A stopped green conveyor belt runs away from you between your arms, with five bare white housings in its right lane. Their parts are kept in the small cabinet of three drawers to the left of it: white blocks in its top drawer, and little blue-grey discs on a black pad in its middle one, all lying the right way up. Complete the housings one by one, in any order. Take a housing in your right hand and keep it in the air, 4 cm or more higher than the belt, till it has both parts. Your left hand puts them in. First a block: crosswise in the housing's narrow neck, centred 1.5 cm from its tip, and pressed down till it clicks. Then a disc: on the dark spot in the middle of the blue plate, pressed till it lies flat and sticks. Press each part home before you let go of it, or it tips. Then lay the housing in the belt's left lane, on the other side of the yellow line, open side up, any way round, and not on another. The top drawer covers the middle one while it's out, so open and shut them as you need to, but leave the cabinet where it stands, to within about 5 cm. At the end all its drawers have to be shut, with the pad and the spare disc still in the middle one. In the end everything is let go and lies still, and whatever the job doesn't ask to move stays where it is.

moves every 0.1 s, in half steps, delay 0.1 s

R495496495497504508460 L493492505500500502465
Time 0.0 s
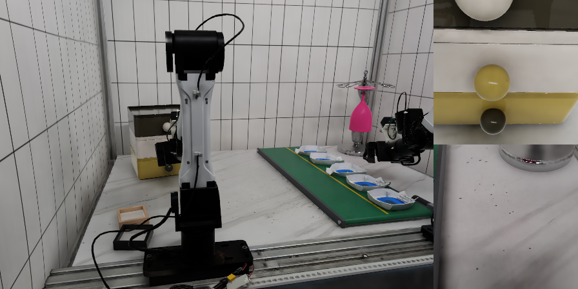C516 R642578489502548588600498499093 L470571467467537587593496537092

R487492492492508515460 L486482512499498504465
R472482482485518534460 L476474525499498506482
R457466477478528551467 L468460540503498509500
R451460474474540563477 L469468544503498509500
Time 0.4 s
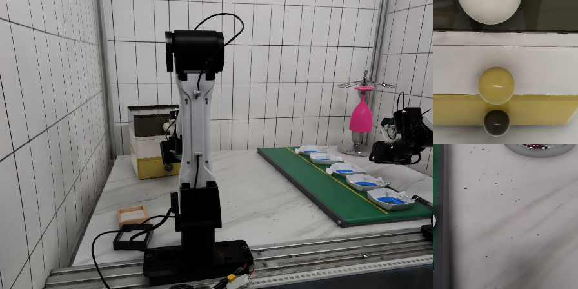C516 R638578486499554584599509495028 L467569469465537586592497539058

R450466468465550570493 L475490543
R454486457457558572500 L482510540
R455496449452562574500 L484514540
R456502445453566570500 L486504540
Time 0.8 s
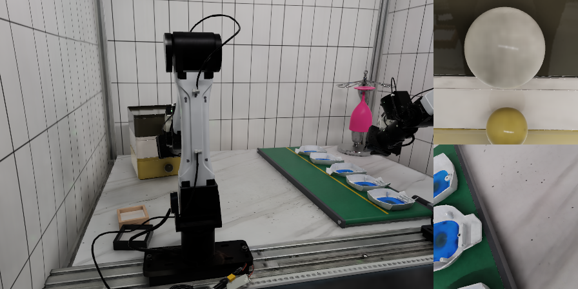C516 R628572482495566575587539471021 L464570475464538585592499540058

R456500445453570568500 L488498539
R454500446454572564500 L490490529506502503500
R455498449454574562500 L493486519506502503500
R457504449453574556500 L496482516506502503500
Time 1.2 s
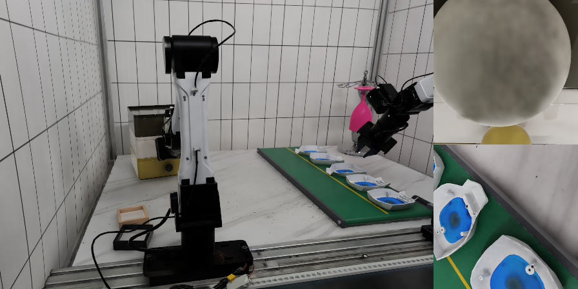C516 R619572474491579561558554439021 L463572478464539585592499540058

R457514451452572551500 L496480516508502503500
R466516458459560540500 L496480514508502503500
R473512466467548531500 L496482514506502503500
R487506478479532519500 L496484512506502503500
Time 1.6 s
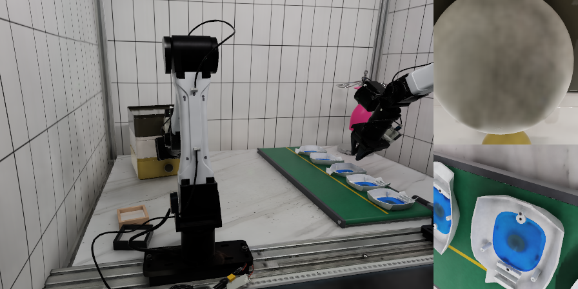C516 R613574468489587547526548416021 L462571479464538585592499539058

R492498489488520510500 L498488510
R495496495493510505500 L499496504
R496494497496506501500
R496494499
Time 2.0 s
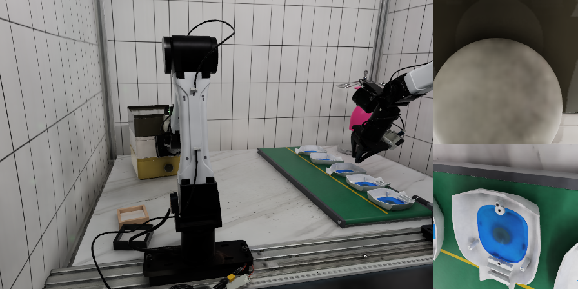C516 R612575466489589544517545413021 L462569480464536586592499538058

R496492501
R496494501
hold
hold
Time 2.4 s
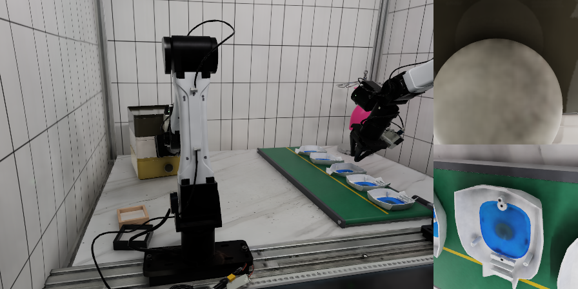C516 R611574466488589544516545412021 L462569480464536586592499538058

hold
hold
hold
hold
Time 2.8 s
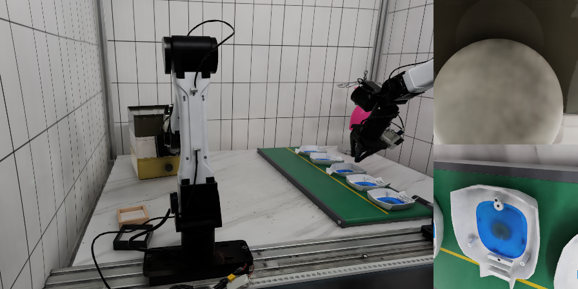C516 R611574466489590543516544412021 L462569480464536586592499538058

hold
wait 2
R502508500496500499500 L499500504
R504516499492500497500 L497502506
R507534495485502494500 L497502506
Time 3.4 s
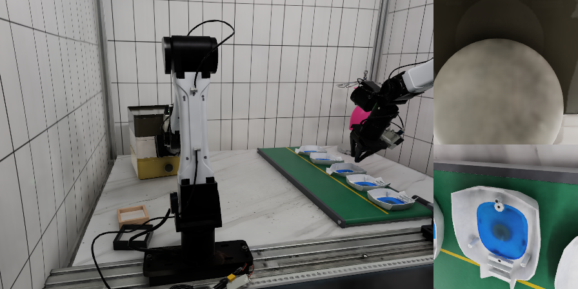C516 R611575466490590542516543411021 L462570480464536586592499538058

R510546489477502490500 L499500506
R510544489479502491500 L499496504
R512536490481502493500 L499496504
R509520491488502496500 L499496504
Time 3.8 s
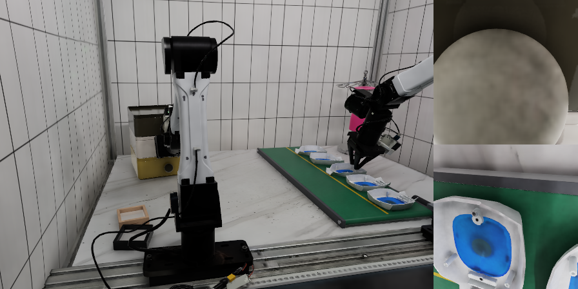C516 R612582465494594533518533407021 L462570480464537586592499539058

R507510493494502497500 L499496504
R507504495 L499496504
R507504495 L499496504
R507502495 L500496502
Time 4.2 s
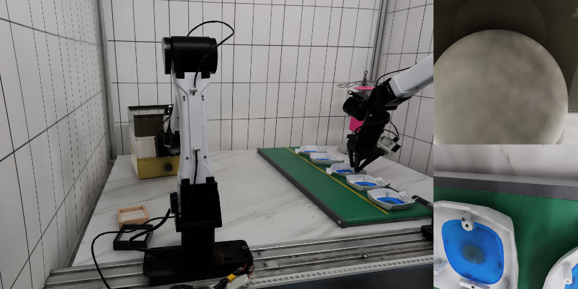C516 R612582465495595531518532407021 L462570480464537586592499539058

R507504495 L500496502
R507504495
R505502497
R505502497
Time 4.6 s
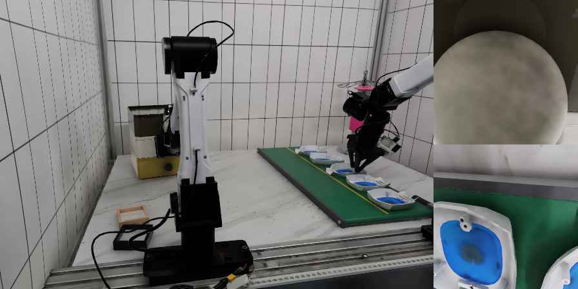C516 R612582464495595531518531407021 L462570480464537586592499539058

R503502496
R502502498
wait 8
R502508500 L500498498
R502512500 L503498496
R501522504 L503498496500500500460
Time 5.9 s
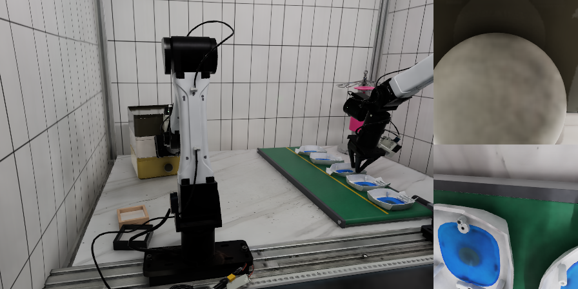C516 R613583464496595530518530406021 L462570481464537586592499539058

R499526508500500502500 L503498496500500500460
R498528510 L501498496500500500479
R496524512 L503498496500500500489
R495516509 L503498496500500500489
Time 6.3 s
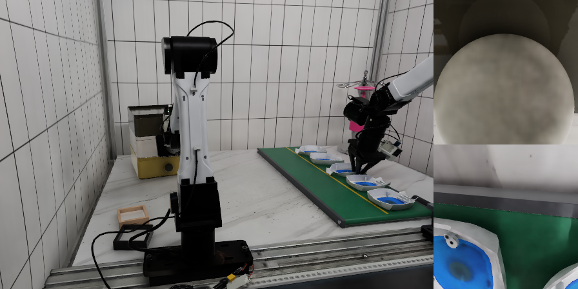C516 R614587464496595530517530406021 L462570481464536586592499539029

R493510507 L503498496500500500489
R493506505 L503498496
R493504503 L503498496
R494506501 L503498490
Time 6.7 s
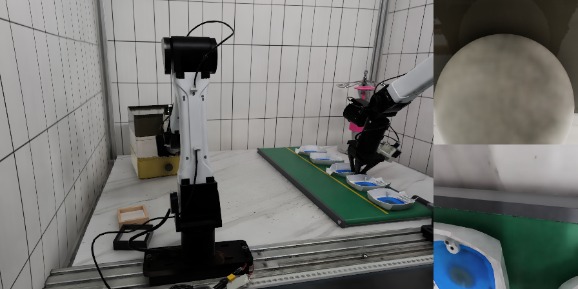C516 R614587465496595530517530406021 L462570481464537586592499539029

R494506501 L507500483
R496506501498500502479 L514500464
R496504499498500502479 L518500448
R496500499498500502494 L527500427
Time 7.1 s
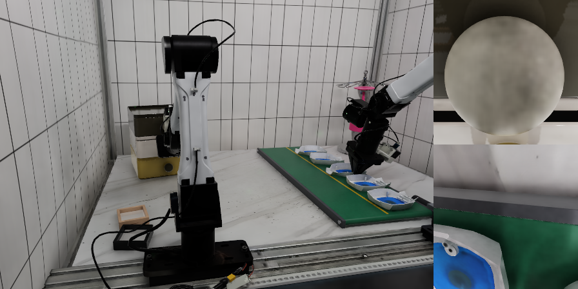C516 R613588465496595530517530406002 L463570476465537586592499538029

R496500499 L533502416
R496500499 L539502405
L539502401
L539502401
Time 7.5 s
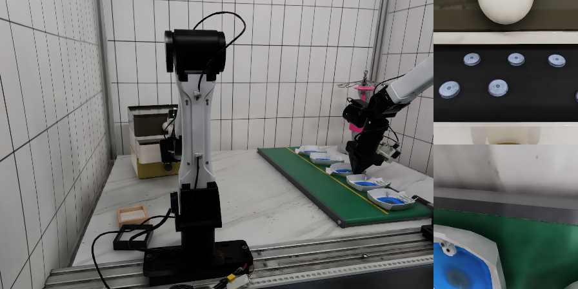C516 R613588465496595530517530406002 L469570461465537586592499538029

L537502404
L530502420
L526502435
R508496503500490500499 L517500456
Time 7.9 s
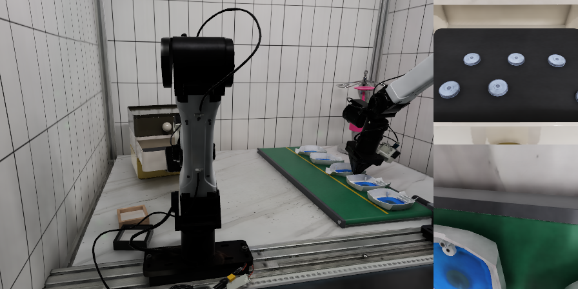C516 R613588465496595530517530406002 L475570446465537586592499538029

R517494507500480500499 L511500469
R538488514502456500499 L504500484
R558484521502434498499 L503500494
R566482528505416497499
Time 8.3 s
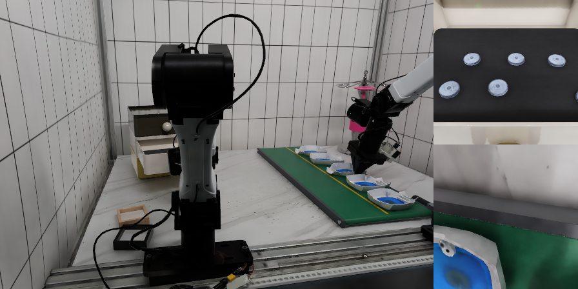C516 R618588467489596527528529408002 L476570443465537586592499538029

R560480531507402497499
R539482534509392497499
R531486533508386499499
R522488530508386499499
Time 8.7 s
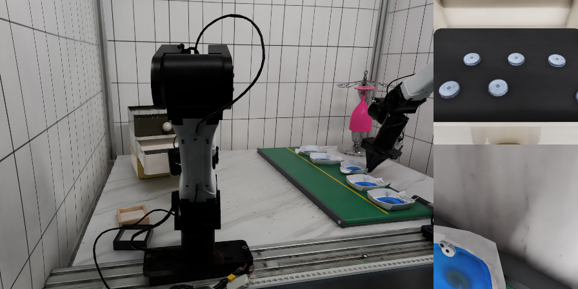C516 R629587474479596520563529427002 L476570443464537586592499538029

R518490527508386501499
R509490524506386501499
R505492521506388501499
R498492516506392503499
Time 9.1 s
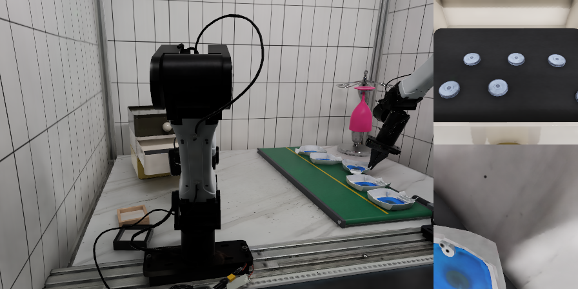C516 R632587482471595509590530468002 L476570443464537586592499539029

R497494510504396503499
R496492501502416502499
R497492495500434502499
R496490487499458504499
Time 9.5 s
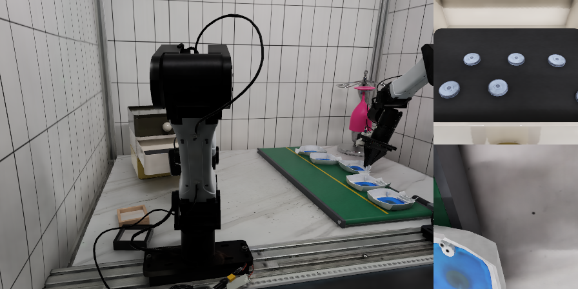C516 R632588486469595497595531508002 L476570443464537586592499539029

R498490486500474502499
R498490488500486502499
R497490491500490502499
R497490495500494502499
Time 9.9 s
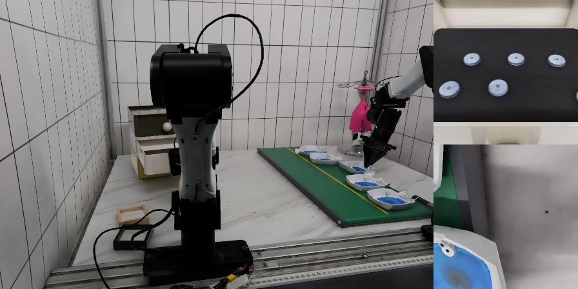C516 R632588485469595494593532516002 L476570443464536586592499539029

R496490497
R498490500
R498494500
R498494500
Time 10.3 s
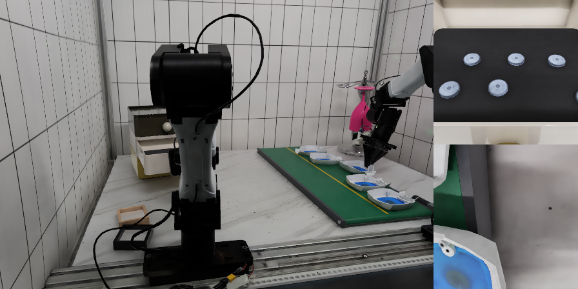C516 R631587484469595493593532518002 L476570443464536586592499539029

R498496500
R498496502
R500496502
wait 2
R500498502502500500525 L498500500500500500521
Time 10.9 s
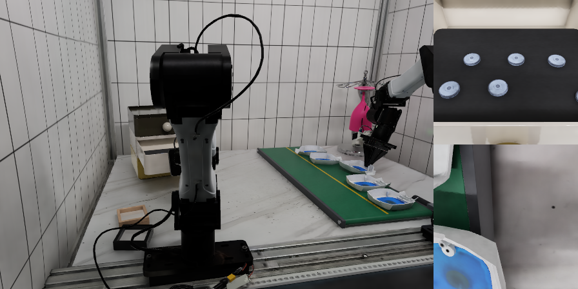C516 R631587484468595493593533518002 L476570443464536586592499539029

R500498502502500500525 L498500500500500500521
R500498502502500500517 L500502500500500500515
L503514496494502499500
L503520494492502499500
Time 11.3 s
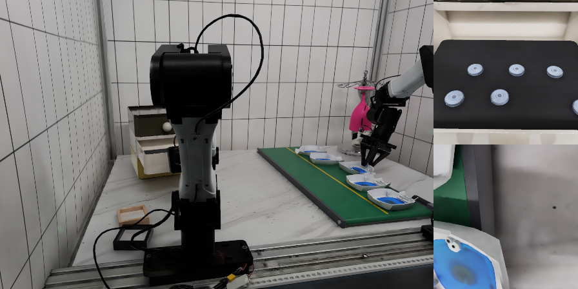C516 R631587484468594493593533518026 L476567444463532587592499539049

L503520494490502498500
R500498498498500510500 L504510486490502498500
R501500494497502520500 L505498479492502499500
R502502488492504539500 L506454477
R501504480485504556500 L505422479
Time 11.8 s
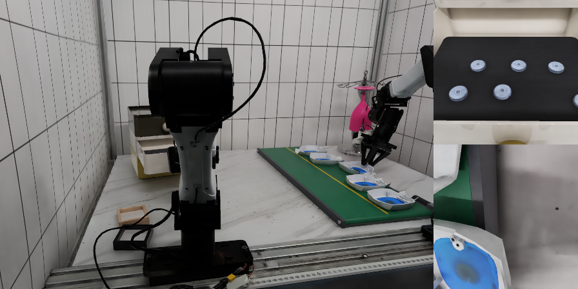C516 R631586484461592494590540518026 L476565441463532587592499539049

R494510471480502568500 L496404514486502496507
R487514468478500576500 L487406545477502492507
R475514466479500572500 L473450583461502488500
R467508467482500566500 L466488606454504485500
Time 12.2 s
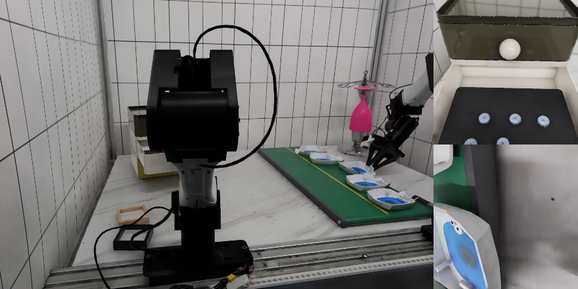C516 R633588482434574489573567510026 L473544449462533586591498541055

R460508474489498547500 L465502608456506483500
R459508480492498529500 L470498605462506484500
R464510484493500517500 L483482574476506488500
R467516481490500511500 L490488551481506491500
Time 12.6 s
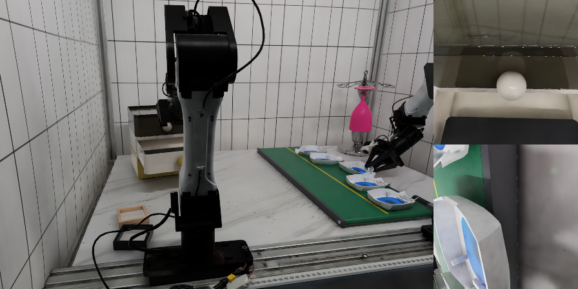C516 R629588480422562488561578509026 L466543467465552578591500541055

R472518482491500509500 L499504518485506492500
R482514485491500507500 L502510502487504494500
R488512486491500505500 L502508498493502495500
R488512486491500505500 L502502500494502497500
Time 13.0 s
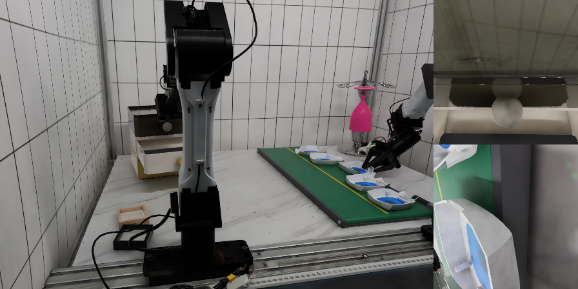C516 R627589480422561488560579510026 L466544469467558575592501540055

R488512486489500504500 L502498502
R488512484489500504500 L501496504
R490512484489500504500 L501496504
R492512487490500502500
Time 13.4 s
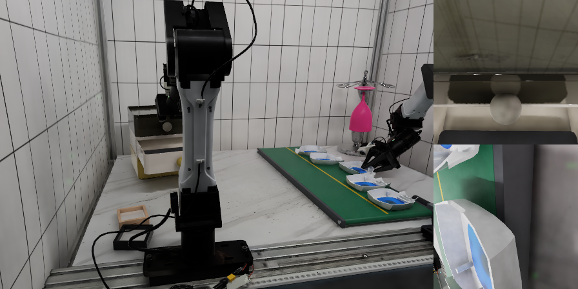C516 R626590479421560487559580509026 L466543470468559574592500539055

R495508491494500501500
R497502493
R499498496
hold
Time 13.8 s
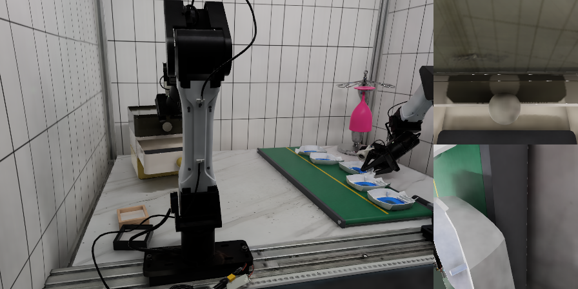C516 R626591478421559486559581507026 L466544469469559574592500539055

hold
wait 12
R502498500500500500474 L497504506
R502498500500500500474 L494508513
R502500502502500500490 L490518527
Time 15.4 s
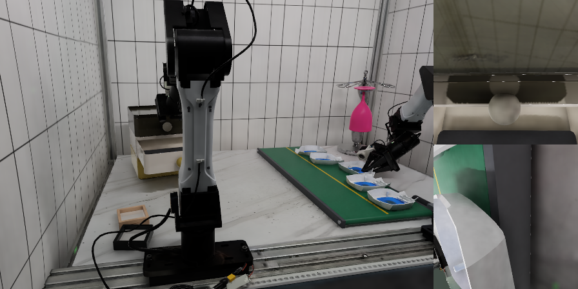C516 R625590478420558485558581506011 L466545470469560574592500539055

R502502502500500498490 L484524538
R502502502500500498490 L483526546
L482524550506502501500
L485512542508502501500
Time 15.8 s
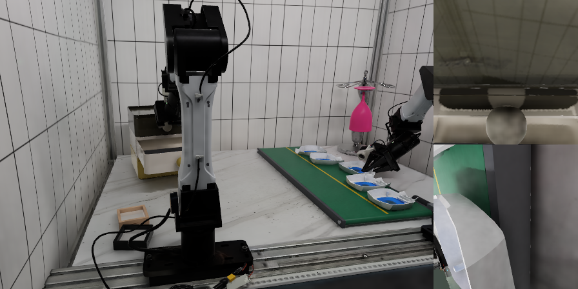C516 R625590478420558485558581506011 L463551475469562572592500540055

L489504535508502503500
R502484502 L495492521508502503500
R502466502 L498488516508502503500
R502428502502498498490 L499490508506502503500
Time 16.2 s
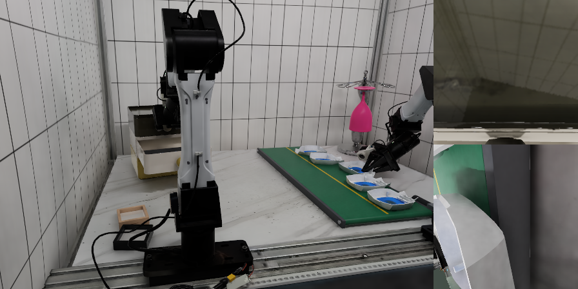C516 R625590477420558485558581505011 L462553479469560573592500539055

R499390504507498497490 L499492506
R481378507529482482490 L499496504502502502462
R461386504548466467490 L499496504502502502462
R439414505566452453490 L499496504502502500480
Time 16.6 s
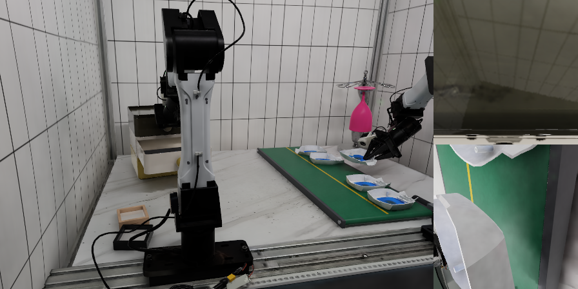C516 R624575479425565487563575518011 L462552479468560574592500539029

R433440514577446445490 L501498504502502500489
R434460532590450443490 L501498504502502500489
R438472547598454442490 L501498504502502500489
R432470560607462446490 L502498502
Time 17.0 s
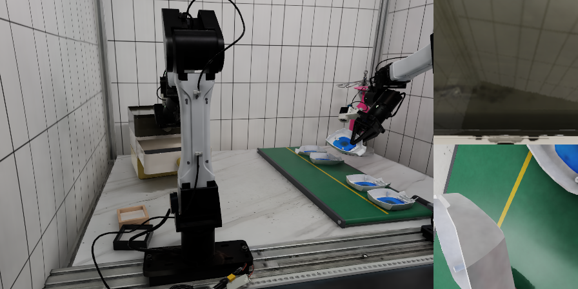C516 R609565478448585498566542562011 L462552479469560574592500539029

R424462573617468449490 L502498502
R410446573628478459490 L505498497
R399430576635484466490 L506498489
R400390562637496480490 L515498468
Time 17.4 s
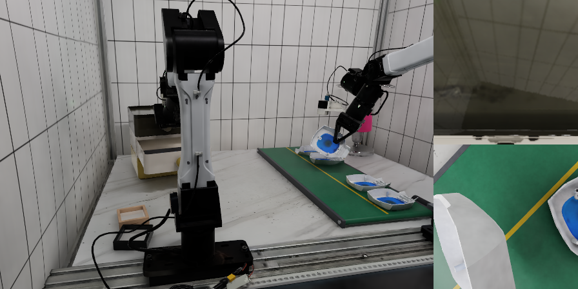C516 R594563478465588533553489584011 L462552479469560574592500539029

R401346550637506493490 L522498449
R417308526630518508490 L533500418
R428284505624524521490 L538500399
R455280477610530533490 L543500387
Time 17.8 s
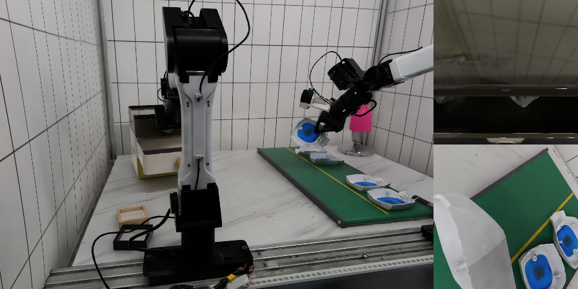C516 R577546475465558573545442568011 L465552471470559575593500537029

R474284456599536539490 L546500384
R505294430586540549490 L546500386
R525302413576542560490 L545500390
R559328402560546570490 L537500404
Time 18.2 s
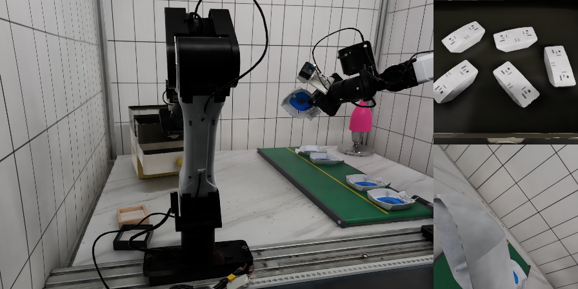C516 R570521461465518592558427537011 L472552453469559575593500538029

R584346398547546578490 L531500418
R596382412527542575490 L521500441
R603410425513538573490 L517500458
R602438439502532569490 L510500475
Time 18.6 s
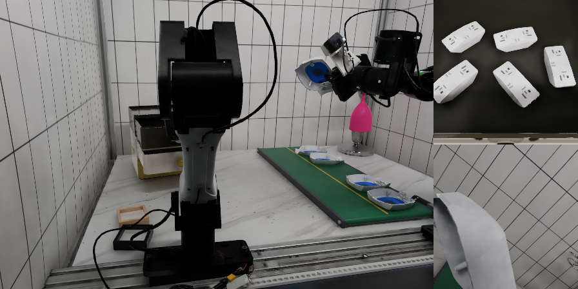C516 R577503444474491596580442516011 L476552443469559574592500538029

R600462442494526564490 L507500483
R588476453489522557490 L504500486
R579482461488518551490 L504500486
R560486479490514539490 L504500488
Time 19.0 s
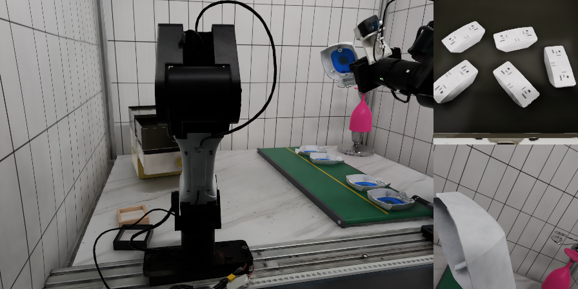C516 R588500434485488598592462510011 L476552443469559574592500538029

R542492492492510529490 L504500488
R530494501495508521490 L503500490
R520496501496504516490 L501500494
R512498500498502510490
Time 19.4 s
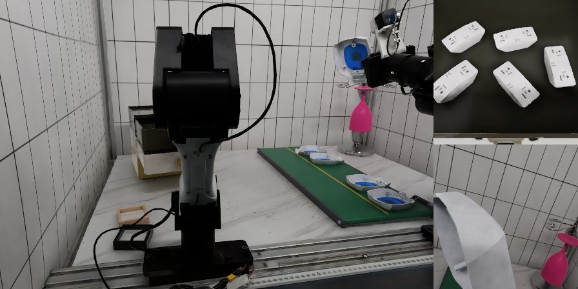C516 R592499433490489599595470507011 L477552441469559574592500538029

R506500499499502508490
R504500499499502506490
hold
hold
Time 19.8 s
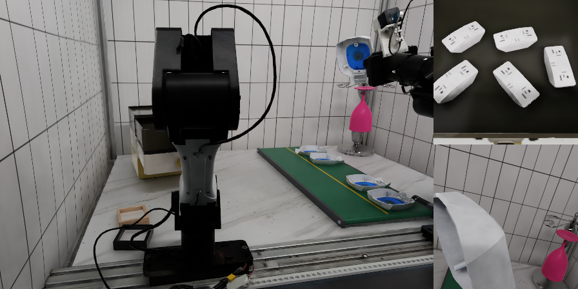C516 R593499433491490599596473506011 L477552441469559575592500538029

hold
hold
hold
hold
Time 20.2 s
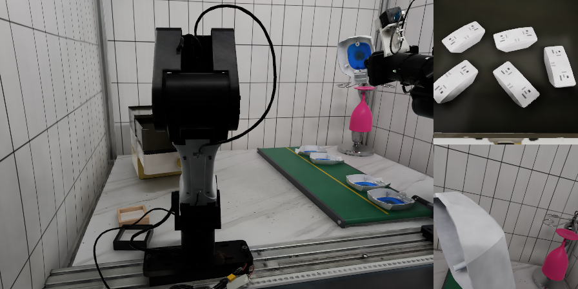C516 R594499433491490599597474506011 L477552441469559575592500538029

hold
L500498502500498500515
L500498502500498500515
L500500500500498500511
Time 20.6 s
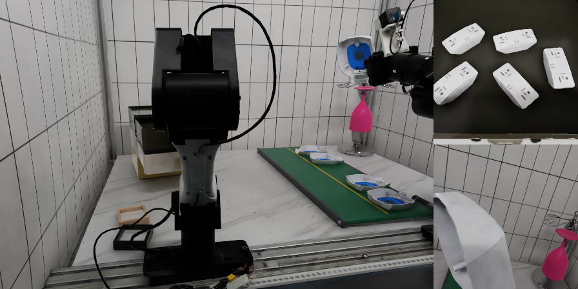C516 R594499433491490599596474506011 L477551442469557576592499538043

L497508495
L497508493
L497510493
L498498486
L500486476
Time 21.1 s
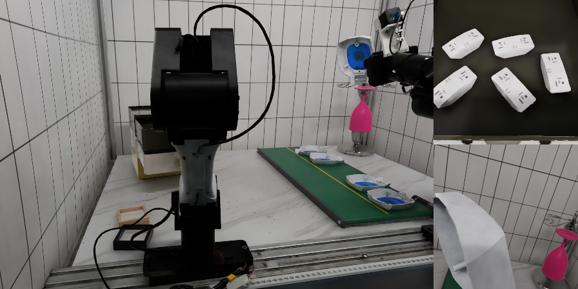C516 R594499433491490599596474506011 L477551442469557576592499539043

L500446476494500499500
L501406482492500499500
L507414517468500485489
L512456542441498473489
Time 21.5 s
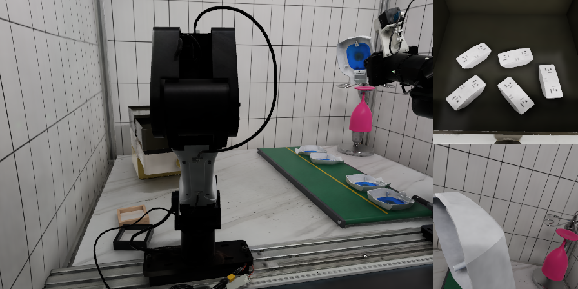C516 R594499433491490599596474506011 L477535441468555577592498540038

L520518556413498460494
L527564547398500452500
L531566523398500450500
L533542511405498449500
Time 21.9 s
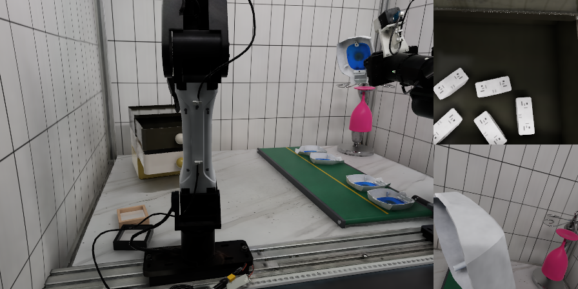C516 R594499433491490599596474506011 L478536459480585548591498542033

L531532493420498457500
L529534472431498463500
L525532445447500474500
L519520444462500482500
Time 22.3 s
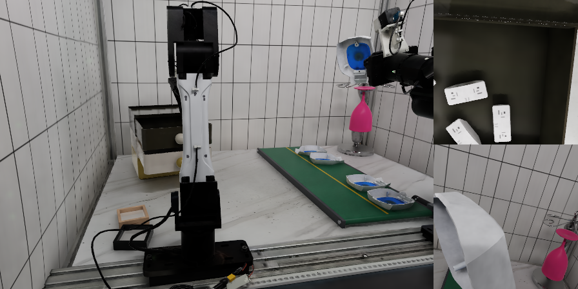C516 R594499433491490599596474506011 L481538464494597523590495544033

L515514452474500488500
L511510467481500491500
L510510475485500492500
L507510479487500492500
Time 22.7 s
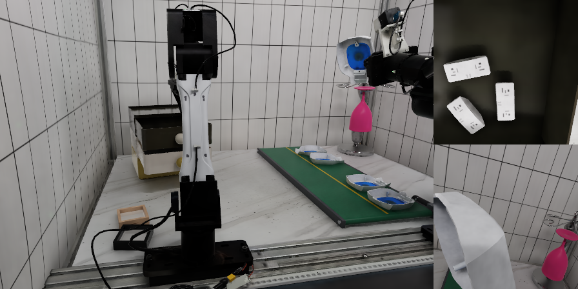C516 R594499433491490599596474506011 L482538460496599516590496544033

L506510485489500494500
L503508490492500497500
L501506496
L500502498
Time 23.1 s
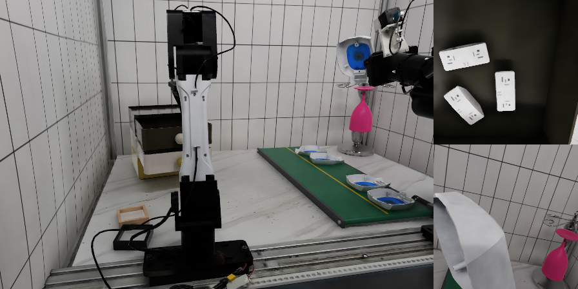C516 R594499433491490599596474506011 L483539458499599512590496544033

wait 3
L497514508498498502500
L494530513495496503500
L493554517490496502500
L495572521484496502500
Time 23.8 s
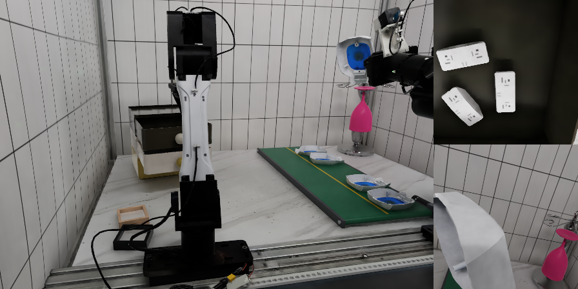C516 R594499433491490599596474506011 L482542459499600510589496545033

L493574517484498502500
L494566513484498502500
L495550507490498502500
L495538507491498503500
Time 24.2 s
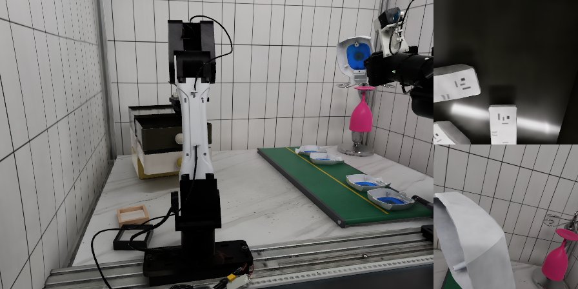C516 R594499433491490599596474506011 L482552461500600500589500546033

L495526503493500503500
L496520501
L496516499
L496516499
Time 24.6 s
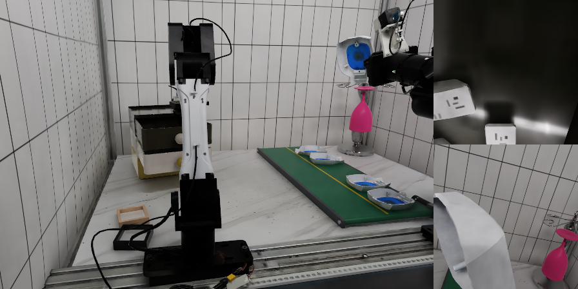C516 R594499433491490599596474506011 L482553463500600500589500546033

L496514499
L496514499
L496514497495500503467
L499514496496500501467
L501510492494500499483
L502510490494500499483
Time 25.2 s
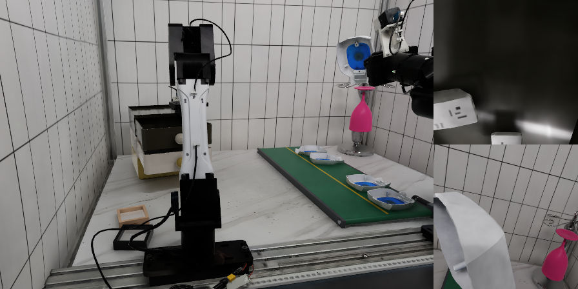C516 R594499433491490599596474506011 L481554463498600501589501546017

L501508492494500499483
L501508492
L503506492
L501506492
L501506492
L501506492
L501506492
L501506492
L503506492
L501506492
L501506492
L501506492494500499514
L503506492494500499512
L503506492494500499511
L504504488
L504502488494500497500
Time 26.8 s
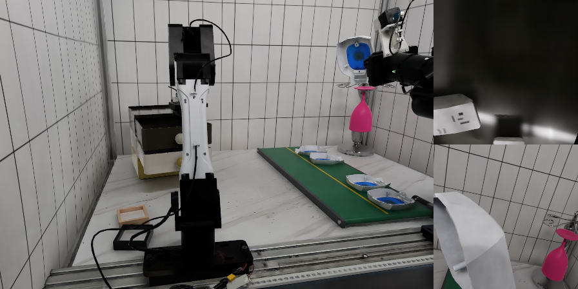C516 R594499433491490599596474506011 L481555464497600501589502546028

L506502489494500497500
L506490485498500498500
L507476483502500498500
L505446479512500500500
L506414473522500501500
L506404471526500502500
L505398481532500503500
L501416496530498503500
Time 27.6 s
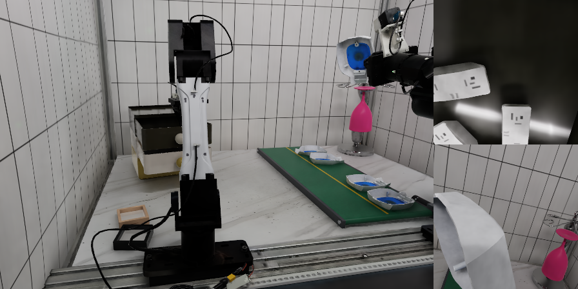C516 R593499433491490599596474506011 L481548459497600503589501546028

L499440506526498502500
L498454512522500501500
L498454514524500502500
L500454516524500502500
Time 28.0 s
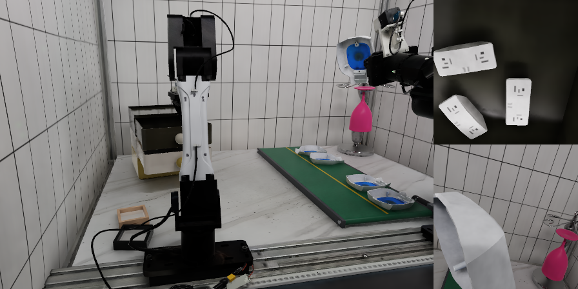C516 R593499433491490599596474506011 L482546458498600504589500546028

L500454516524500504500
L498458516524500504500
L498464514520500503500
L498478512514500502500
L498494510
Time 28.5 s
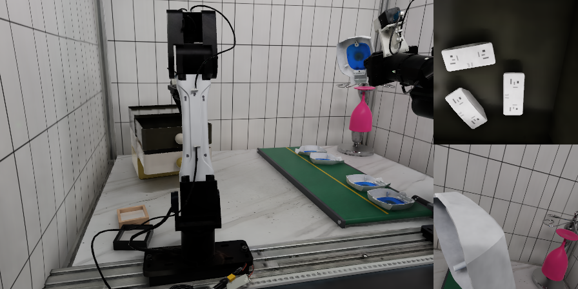C516 R593499433491490599596474506011 L482540458497599513589497546028

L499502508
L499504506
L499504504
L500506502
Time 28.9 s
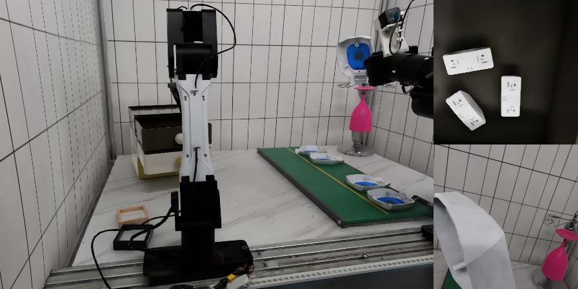C516 R593499433491490599596474506011 L482540459497599514589496546028

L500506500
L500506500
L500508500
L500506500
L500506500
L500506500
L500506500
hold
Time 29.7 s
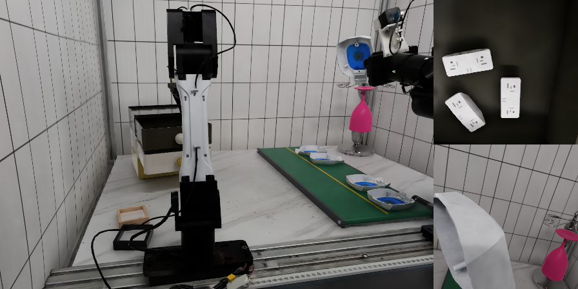C516 R593499433491490599596474506011 L482541460497599514589497546028

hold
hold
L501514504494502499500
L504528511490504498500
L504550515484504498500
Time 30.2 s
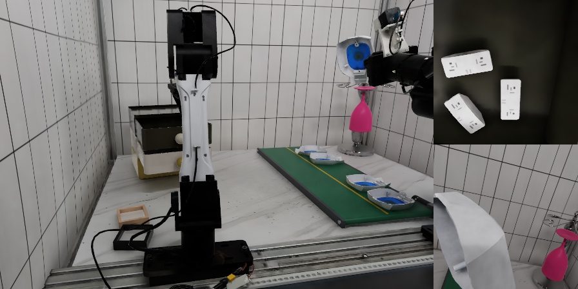C516 R593499433491490599596474506011 L481542461497599512589497546028

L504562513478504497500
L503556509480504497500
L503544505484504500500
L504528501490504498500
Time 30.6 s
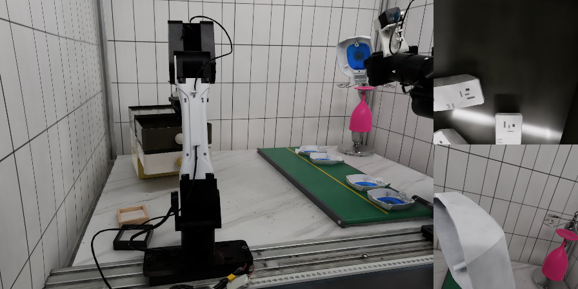C516 R593499433491490599596474506011 L481553463498600501589501546028

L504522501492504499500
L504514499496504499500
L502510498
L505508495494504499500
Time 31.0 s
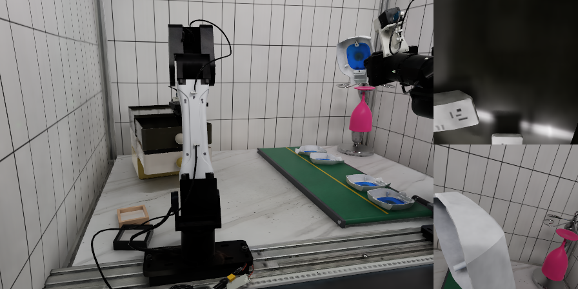C516 R593499433491490599596474506011 L481554464498600500589502546028

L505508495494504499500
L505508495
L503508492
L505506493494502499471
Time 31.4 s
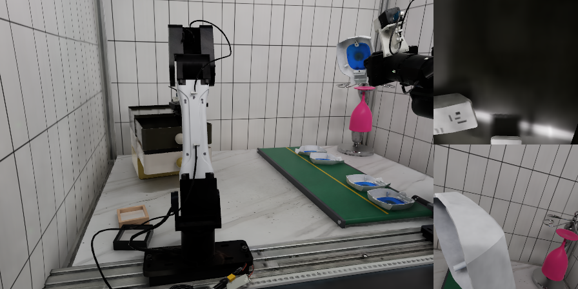C516 R593499433491490599596474506011 L481554464498600500589502546028

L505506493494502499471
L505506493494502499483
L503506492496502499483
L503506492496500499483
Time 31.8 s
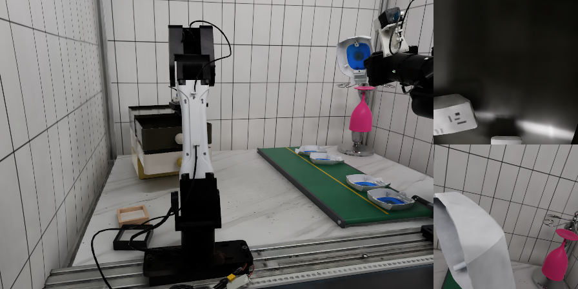C516 R593499433491490599596474506011 L481554464497600500589502545017

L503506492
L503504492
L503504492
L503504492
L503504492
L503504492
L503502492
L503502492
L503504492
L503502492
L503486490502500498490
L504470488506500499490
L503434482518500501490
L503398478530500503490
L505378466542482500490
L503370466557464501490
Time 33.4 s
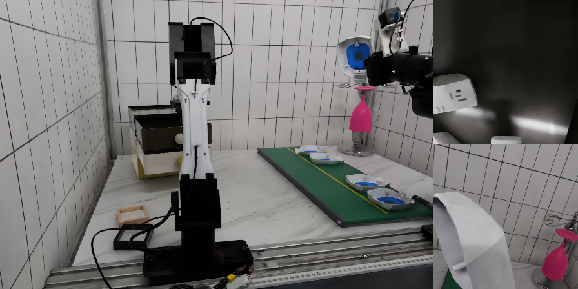C516 R593499433491490599596474506011 L483549460498600503590500545017

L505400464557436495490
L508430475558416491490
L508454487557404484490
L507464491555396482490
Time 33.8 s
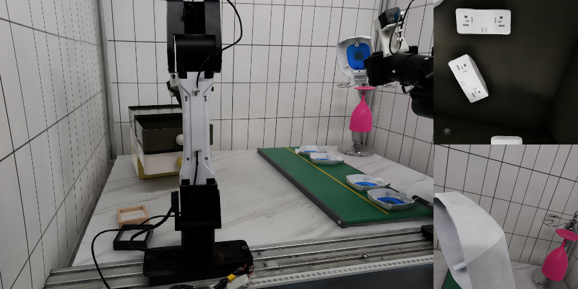C516 R593499433491490599596474506011 L486542449497598519571489569017

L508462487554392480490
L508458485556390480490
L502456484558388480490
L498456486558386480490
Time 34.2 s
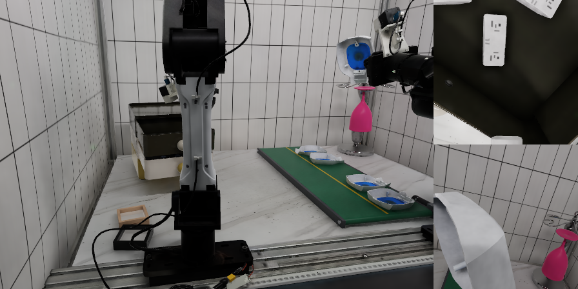C516 R593499433491490599596474506011 L491543441494595529531474591017

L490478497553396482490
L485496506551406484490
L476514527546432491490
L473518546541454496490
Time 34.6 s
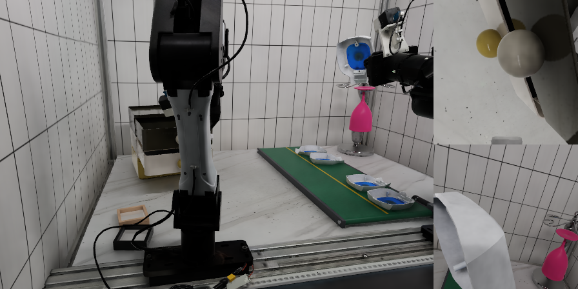C516 R593499433491490599596474506011 L493551435486593533491465593017

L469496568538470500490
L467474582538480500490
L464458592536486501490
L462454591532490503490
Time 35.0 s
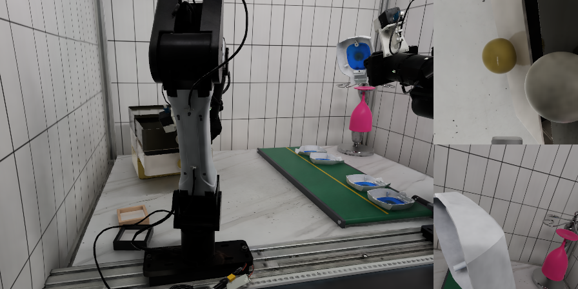C516 R593499433491490599596474506011 L490557440483592535482462591017

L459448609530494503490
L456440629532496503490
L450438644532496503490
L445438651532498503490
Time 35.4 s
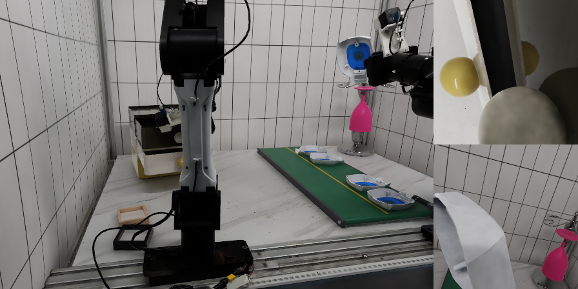C516 R593499433491490599596474506011 L485558452483592534480463591017

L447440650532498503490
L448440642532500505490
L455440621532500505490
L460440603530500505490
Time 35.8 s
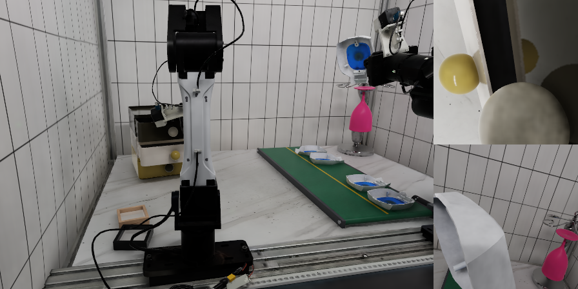C516 R593499433491490599596474506011 L479558469483592536480461590017

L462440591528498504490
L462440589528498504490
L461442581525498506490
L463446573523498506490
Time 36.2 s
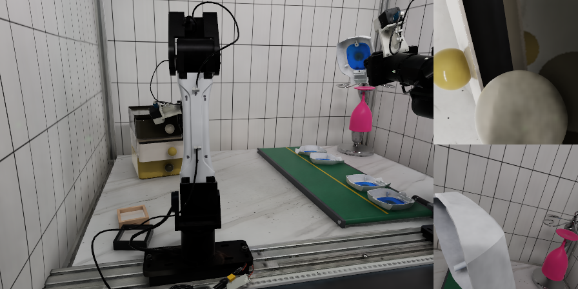C516 R593499433491490599596474506011 L477558478484591538480460589017

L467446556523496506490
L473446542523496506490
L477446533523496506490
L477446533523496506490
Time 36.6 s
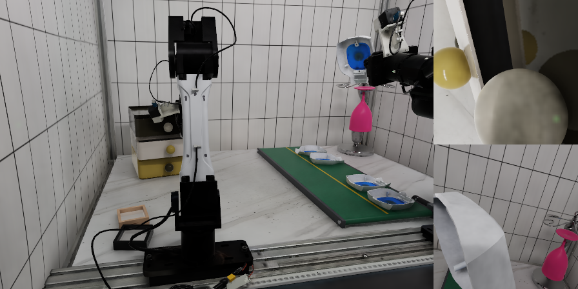C516 R593499433491490599596474506011 L476558481484591538480459589017

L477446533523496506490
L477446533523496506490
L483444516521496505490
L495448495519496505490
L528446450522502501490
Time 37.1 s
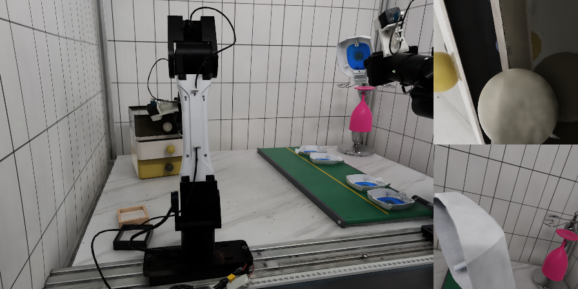C516 R593499433491490599596474506011 L474555483483589541480456587017

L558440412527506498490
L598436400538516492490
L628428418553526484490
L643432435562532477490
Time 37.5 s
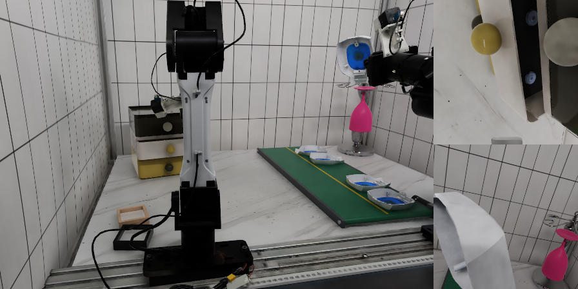C516 R593499433491490599596474506011 L486547466489583555486444582017

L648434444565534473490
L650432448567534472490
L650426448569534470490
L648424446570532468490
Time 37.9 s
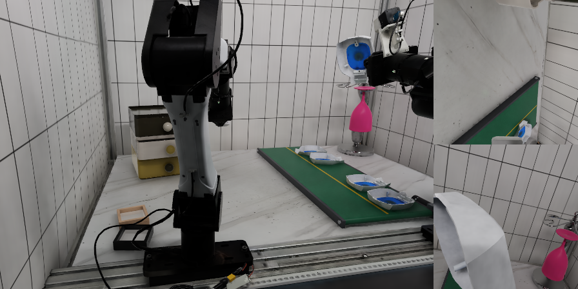C516 R593499433491490599596474506011 L511541454512564576495424564017

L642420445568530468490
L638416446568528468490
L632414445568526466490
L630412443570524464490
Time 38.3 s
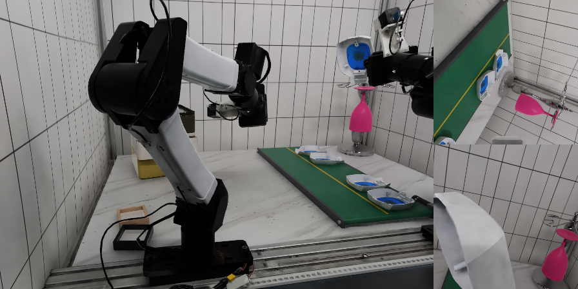C516 R593499433491490599596474506011 L537534442538537585498409541017

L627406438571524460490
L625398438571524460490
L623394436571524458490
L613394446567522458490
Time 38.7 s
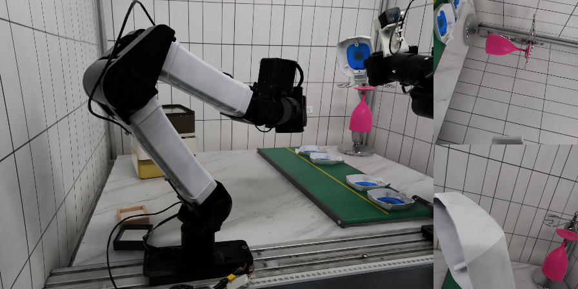C516 R593499433491490599596474506011 L562527430559508581493401515017

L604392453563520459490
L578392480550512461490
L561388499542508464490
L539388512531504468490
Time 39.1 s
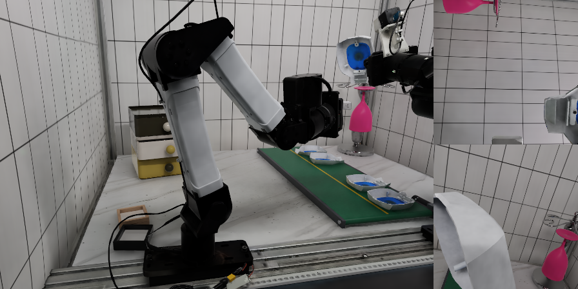C516 R593499433491490599596474506011 L580522427566486574484401495017

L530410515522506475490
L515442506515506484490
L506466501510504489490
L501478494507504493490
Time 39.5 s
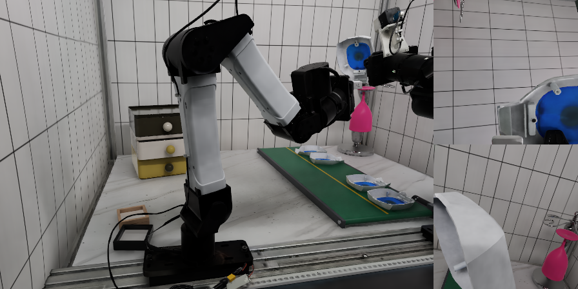C516 R593499433491490599596474506011 L584513430565476572477403488017

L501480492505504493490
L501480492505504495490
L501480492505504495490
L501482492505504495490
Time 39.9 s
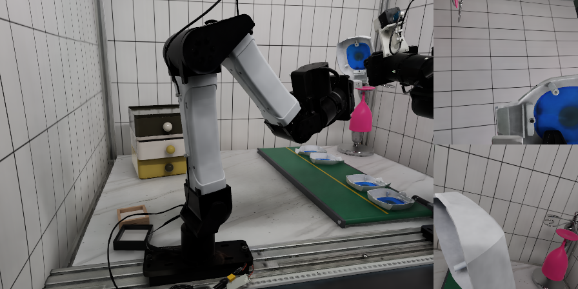C516 R593499433491490599596474506011 L584512430565475572476404488017

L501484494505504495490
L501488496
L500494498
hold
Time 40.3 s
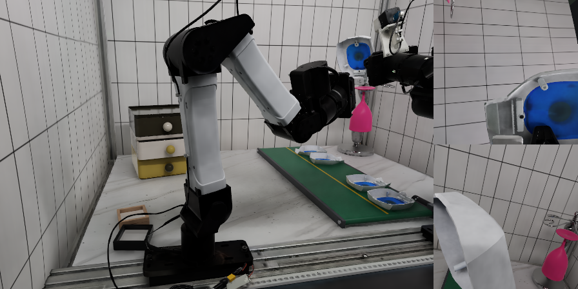C516 R593499433491490599596474506011 L584510429566472570473405486017

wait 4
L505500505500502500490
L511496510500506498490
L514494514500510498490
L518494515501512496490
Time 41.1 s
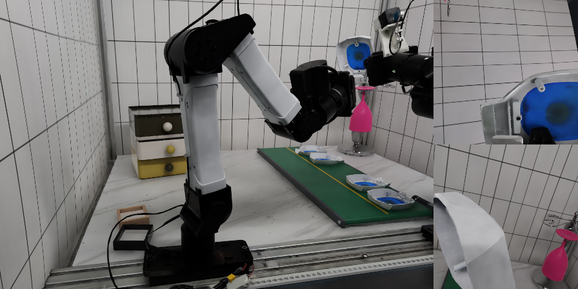C516 R593499433491490599596474506011 L585509430566471569473405486017

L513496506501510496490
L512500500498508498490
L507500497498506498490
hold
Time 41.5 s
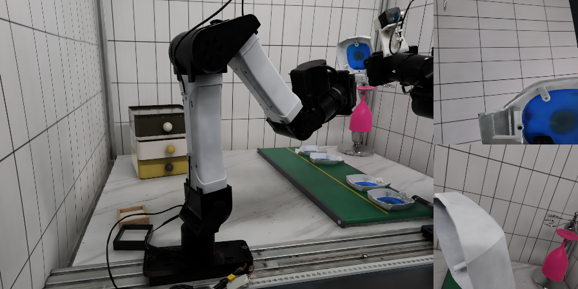C516 R593499433491490599596474506011 L586509431569470566472405486017

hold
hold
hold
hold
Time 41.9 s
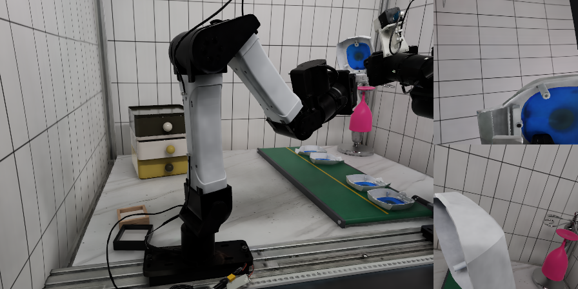C516 R593499433491490599596474506011 L587509431569470566471405487017

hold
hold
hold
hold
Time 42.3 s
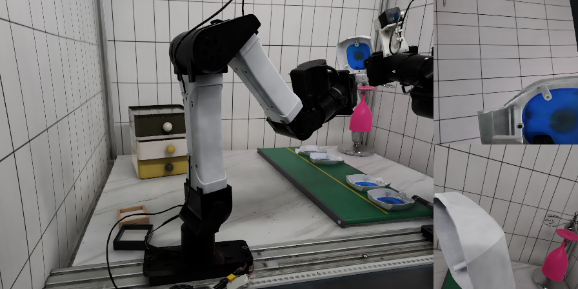C516 R593499433491490599596474506011 L587509431569470566471405487017

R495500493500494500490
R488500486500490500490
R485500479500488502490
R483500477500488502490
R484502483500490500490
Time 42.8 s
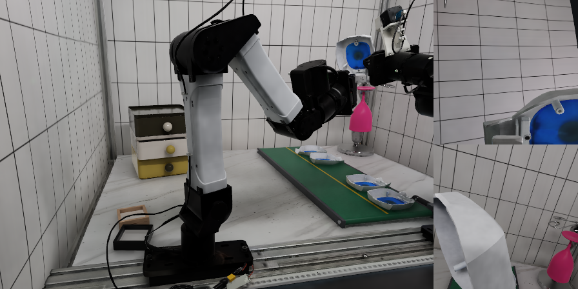C516 R592498431486490598596474511011 L586509432569470566471405487017

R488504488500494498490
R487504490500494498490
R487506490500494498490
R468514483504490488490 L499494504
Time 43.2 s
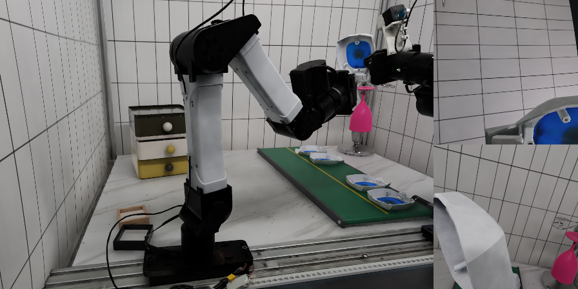C516 R592498430486490598596475511011 L587509431569469565471405487017

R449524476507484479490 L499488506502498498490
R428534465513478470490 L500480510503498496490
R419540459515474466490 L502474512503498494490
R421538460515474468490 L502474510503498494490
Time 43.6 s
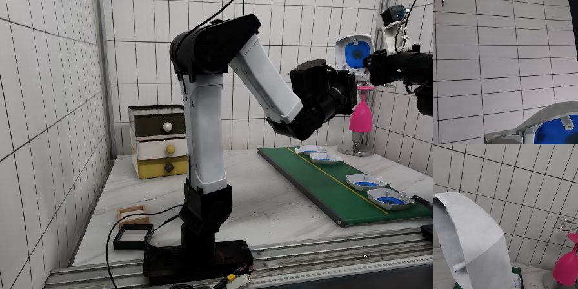C516 R591498430484489598596474513011 L587509431569469565470405487017

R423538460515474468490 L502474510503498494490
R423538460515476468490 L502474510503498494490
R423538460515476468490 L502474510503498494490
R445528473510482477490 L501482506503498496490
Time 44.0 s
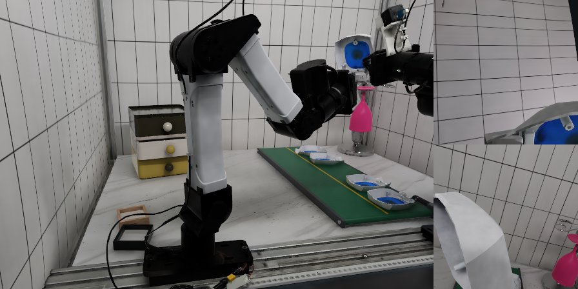C516 R591498430484489598595473513011 L586509431569469566470405487017

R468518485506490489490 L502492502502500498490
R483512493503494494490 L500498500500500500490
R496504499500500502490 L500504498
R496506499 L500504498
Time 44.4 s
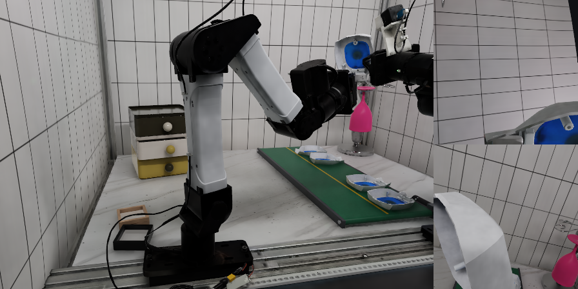C516 R591498430484489598595473513011 L586509431569469566470405487017

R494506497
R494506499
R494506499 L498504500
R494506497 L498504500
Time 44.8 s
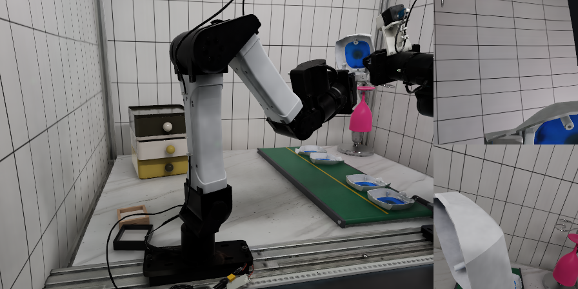C516 R591498430484489598596474513011 L586508431569469566470406487017

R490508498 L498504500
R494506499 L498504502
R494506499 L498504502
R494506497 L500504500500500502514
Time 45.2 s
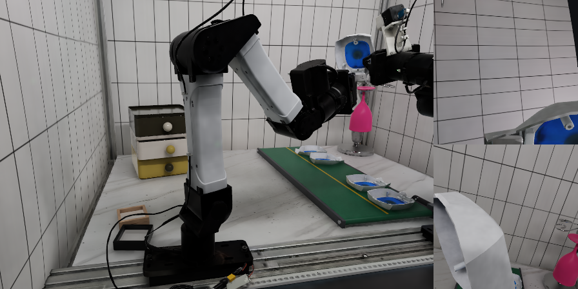C516 R591498430484489598596474513011 L586508431569469566470406487017

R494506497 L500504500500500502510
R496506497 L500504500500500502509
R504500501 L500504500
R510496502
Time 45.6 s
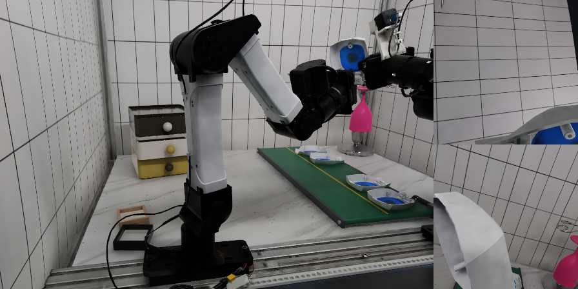C516 R588500429483489598594470513011 L586508431569469566470406487027

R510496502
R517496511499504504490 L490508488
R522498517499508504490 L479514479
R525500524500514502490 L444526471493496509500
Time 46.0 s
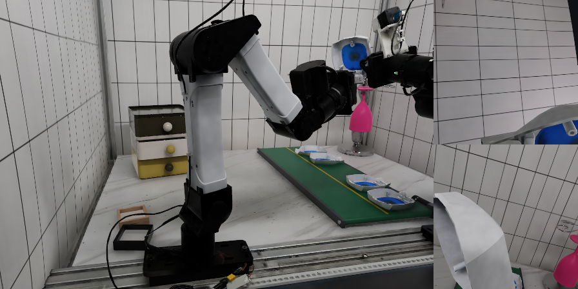C516 R590499430483489598595473513011 L585511431569470566471405487027

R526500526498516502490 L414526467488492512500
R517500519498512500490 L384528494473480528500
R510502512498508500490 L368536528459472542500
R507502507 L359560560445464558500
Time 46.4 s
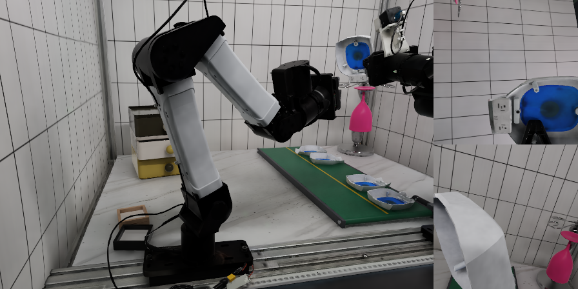C516 R592499432489489599596474508011 L569510428566479572478403491027

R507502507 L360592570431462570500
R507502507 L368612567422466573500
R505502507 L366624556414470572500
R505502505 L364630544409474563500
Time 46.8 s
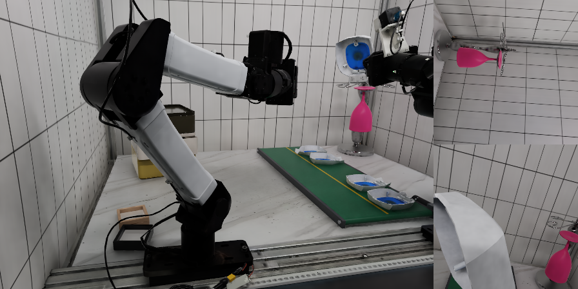C516 R593499433490489599596474507011 L545515443546517587505402517027

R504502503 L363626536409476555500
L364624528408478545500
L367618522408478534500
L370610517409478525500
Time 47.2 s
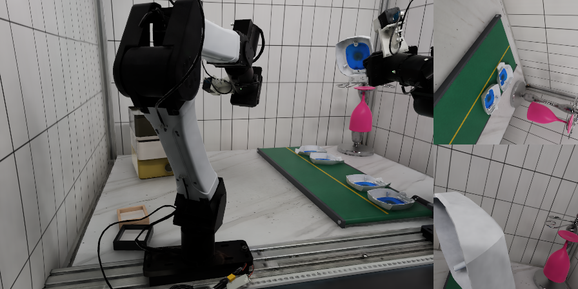C516 R593499433490490599596473507011 L521530454521561577518420558027

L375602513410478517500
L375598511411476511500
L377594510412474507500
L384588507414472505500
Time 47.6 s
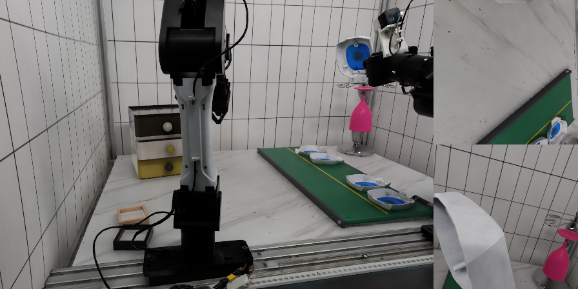C516 R593499433491490599596474506011 L499545464505588548509452587027

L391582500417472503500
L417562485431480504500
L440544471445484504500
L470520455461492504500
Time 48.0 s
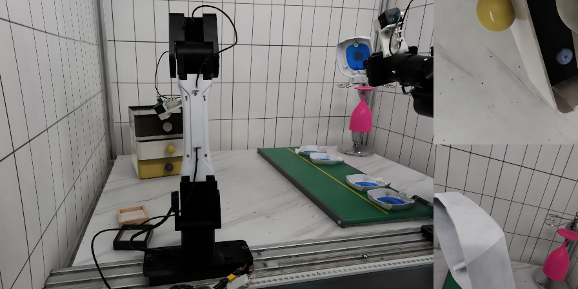C516 R593499433491490599596474506011 L483556471501598519497481598027

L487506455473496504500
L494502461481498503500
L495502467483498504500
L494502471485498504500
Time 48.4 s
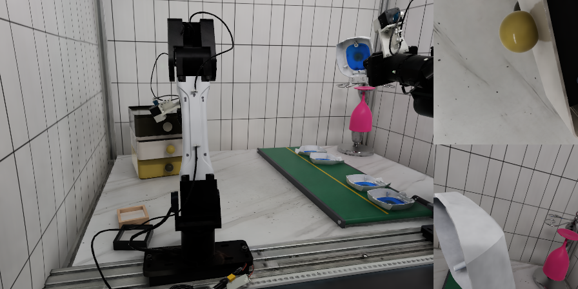C516 R593499433491490599596474506011 L482557469501599514496486599027

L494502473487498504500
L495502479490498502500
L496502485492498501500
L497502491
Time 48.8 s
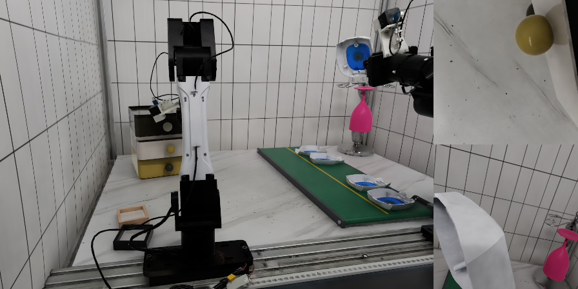C516 R593499433491490599596474506011 L481556466499600509496491599027

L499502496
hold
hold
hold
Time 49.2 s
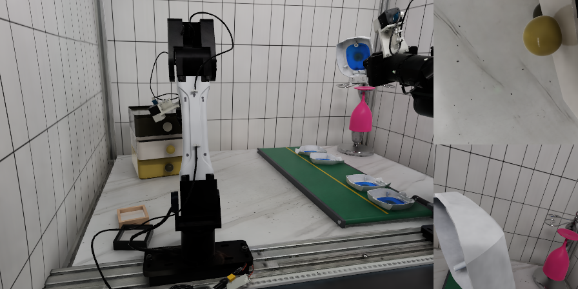C516 R593499433491490599596474506011 L481557466499600508496492600027

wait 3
L498502502505506507529
L496504501508514513529
L484510502518532531515
L477502503528548545500
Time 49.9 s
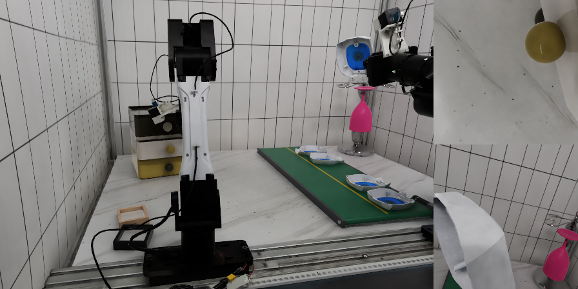C516 R593499433491490599596474506011 L480561465495600506500494600055

L470488510541564561500
L462476525554574569500
L456476536557580575500
L454474548561582580500
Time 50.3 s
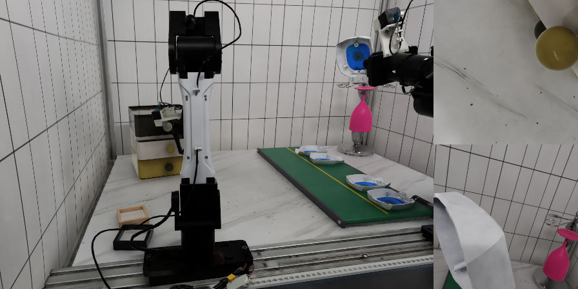C516 R593499433491490599596474506011 L477566459475594524536486592055

L455470556562584582500
L459462558564586583500
L460452563565582579500
L461440567565578577500
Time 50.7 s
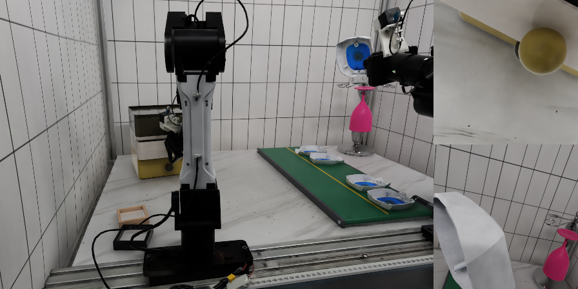C516 R593499433491490599596474506011 L472574458464577553574490566055

L468434576559564562500
L479432582553552549500
L487436587544536533500
L492458578533524521500
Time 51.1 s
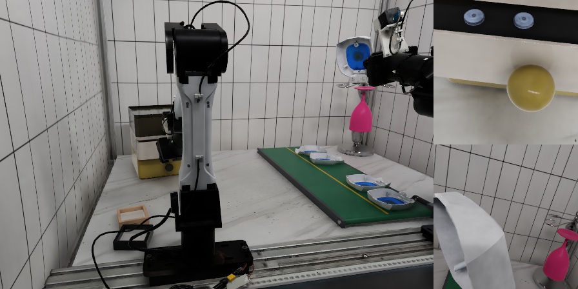C516 R593499433491490599596474506011 L466573466464558573589498545055

L494470564524516514500
L491466559523512510500
L492452551525508508500
L496448540523506506500
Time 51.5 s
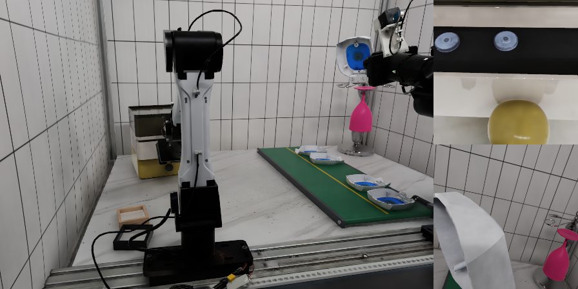C516 R593499433491490599596474506011 L464576471465555576591501541055

L500452528521506505500
L500454524519506505500
L500456524519506505462
L501458522517506505462
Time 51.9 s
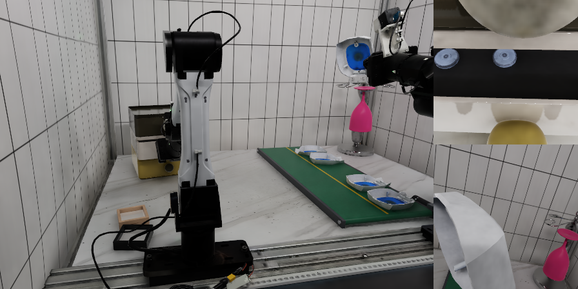C516 R593499433491490599596474506011 L464575472465553577591501541037

L501462520516504504480
L497464518516502504491
L497464518516502504491
L497464518514502504491
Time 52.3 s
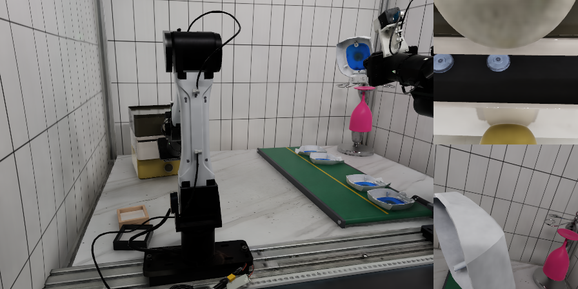C516 R593499433491490599596474506011 L464574472466553578592500539027

L501466508514502504490
L504466501514502504490
L514468478514502504490
L523468453514502504490
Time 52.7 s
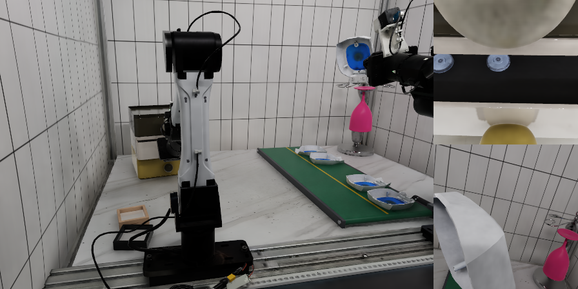C516 R593499433491490599596474506011 L464574472467553578592500539027

L532468422512500504490
L541470405512500502490
L546470400512500502490
L546470398512500502490
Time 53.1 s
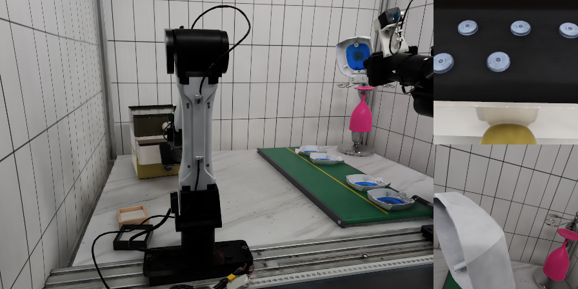C516 R593499433491490599596474506011 L470574456467552579592500539027

L542470413512500502490
L535470427512498502490
L523474453510498502490
L515480468508498501490
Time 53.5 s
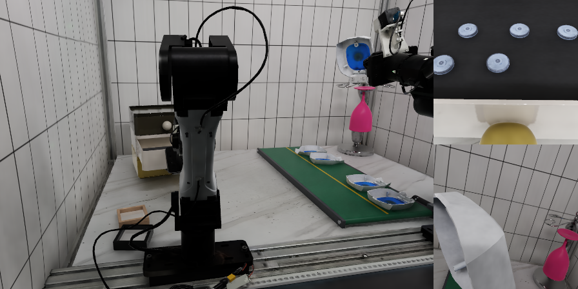C516 R593499433491490599596474506011 L476572443467550580592501538027

L509486483506498499490
L505490493506498499490
L505490497506498499490
L504490499506498499490
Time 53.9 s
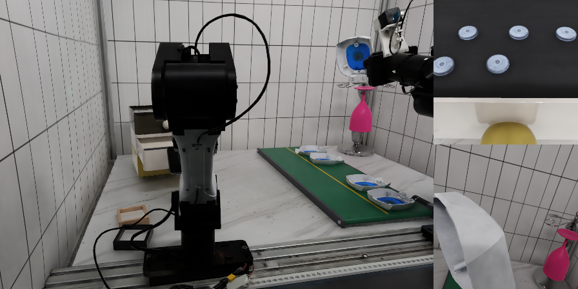C516 R593499433491490599596474506011 L477572441467550580592501538027

L502490498506498499522
L502490498506498499522
L500496498504498499515
L498526488490496498500
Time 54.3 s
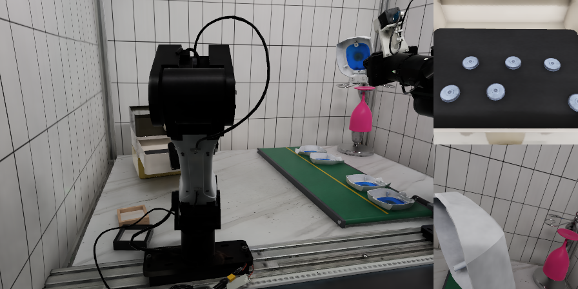C516 R593499433491490599596474506011 L477565443467541585593497537047

L496542483482496499500
L498542484482498499500
L502524474484498498500
L507502467486500498500
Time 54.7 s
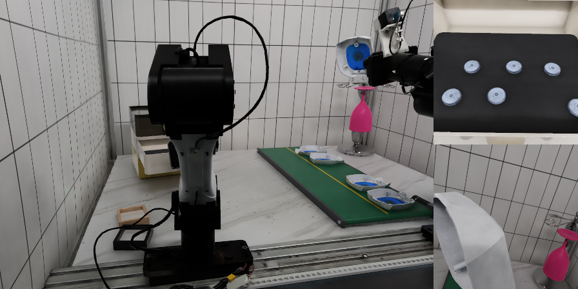C516 R593499433491490599596474506011 L477567442466544583592499538047

L506450475484486485500
L502408488480472473500
L497408518469450451481
L492446527457434437481
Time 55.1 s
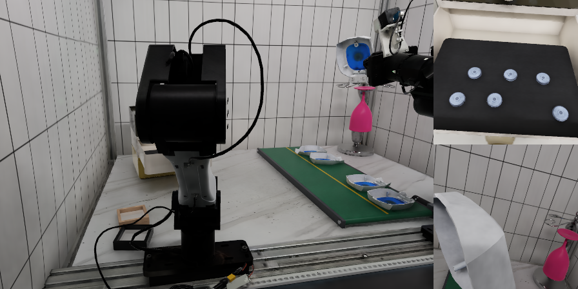C516 R593499433491490599596474506011 L479549444465548580588488546039

L493514531441422424490
L498548526434416417500
L503550523438412414500
L507540521445410413500
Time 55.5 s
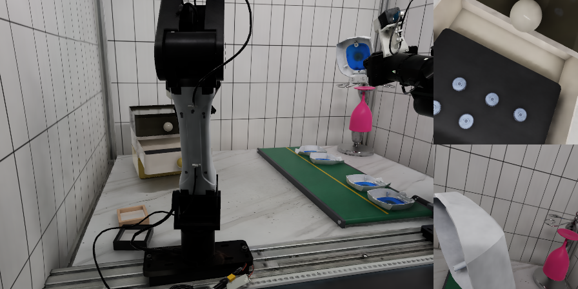C516 R593499433491490599596474506011 L479549458465580550558476578029

L512546516444412415500
L521554511442416414500
L523550493450434430500
L526542476456448443500
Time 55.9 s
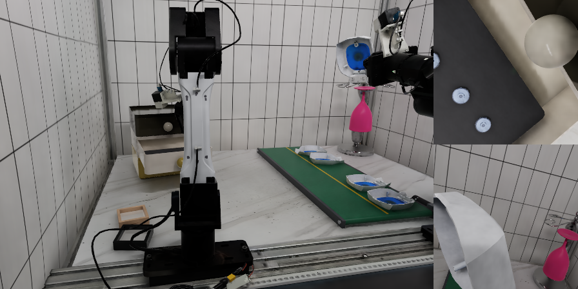C516 R593499433491490599596474506011 L478554471485596523512479597029

L526524460467468463500
L520510461475482476500
L514506464482492485500
L509508469485494490500
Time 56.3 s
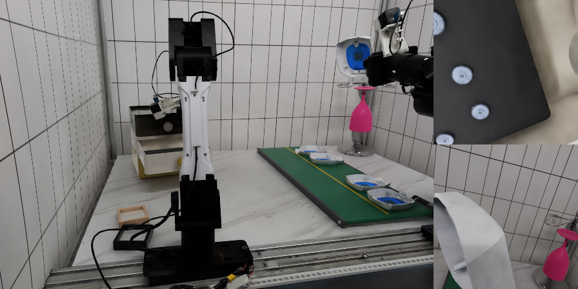C516 R593499433491490599596474506011 L481556469496599514498486599029

L504508474487496494500
L502508476487498494500
L501508478488498496500
L500506486492500497500
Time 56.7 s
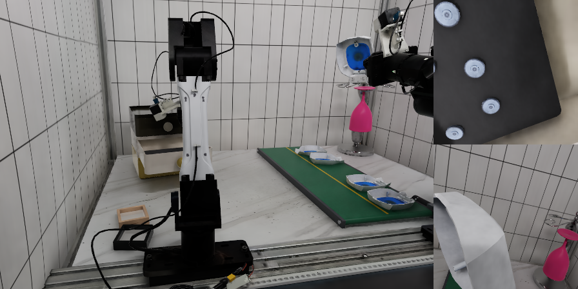C516 R593499433491490599596474506011 L481556467498599510496490599029

L501504494
hold
hold
hold
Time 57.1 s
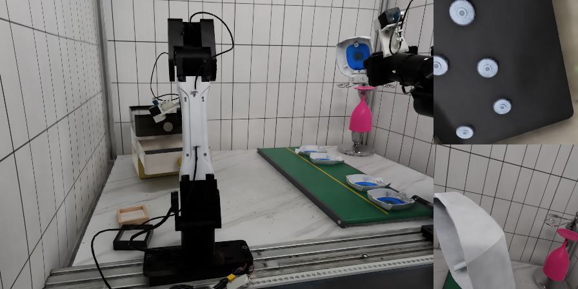C516 R593499433491490599596474506011 L482557466499600508496492600029

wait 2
L496510501498500500500
L494522499496500501500
L494538499490500500500
L496552499486500500500
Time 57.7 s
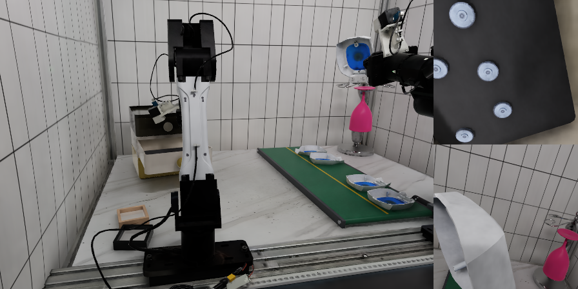C516 R593499433491490599596474506011 L481558466500600506496494600029

L496554499486502500500
L496548497488502500500
L498536498492502501500
L499532496494502501500
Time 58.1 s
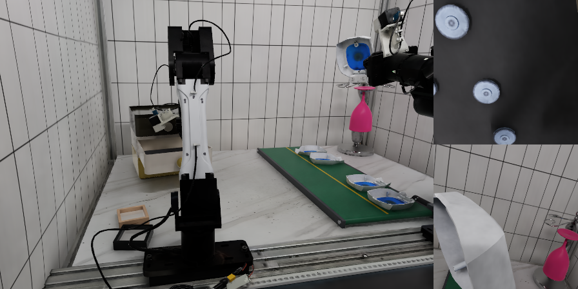C516 R593499433491490599596474506011 L481565466500600500496500600029

L499526496494502501500
L499522494
L499516494
L499512494
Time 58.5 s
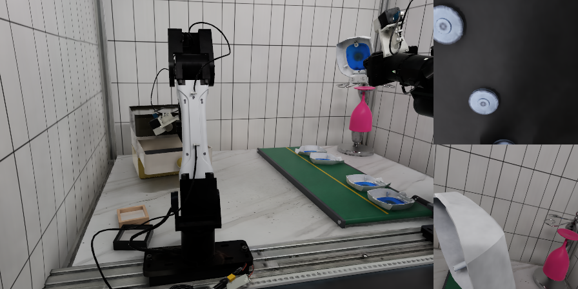C516 R593499433491490599596474506011 L481567466501600498496502600029

L499510494
L499512494
L499510496
L498506498
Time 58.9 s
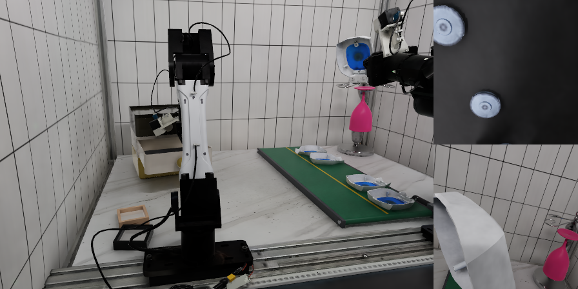C516 R593499433491490599596474506011 L481568465501600497496503600029

hold
hold
hold
hold
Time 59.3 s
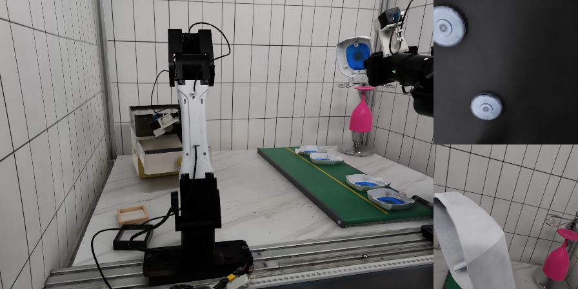C516 R593499433491490599596474506011 L481568466500600498496502600029

L499502496
L499502496
L499502496
L499502496
L499502496
L499502496498498500495
L499502496498498500495
L499502494498498500494
L499502494496498499494
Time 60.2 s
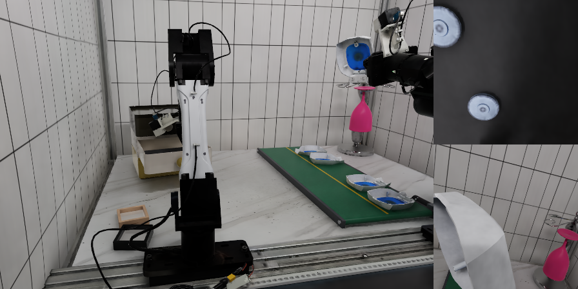C516 R593499433491490599596474506011 L481568466500600499496501600023

L501502494496498499494
L501502494496498499494
L501502494498498500494
L499502494498498500494
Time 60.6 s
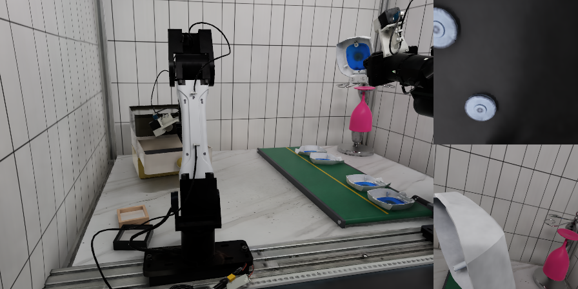C516 R593499433491490599596474506011 L481568466500600498497502600015

L499502494498500500495
L499502494498500500495
L499502494498500500495
L499502494498498500507
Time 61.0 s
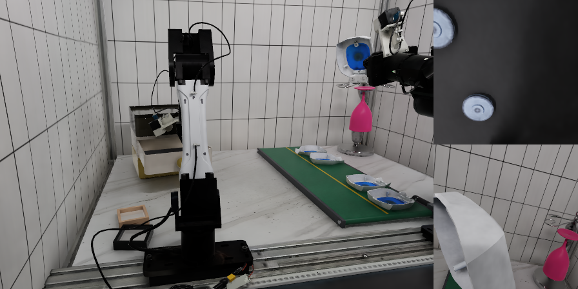C516 R593499433491490599596474506011 L481568466500600499497501600014

L499502494
L499502494
L499502494
L499502494
L499502494
L499502494
L499502496
L499502494498500500490
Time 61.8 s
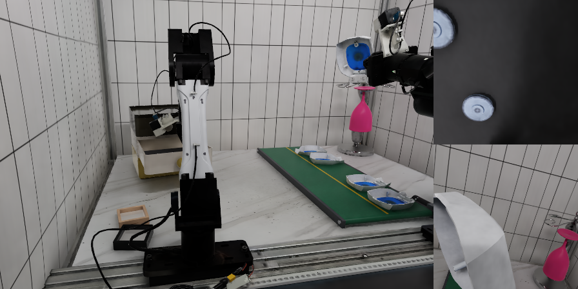C516 R593499433491490599596474506011 L481568466500600498497502600014

L499502494
L499502494
L499502494
L499502496
L499486494502498500490
L499470494508498501490
L501432494520500503490
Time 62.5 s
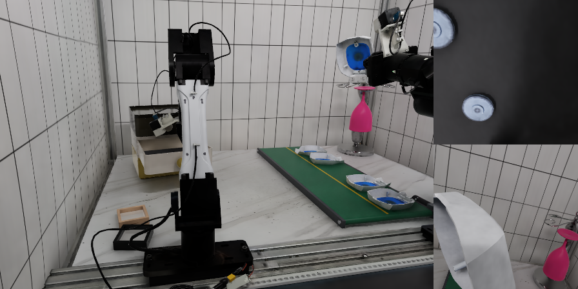C516 R593499433491490599596474506011 L481568466500600498497502600014

L501396496532500503490
L528368492549504497490
L557354484564508490490
L600362471574514477490
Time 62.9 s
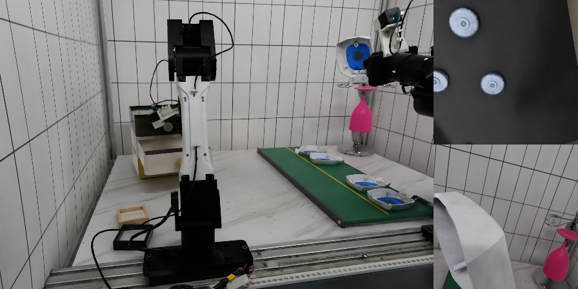C516 R593499433491490599596474506011 L482557461499599511497489599014

L634370472584522466490
L654376475587526461490
L656370483592526455490
L658366486594524454490
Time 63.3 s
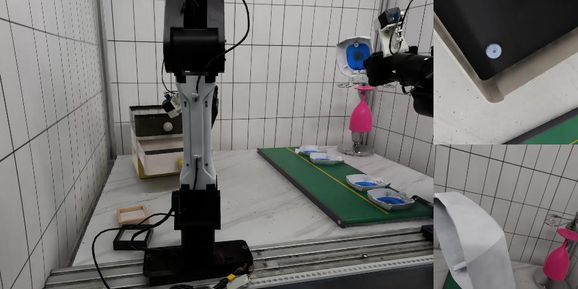C516 R593499433491490599596474506011 L502544449514590541506458591014

L658360484595524450490
L659358480595524450490
L655352479595524448490
L651348477595522446490
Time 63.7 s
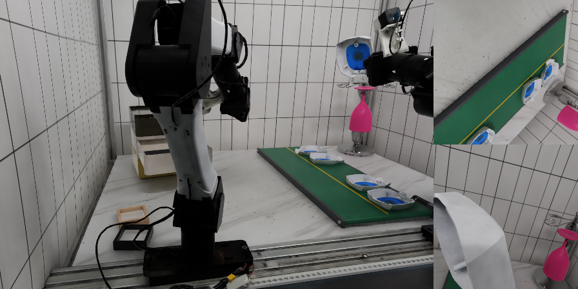C516 R593499433491490599596474506011 L527534440538566565509428569014

L643344475596518444490
L638336472596516442490
L632328468596514438490
L629318461597514432490
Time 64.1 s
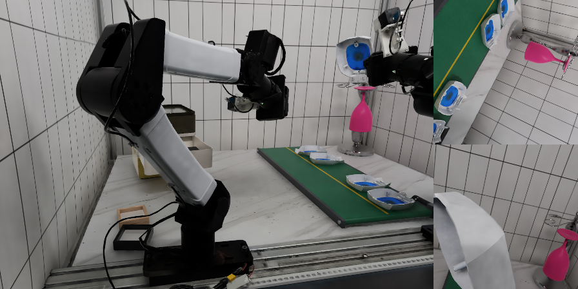C516 R593499433491490599596474506011 L552527431558535573505408539014

L626312455598516430490
L611314464589514433490
L596312470581512433490
L573318487566508441490
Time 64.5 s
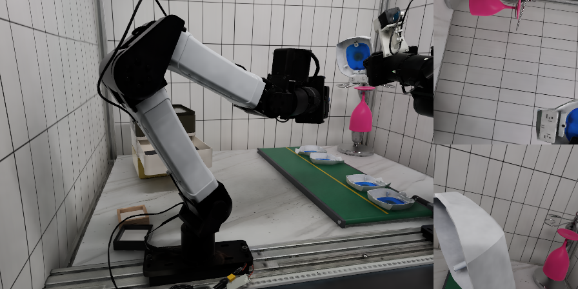C516 R593499433491490599596474506011 L575520427570501571493401508014

L551324498553506447490
L531324507542504452490
L521340505535506457490
L507374497527506466490
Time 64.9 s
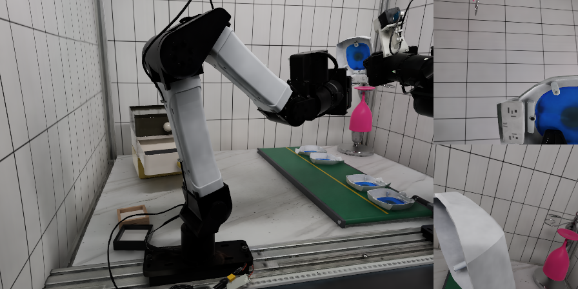C516 R593499433491490599596474506011 L584509430569483570482402494014

L500400490522506473490
L494412485520508477490
L495412483520508477490
L495414483517508478490
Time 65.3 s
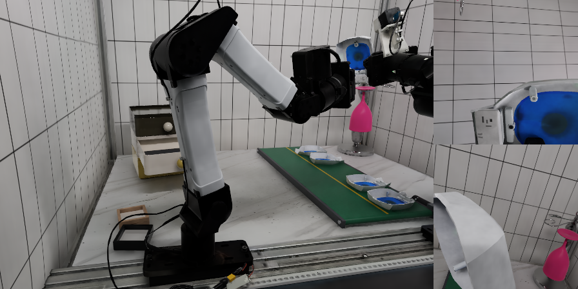C516 R593499433491490599596474506011 L585507431569481570480402493014

L495414483517508478490
L495422483517506480490
L492442487513504484490
L491464491508502489490
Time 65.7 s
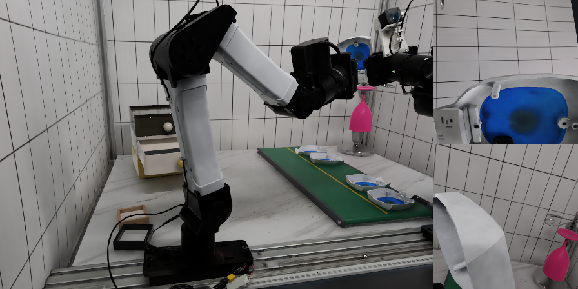C516 R593499433491490599596474506011 L585499429569472567473405487014

L493480493503502494490
L495488495
L496492497
hold
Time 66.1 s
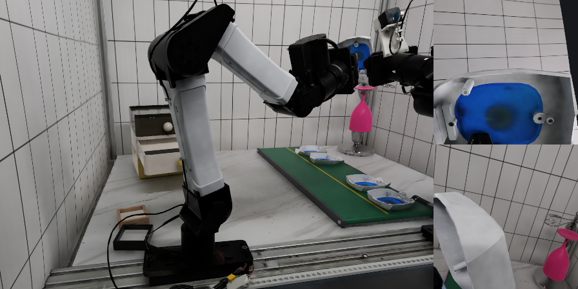C516 R593499433491490599596474506011 L584496428569468565470406486014

hold
L502504502
L500504502
L502504502
L500504502
L500504502
L500504500
L500504500
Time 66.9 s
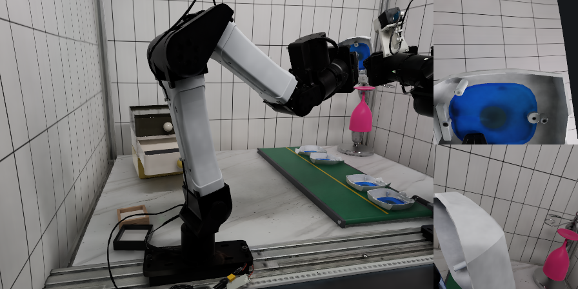C516 R593499433491490599596474506011 L584496428569468565470406486014

hold
hold
hold
R495500493500496498490
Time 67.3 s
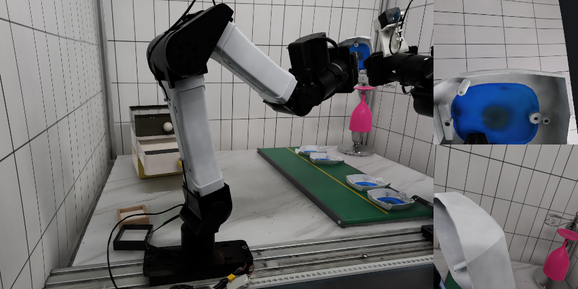C516 R593499433491490599596474506011 L584496428569469566471405486014

R488500486500492500490
R485500481500488500490
R481500477500486498490
R481500477500486500490
R480500475500486498490
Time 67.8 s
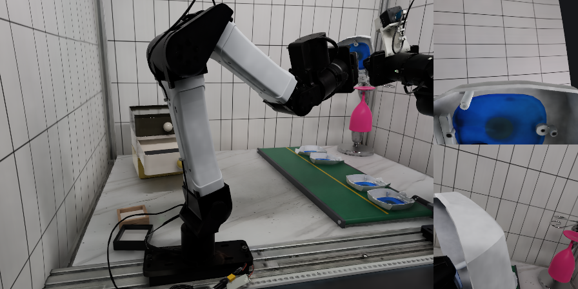C516 R591499430485490598596474512011 L584496428569469566471405486014

R483502481500490498490
R486502486500492498490
R468510483509490481490 L499498504
R447518478516486464490 L501496506
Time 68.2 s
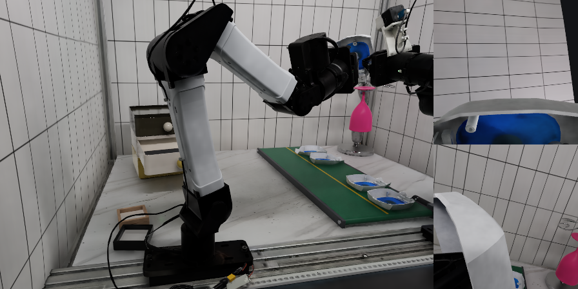C516 R590499429482490598595474515011 L584496428569469565471405486014

R437524472518484458490 L501496508500498498490
R438524470520482459490 L502496510
R441522473520482461490 L502496510
R441522473520482463490 L503496509
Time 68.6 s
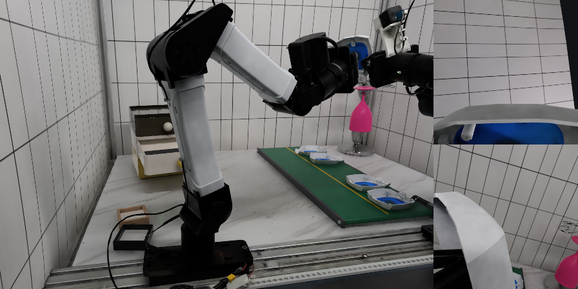C516 R589499428481490598594470515011 L584496428569469565471405487014

R460514482514486476490 L501498506
R477506490508492489490 L502498502
R489504494505496495490 L500500502
R496500499502498502490 L500500500
R494502497
R492504497
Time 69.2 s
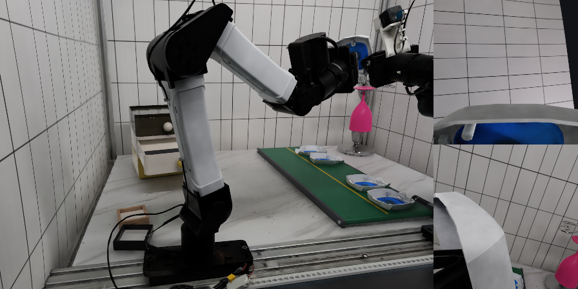C516 R589499428481490598595471515011 L584496428569469566470405487014

R492504497
R490504497
R490504497503498494490
R490504497
R492504497
R492506497503498494490
R492506497
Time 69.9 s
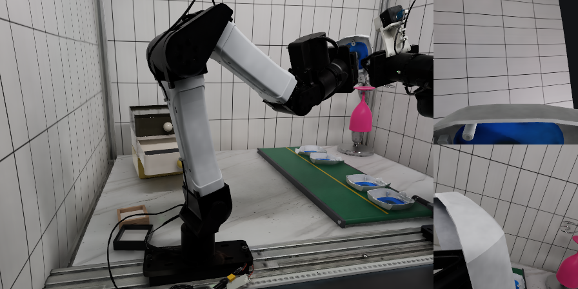C516 R589498428481489598595472516011 L584496428569469565470406486014

R494506497
R494506499 L502504502
R494506499 L502504500
R494506499 L502504500
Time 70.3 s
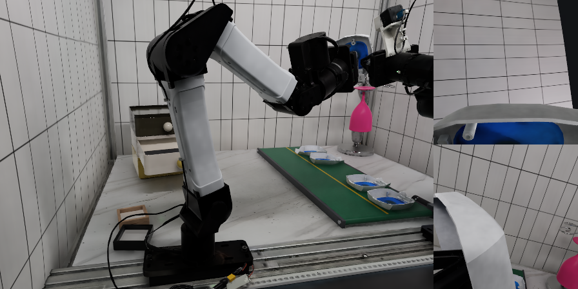C516 R589498428481489597595472516011 L584496428568469566470406486014

R494506499 L502504500500502500517
R494506499 L502504500500502500517
R496506499 L502504500500502502513
R496508499
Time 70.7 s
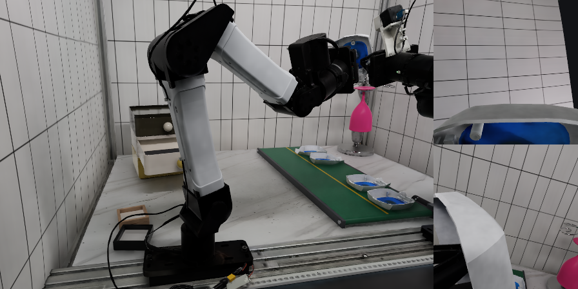C516 R589498428480488597595472516011 L584496428568469566470406486029

R496508499
R496506497
R496506499 L489504490
R498506500 L479510479
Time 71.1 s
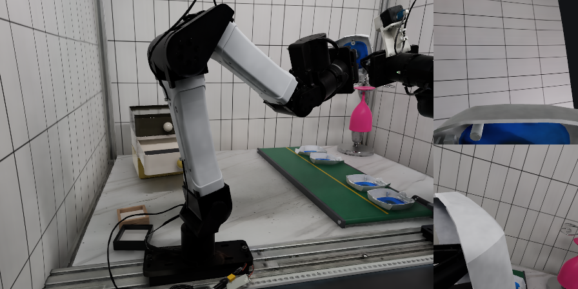C516 R589498428480488597595472516011 L584496428568469566470405486029

L448524470499498508527
L421530464498496514527
R500490514496502516490 L390542489495490534514
R494490527494502525490 L375558523490484555500
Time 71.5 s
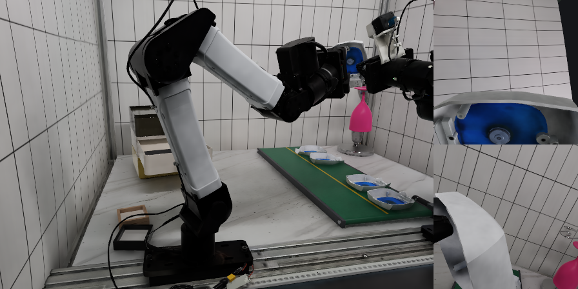C516 R586501427478489597592464517011 L572498424568470567473405485055

R468494562490504541490 L375582550485480575500
R448496591485504556490 L387610552476484589500
R423512618480500566490 L397630551467488596500
R408534628476494567490 L396624547465490594500
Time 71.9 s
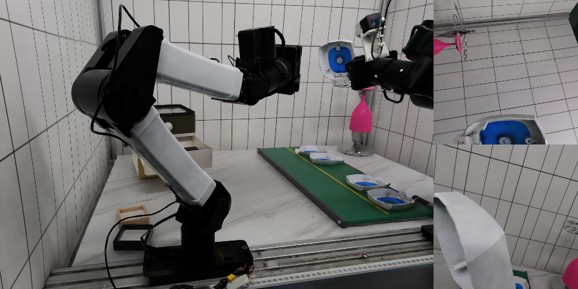C516 R580502440485490598597479512011 L547503436559492581506401486055

R411552634469490570490 L391614540466492590500
R421552636466490576490 L389608536466494588500
R435550638464492579490 L386600533469494586500
R442548639462496579490 L385598535469494584500
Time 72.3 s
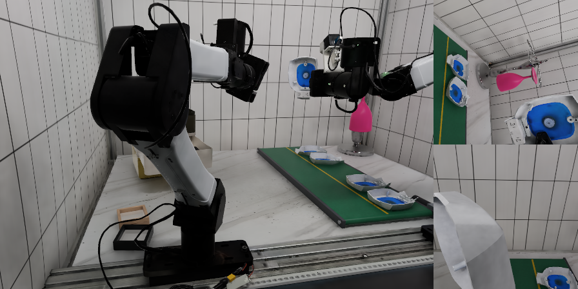C516 R566516463484504599599503516011 L525515447543525587545411503055

R455552639460500579490 L381594535469494582500
R463556638458502579490 L379586534472494581500
R475562638456506576490 L377576538474492581500
R483564639454510576490 L373570539477490582500
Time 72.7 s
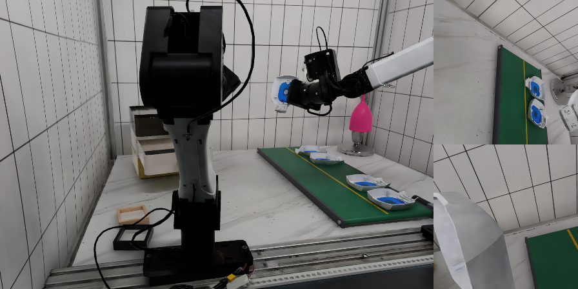C516 R560531486481525595593534509011 L503528456521549585574435519055

R491568638454514574490 L366566544479486584500
R497570637452518574490 L358560545479484584500
R508576635450524573490 L361552548481482582500
R516580632448528573490 L363538550486482579500
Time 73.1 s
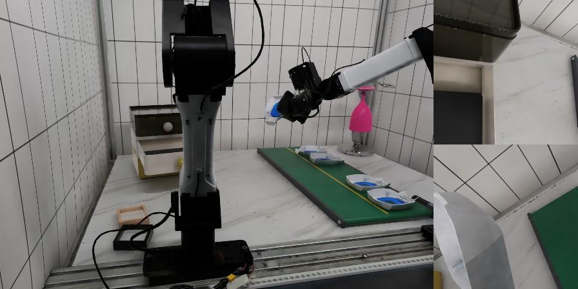C516 R560549507479546586580559488011 L482541464493562578590470532055

R527584628446532573490 L393518540492486564500
R534588623446536573490 L417502530496490550500
R538588609449538567490 L453486517501494535500
R538588597452538563490 L474480510503496523500
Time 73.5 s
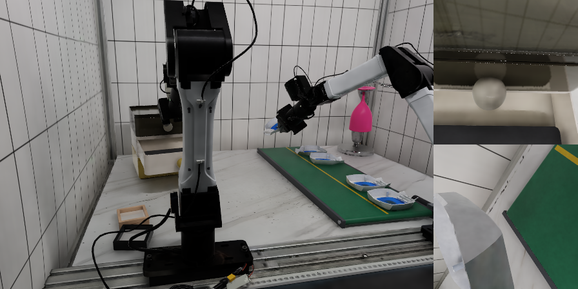C516 R565568525475564572554571455011 L468546469474561575593495537055

R528570569466530547490 L487484506502496512500
R516552551478524535490 L491488505501498508500
R511538536492518523490 L495490503
R502528537501514518490 L496492501
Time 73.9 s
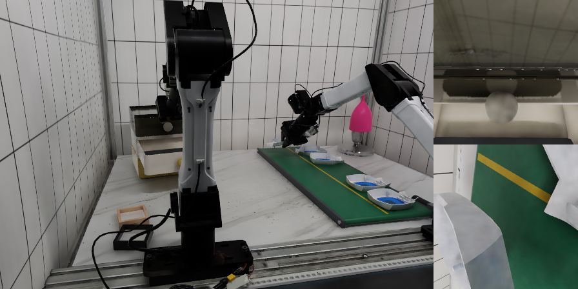C516 R569584530471574560535567435011 L467544470471559575593498537055

R504520539508512513490 L498496502
R506518539513512510490
R508502540515510506490
R511500534514510504490
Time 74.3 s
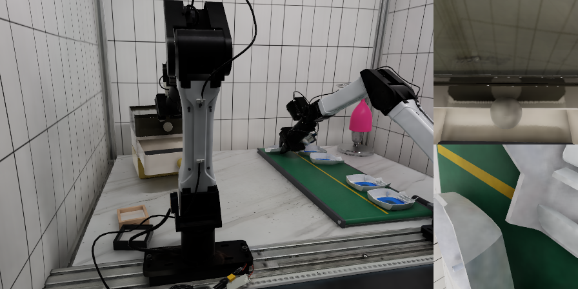C516 R567588531468574559532567433011 L466544470469558575592500538055

R514498530512510502490
R516498531512510502490
R516498529510510502514
R516498529510510502512
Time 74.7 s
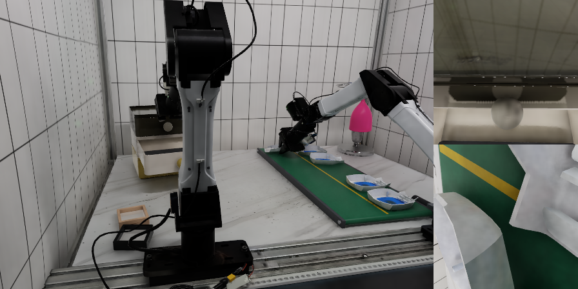C516 R567588531467573560531568434012 L466544470469558575592500539055

R516498527510510502510
R517504519506508499500
R516504515504508499500
R511504508
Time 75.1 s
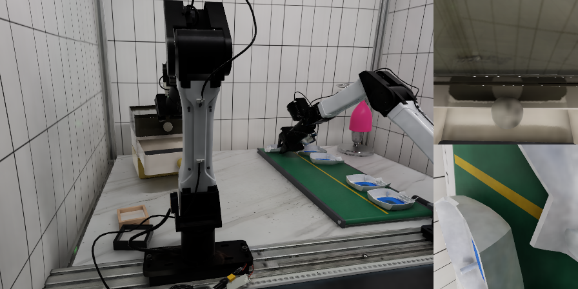C516 R568588534468570564528572436023 L466544470469559575592500539055

R511496494
R511490483
R515474466
R524458451494500497500
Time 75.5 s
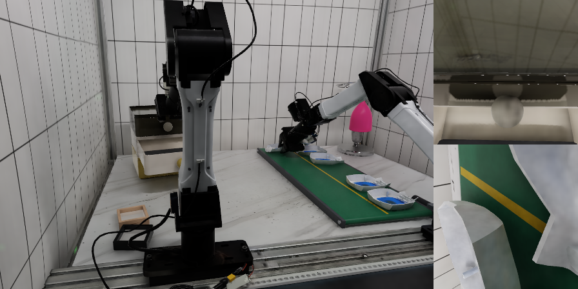C516 R569588535469568567526574438023 L466544470469559575592500538055

R524452447493500495500
R517446454
R518440464496502499518
R520432465496504501518
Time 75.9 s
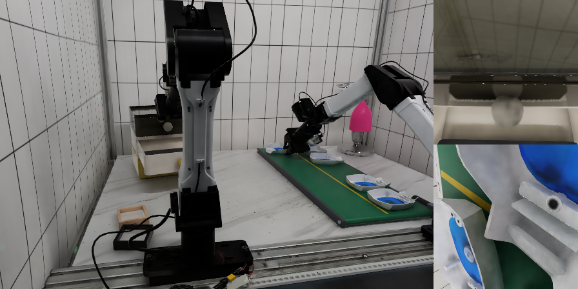C516 R573587528472572564528570434031 L466544470469559575592500539055

R541424442484516500510
R563422419474526498500
R586418398466538497500
R601422384464544495500
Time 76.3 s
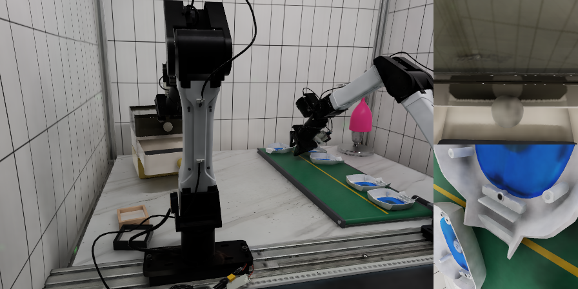C516 R581582518480579557522561424040 L466544470469559575592500538055

R605444380462546494500
R604470378461546492500
R582486399467536493500
R563490419473528494500
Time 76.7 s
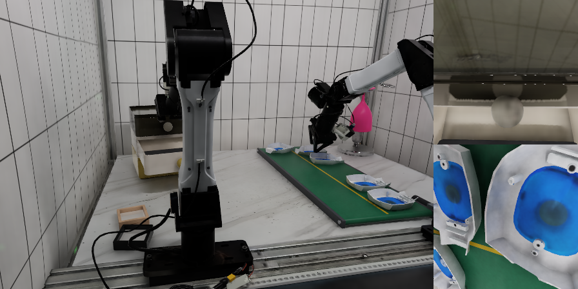C516 R596578503495589545505546411040 L466544470469559575592500538055

R534480447484516496500
R518472464492508499500
R508464477
R505462481
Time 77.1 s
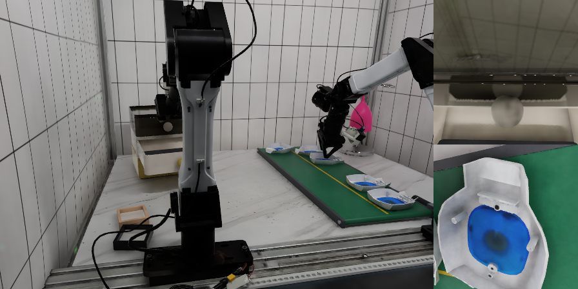C516 R600580498500592539500539408040 L466544470469559575592500538055

R503460482
R502460484
R502464488
R499480492
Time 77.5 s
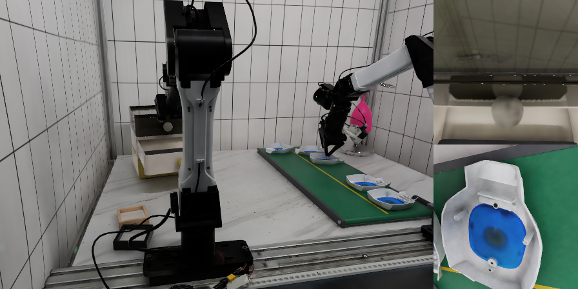C516 R601576497500592540499540408040 L466544470469559575592500538055

R499496494
R499506496
R498506500
R498504502
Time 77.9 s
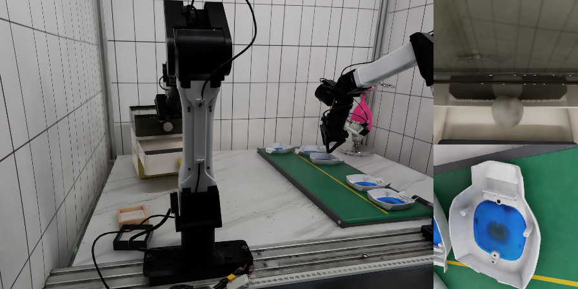C516 R601575496500592539499539408040 L466544470469559575592500538055

R498504502
R498504502
R498504502
R498504502
R498504502
R498504502
R500504502
hold
R498504502
R498504502
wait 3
R497512495494500497500 L497504506
R495522491489500494500 L494508511
R496534487485498490500 L490520527
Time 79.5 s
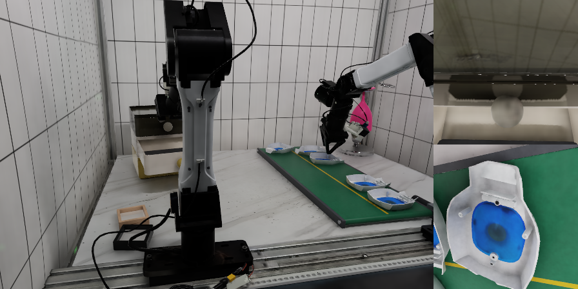C516 R601577496501593537500537407040 L466545470469559574592500538055

R494540485482498487500 L484526538
R496538489487498490500 L479526547
R498536498491500493500 L478522551
R503528505 L479510543508498501500
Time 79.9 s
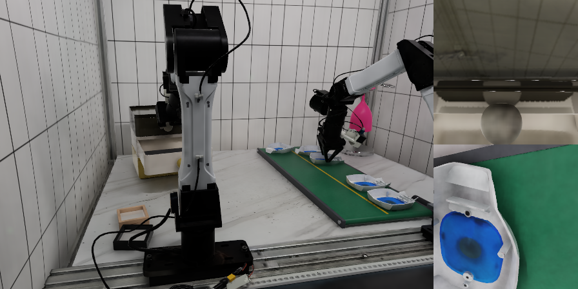C516 R600585494504595530502530404040 L465552475470562572592500538055

R502524510 L478500535508498503500
R502510510 L483492522508500503500
R503500509 L486488514508500503500
R501494506 L489490508506500503500
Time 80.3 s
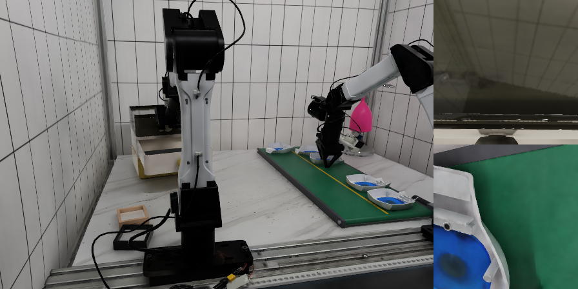C516 R600588495505596528502528404040 L464553479470561573592500538055

R503494505 L489492506
R503494505 L489494506504500503462
R503494505 L489494506504500503462
R504494503 L491496505504498503480
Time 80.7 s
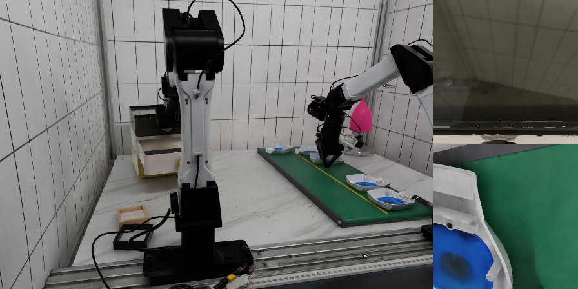C516 R600588495505596529502529404040 L463553479469560574592500538029

R504494503 L497496506504500501489
R502494502 L497496506504500501489
R500494502 L497496504504500501489
R500496502502500500460 L501496496
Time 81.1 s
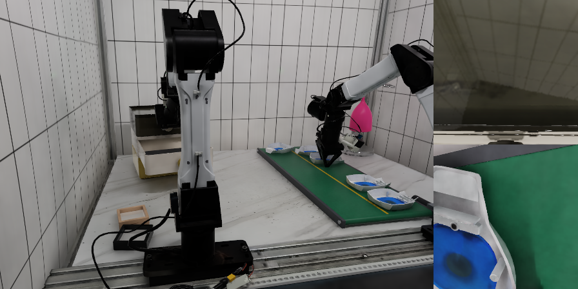C516 R600587496505595530502530405040 L463553480469560574592500538029

R502500500500500500460 L504496488
R502500498500500500483 L511496467
L520498448
L533498416
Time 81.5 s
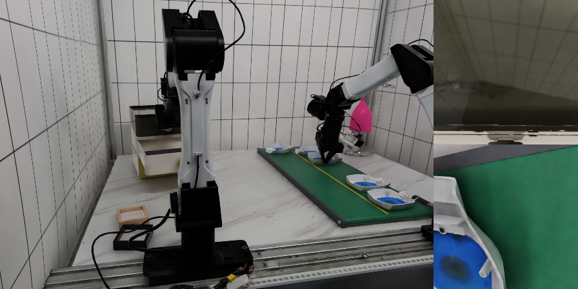C516 R600587496505595530502530405002 L463553478470559575593500538029

L540498397
L542498385
L544498381
R501502496 L544498383
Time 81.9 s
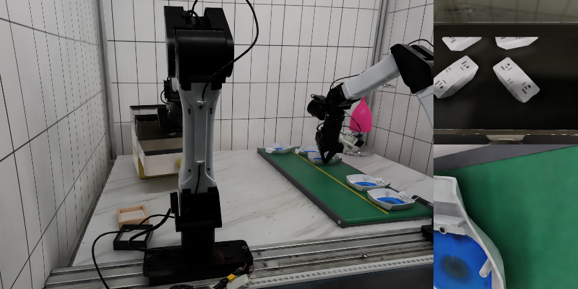C516 R600587496505595530502530405002 L469553462470559575593500537029

L544498385
R510500487500494502499 L539498401
R522498477500488502499 L533498414
R546492452499470506499 L523498439
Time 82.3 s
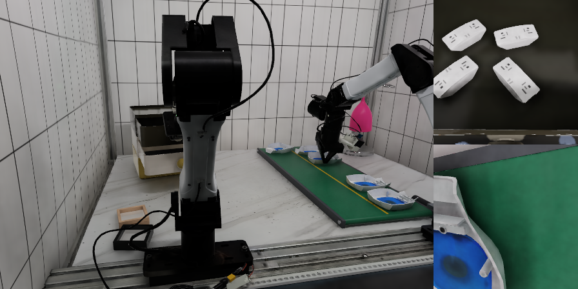C516 R601588495505595532503532405002 L475553446470559575593500538029

R567486431497456508499 L517498456
R580484427495436507499 L510498475
R572482440499418508499 L505496483
R555484458501402508499 L504496488502498500515
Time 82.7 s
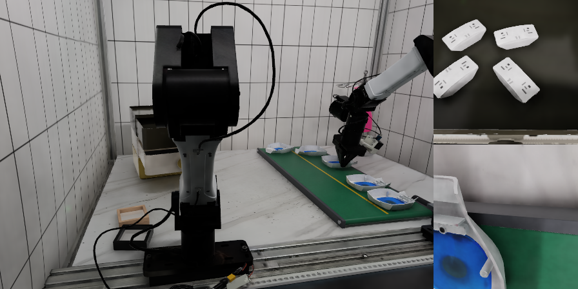C516 R616587483497596527523527406002 L477553442470559574593500538029

R544484466505392509499 L504496488502498500515
R532486477507388509499 L504498488500498500512
R525488480505384509499 L500504486
R518488489505384509499 L498508486
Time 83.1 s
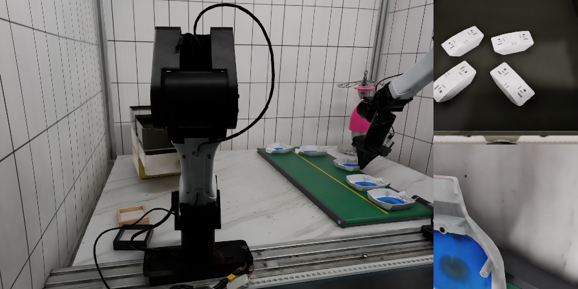C516 R627587479484596521561526426002 L478551442470557576593499537043

R515488496505384509499 L498512488494498499500
R509492507505384509499 L499500480494498499500
R507496509503384509499 L500486474
R500498510500388510499 L498440484493504503500
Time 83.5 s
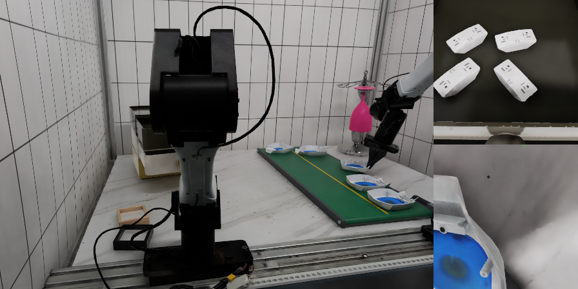C516 R632586481475596510590527466002 L477551440469558575592500538043

R498498514500392510499 L496398501491510505500
R493498505500412512499 L494412529476534513494
R492496499498430512499 L491460545455558517494
R489494490496456512499 L495520548438576525500
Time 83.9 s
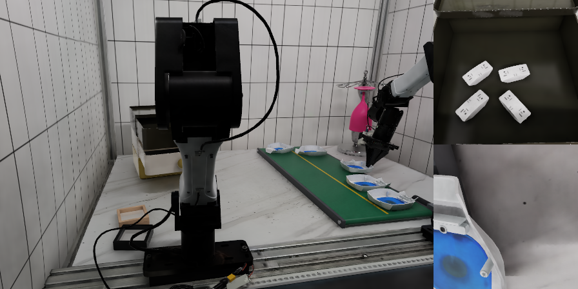C516 R633587484473596498596527508002 L474532444471559576595506532038

R489494494498474512499 L507544548429590526500
R489496494498488512499 L515542545432598524500
R488496498498494510499 L512520540438600523500
R488496500498496510499 L508518540440600523500
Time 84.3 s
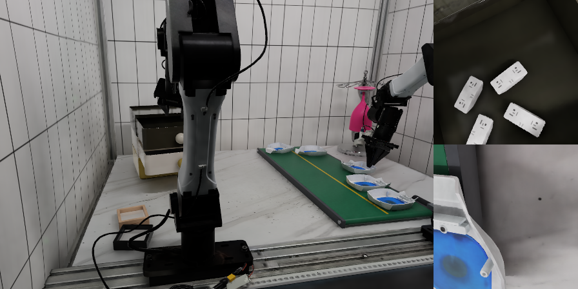C516 R633587483473596495594528518002 L471537454488581558597522488038

R488496502498498510499 L507526533436598523500
R490496502498498510499 L506532525434594520500
R493498505499500508499 L503534519432592520500
R496498501 L504532501441576513500
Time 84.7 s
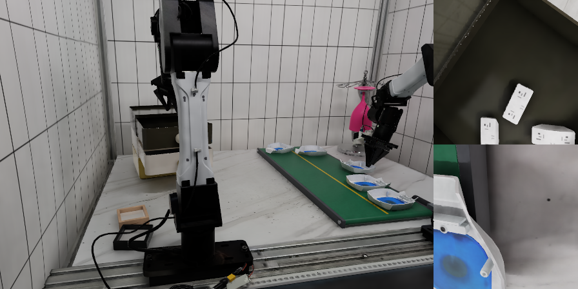C516 R632586483469595494593531519002 L468537466496593538578526444038

L508530485448562510500
L511526465461540504500
L511520465472524500500
L511520467480514497500
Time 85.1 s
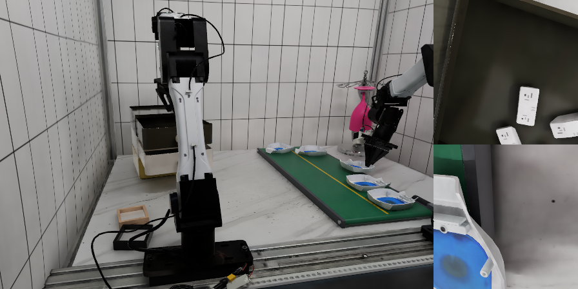C516 R632586483468594493593533518002 L468539467497597523562520424038

L509516479484508496500
L508514487489506494500
L508514489491506495500
L507514493493504495500
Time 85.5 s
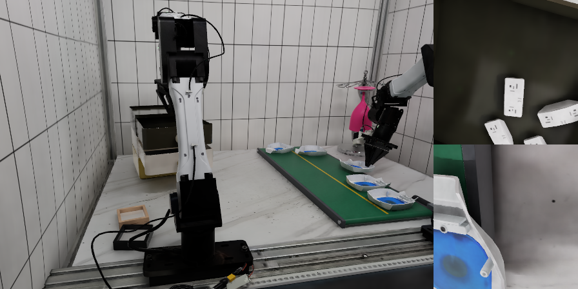C516 R632586483468594493593533518002 L468539465497598519560517421038

L507512497495502495500
L506510499495500495500
L506506501
L504500501
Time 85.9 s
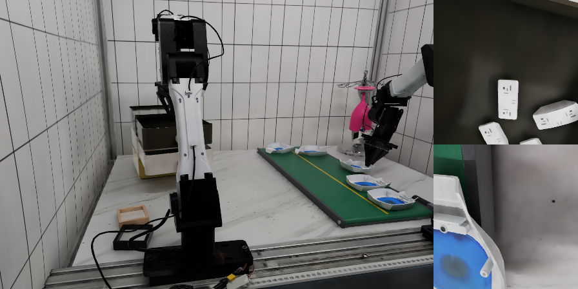C516 R632586483468594493593533518002 L469541464499599516559513420038

L502494500
L502494500
L500494502
L500494502
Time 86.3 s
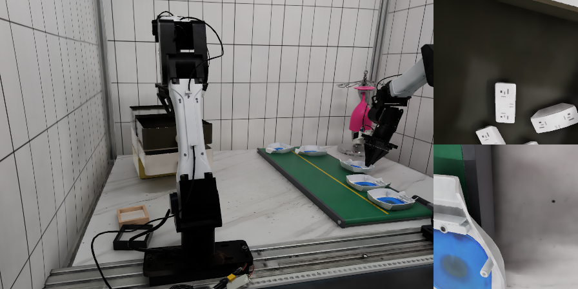C516 R632586483468594493593533518002 L469542464500599516559513420038

L500494500
hold
hold
hold
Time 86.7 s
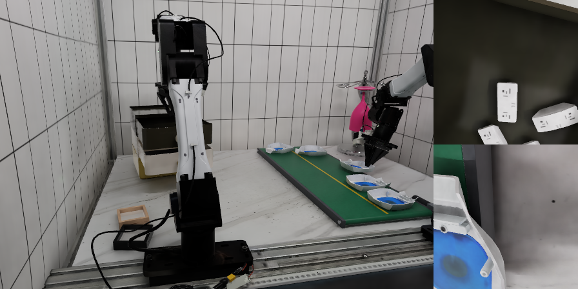C516 R632586483468594493593533518002 L469541465500599517559514420038

R500500500500500498525 L502514500495500503500
R500500500500500498525 L504528503491502505500
R502500500500500498517 L501550506485502506500
L495572507477500505500
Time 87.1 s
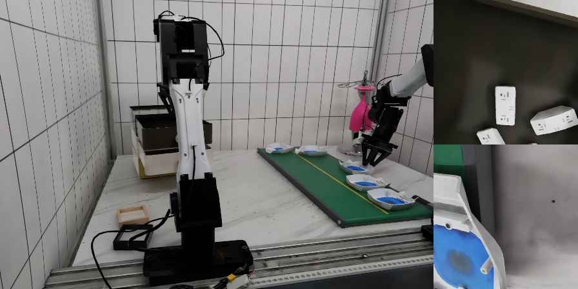C516 R632586483468594493593533518026 L471542465500599516558513419038

L489580506475498502500
L487574506477498503500
R499502504500500510500 L490556502483498504500
R497502506499498522500 L490544502487498504500
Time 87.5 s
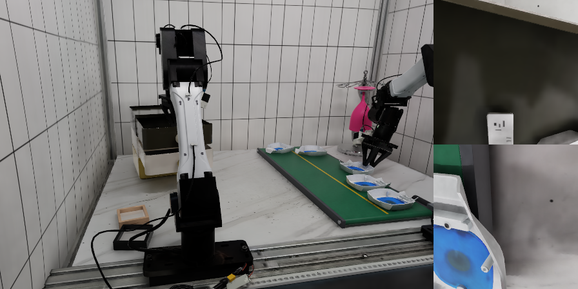C516 R632586483468595493593532518026 L470551466500600506558505419038

R491502509495496544500 L492534501491500503500
R486506510491494561500 L492528499491500503500
R481508505489492575500 L492524499493500503500
R473502502490490581500 L492522499493500503500
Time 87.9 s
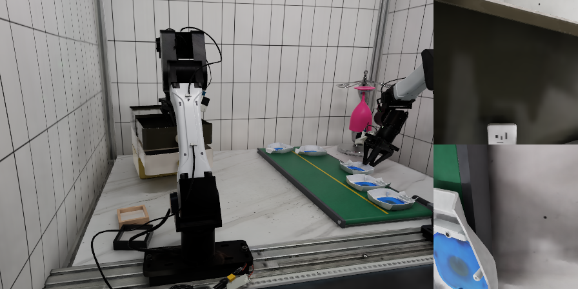C516 R633588487450586491584551517026 L470552467500600505558504419038

R462496494490490577500 L492522499493500503500
R455492493493490572500 L492522499493500503500
R449494486496492552500 L494520499493500503462
R452496485497496536500 L494514499496500501462
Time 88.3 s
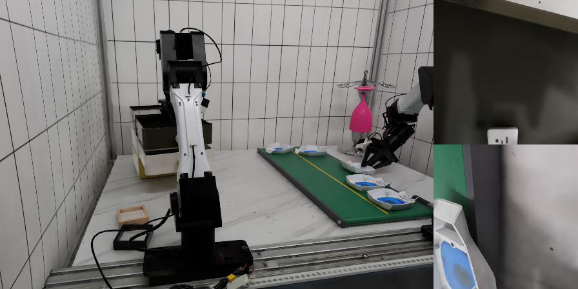C516 R630591488427566486564575517026 L470555466499600503558502419017

R458496485499498522500 L496506499498500502483
R460502484498498516500 L498504500500500502483
R468504485496498512500 L496504499500500502483
R475500490498500512500 L496504499
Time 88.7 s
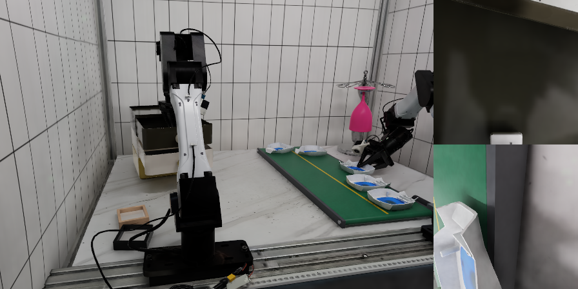C516 R626591487423563485560578518026 L470555466499600503558502419017

R483498493498502510500 L498504498
R485498492498502510500 L498504498
R485498490497502510500 L498504498
R485496490497502510500 L496502497
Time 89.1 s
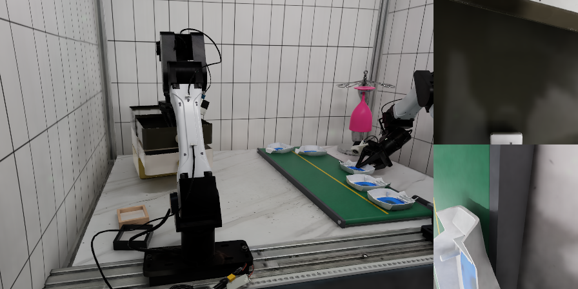C516 R625591487423562485559579518026 L470555467499600503558502419017

R487494492497500508500 L496502497
R490494497
R494496497
R497498495
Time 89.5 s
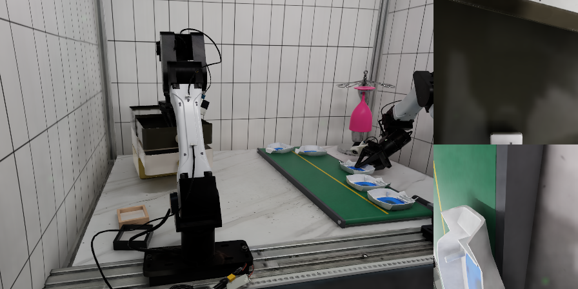C516 R624591487421559486557580517026 L470555467499600503558502419017

R499498496
hold
hold
hold
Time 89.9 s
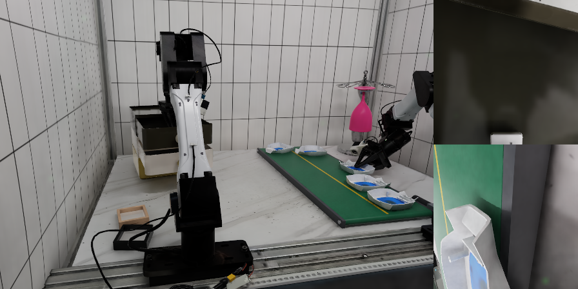C516 R624591486420559485556581517026 L470555467499600503558503419017

hold
hold
hold
R502502502500500498474 L499484496504500503490
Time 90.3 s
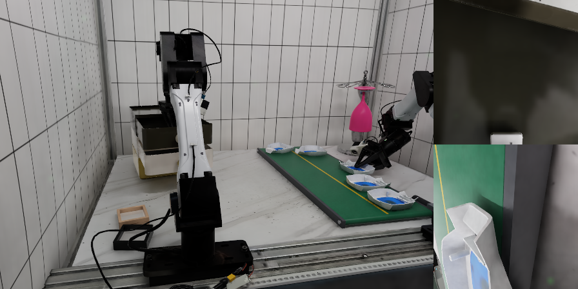C516 R624590486420559485556581516026 L470555467499600503558503419017

R502502502500500498474 L499466492510500503490
R502502502500500498489 L502428486521500505490
R502502502502500498489 L503390478531500507490
R502502502502500498489 L510376471540476504490
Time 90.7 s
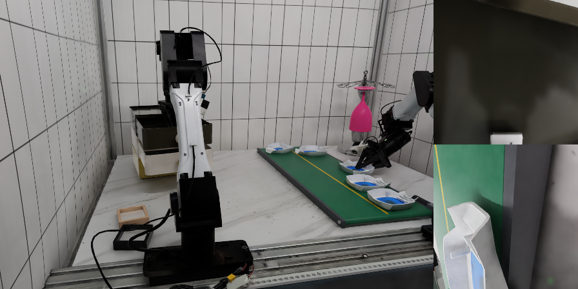C516 R624590486420559485556581516012 L470552465498600505558506419017

L517380466542454500490
L522420463538426492490
L525454469531410484490
R502484500 L523476479529398480490
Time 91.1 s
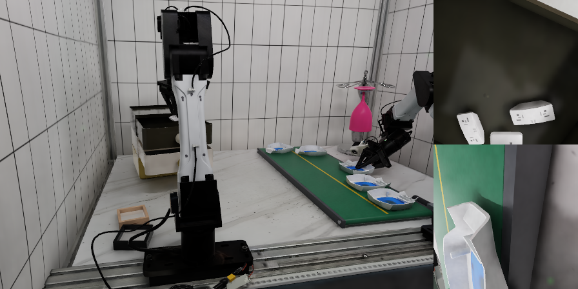C516 R624590486420559485556581516012 L473540458495598519578516439017

R500468500 L522478485531392480490
R498430498 L521472485534388479490
R497394495501500496490 L519464485536386479490
R471378465500492476490 L517462484538384477490
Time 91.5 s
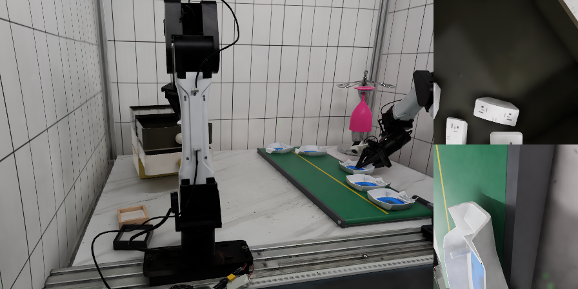C516 R624587486421559484557581516012 L478542453493597523598510486017

R447382433501486456490 L517468482536386475490
R428406390505482428490 L517470480537386471490
R425434369510484406490 L515470482537386469490
R451450381532496398490 L515472480537386467490
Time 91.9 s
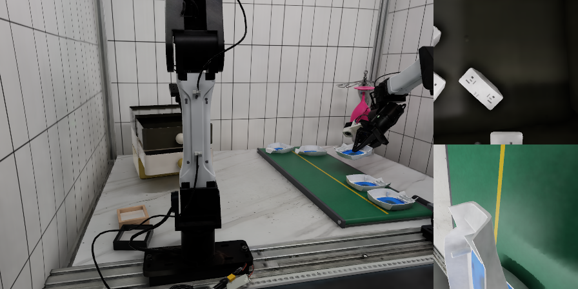C516 R611570470443579477573562529012 L482541449490595529592498539017

R476454405554508395490 L518474476536388465490
R498456435579522407490 L518478474536390463490
R506452458598530418490 L518480472536390461490
R505454479612536440490 L517482470537392459490
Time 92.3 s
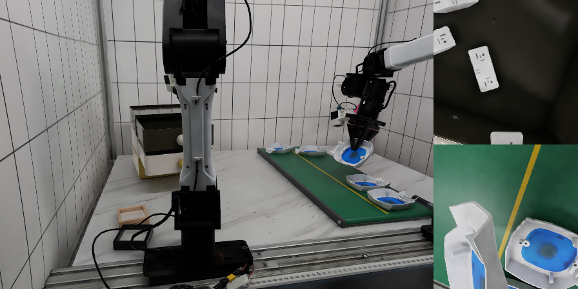C516 R603562449486599503587510548012 L487541445488593535560478577017

R503452492623540460490 L514480476539390459490
R498454502632542486490 L509480479541390460490
R487446504639540507490 L509482481543390460490
R482434501639536533490 L499512492535412469490
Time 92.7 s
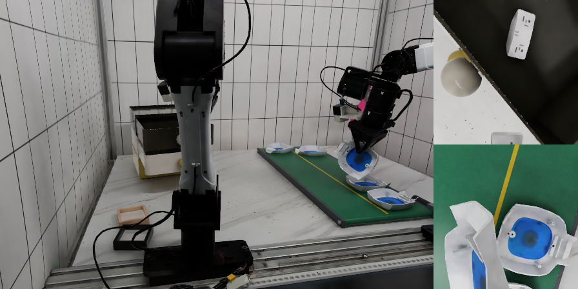C516 R600560439504584555586469541012 L491542440486591540510461592017

R477418494636530553490 L493538503530434478490
R479398489621524569490 L483544522522456489490
R485386481608520577490 L482532540521474495490
R492390485584516573490 L477500559522486499490
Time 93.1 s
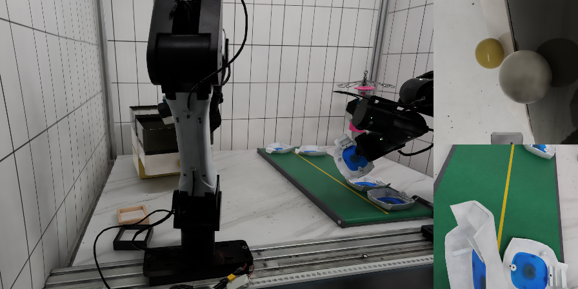C516 R595553432492543590592468524012 L491552439483590540484457589017

R502406488567514563490 L474488565518492501490
R510432500548514544490 L468482576514494502490
R511454506532512527490 L466474588514498502490
R511464510524510518490 L462464614518502501490
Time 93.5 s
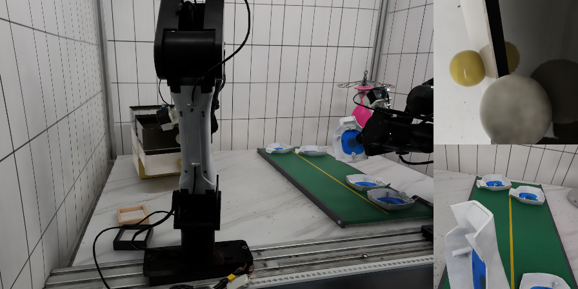C516 R594545430488521597598485516012 L487555448481590539479457588017

R509468507518506513490 L457462625518502501490
R507472507517506509490 L454462631518504503490
R505474507515504508490 L456462631516504502490
R505478505513504506490 L463464612516506502490
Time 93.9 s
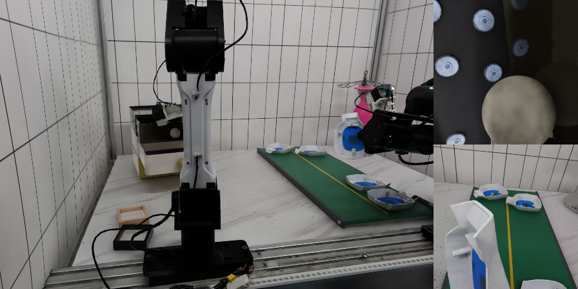C516 R594543430489517598598488514012 L480555465481590540478456587017

R503484505510502503490 L467464594516506502490
R504490503506502503490 L472466575514504502490
R502496502 L475466569512504502490
L476468563512504504490
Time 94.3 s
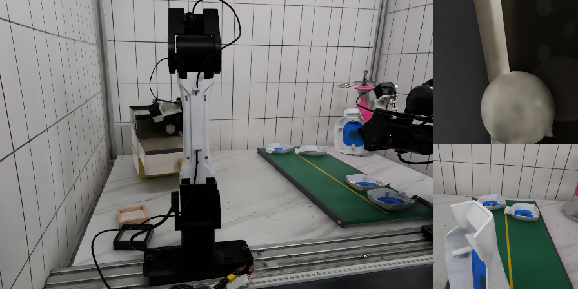C516 R595541431489512599599490512012 L476555478482589543479454586017

L478470553510504503490
L483472534508502503490
L488472523508502503490
L490472515508502503490
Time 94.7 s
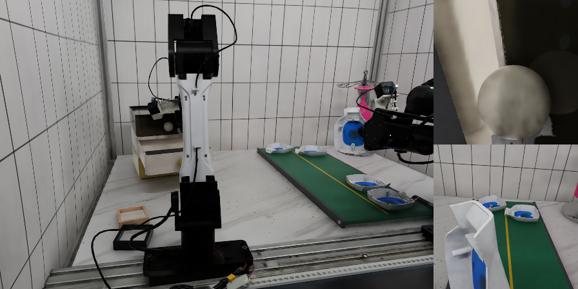C516 R595541431489512599599490512012 L475555483482589543479454586017

L490472515508502503490
L490472515508500501490
L490472515510500502490
L496472497510500503490
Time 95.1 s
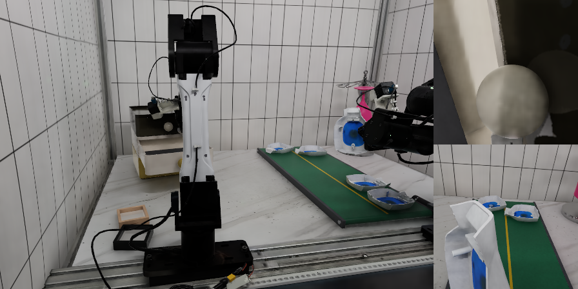C516 R595541431489512599599490512012 L475554483483589543480455587017

L503472482510500503490
L532466446514504500490
L560458410516508498490
L599450396528520492490
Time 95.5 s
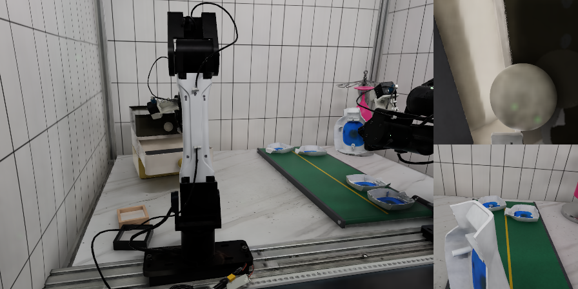C516 R595541431489512599599490512012 L477553476483588545481453586017

L629446408537528483490
L644454421542534478490
L648462430542536474490
L650466432545536472490
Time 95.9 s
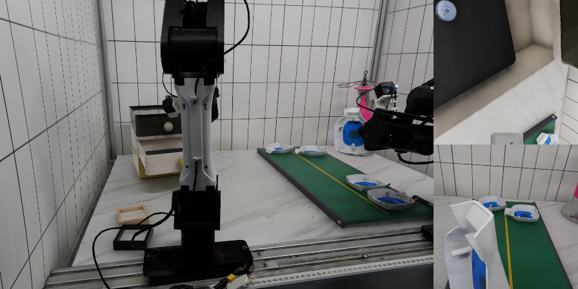C516 R595541431489512599599490512012 L498546461499579561493439579017

L650464432545536472490
L648460430545536470490
L646456431545534470490
L642456431545532468490
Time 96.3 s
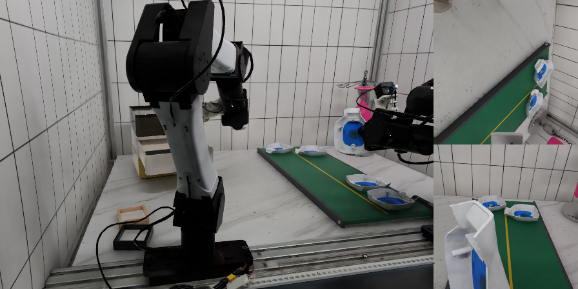C516 R595541431489512599599490512012 L524542447524564573503424565017

L638456432545530470490
L634454433545528468490
L631450435545526468490
L629446437546526466490
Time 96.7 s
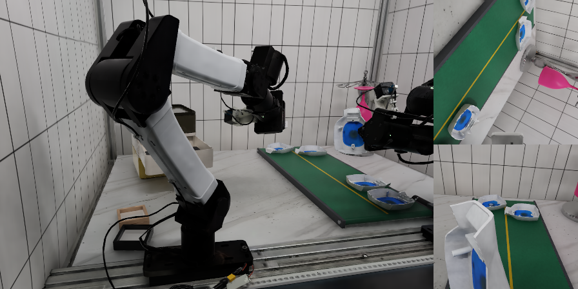C516 R595541431489512599599490512012 L549539433549546574508413549017

L629442437546526465490
L623446452542522466490
L617450463539520468490
L594454494533512473490
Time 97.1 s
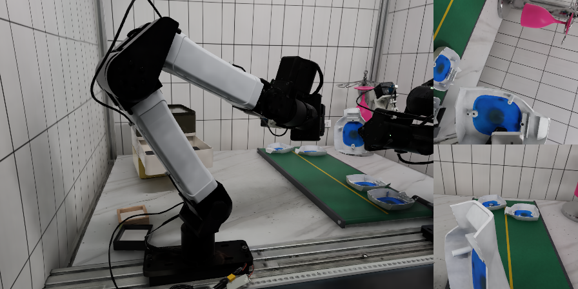C516 R595541431489512599599490512012 L571536423566527570505405532017

L575456513526506476490
L553458526517502478490
L544450529515502480490
L528448518511502481490
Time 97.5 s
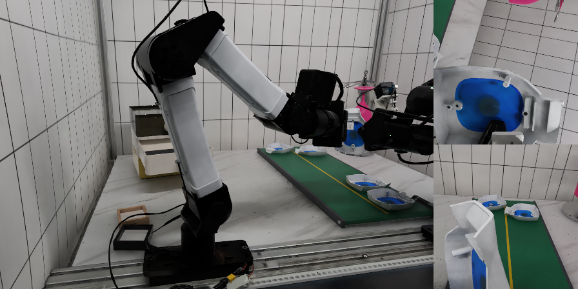C516 R595541431489512599599490512012 L582536426569519570502403525017

L513458508508502485490
L505468497506502489490
L503474496505502491490
L503478496505502491490
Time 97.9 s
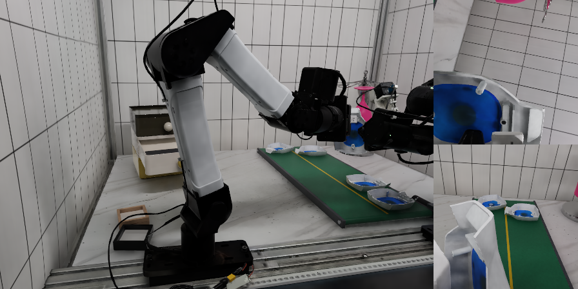C516 R595541431489512599599490512012 L584534427569516570499403523017

L503478496505502493490
L503482496503502494490
L501488496
L501492496
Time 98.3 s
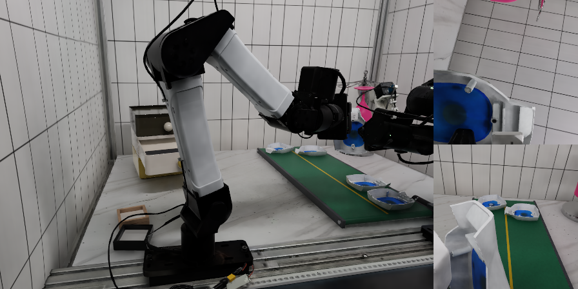C516 R595541431489512599599490512012 L584532427570513570497402522017

L500492498
L500492498
L498494500
L498494500
L498494500
L500496498
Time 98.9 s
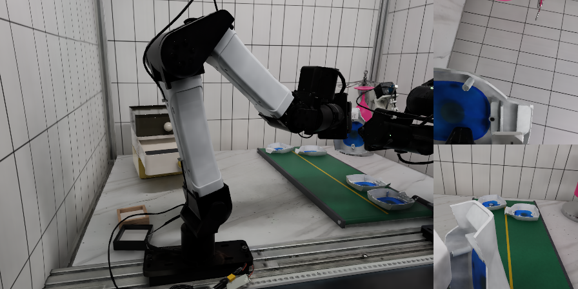C516 R595541431489512599599490512012 L584531427570513570496402521017

hold
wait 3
R495500493500496500490
R490500488500492500490
R487500482500490500490
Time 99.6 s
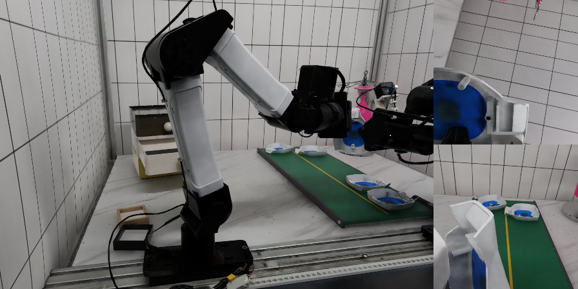C516 R595541430489512599599490513012 L584531427570512570496402521017

R483500477500488500490
R482500475500486498490
R479498477500486498490
R483498481500490500490
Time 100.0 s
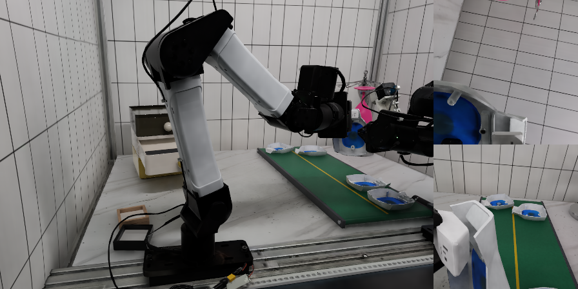C516 R593542428483512598598490519012 L584531427570512570496402521017

R488498486500492500490
R490500488
R491500491
R478500483498492500490 L501498504
R467500477496488499490 L503496509500498498490
R454502467494482501490 L504494513503498496490
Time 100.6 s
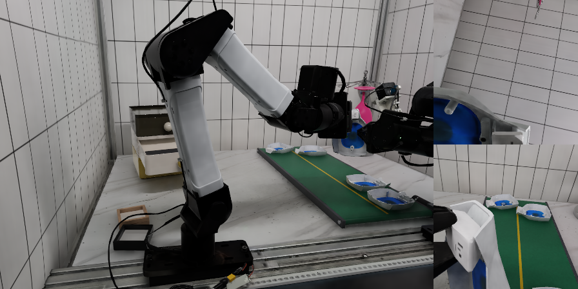C516 R592542427481512597597489520012 L584531427571513570497402522017

R442500457492478501490 L508488515503498494490
R447500460492480501490 L508488515503498494490
R451500462494482499490 L508488515503498494490
R451498462494482501490 L508488515503498494490
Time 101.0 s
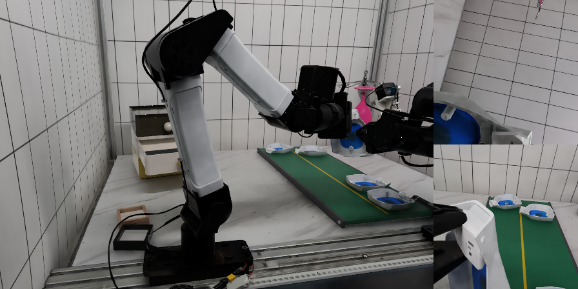C516 R591541426480512597597490521012 L584531427571513570497402522017

R453498463492482501490 L508488515503498494490
R467496475494486501490 L507492509
R480496485496492501490 L503494505503500496490
R489498492498496500490 L502496500
R498500498500500498490 L500498498500500498490
R496500497
R496500497
R496498497
R496498497
R496498497
R494498497
R496498497
R496498497
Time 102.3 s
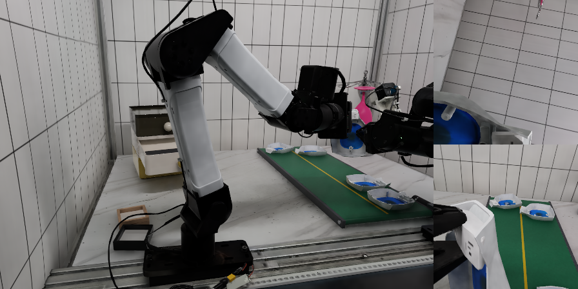C516 R591542426480512597597490521012 L584531427571513570497402522017

R496498497
R496498497
R496500497
R496500497
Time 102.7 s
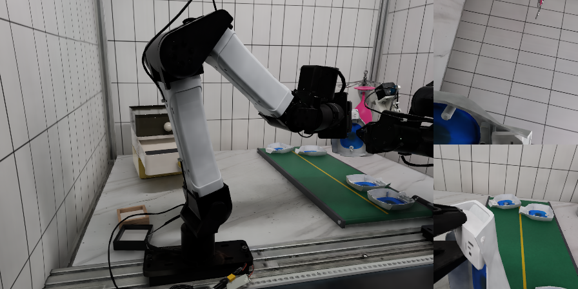C516 R591541426480512597597490521012 L584531427571513570496402522017

R494500497
R496500497
R496500497 L500498500502500500514
R496500497 L500498500502500500510
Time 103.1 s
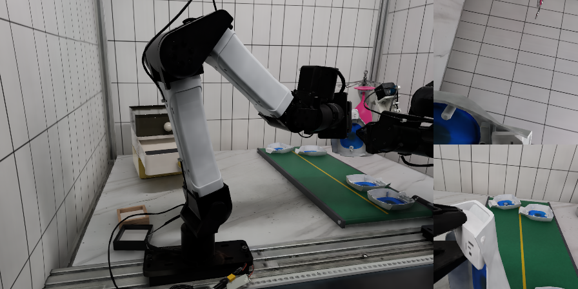C516 R591541426480512597597489521012 L584531427571513570496402522018

R496500497 L500498500502500500509
L500504500
L500506500
L500506498
R505500507498504502490 L490504486
R510500514498506502490 L477504476
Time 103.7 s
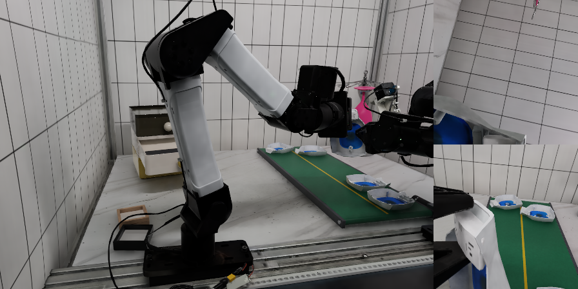C516 R590541426480512597597489522012 L584530427571511570495402521027

R517500521500512502490 L442504469498500514500
R526500528500516502490 L414506465496498526500
R528500529500516500490 L382524494491496559500
R526500526502514500490 L365560526484494593500
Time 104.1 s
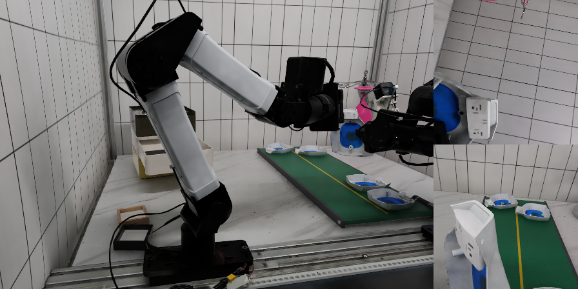C516 R592541428485513598598489517012 L572522422570508571494402517027

R520500517502510502490 L355592551476492618500
R515498510502506502490 L358604545470498629500
R513500508 L355616533460508627500
R513500508 L352620526453514622500
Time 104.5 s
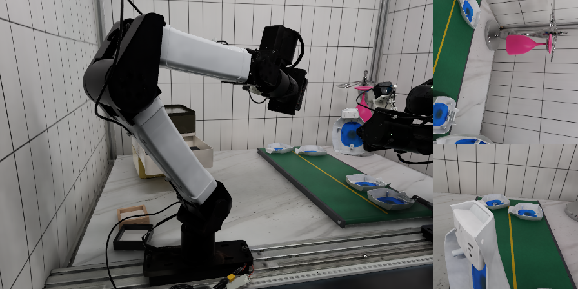C516 R593541430487513598598489514012 L548524436547540579537410523027

R513500508 L351624524445520609500
R513502506 L354618516439524596500
R511504506 L359612511433530579500
R508502503 L367604508429534566500
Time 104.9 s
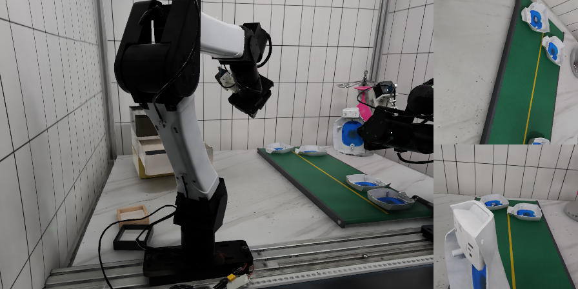C516 R594541430488513598599490514012 L523536448519572567572444540027

R506500503 L371602509423536551500
L376598505421536541500
L382592502420536532500
L391586496423534529500
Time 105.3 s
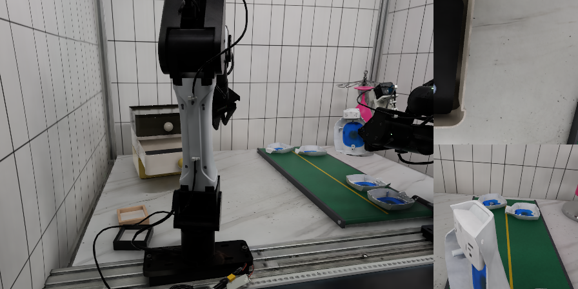C516 R595542430488513598599489513012 L499549457504592540586477546027

L422566482434528520500
L446552470445522514500
L472532455458516508500
L489520454469510505500
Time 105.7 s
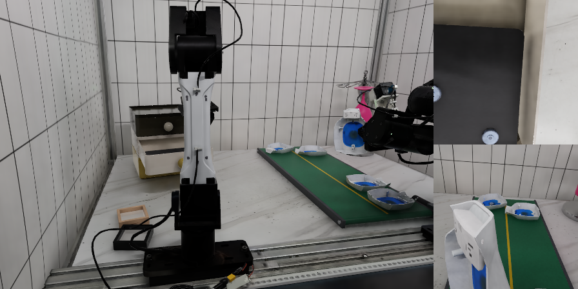C516 R595542431488513598599489513012 L488556461498598521592493540027

L499516455473506502500
L500516460476502500500
L499516464478500499500
L501514466478500499500
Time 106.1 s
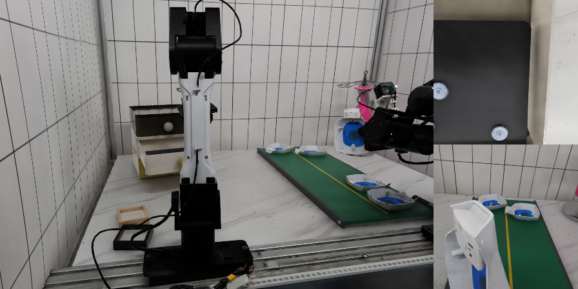C516 R595541431489513599599489513012 L488556459498598518593495537027

L501514470480500499500
L500512474484500500500
L499508478488498500500
L500504486494498499500
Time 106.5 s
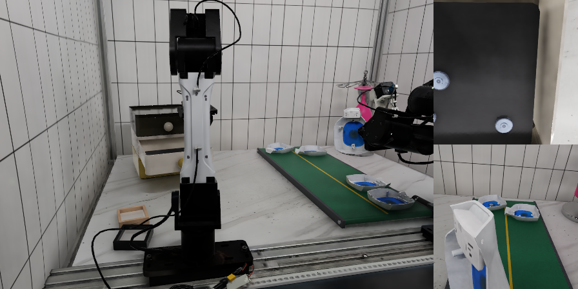C516 R595541431489512599599490513012 L488557456498599511593498537027

L499502494
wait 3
L504512499498500500500
L507522495494500499500
L509538493488500498500
L507554493482500499500
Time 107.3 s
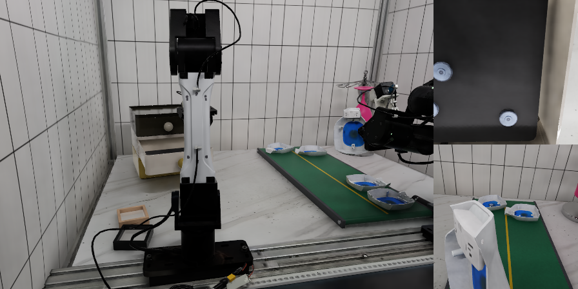C516 R595541431489512599599490513012 L488559455498600508593499538027

L507556495482500499500
L505548495486500500500
L505536495490500498500
L505530497492500499500
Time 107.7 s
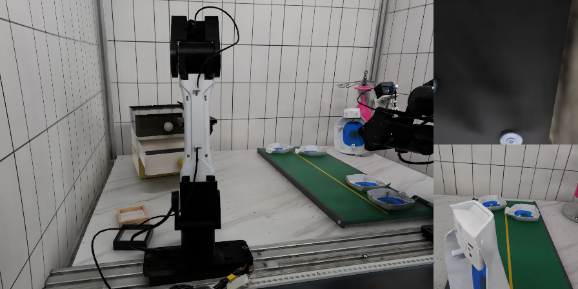C516 R595541431489512599599490513012 L488566455498600500593501538027

L505522497
L505518497
L505512497
L505510497
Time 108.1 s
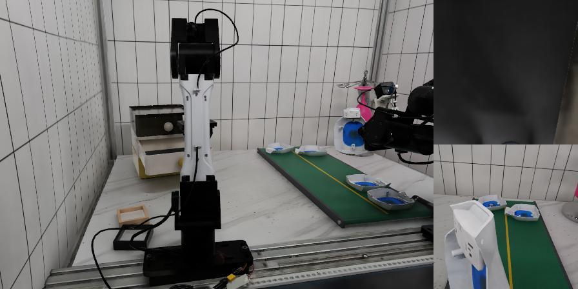C516 R595541431489512599599490513012 L488567455499600499593502538027

L505510497498500500495
L505510497498500500495
L504506499498500500494
L504504501500500500494
L504502501500500500494
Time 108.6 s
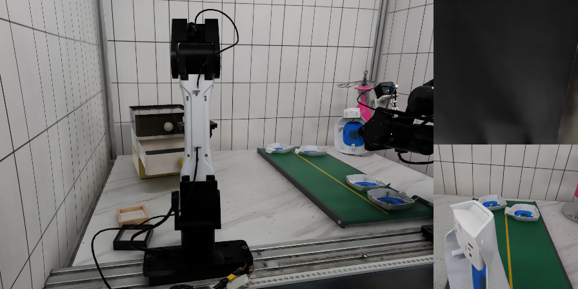C516 R595541431489512599599490513012 L488568455499600499592502538019

L500502498500500500494
L500502498498500500494
L500502498498500500494
L500502498498500500495
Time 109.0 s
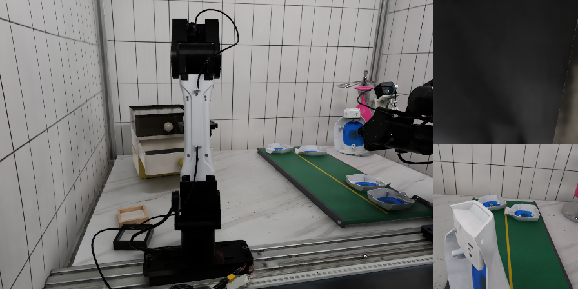C516 R595541431489512599599490513012 L488568455499600499592502538014

L500502498498500500495
L500502498498500500507
hold
hold
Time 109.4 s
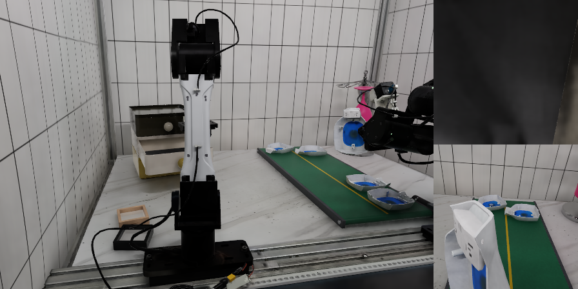C516 R595541431489512599599490513012 L488568455499600499592502538014

hold
hold
L500502498498500500490
hold
hold
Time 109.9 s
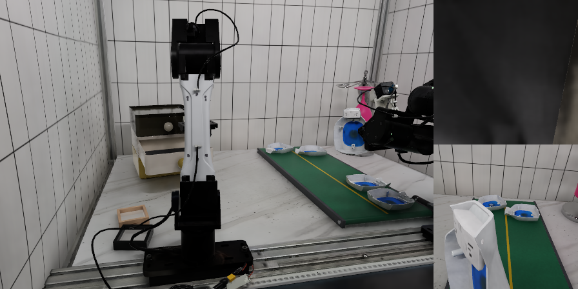C516 R595541431489512599599490513012 L488568455499600499592502538014

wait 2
L500482498506500501490
L500464498512500502490
L503426496526500500490
L505388495540498500490
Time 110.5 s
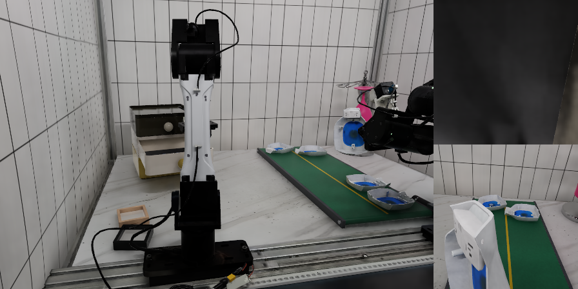C516 R595541431489512599599490513012 L488567455499600499592501538014

L548378479549494481490
L590382465554490464490
L637412450549486443490
L666432448548484426490
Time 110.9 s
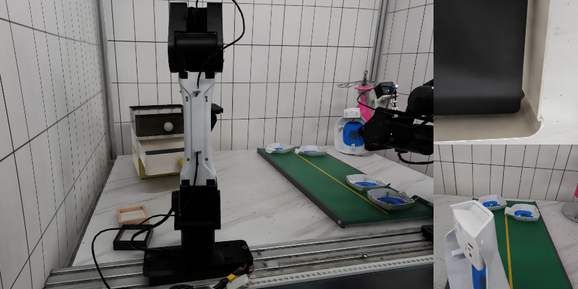C516 R595541431489512599599490513012 L498554447509598518590484540014

L679442454547480416490
L684438459550478411490
L685430469552476409490
L682424475555474407490
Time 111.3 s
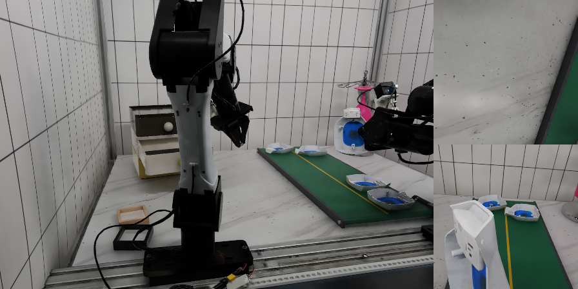C516 R595541431489512599599490513012 L526554433540586533575449542014

L677422480553472405490
L672416486554470401490
L665410491554466399490
L663398494554462395490
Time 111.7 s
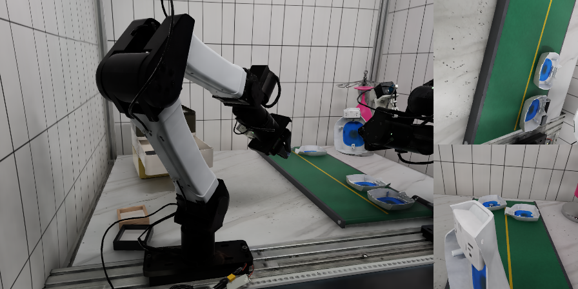C516 R595541431489512599599490513012 L554558421564563545552422536014

L651384507552460395490
L645378516550460394490
L622376533543464405490
L605374544537470417490
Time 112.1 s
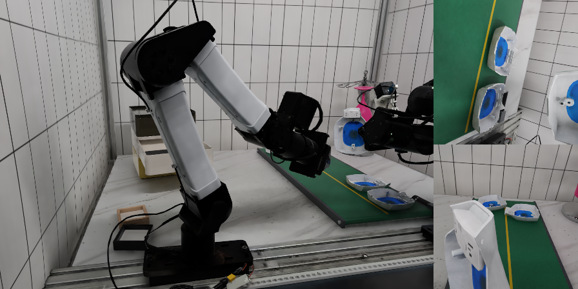C516 R595541431489512599599490513012 L576560418572538558527408527014

L575372552531476430490
L554358559528482437490
L530360543524488447490
L512390528518492460490
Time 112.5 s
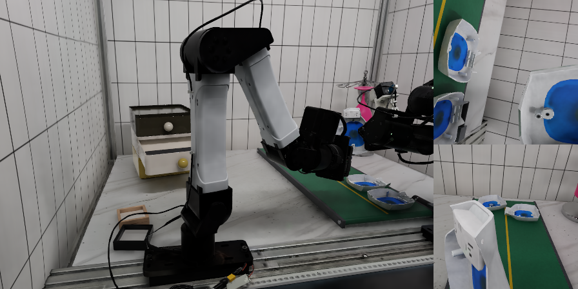C516 R595541431489512599599490513012 L587554424573520566508403521014

L500416516514494472490
L498426512512496476490
L498428510512496477490
L498428510512496477490
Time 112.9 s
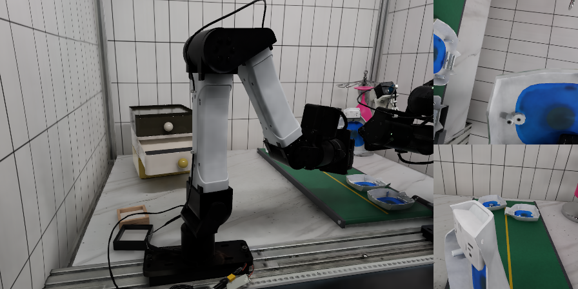C516 R595541431489512599599490513012 L587552425572517567505402520014

L499432508511496479490
L499442506511498481490
L497458504508498487490
L500478502505500495490
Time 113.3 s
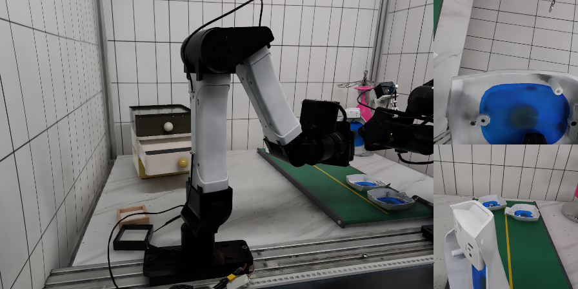C516 R595541431489512599599490513012 L587545426572508569495401516014

L500494500
hold
L500506498
L500506498
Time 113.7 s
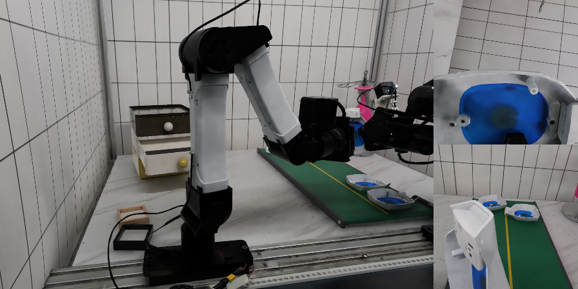C516 R595541431489512599599490513012 L587543426572506569494401515014

L500506498
L500506498
L500506498
L500506498
L500506498
L500506498
L500506500
L500506498
L500504498
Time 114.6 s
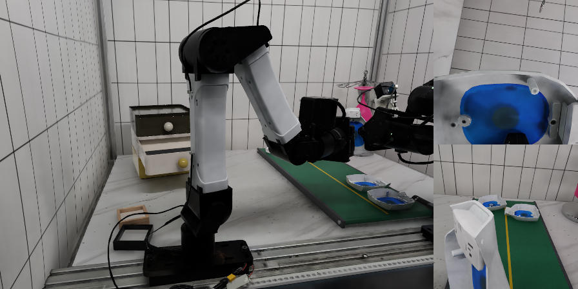C516 R595541431489512599599490513012 L587543426572507569495401515014

hold
hold
hold
hold
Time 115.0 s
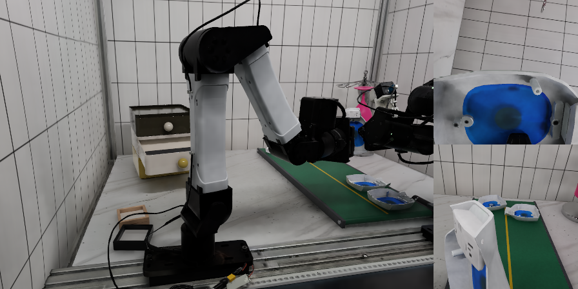C516 R595541431489512599599490513012 L587544426572507569495401515014

R495500493500496500490
R490502486500494500490
R485502481500490500490
R481500477500488498490
R479498477500486500490
R481498477500486498490
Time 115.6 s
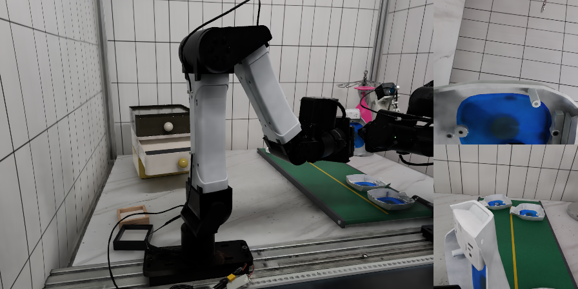C516 R593542428484512598598490517012 L587544426572507569495401515014

R485498481500490498490
R488498486500492498490
R476502482493492507490 L501498504
R463504478487490518490 L503494509500498498490
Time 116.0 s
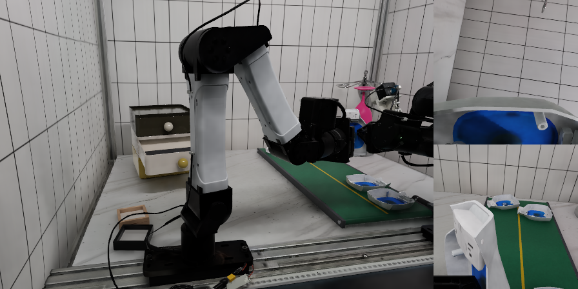C516 R592541427481512597597490521012 L587544426572507569496401515014

R458504473485488520490 L503492509
R456504473483488522490 L504490511
R457504475483488520490 L505490509
R459504476483488520490 L505490509
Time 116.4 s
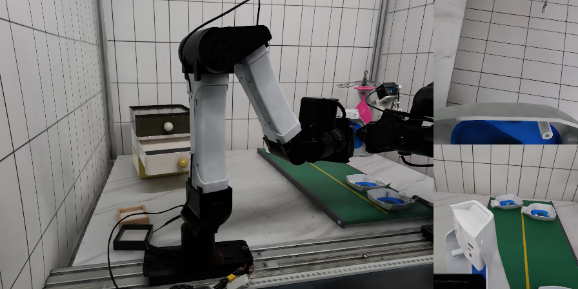C516 R591541426479512597597492522012 L587544426572508569496401515014

R470504483488492512490 L503492507
R483502491493496507490 L504496503
R491502495495498503490 L502498500
R496502499498500500490 L502498498
hold
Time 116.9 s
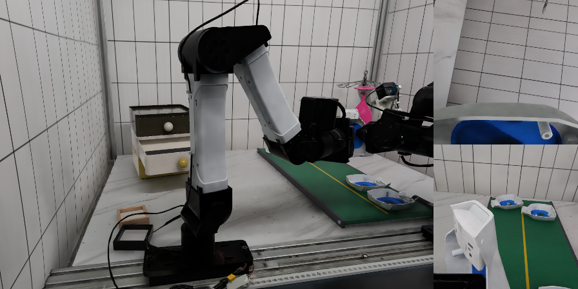C516 R591541426479512597597492522012 L587544426572508569496401515014

R496502497
R494502497
R494502497
R494502497
R494502497
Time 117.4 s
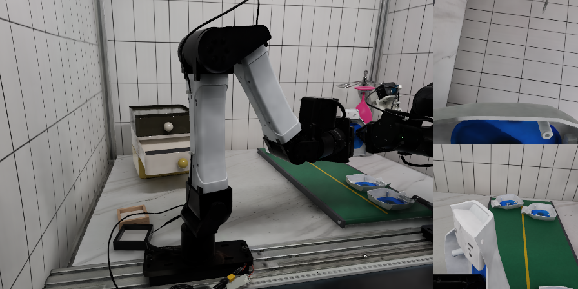C516 R591541426479512597597492522012 L587544426572508569496401515014

R494502497
R494502497
R494502497
R496502497
hold
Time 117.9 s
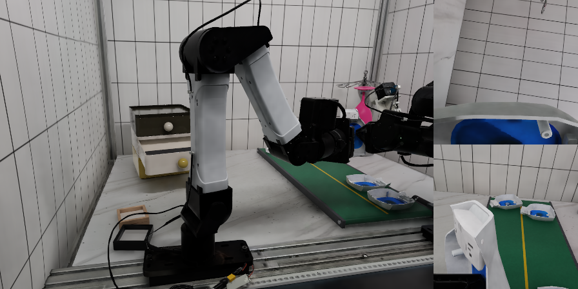C516 R591541426480512597597491521012 L587544426572507569495401515014

hold
hold
hold
hold
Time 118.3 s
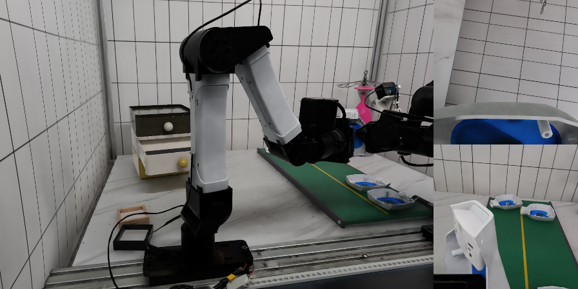C516 R591541426480512597597491521012 L587544426572507569495401515014

hold
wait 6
L500498500500502500516
L500498500500502500516
L502498500500502500513
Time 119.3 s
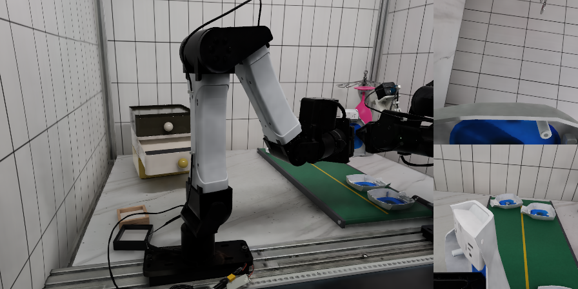C516 R591542426480514597597490522012 L587543426572506570494401515028

R498496500 L502504498
R498494500 L502504498
R498494500 L502504498
R498494500 L488504486
R498494500 L476504474
R498494500 L434502468498500512527
R504494503 L400500467499498522527
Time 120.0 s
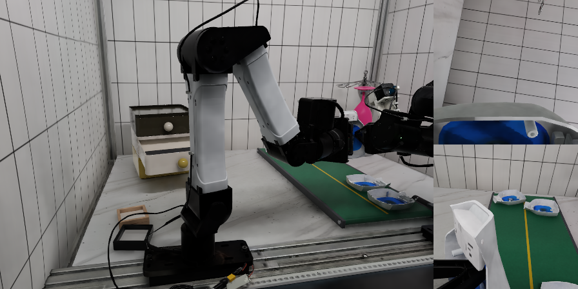C516 R589542425478515596597495523012 L584543424572506569494401515042

R507504521498508500490 L366506500497492544514
R502512537491512503490 L351528534494488568500
R489536573471522520490 L346560557488488589500
R476562602454528534490 L352584554481492600500
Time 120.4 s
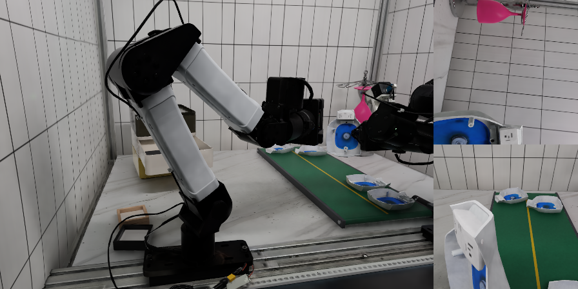C516 R588543430483520597599502517012 L560533430562510578504401510055

R458580627442530548490 L358586545476498604500
R441590637436526559490 L357580539474502601500
R430582643439522572490 L355572535473504597500
R423566646443522582490 L355562533476506593500
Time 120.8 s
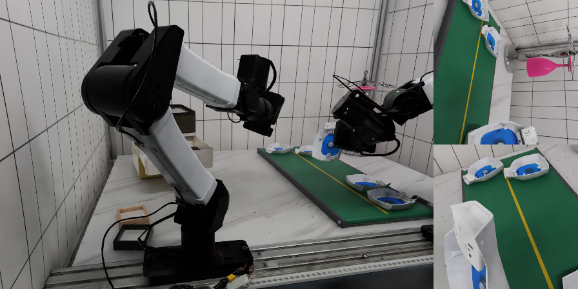C516 R586557453499546589596525488012 L534537444540538583543412519055

R429558649449520585490 L359554533476506589500
R436556652453520586490 L359552533475506587500
R452552655457518584490 L359542537477504585500
R462548656459518583490 L356532541479504584500
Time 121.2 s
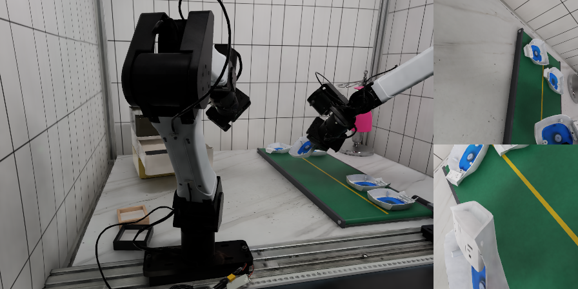C516 R579568479491565575576553463012 L508541455515556582572437530055

R475542654464516579490 L354524544481502584500
R481538649468516576490 L349518548483498584500
R487542611477510561490 L351514548483496582500
R488550577483506546490 L355508549486496579500
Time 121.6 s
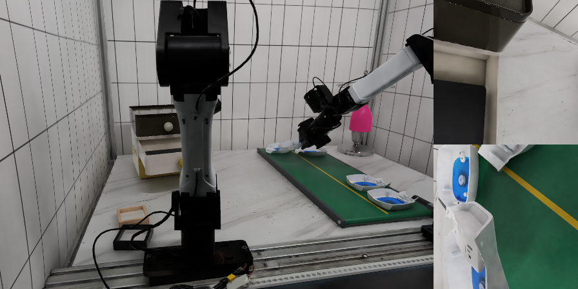C516 R579575504476571566548568444012 L484544464489562578588470537055

R488558537489500531490 L385500539490498565500
R485560520495498519490 L415494529494498552500
R490552513500498514490 L453490515497502534500
R497550510503500509490 L477490507497502520500
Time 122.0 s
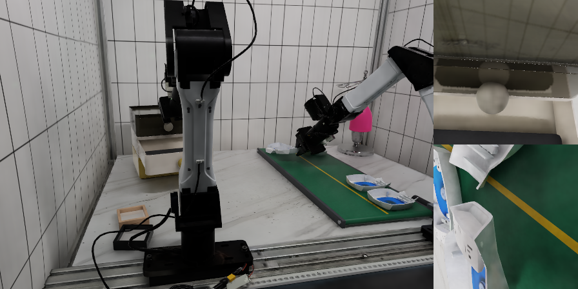C516 R576584508469571563540570441012 L469545470472560575592495539055

R505540505 L488492500496502512500
R508530501 L492498499497500508500
R510520500 L492502497495500505500
R510518500 L494504497
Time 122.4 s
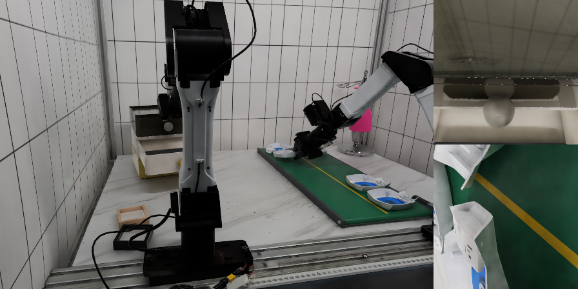C516 R575586509467570564538572442012 L468543471470558576592498538055

R510520498498500502514 L494504497
R511522496496500499511 L499506496
R512520498496500499509 L499508494
R510516500 L501508494
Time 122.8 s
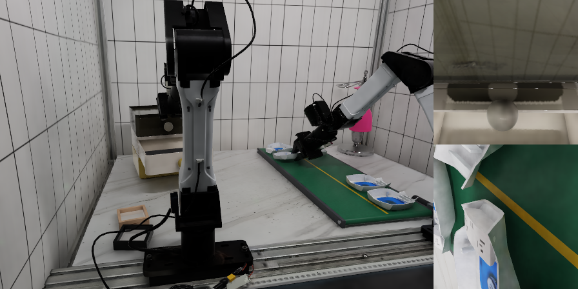C516 R576587509466569564538572442023 L467543471469558575592500538055

R508512499 L501506496
R502508498 L501504496
R506500489
R509494483
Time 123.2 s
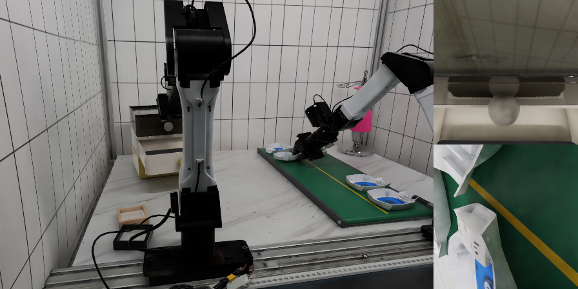C516 R576588509466569564538572442023 L467544470469559574592500538055

R517478466
R526462451
R526456449
R520448463
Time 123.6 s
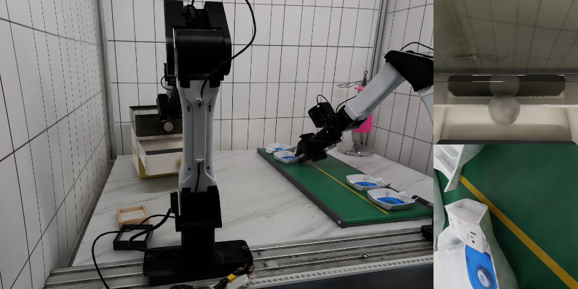C516 R580587503467571562538570440022 L467544470469559574592500538055

R519442493496504499518
R524442512492510499518
R551434548479522495510
R573418580467534491500
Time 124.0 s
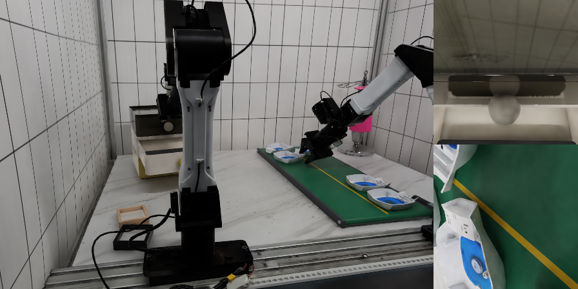C516 R584583504471575560537566435040 L467544470469559574592500538055

R593438595453542489500
R609488579438546484500
R596540531434536482500
R576558491438528482500
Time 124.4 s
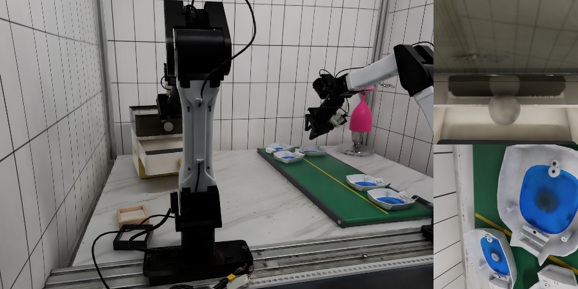C516 R597570529484582554521557420040 L467544470469559574592500538055

R545544458454516485500
R520514459471508490500
R509496465485504494500
R505486481493504495500
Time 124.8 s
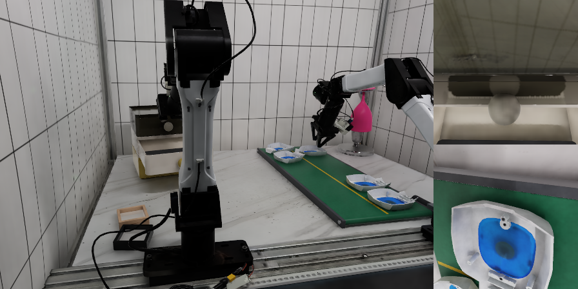C516 R602578524490592539518540410040 L467544470469559574592500538055

R502482490
R501480492
R501482496
R499490494
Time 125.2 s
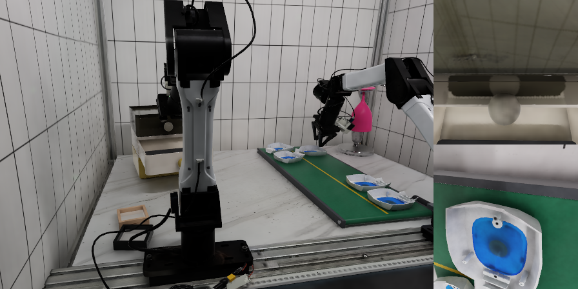C516 R603576524492592538517538409040 L467544470469559574592500538055

R497496495
R496496497
R498494502
R499494504
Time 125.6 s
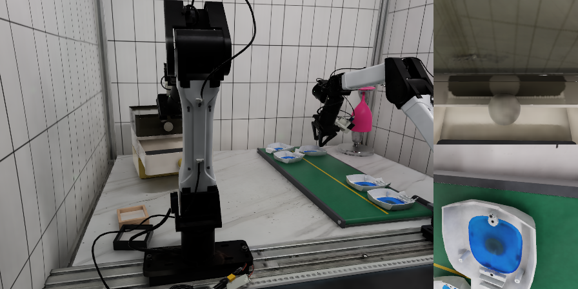C516 R603577523493593537518537409040 L467544470469559574592500538055

R502494502
R500494502
R500496502
R500496502
R502496502
R500496502
R500496502
R500496502
R500496502
R502496502
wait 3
R499506494496502499500 L497504508
R498514488492504499500 L496510514
R497530481486508496500 L490520527
R495546477483510495500 L486534540
R494558485483508493500 L482546550
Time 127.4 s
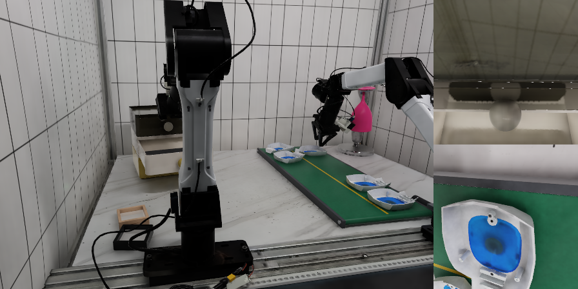C516 R603575522494593536515537408040 L466545472468559575592500539055

R494576489485504494500 L482544554
R497582493485502494500 L484524550
R499576496486502496500 L487508545506502501500
R499562496490500497500 L493498533506502503500
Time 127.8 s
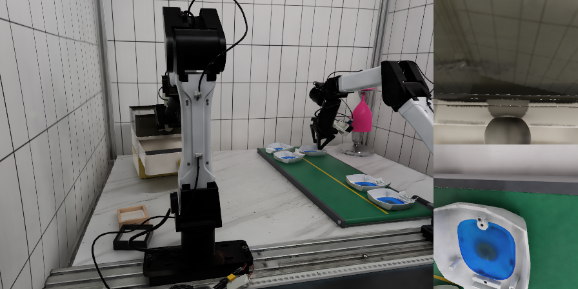C516 R602581522495594533514533407040 L463552477469561573592500539055

R499550496492500497500 L496496524
R499540494492500497500 L497498518
R499540492490500497500 L498500516
R502542490490500497500 L498502514500502502462
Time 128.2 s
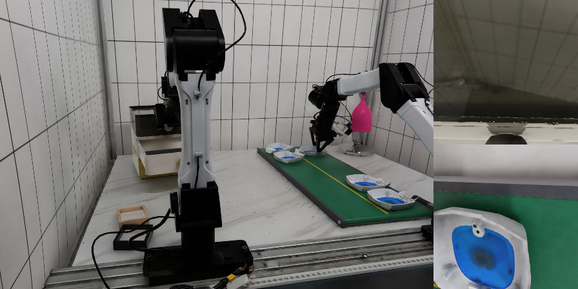C516 R602582523495594533514534407040 L463552479469559574592499539055

R502542490490500497500 L498504514500502502462
R502536490492500497500 L498504510500502500480
R501526492494500497500 L499504506500500500489
R499514494 L499504504500500500489
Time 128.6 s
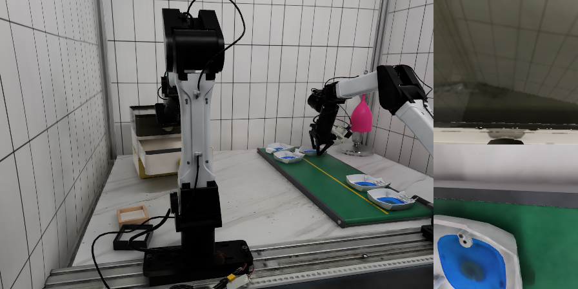C516 R602586522496595531514531406040 L463552480469559575592499539029

R499508494 L501504504500500500489
R499508494498500500460 L503504494
R501506496498500500460 L506504487
R500502500500500500484 L513504466
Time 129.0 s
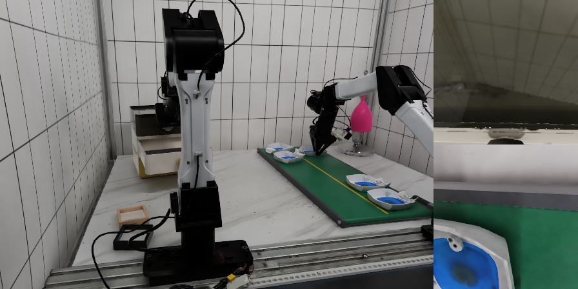C516 R602587521497595530514530406002 L463552480469559575592499539029

L523504445
L532506412
L541506393
L544506381
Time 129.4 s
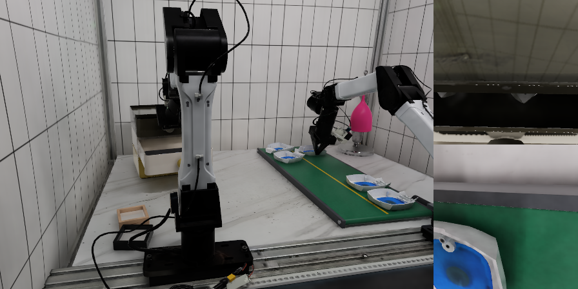C516 R602587521497595530514530406002 L466552471469558576592499538029

L547506378
L547506380
L546506382
R508498487500494500499 L540506399
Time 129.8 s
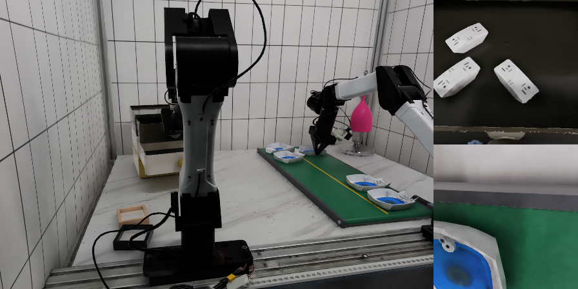C516 R602587522497595530514530406002 L473552454469558575592499539029

R518498474500488500499 L534506412
R537494443498474500499 L524504437
R555488415496462499499 L519506452
R572484388490452498499 L513506470
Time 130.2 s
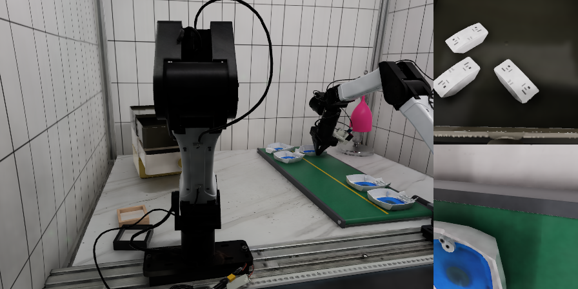C516 R604588517494594533522534408002 L477552444469559575592499539029

R578482386492446499499 L507506479
R575482394496432499499 L504506484500500500515
R572480398498418502499 L504506484500500500515
R567480405500404502499 L504506484500500500512
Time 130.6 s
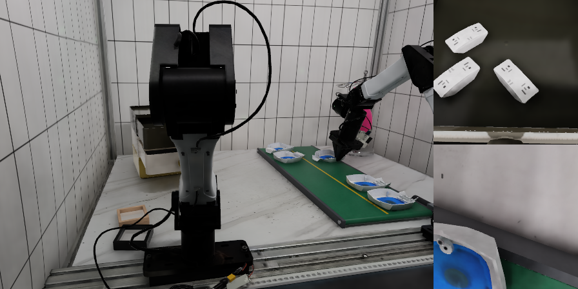C516 R618588500487596527545529416002 L478551443469558575592499539043

R564480409501396504499 L504506484
R550482425501390504499 L502510486
R536482437501388504499 L498512490
R521484453501386504499 L496500483494498501500
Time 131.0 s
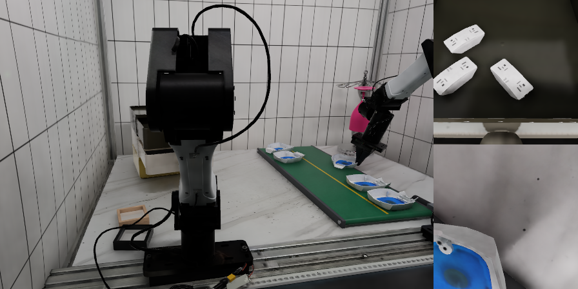C516 R629588490477596518578530445002 L478551442469557576592499538043

R512484463499386506499 L497484477
R503488482499388508499 L495440483
R497488493499392508499 L493398493498500500500
R494488489497412508499 L478400525481520507494
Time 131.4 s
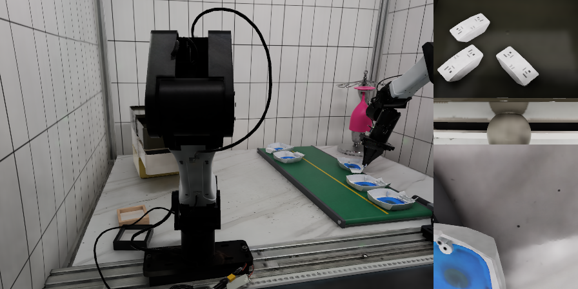C516 R632588490472596504595528491002 L478546439469559575592500538043

R494490485497430508499 L465438545458540512494
R495490477495456507499 L457498556435556516500
R495490477493474507499 L467534556425572517500
R497490479493486507499 L478538549425580515500
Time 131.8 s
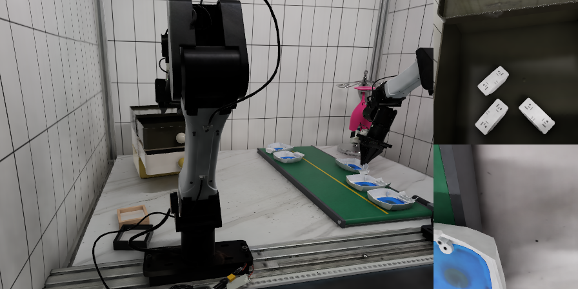C516 R631588490471596497594529516002 L468538449475573563596514523038

R496490485493492505499 L479516543431582516500
R498488488495494505499 L475512543433580514500
R498488490495496505499 L474520537431576514500
R497488493497498506499 L481524515440562509500
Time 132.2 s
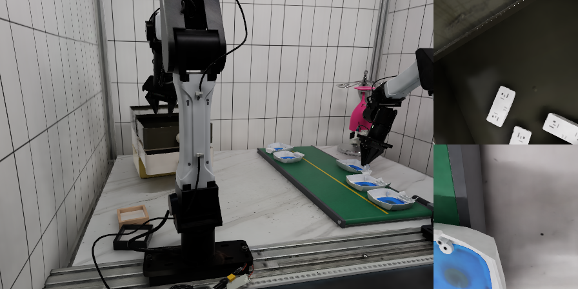C516 R631588488471595494594530519002 L461538461486589544595524482038

R498490500 L490524497451548505500
R497492504 L500516474465530501500
R497494504 L502510472476516498500
R497496504 L502508476484508498500
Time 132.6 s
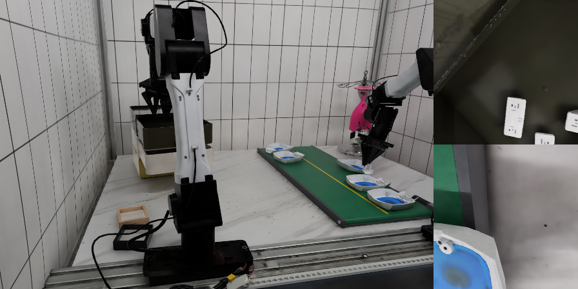C516 R631587488469595493593531519002 L459540463490595530589522460038

R497496504 L500508486490504497500
R497496504 L499508492492502497500
R499496504 L497508495494502497500
R499498504 L498506498494500497500
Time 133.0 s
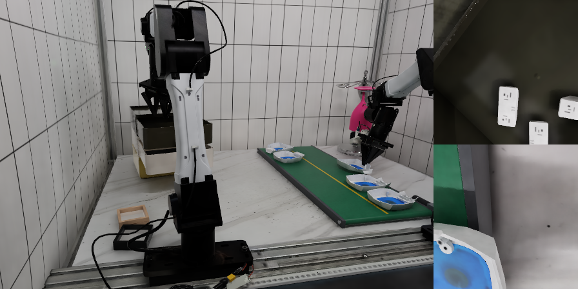C516 R631587488468595493593532518002 L459540461490596527588521458038

L498504500
hold
hold
hold
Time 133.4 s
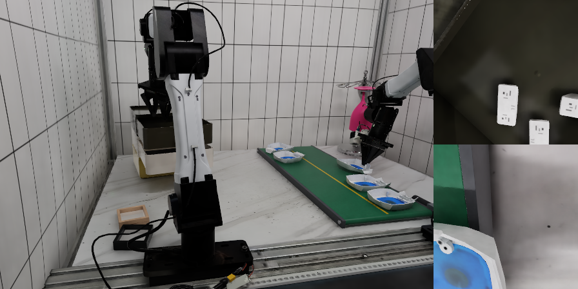C516 R631587488468595493593532518002 L459541461491596525588520458038

hold
hold
hold
hold
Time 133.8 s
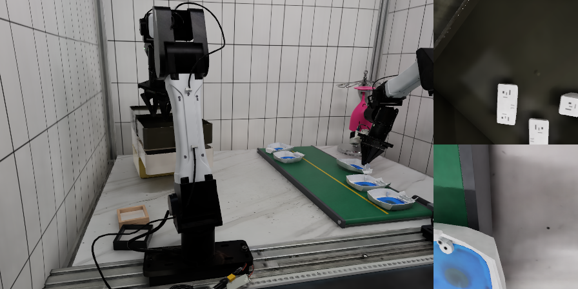C516 R631587488468595493593532519002 L459541461491596525588520458038

hold
R500498500500500500525 L497514506498502498494
R500498500500500500525 L495528509492506497494
R500498500500500500517 L492550513487506494500
L494564515483506493500
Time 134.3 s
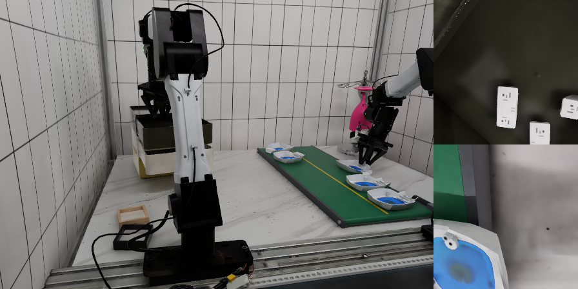C516 R631587488468595494593532519026 L458544462493597523588517456033

L497560508483504493500
L499548506486504496500
R501500496497500510500 L500534502490502497500
R499500492495500521500 L500528502492502497500
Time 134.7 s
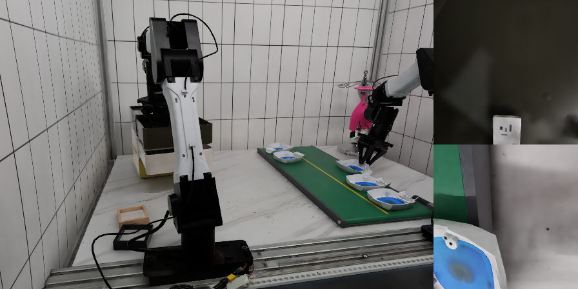C516 R631586488468594494593533519026 L458553463496599514588510454033

R498504486490502541500 L500518500
R497510477483500556500 L500512500
R492516472479498570500 L502504500
R485514467478496576500
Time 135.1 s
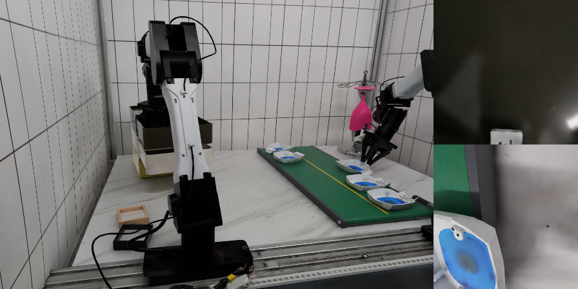C516 R633586488448585492584552514026 L457555463497599513588509454033

R473510466481496572500
R465506466484496566500 L502504498
R458506471489496547500 L502504498500502500467
R457510477491496531500 L502504498500502500467
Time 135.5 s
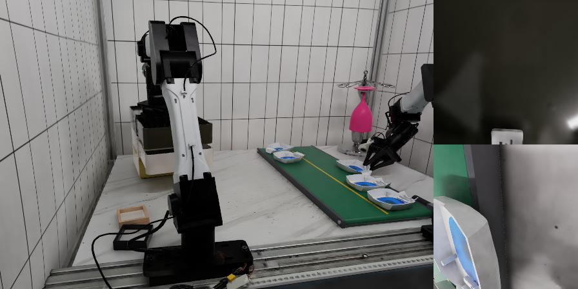C516 R631589485426565487565576509026 L458555463497599513588509454017

R463510480495498517500 L502504498500500500483
R463516478492498513500 L500504498498500500483
R471516479493498509500 L502504498498500500483
R480510485495498507500 L500504498
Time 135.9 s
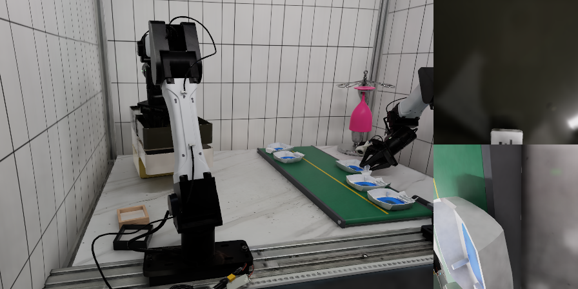C516 R627589484422561486561579509026 L457555463497599513588509453017

R486510486493498505500 L500504498
R488510484493498505500 L500504498
R488510484493498505500 L500502498
R488510484493498505500 L500500498
R488510484493498505500
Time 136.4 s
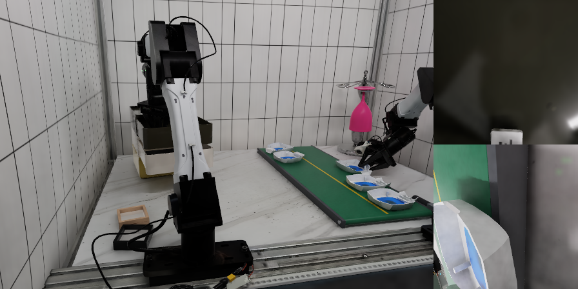C516 R626590484422561486560579509026 L457555463497599513588509453017

R492508487493498503500
R495506491
R499506494
R499502494
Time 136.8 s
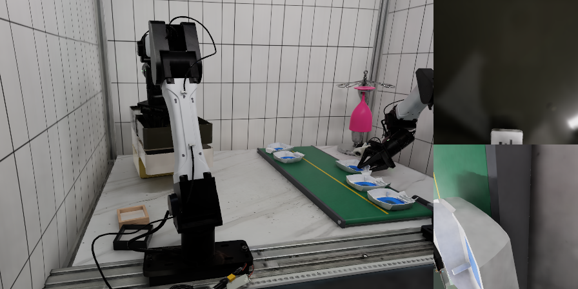C516 R625591483421560485559580509026 L457555463497599513588509453017

R499500496
hold
hold
hold
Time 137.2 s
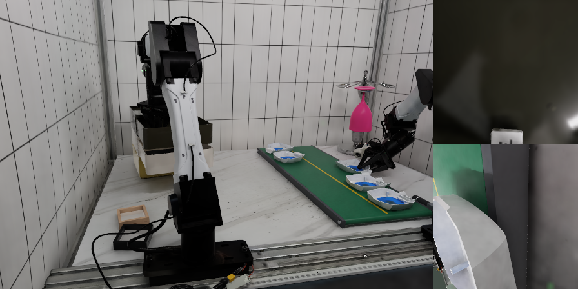C516 R625591483421559484559581508026 L457555463497599513588509453017

hold
hold
R500500500500500500474 L500484498506500503490
R502500500500500500474 L503466494510500503490
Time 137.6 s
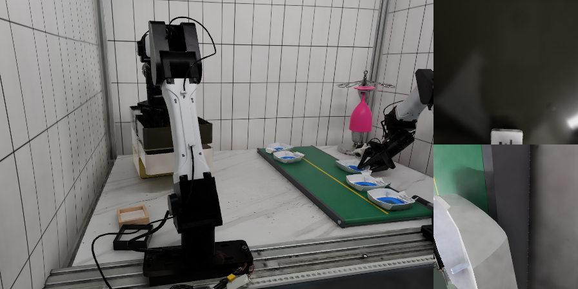C516 R625591482421559484559581508011 L457555463497599513588509453017

R502500500500500500491 L504430486519500507490
R502502500500500500490 L507394479529500510490
R502502500500500500490 L519378470538480506490
L530380462541460498490
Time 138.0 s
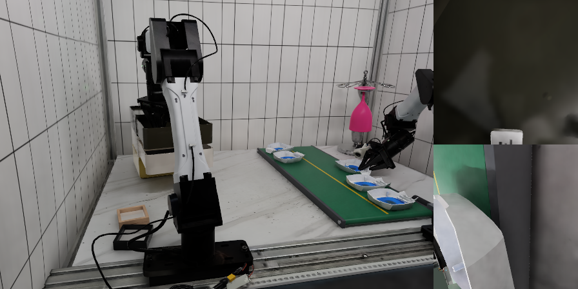C516 R625590482421559484558581507011 L458547462494598520588514455017

L541422458535434485490
L546458466530418474490
R502484500 L550482475527408466490
R502466500 L549484481530400462490
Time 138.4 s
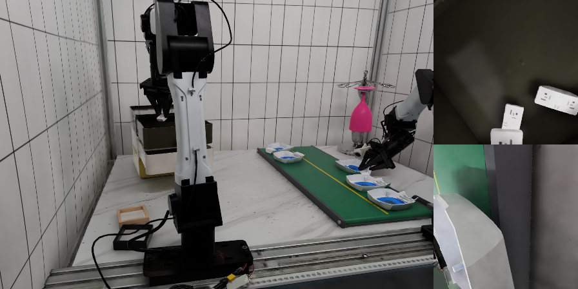C516 R625590482421558484558581507011 L465540454494596527599510488017

R502426502504500499490 L547476483534396463490
R499390506509498495490 L547470483536394463490
R478374509531482480490 L545468485538394465490
R460370510556466464490 L543470484536394463490
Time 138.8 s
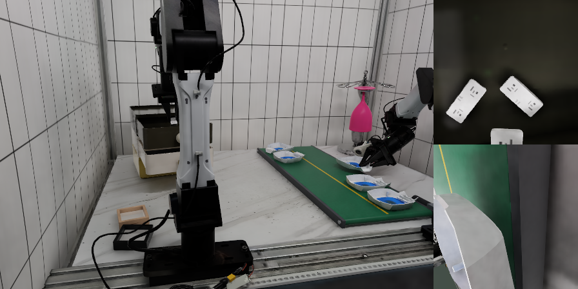C516 R624583482421559483559580508011 L474541449495594533593492536017

R437390513579450449490 L539476484534392463490
R429416517592444443490 L535476481534390465490
R430442532602450441490 L536480477532390464490
R434454549608456440490 L534484473530390462490
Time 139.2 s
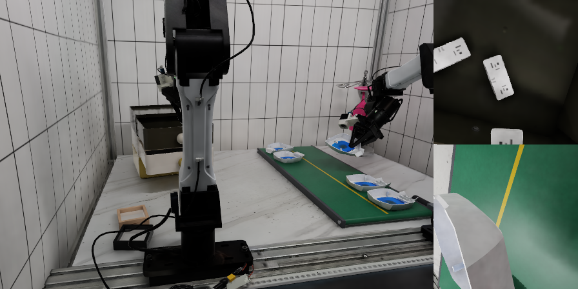C516 R610568481442580488565555553011 L483540446493592539563473573017

R430448564620466445490 L528482476532388464490
R420434577631472451490 L526482476532386464490
R408414575640482461490 L522492477531390466490
R397392575648490470490 L517506478529392466490
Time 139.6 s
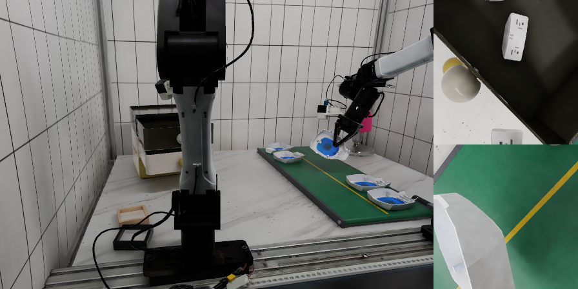C516 R595566480463591519554504584011 L491541442489590542516460590017

R400350560648502486490 L499534492526418478490
R404308544646512500490 L487554506522444487490
R422270522639522517490 L476544527519466495490
R437250501631528530490 L473522542520480499490
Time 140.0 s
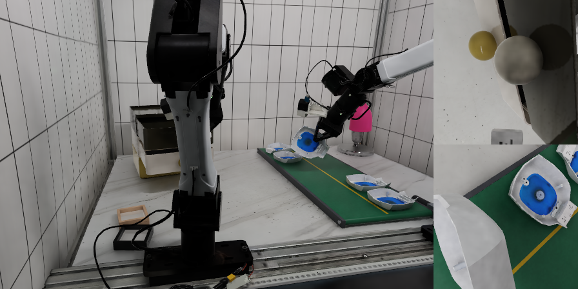C516 R577554477467570563540450577011 L492551439484591540485458590017

R464250470617536542490 L471492558520486501490
R486252447605540552490 L471492560516492502490
R518264422591544564490 L469488572512496504490
R545272406580548573490 L466476590516498504490
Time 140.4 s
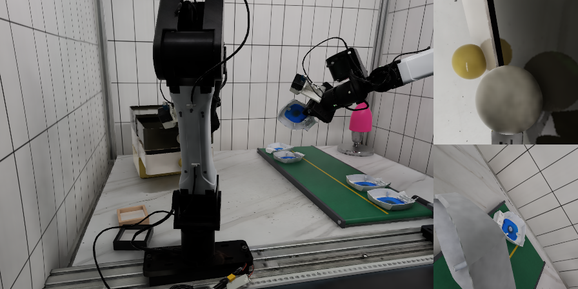C516 R566529466463530588549426546011 L488555446483590540480457588017

R580296397562550584490 L459468611517500505490
R605318393549550590490 L455468623518502503490
R621360409529546589490 L455468625518502503490
R623392424515540585490 L455470623516504504490
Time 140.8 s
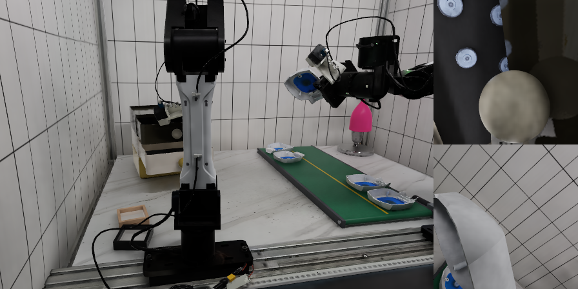C516 R571509447469497595571432520011 L482555463482590540478456587017

R625422438502536581490 L462470601516504504490
R622444440494530580490 L469470582514504504490
R613458450489524573490 L476472565514502504490
R605466461488520567490 L477472561512502504490
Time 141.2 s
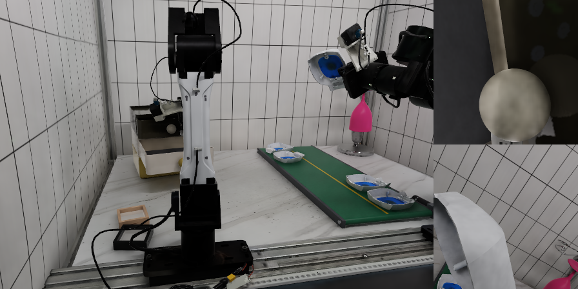C516 R582503435480488597586450511011 L477554477483589542479455587017

R586470481488518555490 L478474553510502503490
R570476494489514545490 L478476549510502503490
R555484500490510537490 L483478530508502503490
R544488501493506531490 L489478517507500505490
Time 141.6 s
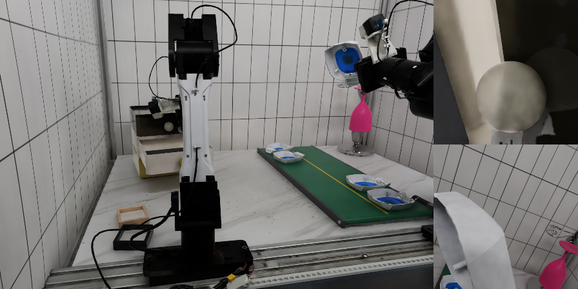C516 R589500433488488599592462507011 L475554484483588543479454586017

R534490501494504525490 L491478509507500505490
R528494500494502523490 L491478509507500505490
R526494500495502521490 L491478509507500505490
R524492500495500519490 L491478509507500505490
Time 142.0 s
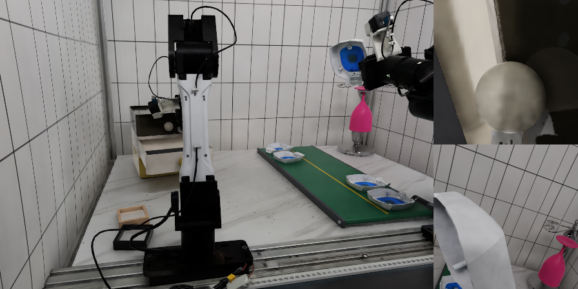C516 R591500433490489599594467506011 L475554484483589543480454586017

R518492501498500516490 L497476495508500503490
R510496502498500510490 L503476480508498503490
L527466445514502502490
R496504499 L552456413518504499490
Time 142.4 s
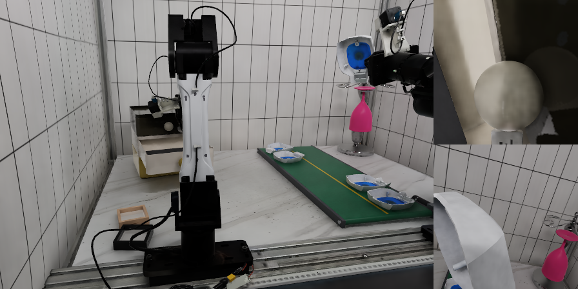C516 R594498433491490599596474506011 L475554482483588544480453586017

R496502499 L588440402531512493490
R496502499 L616428418547520487490
R496502499 L632432431555526482490
L637440440556528476490
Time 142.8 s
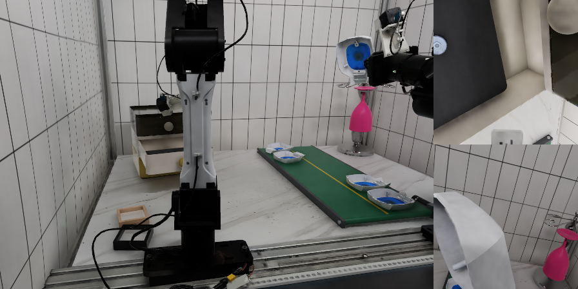C516 R593499433491490599596474506011 L491545465491580559488440579017

L638440444559528475490
L638436446559528473490
L638432444561528471490
L632430445561526471490
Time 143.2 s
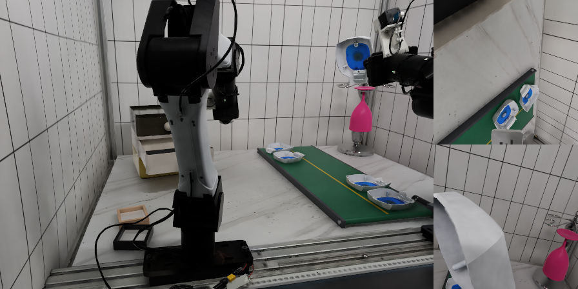C516 R593499433491490599596474506011 L515538454513562577495423563017

L628430445561524471490
L624428444559522471490
L622424444561520469490
L618420443562518467490
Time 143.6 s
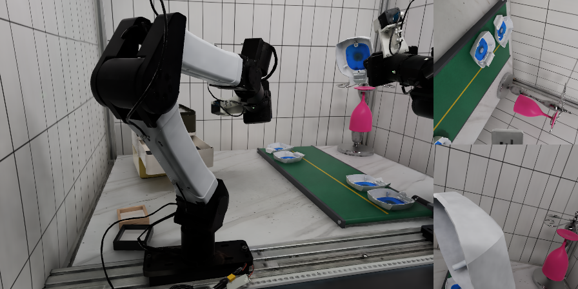C516 R593499433491490599596473506011 L539532442536539585497409542017

L614416441562518465490
L612410440562518463490
L612410440562520463490
L613410438562520463490
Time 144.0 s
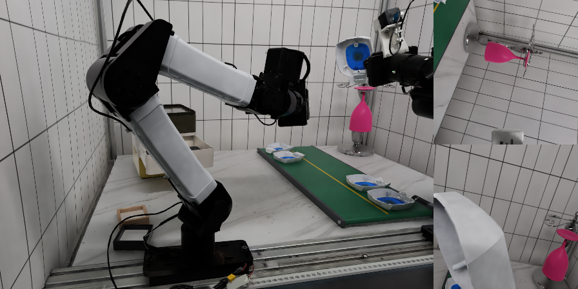C516 R593499433491490599596473506011 L562525431553511584492402518017

L601408449558518464490
L589404461552516463490
L565406488541512468490
L552400506531508468490
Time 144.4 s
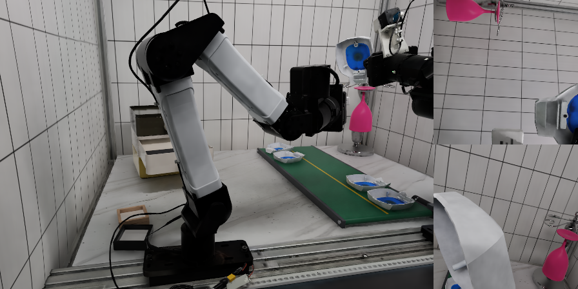C516 R593499433491490599596473506011 L580521426562490578486401499017

L536408514522506473490
L528430514517508480490
L513458508512506490490
L506474499507506493490
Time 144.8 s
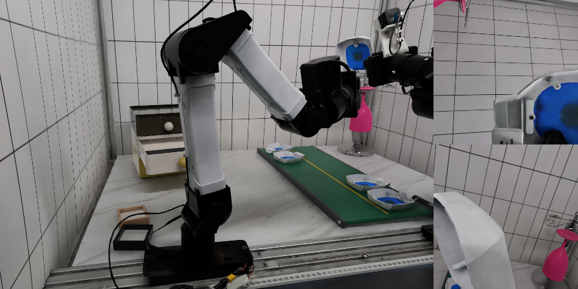C516 R593499433491490599596473506011 L586511430561479576477403492017

L503480490505506493490
L502480490505506493490
L502482490505506495490
L502482488505506495490
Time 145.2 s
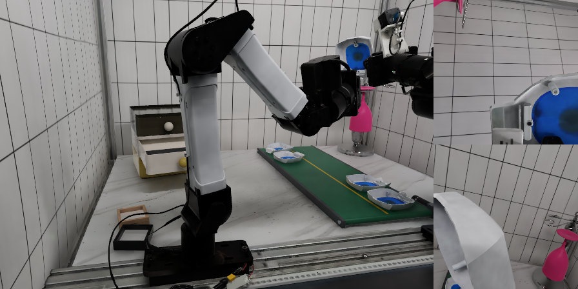C516 R593499433491490599596473506011 L586511430561479576477403491017

L502484490505506495490
L499486494505504495490
L499490496
L498494498
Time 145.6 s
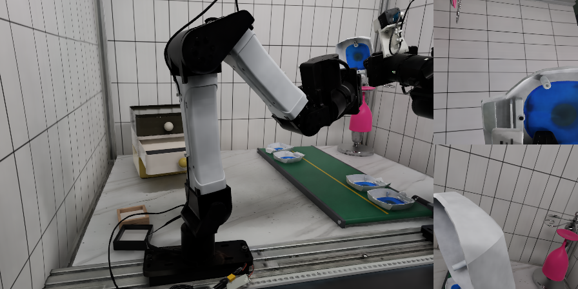C516 R593499433491490599596473506011 L586509429563475574474404490017

hold
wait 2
R495500495500496500490
R490500488500492500490
R486498484500490500490
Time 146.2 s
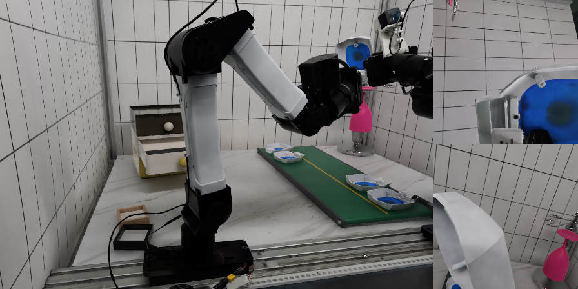C516 R592499432489490599596472508011 L587508429563475574474404489017

R487496482500490502490
R489496482499490504490
R489494480501488506490 L500506500
R490494484501490506490 L502510500
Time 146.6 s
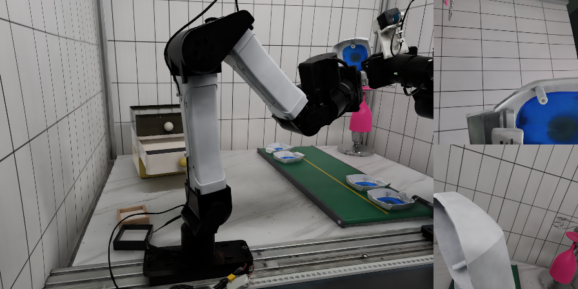C516 R590500429484491598595471513011 L586507429562473574473405489017

R494494489501494504490 L502510500
R495494491501494504490 L502508500
R495494493 L502508498
R477504488505492493490 L502496502500500500490
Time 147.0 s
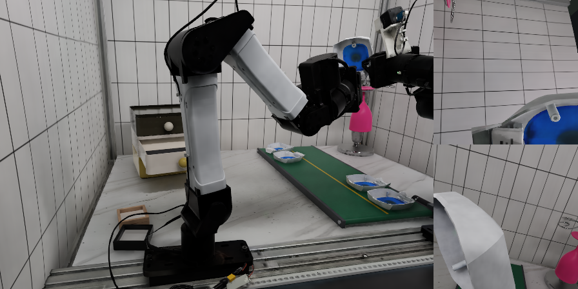C516 R590499428482491598595473515011 L586508429562474574473404489017

R458514482510488485490 L499486504503500496490
R440524471514480476490 L499472508503500492490
R425530458517474470490 L498458512506500489490
R427526461516474472490 L496456512506500489490
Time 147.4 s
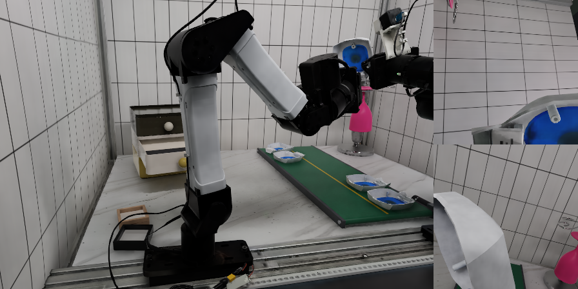C516 R589500428482491598594470515011 L586509429562476574475404490017

R429522461516474476490 L497452510508500487490
R431522461515474478490 L497452510508500485490
R431520461515474480490 L497452510508500485490
R452510472510482489490 L499464506506502489490
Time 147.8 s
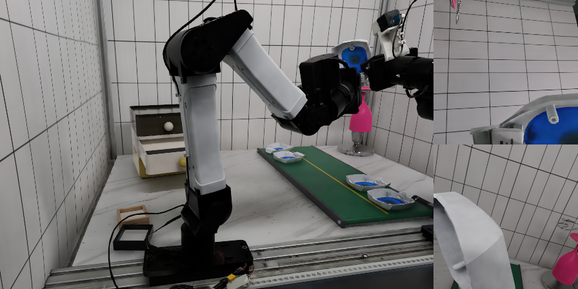C516 R589501428482491598594469515011 L586509429562476575476404490017

R472498486507488497490 L500478502503502492490
R487492494505492505490 L500488498503502494490
R500486500502498510490 L501496496500502498490
R498486500502498510490 L501496496
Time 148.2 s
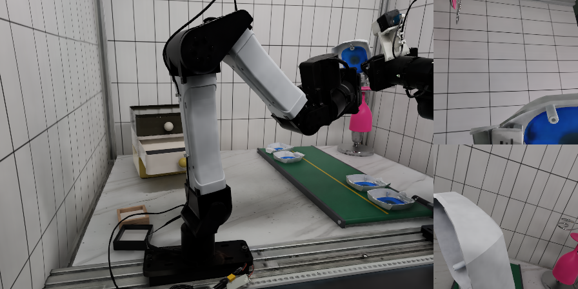C516 R589501428482491598594469515011 L586509429562476575476404490017

R496488499503496509490 L501496496
R496488499503496507490 L500496498
R492490499503496505490
R492490499503496505490 L500496498
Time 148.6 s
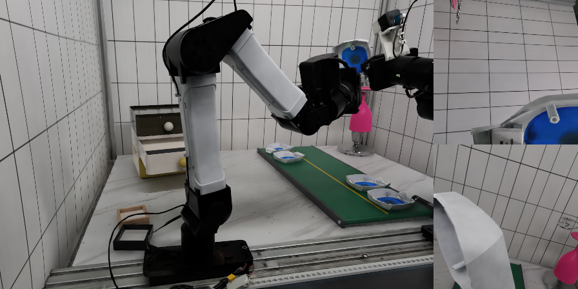C516 R589501428482491598594470515011 L586509429562477575476404490017

R492490499503496505490 L503496496
R492490497503496505490 L500496498
R492490497 L500496498
R492490497 L500496498
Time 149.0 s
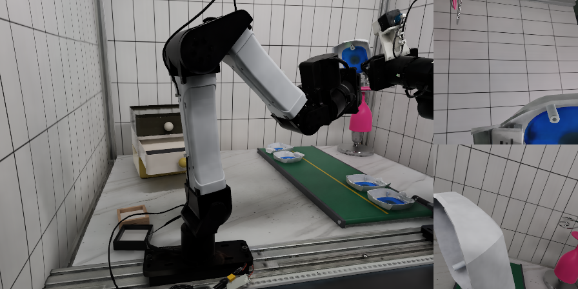C516 R589501428482491598595471515011 L586509429562477575476403490017

R494490497 L500496498
R494490497 L496484497
R494490497 L493472495
R499490504504500503490 L489462490
R509492509502506502490 L489454490
R521496519497512504490 L493458493
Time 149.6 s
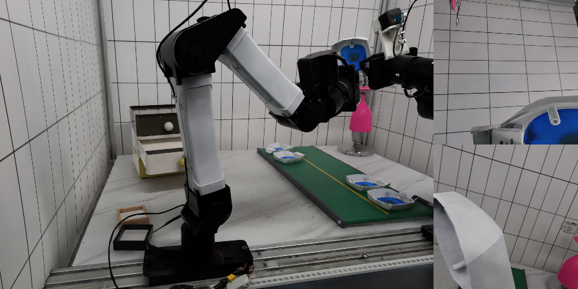C516 R588499428479488597594471516011 L584507429562478575477403491017

R532498527495518503490 L499462494503502494490
R538498532493520503490 L501470494503502492490
R540500530491520505490 L501474496503502492490
R533500521491516505490 L498474498501500492490
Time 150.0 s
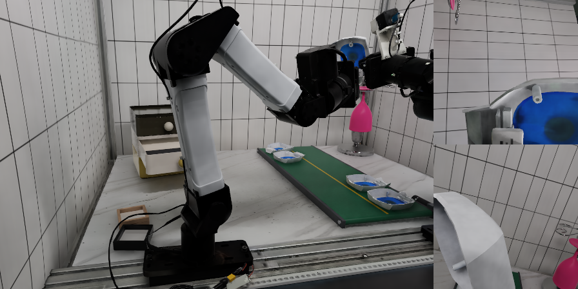C516 R589499431485487598595471511011 L584506428563478574478403491017

R530498513493512505490 L498474498501498492490
R527500510493510505490 L500486500501498494490
R525500510493510503490 L500500502
R523502510494510501490 L503514507
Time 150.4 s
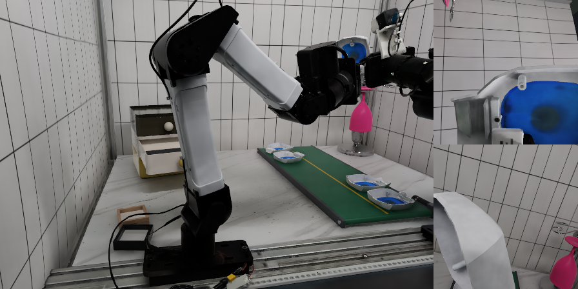C516 R590499432486487598596473510011 L585504428563476574476404490017

R523502508494510501490 L507526507
R521502507494508501490 L511538510
R516504504494508501490 L513546510
R512506504494506501490 L507542509
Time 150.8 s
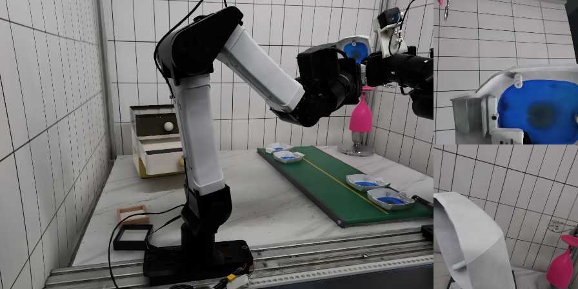C516 R592498433489488599596473507011 L586504428563474573473404489017

R506504501 L503536507
R502504500 L501534506
L501534506497498506490
L503536507497498506490
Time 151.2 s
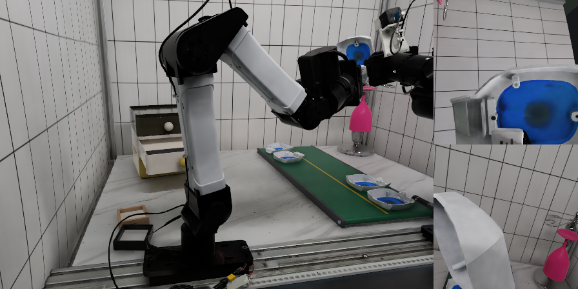C516 R593499433491490599596474506011 L586504428562472573472405488017

R496500499 L503538507495498505490
L503534507495498505490
L499518504
L497504504
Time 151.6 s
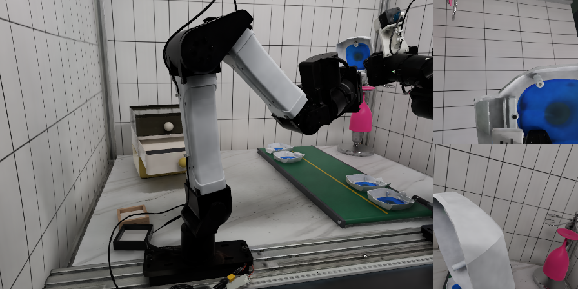C516 R593499433491490599596474506011 L587509429563476574474404490017

L497500504
hold
hold
hold
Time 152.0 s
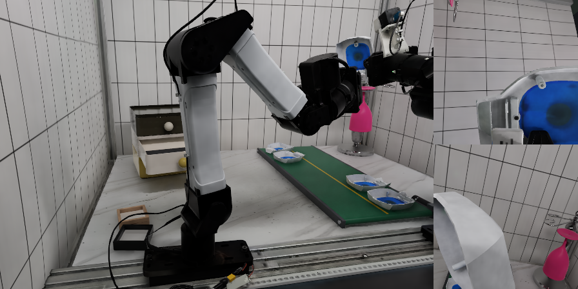C516 R593499433491490599596474506011 L586508429562475574474404490017

hold
R493500493500496498490
R488500486500492498490
R485500481500488500490
R481500477500486500490
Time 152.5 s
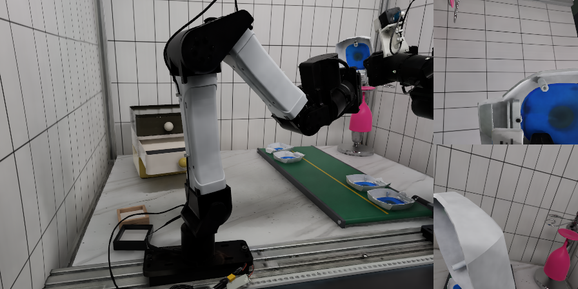C516 R592499432489490599596474508011 L586509429562475574474404490017

R483500477500486500490
R484498475502486502490
R485496479501488504490 L502506500
R490496484501490504490 L504508501
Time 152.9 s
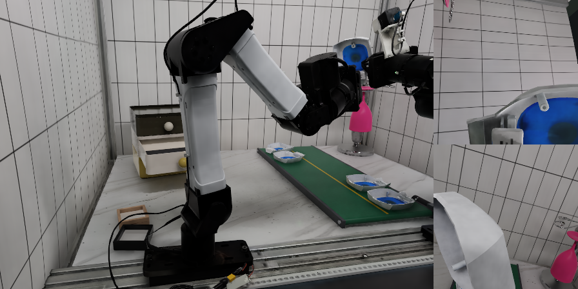C516 R590500429483491598595472514011 L586508429562474574473404490017

R495496493501494504490 L502506500
R497496493501494504490 L502504498
R480504487505490495490 L502492502502500500490
R461514480510486487490 L501482504505500497490
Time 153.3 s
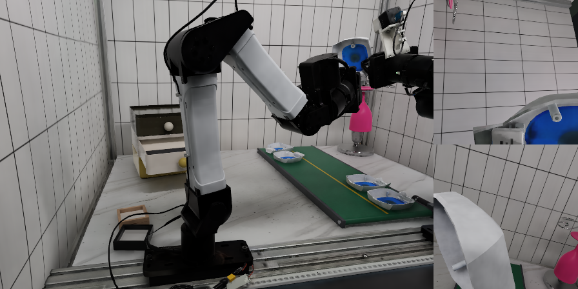C516 R589500428482491598595471514011 L586508429562475575473404490017

R442524469513480480490 L499470508505500493490
R426532456516474472490 L498456510507500491490
R432528457516474476490 L498456510507500491490
R433528459516474476490 L498458510507500491490
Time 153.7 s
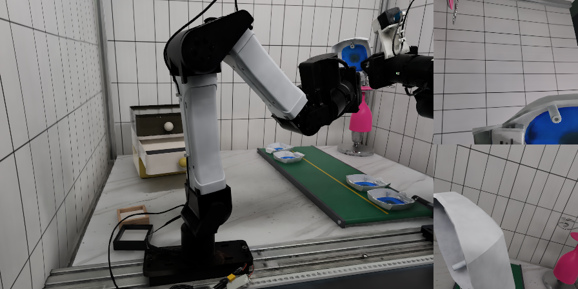C516 R589500428482491598594470514011 L586508429561475575474404490017

R433528459515474478490 L498456510508500489490
R433528459515474478490 L498456510508500489490
R454516471512480488490 L501470504507502493490
R474506484507488497490 L502482500505502497490
R487500490506492503490 L505492497502502500490
R502492498503496509490 L505500495502502502490
R500492498503496509490 L505500495
R497496495503496505490 L503500496
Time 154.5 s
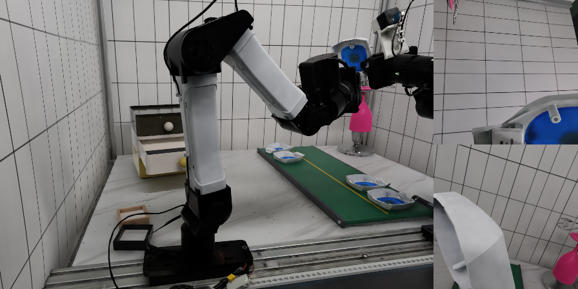C516 R589500428483491598594470514011 L586508429561475575474404490017

R495498495503496505490
R493498495503496505490
R493498495504494503490
R493498495504494503490
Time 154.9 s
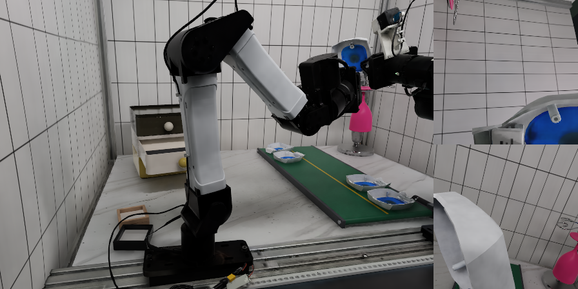C516 R589500428483491598595471514011 L586508429561475575474404490017

R494498497504494503490
R492498497504496503490
R493498495504496501490
R492498497504496501490
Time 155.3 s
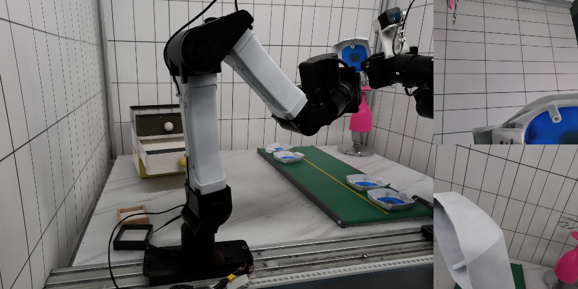C516 R589500428483491598595472514011 L586508429561475575474404489017

R494498497504496499490
R492498497505496497490
R492498497505496497490
R492498497505496497490
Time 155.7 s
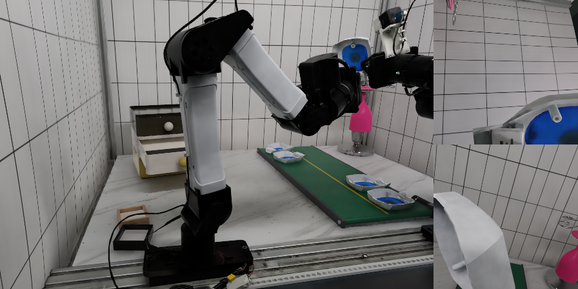C516 R589500428483491598595473514011 L586508429561475575474404489017

R492498497505496497490
R492498497
R492498497
R492498497 L499490496
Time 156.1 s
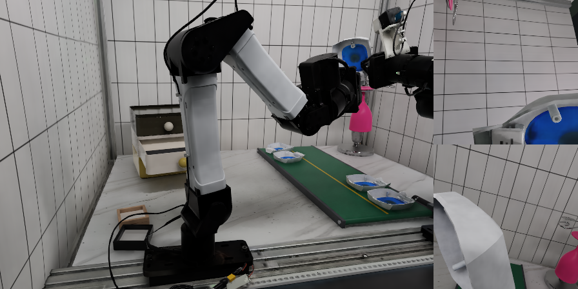C516 R589500428482491598595472515011 L586508429561475575474404489017

R492498497 L495478493
R500498502504500501490 L491466493
R507500509502504500490 L489456490
R519502519500512500490 L493460493
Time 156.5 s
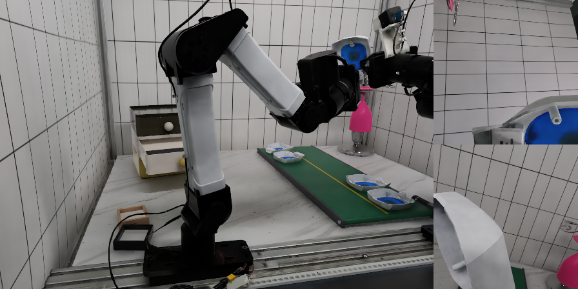C516 R588499428480488597595472516011 L584507429562477575476403490017

R530502529496518501490 L497464493
R535506534494522501490 L499468494501502494490
R539506534492522501490 L497468493503502492490
R535506525491518503490 L495472495501500492490
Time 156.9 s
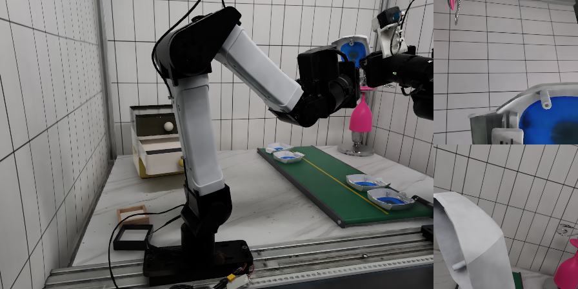C516 R589498431484487598595472511011 L585506428563478575478403490017

R530506519491514503490 L495474495501500492490
R528506512491512503490 L494476497502500490490
R528508512491512503490 L496482499502500490490
R528508512490514502490 L500496502502500490490
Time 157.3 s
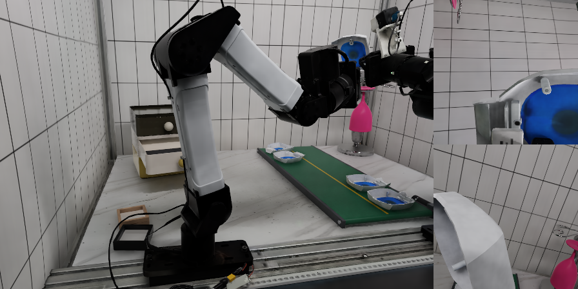C516 R589498431485486598595472511011 L585506428563479574479403491017

R528510512490514502490 L503506505502500490490
R524510512490512502490 L505514505502500490490
R519512509490510500490 L509526507501500494490
R512510504492506499490 L505524505
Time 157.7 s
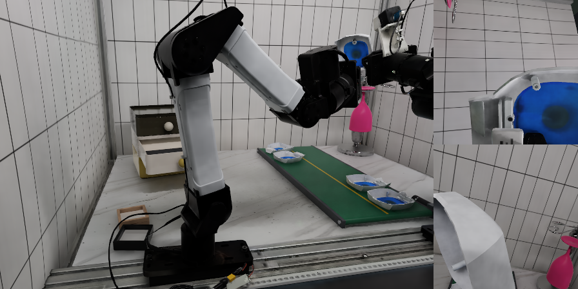C516 R592498433489488599596474507011 L586506429563476574476403490017

R508506501 L501520504
R504502501 L499516504
L500516502
L499518504
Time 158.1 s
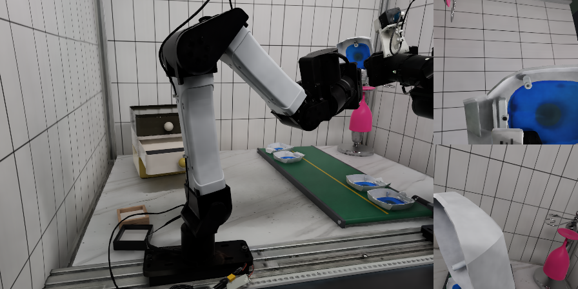C516 R593499433491490599596474506011 L586506429563475574475404489017

L499520504
L501518504
L502510502
hold
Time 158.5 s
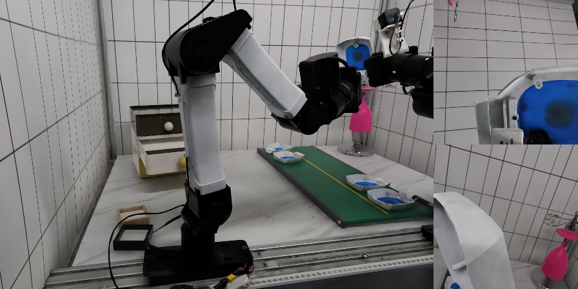C516 R593499433491490599596473506011 L587509429563476574475404490017

hold
hold
hold
hold
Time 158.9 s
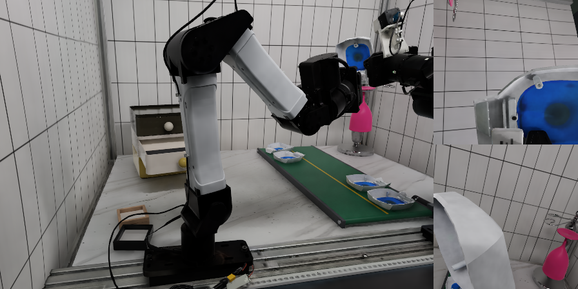C516 R593499433491490599596473506011 L586508429563475574474404490017

hold
R493498493502496500490
R488498488502492500490
R483498481502490500490
R479500479502488498490
R477500476502486498490
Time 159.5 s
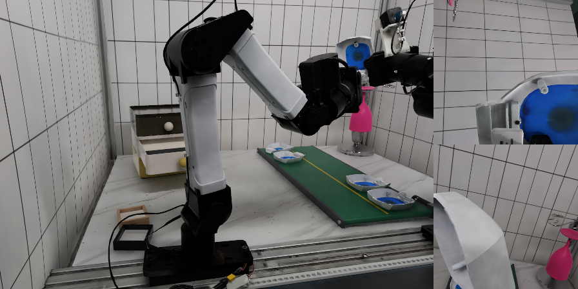C516 R592499431488490599596475510011 L586508429563475574474404490017

R479500477503486496490
R481500479503488496490 L500504502
R482498483502490498490 L502510502
R487498490502494498490 L502510500
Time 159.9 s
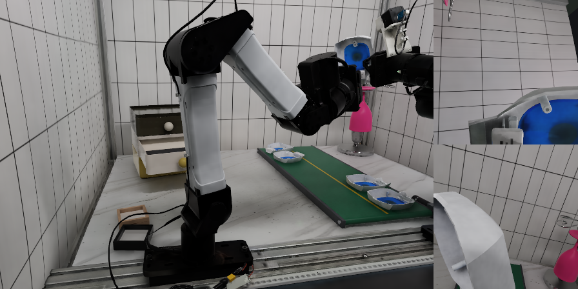C516 R590499429483491598596474514011 L586508429562474574473404489017

R491498495 L502506500
R474508488505492491490 L499496504500498500490
R456516481509488481490 L497484508503498496490
R440526469512482476490 L497470510505498493490
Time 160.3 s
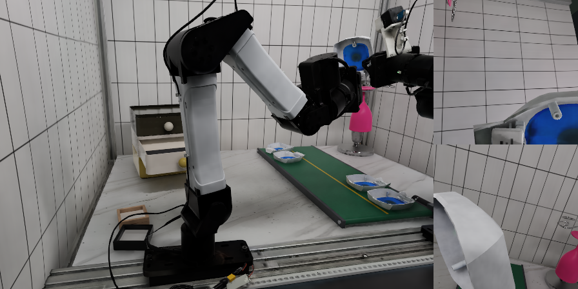C516 R590500428482491598595473515011 L586508429562475574474404489017

R423534458517476468490 L496456512508498487490
R431530461514476472490 L496454512508500487490
R433530461514476474490 L497456510508500487490
R433530461514476474490 L497456510508500487490
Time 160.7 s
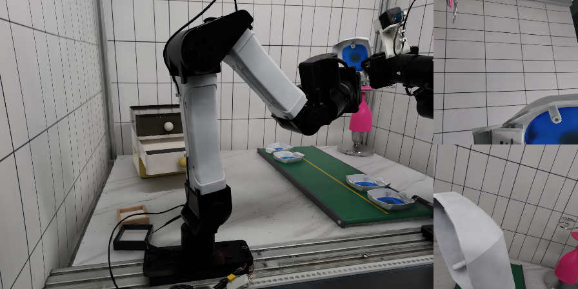C516 R589500428482491598595471515011 L586508429562475574474404490017

R433528461514476476490 L497454510508500487490
R454518473510482485490 L499468506505500491490
R474506486507490493490 L502482500503500494490
R487500492506494501490 L502492498502500498490
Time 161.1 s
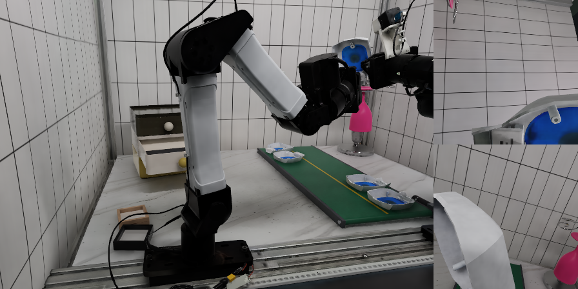C516 R589500428482491598594471515011 L586508429562475574474404490017

R500494500503498507490 L503502496500502500490
R498494500503498505490 L503502496
R494496497 L503502496
R492498497
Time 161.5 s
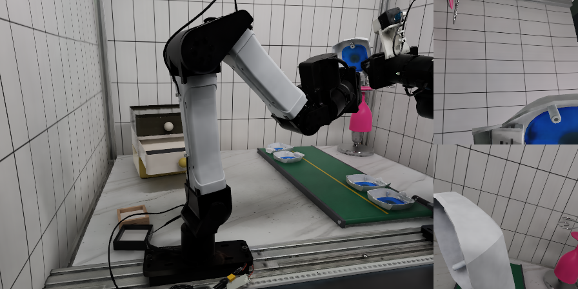C516 R589500428482491598595472514011 L586508429562475575474404490017

R492498497
R492498497
R492498497
R492498497
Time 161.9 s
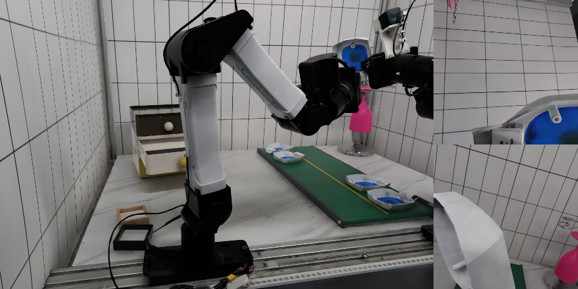C516 R589500428482491598595472514011 L586508429562475575474404490017

R492498497
R492498497
R492498497
R492498497
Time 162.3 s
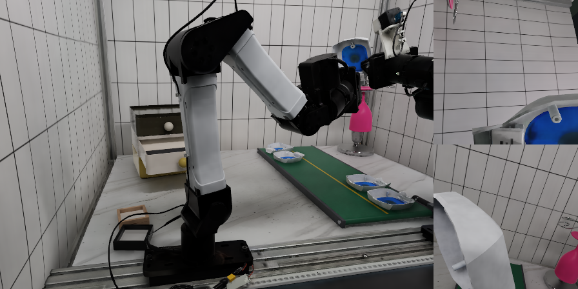C516 R589500428483491598595472514011 L586508429562475575474404490017

R494498497
R494498497
R494498497
R494498497
R494498497
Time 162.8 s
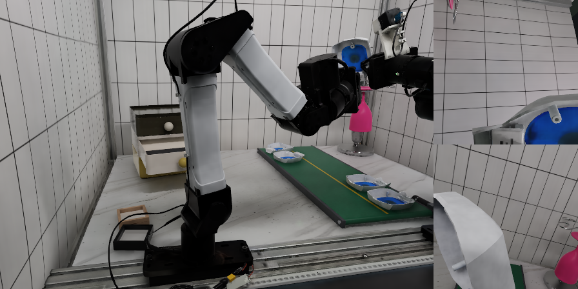C516 R589500428482491598595472514011 L586508429562475575474404490017

R494498497 L498488498
R496498497 L495476495
R501496504502500500490 L491464493
R508498511500504502490 L489454490
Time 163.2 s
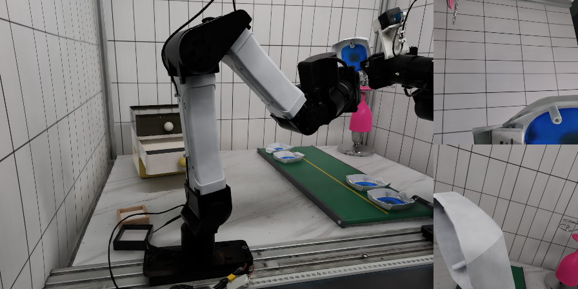C516 R588499428481489598595471515011 L585508429562476575475404490017

R521500521497512504490 L493458491
R534502529495518505490 L499462494
R540506532491522505490 L501466494
R544506533489524504490 L499466492503502494490
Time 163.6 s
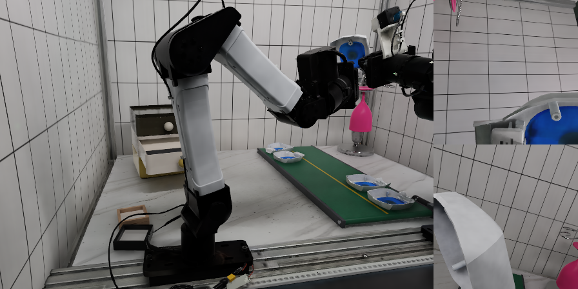C516 R588498429481486597594470514011 L584506429562478575477403491017

R542506529489520506490 L497468491503500494490
R537506522489516506490 L495472493503500494490
R535506520489516506490 L497480493503500494490
R536506518489516506490 L501486494503502492490
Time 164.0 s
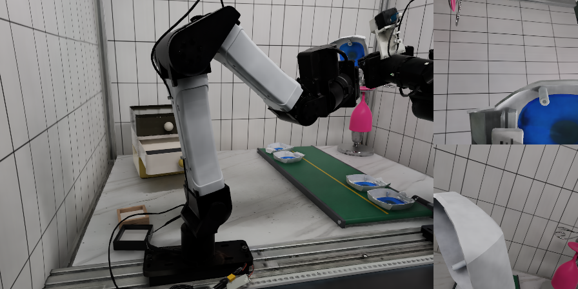C516 R588498430483485597595470512011 L584506429562478575477403491017

R537508520487516506490 L505498497503502494490
R537508520487518506490 L508508499503502494490
R534508515487516506490 L512520502503502494490
R519512505487510504490 L508528511503498494490
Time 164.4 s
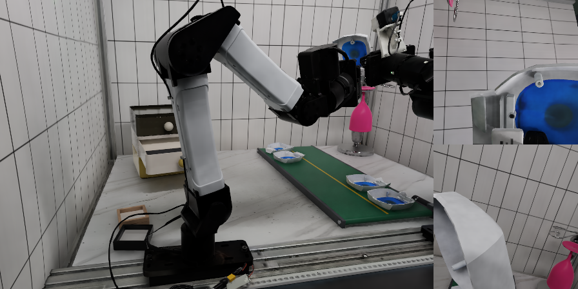C516 R592497433487485598596473508011 L586506428564478574476403491017

R512514502490506500490 L505526517503496494490
R506510501492504499490 L503518519501496492490
R502506500494502499490 L497506518503496492490
L494498515503496492490
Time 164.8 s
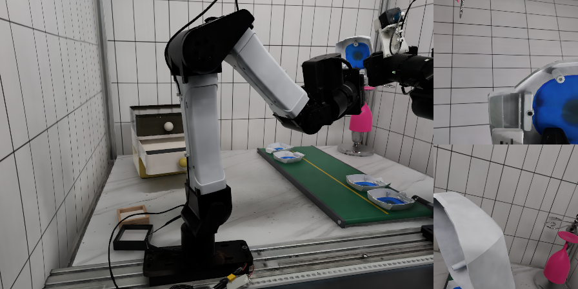C516 R593499433491489599596473506011 L589510429565478573477403492017

L490494513503496492490
R500496500 L490496513501494492490
R500494500 L490496513501494492490
R500496500 L488498514501494492490
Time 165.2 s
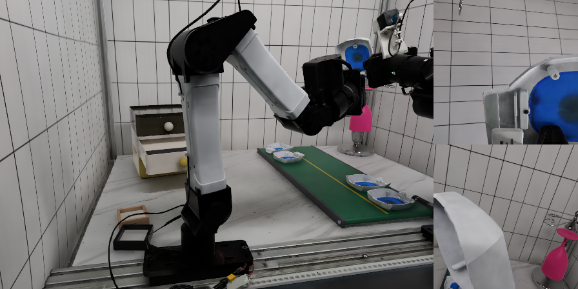C516 R593499433491490599596472506011 L589510428565477572476403491017

R500496500 L488498512501494494490
L490500511501494496490
L493502505
L497508504
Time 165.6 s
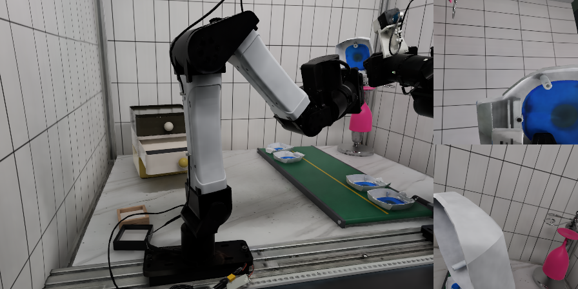C516 R593499433491491599596473506011 L588509430563474573473404490017

L498508502
L500506502
L500504500
hold
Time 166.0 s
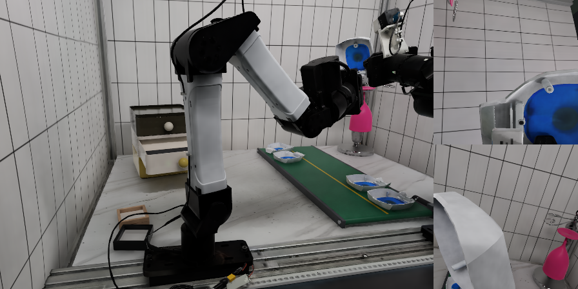C516 R593499433491491599596474506011 L588509430562474574473404490017

hold
R491498491502496500490
R486498484502492500490
R481500479502488498490
R480500475501486496490
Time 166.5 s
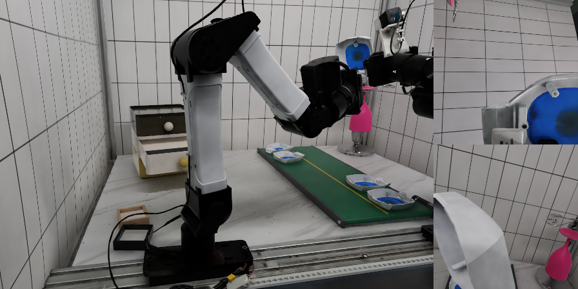C516 R592499432488490599596475509011 L587509430562475574473404490017

R483500481501488496490
R486502486501492496490 L505500497
R487502490502494498490 L504500499
R487504492
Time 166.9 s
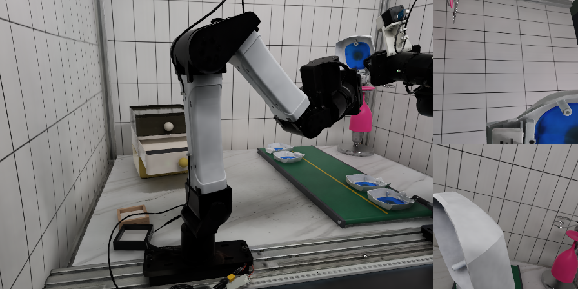C516 R592498430485490598596475512011 L587509430562474574473404490017

R468514485506490489490 L504492503502502500490
R451522478509486479490 L503484505502502498490
R432532467512480472490 L503474509505502495490
R418540457515474466490 L502460512507502493490
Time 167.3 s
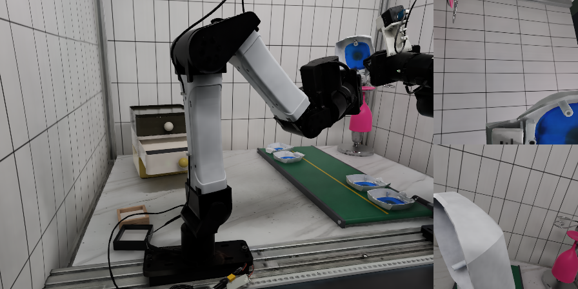C516 R590499429484490598595473513011 L587509430562474574472404490017

R427536461515476470490 L502462510507502493490
R431534463512478472490 L502462510505502493490
R431534463512478472490 L502464510505502493490
R431534463512478472490 L503462509505502493490
R451524474509484481490 L503474507505502495490
R470514485506490489490 L504486503502502498490
R485506494505494495490 L504494499500502500490
R498500500502500500490 L505504497500502502490
R496502499 L504504499
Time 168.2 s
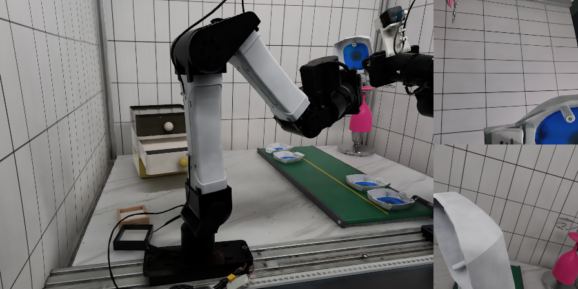C516 R590499429484490598595473513011 L587509430562474574472404490017

R490504498 L504504499
R490504498 L502504498
R490506497 L502502498
R488506496503498494490 L502502498
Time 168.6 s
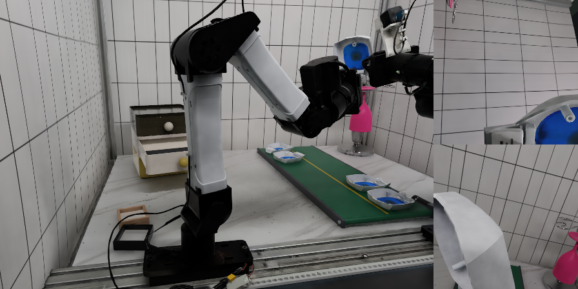C516 R590499429484490598596474513011 L587509430562474574472404490017

R488506498503498494490 L502504500
R490504498 L502502498
R490504497 L502502498
R490504497 L504502499
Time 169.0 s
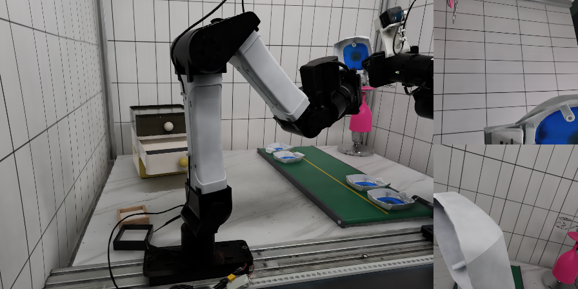C516 R590499430484490598596473513011 L587509431562474574473404490017

R492504497
R494502497
R494500497 L502502498500502502514
R494502497 L502502498500502502510
R494502497 L502502498500502502509
R504502501 L498496500
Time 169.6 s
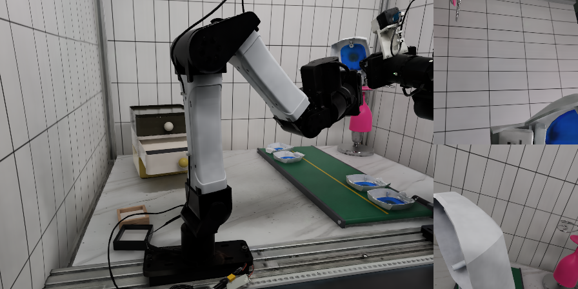C516 R588500429482489598594469514011 L588510430563476573474404490027

R510500502 L496494501
R510500503 L496494501
R517498511497506506490 L485498490
R524496518497510508490 L477502478
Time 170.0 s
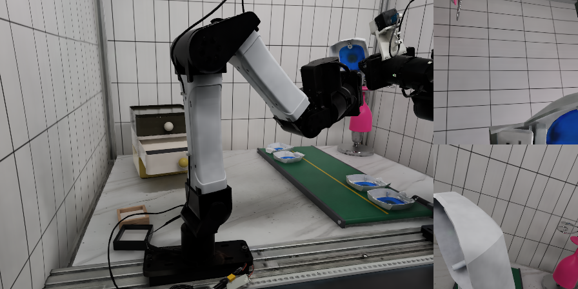C516 R588500429482489598594470514011 L588510430564476573475404490027

R531494525497514508490 L444514469496494501500
R536494530497518508490 L417522461489490506500
R529496523497514506490 L382526490475478518500
R518498513497508504490 L361522523464468527500
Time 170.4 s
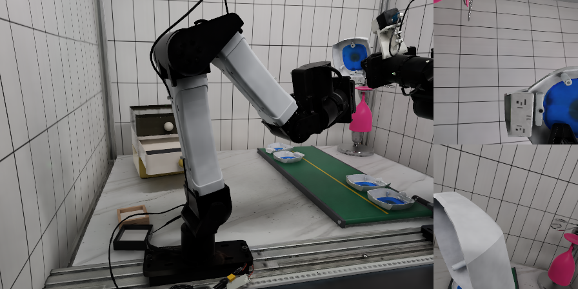C516 R591499432488489599596473509011 L578514424564483575480402494027

R511500508498506502490 L351536550452462537500
R511500506 L348566566442458548500
R511500506 L357584565435460553500
R509502505498506498490 L358588557431464552500
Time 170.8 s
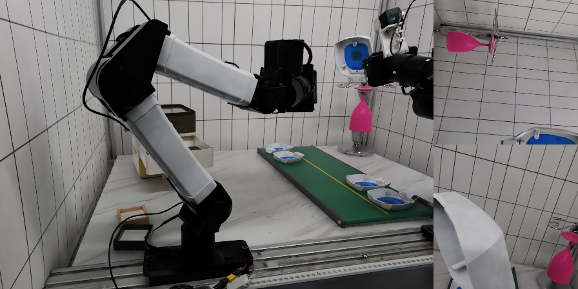C516 R592499432489489599596475508011 L554515434547508588495401512027

R505504505496504497490 L357592547428468546500
R501504504 L356588541426470537500
R502504502 L359584533425470529500
R504502503 L366584532424470521500
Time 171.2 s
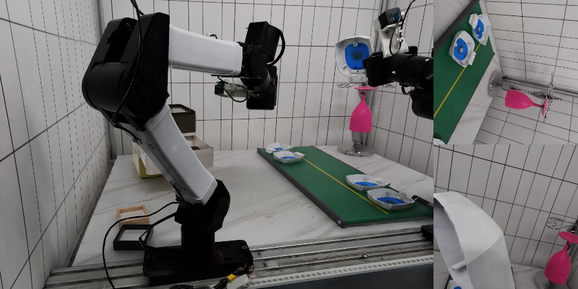C516 R592499433489489599596472507011 L529525445523546586508411545027

R504502501 L370584529423470513500
R504500501 L372582527426468505500
R504498501 L377578526427466499500
L379574526428466495500
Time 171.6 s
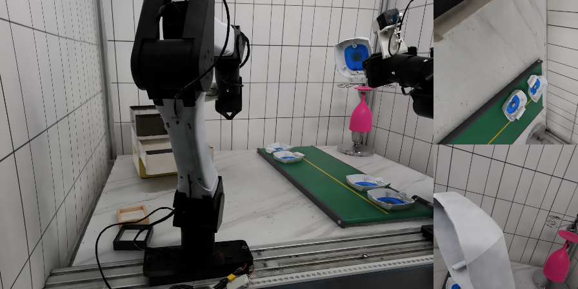C516 R593499433490490599596472507011 L506539453504577564497436577027

R502496500 L378572528429464491500
R502496500 L376572528430462491500
L384568521432462492500
L390566516434464492500
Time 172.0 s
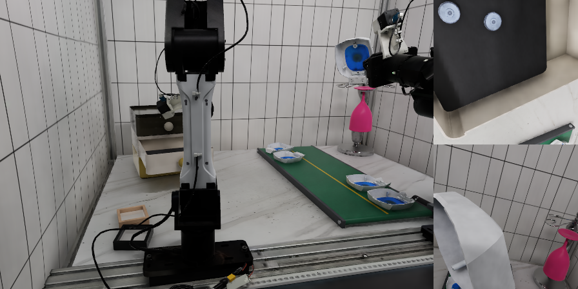C516 R593499433490490599596473507011 L485551462498594533476467591027

L419548504446472494500
L441534491458478496500
L471516475472486498500
L488504474482492501500
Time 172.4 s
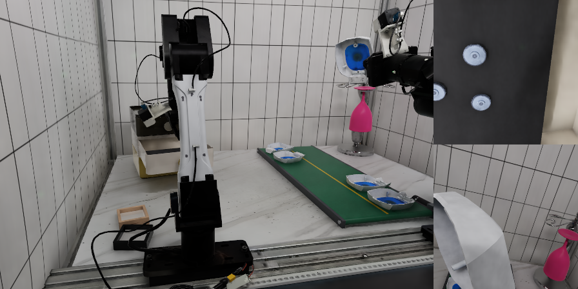C516 R593499433490490599596473507011 L473557466499599514464487592027

L495502479488494502500
L496502485491494503500
L493500491493494503500
L493500493493494503500
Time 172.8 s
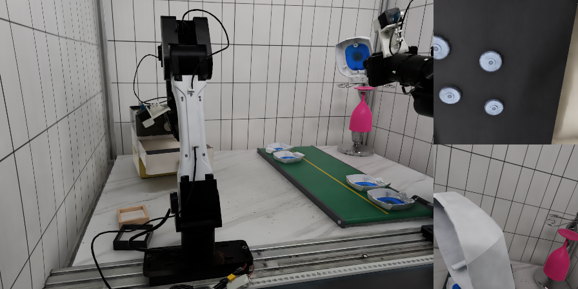C516 R593499433490490599596473507011 L473557464500599511463490592027

L493500495495496503500
L493504495495498503500
L495506495
L496504497
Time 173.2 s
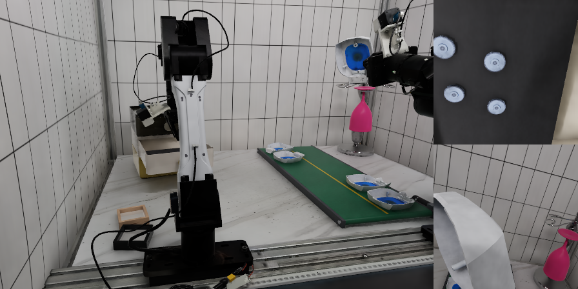C516 R593499433490490599596473507011 L473557464499600509462491592027

L496502499
hold
hold
hold
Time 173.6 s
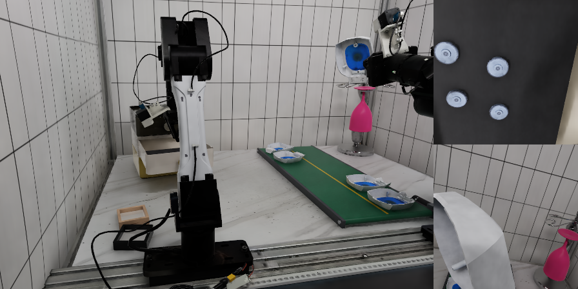C516 R593499433490490599596473507011 L472558463499600508462492592027

hold
L502510498498500500500
L505522497494500499500
L505538495490500498500
L505554495484500498500
L505556495484500496500
L505550495486500496500
L505540495490500497500
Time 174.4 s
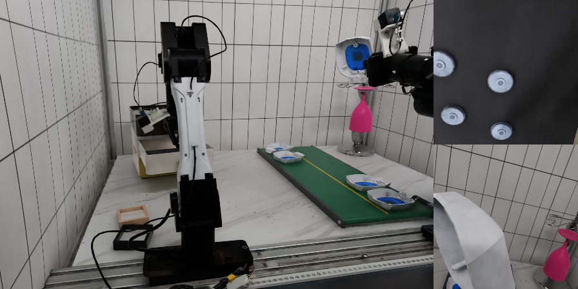C516 R593499433490490599596473507011 L472564463500600501462499592027

L505532495492500499500
L505526497
L505520497
L505516497
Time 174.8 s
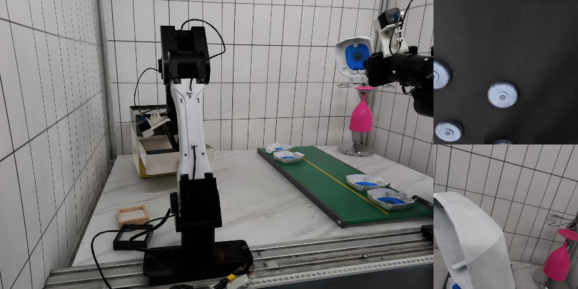C516 R593499433490490599596473507011 L472567463500600498462502592027

L505512497
L505512497498500498495
L505512497498500498495
L505512497498500500494
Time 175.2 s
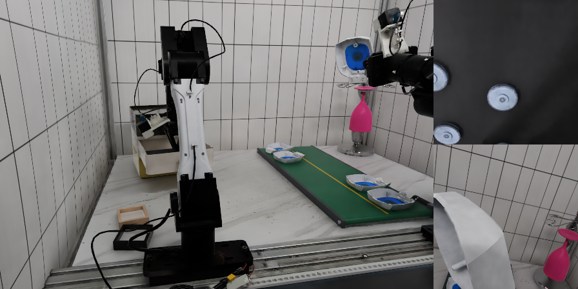C516 R593499433490490599596473507011 L472568463500600498462502592023

L504508499498500500494
L502504498500500500494
L505504497498500498494
L505504497498500498494
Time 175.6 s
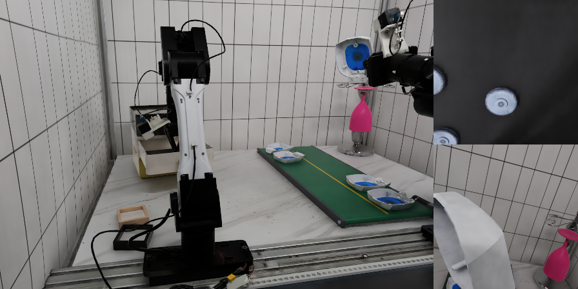C516 R593499433490490599596473507011 L472568463500600498461501592015

L505504495498500498494
L505504495498500498495
L505504495498500498495
L505504495498500498507
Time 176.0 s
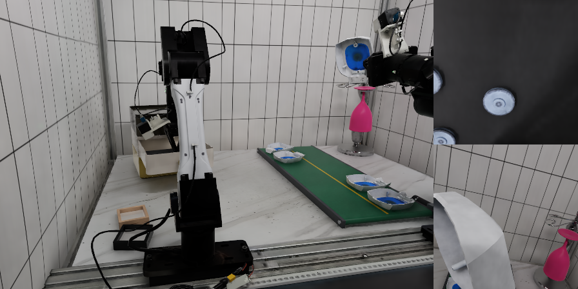C516 R593499433490490599596473507011 L472568463500600498461501592014

L505504495
L505504495
L505504495
L505504495
L505504495
L505504495
L505504495
L505504495
L505504495498500498490
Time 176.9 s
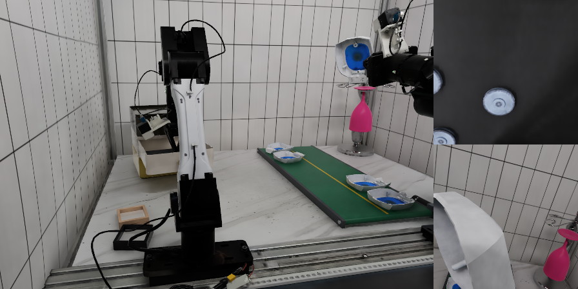C516 R593499433490490599596473507011 L472568463500600498461501592014

L505504495
L505504495
L505504495
L505504495
L505486495502500498490
L503470494508500501490
L503432494520500503490
L503394492531500507490
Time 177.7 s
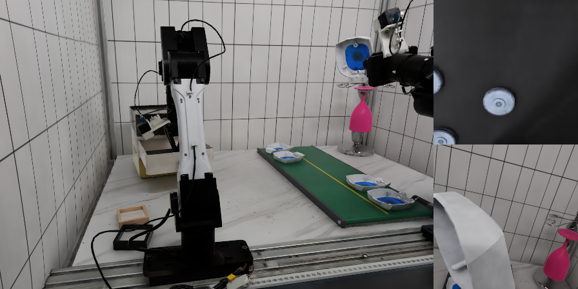C516 R593499433490490599596473507011 L472568463500600498461501592014

L532366487550506504490
L560356477565512500490
L603370463574522491490
L629380465582528482490
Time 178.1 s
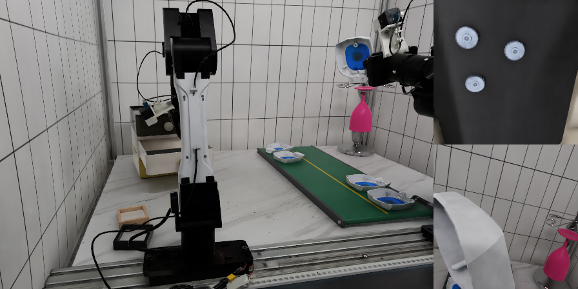C516 R593499433490490599596473507011 L480551456499598522467479592014

L644388469588530479490
L649384478593530476490
L651380480595530474490
L650374482595530472490
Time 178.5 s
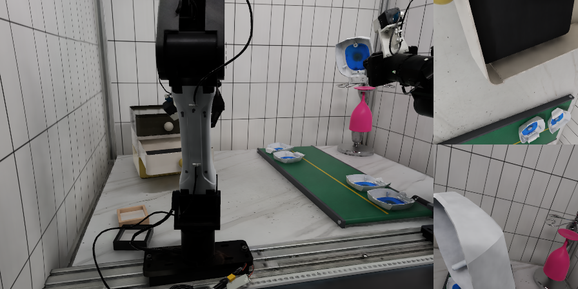C516 R593499433490490599596473507011 L505539445515582555480448583014

L646374482595528472490
L640372481596526470490
L635370480596522468490
L631362477596518466490
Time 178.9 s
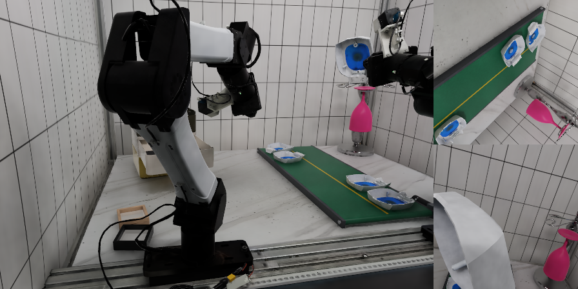C516 R593499433490490599596473507011 L531531437538555574491422562014

L627356475599516462490
L624348472599516458490
L618344469600516455490
L619336463600516453490
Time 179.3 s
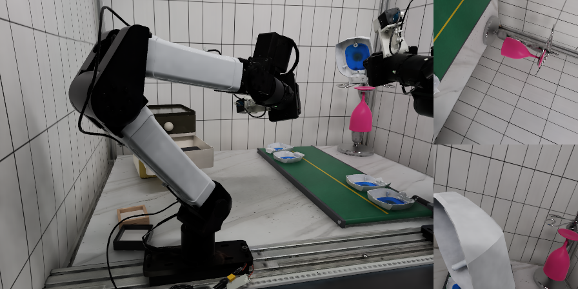C516 R593499433490490599596473507011 L557523429558521579492405531014

L610334470592516453490
L597330474586514452490
L570336494570508454490
L549338508557506458490
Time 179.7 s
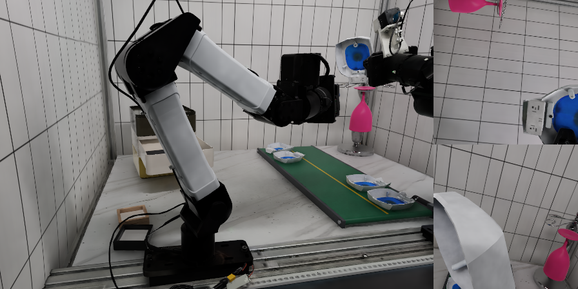C516 R593499433490490599596473507011 L578518426567493574488401503014

L528340514543504460490
L518358515533504467490
L503392507526502476490
L496420501519502481490
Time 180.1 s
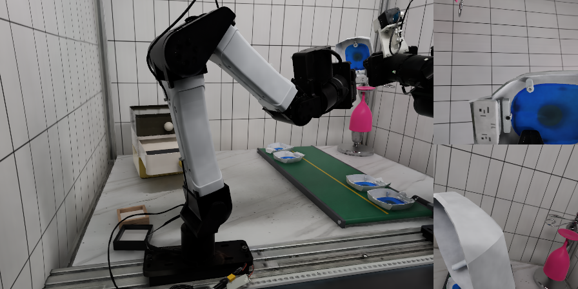C516 R593499433490490599596473507011 L585505429567478571477403492014

L491432495517502484490
L489434494517502484490
L489434494517502484490
L489434494517502484490
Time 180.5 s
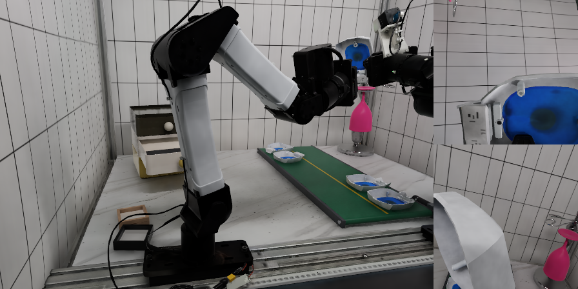C516 R593499433490490599596473507011 L585504429567477571476403490014

L489442494514502486490
L491458495510502489490
L495476495505502495490
L496488497
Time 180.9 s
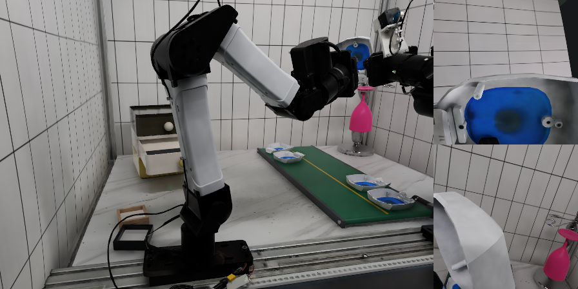C516 R593499433490490599596474507011 L584498429566469568471405485014

L496492497
L496496499
L496496499
hold
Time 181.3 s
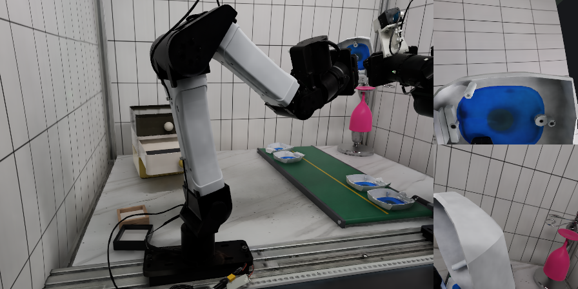C516 R593499433490490599596474507011 L584497429566468568470406485014

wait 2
L500504500
L500504500
L502504500
L502506500
L502506502
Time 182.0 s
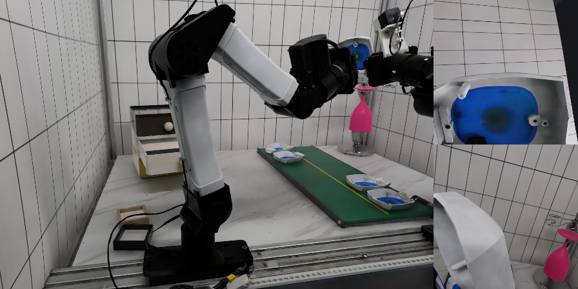C516 R593499433490490599596474507011 L583496429566468568470406484014

L502504500
L500504500
hold
hold
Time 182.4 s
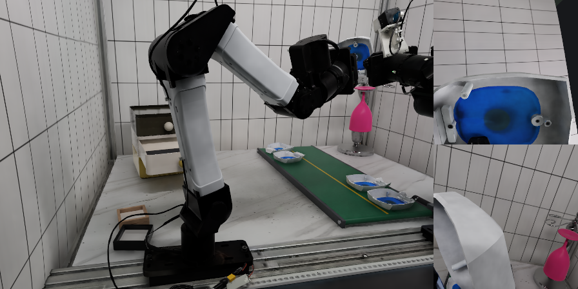C516 R593499433490490599596474507011 L583497429566468568471406485014

hold
R495500493500496500490
R488500486500492500490
R485500481500490500490
R481500477500488500490
R481500477500488500490
R480502475500486498490
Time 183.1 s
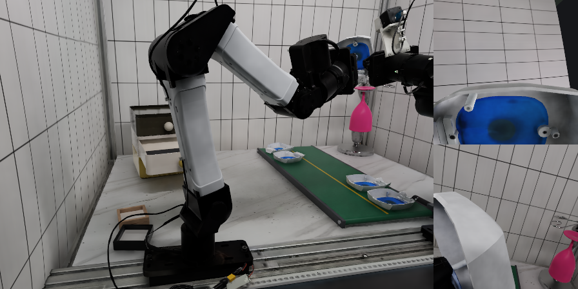C516 R591499430485490598596475512011 L583497429566468568470406485014

R481504481500490498490
R484504485501492496490
R466512483509490479490 L499500506
R445522475516486462490 L501500508500496500490
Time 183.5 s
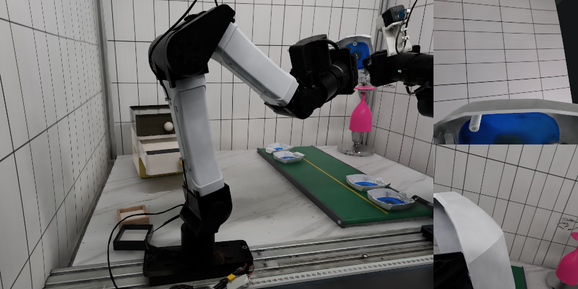C516 R590499429482490598596475515011 L583497428566468568470406485014

R437526472518484458490 L500500510
R435528472519482456490 L502500512
R443524473518482460490 L504500511
R445524473518482462490 L504500511
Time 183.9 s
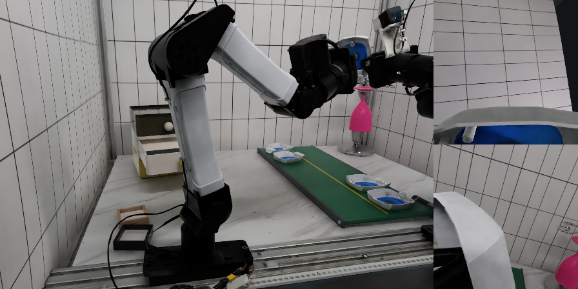C516 R589499428481489598594470515011 L583496429566468568470406485014

R462516482512488477490 L503500507
R479508491505494491490 L504502503
R491504495502496498490 L504504503500500502490
R500502500499500504490 L502504500
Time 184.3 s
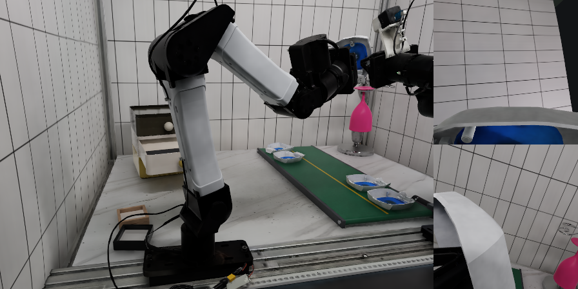C516 R589499428480489597594469515011 L583496429566468568470406485014

R496504499 L502504500
R492506499 L504504501
R492506497 L502504500
R492506497 L502504502
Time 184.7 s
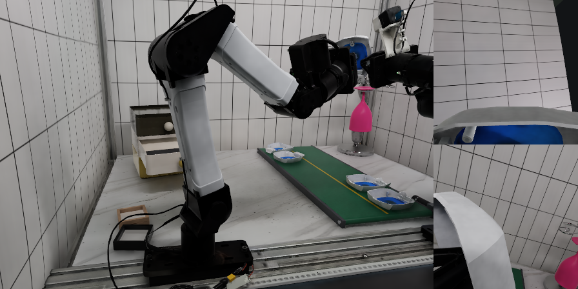C516 R589499428481489598594470516011 L583496429566468568470406485014

R490506497 L502506502
R492506497 L502506502
R492506499 L504504501
R494506499 L502504500
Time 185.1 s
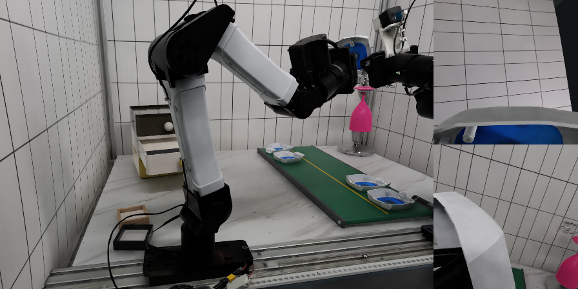C516 R589499428481489598595472515011 L583496429565468568470406485014

R494504497 L502504500
R494504497 L502504500
R494504497 L502504500
R496504497 L502504500
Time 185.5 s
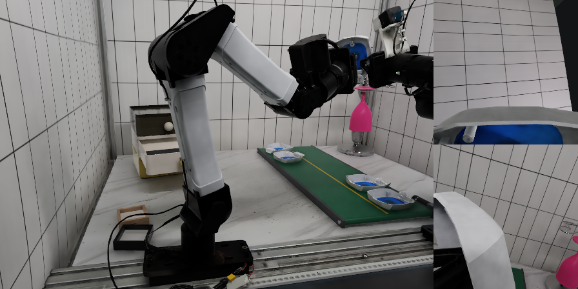C516 R588499428481489598595472515011 L583496429565468569470406485014

R496504497 L502504502
R496504497 L502504500
R496502497 L502504500
L502504500
L502504502
hold
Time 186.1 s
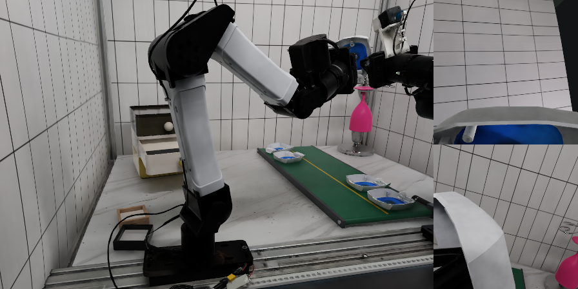C516 R588499428481489598594471515011 L583496429565468569470406485014

L502504500
L502502500
L502504500
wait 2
L502502500500500500516
L502502500500500500517
L502502500500500500513
L498492498
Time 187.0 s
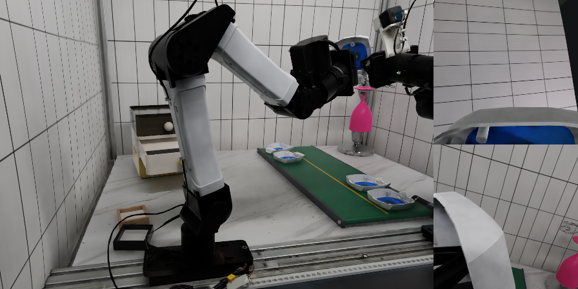C516 R589499428481489598595471516011 L584498429566470569472405486029

L498492498
L498492500
L487498490
L477502478
L446518470499498504526
R501500504 L417530463498496514526
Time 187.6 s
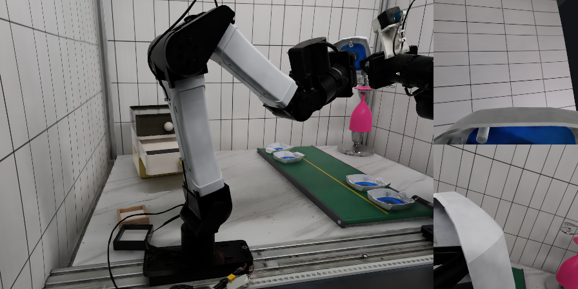C516 R586500427479489597593467517011 L581500428566470569472405485041

R501504518498502516490 L386536491495490532514
R499510532494504529490 L369540523490484549500
R480534562484502554490 L367558551486480567500
R459558585475500571490 L378588554478484580500
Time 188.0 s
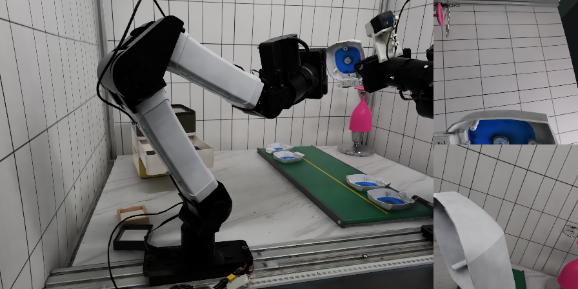C516 R585502430480489597594471516011 L558500430561479577488402483055

R442586604463496585490 L389606552471488587500
R433608619451492598490 L389602550469490586500
R437636632436492603490 L386590541471494585500
R444654639425494610490 L385582537472494581500
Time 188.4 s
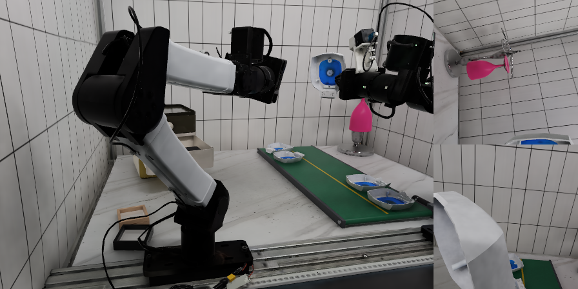C516 R577514444481497598598497519011 L536513443549513586529404498055

R462664640412500616490 L383578535474496579500
R475668636405506621490 L385578537474496579500
R490666622401518620490 L381574538476494579500
R498656605401524618490 L379564540478494578500
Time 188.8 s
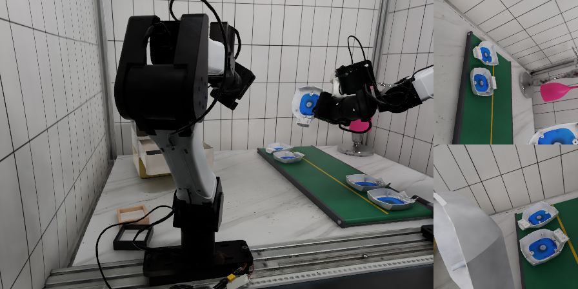C516 R575543465479531593590542506011 L514525452530541586562423515055

R502632579410532610490 L374554544482492578500
R506610568418538603490 L367548549484490578500
R507590558429542592490 L363544552486488581500
R510580554437544581490 L356538555488484581500
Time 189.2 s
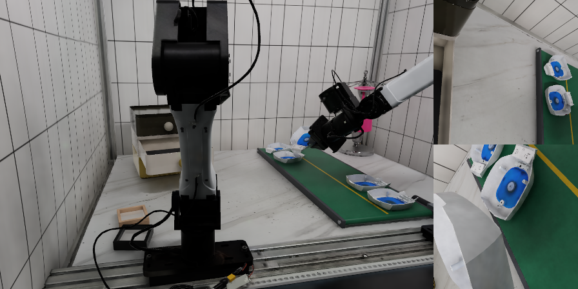C516 R578569475474564573562569462011 L494536461507559581584453527055

R506562541456536562490 L360530554488484579500
R499546536473528546490 L362520556492482578500
R493532533491520533490 L390500548498486564500
R495528536502518525490 L413486537504488551500
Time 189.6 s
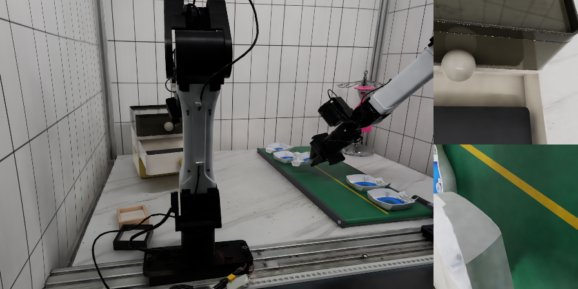C516 R579584475468575558541566437011 L474547468480565573593488536055

R501524536509514518490 L446470524509492534500
R507524535512514512490 L467462517511494520500
R509508536515514508490 L478464513510494512500
R511500532514512504490 L484470510509494507500
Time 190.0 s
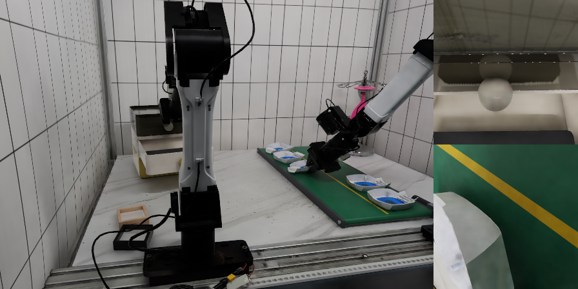C516 R577589477464573558535568436011 L469547470472562573593499536055

R516498525512512502490 L487474508509494505500
R519498523510512502490 L487476506508494503500
R519498523510512502514 L489478506508496503500
R519498523508512499512 L493484505506498501500
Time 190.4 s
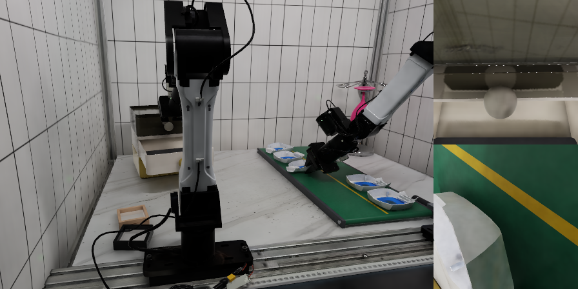C516 R577589477463572559534570437012 L468545471470560574593500538055

R519498521508512499510 L498492502
R520506513503510496500
R517508509503508496500
R514508504501506496500
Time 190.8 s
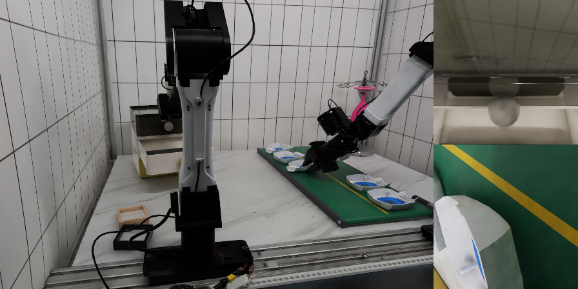C516 R578588480464569563531572438022 L467544471469559575592500538055

R515500494
R515492484
R523476469
R529462454
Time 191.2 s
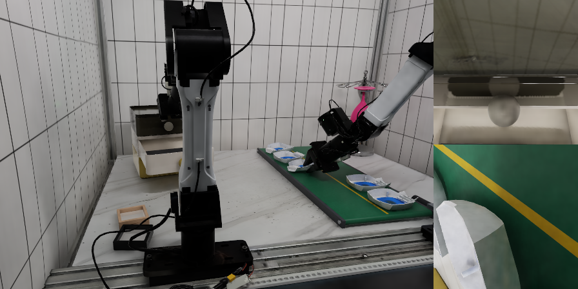C516 R579588479466569564530573438022 L467544471469559575592500538055

R523454453
R509448465
R499454478503486496518
R498464484502476490518
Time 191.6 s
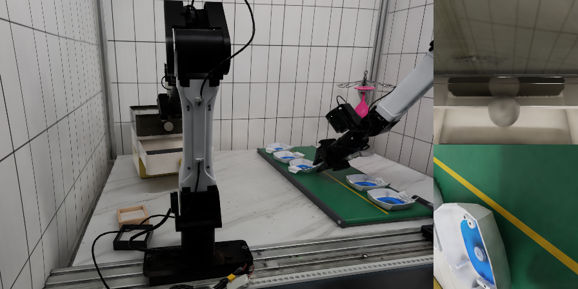C516 R585584474470571563532570436031 L467544471469559575592500538055

R502464484500452474510
R502456484502430462500
R502442486503412456500
R499438482503398452500
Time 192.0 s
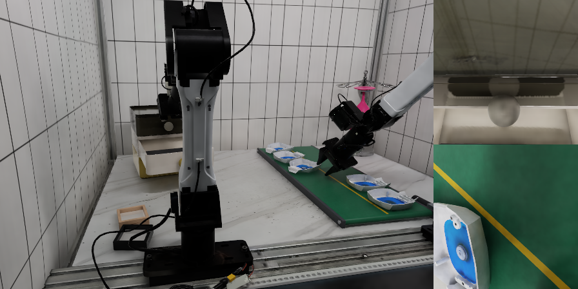C516 R590584473472579554557560443040 L467544471469559575592500538055

R500444474503390452500
R503452466501386452500
R506458462499384455500
R507458465498382457500
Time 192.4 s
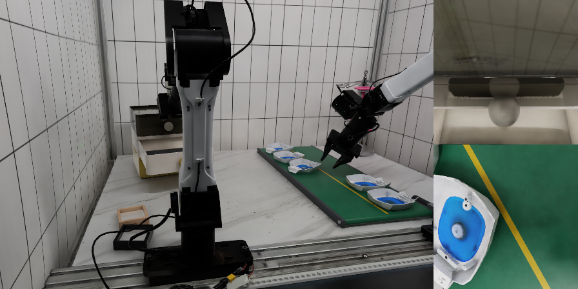C516 R594579472472587540589539477040 L467543471469558575592500538055

R509466465496382461500
R512474461494380463500
R513478457491380466500
R513476457490378470500
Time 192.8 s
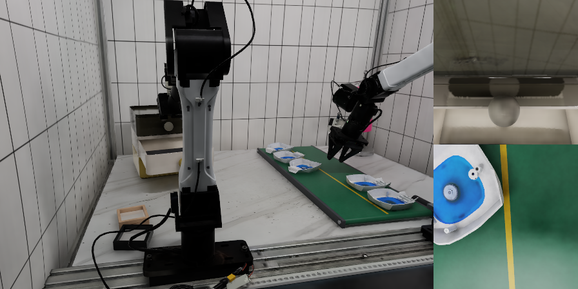C516 R599576471477594523595518525040 L467543471469558575592500538055

R514476460489378476500
R514476462487378480500
R516478462484378485500
R516478462482378487500
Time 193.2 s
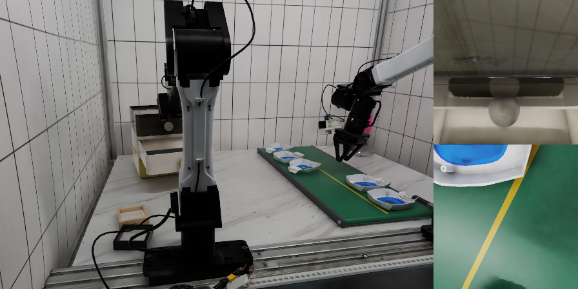C516 R603576469484599506571507570040 L467543471469558575592500538055

R518480460479380491500
R520480461477380492500
R520482461475384494500
R522482463472388496500
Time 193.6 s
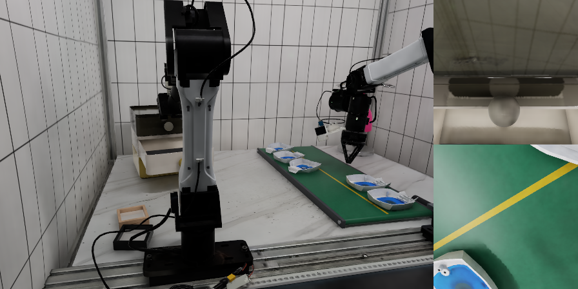C516 R607577467494599490525511596040 L467543471469558575592500538055

R518482464474406498500
R513480468478426501500
R505478470483452504500
R498476475487470506500
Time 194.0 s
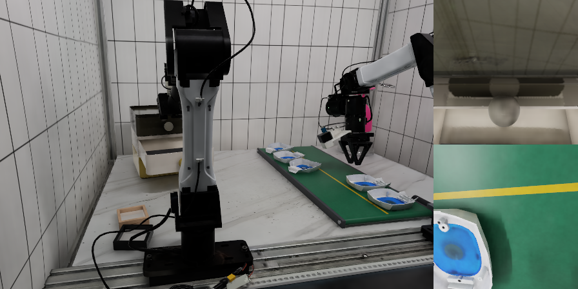C516 R610578464504598481488519597040 L467543471469559575592500538055

R491476480491484507500
R489476482493490509500
R486478484493494509500
R486478484493494507500
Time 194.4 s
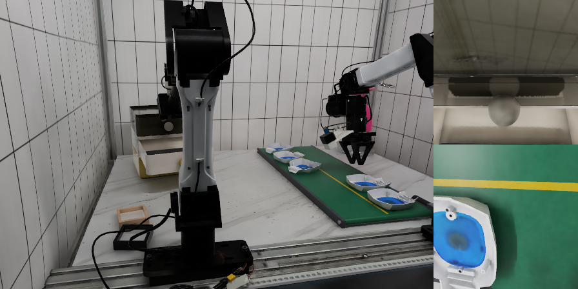C516 R611577464505598480482521596040 L467544471469559575592500538055

R486480486493496507500
R488484486495498507500
R492490489495500505500
R493494493
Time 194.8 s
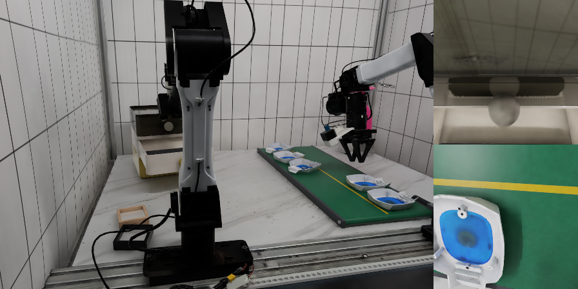C516 R610575462503597477481523595040 L467544471469559575592500538055

R496496497
R496496501
R497498504
R497498504
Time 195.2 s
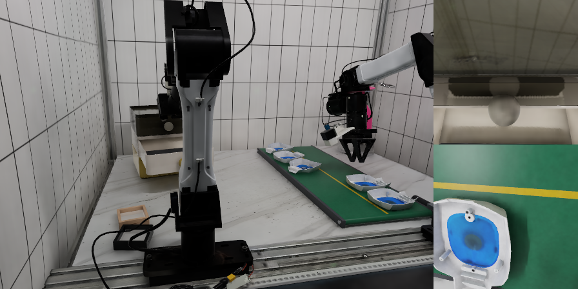C516 R609575462502597476481524595040 L467544471469559575592500538055

hold
R500510500498500498500 L497504506
R502522500492502497500 L494510513
R505540497489502494500 L490520527
R507558495483502491500 L485532542
R510566489483502493500 L482540554
R508566487489502494500 L481534560
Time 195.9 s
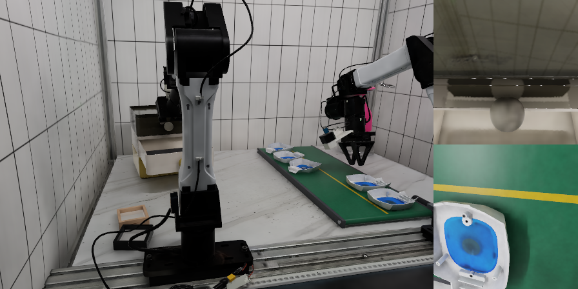C516 R610580461504595471481530594040 L465549474469561573592500539055

R508558485494502497500 L483514556506500503500
R508554485 L486498552510502503500
R505542491 L492484541512502504500
R503530496 L493480531510502503500
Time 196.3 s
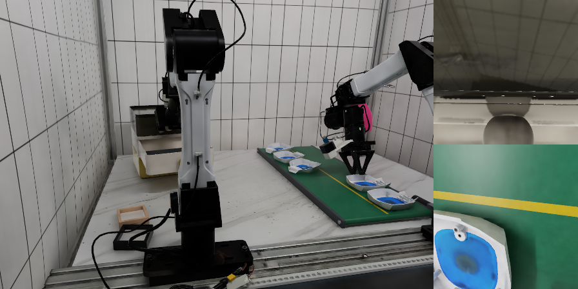C516 R610585459505595469481531593040 L464554478469562572592500540055

R502522498 L496482526508502503500
R505520495 L496486524506502503500
R505520493494502497500 L496486524506502503463
R505518491494502497500 L497488522506502503463
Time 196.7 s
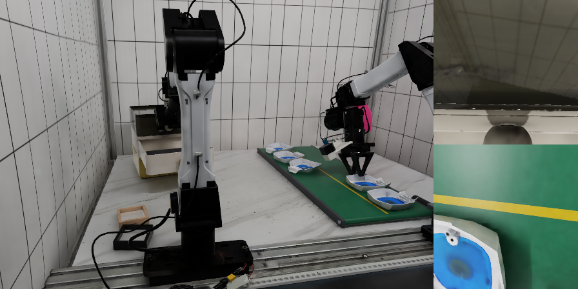C516 R610586460504595470481530593040 L463553479469561573592500539038

R505518493494502497500 L497490518504502503480
R505514493 L498490514504502503489
R503508496 L498490512504500503489
L499490508504500503489
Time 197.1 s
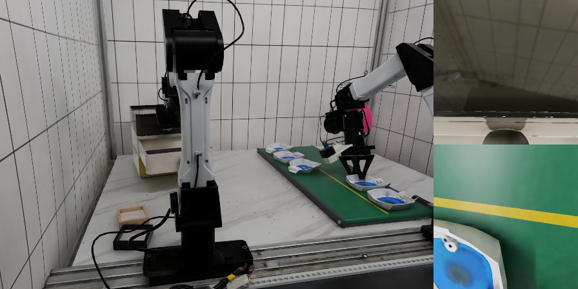C516 R611588459505595468482533593040 L463553481469561573592500539029

R500500500500502500460 L502492498
R502500500500502500460 L505492491
R500500500500500500483 L513492470
L518492448
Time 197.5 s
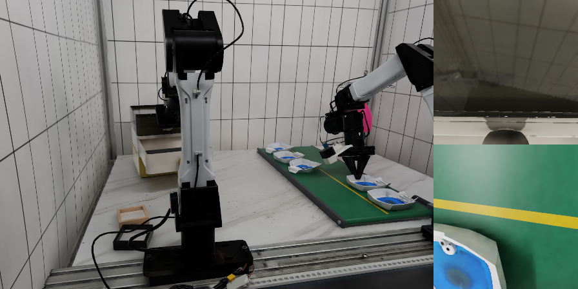C516 R611588459505595468482532593003 L463553481469561573592500539029

L529494415
L538494397
L542494387
L544494383
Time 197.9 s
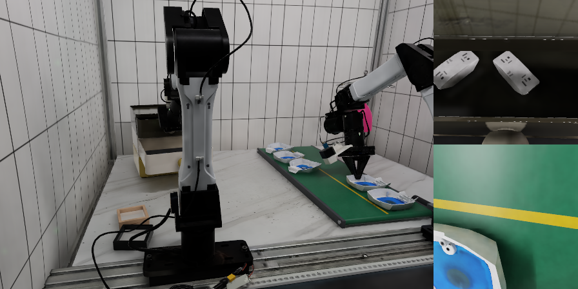C516 R611588459505595468482532593002 L468553467470560574592500538029

L544494385
L543494387
R511496506500512500499 L537494402
R522492514500524500499 L531494418
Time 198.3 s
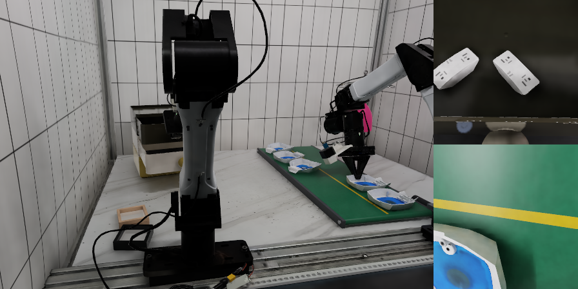C516 R611588459505595468482532593002 L475553450469560573592500539029

R543486525500552500499 L521494442
R561480536500576500499 L515494458
R567478537500592500499 L508494475
R562478534502600500499 L505494483
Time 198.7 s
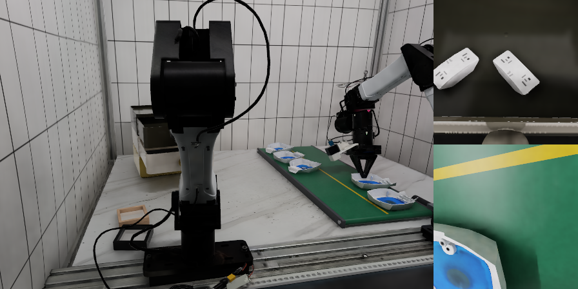C516 R620588463495594467513533593002 L478553443469561573592500539029

R549480522502602500499 L502494488504500503515
R540482516504604501499 L502494488504500503515
R533482507506606501499 L502494490504500503512
R531480509510608500499 L500504488
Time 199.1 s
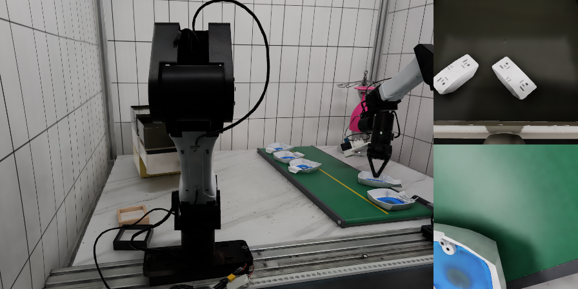C516 R630588463480593470559536573002 L478550444469557576592499538043

R525482506512608500499 L498514488
R521484507512606498499 L498518488494498499500
R512484512512588498499 L499508480494498499500
R509484520514570498499 L500492474494498499500
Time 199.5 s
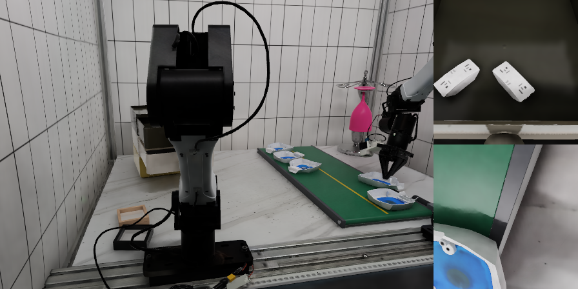C516 R635588459470594482588534534002 L478550443469557576592500538043

R504486525514544500499 L499450480494498497500
R504486529514526500499 L498412488492496497500
R503486531514514498499 L492414515479482479483
R504486527514508498499 L487450530462466460483
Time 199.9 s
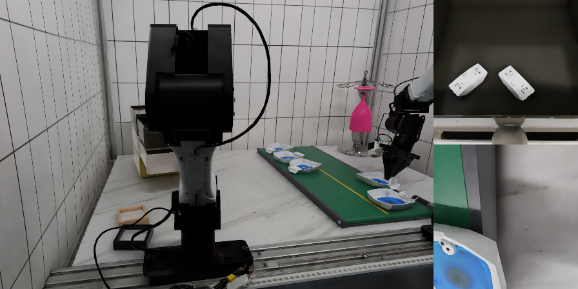C516 R635588459468594487592534519002 L478536442468557576592498540036

R504486527514506498499 L485508532442456445491
R504486525514504498499 L488550523431450435500
R505486521512502498499 L493554507432448431500
R504488513508500499499 L498536502438446430500
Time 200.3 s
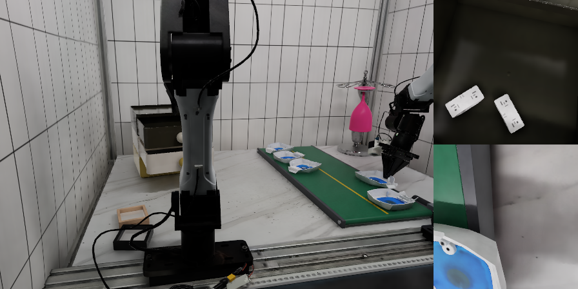C516 R635587462468595492593533518002 L475536453472582550579490560027

R503492505 L500530502440446430500
R502496500 L507534497438448430500
L513534484444458441500
L518528472451468452500
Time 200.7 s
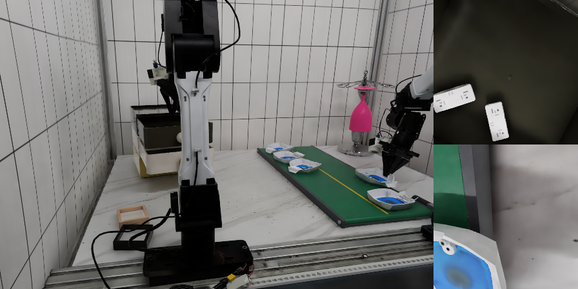C516 R635587462468595494593532518002 L472538461489596526558485580027

L522520459463480466500
L520512463475486478500
L516512464480490485500
L510510473486492488500
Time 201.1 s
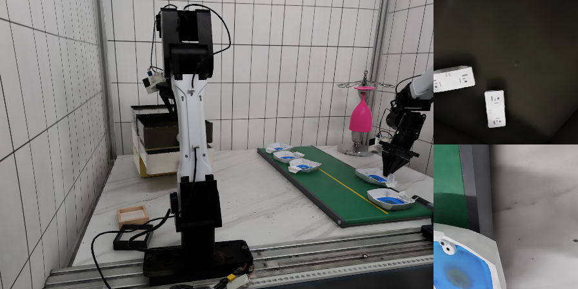C516 R635587462468595494593532518002 L474539459498599515551488585027

L507508479487494490500
L505508483489496490500
L502508486491496493500
L501506492493498495500
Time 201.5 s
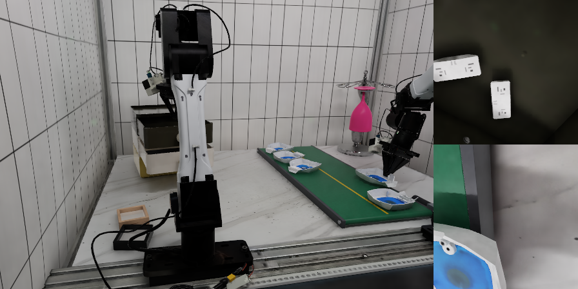C516 R635587462468595493593532518002 L474539457501599512549489587027

L500504498
L500502500
hold
hold
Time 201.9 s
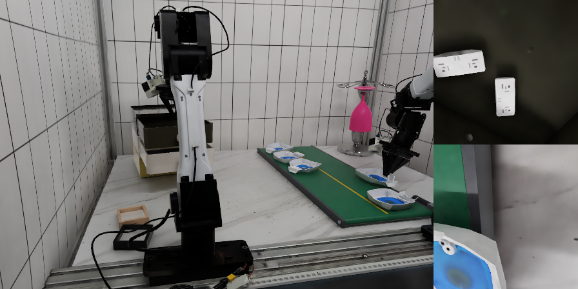C516 R635586462468595494593532519002 L475540457502599510548490587027

hold
R500500500500500500525 L497514506496500501500
R500500500500500500525 L497530510492500499500
R500500500500500500517 L496552514486500498500
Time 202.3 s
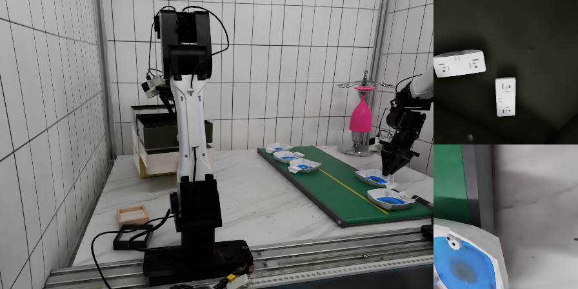C516 R635586462468595494593532519026 L474541457503600508548491587027

L496568516480500497500
L496564514482500497500
L496556512484500498500
R500502498498502510500 L497542508488500498500
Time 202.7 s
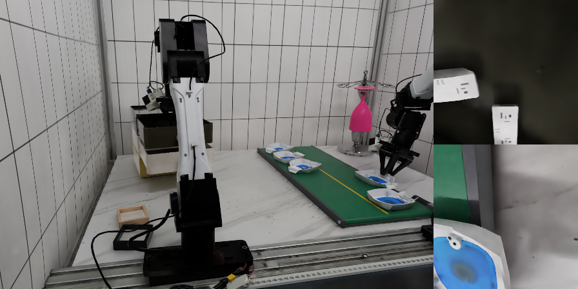C516 R635586462468595494593532519026 L474551459505600498548499588027

R499502494495502521500 L497534506490500498500
R498504488490502541500 L497524504
R493508483485502558500 L498514502
R486514476481500572500 L498506502
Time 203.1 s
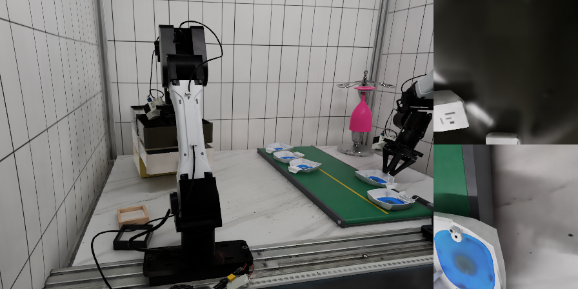C516 R637585462456590494588544516026 L474555459506600494548503588027

R478514470478500578500 L498504502
R468508471481498574500 L498504502
R461506474486498569500 L500504502
R455508475489498549500 L500504502500500502473
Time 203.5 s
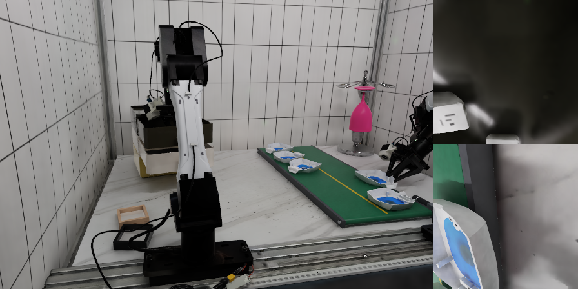C516 R637588460429570488569572510026 L474555459506600494548502588027

R455510479491500531500 L500504502500500502473
R460510484493500519500 L500504500500500502483
R463516480492500513500 L500504500500500502483
R468516481492500511500 L498504500500500502483
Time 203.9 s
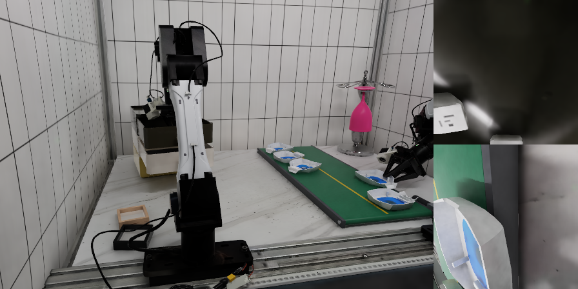C516 R633589459423563488562578510026 L474555459506600494548502588017

R476514484493500509500
R482512487491502509500
R484510485491502507500
R484510485491502507500 L498500500
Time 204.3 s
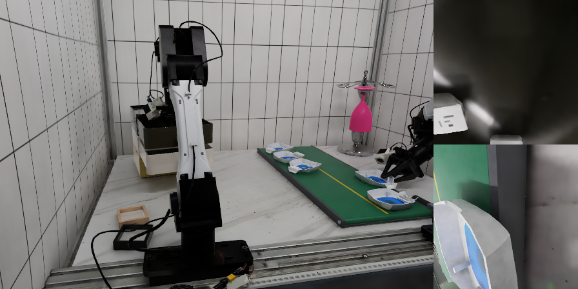C516 R632589459422562488561579511026 L474555460506600494548502588017

R484510483491500507500
R486510486491500507500 L498496498
R489508490491500505500 L498496498
R493506493493500503500 L498496498
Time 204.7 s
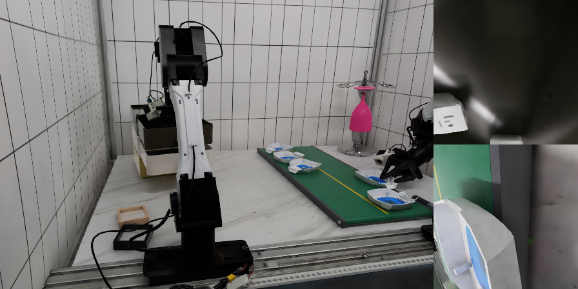C516 R630590457421560487559580509026 L474555460506600494548502588017

R497502495 L498496498
L498496498
L498496498
L498498498
L498498498
L498498498
L498498498
L498498498
L498498498
hold
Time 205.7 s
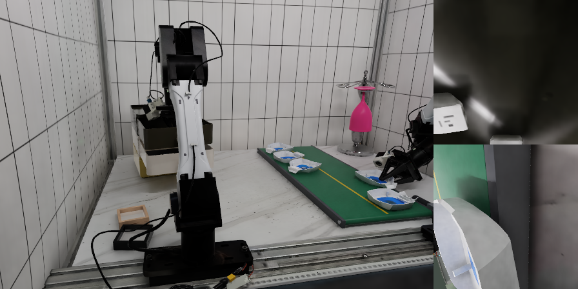C516 R630590457420559486558581508026 L474555460506600494548502588017

hold
hold
R502502500500500500474 L501482496504500501490
R502502500500500500474 L501466492510500502490
R502502500500500500490 L504432486521500505490
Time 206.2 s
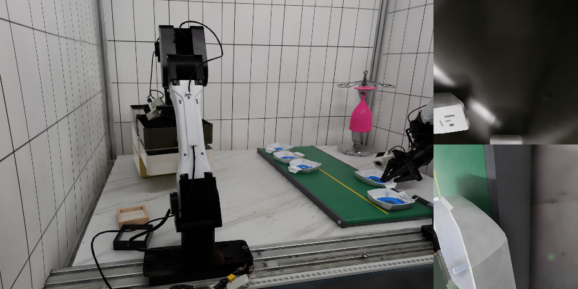C516 R630590457420559485558581507011 L473555459504600495548503588017

R502500500500500498490 L509400479532500505490
R502500500500500498490 L527392472544486503490
L540400466552470502490
L557440458553446496490
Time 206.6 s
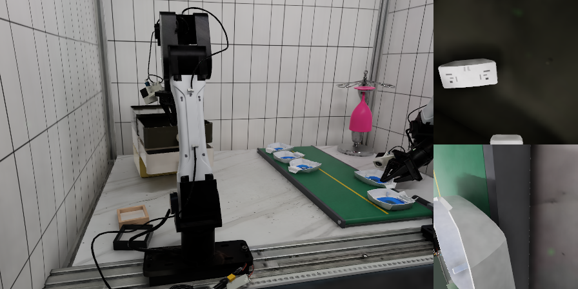C516 R630590457420559485558581507011 L474541452498600510543492590017

L570468466558430493490
R502484500 L573486475560418489490
R502468500 L569488484564412490490
R502430500 L557500499560416489490
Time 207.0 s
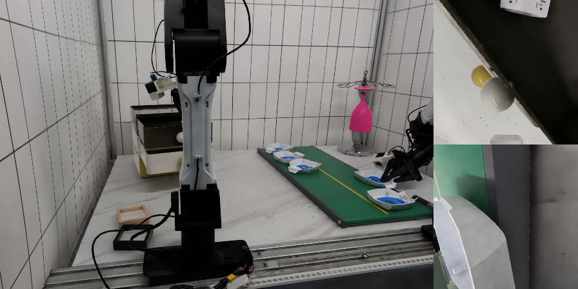C516 R629590456420558485558581506011 L486541440489595529513472595017

R501396504507498497490 L543516507556424488490
R492378513527482482490 L518540525540444488490
R481384515546466466490 L504552539530464488490
R467410519560450450490 L495532558524480489490
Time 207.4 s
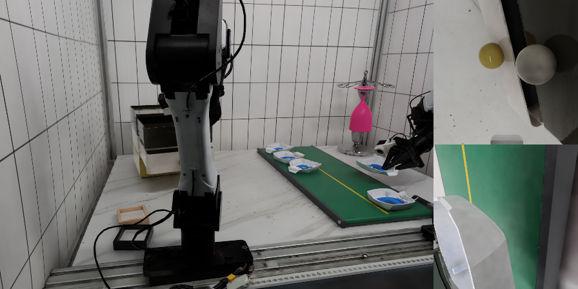C516 R628576458425565486563576518011 L490549438479589540486457589017

R464434525570444442490 L494512568520490491490
R465452545582448440490 L493494576517498493490
R465458570593452437490 L493492576513502494490
R458458591604458441490 L488482591513506494490
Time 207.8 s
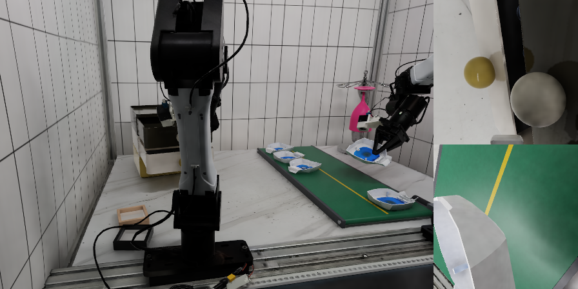C516 R619567461449586493566544561011 L487554445477588541479455587017

R448458599612464444490 L483474609513508492490
R434460601619474451490 L481476625513510492490
R421454607628482459490 L478478632513510492490
R406416601636494472490 L480478632513512492490
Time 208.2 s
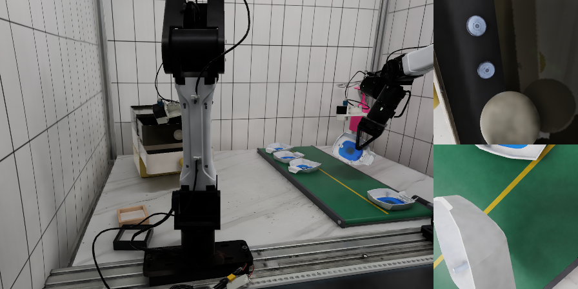C516 R607566466471592525551493586011 L481553459476588540477455586017

R396376595642502487490 L480480630513512492490
R398324573641512505490 L487480611513514492490
R405290550637520519490 L493480596513514494490
R425270517624528535490 L498482581511514494490
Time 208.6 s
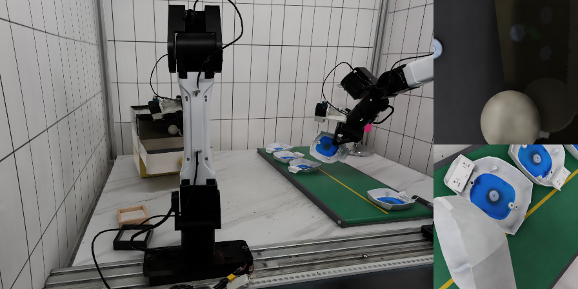C516 R589555469473568568538442572011 L475553474476588541477454586017

R443262489614534546490 L498482577511512494490
R472264459600538558490 L499486571509510491490
R493268438591540566490 L499488562507510491490
R529284417573542578490 L505490545505510491490
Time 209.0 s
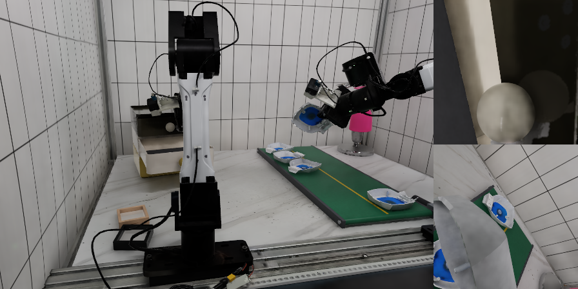C516 R576530461469526591550423539011 L473552482476587543478452585017

R555300403559544588490 L509492532505510493490
R579334409539540589490 L515492522505510493490
R589368419523538588490 L515494521505510493490
R599404432507534584490 L515492521505510493490
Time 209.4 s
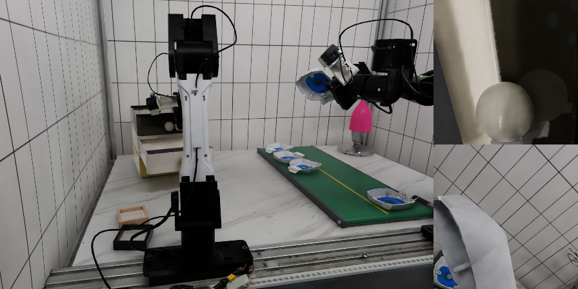C516 R578509444474495596574435516011 L472552484476587543478452585017

R599428436498528583490 L515494521505510493490
R593446447493522574490 L518492503505510493490
R588456457490518567490 L521490481505506495490
R572466477490514553490 L547480442511510494490
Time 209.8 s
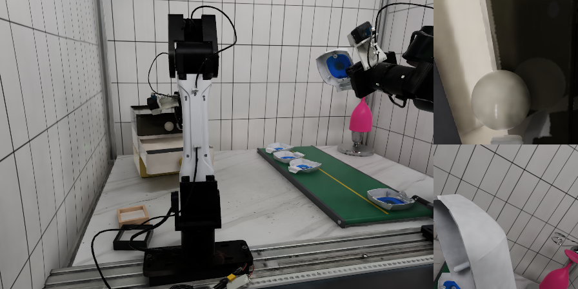C516 R586502434484488598590457509011 L474552484480588544480452585017

R558478491492512541490 L573464408519512493490
R547484499493508531490 L610436403541524486490
R536488501494506523490 L635414423560532479490
R528490500495502519490 L647418439569536472490
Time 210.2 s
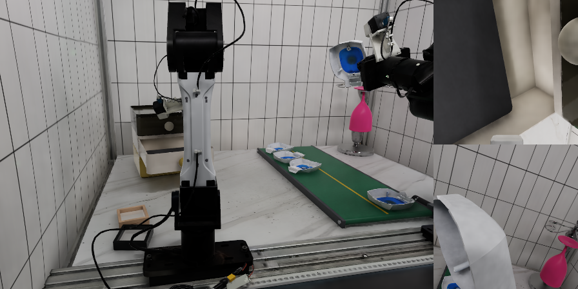C516 R590500433490489599594466506011 L488548467489583554487445582017

R522490499498502516490 L652424448569538470490
R520490499498500516490 L653428452570540468490
R518490501498500514490 L653422451572540466490
R512494500498500510490 L650416448572540464490
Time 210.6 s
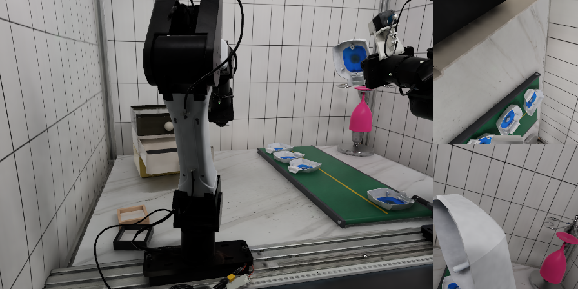C516 R592499433491490599595470506011 L512541455514564576496424565017

R506496501499500508490 L650412446572538462490
L646406445572536462490
R496502499 L642404443575534461490
R496502499 L637400440575532459490
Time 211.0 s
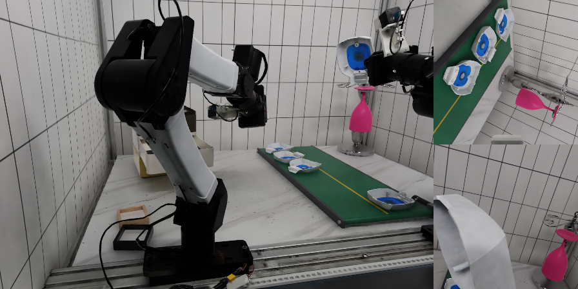C516 R594499433491490599596474506011 L538534443543536583499409541017

R496502499 L631394437575532457490
L627386434576532455490
L628384432576532453490
L616384441572528454490
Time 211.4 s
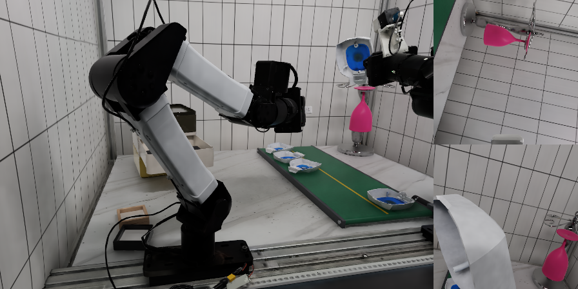C516 R593499433491490599596474506011 L564528432565506576492401514017

L605380449568526454490
L577378473555516458490
L560372491544512460490
L540378502533508467490
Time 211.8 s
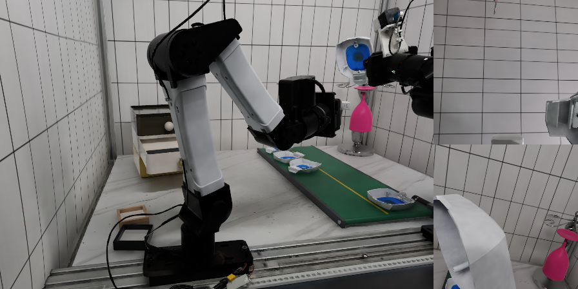C516 R593499433491490599596474506011 L581521429572484567482402495017

L532404505524506475490
L516440498515506484490
L507462493510506489490
L498474488507506491490
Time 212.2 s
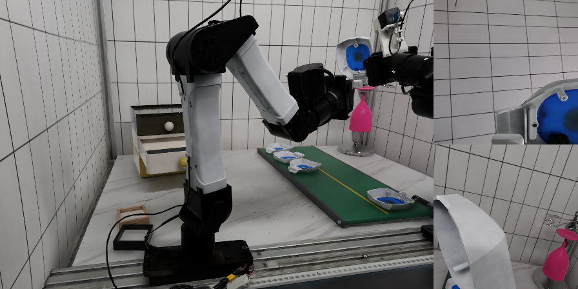C516 R593499433491490599596474506011 L586513431572474565475404488017

L498474488507504491490
L498474488507504491490
L498474488507504491490
L497478491507504493490
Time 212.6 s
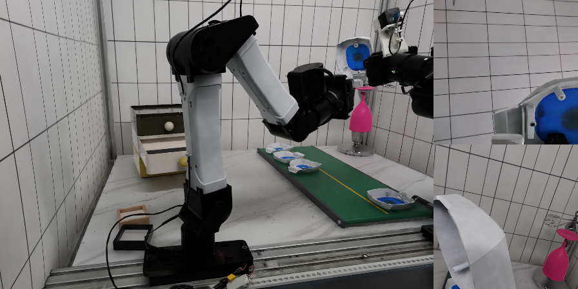C516 R593499433491490599596474506011 L586511431572472564474404487017

L497484493505504495490
L499488496
L499494496
L498496498
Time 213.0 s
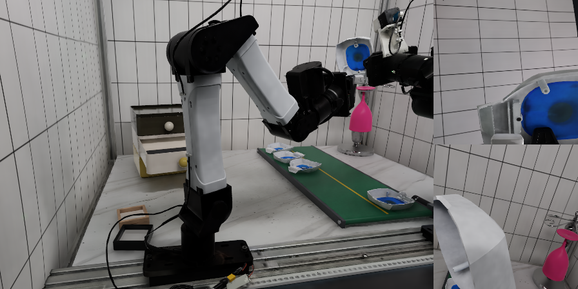C516 R593499433491490599596474506011 L586510430572469562472405486017

hold
hold
R495500493500496500490
R490500488500492500490
R485500481500490500490
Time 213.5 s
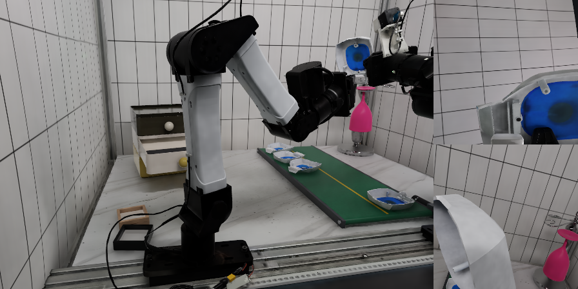C516 R592499432489490599596474508011 L586510430572469562472405486017

R487500482500490500490
R487498482500490502490
R487500482500490500490
R488500484500492500490 L498496498
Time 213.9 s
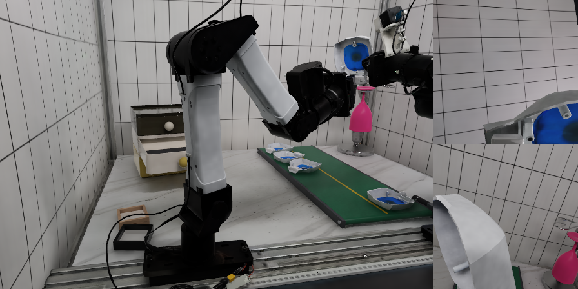C516 R590499430484490598596475513011 L586510430573470562472405486017

R490500486500492498490
R490502488500494498490
R489504490501494496490 L497502504
R468512485506490487490 L497496510500494498490
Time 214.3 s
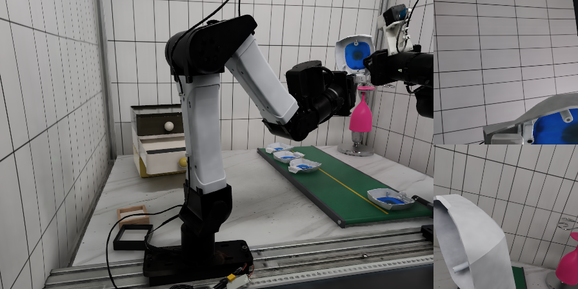C516 R591498429483490598596476514011 L586509429573469561472405486017

R449522478509486479490 L496492516501492496490
R428532465514478472490 L495484521501490496490
R420536457517474468490 L494478527501488494490
R425536460515476470490 L494478527501490494490
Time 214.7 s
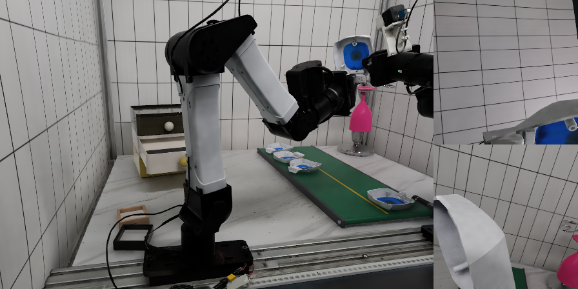C516 R589498428481489598595474516011 L586509429573469561472405486017

R425534460515476470490 L494478525501490494490
R427534461515476470490 L494478525501490494490
R427534461514476472490 L494478525501490494490
R447524474511484479490 L497484518501492496490
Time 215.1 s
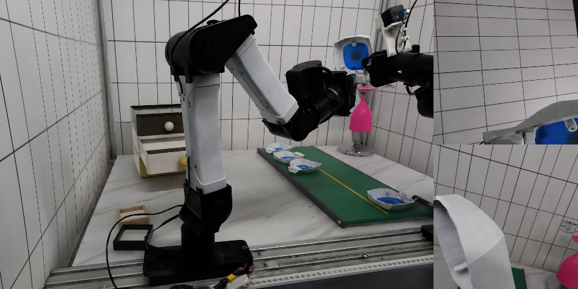C516 R589498428481489598595473516011 L586509429573469561472405486017

R470514485506490489490 L498492510500496498490
R485508494503496496490 L499496506
R498502502500500502490 L500502500500500500490
hold
R496502499
R492506499
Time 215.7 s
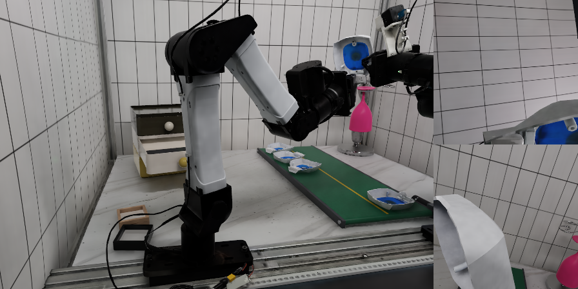C516 R589498428481489598595473516011 L586509429573469561472405486017

R492506499
R494504499
R494504499
R494504499
R496504499
R496502499 L500502502500498500514
R496502499 L500502502500498500510
R496502499 L500502502500500500509
L504506501
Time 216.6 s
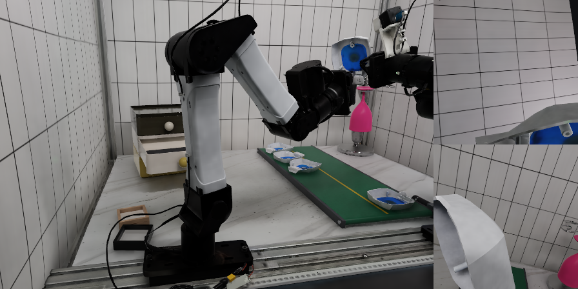C516 R587500428480489597594471516011 L585509430571468562471405486028

R506496501 L504504499
R506496501 L504504499
R513496508500504502490 L492510489
R518496513500508502490 L479516479
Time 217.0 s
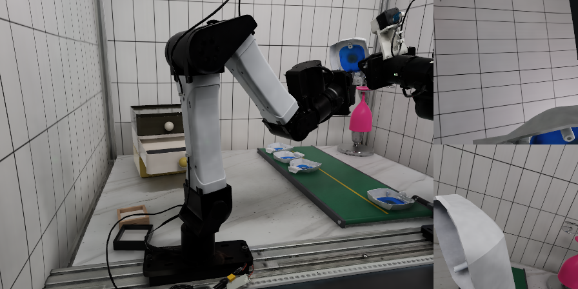C516 R587500428480489597594471516011 L585509430571468562471405486028

R527494522499512504490 L444530469493496507500
R534494529499516506490 L412532464486492510500
R534494529499516504490 L378534490470478524500
R533494525499514506490 L361546521452466537500
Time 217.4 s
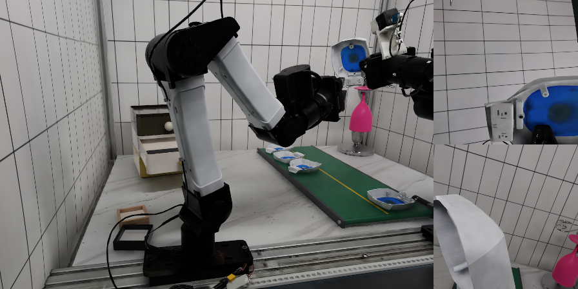C516 R590499431486489598595471511011 L573511424570472565473404488028

R524494516499510506490 L353574548433456553500
R517496511499508504490 L355612559419454565500
R513496508 L359634560407456569500
R511498508 L346644553401456568500
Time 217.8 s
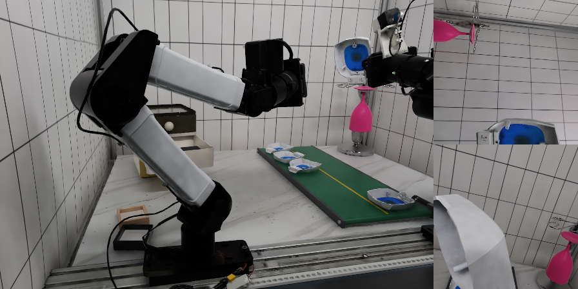C516 R592499432489489599596473508011 L549510433554500584489401507028

R511498506 L338644540396458557500
R509498505 L339642524396462547500
R507498505 L353644512396466535500
R504498503 L360640505395466524500
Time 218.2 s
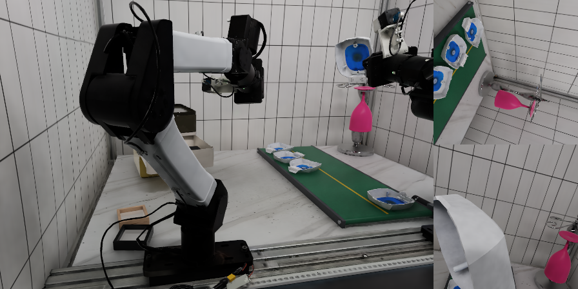C516 R593499433490489599596474507011 L521522445524545586501411546028

L365634500397466513500
L367622496402464505500
L370606492407464500500
L374600493410462496500
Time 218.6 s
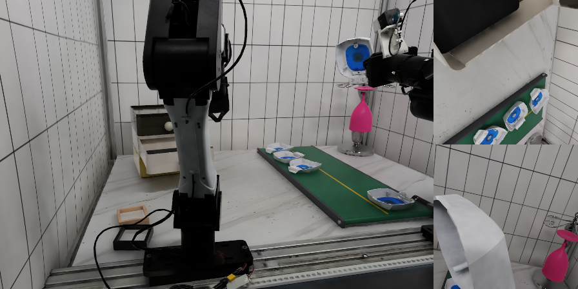C516 R593499433491489599596473506011 L497540453504581559487442581028

L380596492412462495500
L385592486414462493500
L417570475428472493500
L443550465442480495500
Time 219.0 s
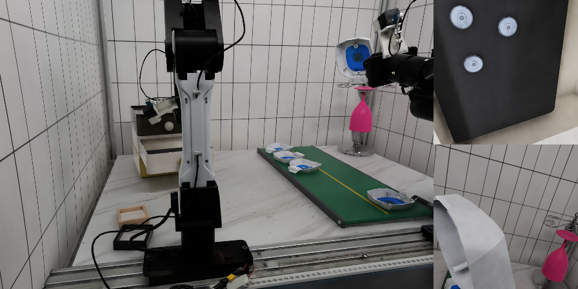C516 R593499433491489599596473506011 L475554460498596526467474591028

L477526452460488498500
L495512453470494499500
L503510456476496500500
L502508462480498501500
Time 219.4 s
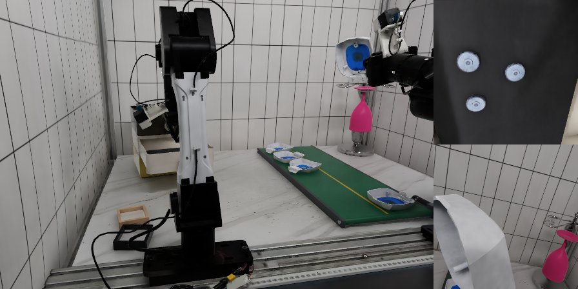C516 R593499433491489599596473506011 L472556459499598517463483592028

L499508465482498501500
L499510465482498501500
L501508470484498502500
L501508478488498500500
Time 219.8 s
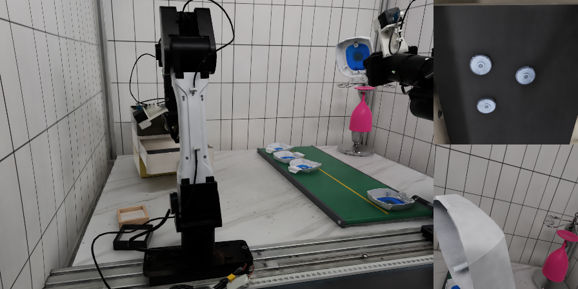C516 R593499433491489599596474506011 L472557456498599513463487592028

L500504484492498501500
L501502492
hold
hold
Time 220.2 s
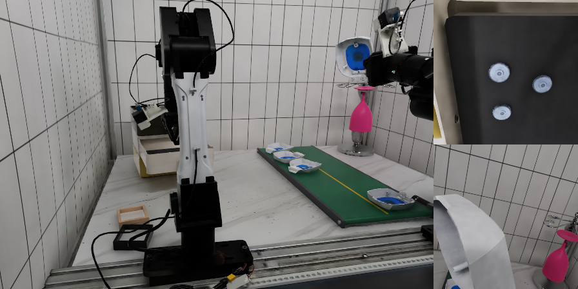C516 R593499433491489599596474506011 L472557454498600509462491592028

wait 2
L502510502498500498500
L502522502494500497500
L502536502488500496500
L502546502486502496500
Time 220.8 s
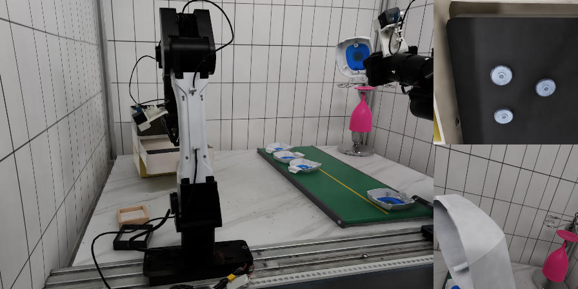C516 R593499433491489599596474506011 L472560454498600506462494592028

L504542503486502496500
L504534501490500497500
L502526500492500497500
L502522500
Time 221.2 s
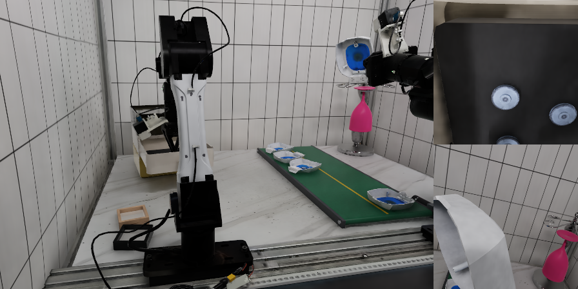C516 R593499433491489599596474506011 L472566454500600499462501592028

L502516500
L502510500
L502508500
L502508498
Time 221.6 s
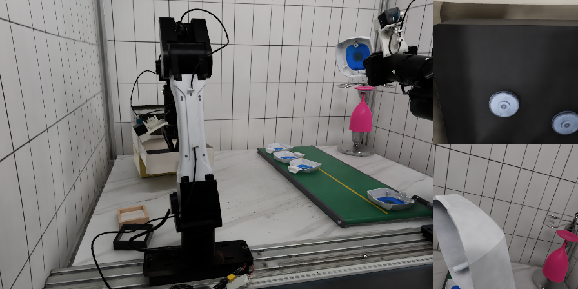C516 R593499433491489599596474506011 L472567454500600498462502592028

L502508498498500498495
L505508497498500498495
L503506496498500498494
L502504498498502498494
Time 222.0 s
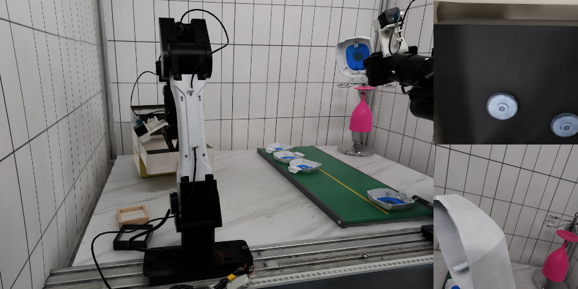C516 R593499433491489599596474506011 L472568454500600498462502592022

L502502498498500498494
L502502498498500498494
L505502497498500498494
L503502496498502498494
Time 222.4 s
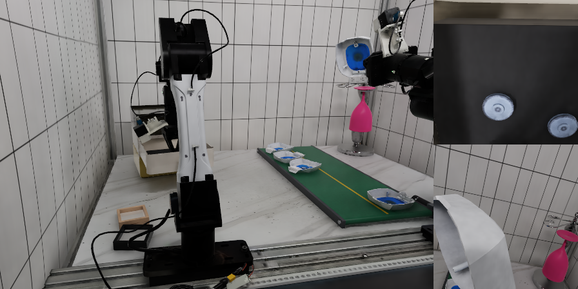C516 R593499433491489599596474506011 L472568455500600499462501592015

L503502496498500500495
L503502496498500500495
L501502496498500500507
L501502496
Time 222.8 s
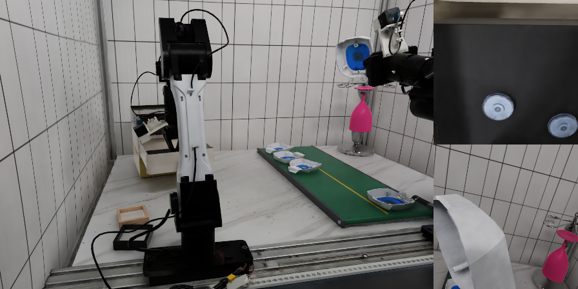C516 R593499433491489599596474506011 L472568455500600499462501592014

L501502496
L501502496
L501502496
L501502496
L501502496
L503502496
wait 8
L500500498498500500490
hold
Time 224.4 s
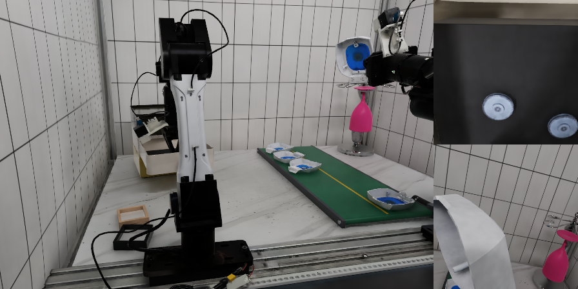C516 R593499433491489599596474506011 L472568454500600498462502592014

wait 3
L500482498504500501490
L500466498510500502490
L503428496523500506490
L503392494537500508490
L532368487556506504490
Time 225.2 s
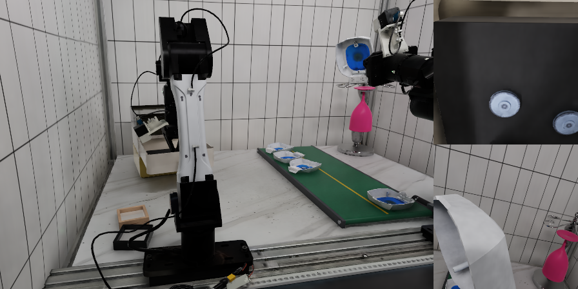C516 R593499433491489599596474506011 L473565452501600499462501593014

L557356495573512501490
L596364492584520493490
L621372500593524486490
L635376502600528483490
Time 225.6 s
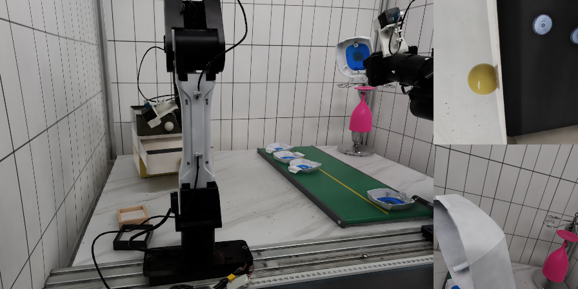C516 R593499433491489599596474506011 L488549443505596526471477593014

L641370507604528479490
L642362513607526476490
L644354514610524470490
L642350513608522468490
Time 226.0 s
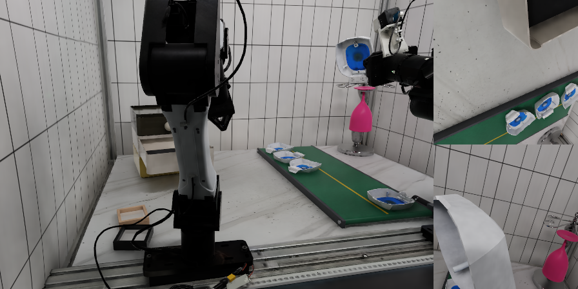C516 R593499433491489599596474506011 L513540435524579556487445583014

L638344511608520466490
L634336510609516462490
L630330508610514456490
L627322503611512450490
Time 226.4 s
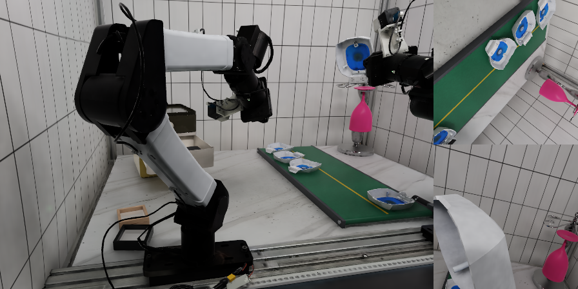C516 R593499433491489599596474506011 L539533429545553572499420560014

L624312497612512444490
L625302491611514438490
L624294482611518436490
L618292484603518435490
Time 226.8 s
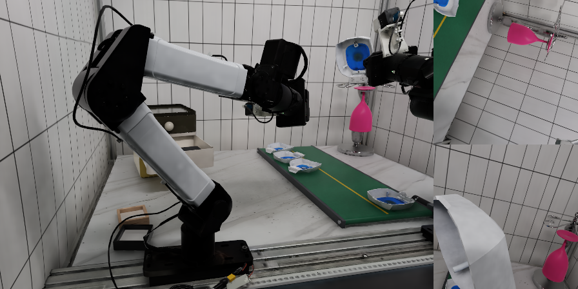C516 R593499433491489599596474506011 L561526426561522576499404529014

L614290483597518436490
L594298494584514438490
L570302507570510442490
L536298514555504444490
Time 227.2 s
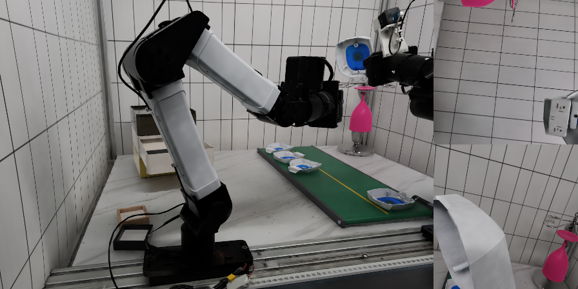C516 R593499433491489599596474506011 L582522427571500571495400505014

L508300513545502444490
L489330504536500453490
L480366499528498462490
L474386496524498465490
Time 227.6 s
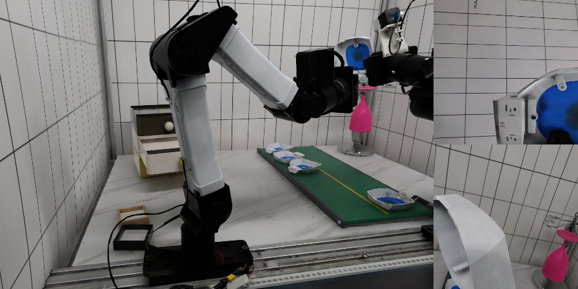C516 R593499433491489599596474506011 L587511429572487568485401496014

L473390494523498467490
L473390494523498467490
L472390496523498467490
L473396494521498469490
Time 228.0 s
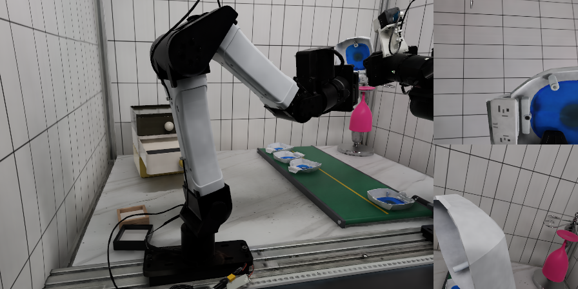C516 R593499433491489599596474506011 L587508429571483568483402494014

L475414492516498472490
L479436491514500478490
L483454493509500483490
L490472497506500489490
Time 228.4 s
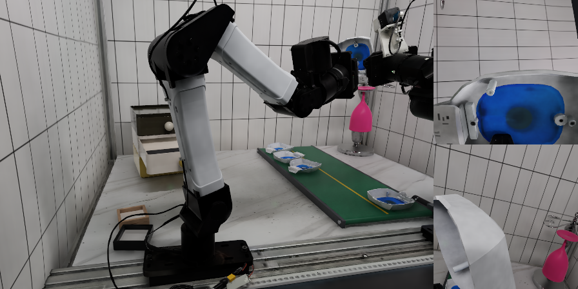C516 R593499433491489599596474506011 L584498429569472567474404487014

L496486497503500494490
L498496498
hold
hold
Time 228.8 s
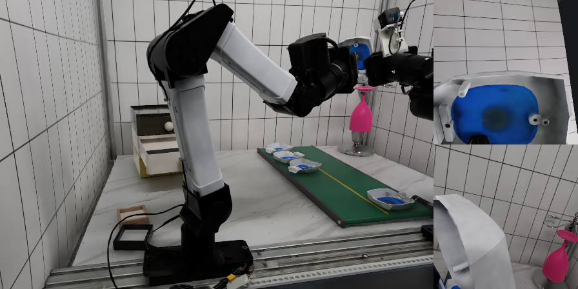C516 R593499433491489599596474506011 L584496429568469567470406486014

L502504500
L502504500
L502504500
L502504500
L502504500
L502504500
L502504500
L502504500
L500504500
L500504502
R495500493500496500490
R490500486500492500490
R485500481500488500490
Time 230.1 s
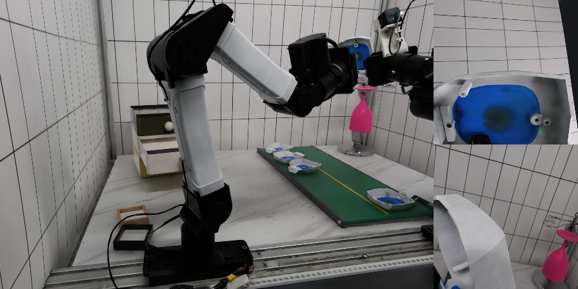C516 R593499432490489599596474507011 L584497429568469567471405486014

R483500479500486500490
R485500478500486502490
R487500478499486504490
R489500482500490502490
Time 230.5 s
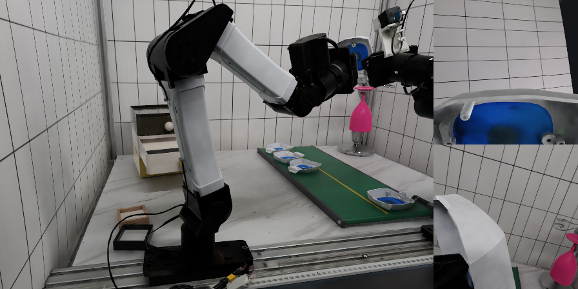C516 R590499429483489598595473513011 L584497429568470567471405486014

R492502487500492502490
R472510484506490485490 L502498502
R451520478515486466490 L501496504
R445524475518484462490 L501496506
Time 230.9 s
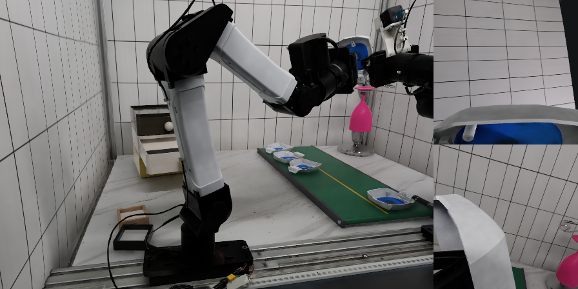C516 R589499428481490598595472516011 L584497429568470567471405486014

R439526473521482457490 L503494509
R443524473518482460490 L503496509
R445524473518482460490 L503496509
R462516482512488474490 L503496505
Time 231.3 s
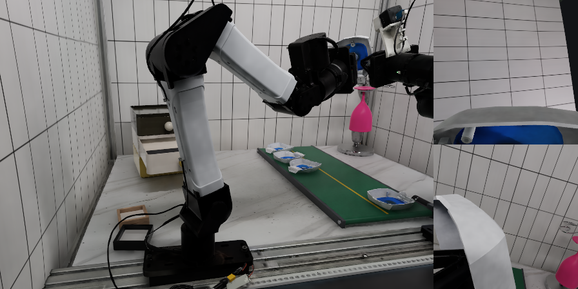C516 R589499428481489598594471516011 L584497429568470567471405486014

R479508491508494487490 L502498502
R490504497505496495490 L502500500
R500500500502498502490 L502500498
hold
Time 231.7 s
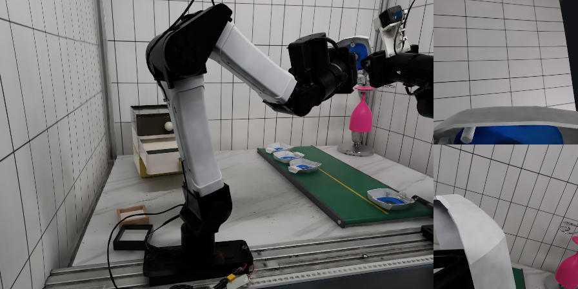C516 R589499428481489598594471516011 L584497429568470567471405486014

R492506499
R492506499
R494504499
R492504499
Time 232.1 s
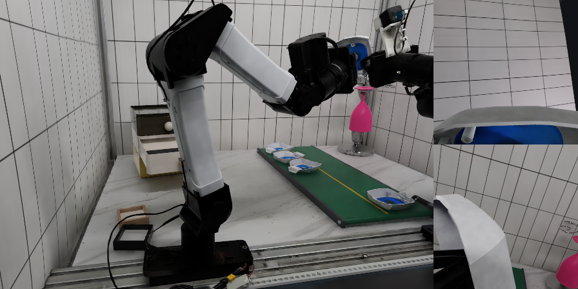C516 R589499428481489598595472516011 L584497429568470567471405486014

R492504499503498494490
R494504497
R494504497
R494504497
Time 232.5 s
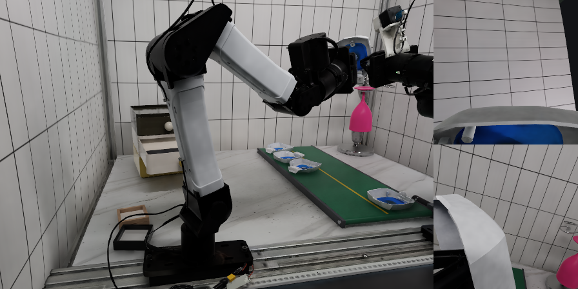C516 R589499428481489598595472516011 L583497429568470567471405486014

R494504497
R494504497
R494504497
R494504497
R496504497 L500500502500500500516
R496504497 L500500502500500500516
R496504497 L500500500500500500513
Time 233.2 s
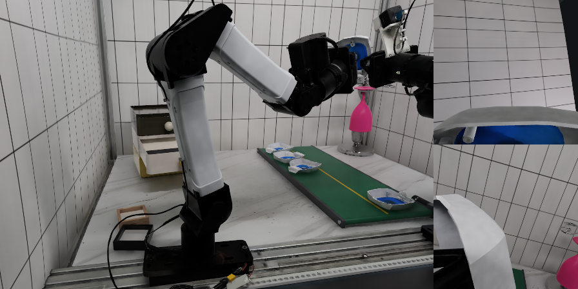C516 R588498428480488597595472516011 L584497429568470567472405486028

R498506500
R500506500
R500506500
R496508499 L487502490
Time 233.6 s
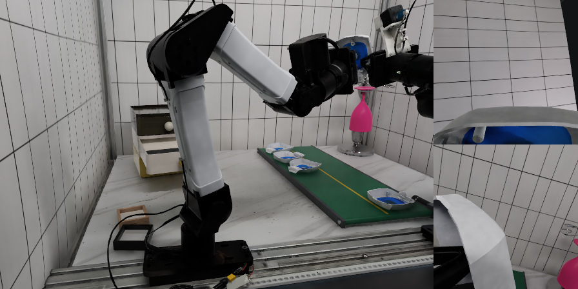C516 R589498428480488597595472516011 L584497429568470567472405486029

R496508499 L477508478
R498506500 L444522471499498506527
L416532465498496514527
R498500514497500518490 L386546493493488535514
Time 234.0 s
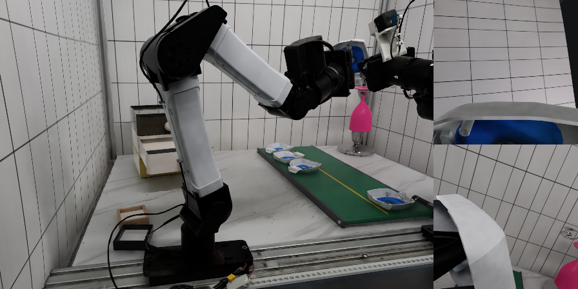C516 R586501427478488597591462517011 L577498425568469567471405486055

R496498528497498532490 L377568526487482559500
R471522554491486547490 L374596558480478578500
R450546575485474560490 L387630564472482593500
R438588588464464565490 L396646561465486598500
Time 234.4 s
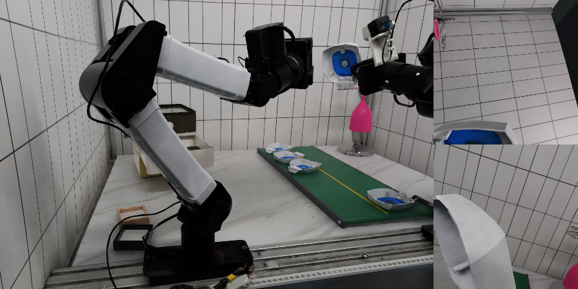C516 R583504434477487596595474519011 L552498433560482578494402482055

R430620586445454569490 L395638555461490595500
R442650578421454569490 L390626546462492591500
R457666572404458570490 L384618541464494590500
R480670554392470571490 L385616539465494586500
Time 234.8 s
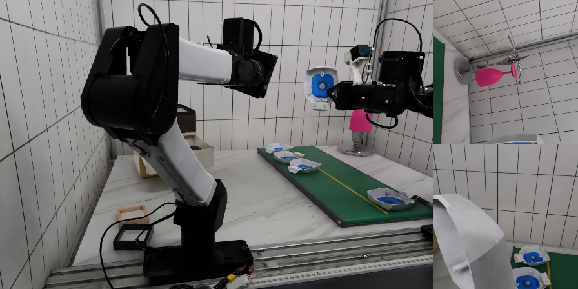C516 R576526450462508592592506538011 L531510446547516587536407497055

R494664540388482572490 L383616539465492586500
R507648521386496572490 L381610538465492584500
R515634510388506570490 L375598540467490582500
R518610499394516569490 L368588541472488581500
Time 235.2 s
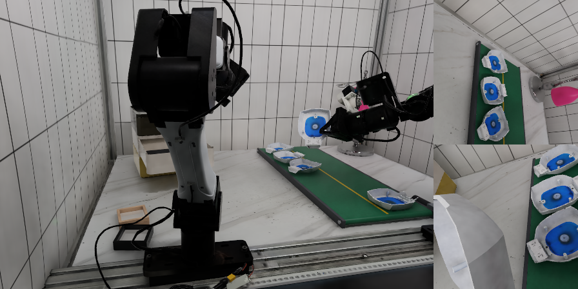C516 R580555455452548574584549522011 L510523456527543586568429514055

R521594493399522564490 L364584540474486581500
R518576489410526559490 L360580541474484581500
R518564491417530554490 L356574545475482583500
R509554493439526543490 L358566545478480580500
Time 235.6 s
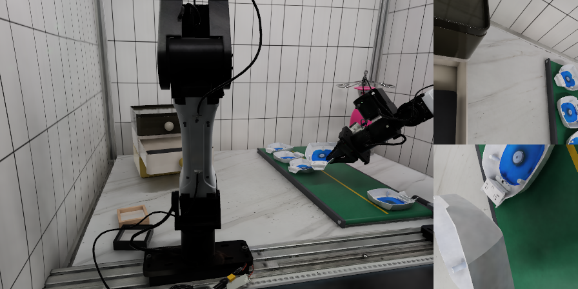C516 R586575452447569549569568478011 L489535465501557582588460527055

R504544501458520534490 L360556545480480578500
R497538510480514525490 L387536535486484563500
R492528525499510520490 L411516525492486549500
R486516536512508516490 L446500510497490532500
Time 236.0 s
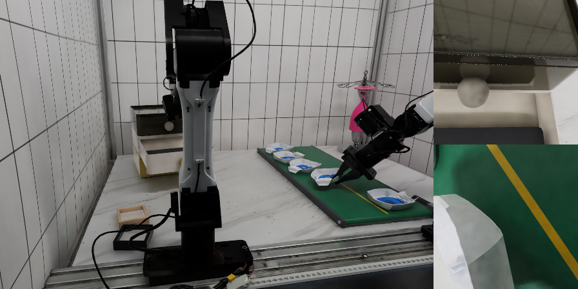C516 R588588446445576534561565455011 L471544472477561576593491535055

R487506543518508515490 L467494503499492520500
R495502536515508508490 L480498499496494512500
R502500529512508504490 L486502496495496507500
R507498523510508502490 L489506494495496505500
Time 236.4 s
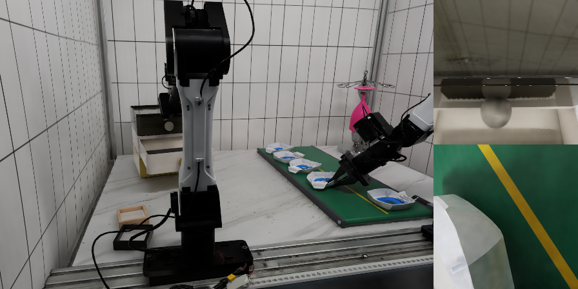C516 R585589449440571536557570458011 L468543473472558577593498536055

R509498524508508499490 L489510492493496503500
R509500524508508499514 L491510493494496501500
R509500524508510499512 L495510493496496501500
R509500520506508499510 L497508493
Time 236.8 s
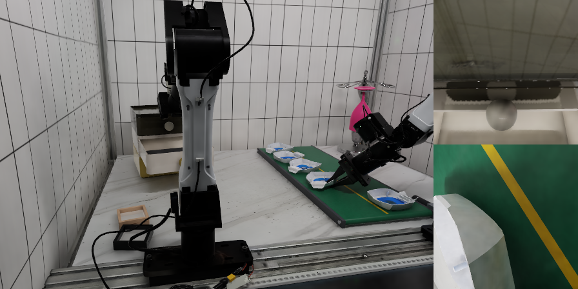C516 R584588450438569538556572459022 L467543473470558576593499537055

R514508514503508494500 L501508494
R514508514503508494500 L503508496
R514508514503508494500 L503506496
R521500509503508494500 L503506496
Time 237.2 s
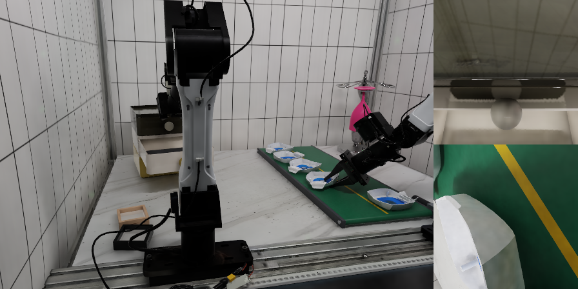C516 R584588450438569538555573459022 L467543472469558575592500538055

R527492506503508494500 L502504498
R541476494503508494500 L502504498
R551462485505508495500
R544456489507506497500
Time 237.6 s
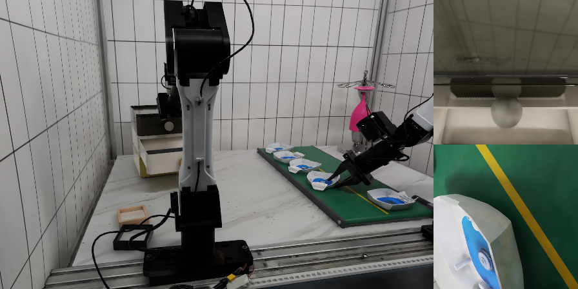C516 R589586447440571538556570456022 L467543472469558575592500538055

R533458495509502497500
R524474500509492491518
R518478501510482485518
R516470504518460476510
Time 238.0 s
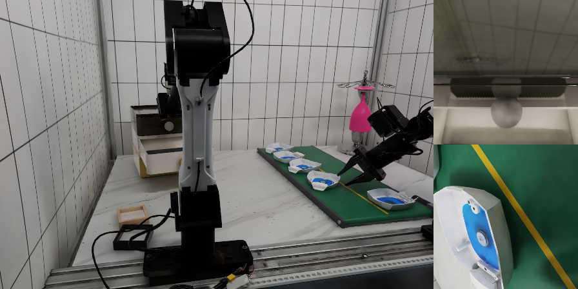C516 R594584444442574536559568456039 L467543472469559575592500538055

R513454508525442469500
R515446508532424464500
R521456497531412458500
R526470486527404456500
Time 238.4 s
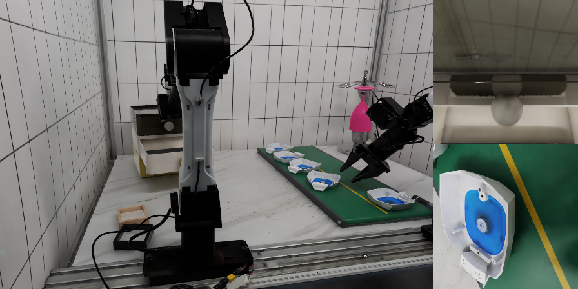C516 R596579444445580525578560482040 L467544472469559574592500538055

R529476480525398457500
R529476480522396461500
R531476480522394463500
R531478480521392467500 L502496502
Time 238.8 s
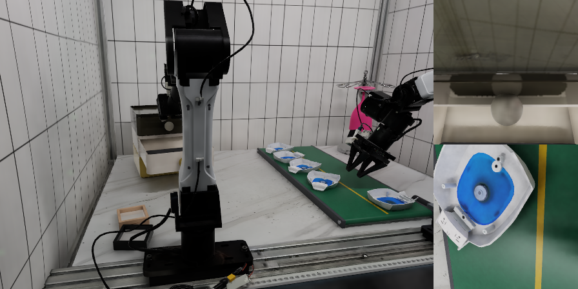C516 R599576442454589506586543527040 L467544472469559574592501538055

R535480481519392468500
R539484484517392470500
R541486486514390472500
R541488486512390476500
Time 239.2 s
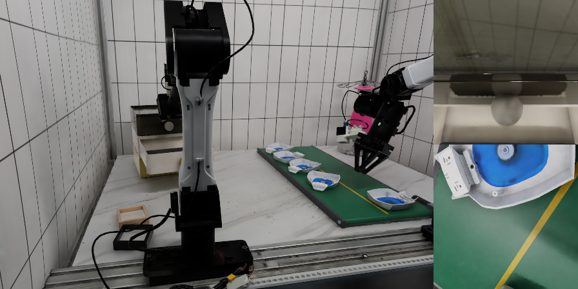C516 R603574439467594490566531568040 L467544472469559574592501538055

R541488484508388477500
R539490484503386480500
R539492484501386482500
R539494484496388483500
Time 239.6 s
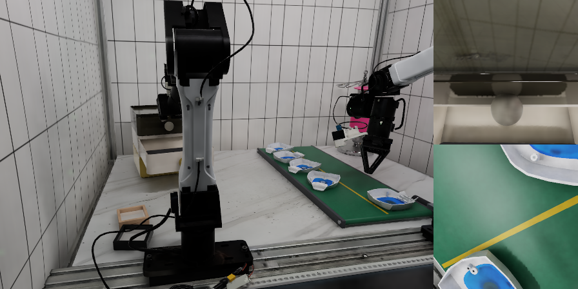C516 R607575436484596477526527593040 L467544472469559574592500538055

R539494484494390485500
R534492491494410487500
R529492494494428489500
R522490499497454491500
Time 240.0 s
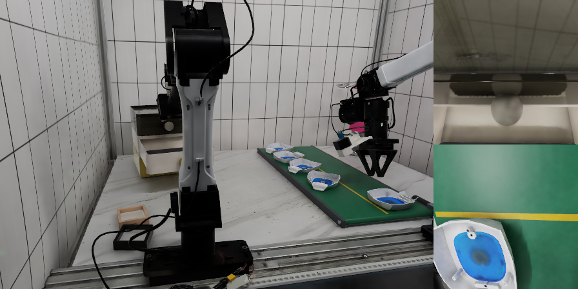C516 R610576433501595470484530594040 L467544472469559574592500538055

R516488502499472494500
R512486504501484496500
R507486505503490496500
R507488505503492496500
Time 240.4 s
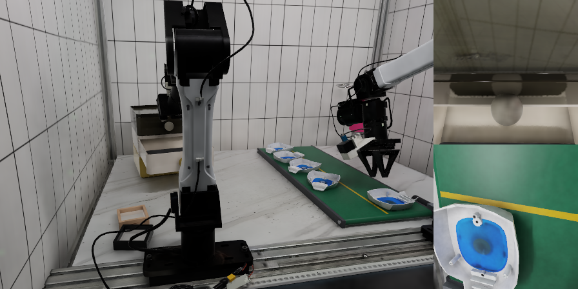C516 R611576433505595469476531592040 L467544472469559574592500538055

R507488505503494496500
R505490505
R504492501
R502496500
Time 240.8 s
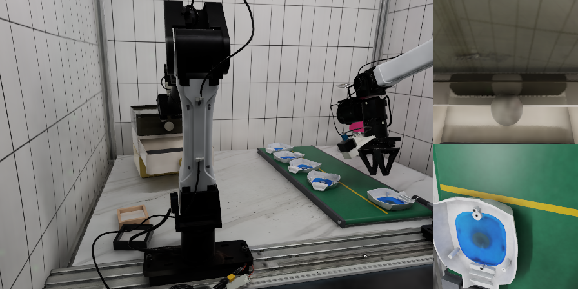C516 R612575434507595470474531591040 L467544472469559574592500538055

hold
hold
hold
R498512502500500502500 L497502508
R500524502498498502500 L494508513
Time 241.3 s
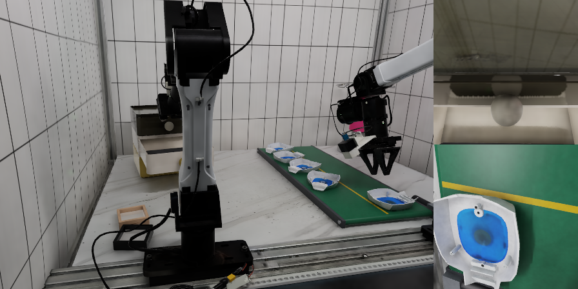C516 R612574433508595470474531591040 L467544472469559575592500538055

R500542500 L490522527
R500562498496498499500 L486534538
R503568492 L481542546
R501564494 L479540547
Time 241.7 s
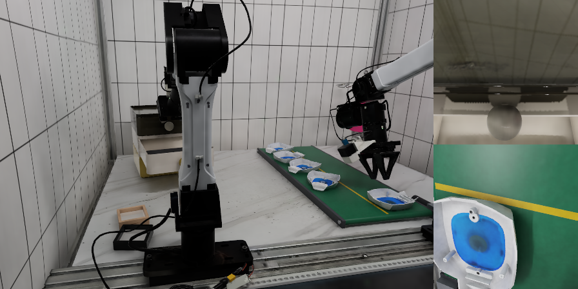C516 R613580433509594468473533590040 L465548476469560574592500539055

R499554494 L483526542
R499548494 L487518534
R499536496 L491508521
R498526498 L494504513
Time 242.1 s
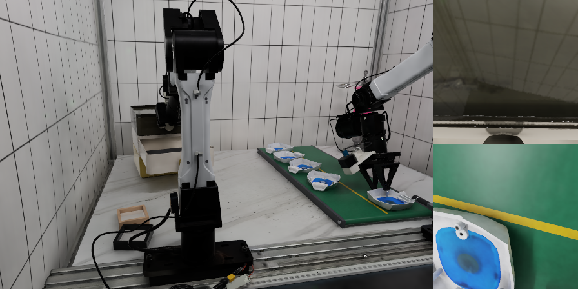C516 R613586432509594469472533590040 L464551482469559574592499539055

R498518500 L495506507
R501516496 L495506505
R501512494 L497510504498502502462
R501508496 L497510504496502501462
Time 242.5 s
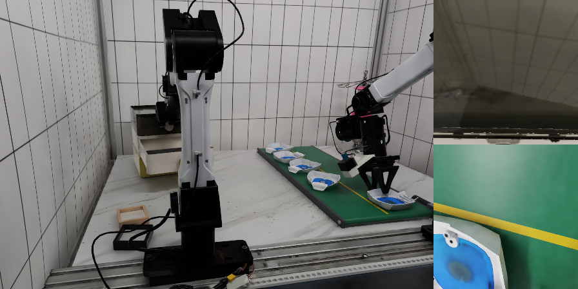C516 R613588432509595469472532590040 L463551482469558575592499539037

L498510502498502502480
L500510500498502500489
L500510500498502500489
L500510500498502500489
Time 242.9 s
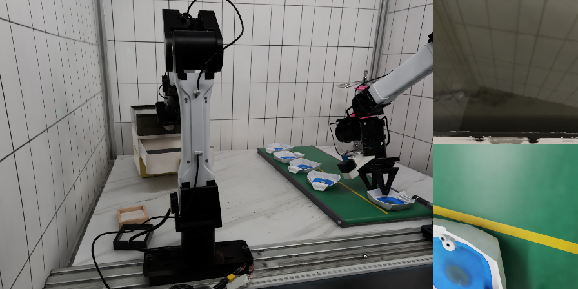C516 R613588432509595469472532590040 L463551483469558575592499539029

R500500498498502500460 L503510492
R500500498498502500460 L506510485
R500498498498502500483 L514510464
L523510443
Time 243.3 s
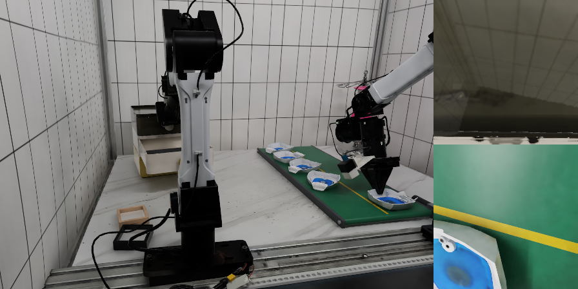C516 R613588432509595469472532590003 L463551482469558576592499538029

L534512412
L539512393494498499490
L544512381494498499490
L547512378494496499490
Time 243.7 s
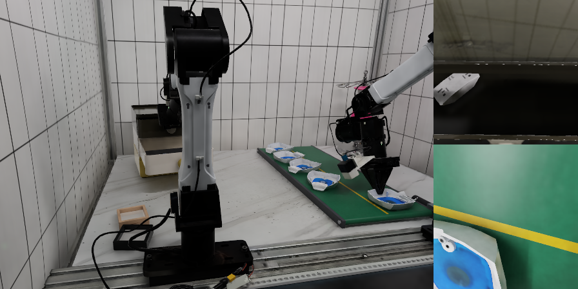C516 R613588432509595469472532590002 L468551469470557576593499537029

L547510378494496499490
L546510382494498499490
R506498511500510500499 L538510397
R514496524500518500499 L534510410
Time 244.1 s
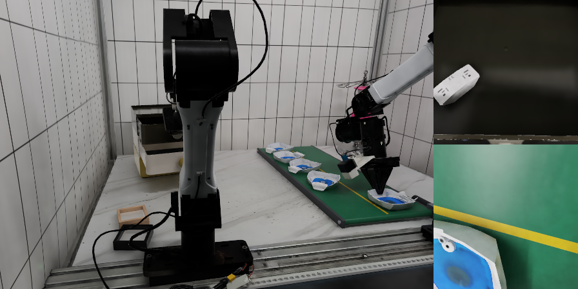C516 R613588432509595469473532591002 L474551452469557576593499538029

R530488557500542500499 L524510433
R545480588502558500499 L520510450
R553478601504574499499 L513510468
R555478591504582499499 L508510477
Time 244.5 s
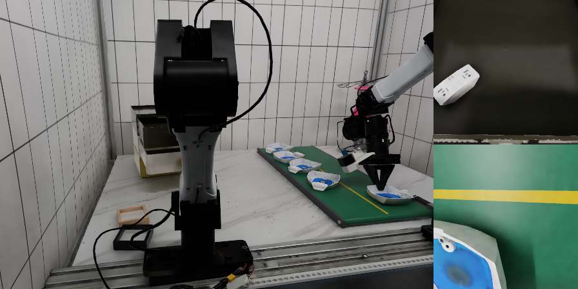C516 R619587443498594467500533594002 L477551445469558576592499538029

R552482569500588498499 L507510481496500499515
R548486558500592498499 L507510483496500499515
R541488547500594498499 L505510483496500499512
R537490538502596498499 L503510482
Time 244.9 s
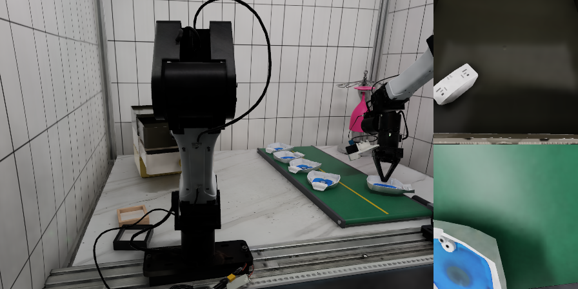C516 R629586452484594470544534583002 L478551445470558576593500538043

R532492531504596499499 L502510484
R529494525506598499499 L502508490
R524492514508598499499 L500494486
R520486513512596498499 L497476479
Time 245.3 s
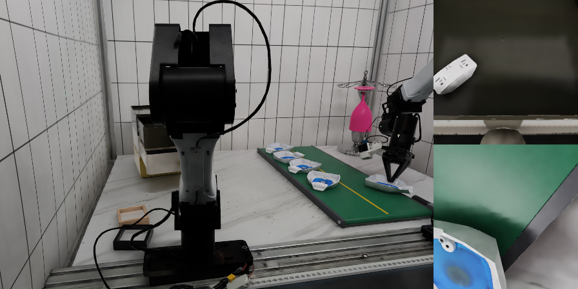C516 R635588452472593476578536550002 L478552443470559575593500537043

R516484517515578496499 L494432487498500502500
R511486522515562496499 L490392498498502502500
R508488528515538496499 L476400523475520504483
R506488527514522498499 L467444531450538509483
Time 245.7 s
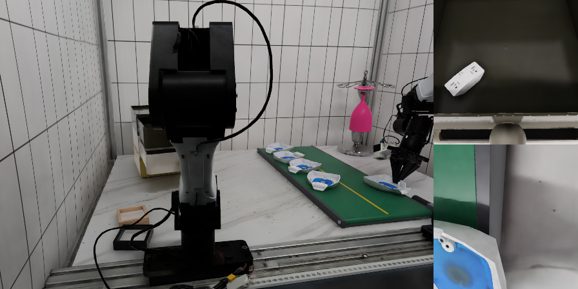C516 R636588450468594487591534521002 L477537442471559575593501536036

R506486525514510498499 L461502530426552511491
R507486523514506498499 L474538524412566509500
R507486521515502496499 L481540515412572507500
R507486519515502496499 L480522511418574508500
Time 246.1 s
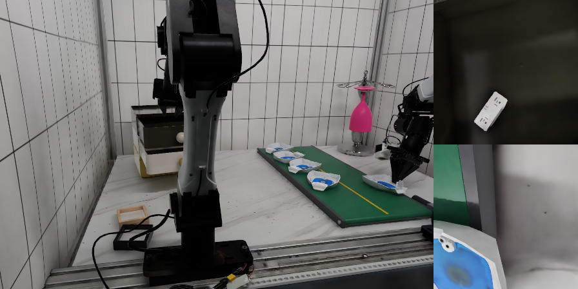C516 R636588452467594489592534517002 L468538450481583552598516511027

R505488517512500498499 L479520507420570506500
R504494511507500497499 L476524500418568506500
R503500505 L482524487429554503500
L486522476441542503500
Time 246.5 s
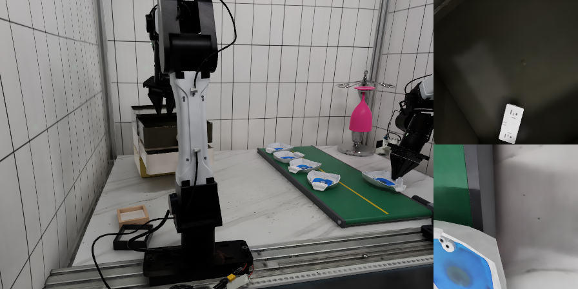C516 R637586454468594494593533518002 L462539458489596525595518473027

L494514463460526500500
L497506465474516500500
L498504473484508498500
L496506483488504498500
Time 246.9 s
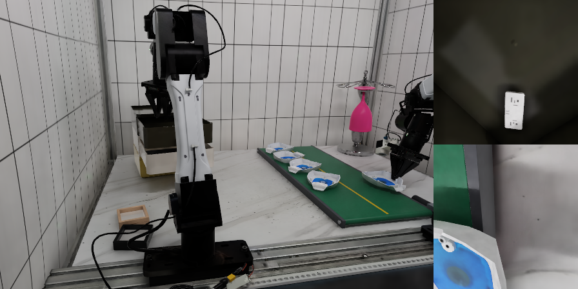C516 R637586454468594494593533518002 L462540454490599512591514461027

L495504491492502499500
L495504495
L494504497
L496506499
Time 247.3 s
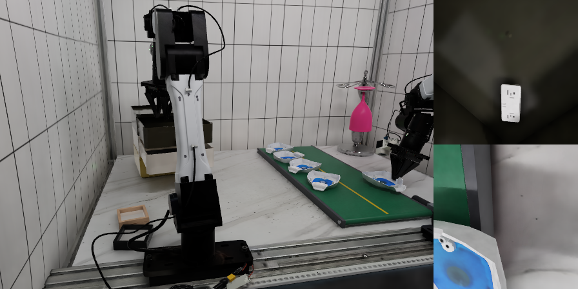C516 R637586454469595494593532518002 L462540453490599510590513460027

L498504500
hold
hold
hold
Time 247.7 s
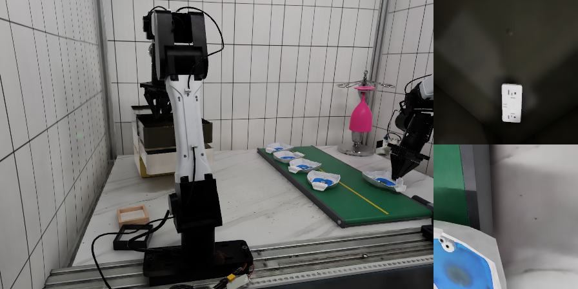C516 R637586454469595494593532518002 L461541453490599509591513459027

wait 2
R500498502500500500525 L502514498496500497500
R500498502500500500525 L505530497490500497500
R500500500500500500517 L504552499483500493500
L504574501477500492500
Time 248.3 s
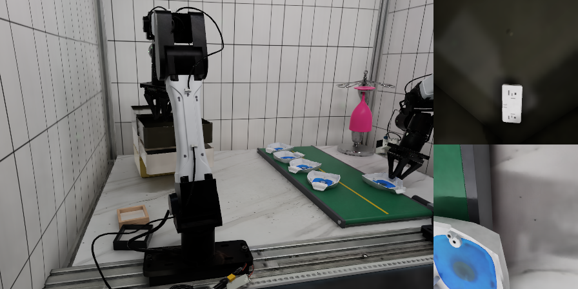C516 R637586454469595494593532519026 L461542453491599507591511459027

L502574502477500492500
L502562500481500493500
R499502496496500512500 L502544502486500496500
R499502492495502521500 L502536500490500497500
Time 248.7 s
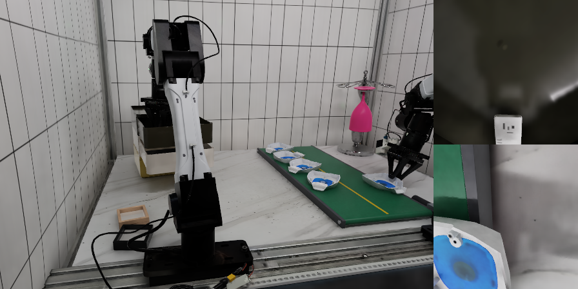C516 R637586454469595494593532519026 L461552454494600496591504458027

R498504488489502543500 L502528498492500497500
R494502485489502561500 L502520498
R486498484487500573500 L505514497
R479492481488500579500 L505512497
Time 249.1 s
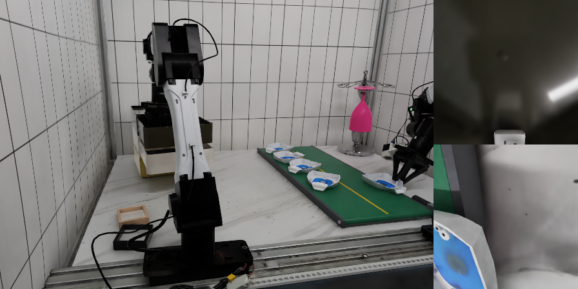C516 R640589452449585489585552510026 L461554454495600495591503458027

R468490481493498574500 L505512497
R463490480496500568500 L503512496
R458492483499498548500 L503512496496500497473
R457494489501500533500 L502508498498500498473
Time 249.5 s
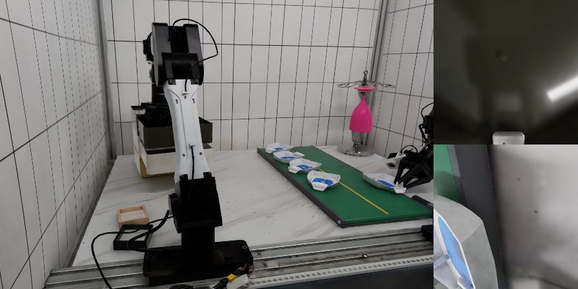C516 R637591449426565485565576506026 L461555454495600493591502458017

R462494494503500519500 L502504498500500500483
R465498493502500514500 L502504498500500500483
R471500492500500510500 L502504500500500500483
R479498493501502508500
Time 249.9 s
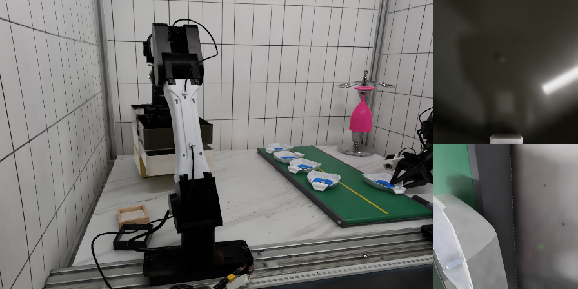C516 R633591450423562485561579507026 L461555454495600492591501458017

R483498493499502508500
R485496494499502508500
R485496494499502508500 L500498502
R485496492499502508500 L500496500
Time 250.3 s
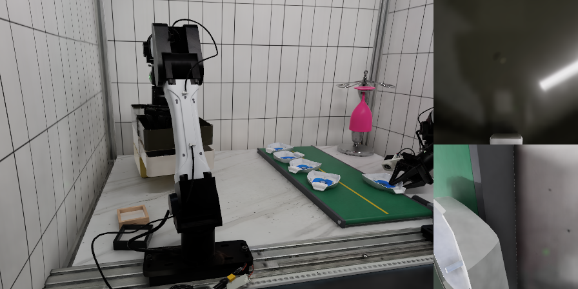C516 R633591450422561486561579508026 L461555454495600492591501458017

R487496494497502506500 L500496500
R492496497 L500496500
R496496499 L500496500
L500496500
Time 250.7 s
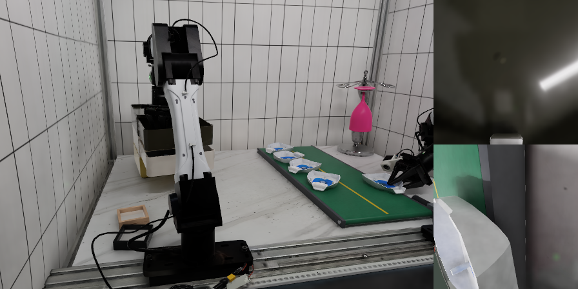C516 R631591449420559486559581507026 L461555454495600492591501458017

L500496500
L500496500
L500496500
L500496500
L500496502
L500496502
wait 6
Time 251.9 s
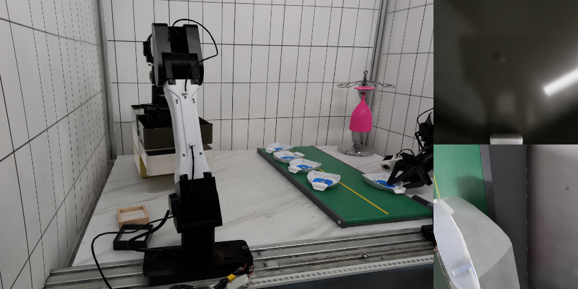C516 R631591449420559486559581506026 L461555454495600494591502458017

hold
hold
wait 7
R500502500500498500474 L503484494504500501490
R500502500500498500474 L503468490510500502490
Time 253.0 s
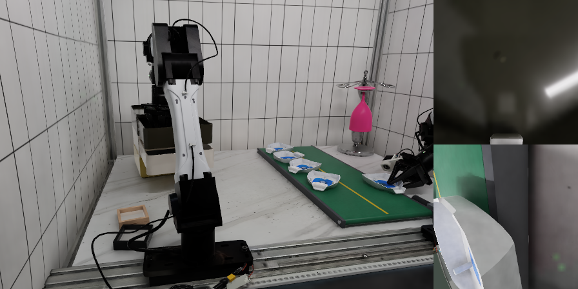C516 R631590449420559486559581506011 L461555454495600494591502458017

R502500500500500500490 L504432484521500507490
R502500500500498500490 L507402479531500511490
R500502500500498500490 L515394478538480506490
L522404477540462502490
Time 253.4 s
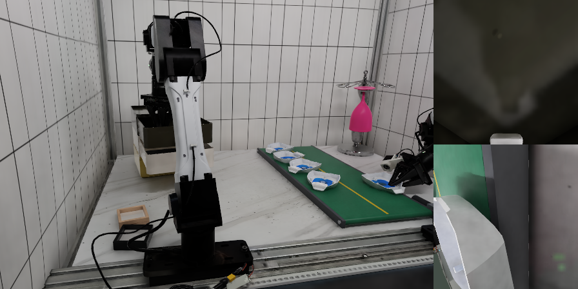C516 R631590448420559486559581506011 L462543452491599506591510461017

L531446480534436489490
L539482486528420478490
R502484502 L543500496527408472490
R502468502 L544502503529402470490
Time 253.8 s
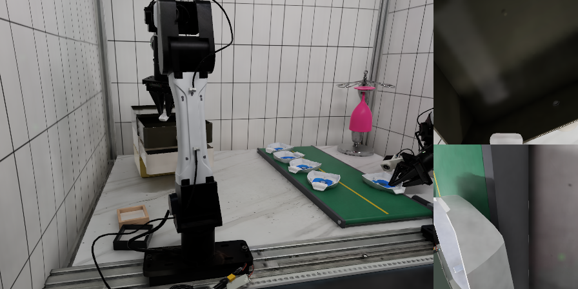C516 R631590448420559486559581506011 L467538446494599515600507494017

R502432502 L543494507533400471490
R500402502504498499490 L543488507537398471490
R493392509523482483490 L541486508537396471490
R484398514537466469490 L539488508537394469490
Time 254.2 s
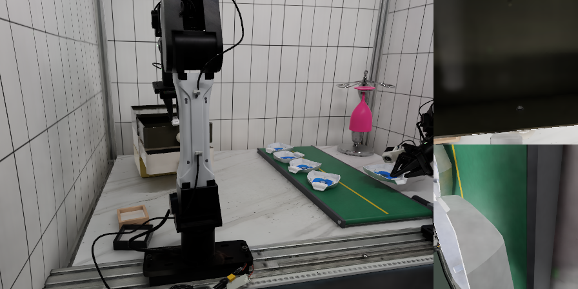C516 R632579450422561487560579511011 L476539443497597524591493541017

R475422520554452454490 L537488510537394469490
R473444528563446445490 L535490509535392469490
R475462547572448438490 L533488511535392471490
R475468573584452438490 L529488510535390471490
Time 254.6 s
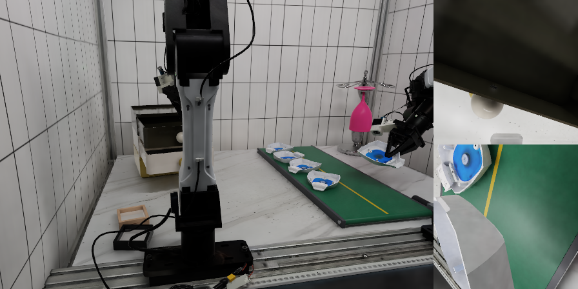C516 R625567452444582488567554551011 L484539442497594534559474576017

R467468598596460440490 L523490508534390473490
R460464615606466443490 L521490505534388473490
R441466622613476450490 L515504506532392475490
R427470622618484457490 L511518510532396477490
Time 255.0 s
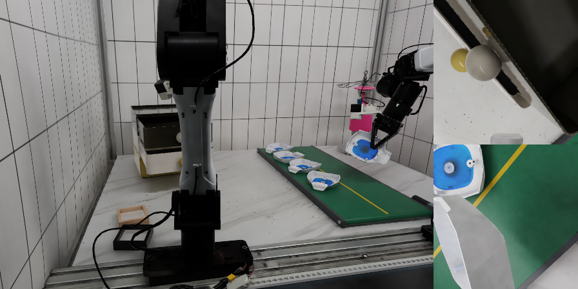C516 R616562460468593516555504583011 L491540441491590542514460590017

R410446614626496471490 L495544517525422484490
R399410608634502484490 L484560526519448493490
R394356587637512503490 L474546540518468499490
R395316567637520519490 L471524554518482503490
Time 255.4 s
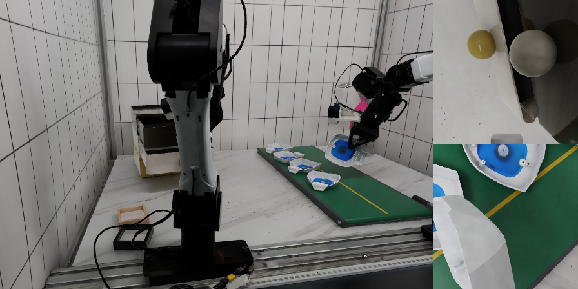C516 R599560466477579557537452580011 L492550440485590541485457589017

R412290533626528535490 L469500568517488505490
R429280503614534548490 L471498570511492506490
R458278473600538562490 L467494582509496505490
R477282450588538572490 L463482599511500506490
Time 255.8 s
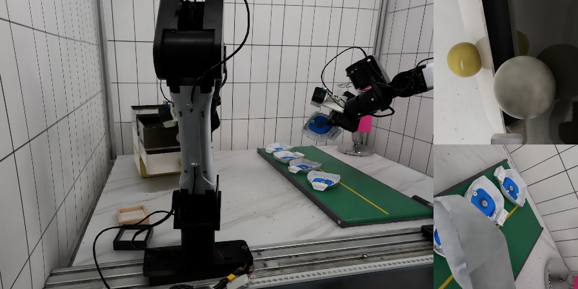C516 R582536464472537588542422546011 L489553448483589542479455587017

R511296427572540582490 L456478617511502506490
R534308410561540592490 L454480627511502506490
R558342412540538593490 L454482629511504506490
R573374420524534593490 L456482627512504504490
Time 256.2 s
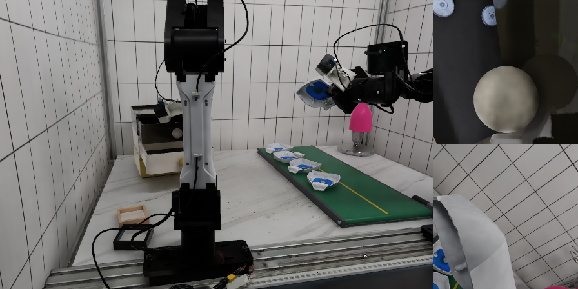C516 R578512448473500596567428519011 L482553465482589542478455587017

R585408432507530590490 L463484608512504504490
R587432434497526587490 L468484590512504504490
R581452446492520578490 L475488571509504505490
R573466457489516569490 L476488567507504505490
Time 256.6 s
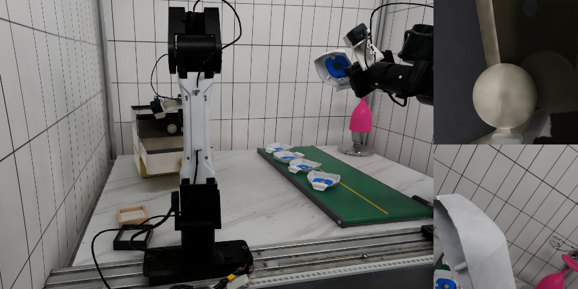C516 R586502436482489598587451510011 L478552478483588544479453586017

R560478479490514555490 L476490563505502505490
R546484493491510543490 L477494557505502505490
R536490499495506534490 L482496538
R526494500496504526490 L486498522
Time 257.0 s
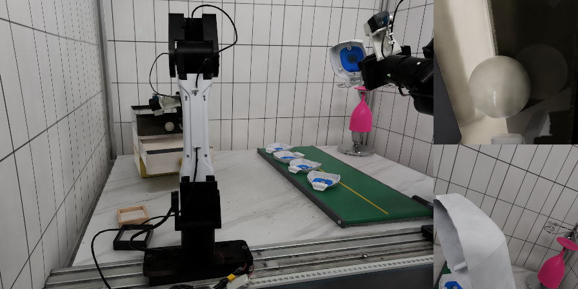C516 R591499433489490599593465506011 L475551485483587545479452585017

R518498499497502520490 L490498515
R512500500497500518490 L490498515
R510500500500500516490 L490498515
R508498499500500514490 L490498515
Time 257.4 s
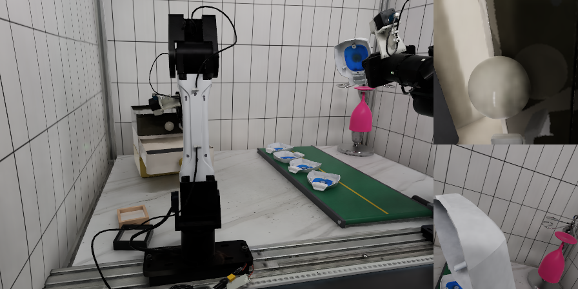C516 R593499433491490599595469506011 L475551485483588545480452585017

R506496499500500510490 L496494497
L503492478
L533480440510504500490
L563464404519510497490
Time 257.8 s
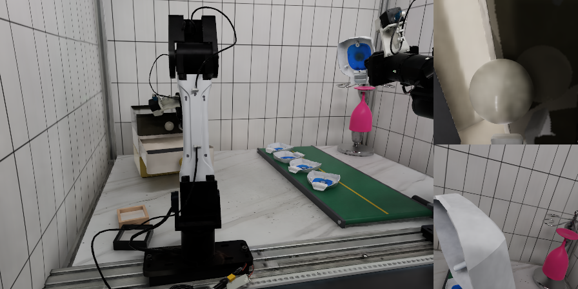C516 R594499433491490599597475506011 L475554484483588544481453586017

R496500499 L603434394538520488490
R496500501 L635414411556530480490
R496500499 L651418428565538473490
L655430437565540469490
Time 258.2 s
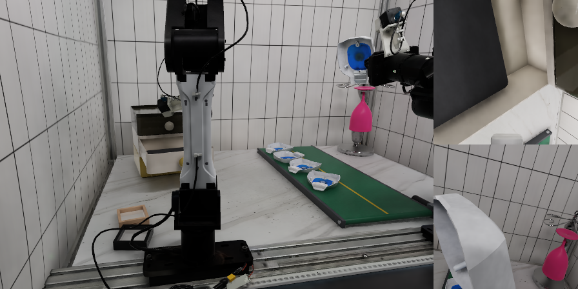C516 R594499433491490599596474506011 L493545466495578562490437577017

L655436439566540468490
L655430439568540466490
L653422436568540464490
L652418434568540464490
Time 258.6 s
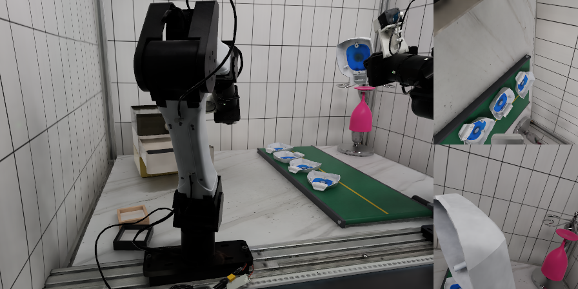C516 R593499433491490599596473506011 L518539453522556580497418558017

L648416433568538464490
L642414433569536462490
L636412432569534460490
L630406429571532458490
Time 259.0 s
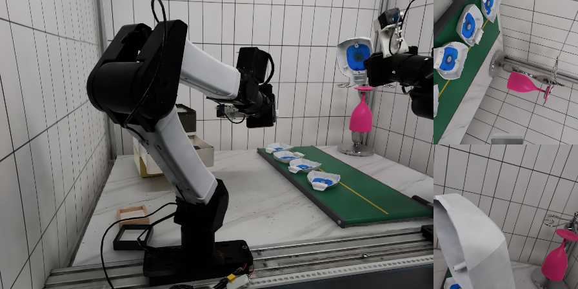C516 R593499433491490599596473506011 L544532441550527582497406533017

L629398427573532457490
L627396424573532457490
L615394435567530458490
L604388443563526457490
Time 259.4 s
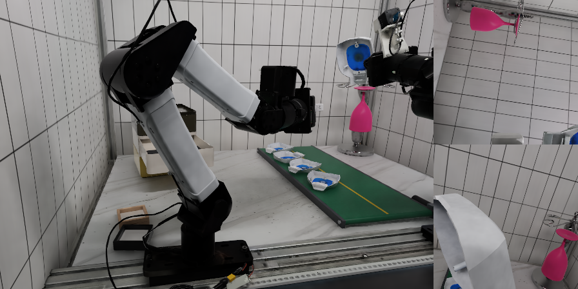C516 R593499433491490599596473506011 L569526430569498572489401508017

L578390467550518461490
L565386486542514466490
L540390500531508470490
L534412501522508477490
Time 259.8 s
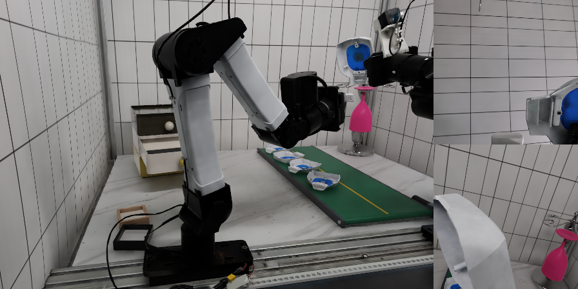C516 R593499433491490599596473506011 L582516430572478566478403491017

L519446495514508486490
L510470489509506491490
L502480484507506495490
L500480484505506495490
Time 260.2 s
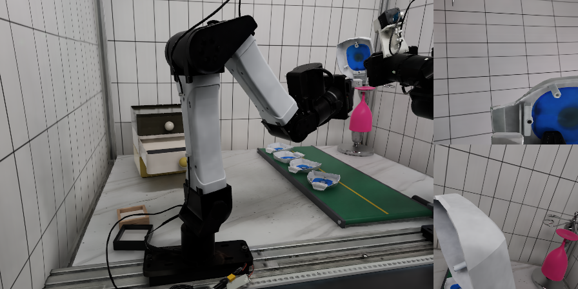C516 R593499433491490599596473506011 L585512431571473565475404487017

L498482486505506495490
L498482486505506495490
L498482486505506495490
L498486490503504494490
L497488491
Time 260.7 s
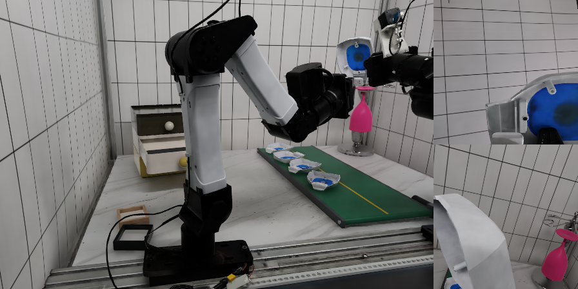C516 R593499433491490599596473506011 L585511430572471563473405487017

L497492493
L497494495
L497496495
L499500496
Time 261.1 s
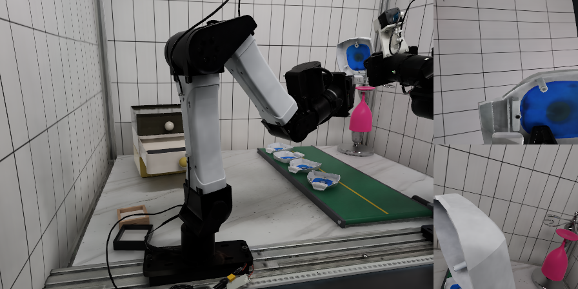C516 R593499433491490599596473506011 L585509429572469562472405486017

L500504498
L502508500
L500508500
L500508502
L500508502
L500506502
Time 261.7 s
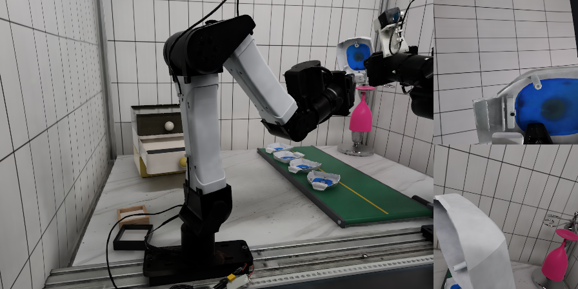C516 R593499433491490599596473506011 L585509429572469562471405486017

L500506500
L500504502
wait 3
R493500493500494500490
R488500486500490500490
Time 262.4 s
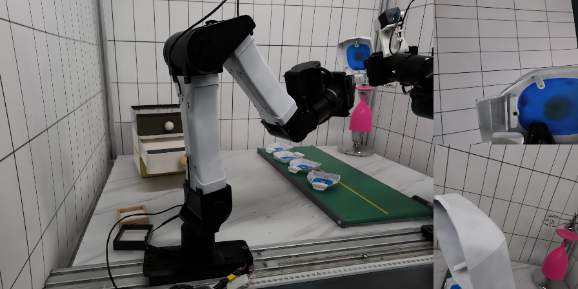C516 R593499433491490599596473506011 L585509429572469562471405486017

R485500481500488502490
R485498479500488502490
R487500480499488504490
R487498480499488504490
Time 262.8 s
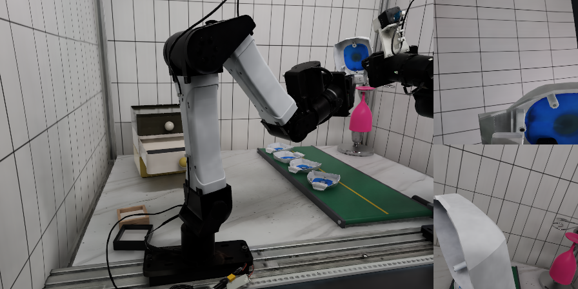C516 R590499429483489598595472513011 L585510429572470562472405486017

R492502485499492504490
R496502489499494504490
R495504491
R493506493
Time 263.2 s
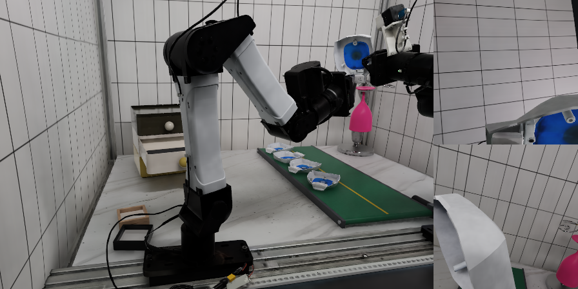C516 R590498428481489598595474515011 L585509429572469561471405486017

R474514486503492490490 L499496508500496500490
R455524477507488481490 L498490512500494498490
R436534466510480473490 L495480519501492496490
R424540456515474468490 L494472523501490494490
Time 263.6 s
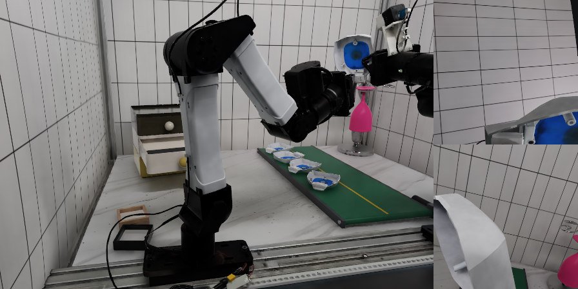C516 R589498427480489597595473517011 L585509429572468562471405486017

R431538461514478472490 L497472522501490494490
R433536461514478472490 L497472522501492494490
R435536462514478474490 L497472522503492494490
R435536462514478474490 L497472522503492494490
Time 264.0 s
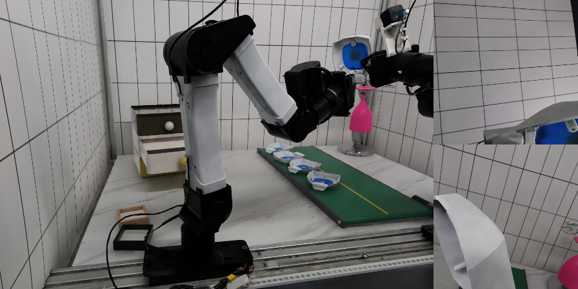C516 R588498427480489597594472517011 L585509429572469562471405486017

R455526475509484483490 L498482514501494496490
R476514488505492491490 L501490508500496500490
R491508495502496498490 L504498503500498500490
R504502503499500504490 L504504499500500502490
L504504499
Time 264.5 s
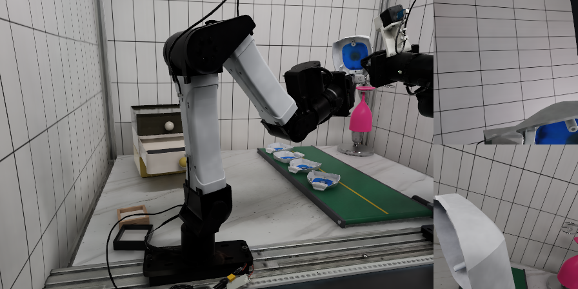C516 R588498427480489597595472517011 L585509429572469562471405486017

R500504500
R496506499 L502504502
R496506499 L502504502
R496506499 L502504502
R496506499 L502504502
R496506499
R496506499
R496506499
R496506499
R498506500
R498504500
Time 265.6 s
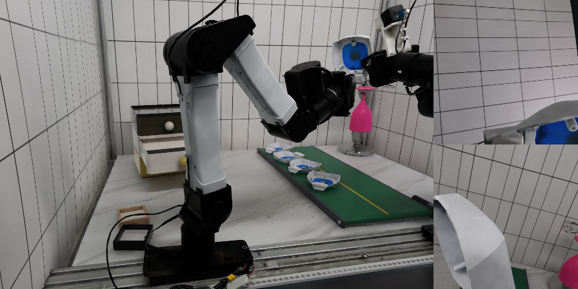C516 R589498428480489597595473517011 L585509429572469562471405486017

R498504500
R496504499
R496506499
R496504497
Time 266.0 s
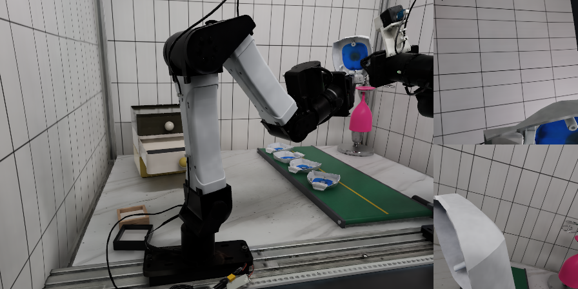C516 R588499428480489597595473516011 L585509429572469562471405486017

R496504497
R496504497
R498502498 L502500500500502502514
R498504498 L502500500500502502510
R496504497 L502500500500502502509
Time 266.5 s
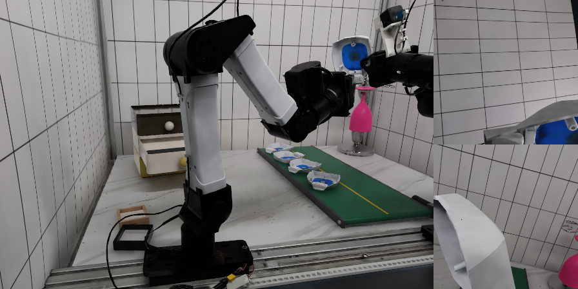C516 R587499427479489597594472517011 L585510429572471563473405487028

R504500501 L500494498
R508496503 L499490496
R508496503 L499490496
R515496510500506502490 L488494486
R520496515497510504490 L475500476
R529494525497514504490 L442514469496498501500
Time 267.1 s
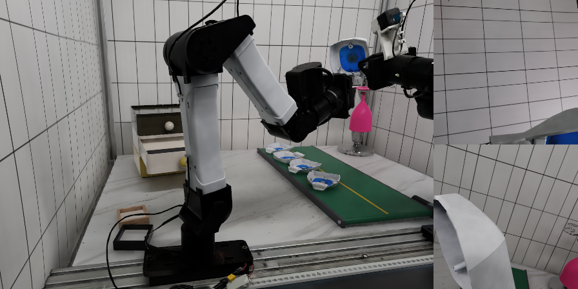C516 R587499427479489597594471517011 L584511429572472563474404487027

R534496531497518504490 L412526464491492505500
R534496531497518504490 L380532490475480518500
R530496527497516504490 L361540521459468530500
R522498517497512504490 L351558548445458542500
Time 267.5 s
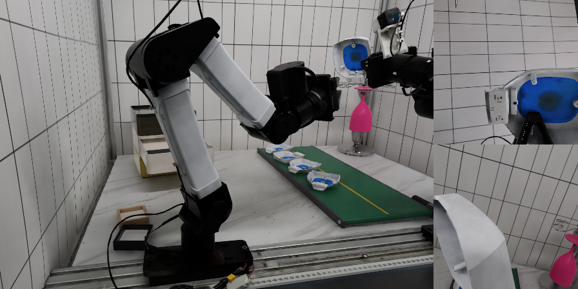C516 R591499432487489599596472509011 L568509424569477568477403490027

R515498510497508504490 L353592561431454554500
R511498506497504504490 L363616564420456561500
R507500505 L359622560416458560500
R507500505 L355626549413462553500
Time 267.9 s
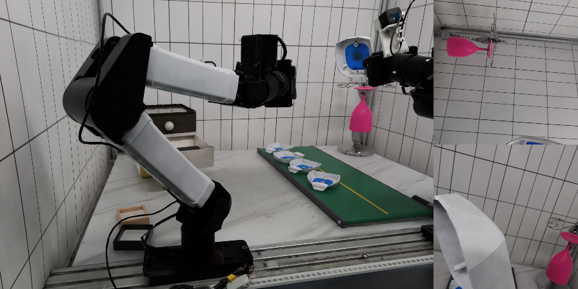C516 R592499432488489599596474508011 L543513437549510587497401514027

R507500505 L353622534412464543500
R508500503 L358618527412468533500
R506500503 L363614522413468525500
R506500501 L367608520414470517500
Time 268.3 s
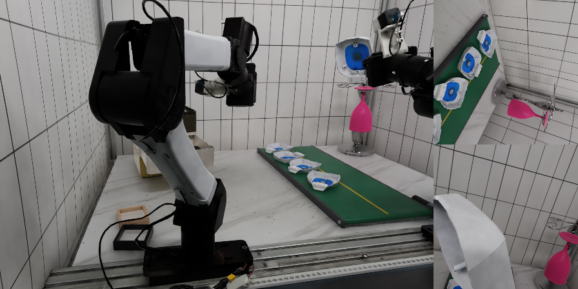C516 R592499433489489599596473507011 L517526447522551583505414551027

R506500501 L372604517417470512500
L372594515420468504500
L375592513421466498500
L374590515422464496500
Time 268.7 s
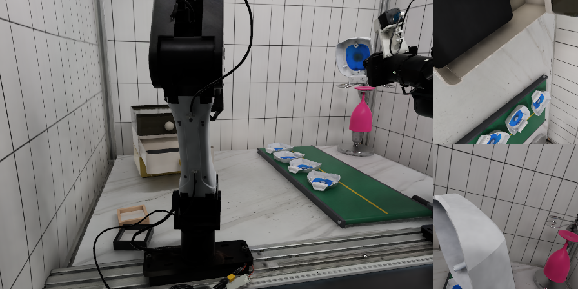C516 R593499433490490599596474507011 L494540455504580559493441580027

L375590513422462494500
L379584508426462493500
L385580501426462493500
L413562487440470497500
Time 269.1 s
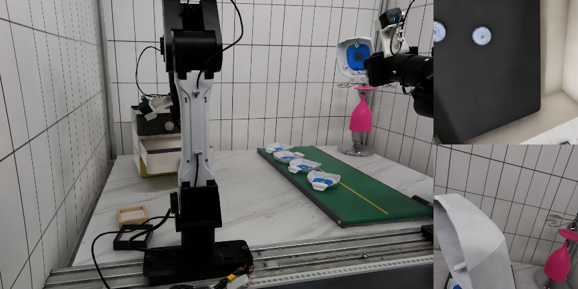C516 R593499433490490599596474507011 L472552463499596529473472592027

L439548477450476498500
L472528461464484501500
L490516462474490500500
L497514465480492501500
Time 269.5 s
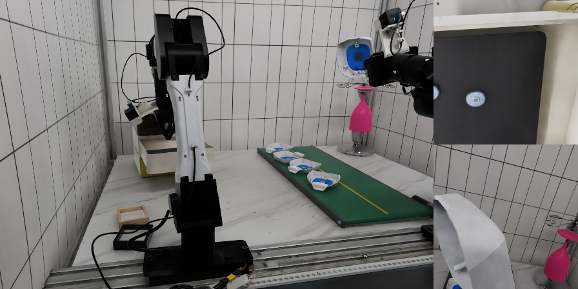C516 R593499433490490599596474507011 L465556464498599516465485593027

L496514471484494502500
L496514475486494502500
L495512477486494502500
L497512481488496502500
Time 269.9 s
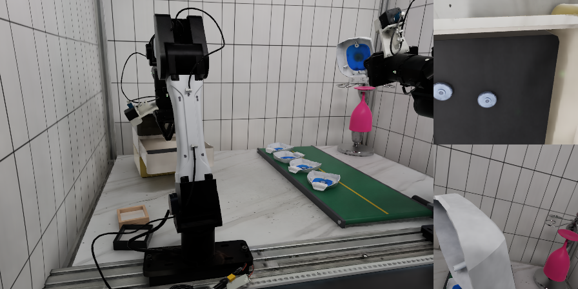C516 R593499433490490599596474507011 L465557462498599512464488593027

L498510488492498501500
L497506493
hold
hold
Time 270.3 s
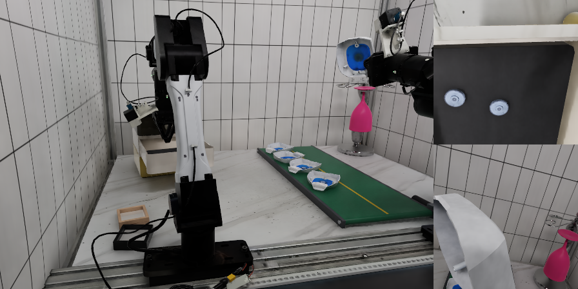C516 R593499433490490599596474507011 L464558461498600509463491593027

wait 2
L498512498496500499500
L497524495492500497500
L497538495488500496500
L497548495486500496500
L499546494486500496500
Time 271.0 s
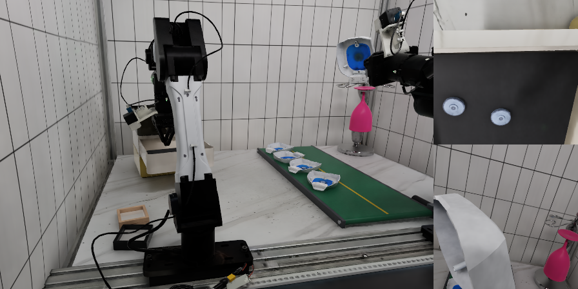C516 R593499433490490599596474507011 L464562461499600504463496593027

L501542494488500496500
L501534494490500497500
L501530496492500497500
L499522496
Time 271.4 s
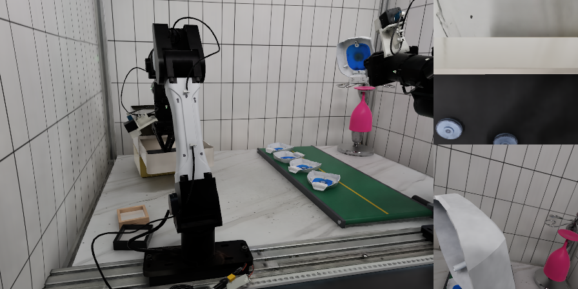C516 R593499433490490599596474507011 L464567460500600499463501593027

L501514496
L500510498
L500508498
L500508498498500500495
L500508498498500500495
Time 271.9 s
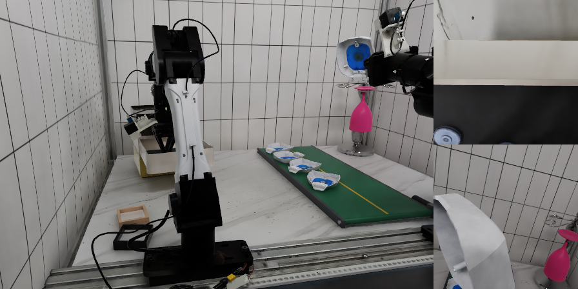C516 R593499433490490599596474507011 L464568460501600498463502593025

L500508498498500500494
L500506498500500500494
L500506498500500500494
L501506496498500500494
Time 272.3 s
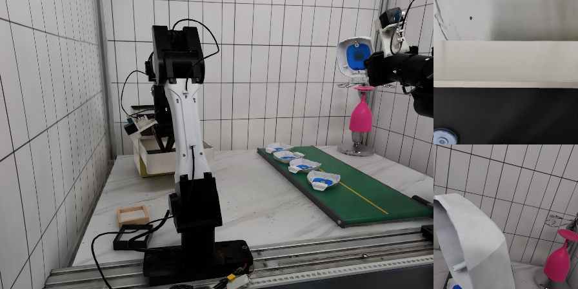C516 R593499433490490599596474507011 L464568461500600499463501593017

L501506494498500500494
L501504494496500499494
L501504494496500499495
L501504494496500497495
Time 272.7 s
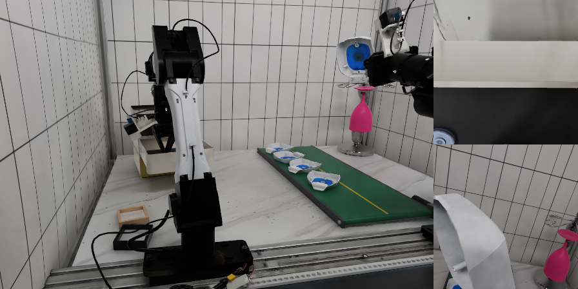C516 R593499433490490599596474507011 L464568461500600499463501593014

L501504494496500497507
L501504494
L501504494
L501504494
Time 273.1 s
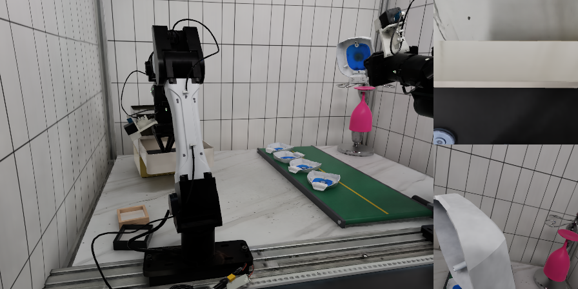C516 R593499433490490599596474507011 L464568461500600499463501593014

L501504494
L503504494
L501504494
L501504494
L501504494496500499490
L501504494
L501504494
L501504494
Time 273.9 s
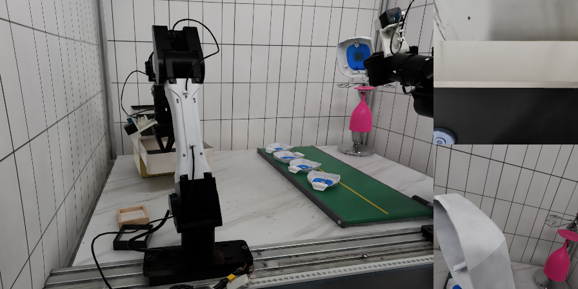C516 R593499433490490599596474507011 L464568461500600499463501593014

L501504494
L501488494502500500490
L501472494506500501490
L503436492517500505490
L503400494529500508490
L528370488545504507490
L553356486560510503490
L597368474570520494490
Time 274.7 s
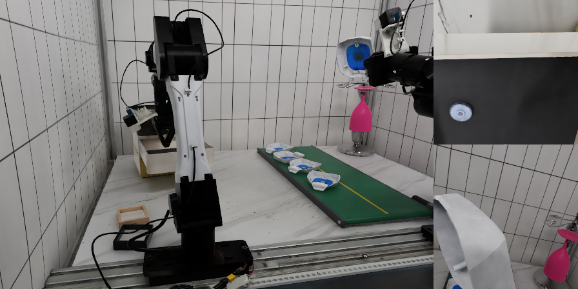C516 R593499433490490599596474507011 L466556457497599512463488592014

L633382476577528487490
L655392479582532482490
L658390486586534479490
L657384490589532475490
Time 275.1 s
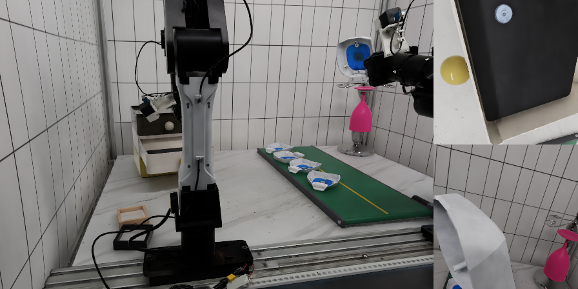C516 R593499433490490599596474507011 L488544447507590542476461589014

L655380489591532473490
L658378486591532471490
L656374483591530471490
L652370483590528469490
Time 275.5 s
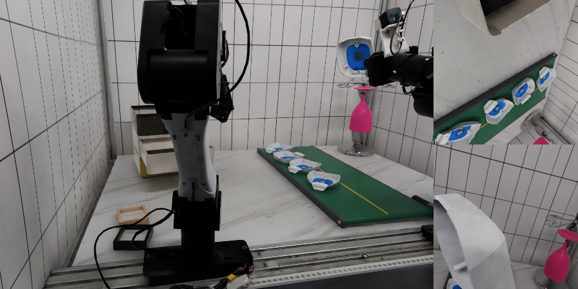C516 R593499433490490599596474507011 L514535439527568568488433573014

L642368483590524469490
L634366482590520467490
L631360477591518463490
L629354475591516459490
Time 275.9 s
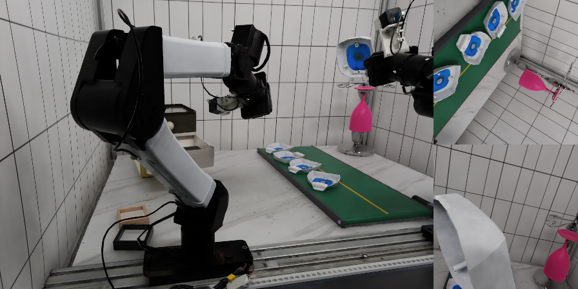C516 R593499433490490599596474507011 L540528432548541577495413549014

L628344471594516456490
L626340467594518454490
L625336462594520452490
L610336470584518450490
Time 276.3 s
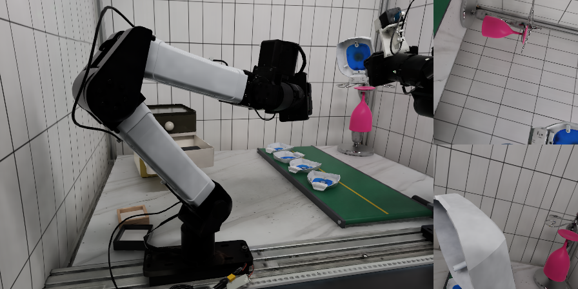C516 R593499433490490599596474507011 L565521426564509576493402518014

L593332474576518451490
L566328490562512453490
L553330498551510457490
L538340502541508460490
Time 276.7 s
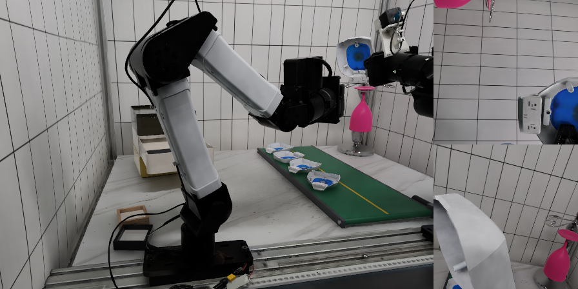C516 R593499433490490599596474507011 L580513428568487572485401496014

L528366502531508468490
L513396496524508475490
L504414488519508479490
L496422485517506480490
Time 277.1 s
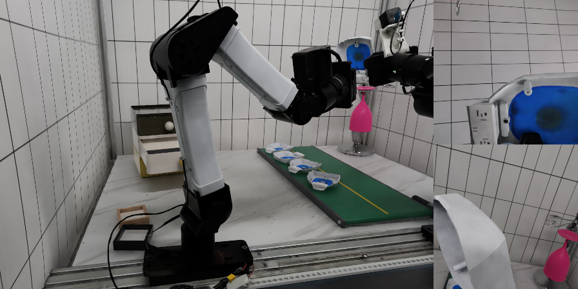C516 R593499433490490599596474507011 L585506429568478570479403490014

L496424483517506482490
L496426485517506482490
L496426485517506482490
L496434485515506484490
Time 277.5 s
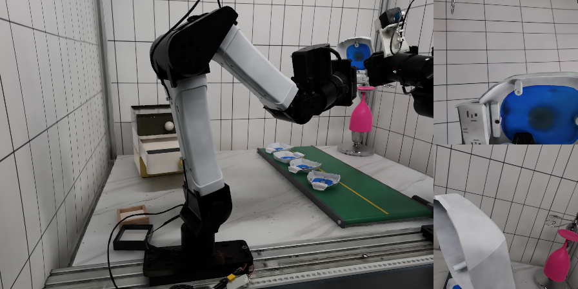C516 R593499433490490599596474507011 L585502429568474568476404488014

L496454489510504489490
L495476493505502495490
L495490495
L496494497
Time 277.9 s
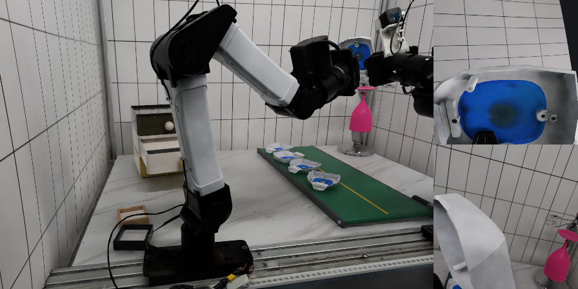C516 R593499433490490599596474507011 L585497428568469566472405484014

L496494497
L496496497
L496498499
hold
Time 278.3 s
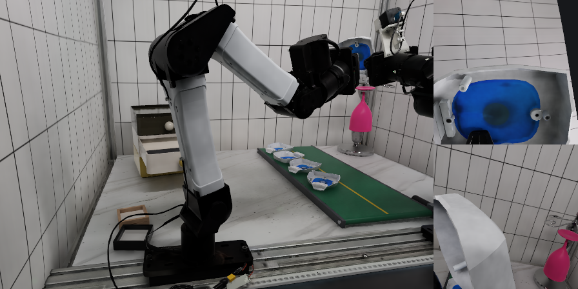C516 R593499433490490599596474507011 L584496427568468566471406483014

L500504502
L502506500
L502506500
L502506502
L502506502
L502506502
L502506502
L502506502
L502504502
L502504502
R493500495500498498490 L502504502
R488500488500494498490
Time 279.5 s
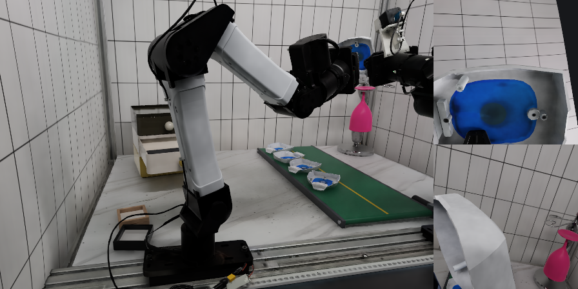C516 R593499433490490599596474507011 L584496427568468566471406484014

R485500481500490500490
R483500477500488502490
R483498477500486502490
R485500478500488502490
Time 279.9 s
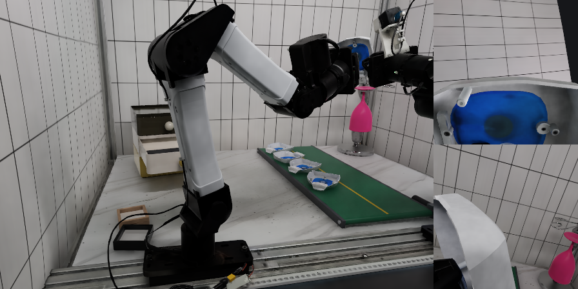C516 R591499430485490598595473512011 L584496428568468566472405484014

R489498482500490502490
R492500487500492502490
R472510486506490485490 L500496502
R451518478513486468490 L501496504
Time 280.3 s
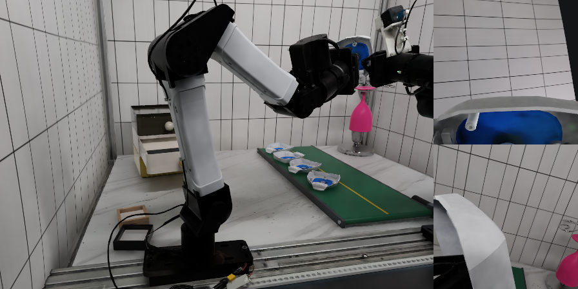C516 R589499428481490598595473515011 L584497428568469566472405484014

R443522475516484462490 L503496507
R439524473518482460490 L503494507
R445520473518482464490 L503494505
R445520473517482466490 L503494505
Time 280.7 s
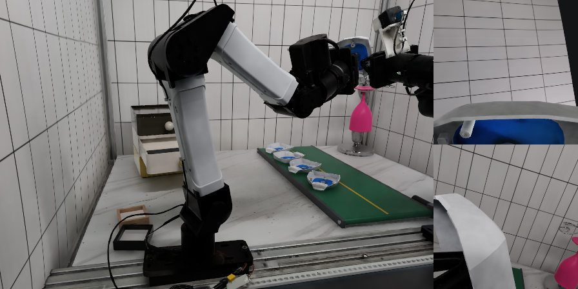C516 R589499428480490597594470516011 L584497428568469567472405484014

R462514482512488477490 L504496503
R481506491507494491490 L502498498
R491502495505496497490 L502498498
R500498500501498504490 L503500496
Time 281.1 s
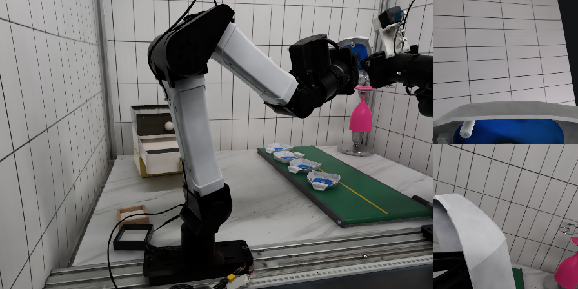C516 R589499428480489598594470516011 L584497428568469567472405484014

L503500496
R494502499 L503500496
R494502497
R494502497
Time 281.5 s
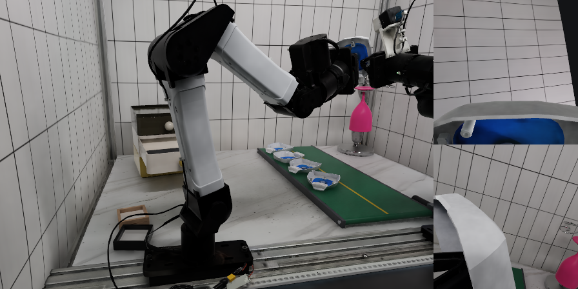C516 R589499428480489598594471516011 L584497428568469567472405484014

R494502499
R494504497
R494502497
R494502499
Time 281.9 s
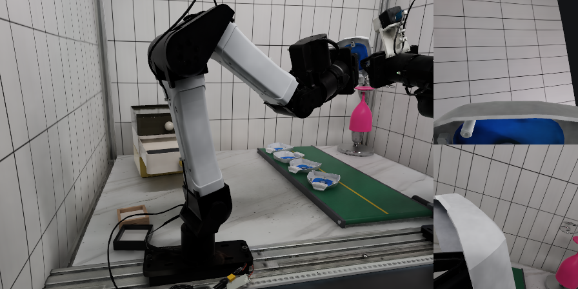C516 R589499428480489597594471516011 L584497428568469567472405484014

R494504499
R494504499
R494504499
R496504499
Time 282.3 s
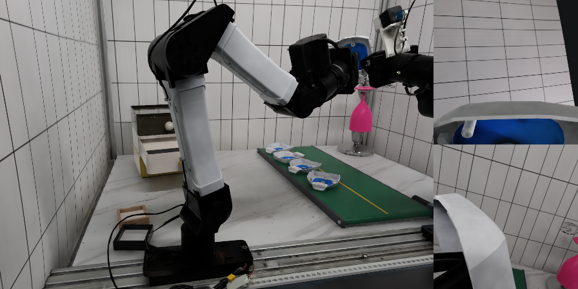C516 R588499428480489597595472516011 L584496428567468567471406484014

R496504499
R496504497
R496506497
R496504497
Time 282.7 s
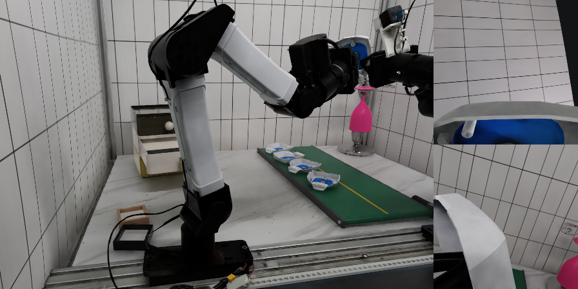C516 R588499428480489597594471516011 L584496428567468567471406484014

hold
hold
hold
L500502500500500500516
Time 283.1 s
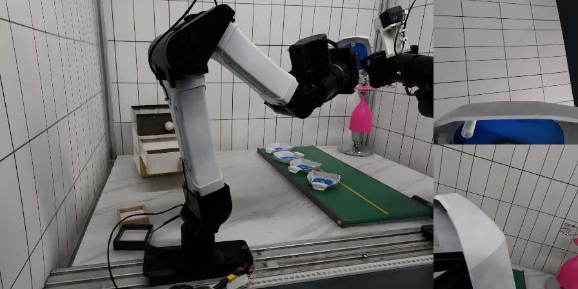C516 R589499428480488597594471516011 L584496428567468567471406484014

L500502500500500500516
L500502500500500500513
hold
hold
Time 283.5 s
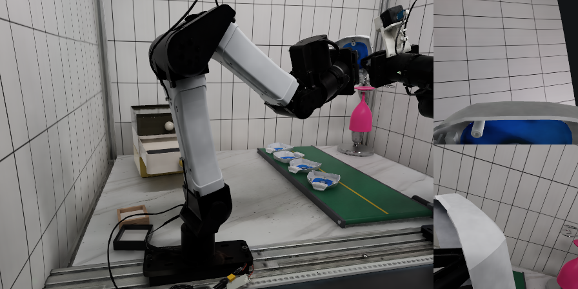C516 R589498428479488597594471516011 L584497428568468566472405484029

hold
L485504490
L475510478
R502504502 L444528469493494503487
R505502505 L419536461489490504487
R500494516503500507490 L388554481472474510492
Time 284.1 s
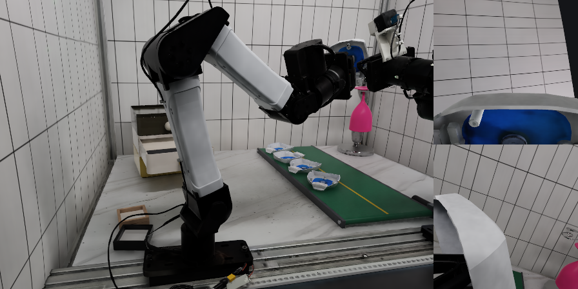C516 R586500427477488597592464517011 L578500423568469567472405485017

R488492524507496507490 L371574509457460518500
R454506548514480498490 L361594534443450526500
R420524563520464489490 L358620545434446532500
R402570570503448482490 L355644549427442539500
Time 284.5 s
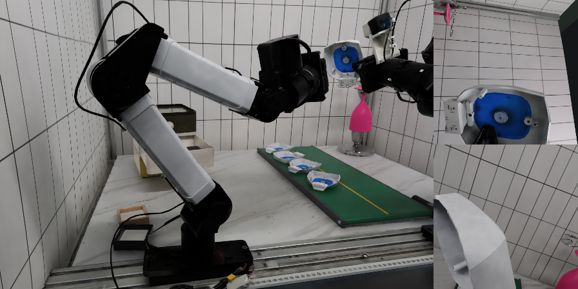C516 R583500434475482595591461516011 L557504423556483581476403496016

R393614565483434477490 L353656548423442543500
R413652552455432479490 L348650542423442541500
R435674541434436484490 L341634534426442537500
R468684523412446493490 L338626526428444534500
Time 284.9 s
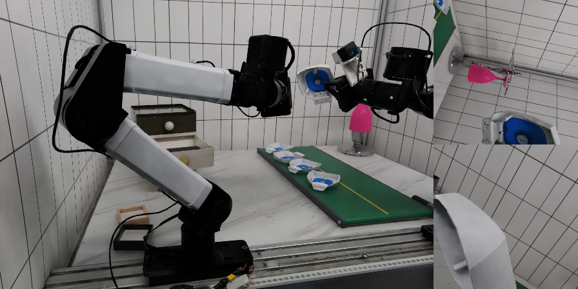C516 R572520446450500586576451544011 L536522433530521593489404525016

R493686509397458498490 L339622518428446532500
R518670489386470505490 L345620511429450530500
R533654471379482510490 L351614506429452528500
R544622452376494516490 L360614505429456526500
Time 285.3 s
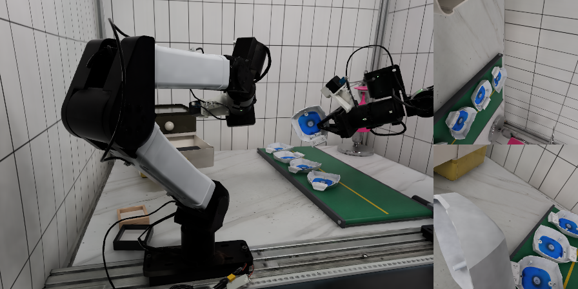C516 R575549449440544566565480573011 L509538439496552586490415551016

R546592440376502519490 L366606506434458524500
R543558430379512526490 L405600510455474517500
R542536425382520529490 L443596514472488512500
R534528424391524528490 L476590513489498506500
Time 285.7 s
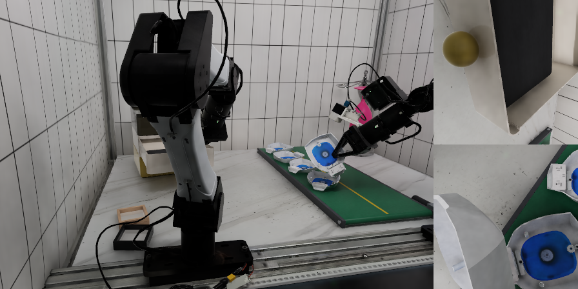C516 R585566440439572533570529566011 L492556443476572565485431571016

R530528426395526526490 L486592512495500505500
R523534431403528526490 L485564522
R520540436409528527490 L480534535
R514550446426524523490 L477506547506498503500
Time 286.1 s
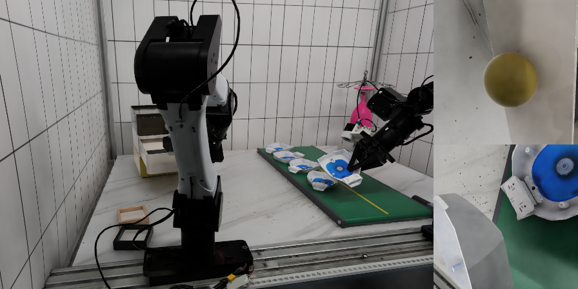C516 R591574429435576504573561530011 L491569446476574562486434574016

R509552457443520518490 L477500547
R499546478467512515490 L472492563
R494542499484508514490 L467484582
R490536515498506512490 L460482601506500503500
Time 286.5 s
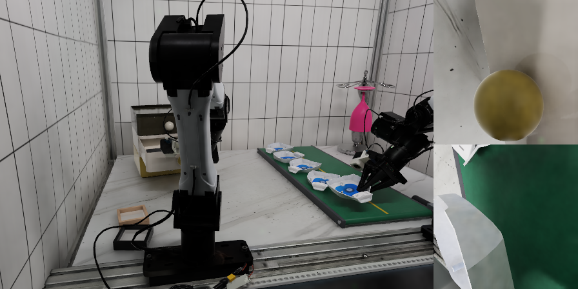C516 R594585420432572488572569505011 L487571454476575562485434574016

R489530521504504511490 L457482609506500503500
R490514525509504509490 L457484611
R490500525511504510490 L457484609
R495496521509504505490 L464486588
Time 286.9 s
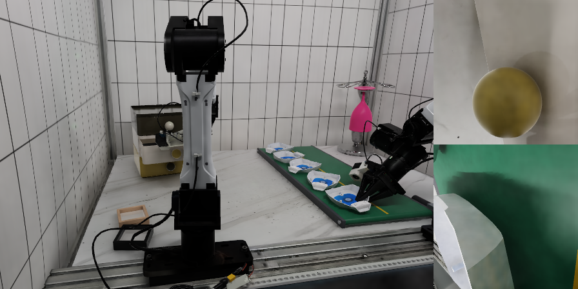C516 R593589421430570487570571505011 L481571472477574563485433573016

R497498518508504503490 L469490568
R498498516506504503514 L474494551
R500498514506504503512 L475498547
R500498512504504503510 L476500541
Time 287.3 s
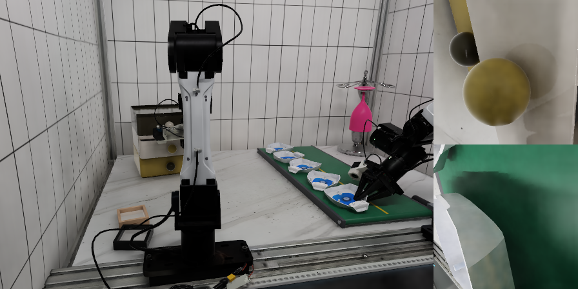C516 R592588421427567488567574505022 L477569483477572565486431571016

R506504511505504497500 L476500535495498503500
R506506511505504495500 L481502517493498503500
R505506509503502494500 L487504504493496503500
R511496508 L488504496493496503500
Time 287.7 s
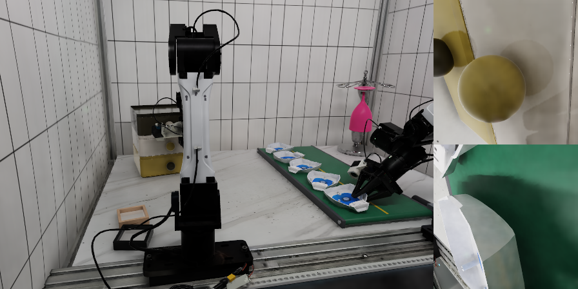C516 R592588422427567489567574505022 L476569488478572566486431571016

R519490509 L486504496495496503500
R535474509 L488504496495496503500
R545458507 L488504496495496503500
R540454500 L488504496495496503500
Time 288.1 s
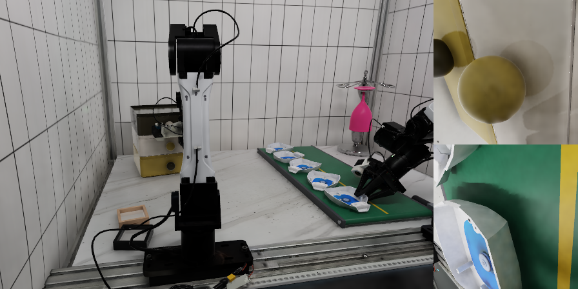C516 R597586425428570494570572502022 L476569488478572565486431571016

R530456490500490502500 L488504496495496503500
R514460478497488504518 L495498481497496504500
R503456478497490504518 L503492466
R495432483497490506510 L524480425500496502534
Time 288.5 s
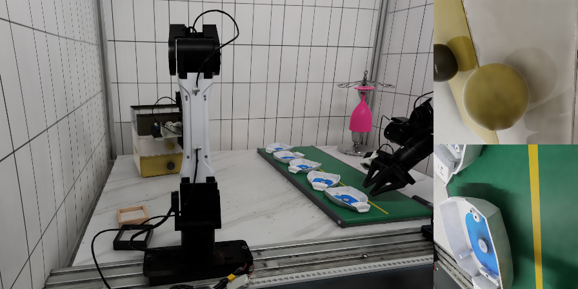C516 R602582425430571494571571504039 L475570487476573564486433573016

R494412489497492506500 L542466385500498500534
R493416491497494506500 L553448362502498500518
R495432483495494505500 L558440361
R495458477491496505500 L543460387
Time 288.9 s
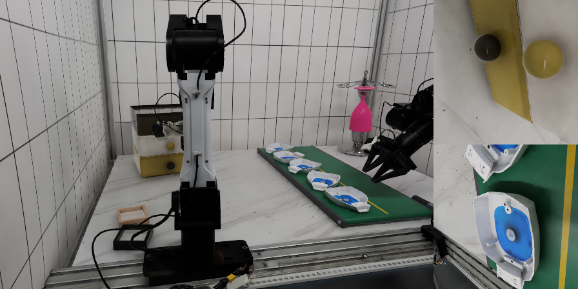C516 R601572427429571495570571507040 L481562470476572565488431571049

R495472479491496505500 L528486409496496497500
R494478485495496505500 L513510441492494499500
R493478491497496506500 L506520458492496499500
R491478493499496506500 L506518473494498499500
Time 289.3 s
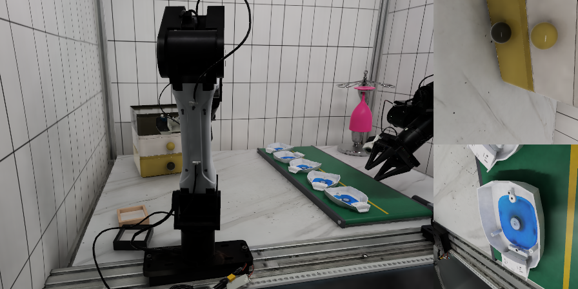C516 R602571425430571493571571504040 L484559461475572565487431571049

R491478495499496506500 L505512479
R493480495501496506500 L507508483
R493484495499496506500 L507506483
R495490495499496506500 L504504484
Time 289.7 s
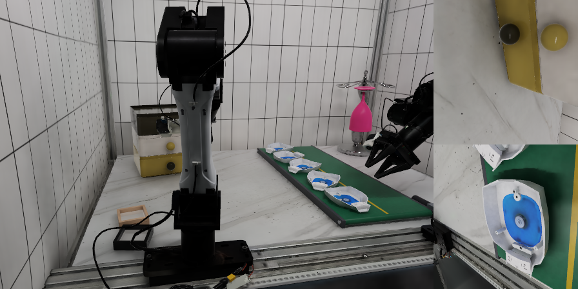C516 R601569425429570492570571505040 L484560460475573564487432572049

R496494497 L503500490
L501500496
hold
hold
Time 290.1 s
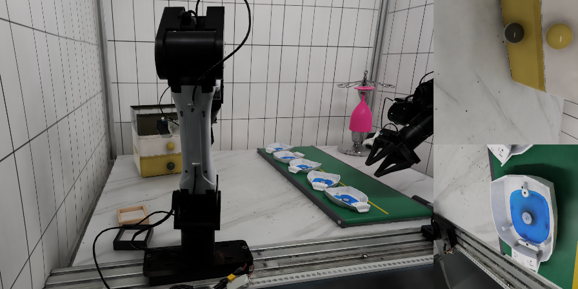C516 R601568424428569491568573506040 L485560458475573564486432572049

hold
hold
hold
hold
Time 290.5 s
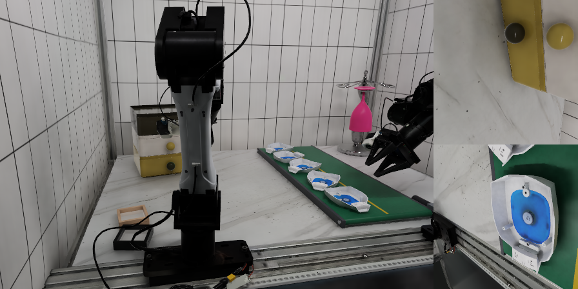C516 R601568424428569491568573506040 L485560458475573564486432572049

hold
hold
hold
hold
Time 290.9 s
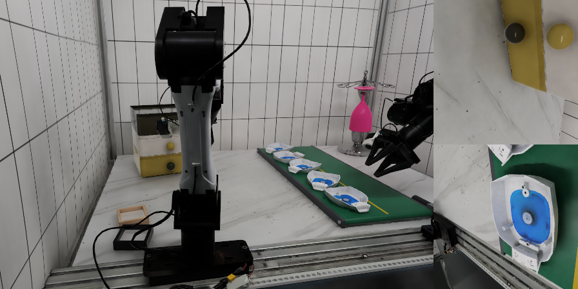C516 R601568424428569491568573506040 L485560458475573564486432572049

hold
hold
hold
hold
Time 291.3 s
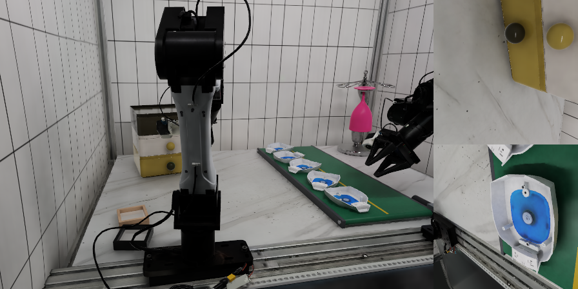C516 R601568424428569491568573506040 L485560458475573564486432572049

hold
hold
hold
hold
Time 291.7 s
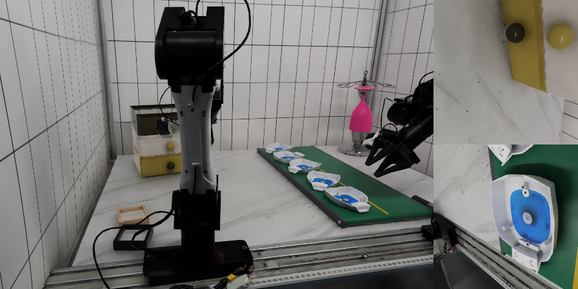C516 R601568424428569491568573506040 L485560458475573564486432572049

done
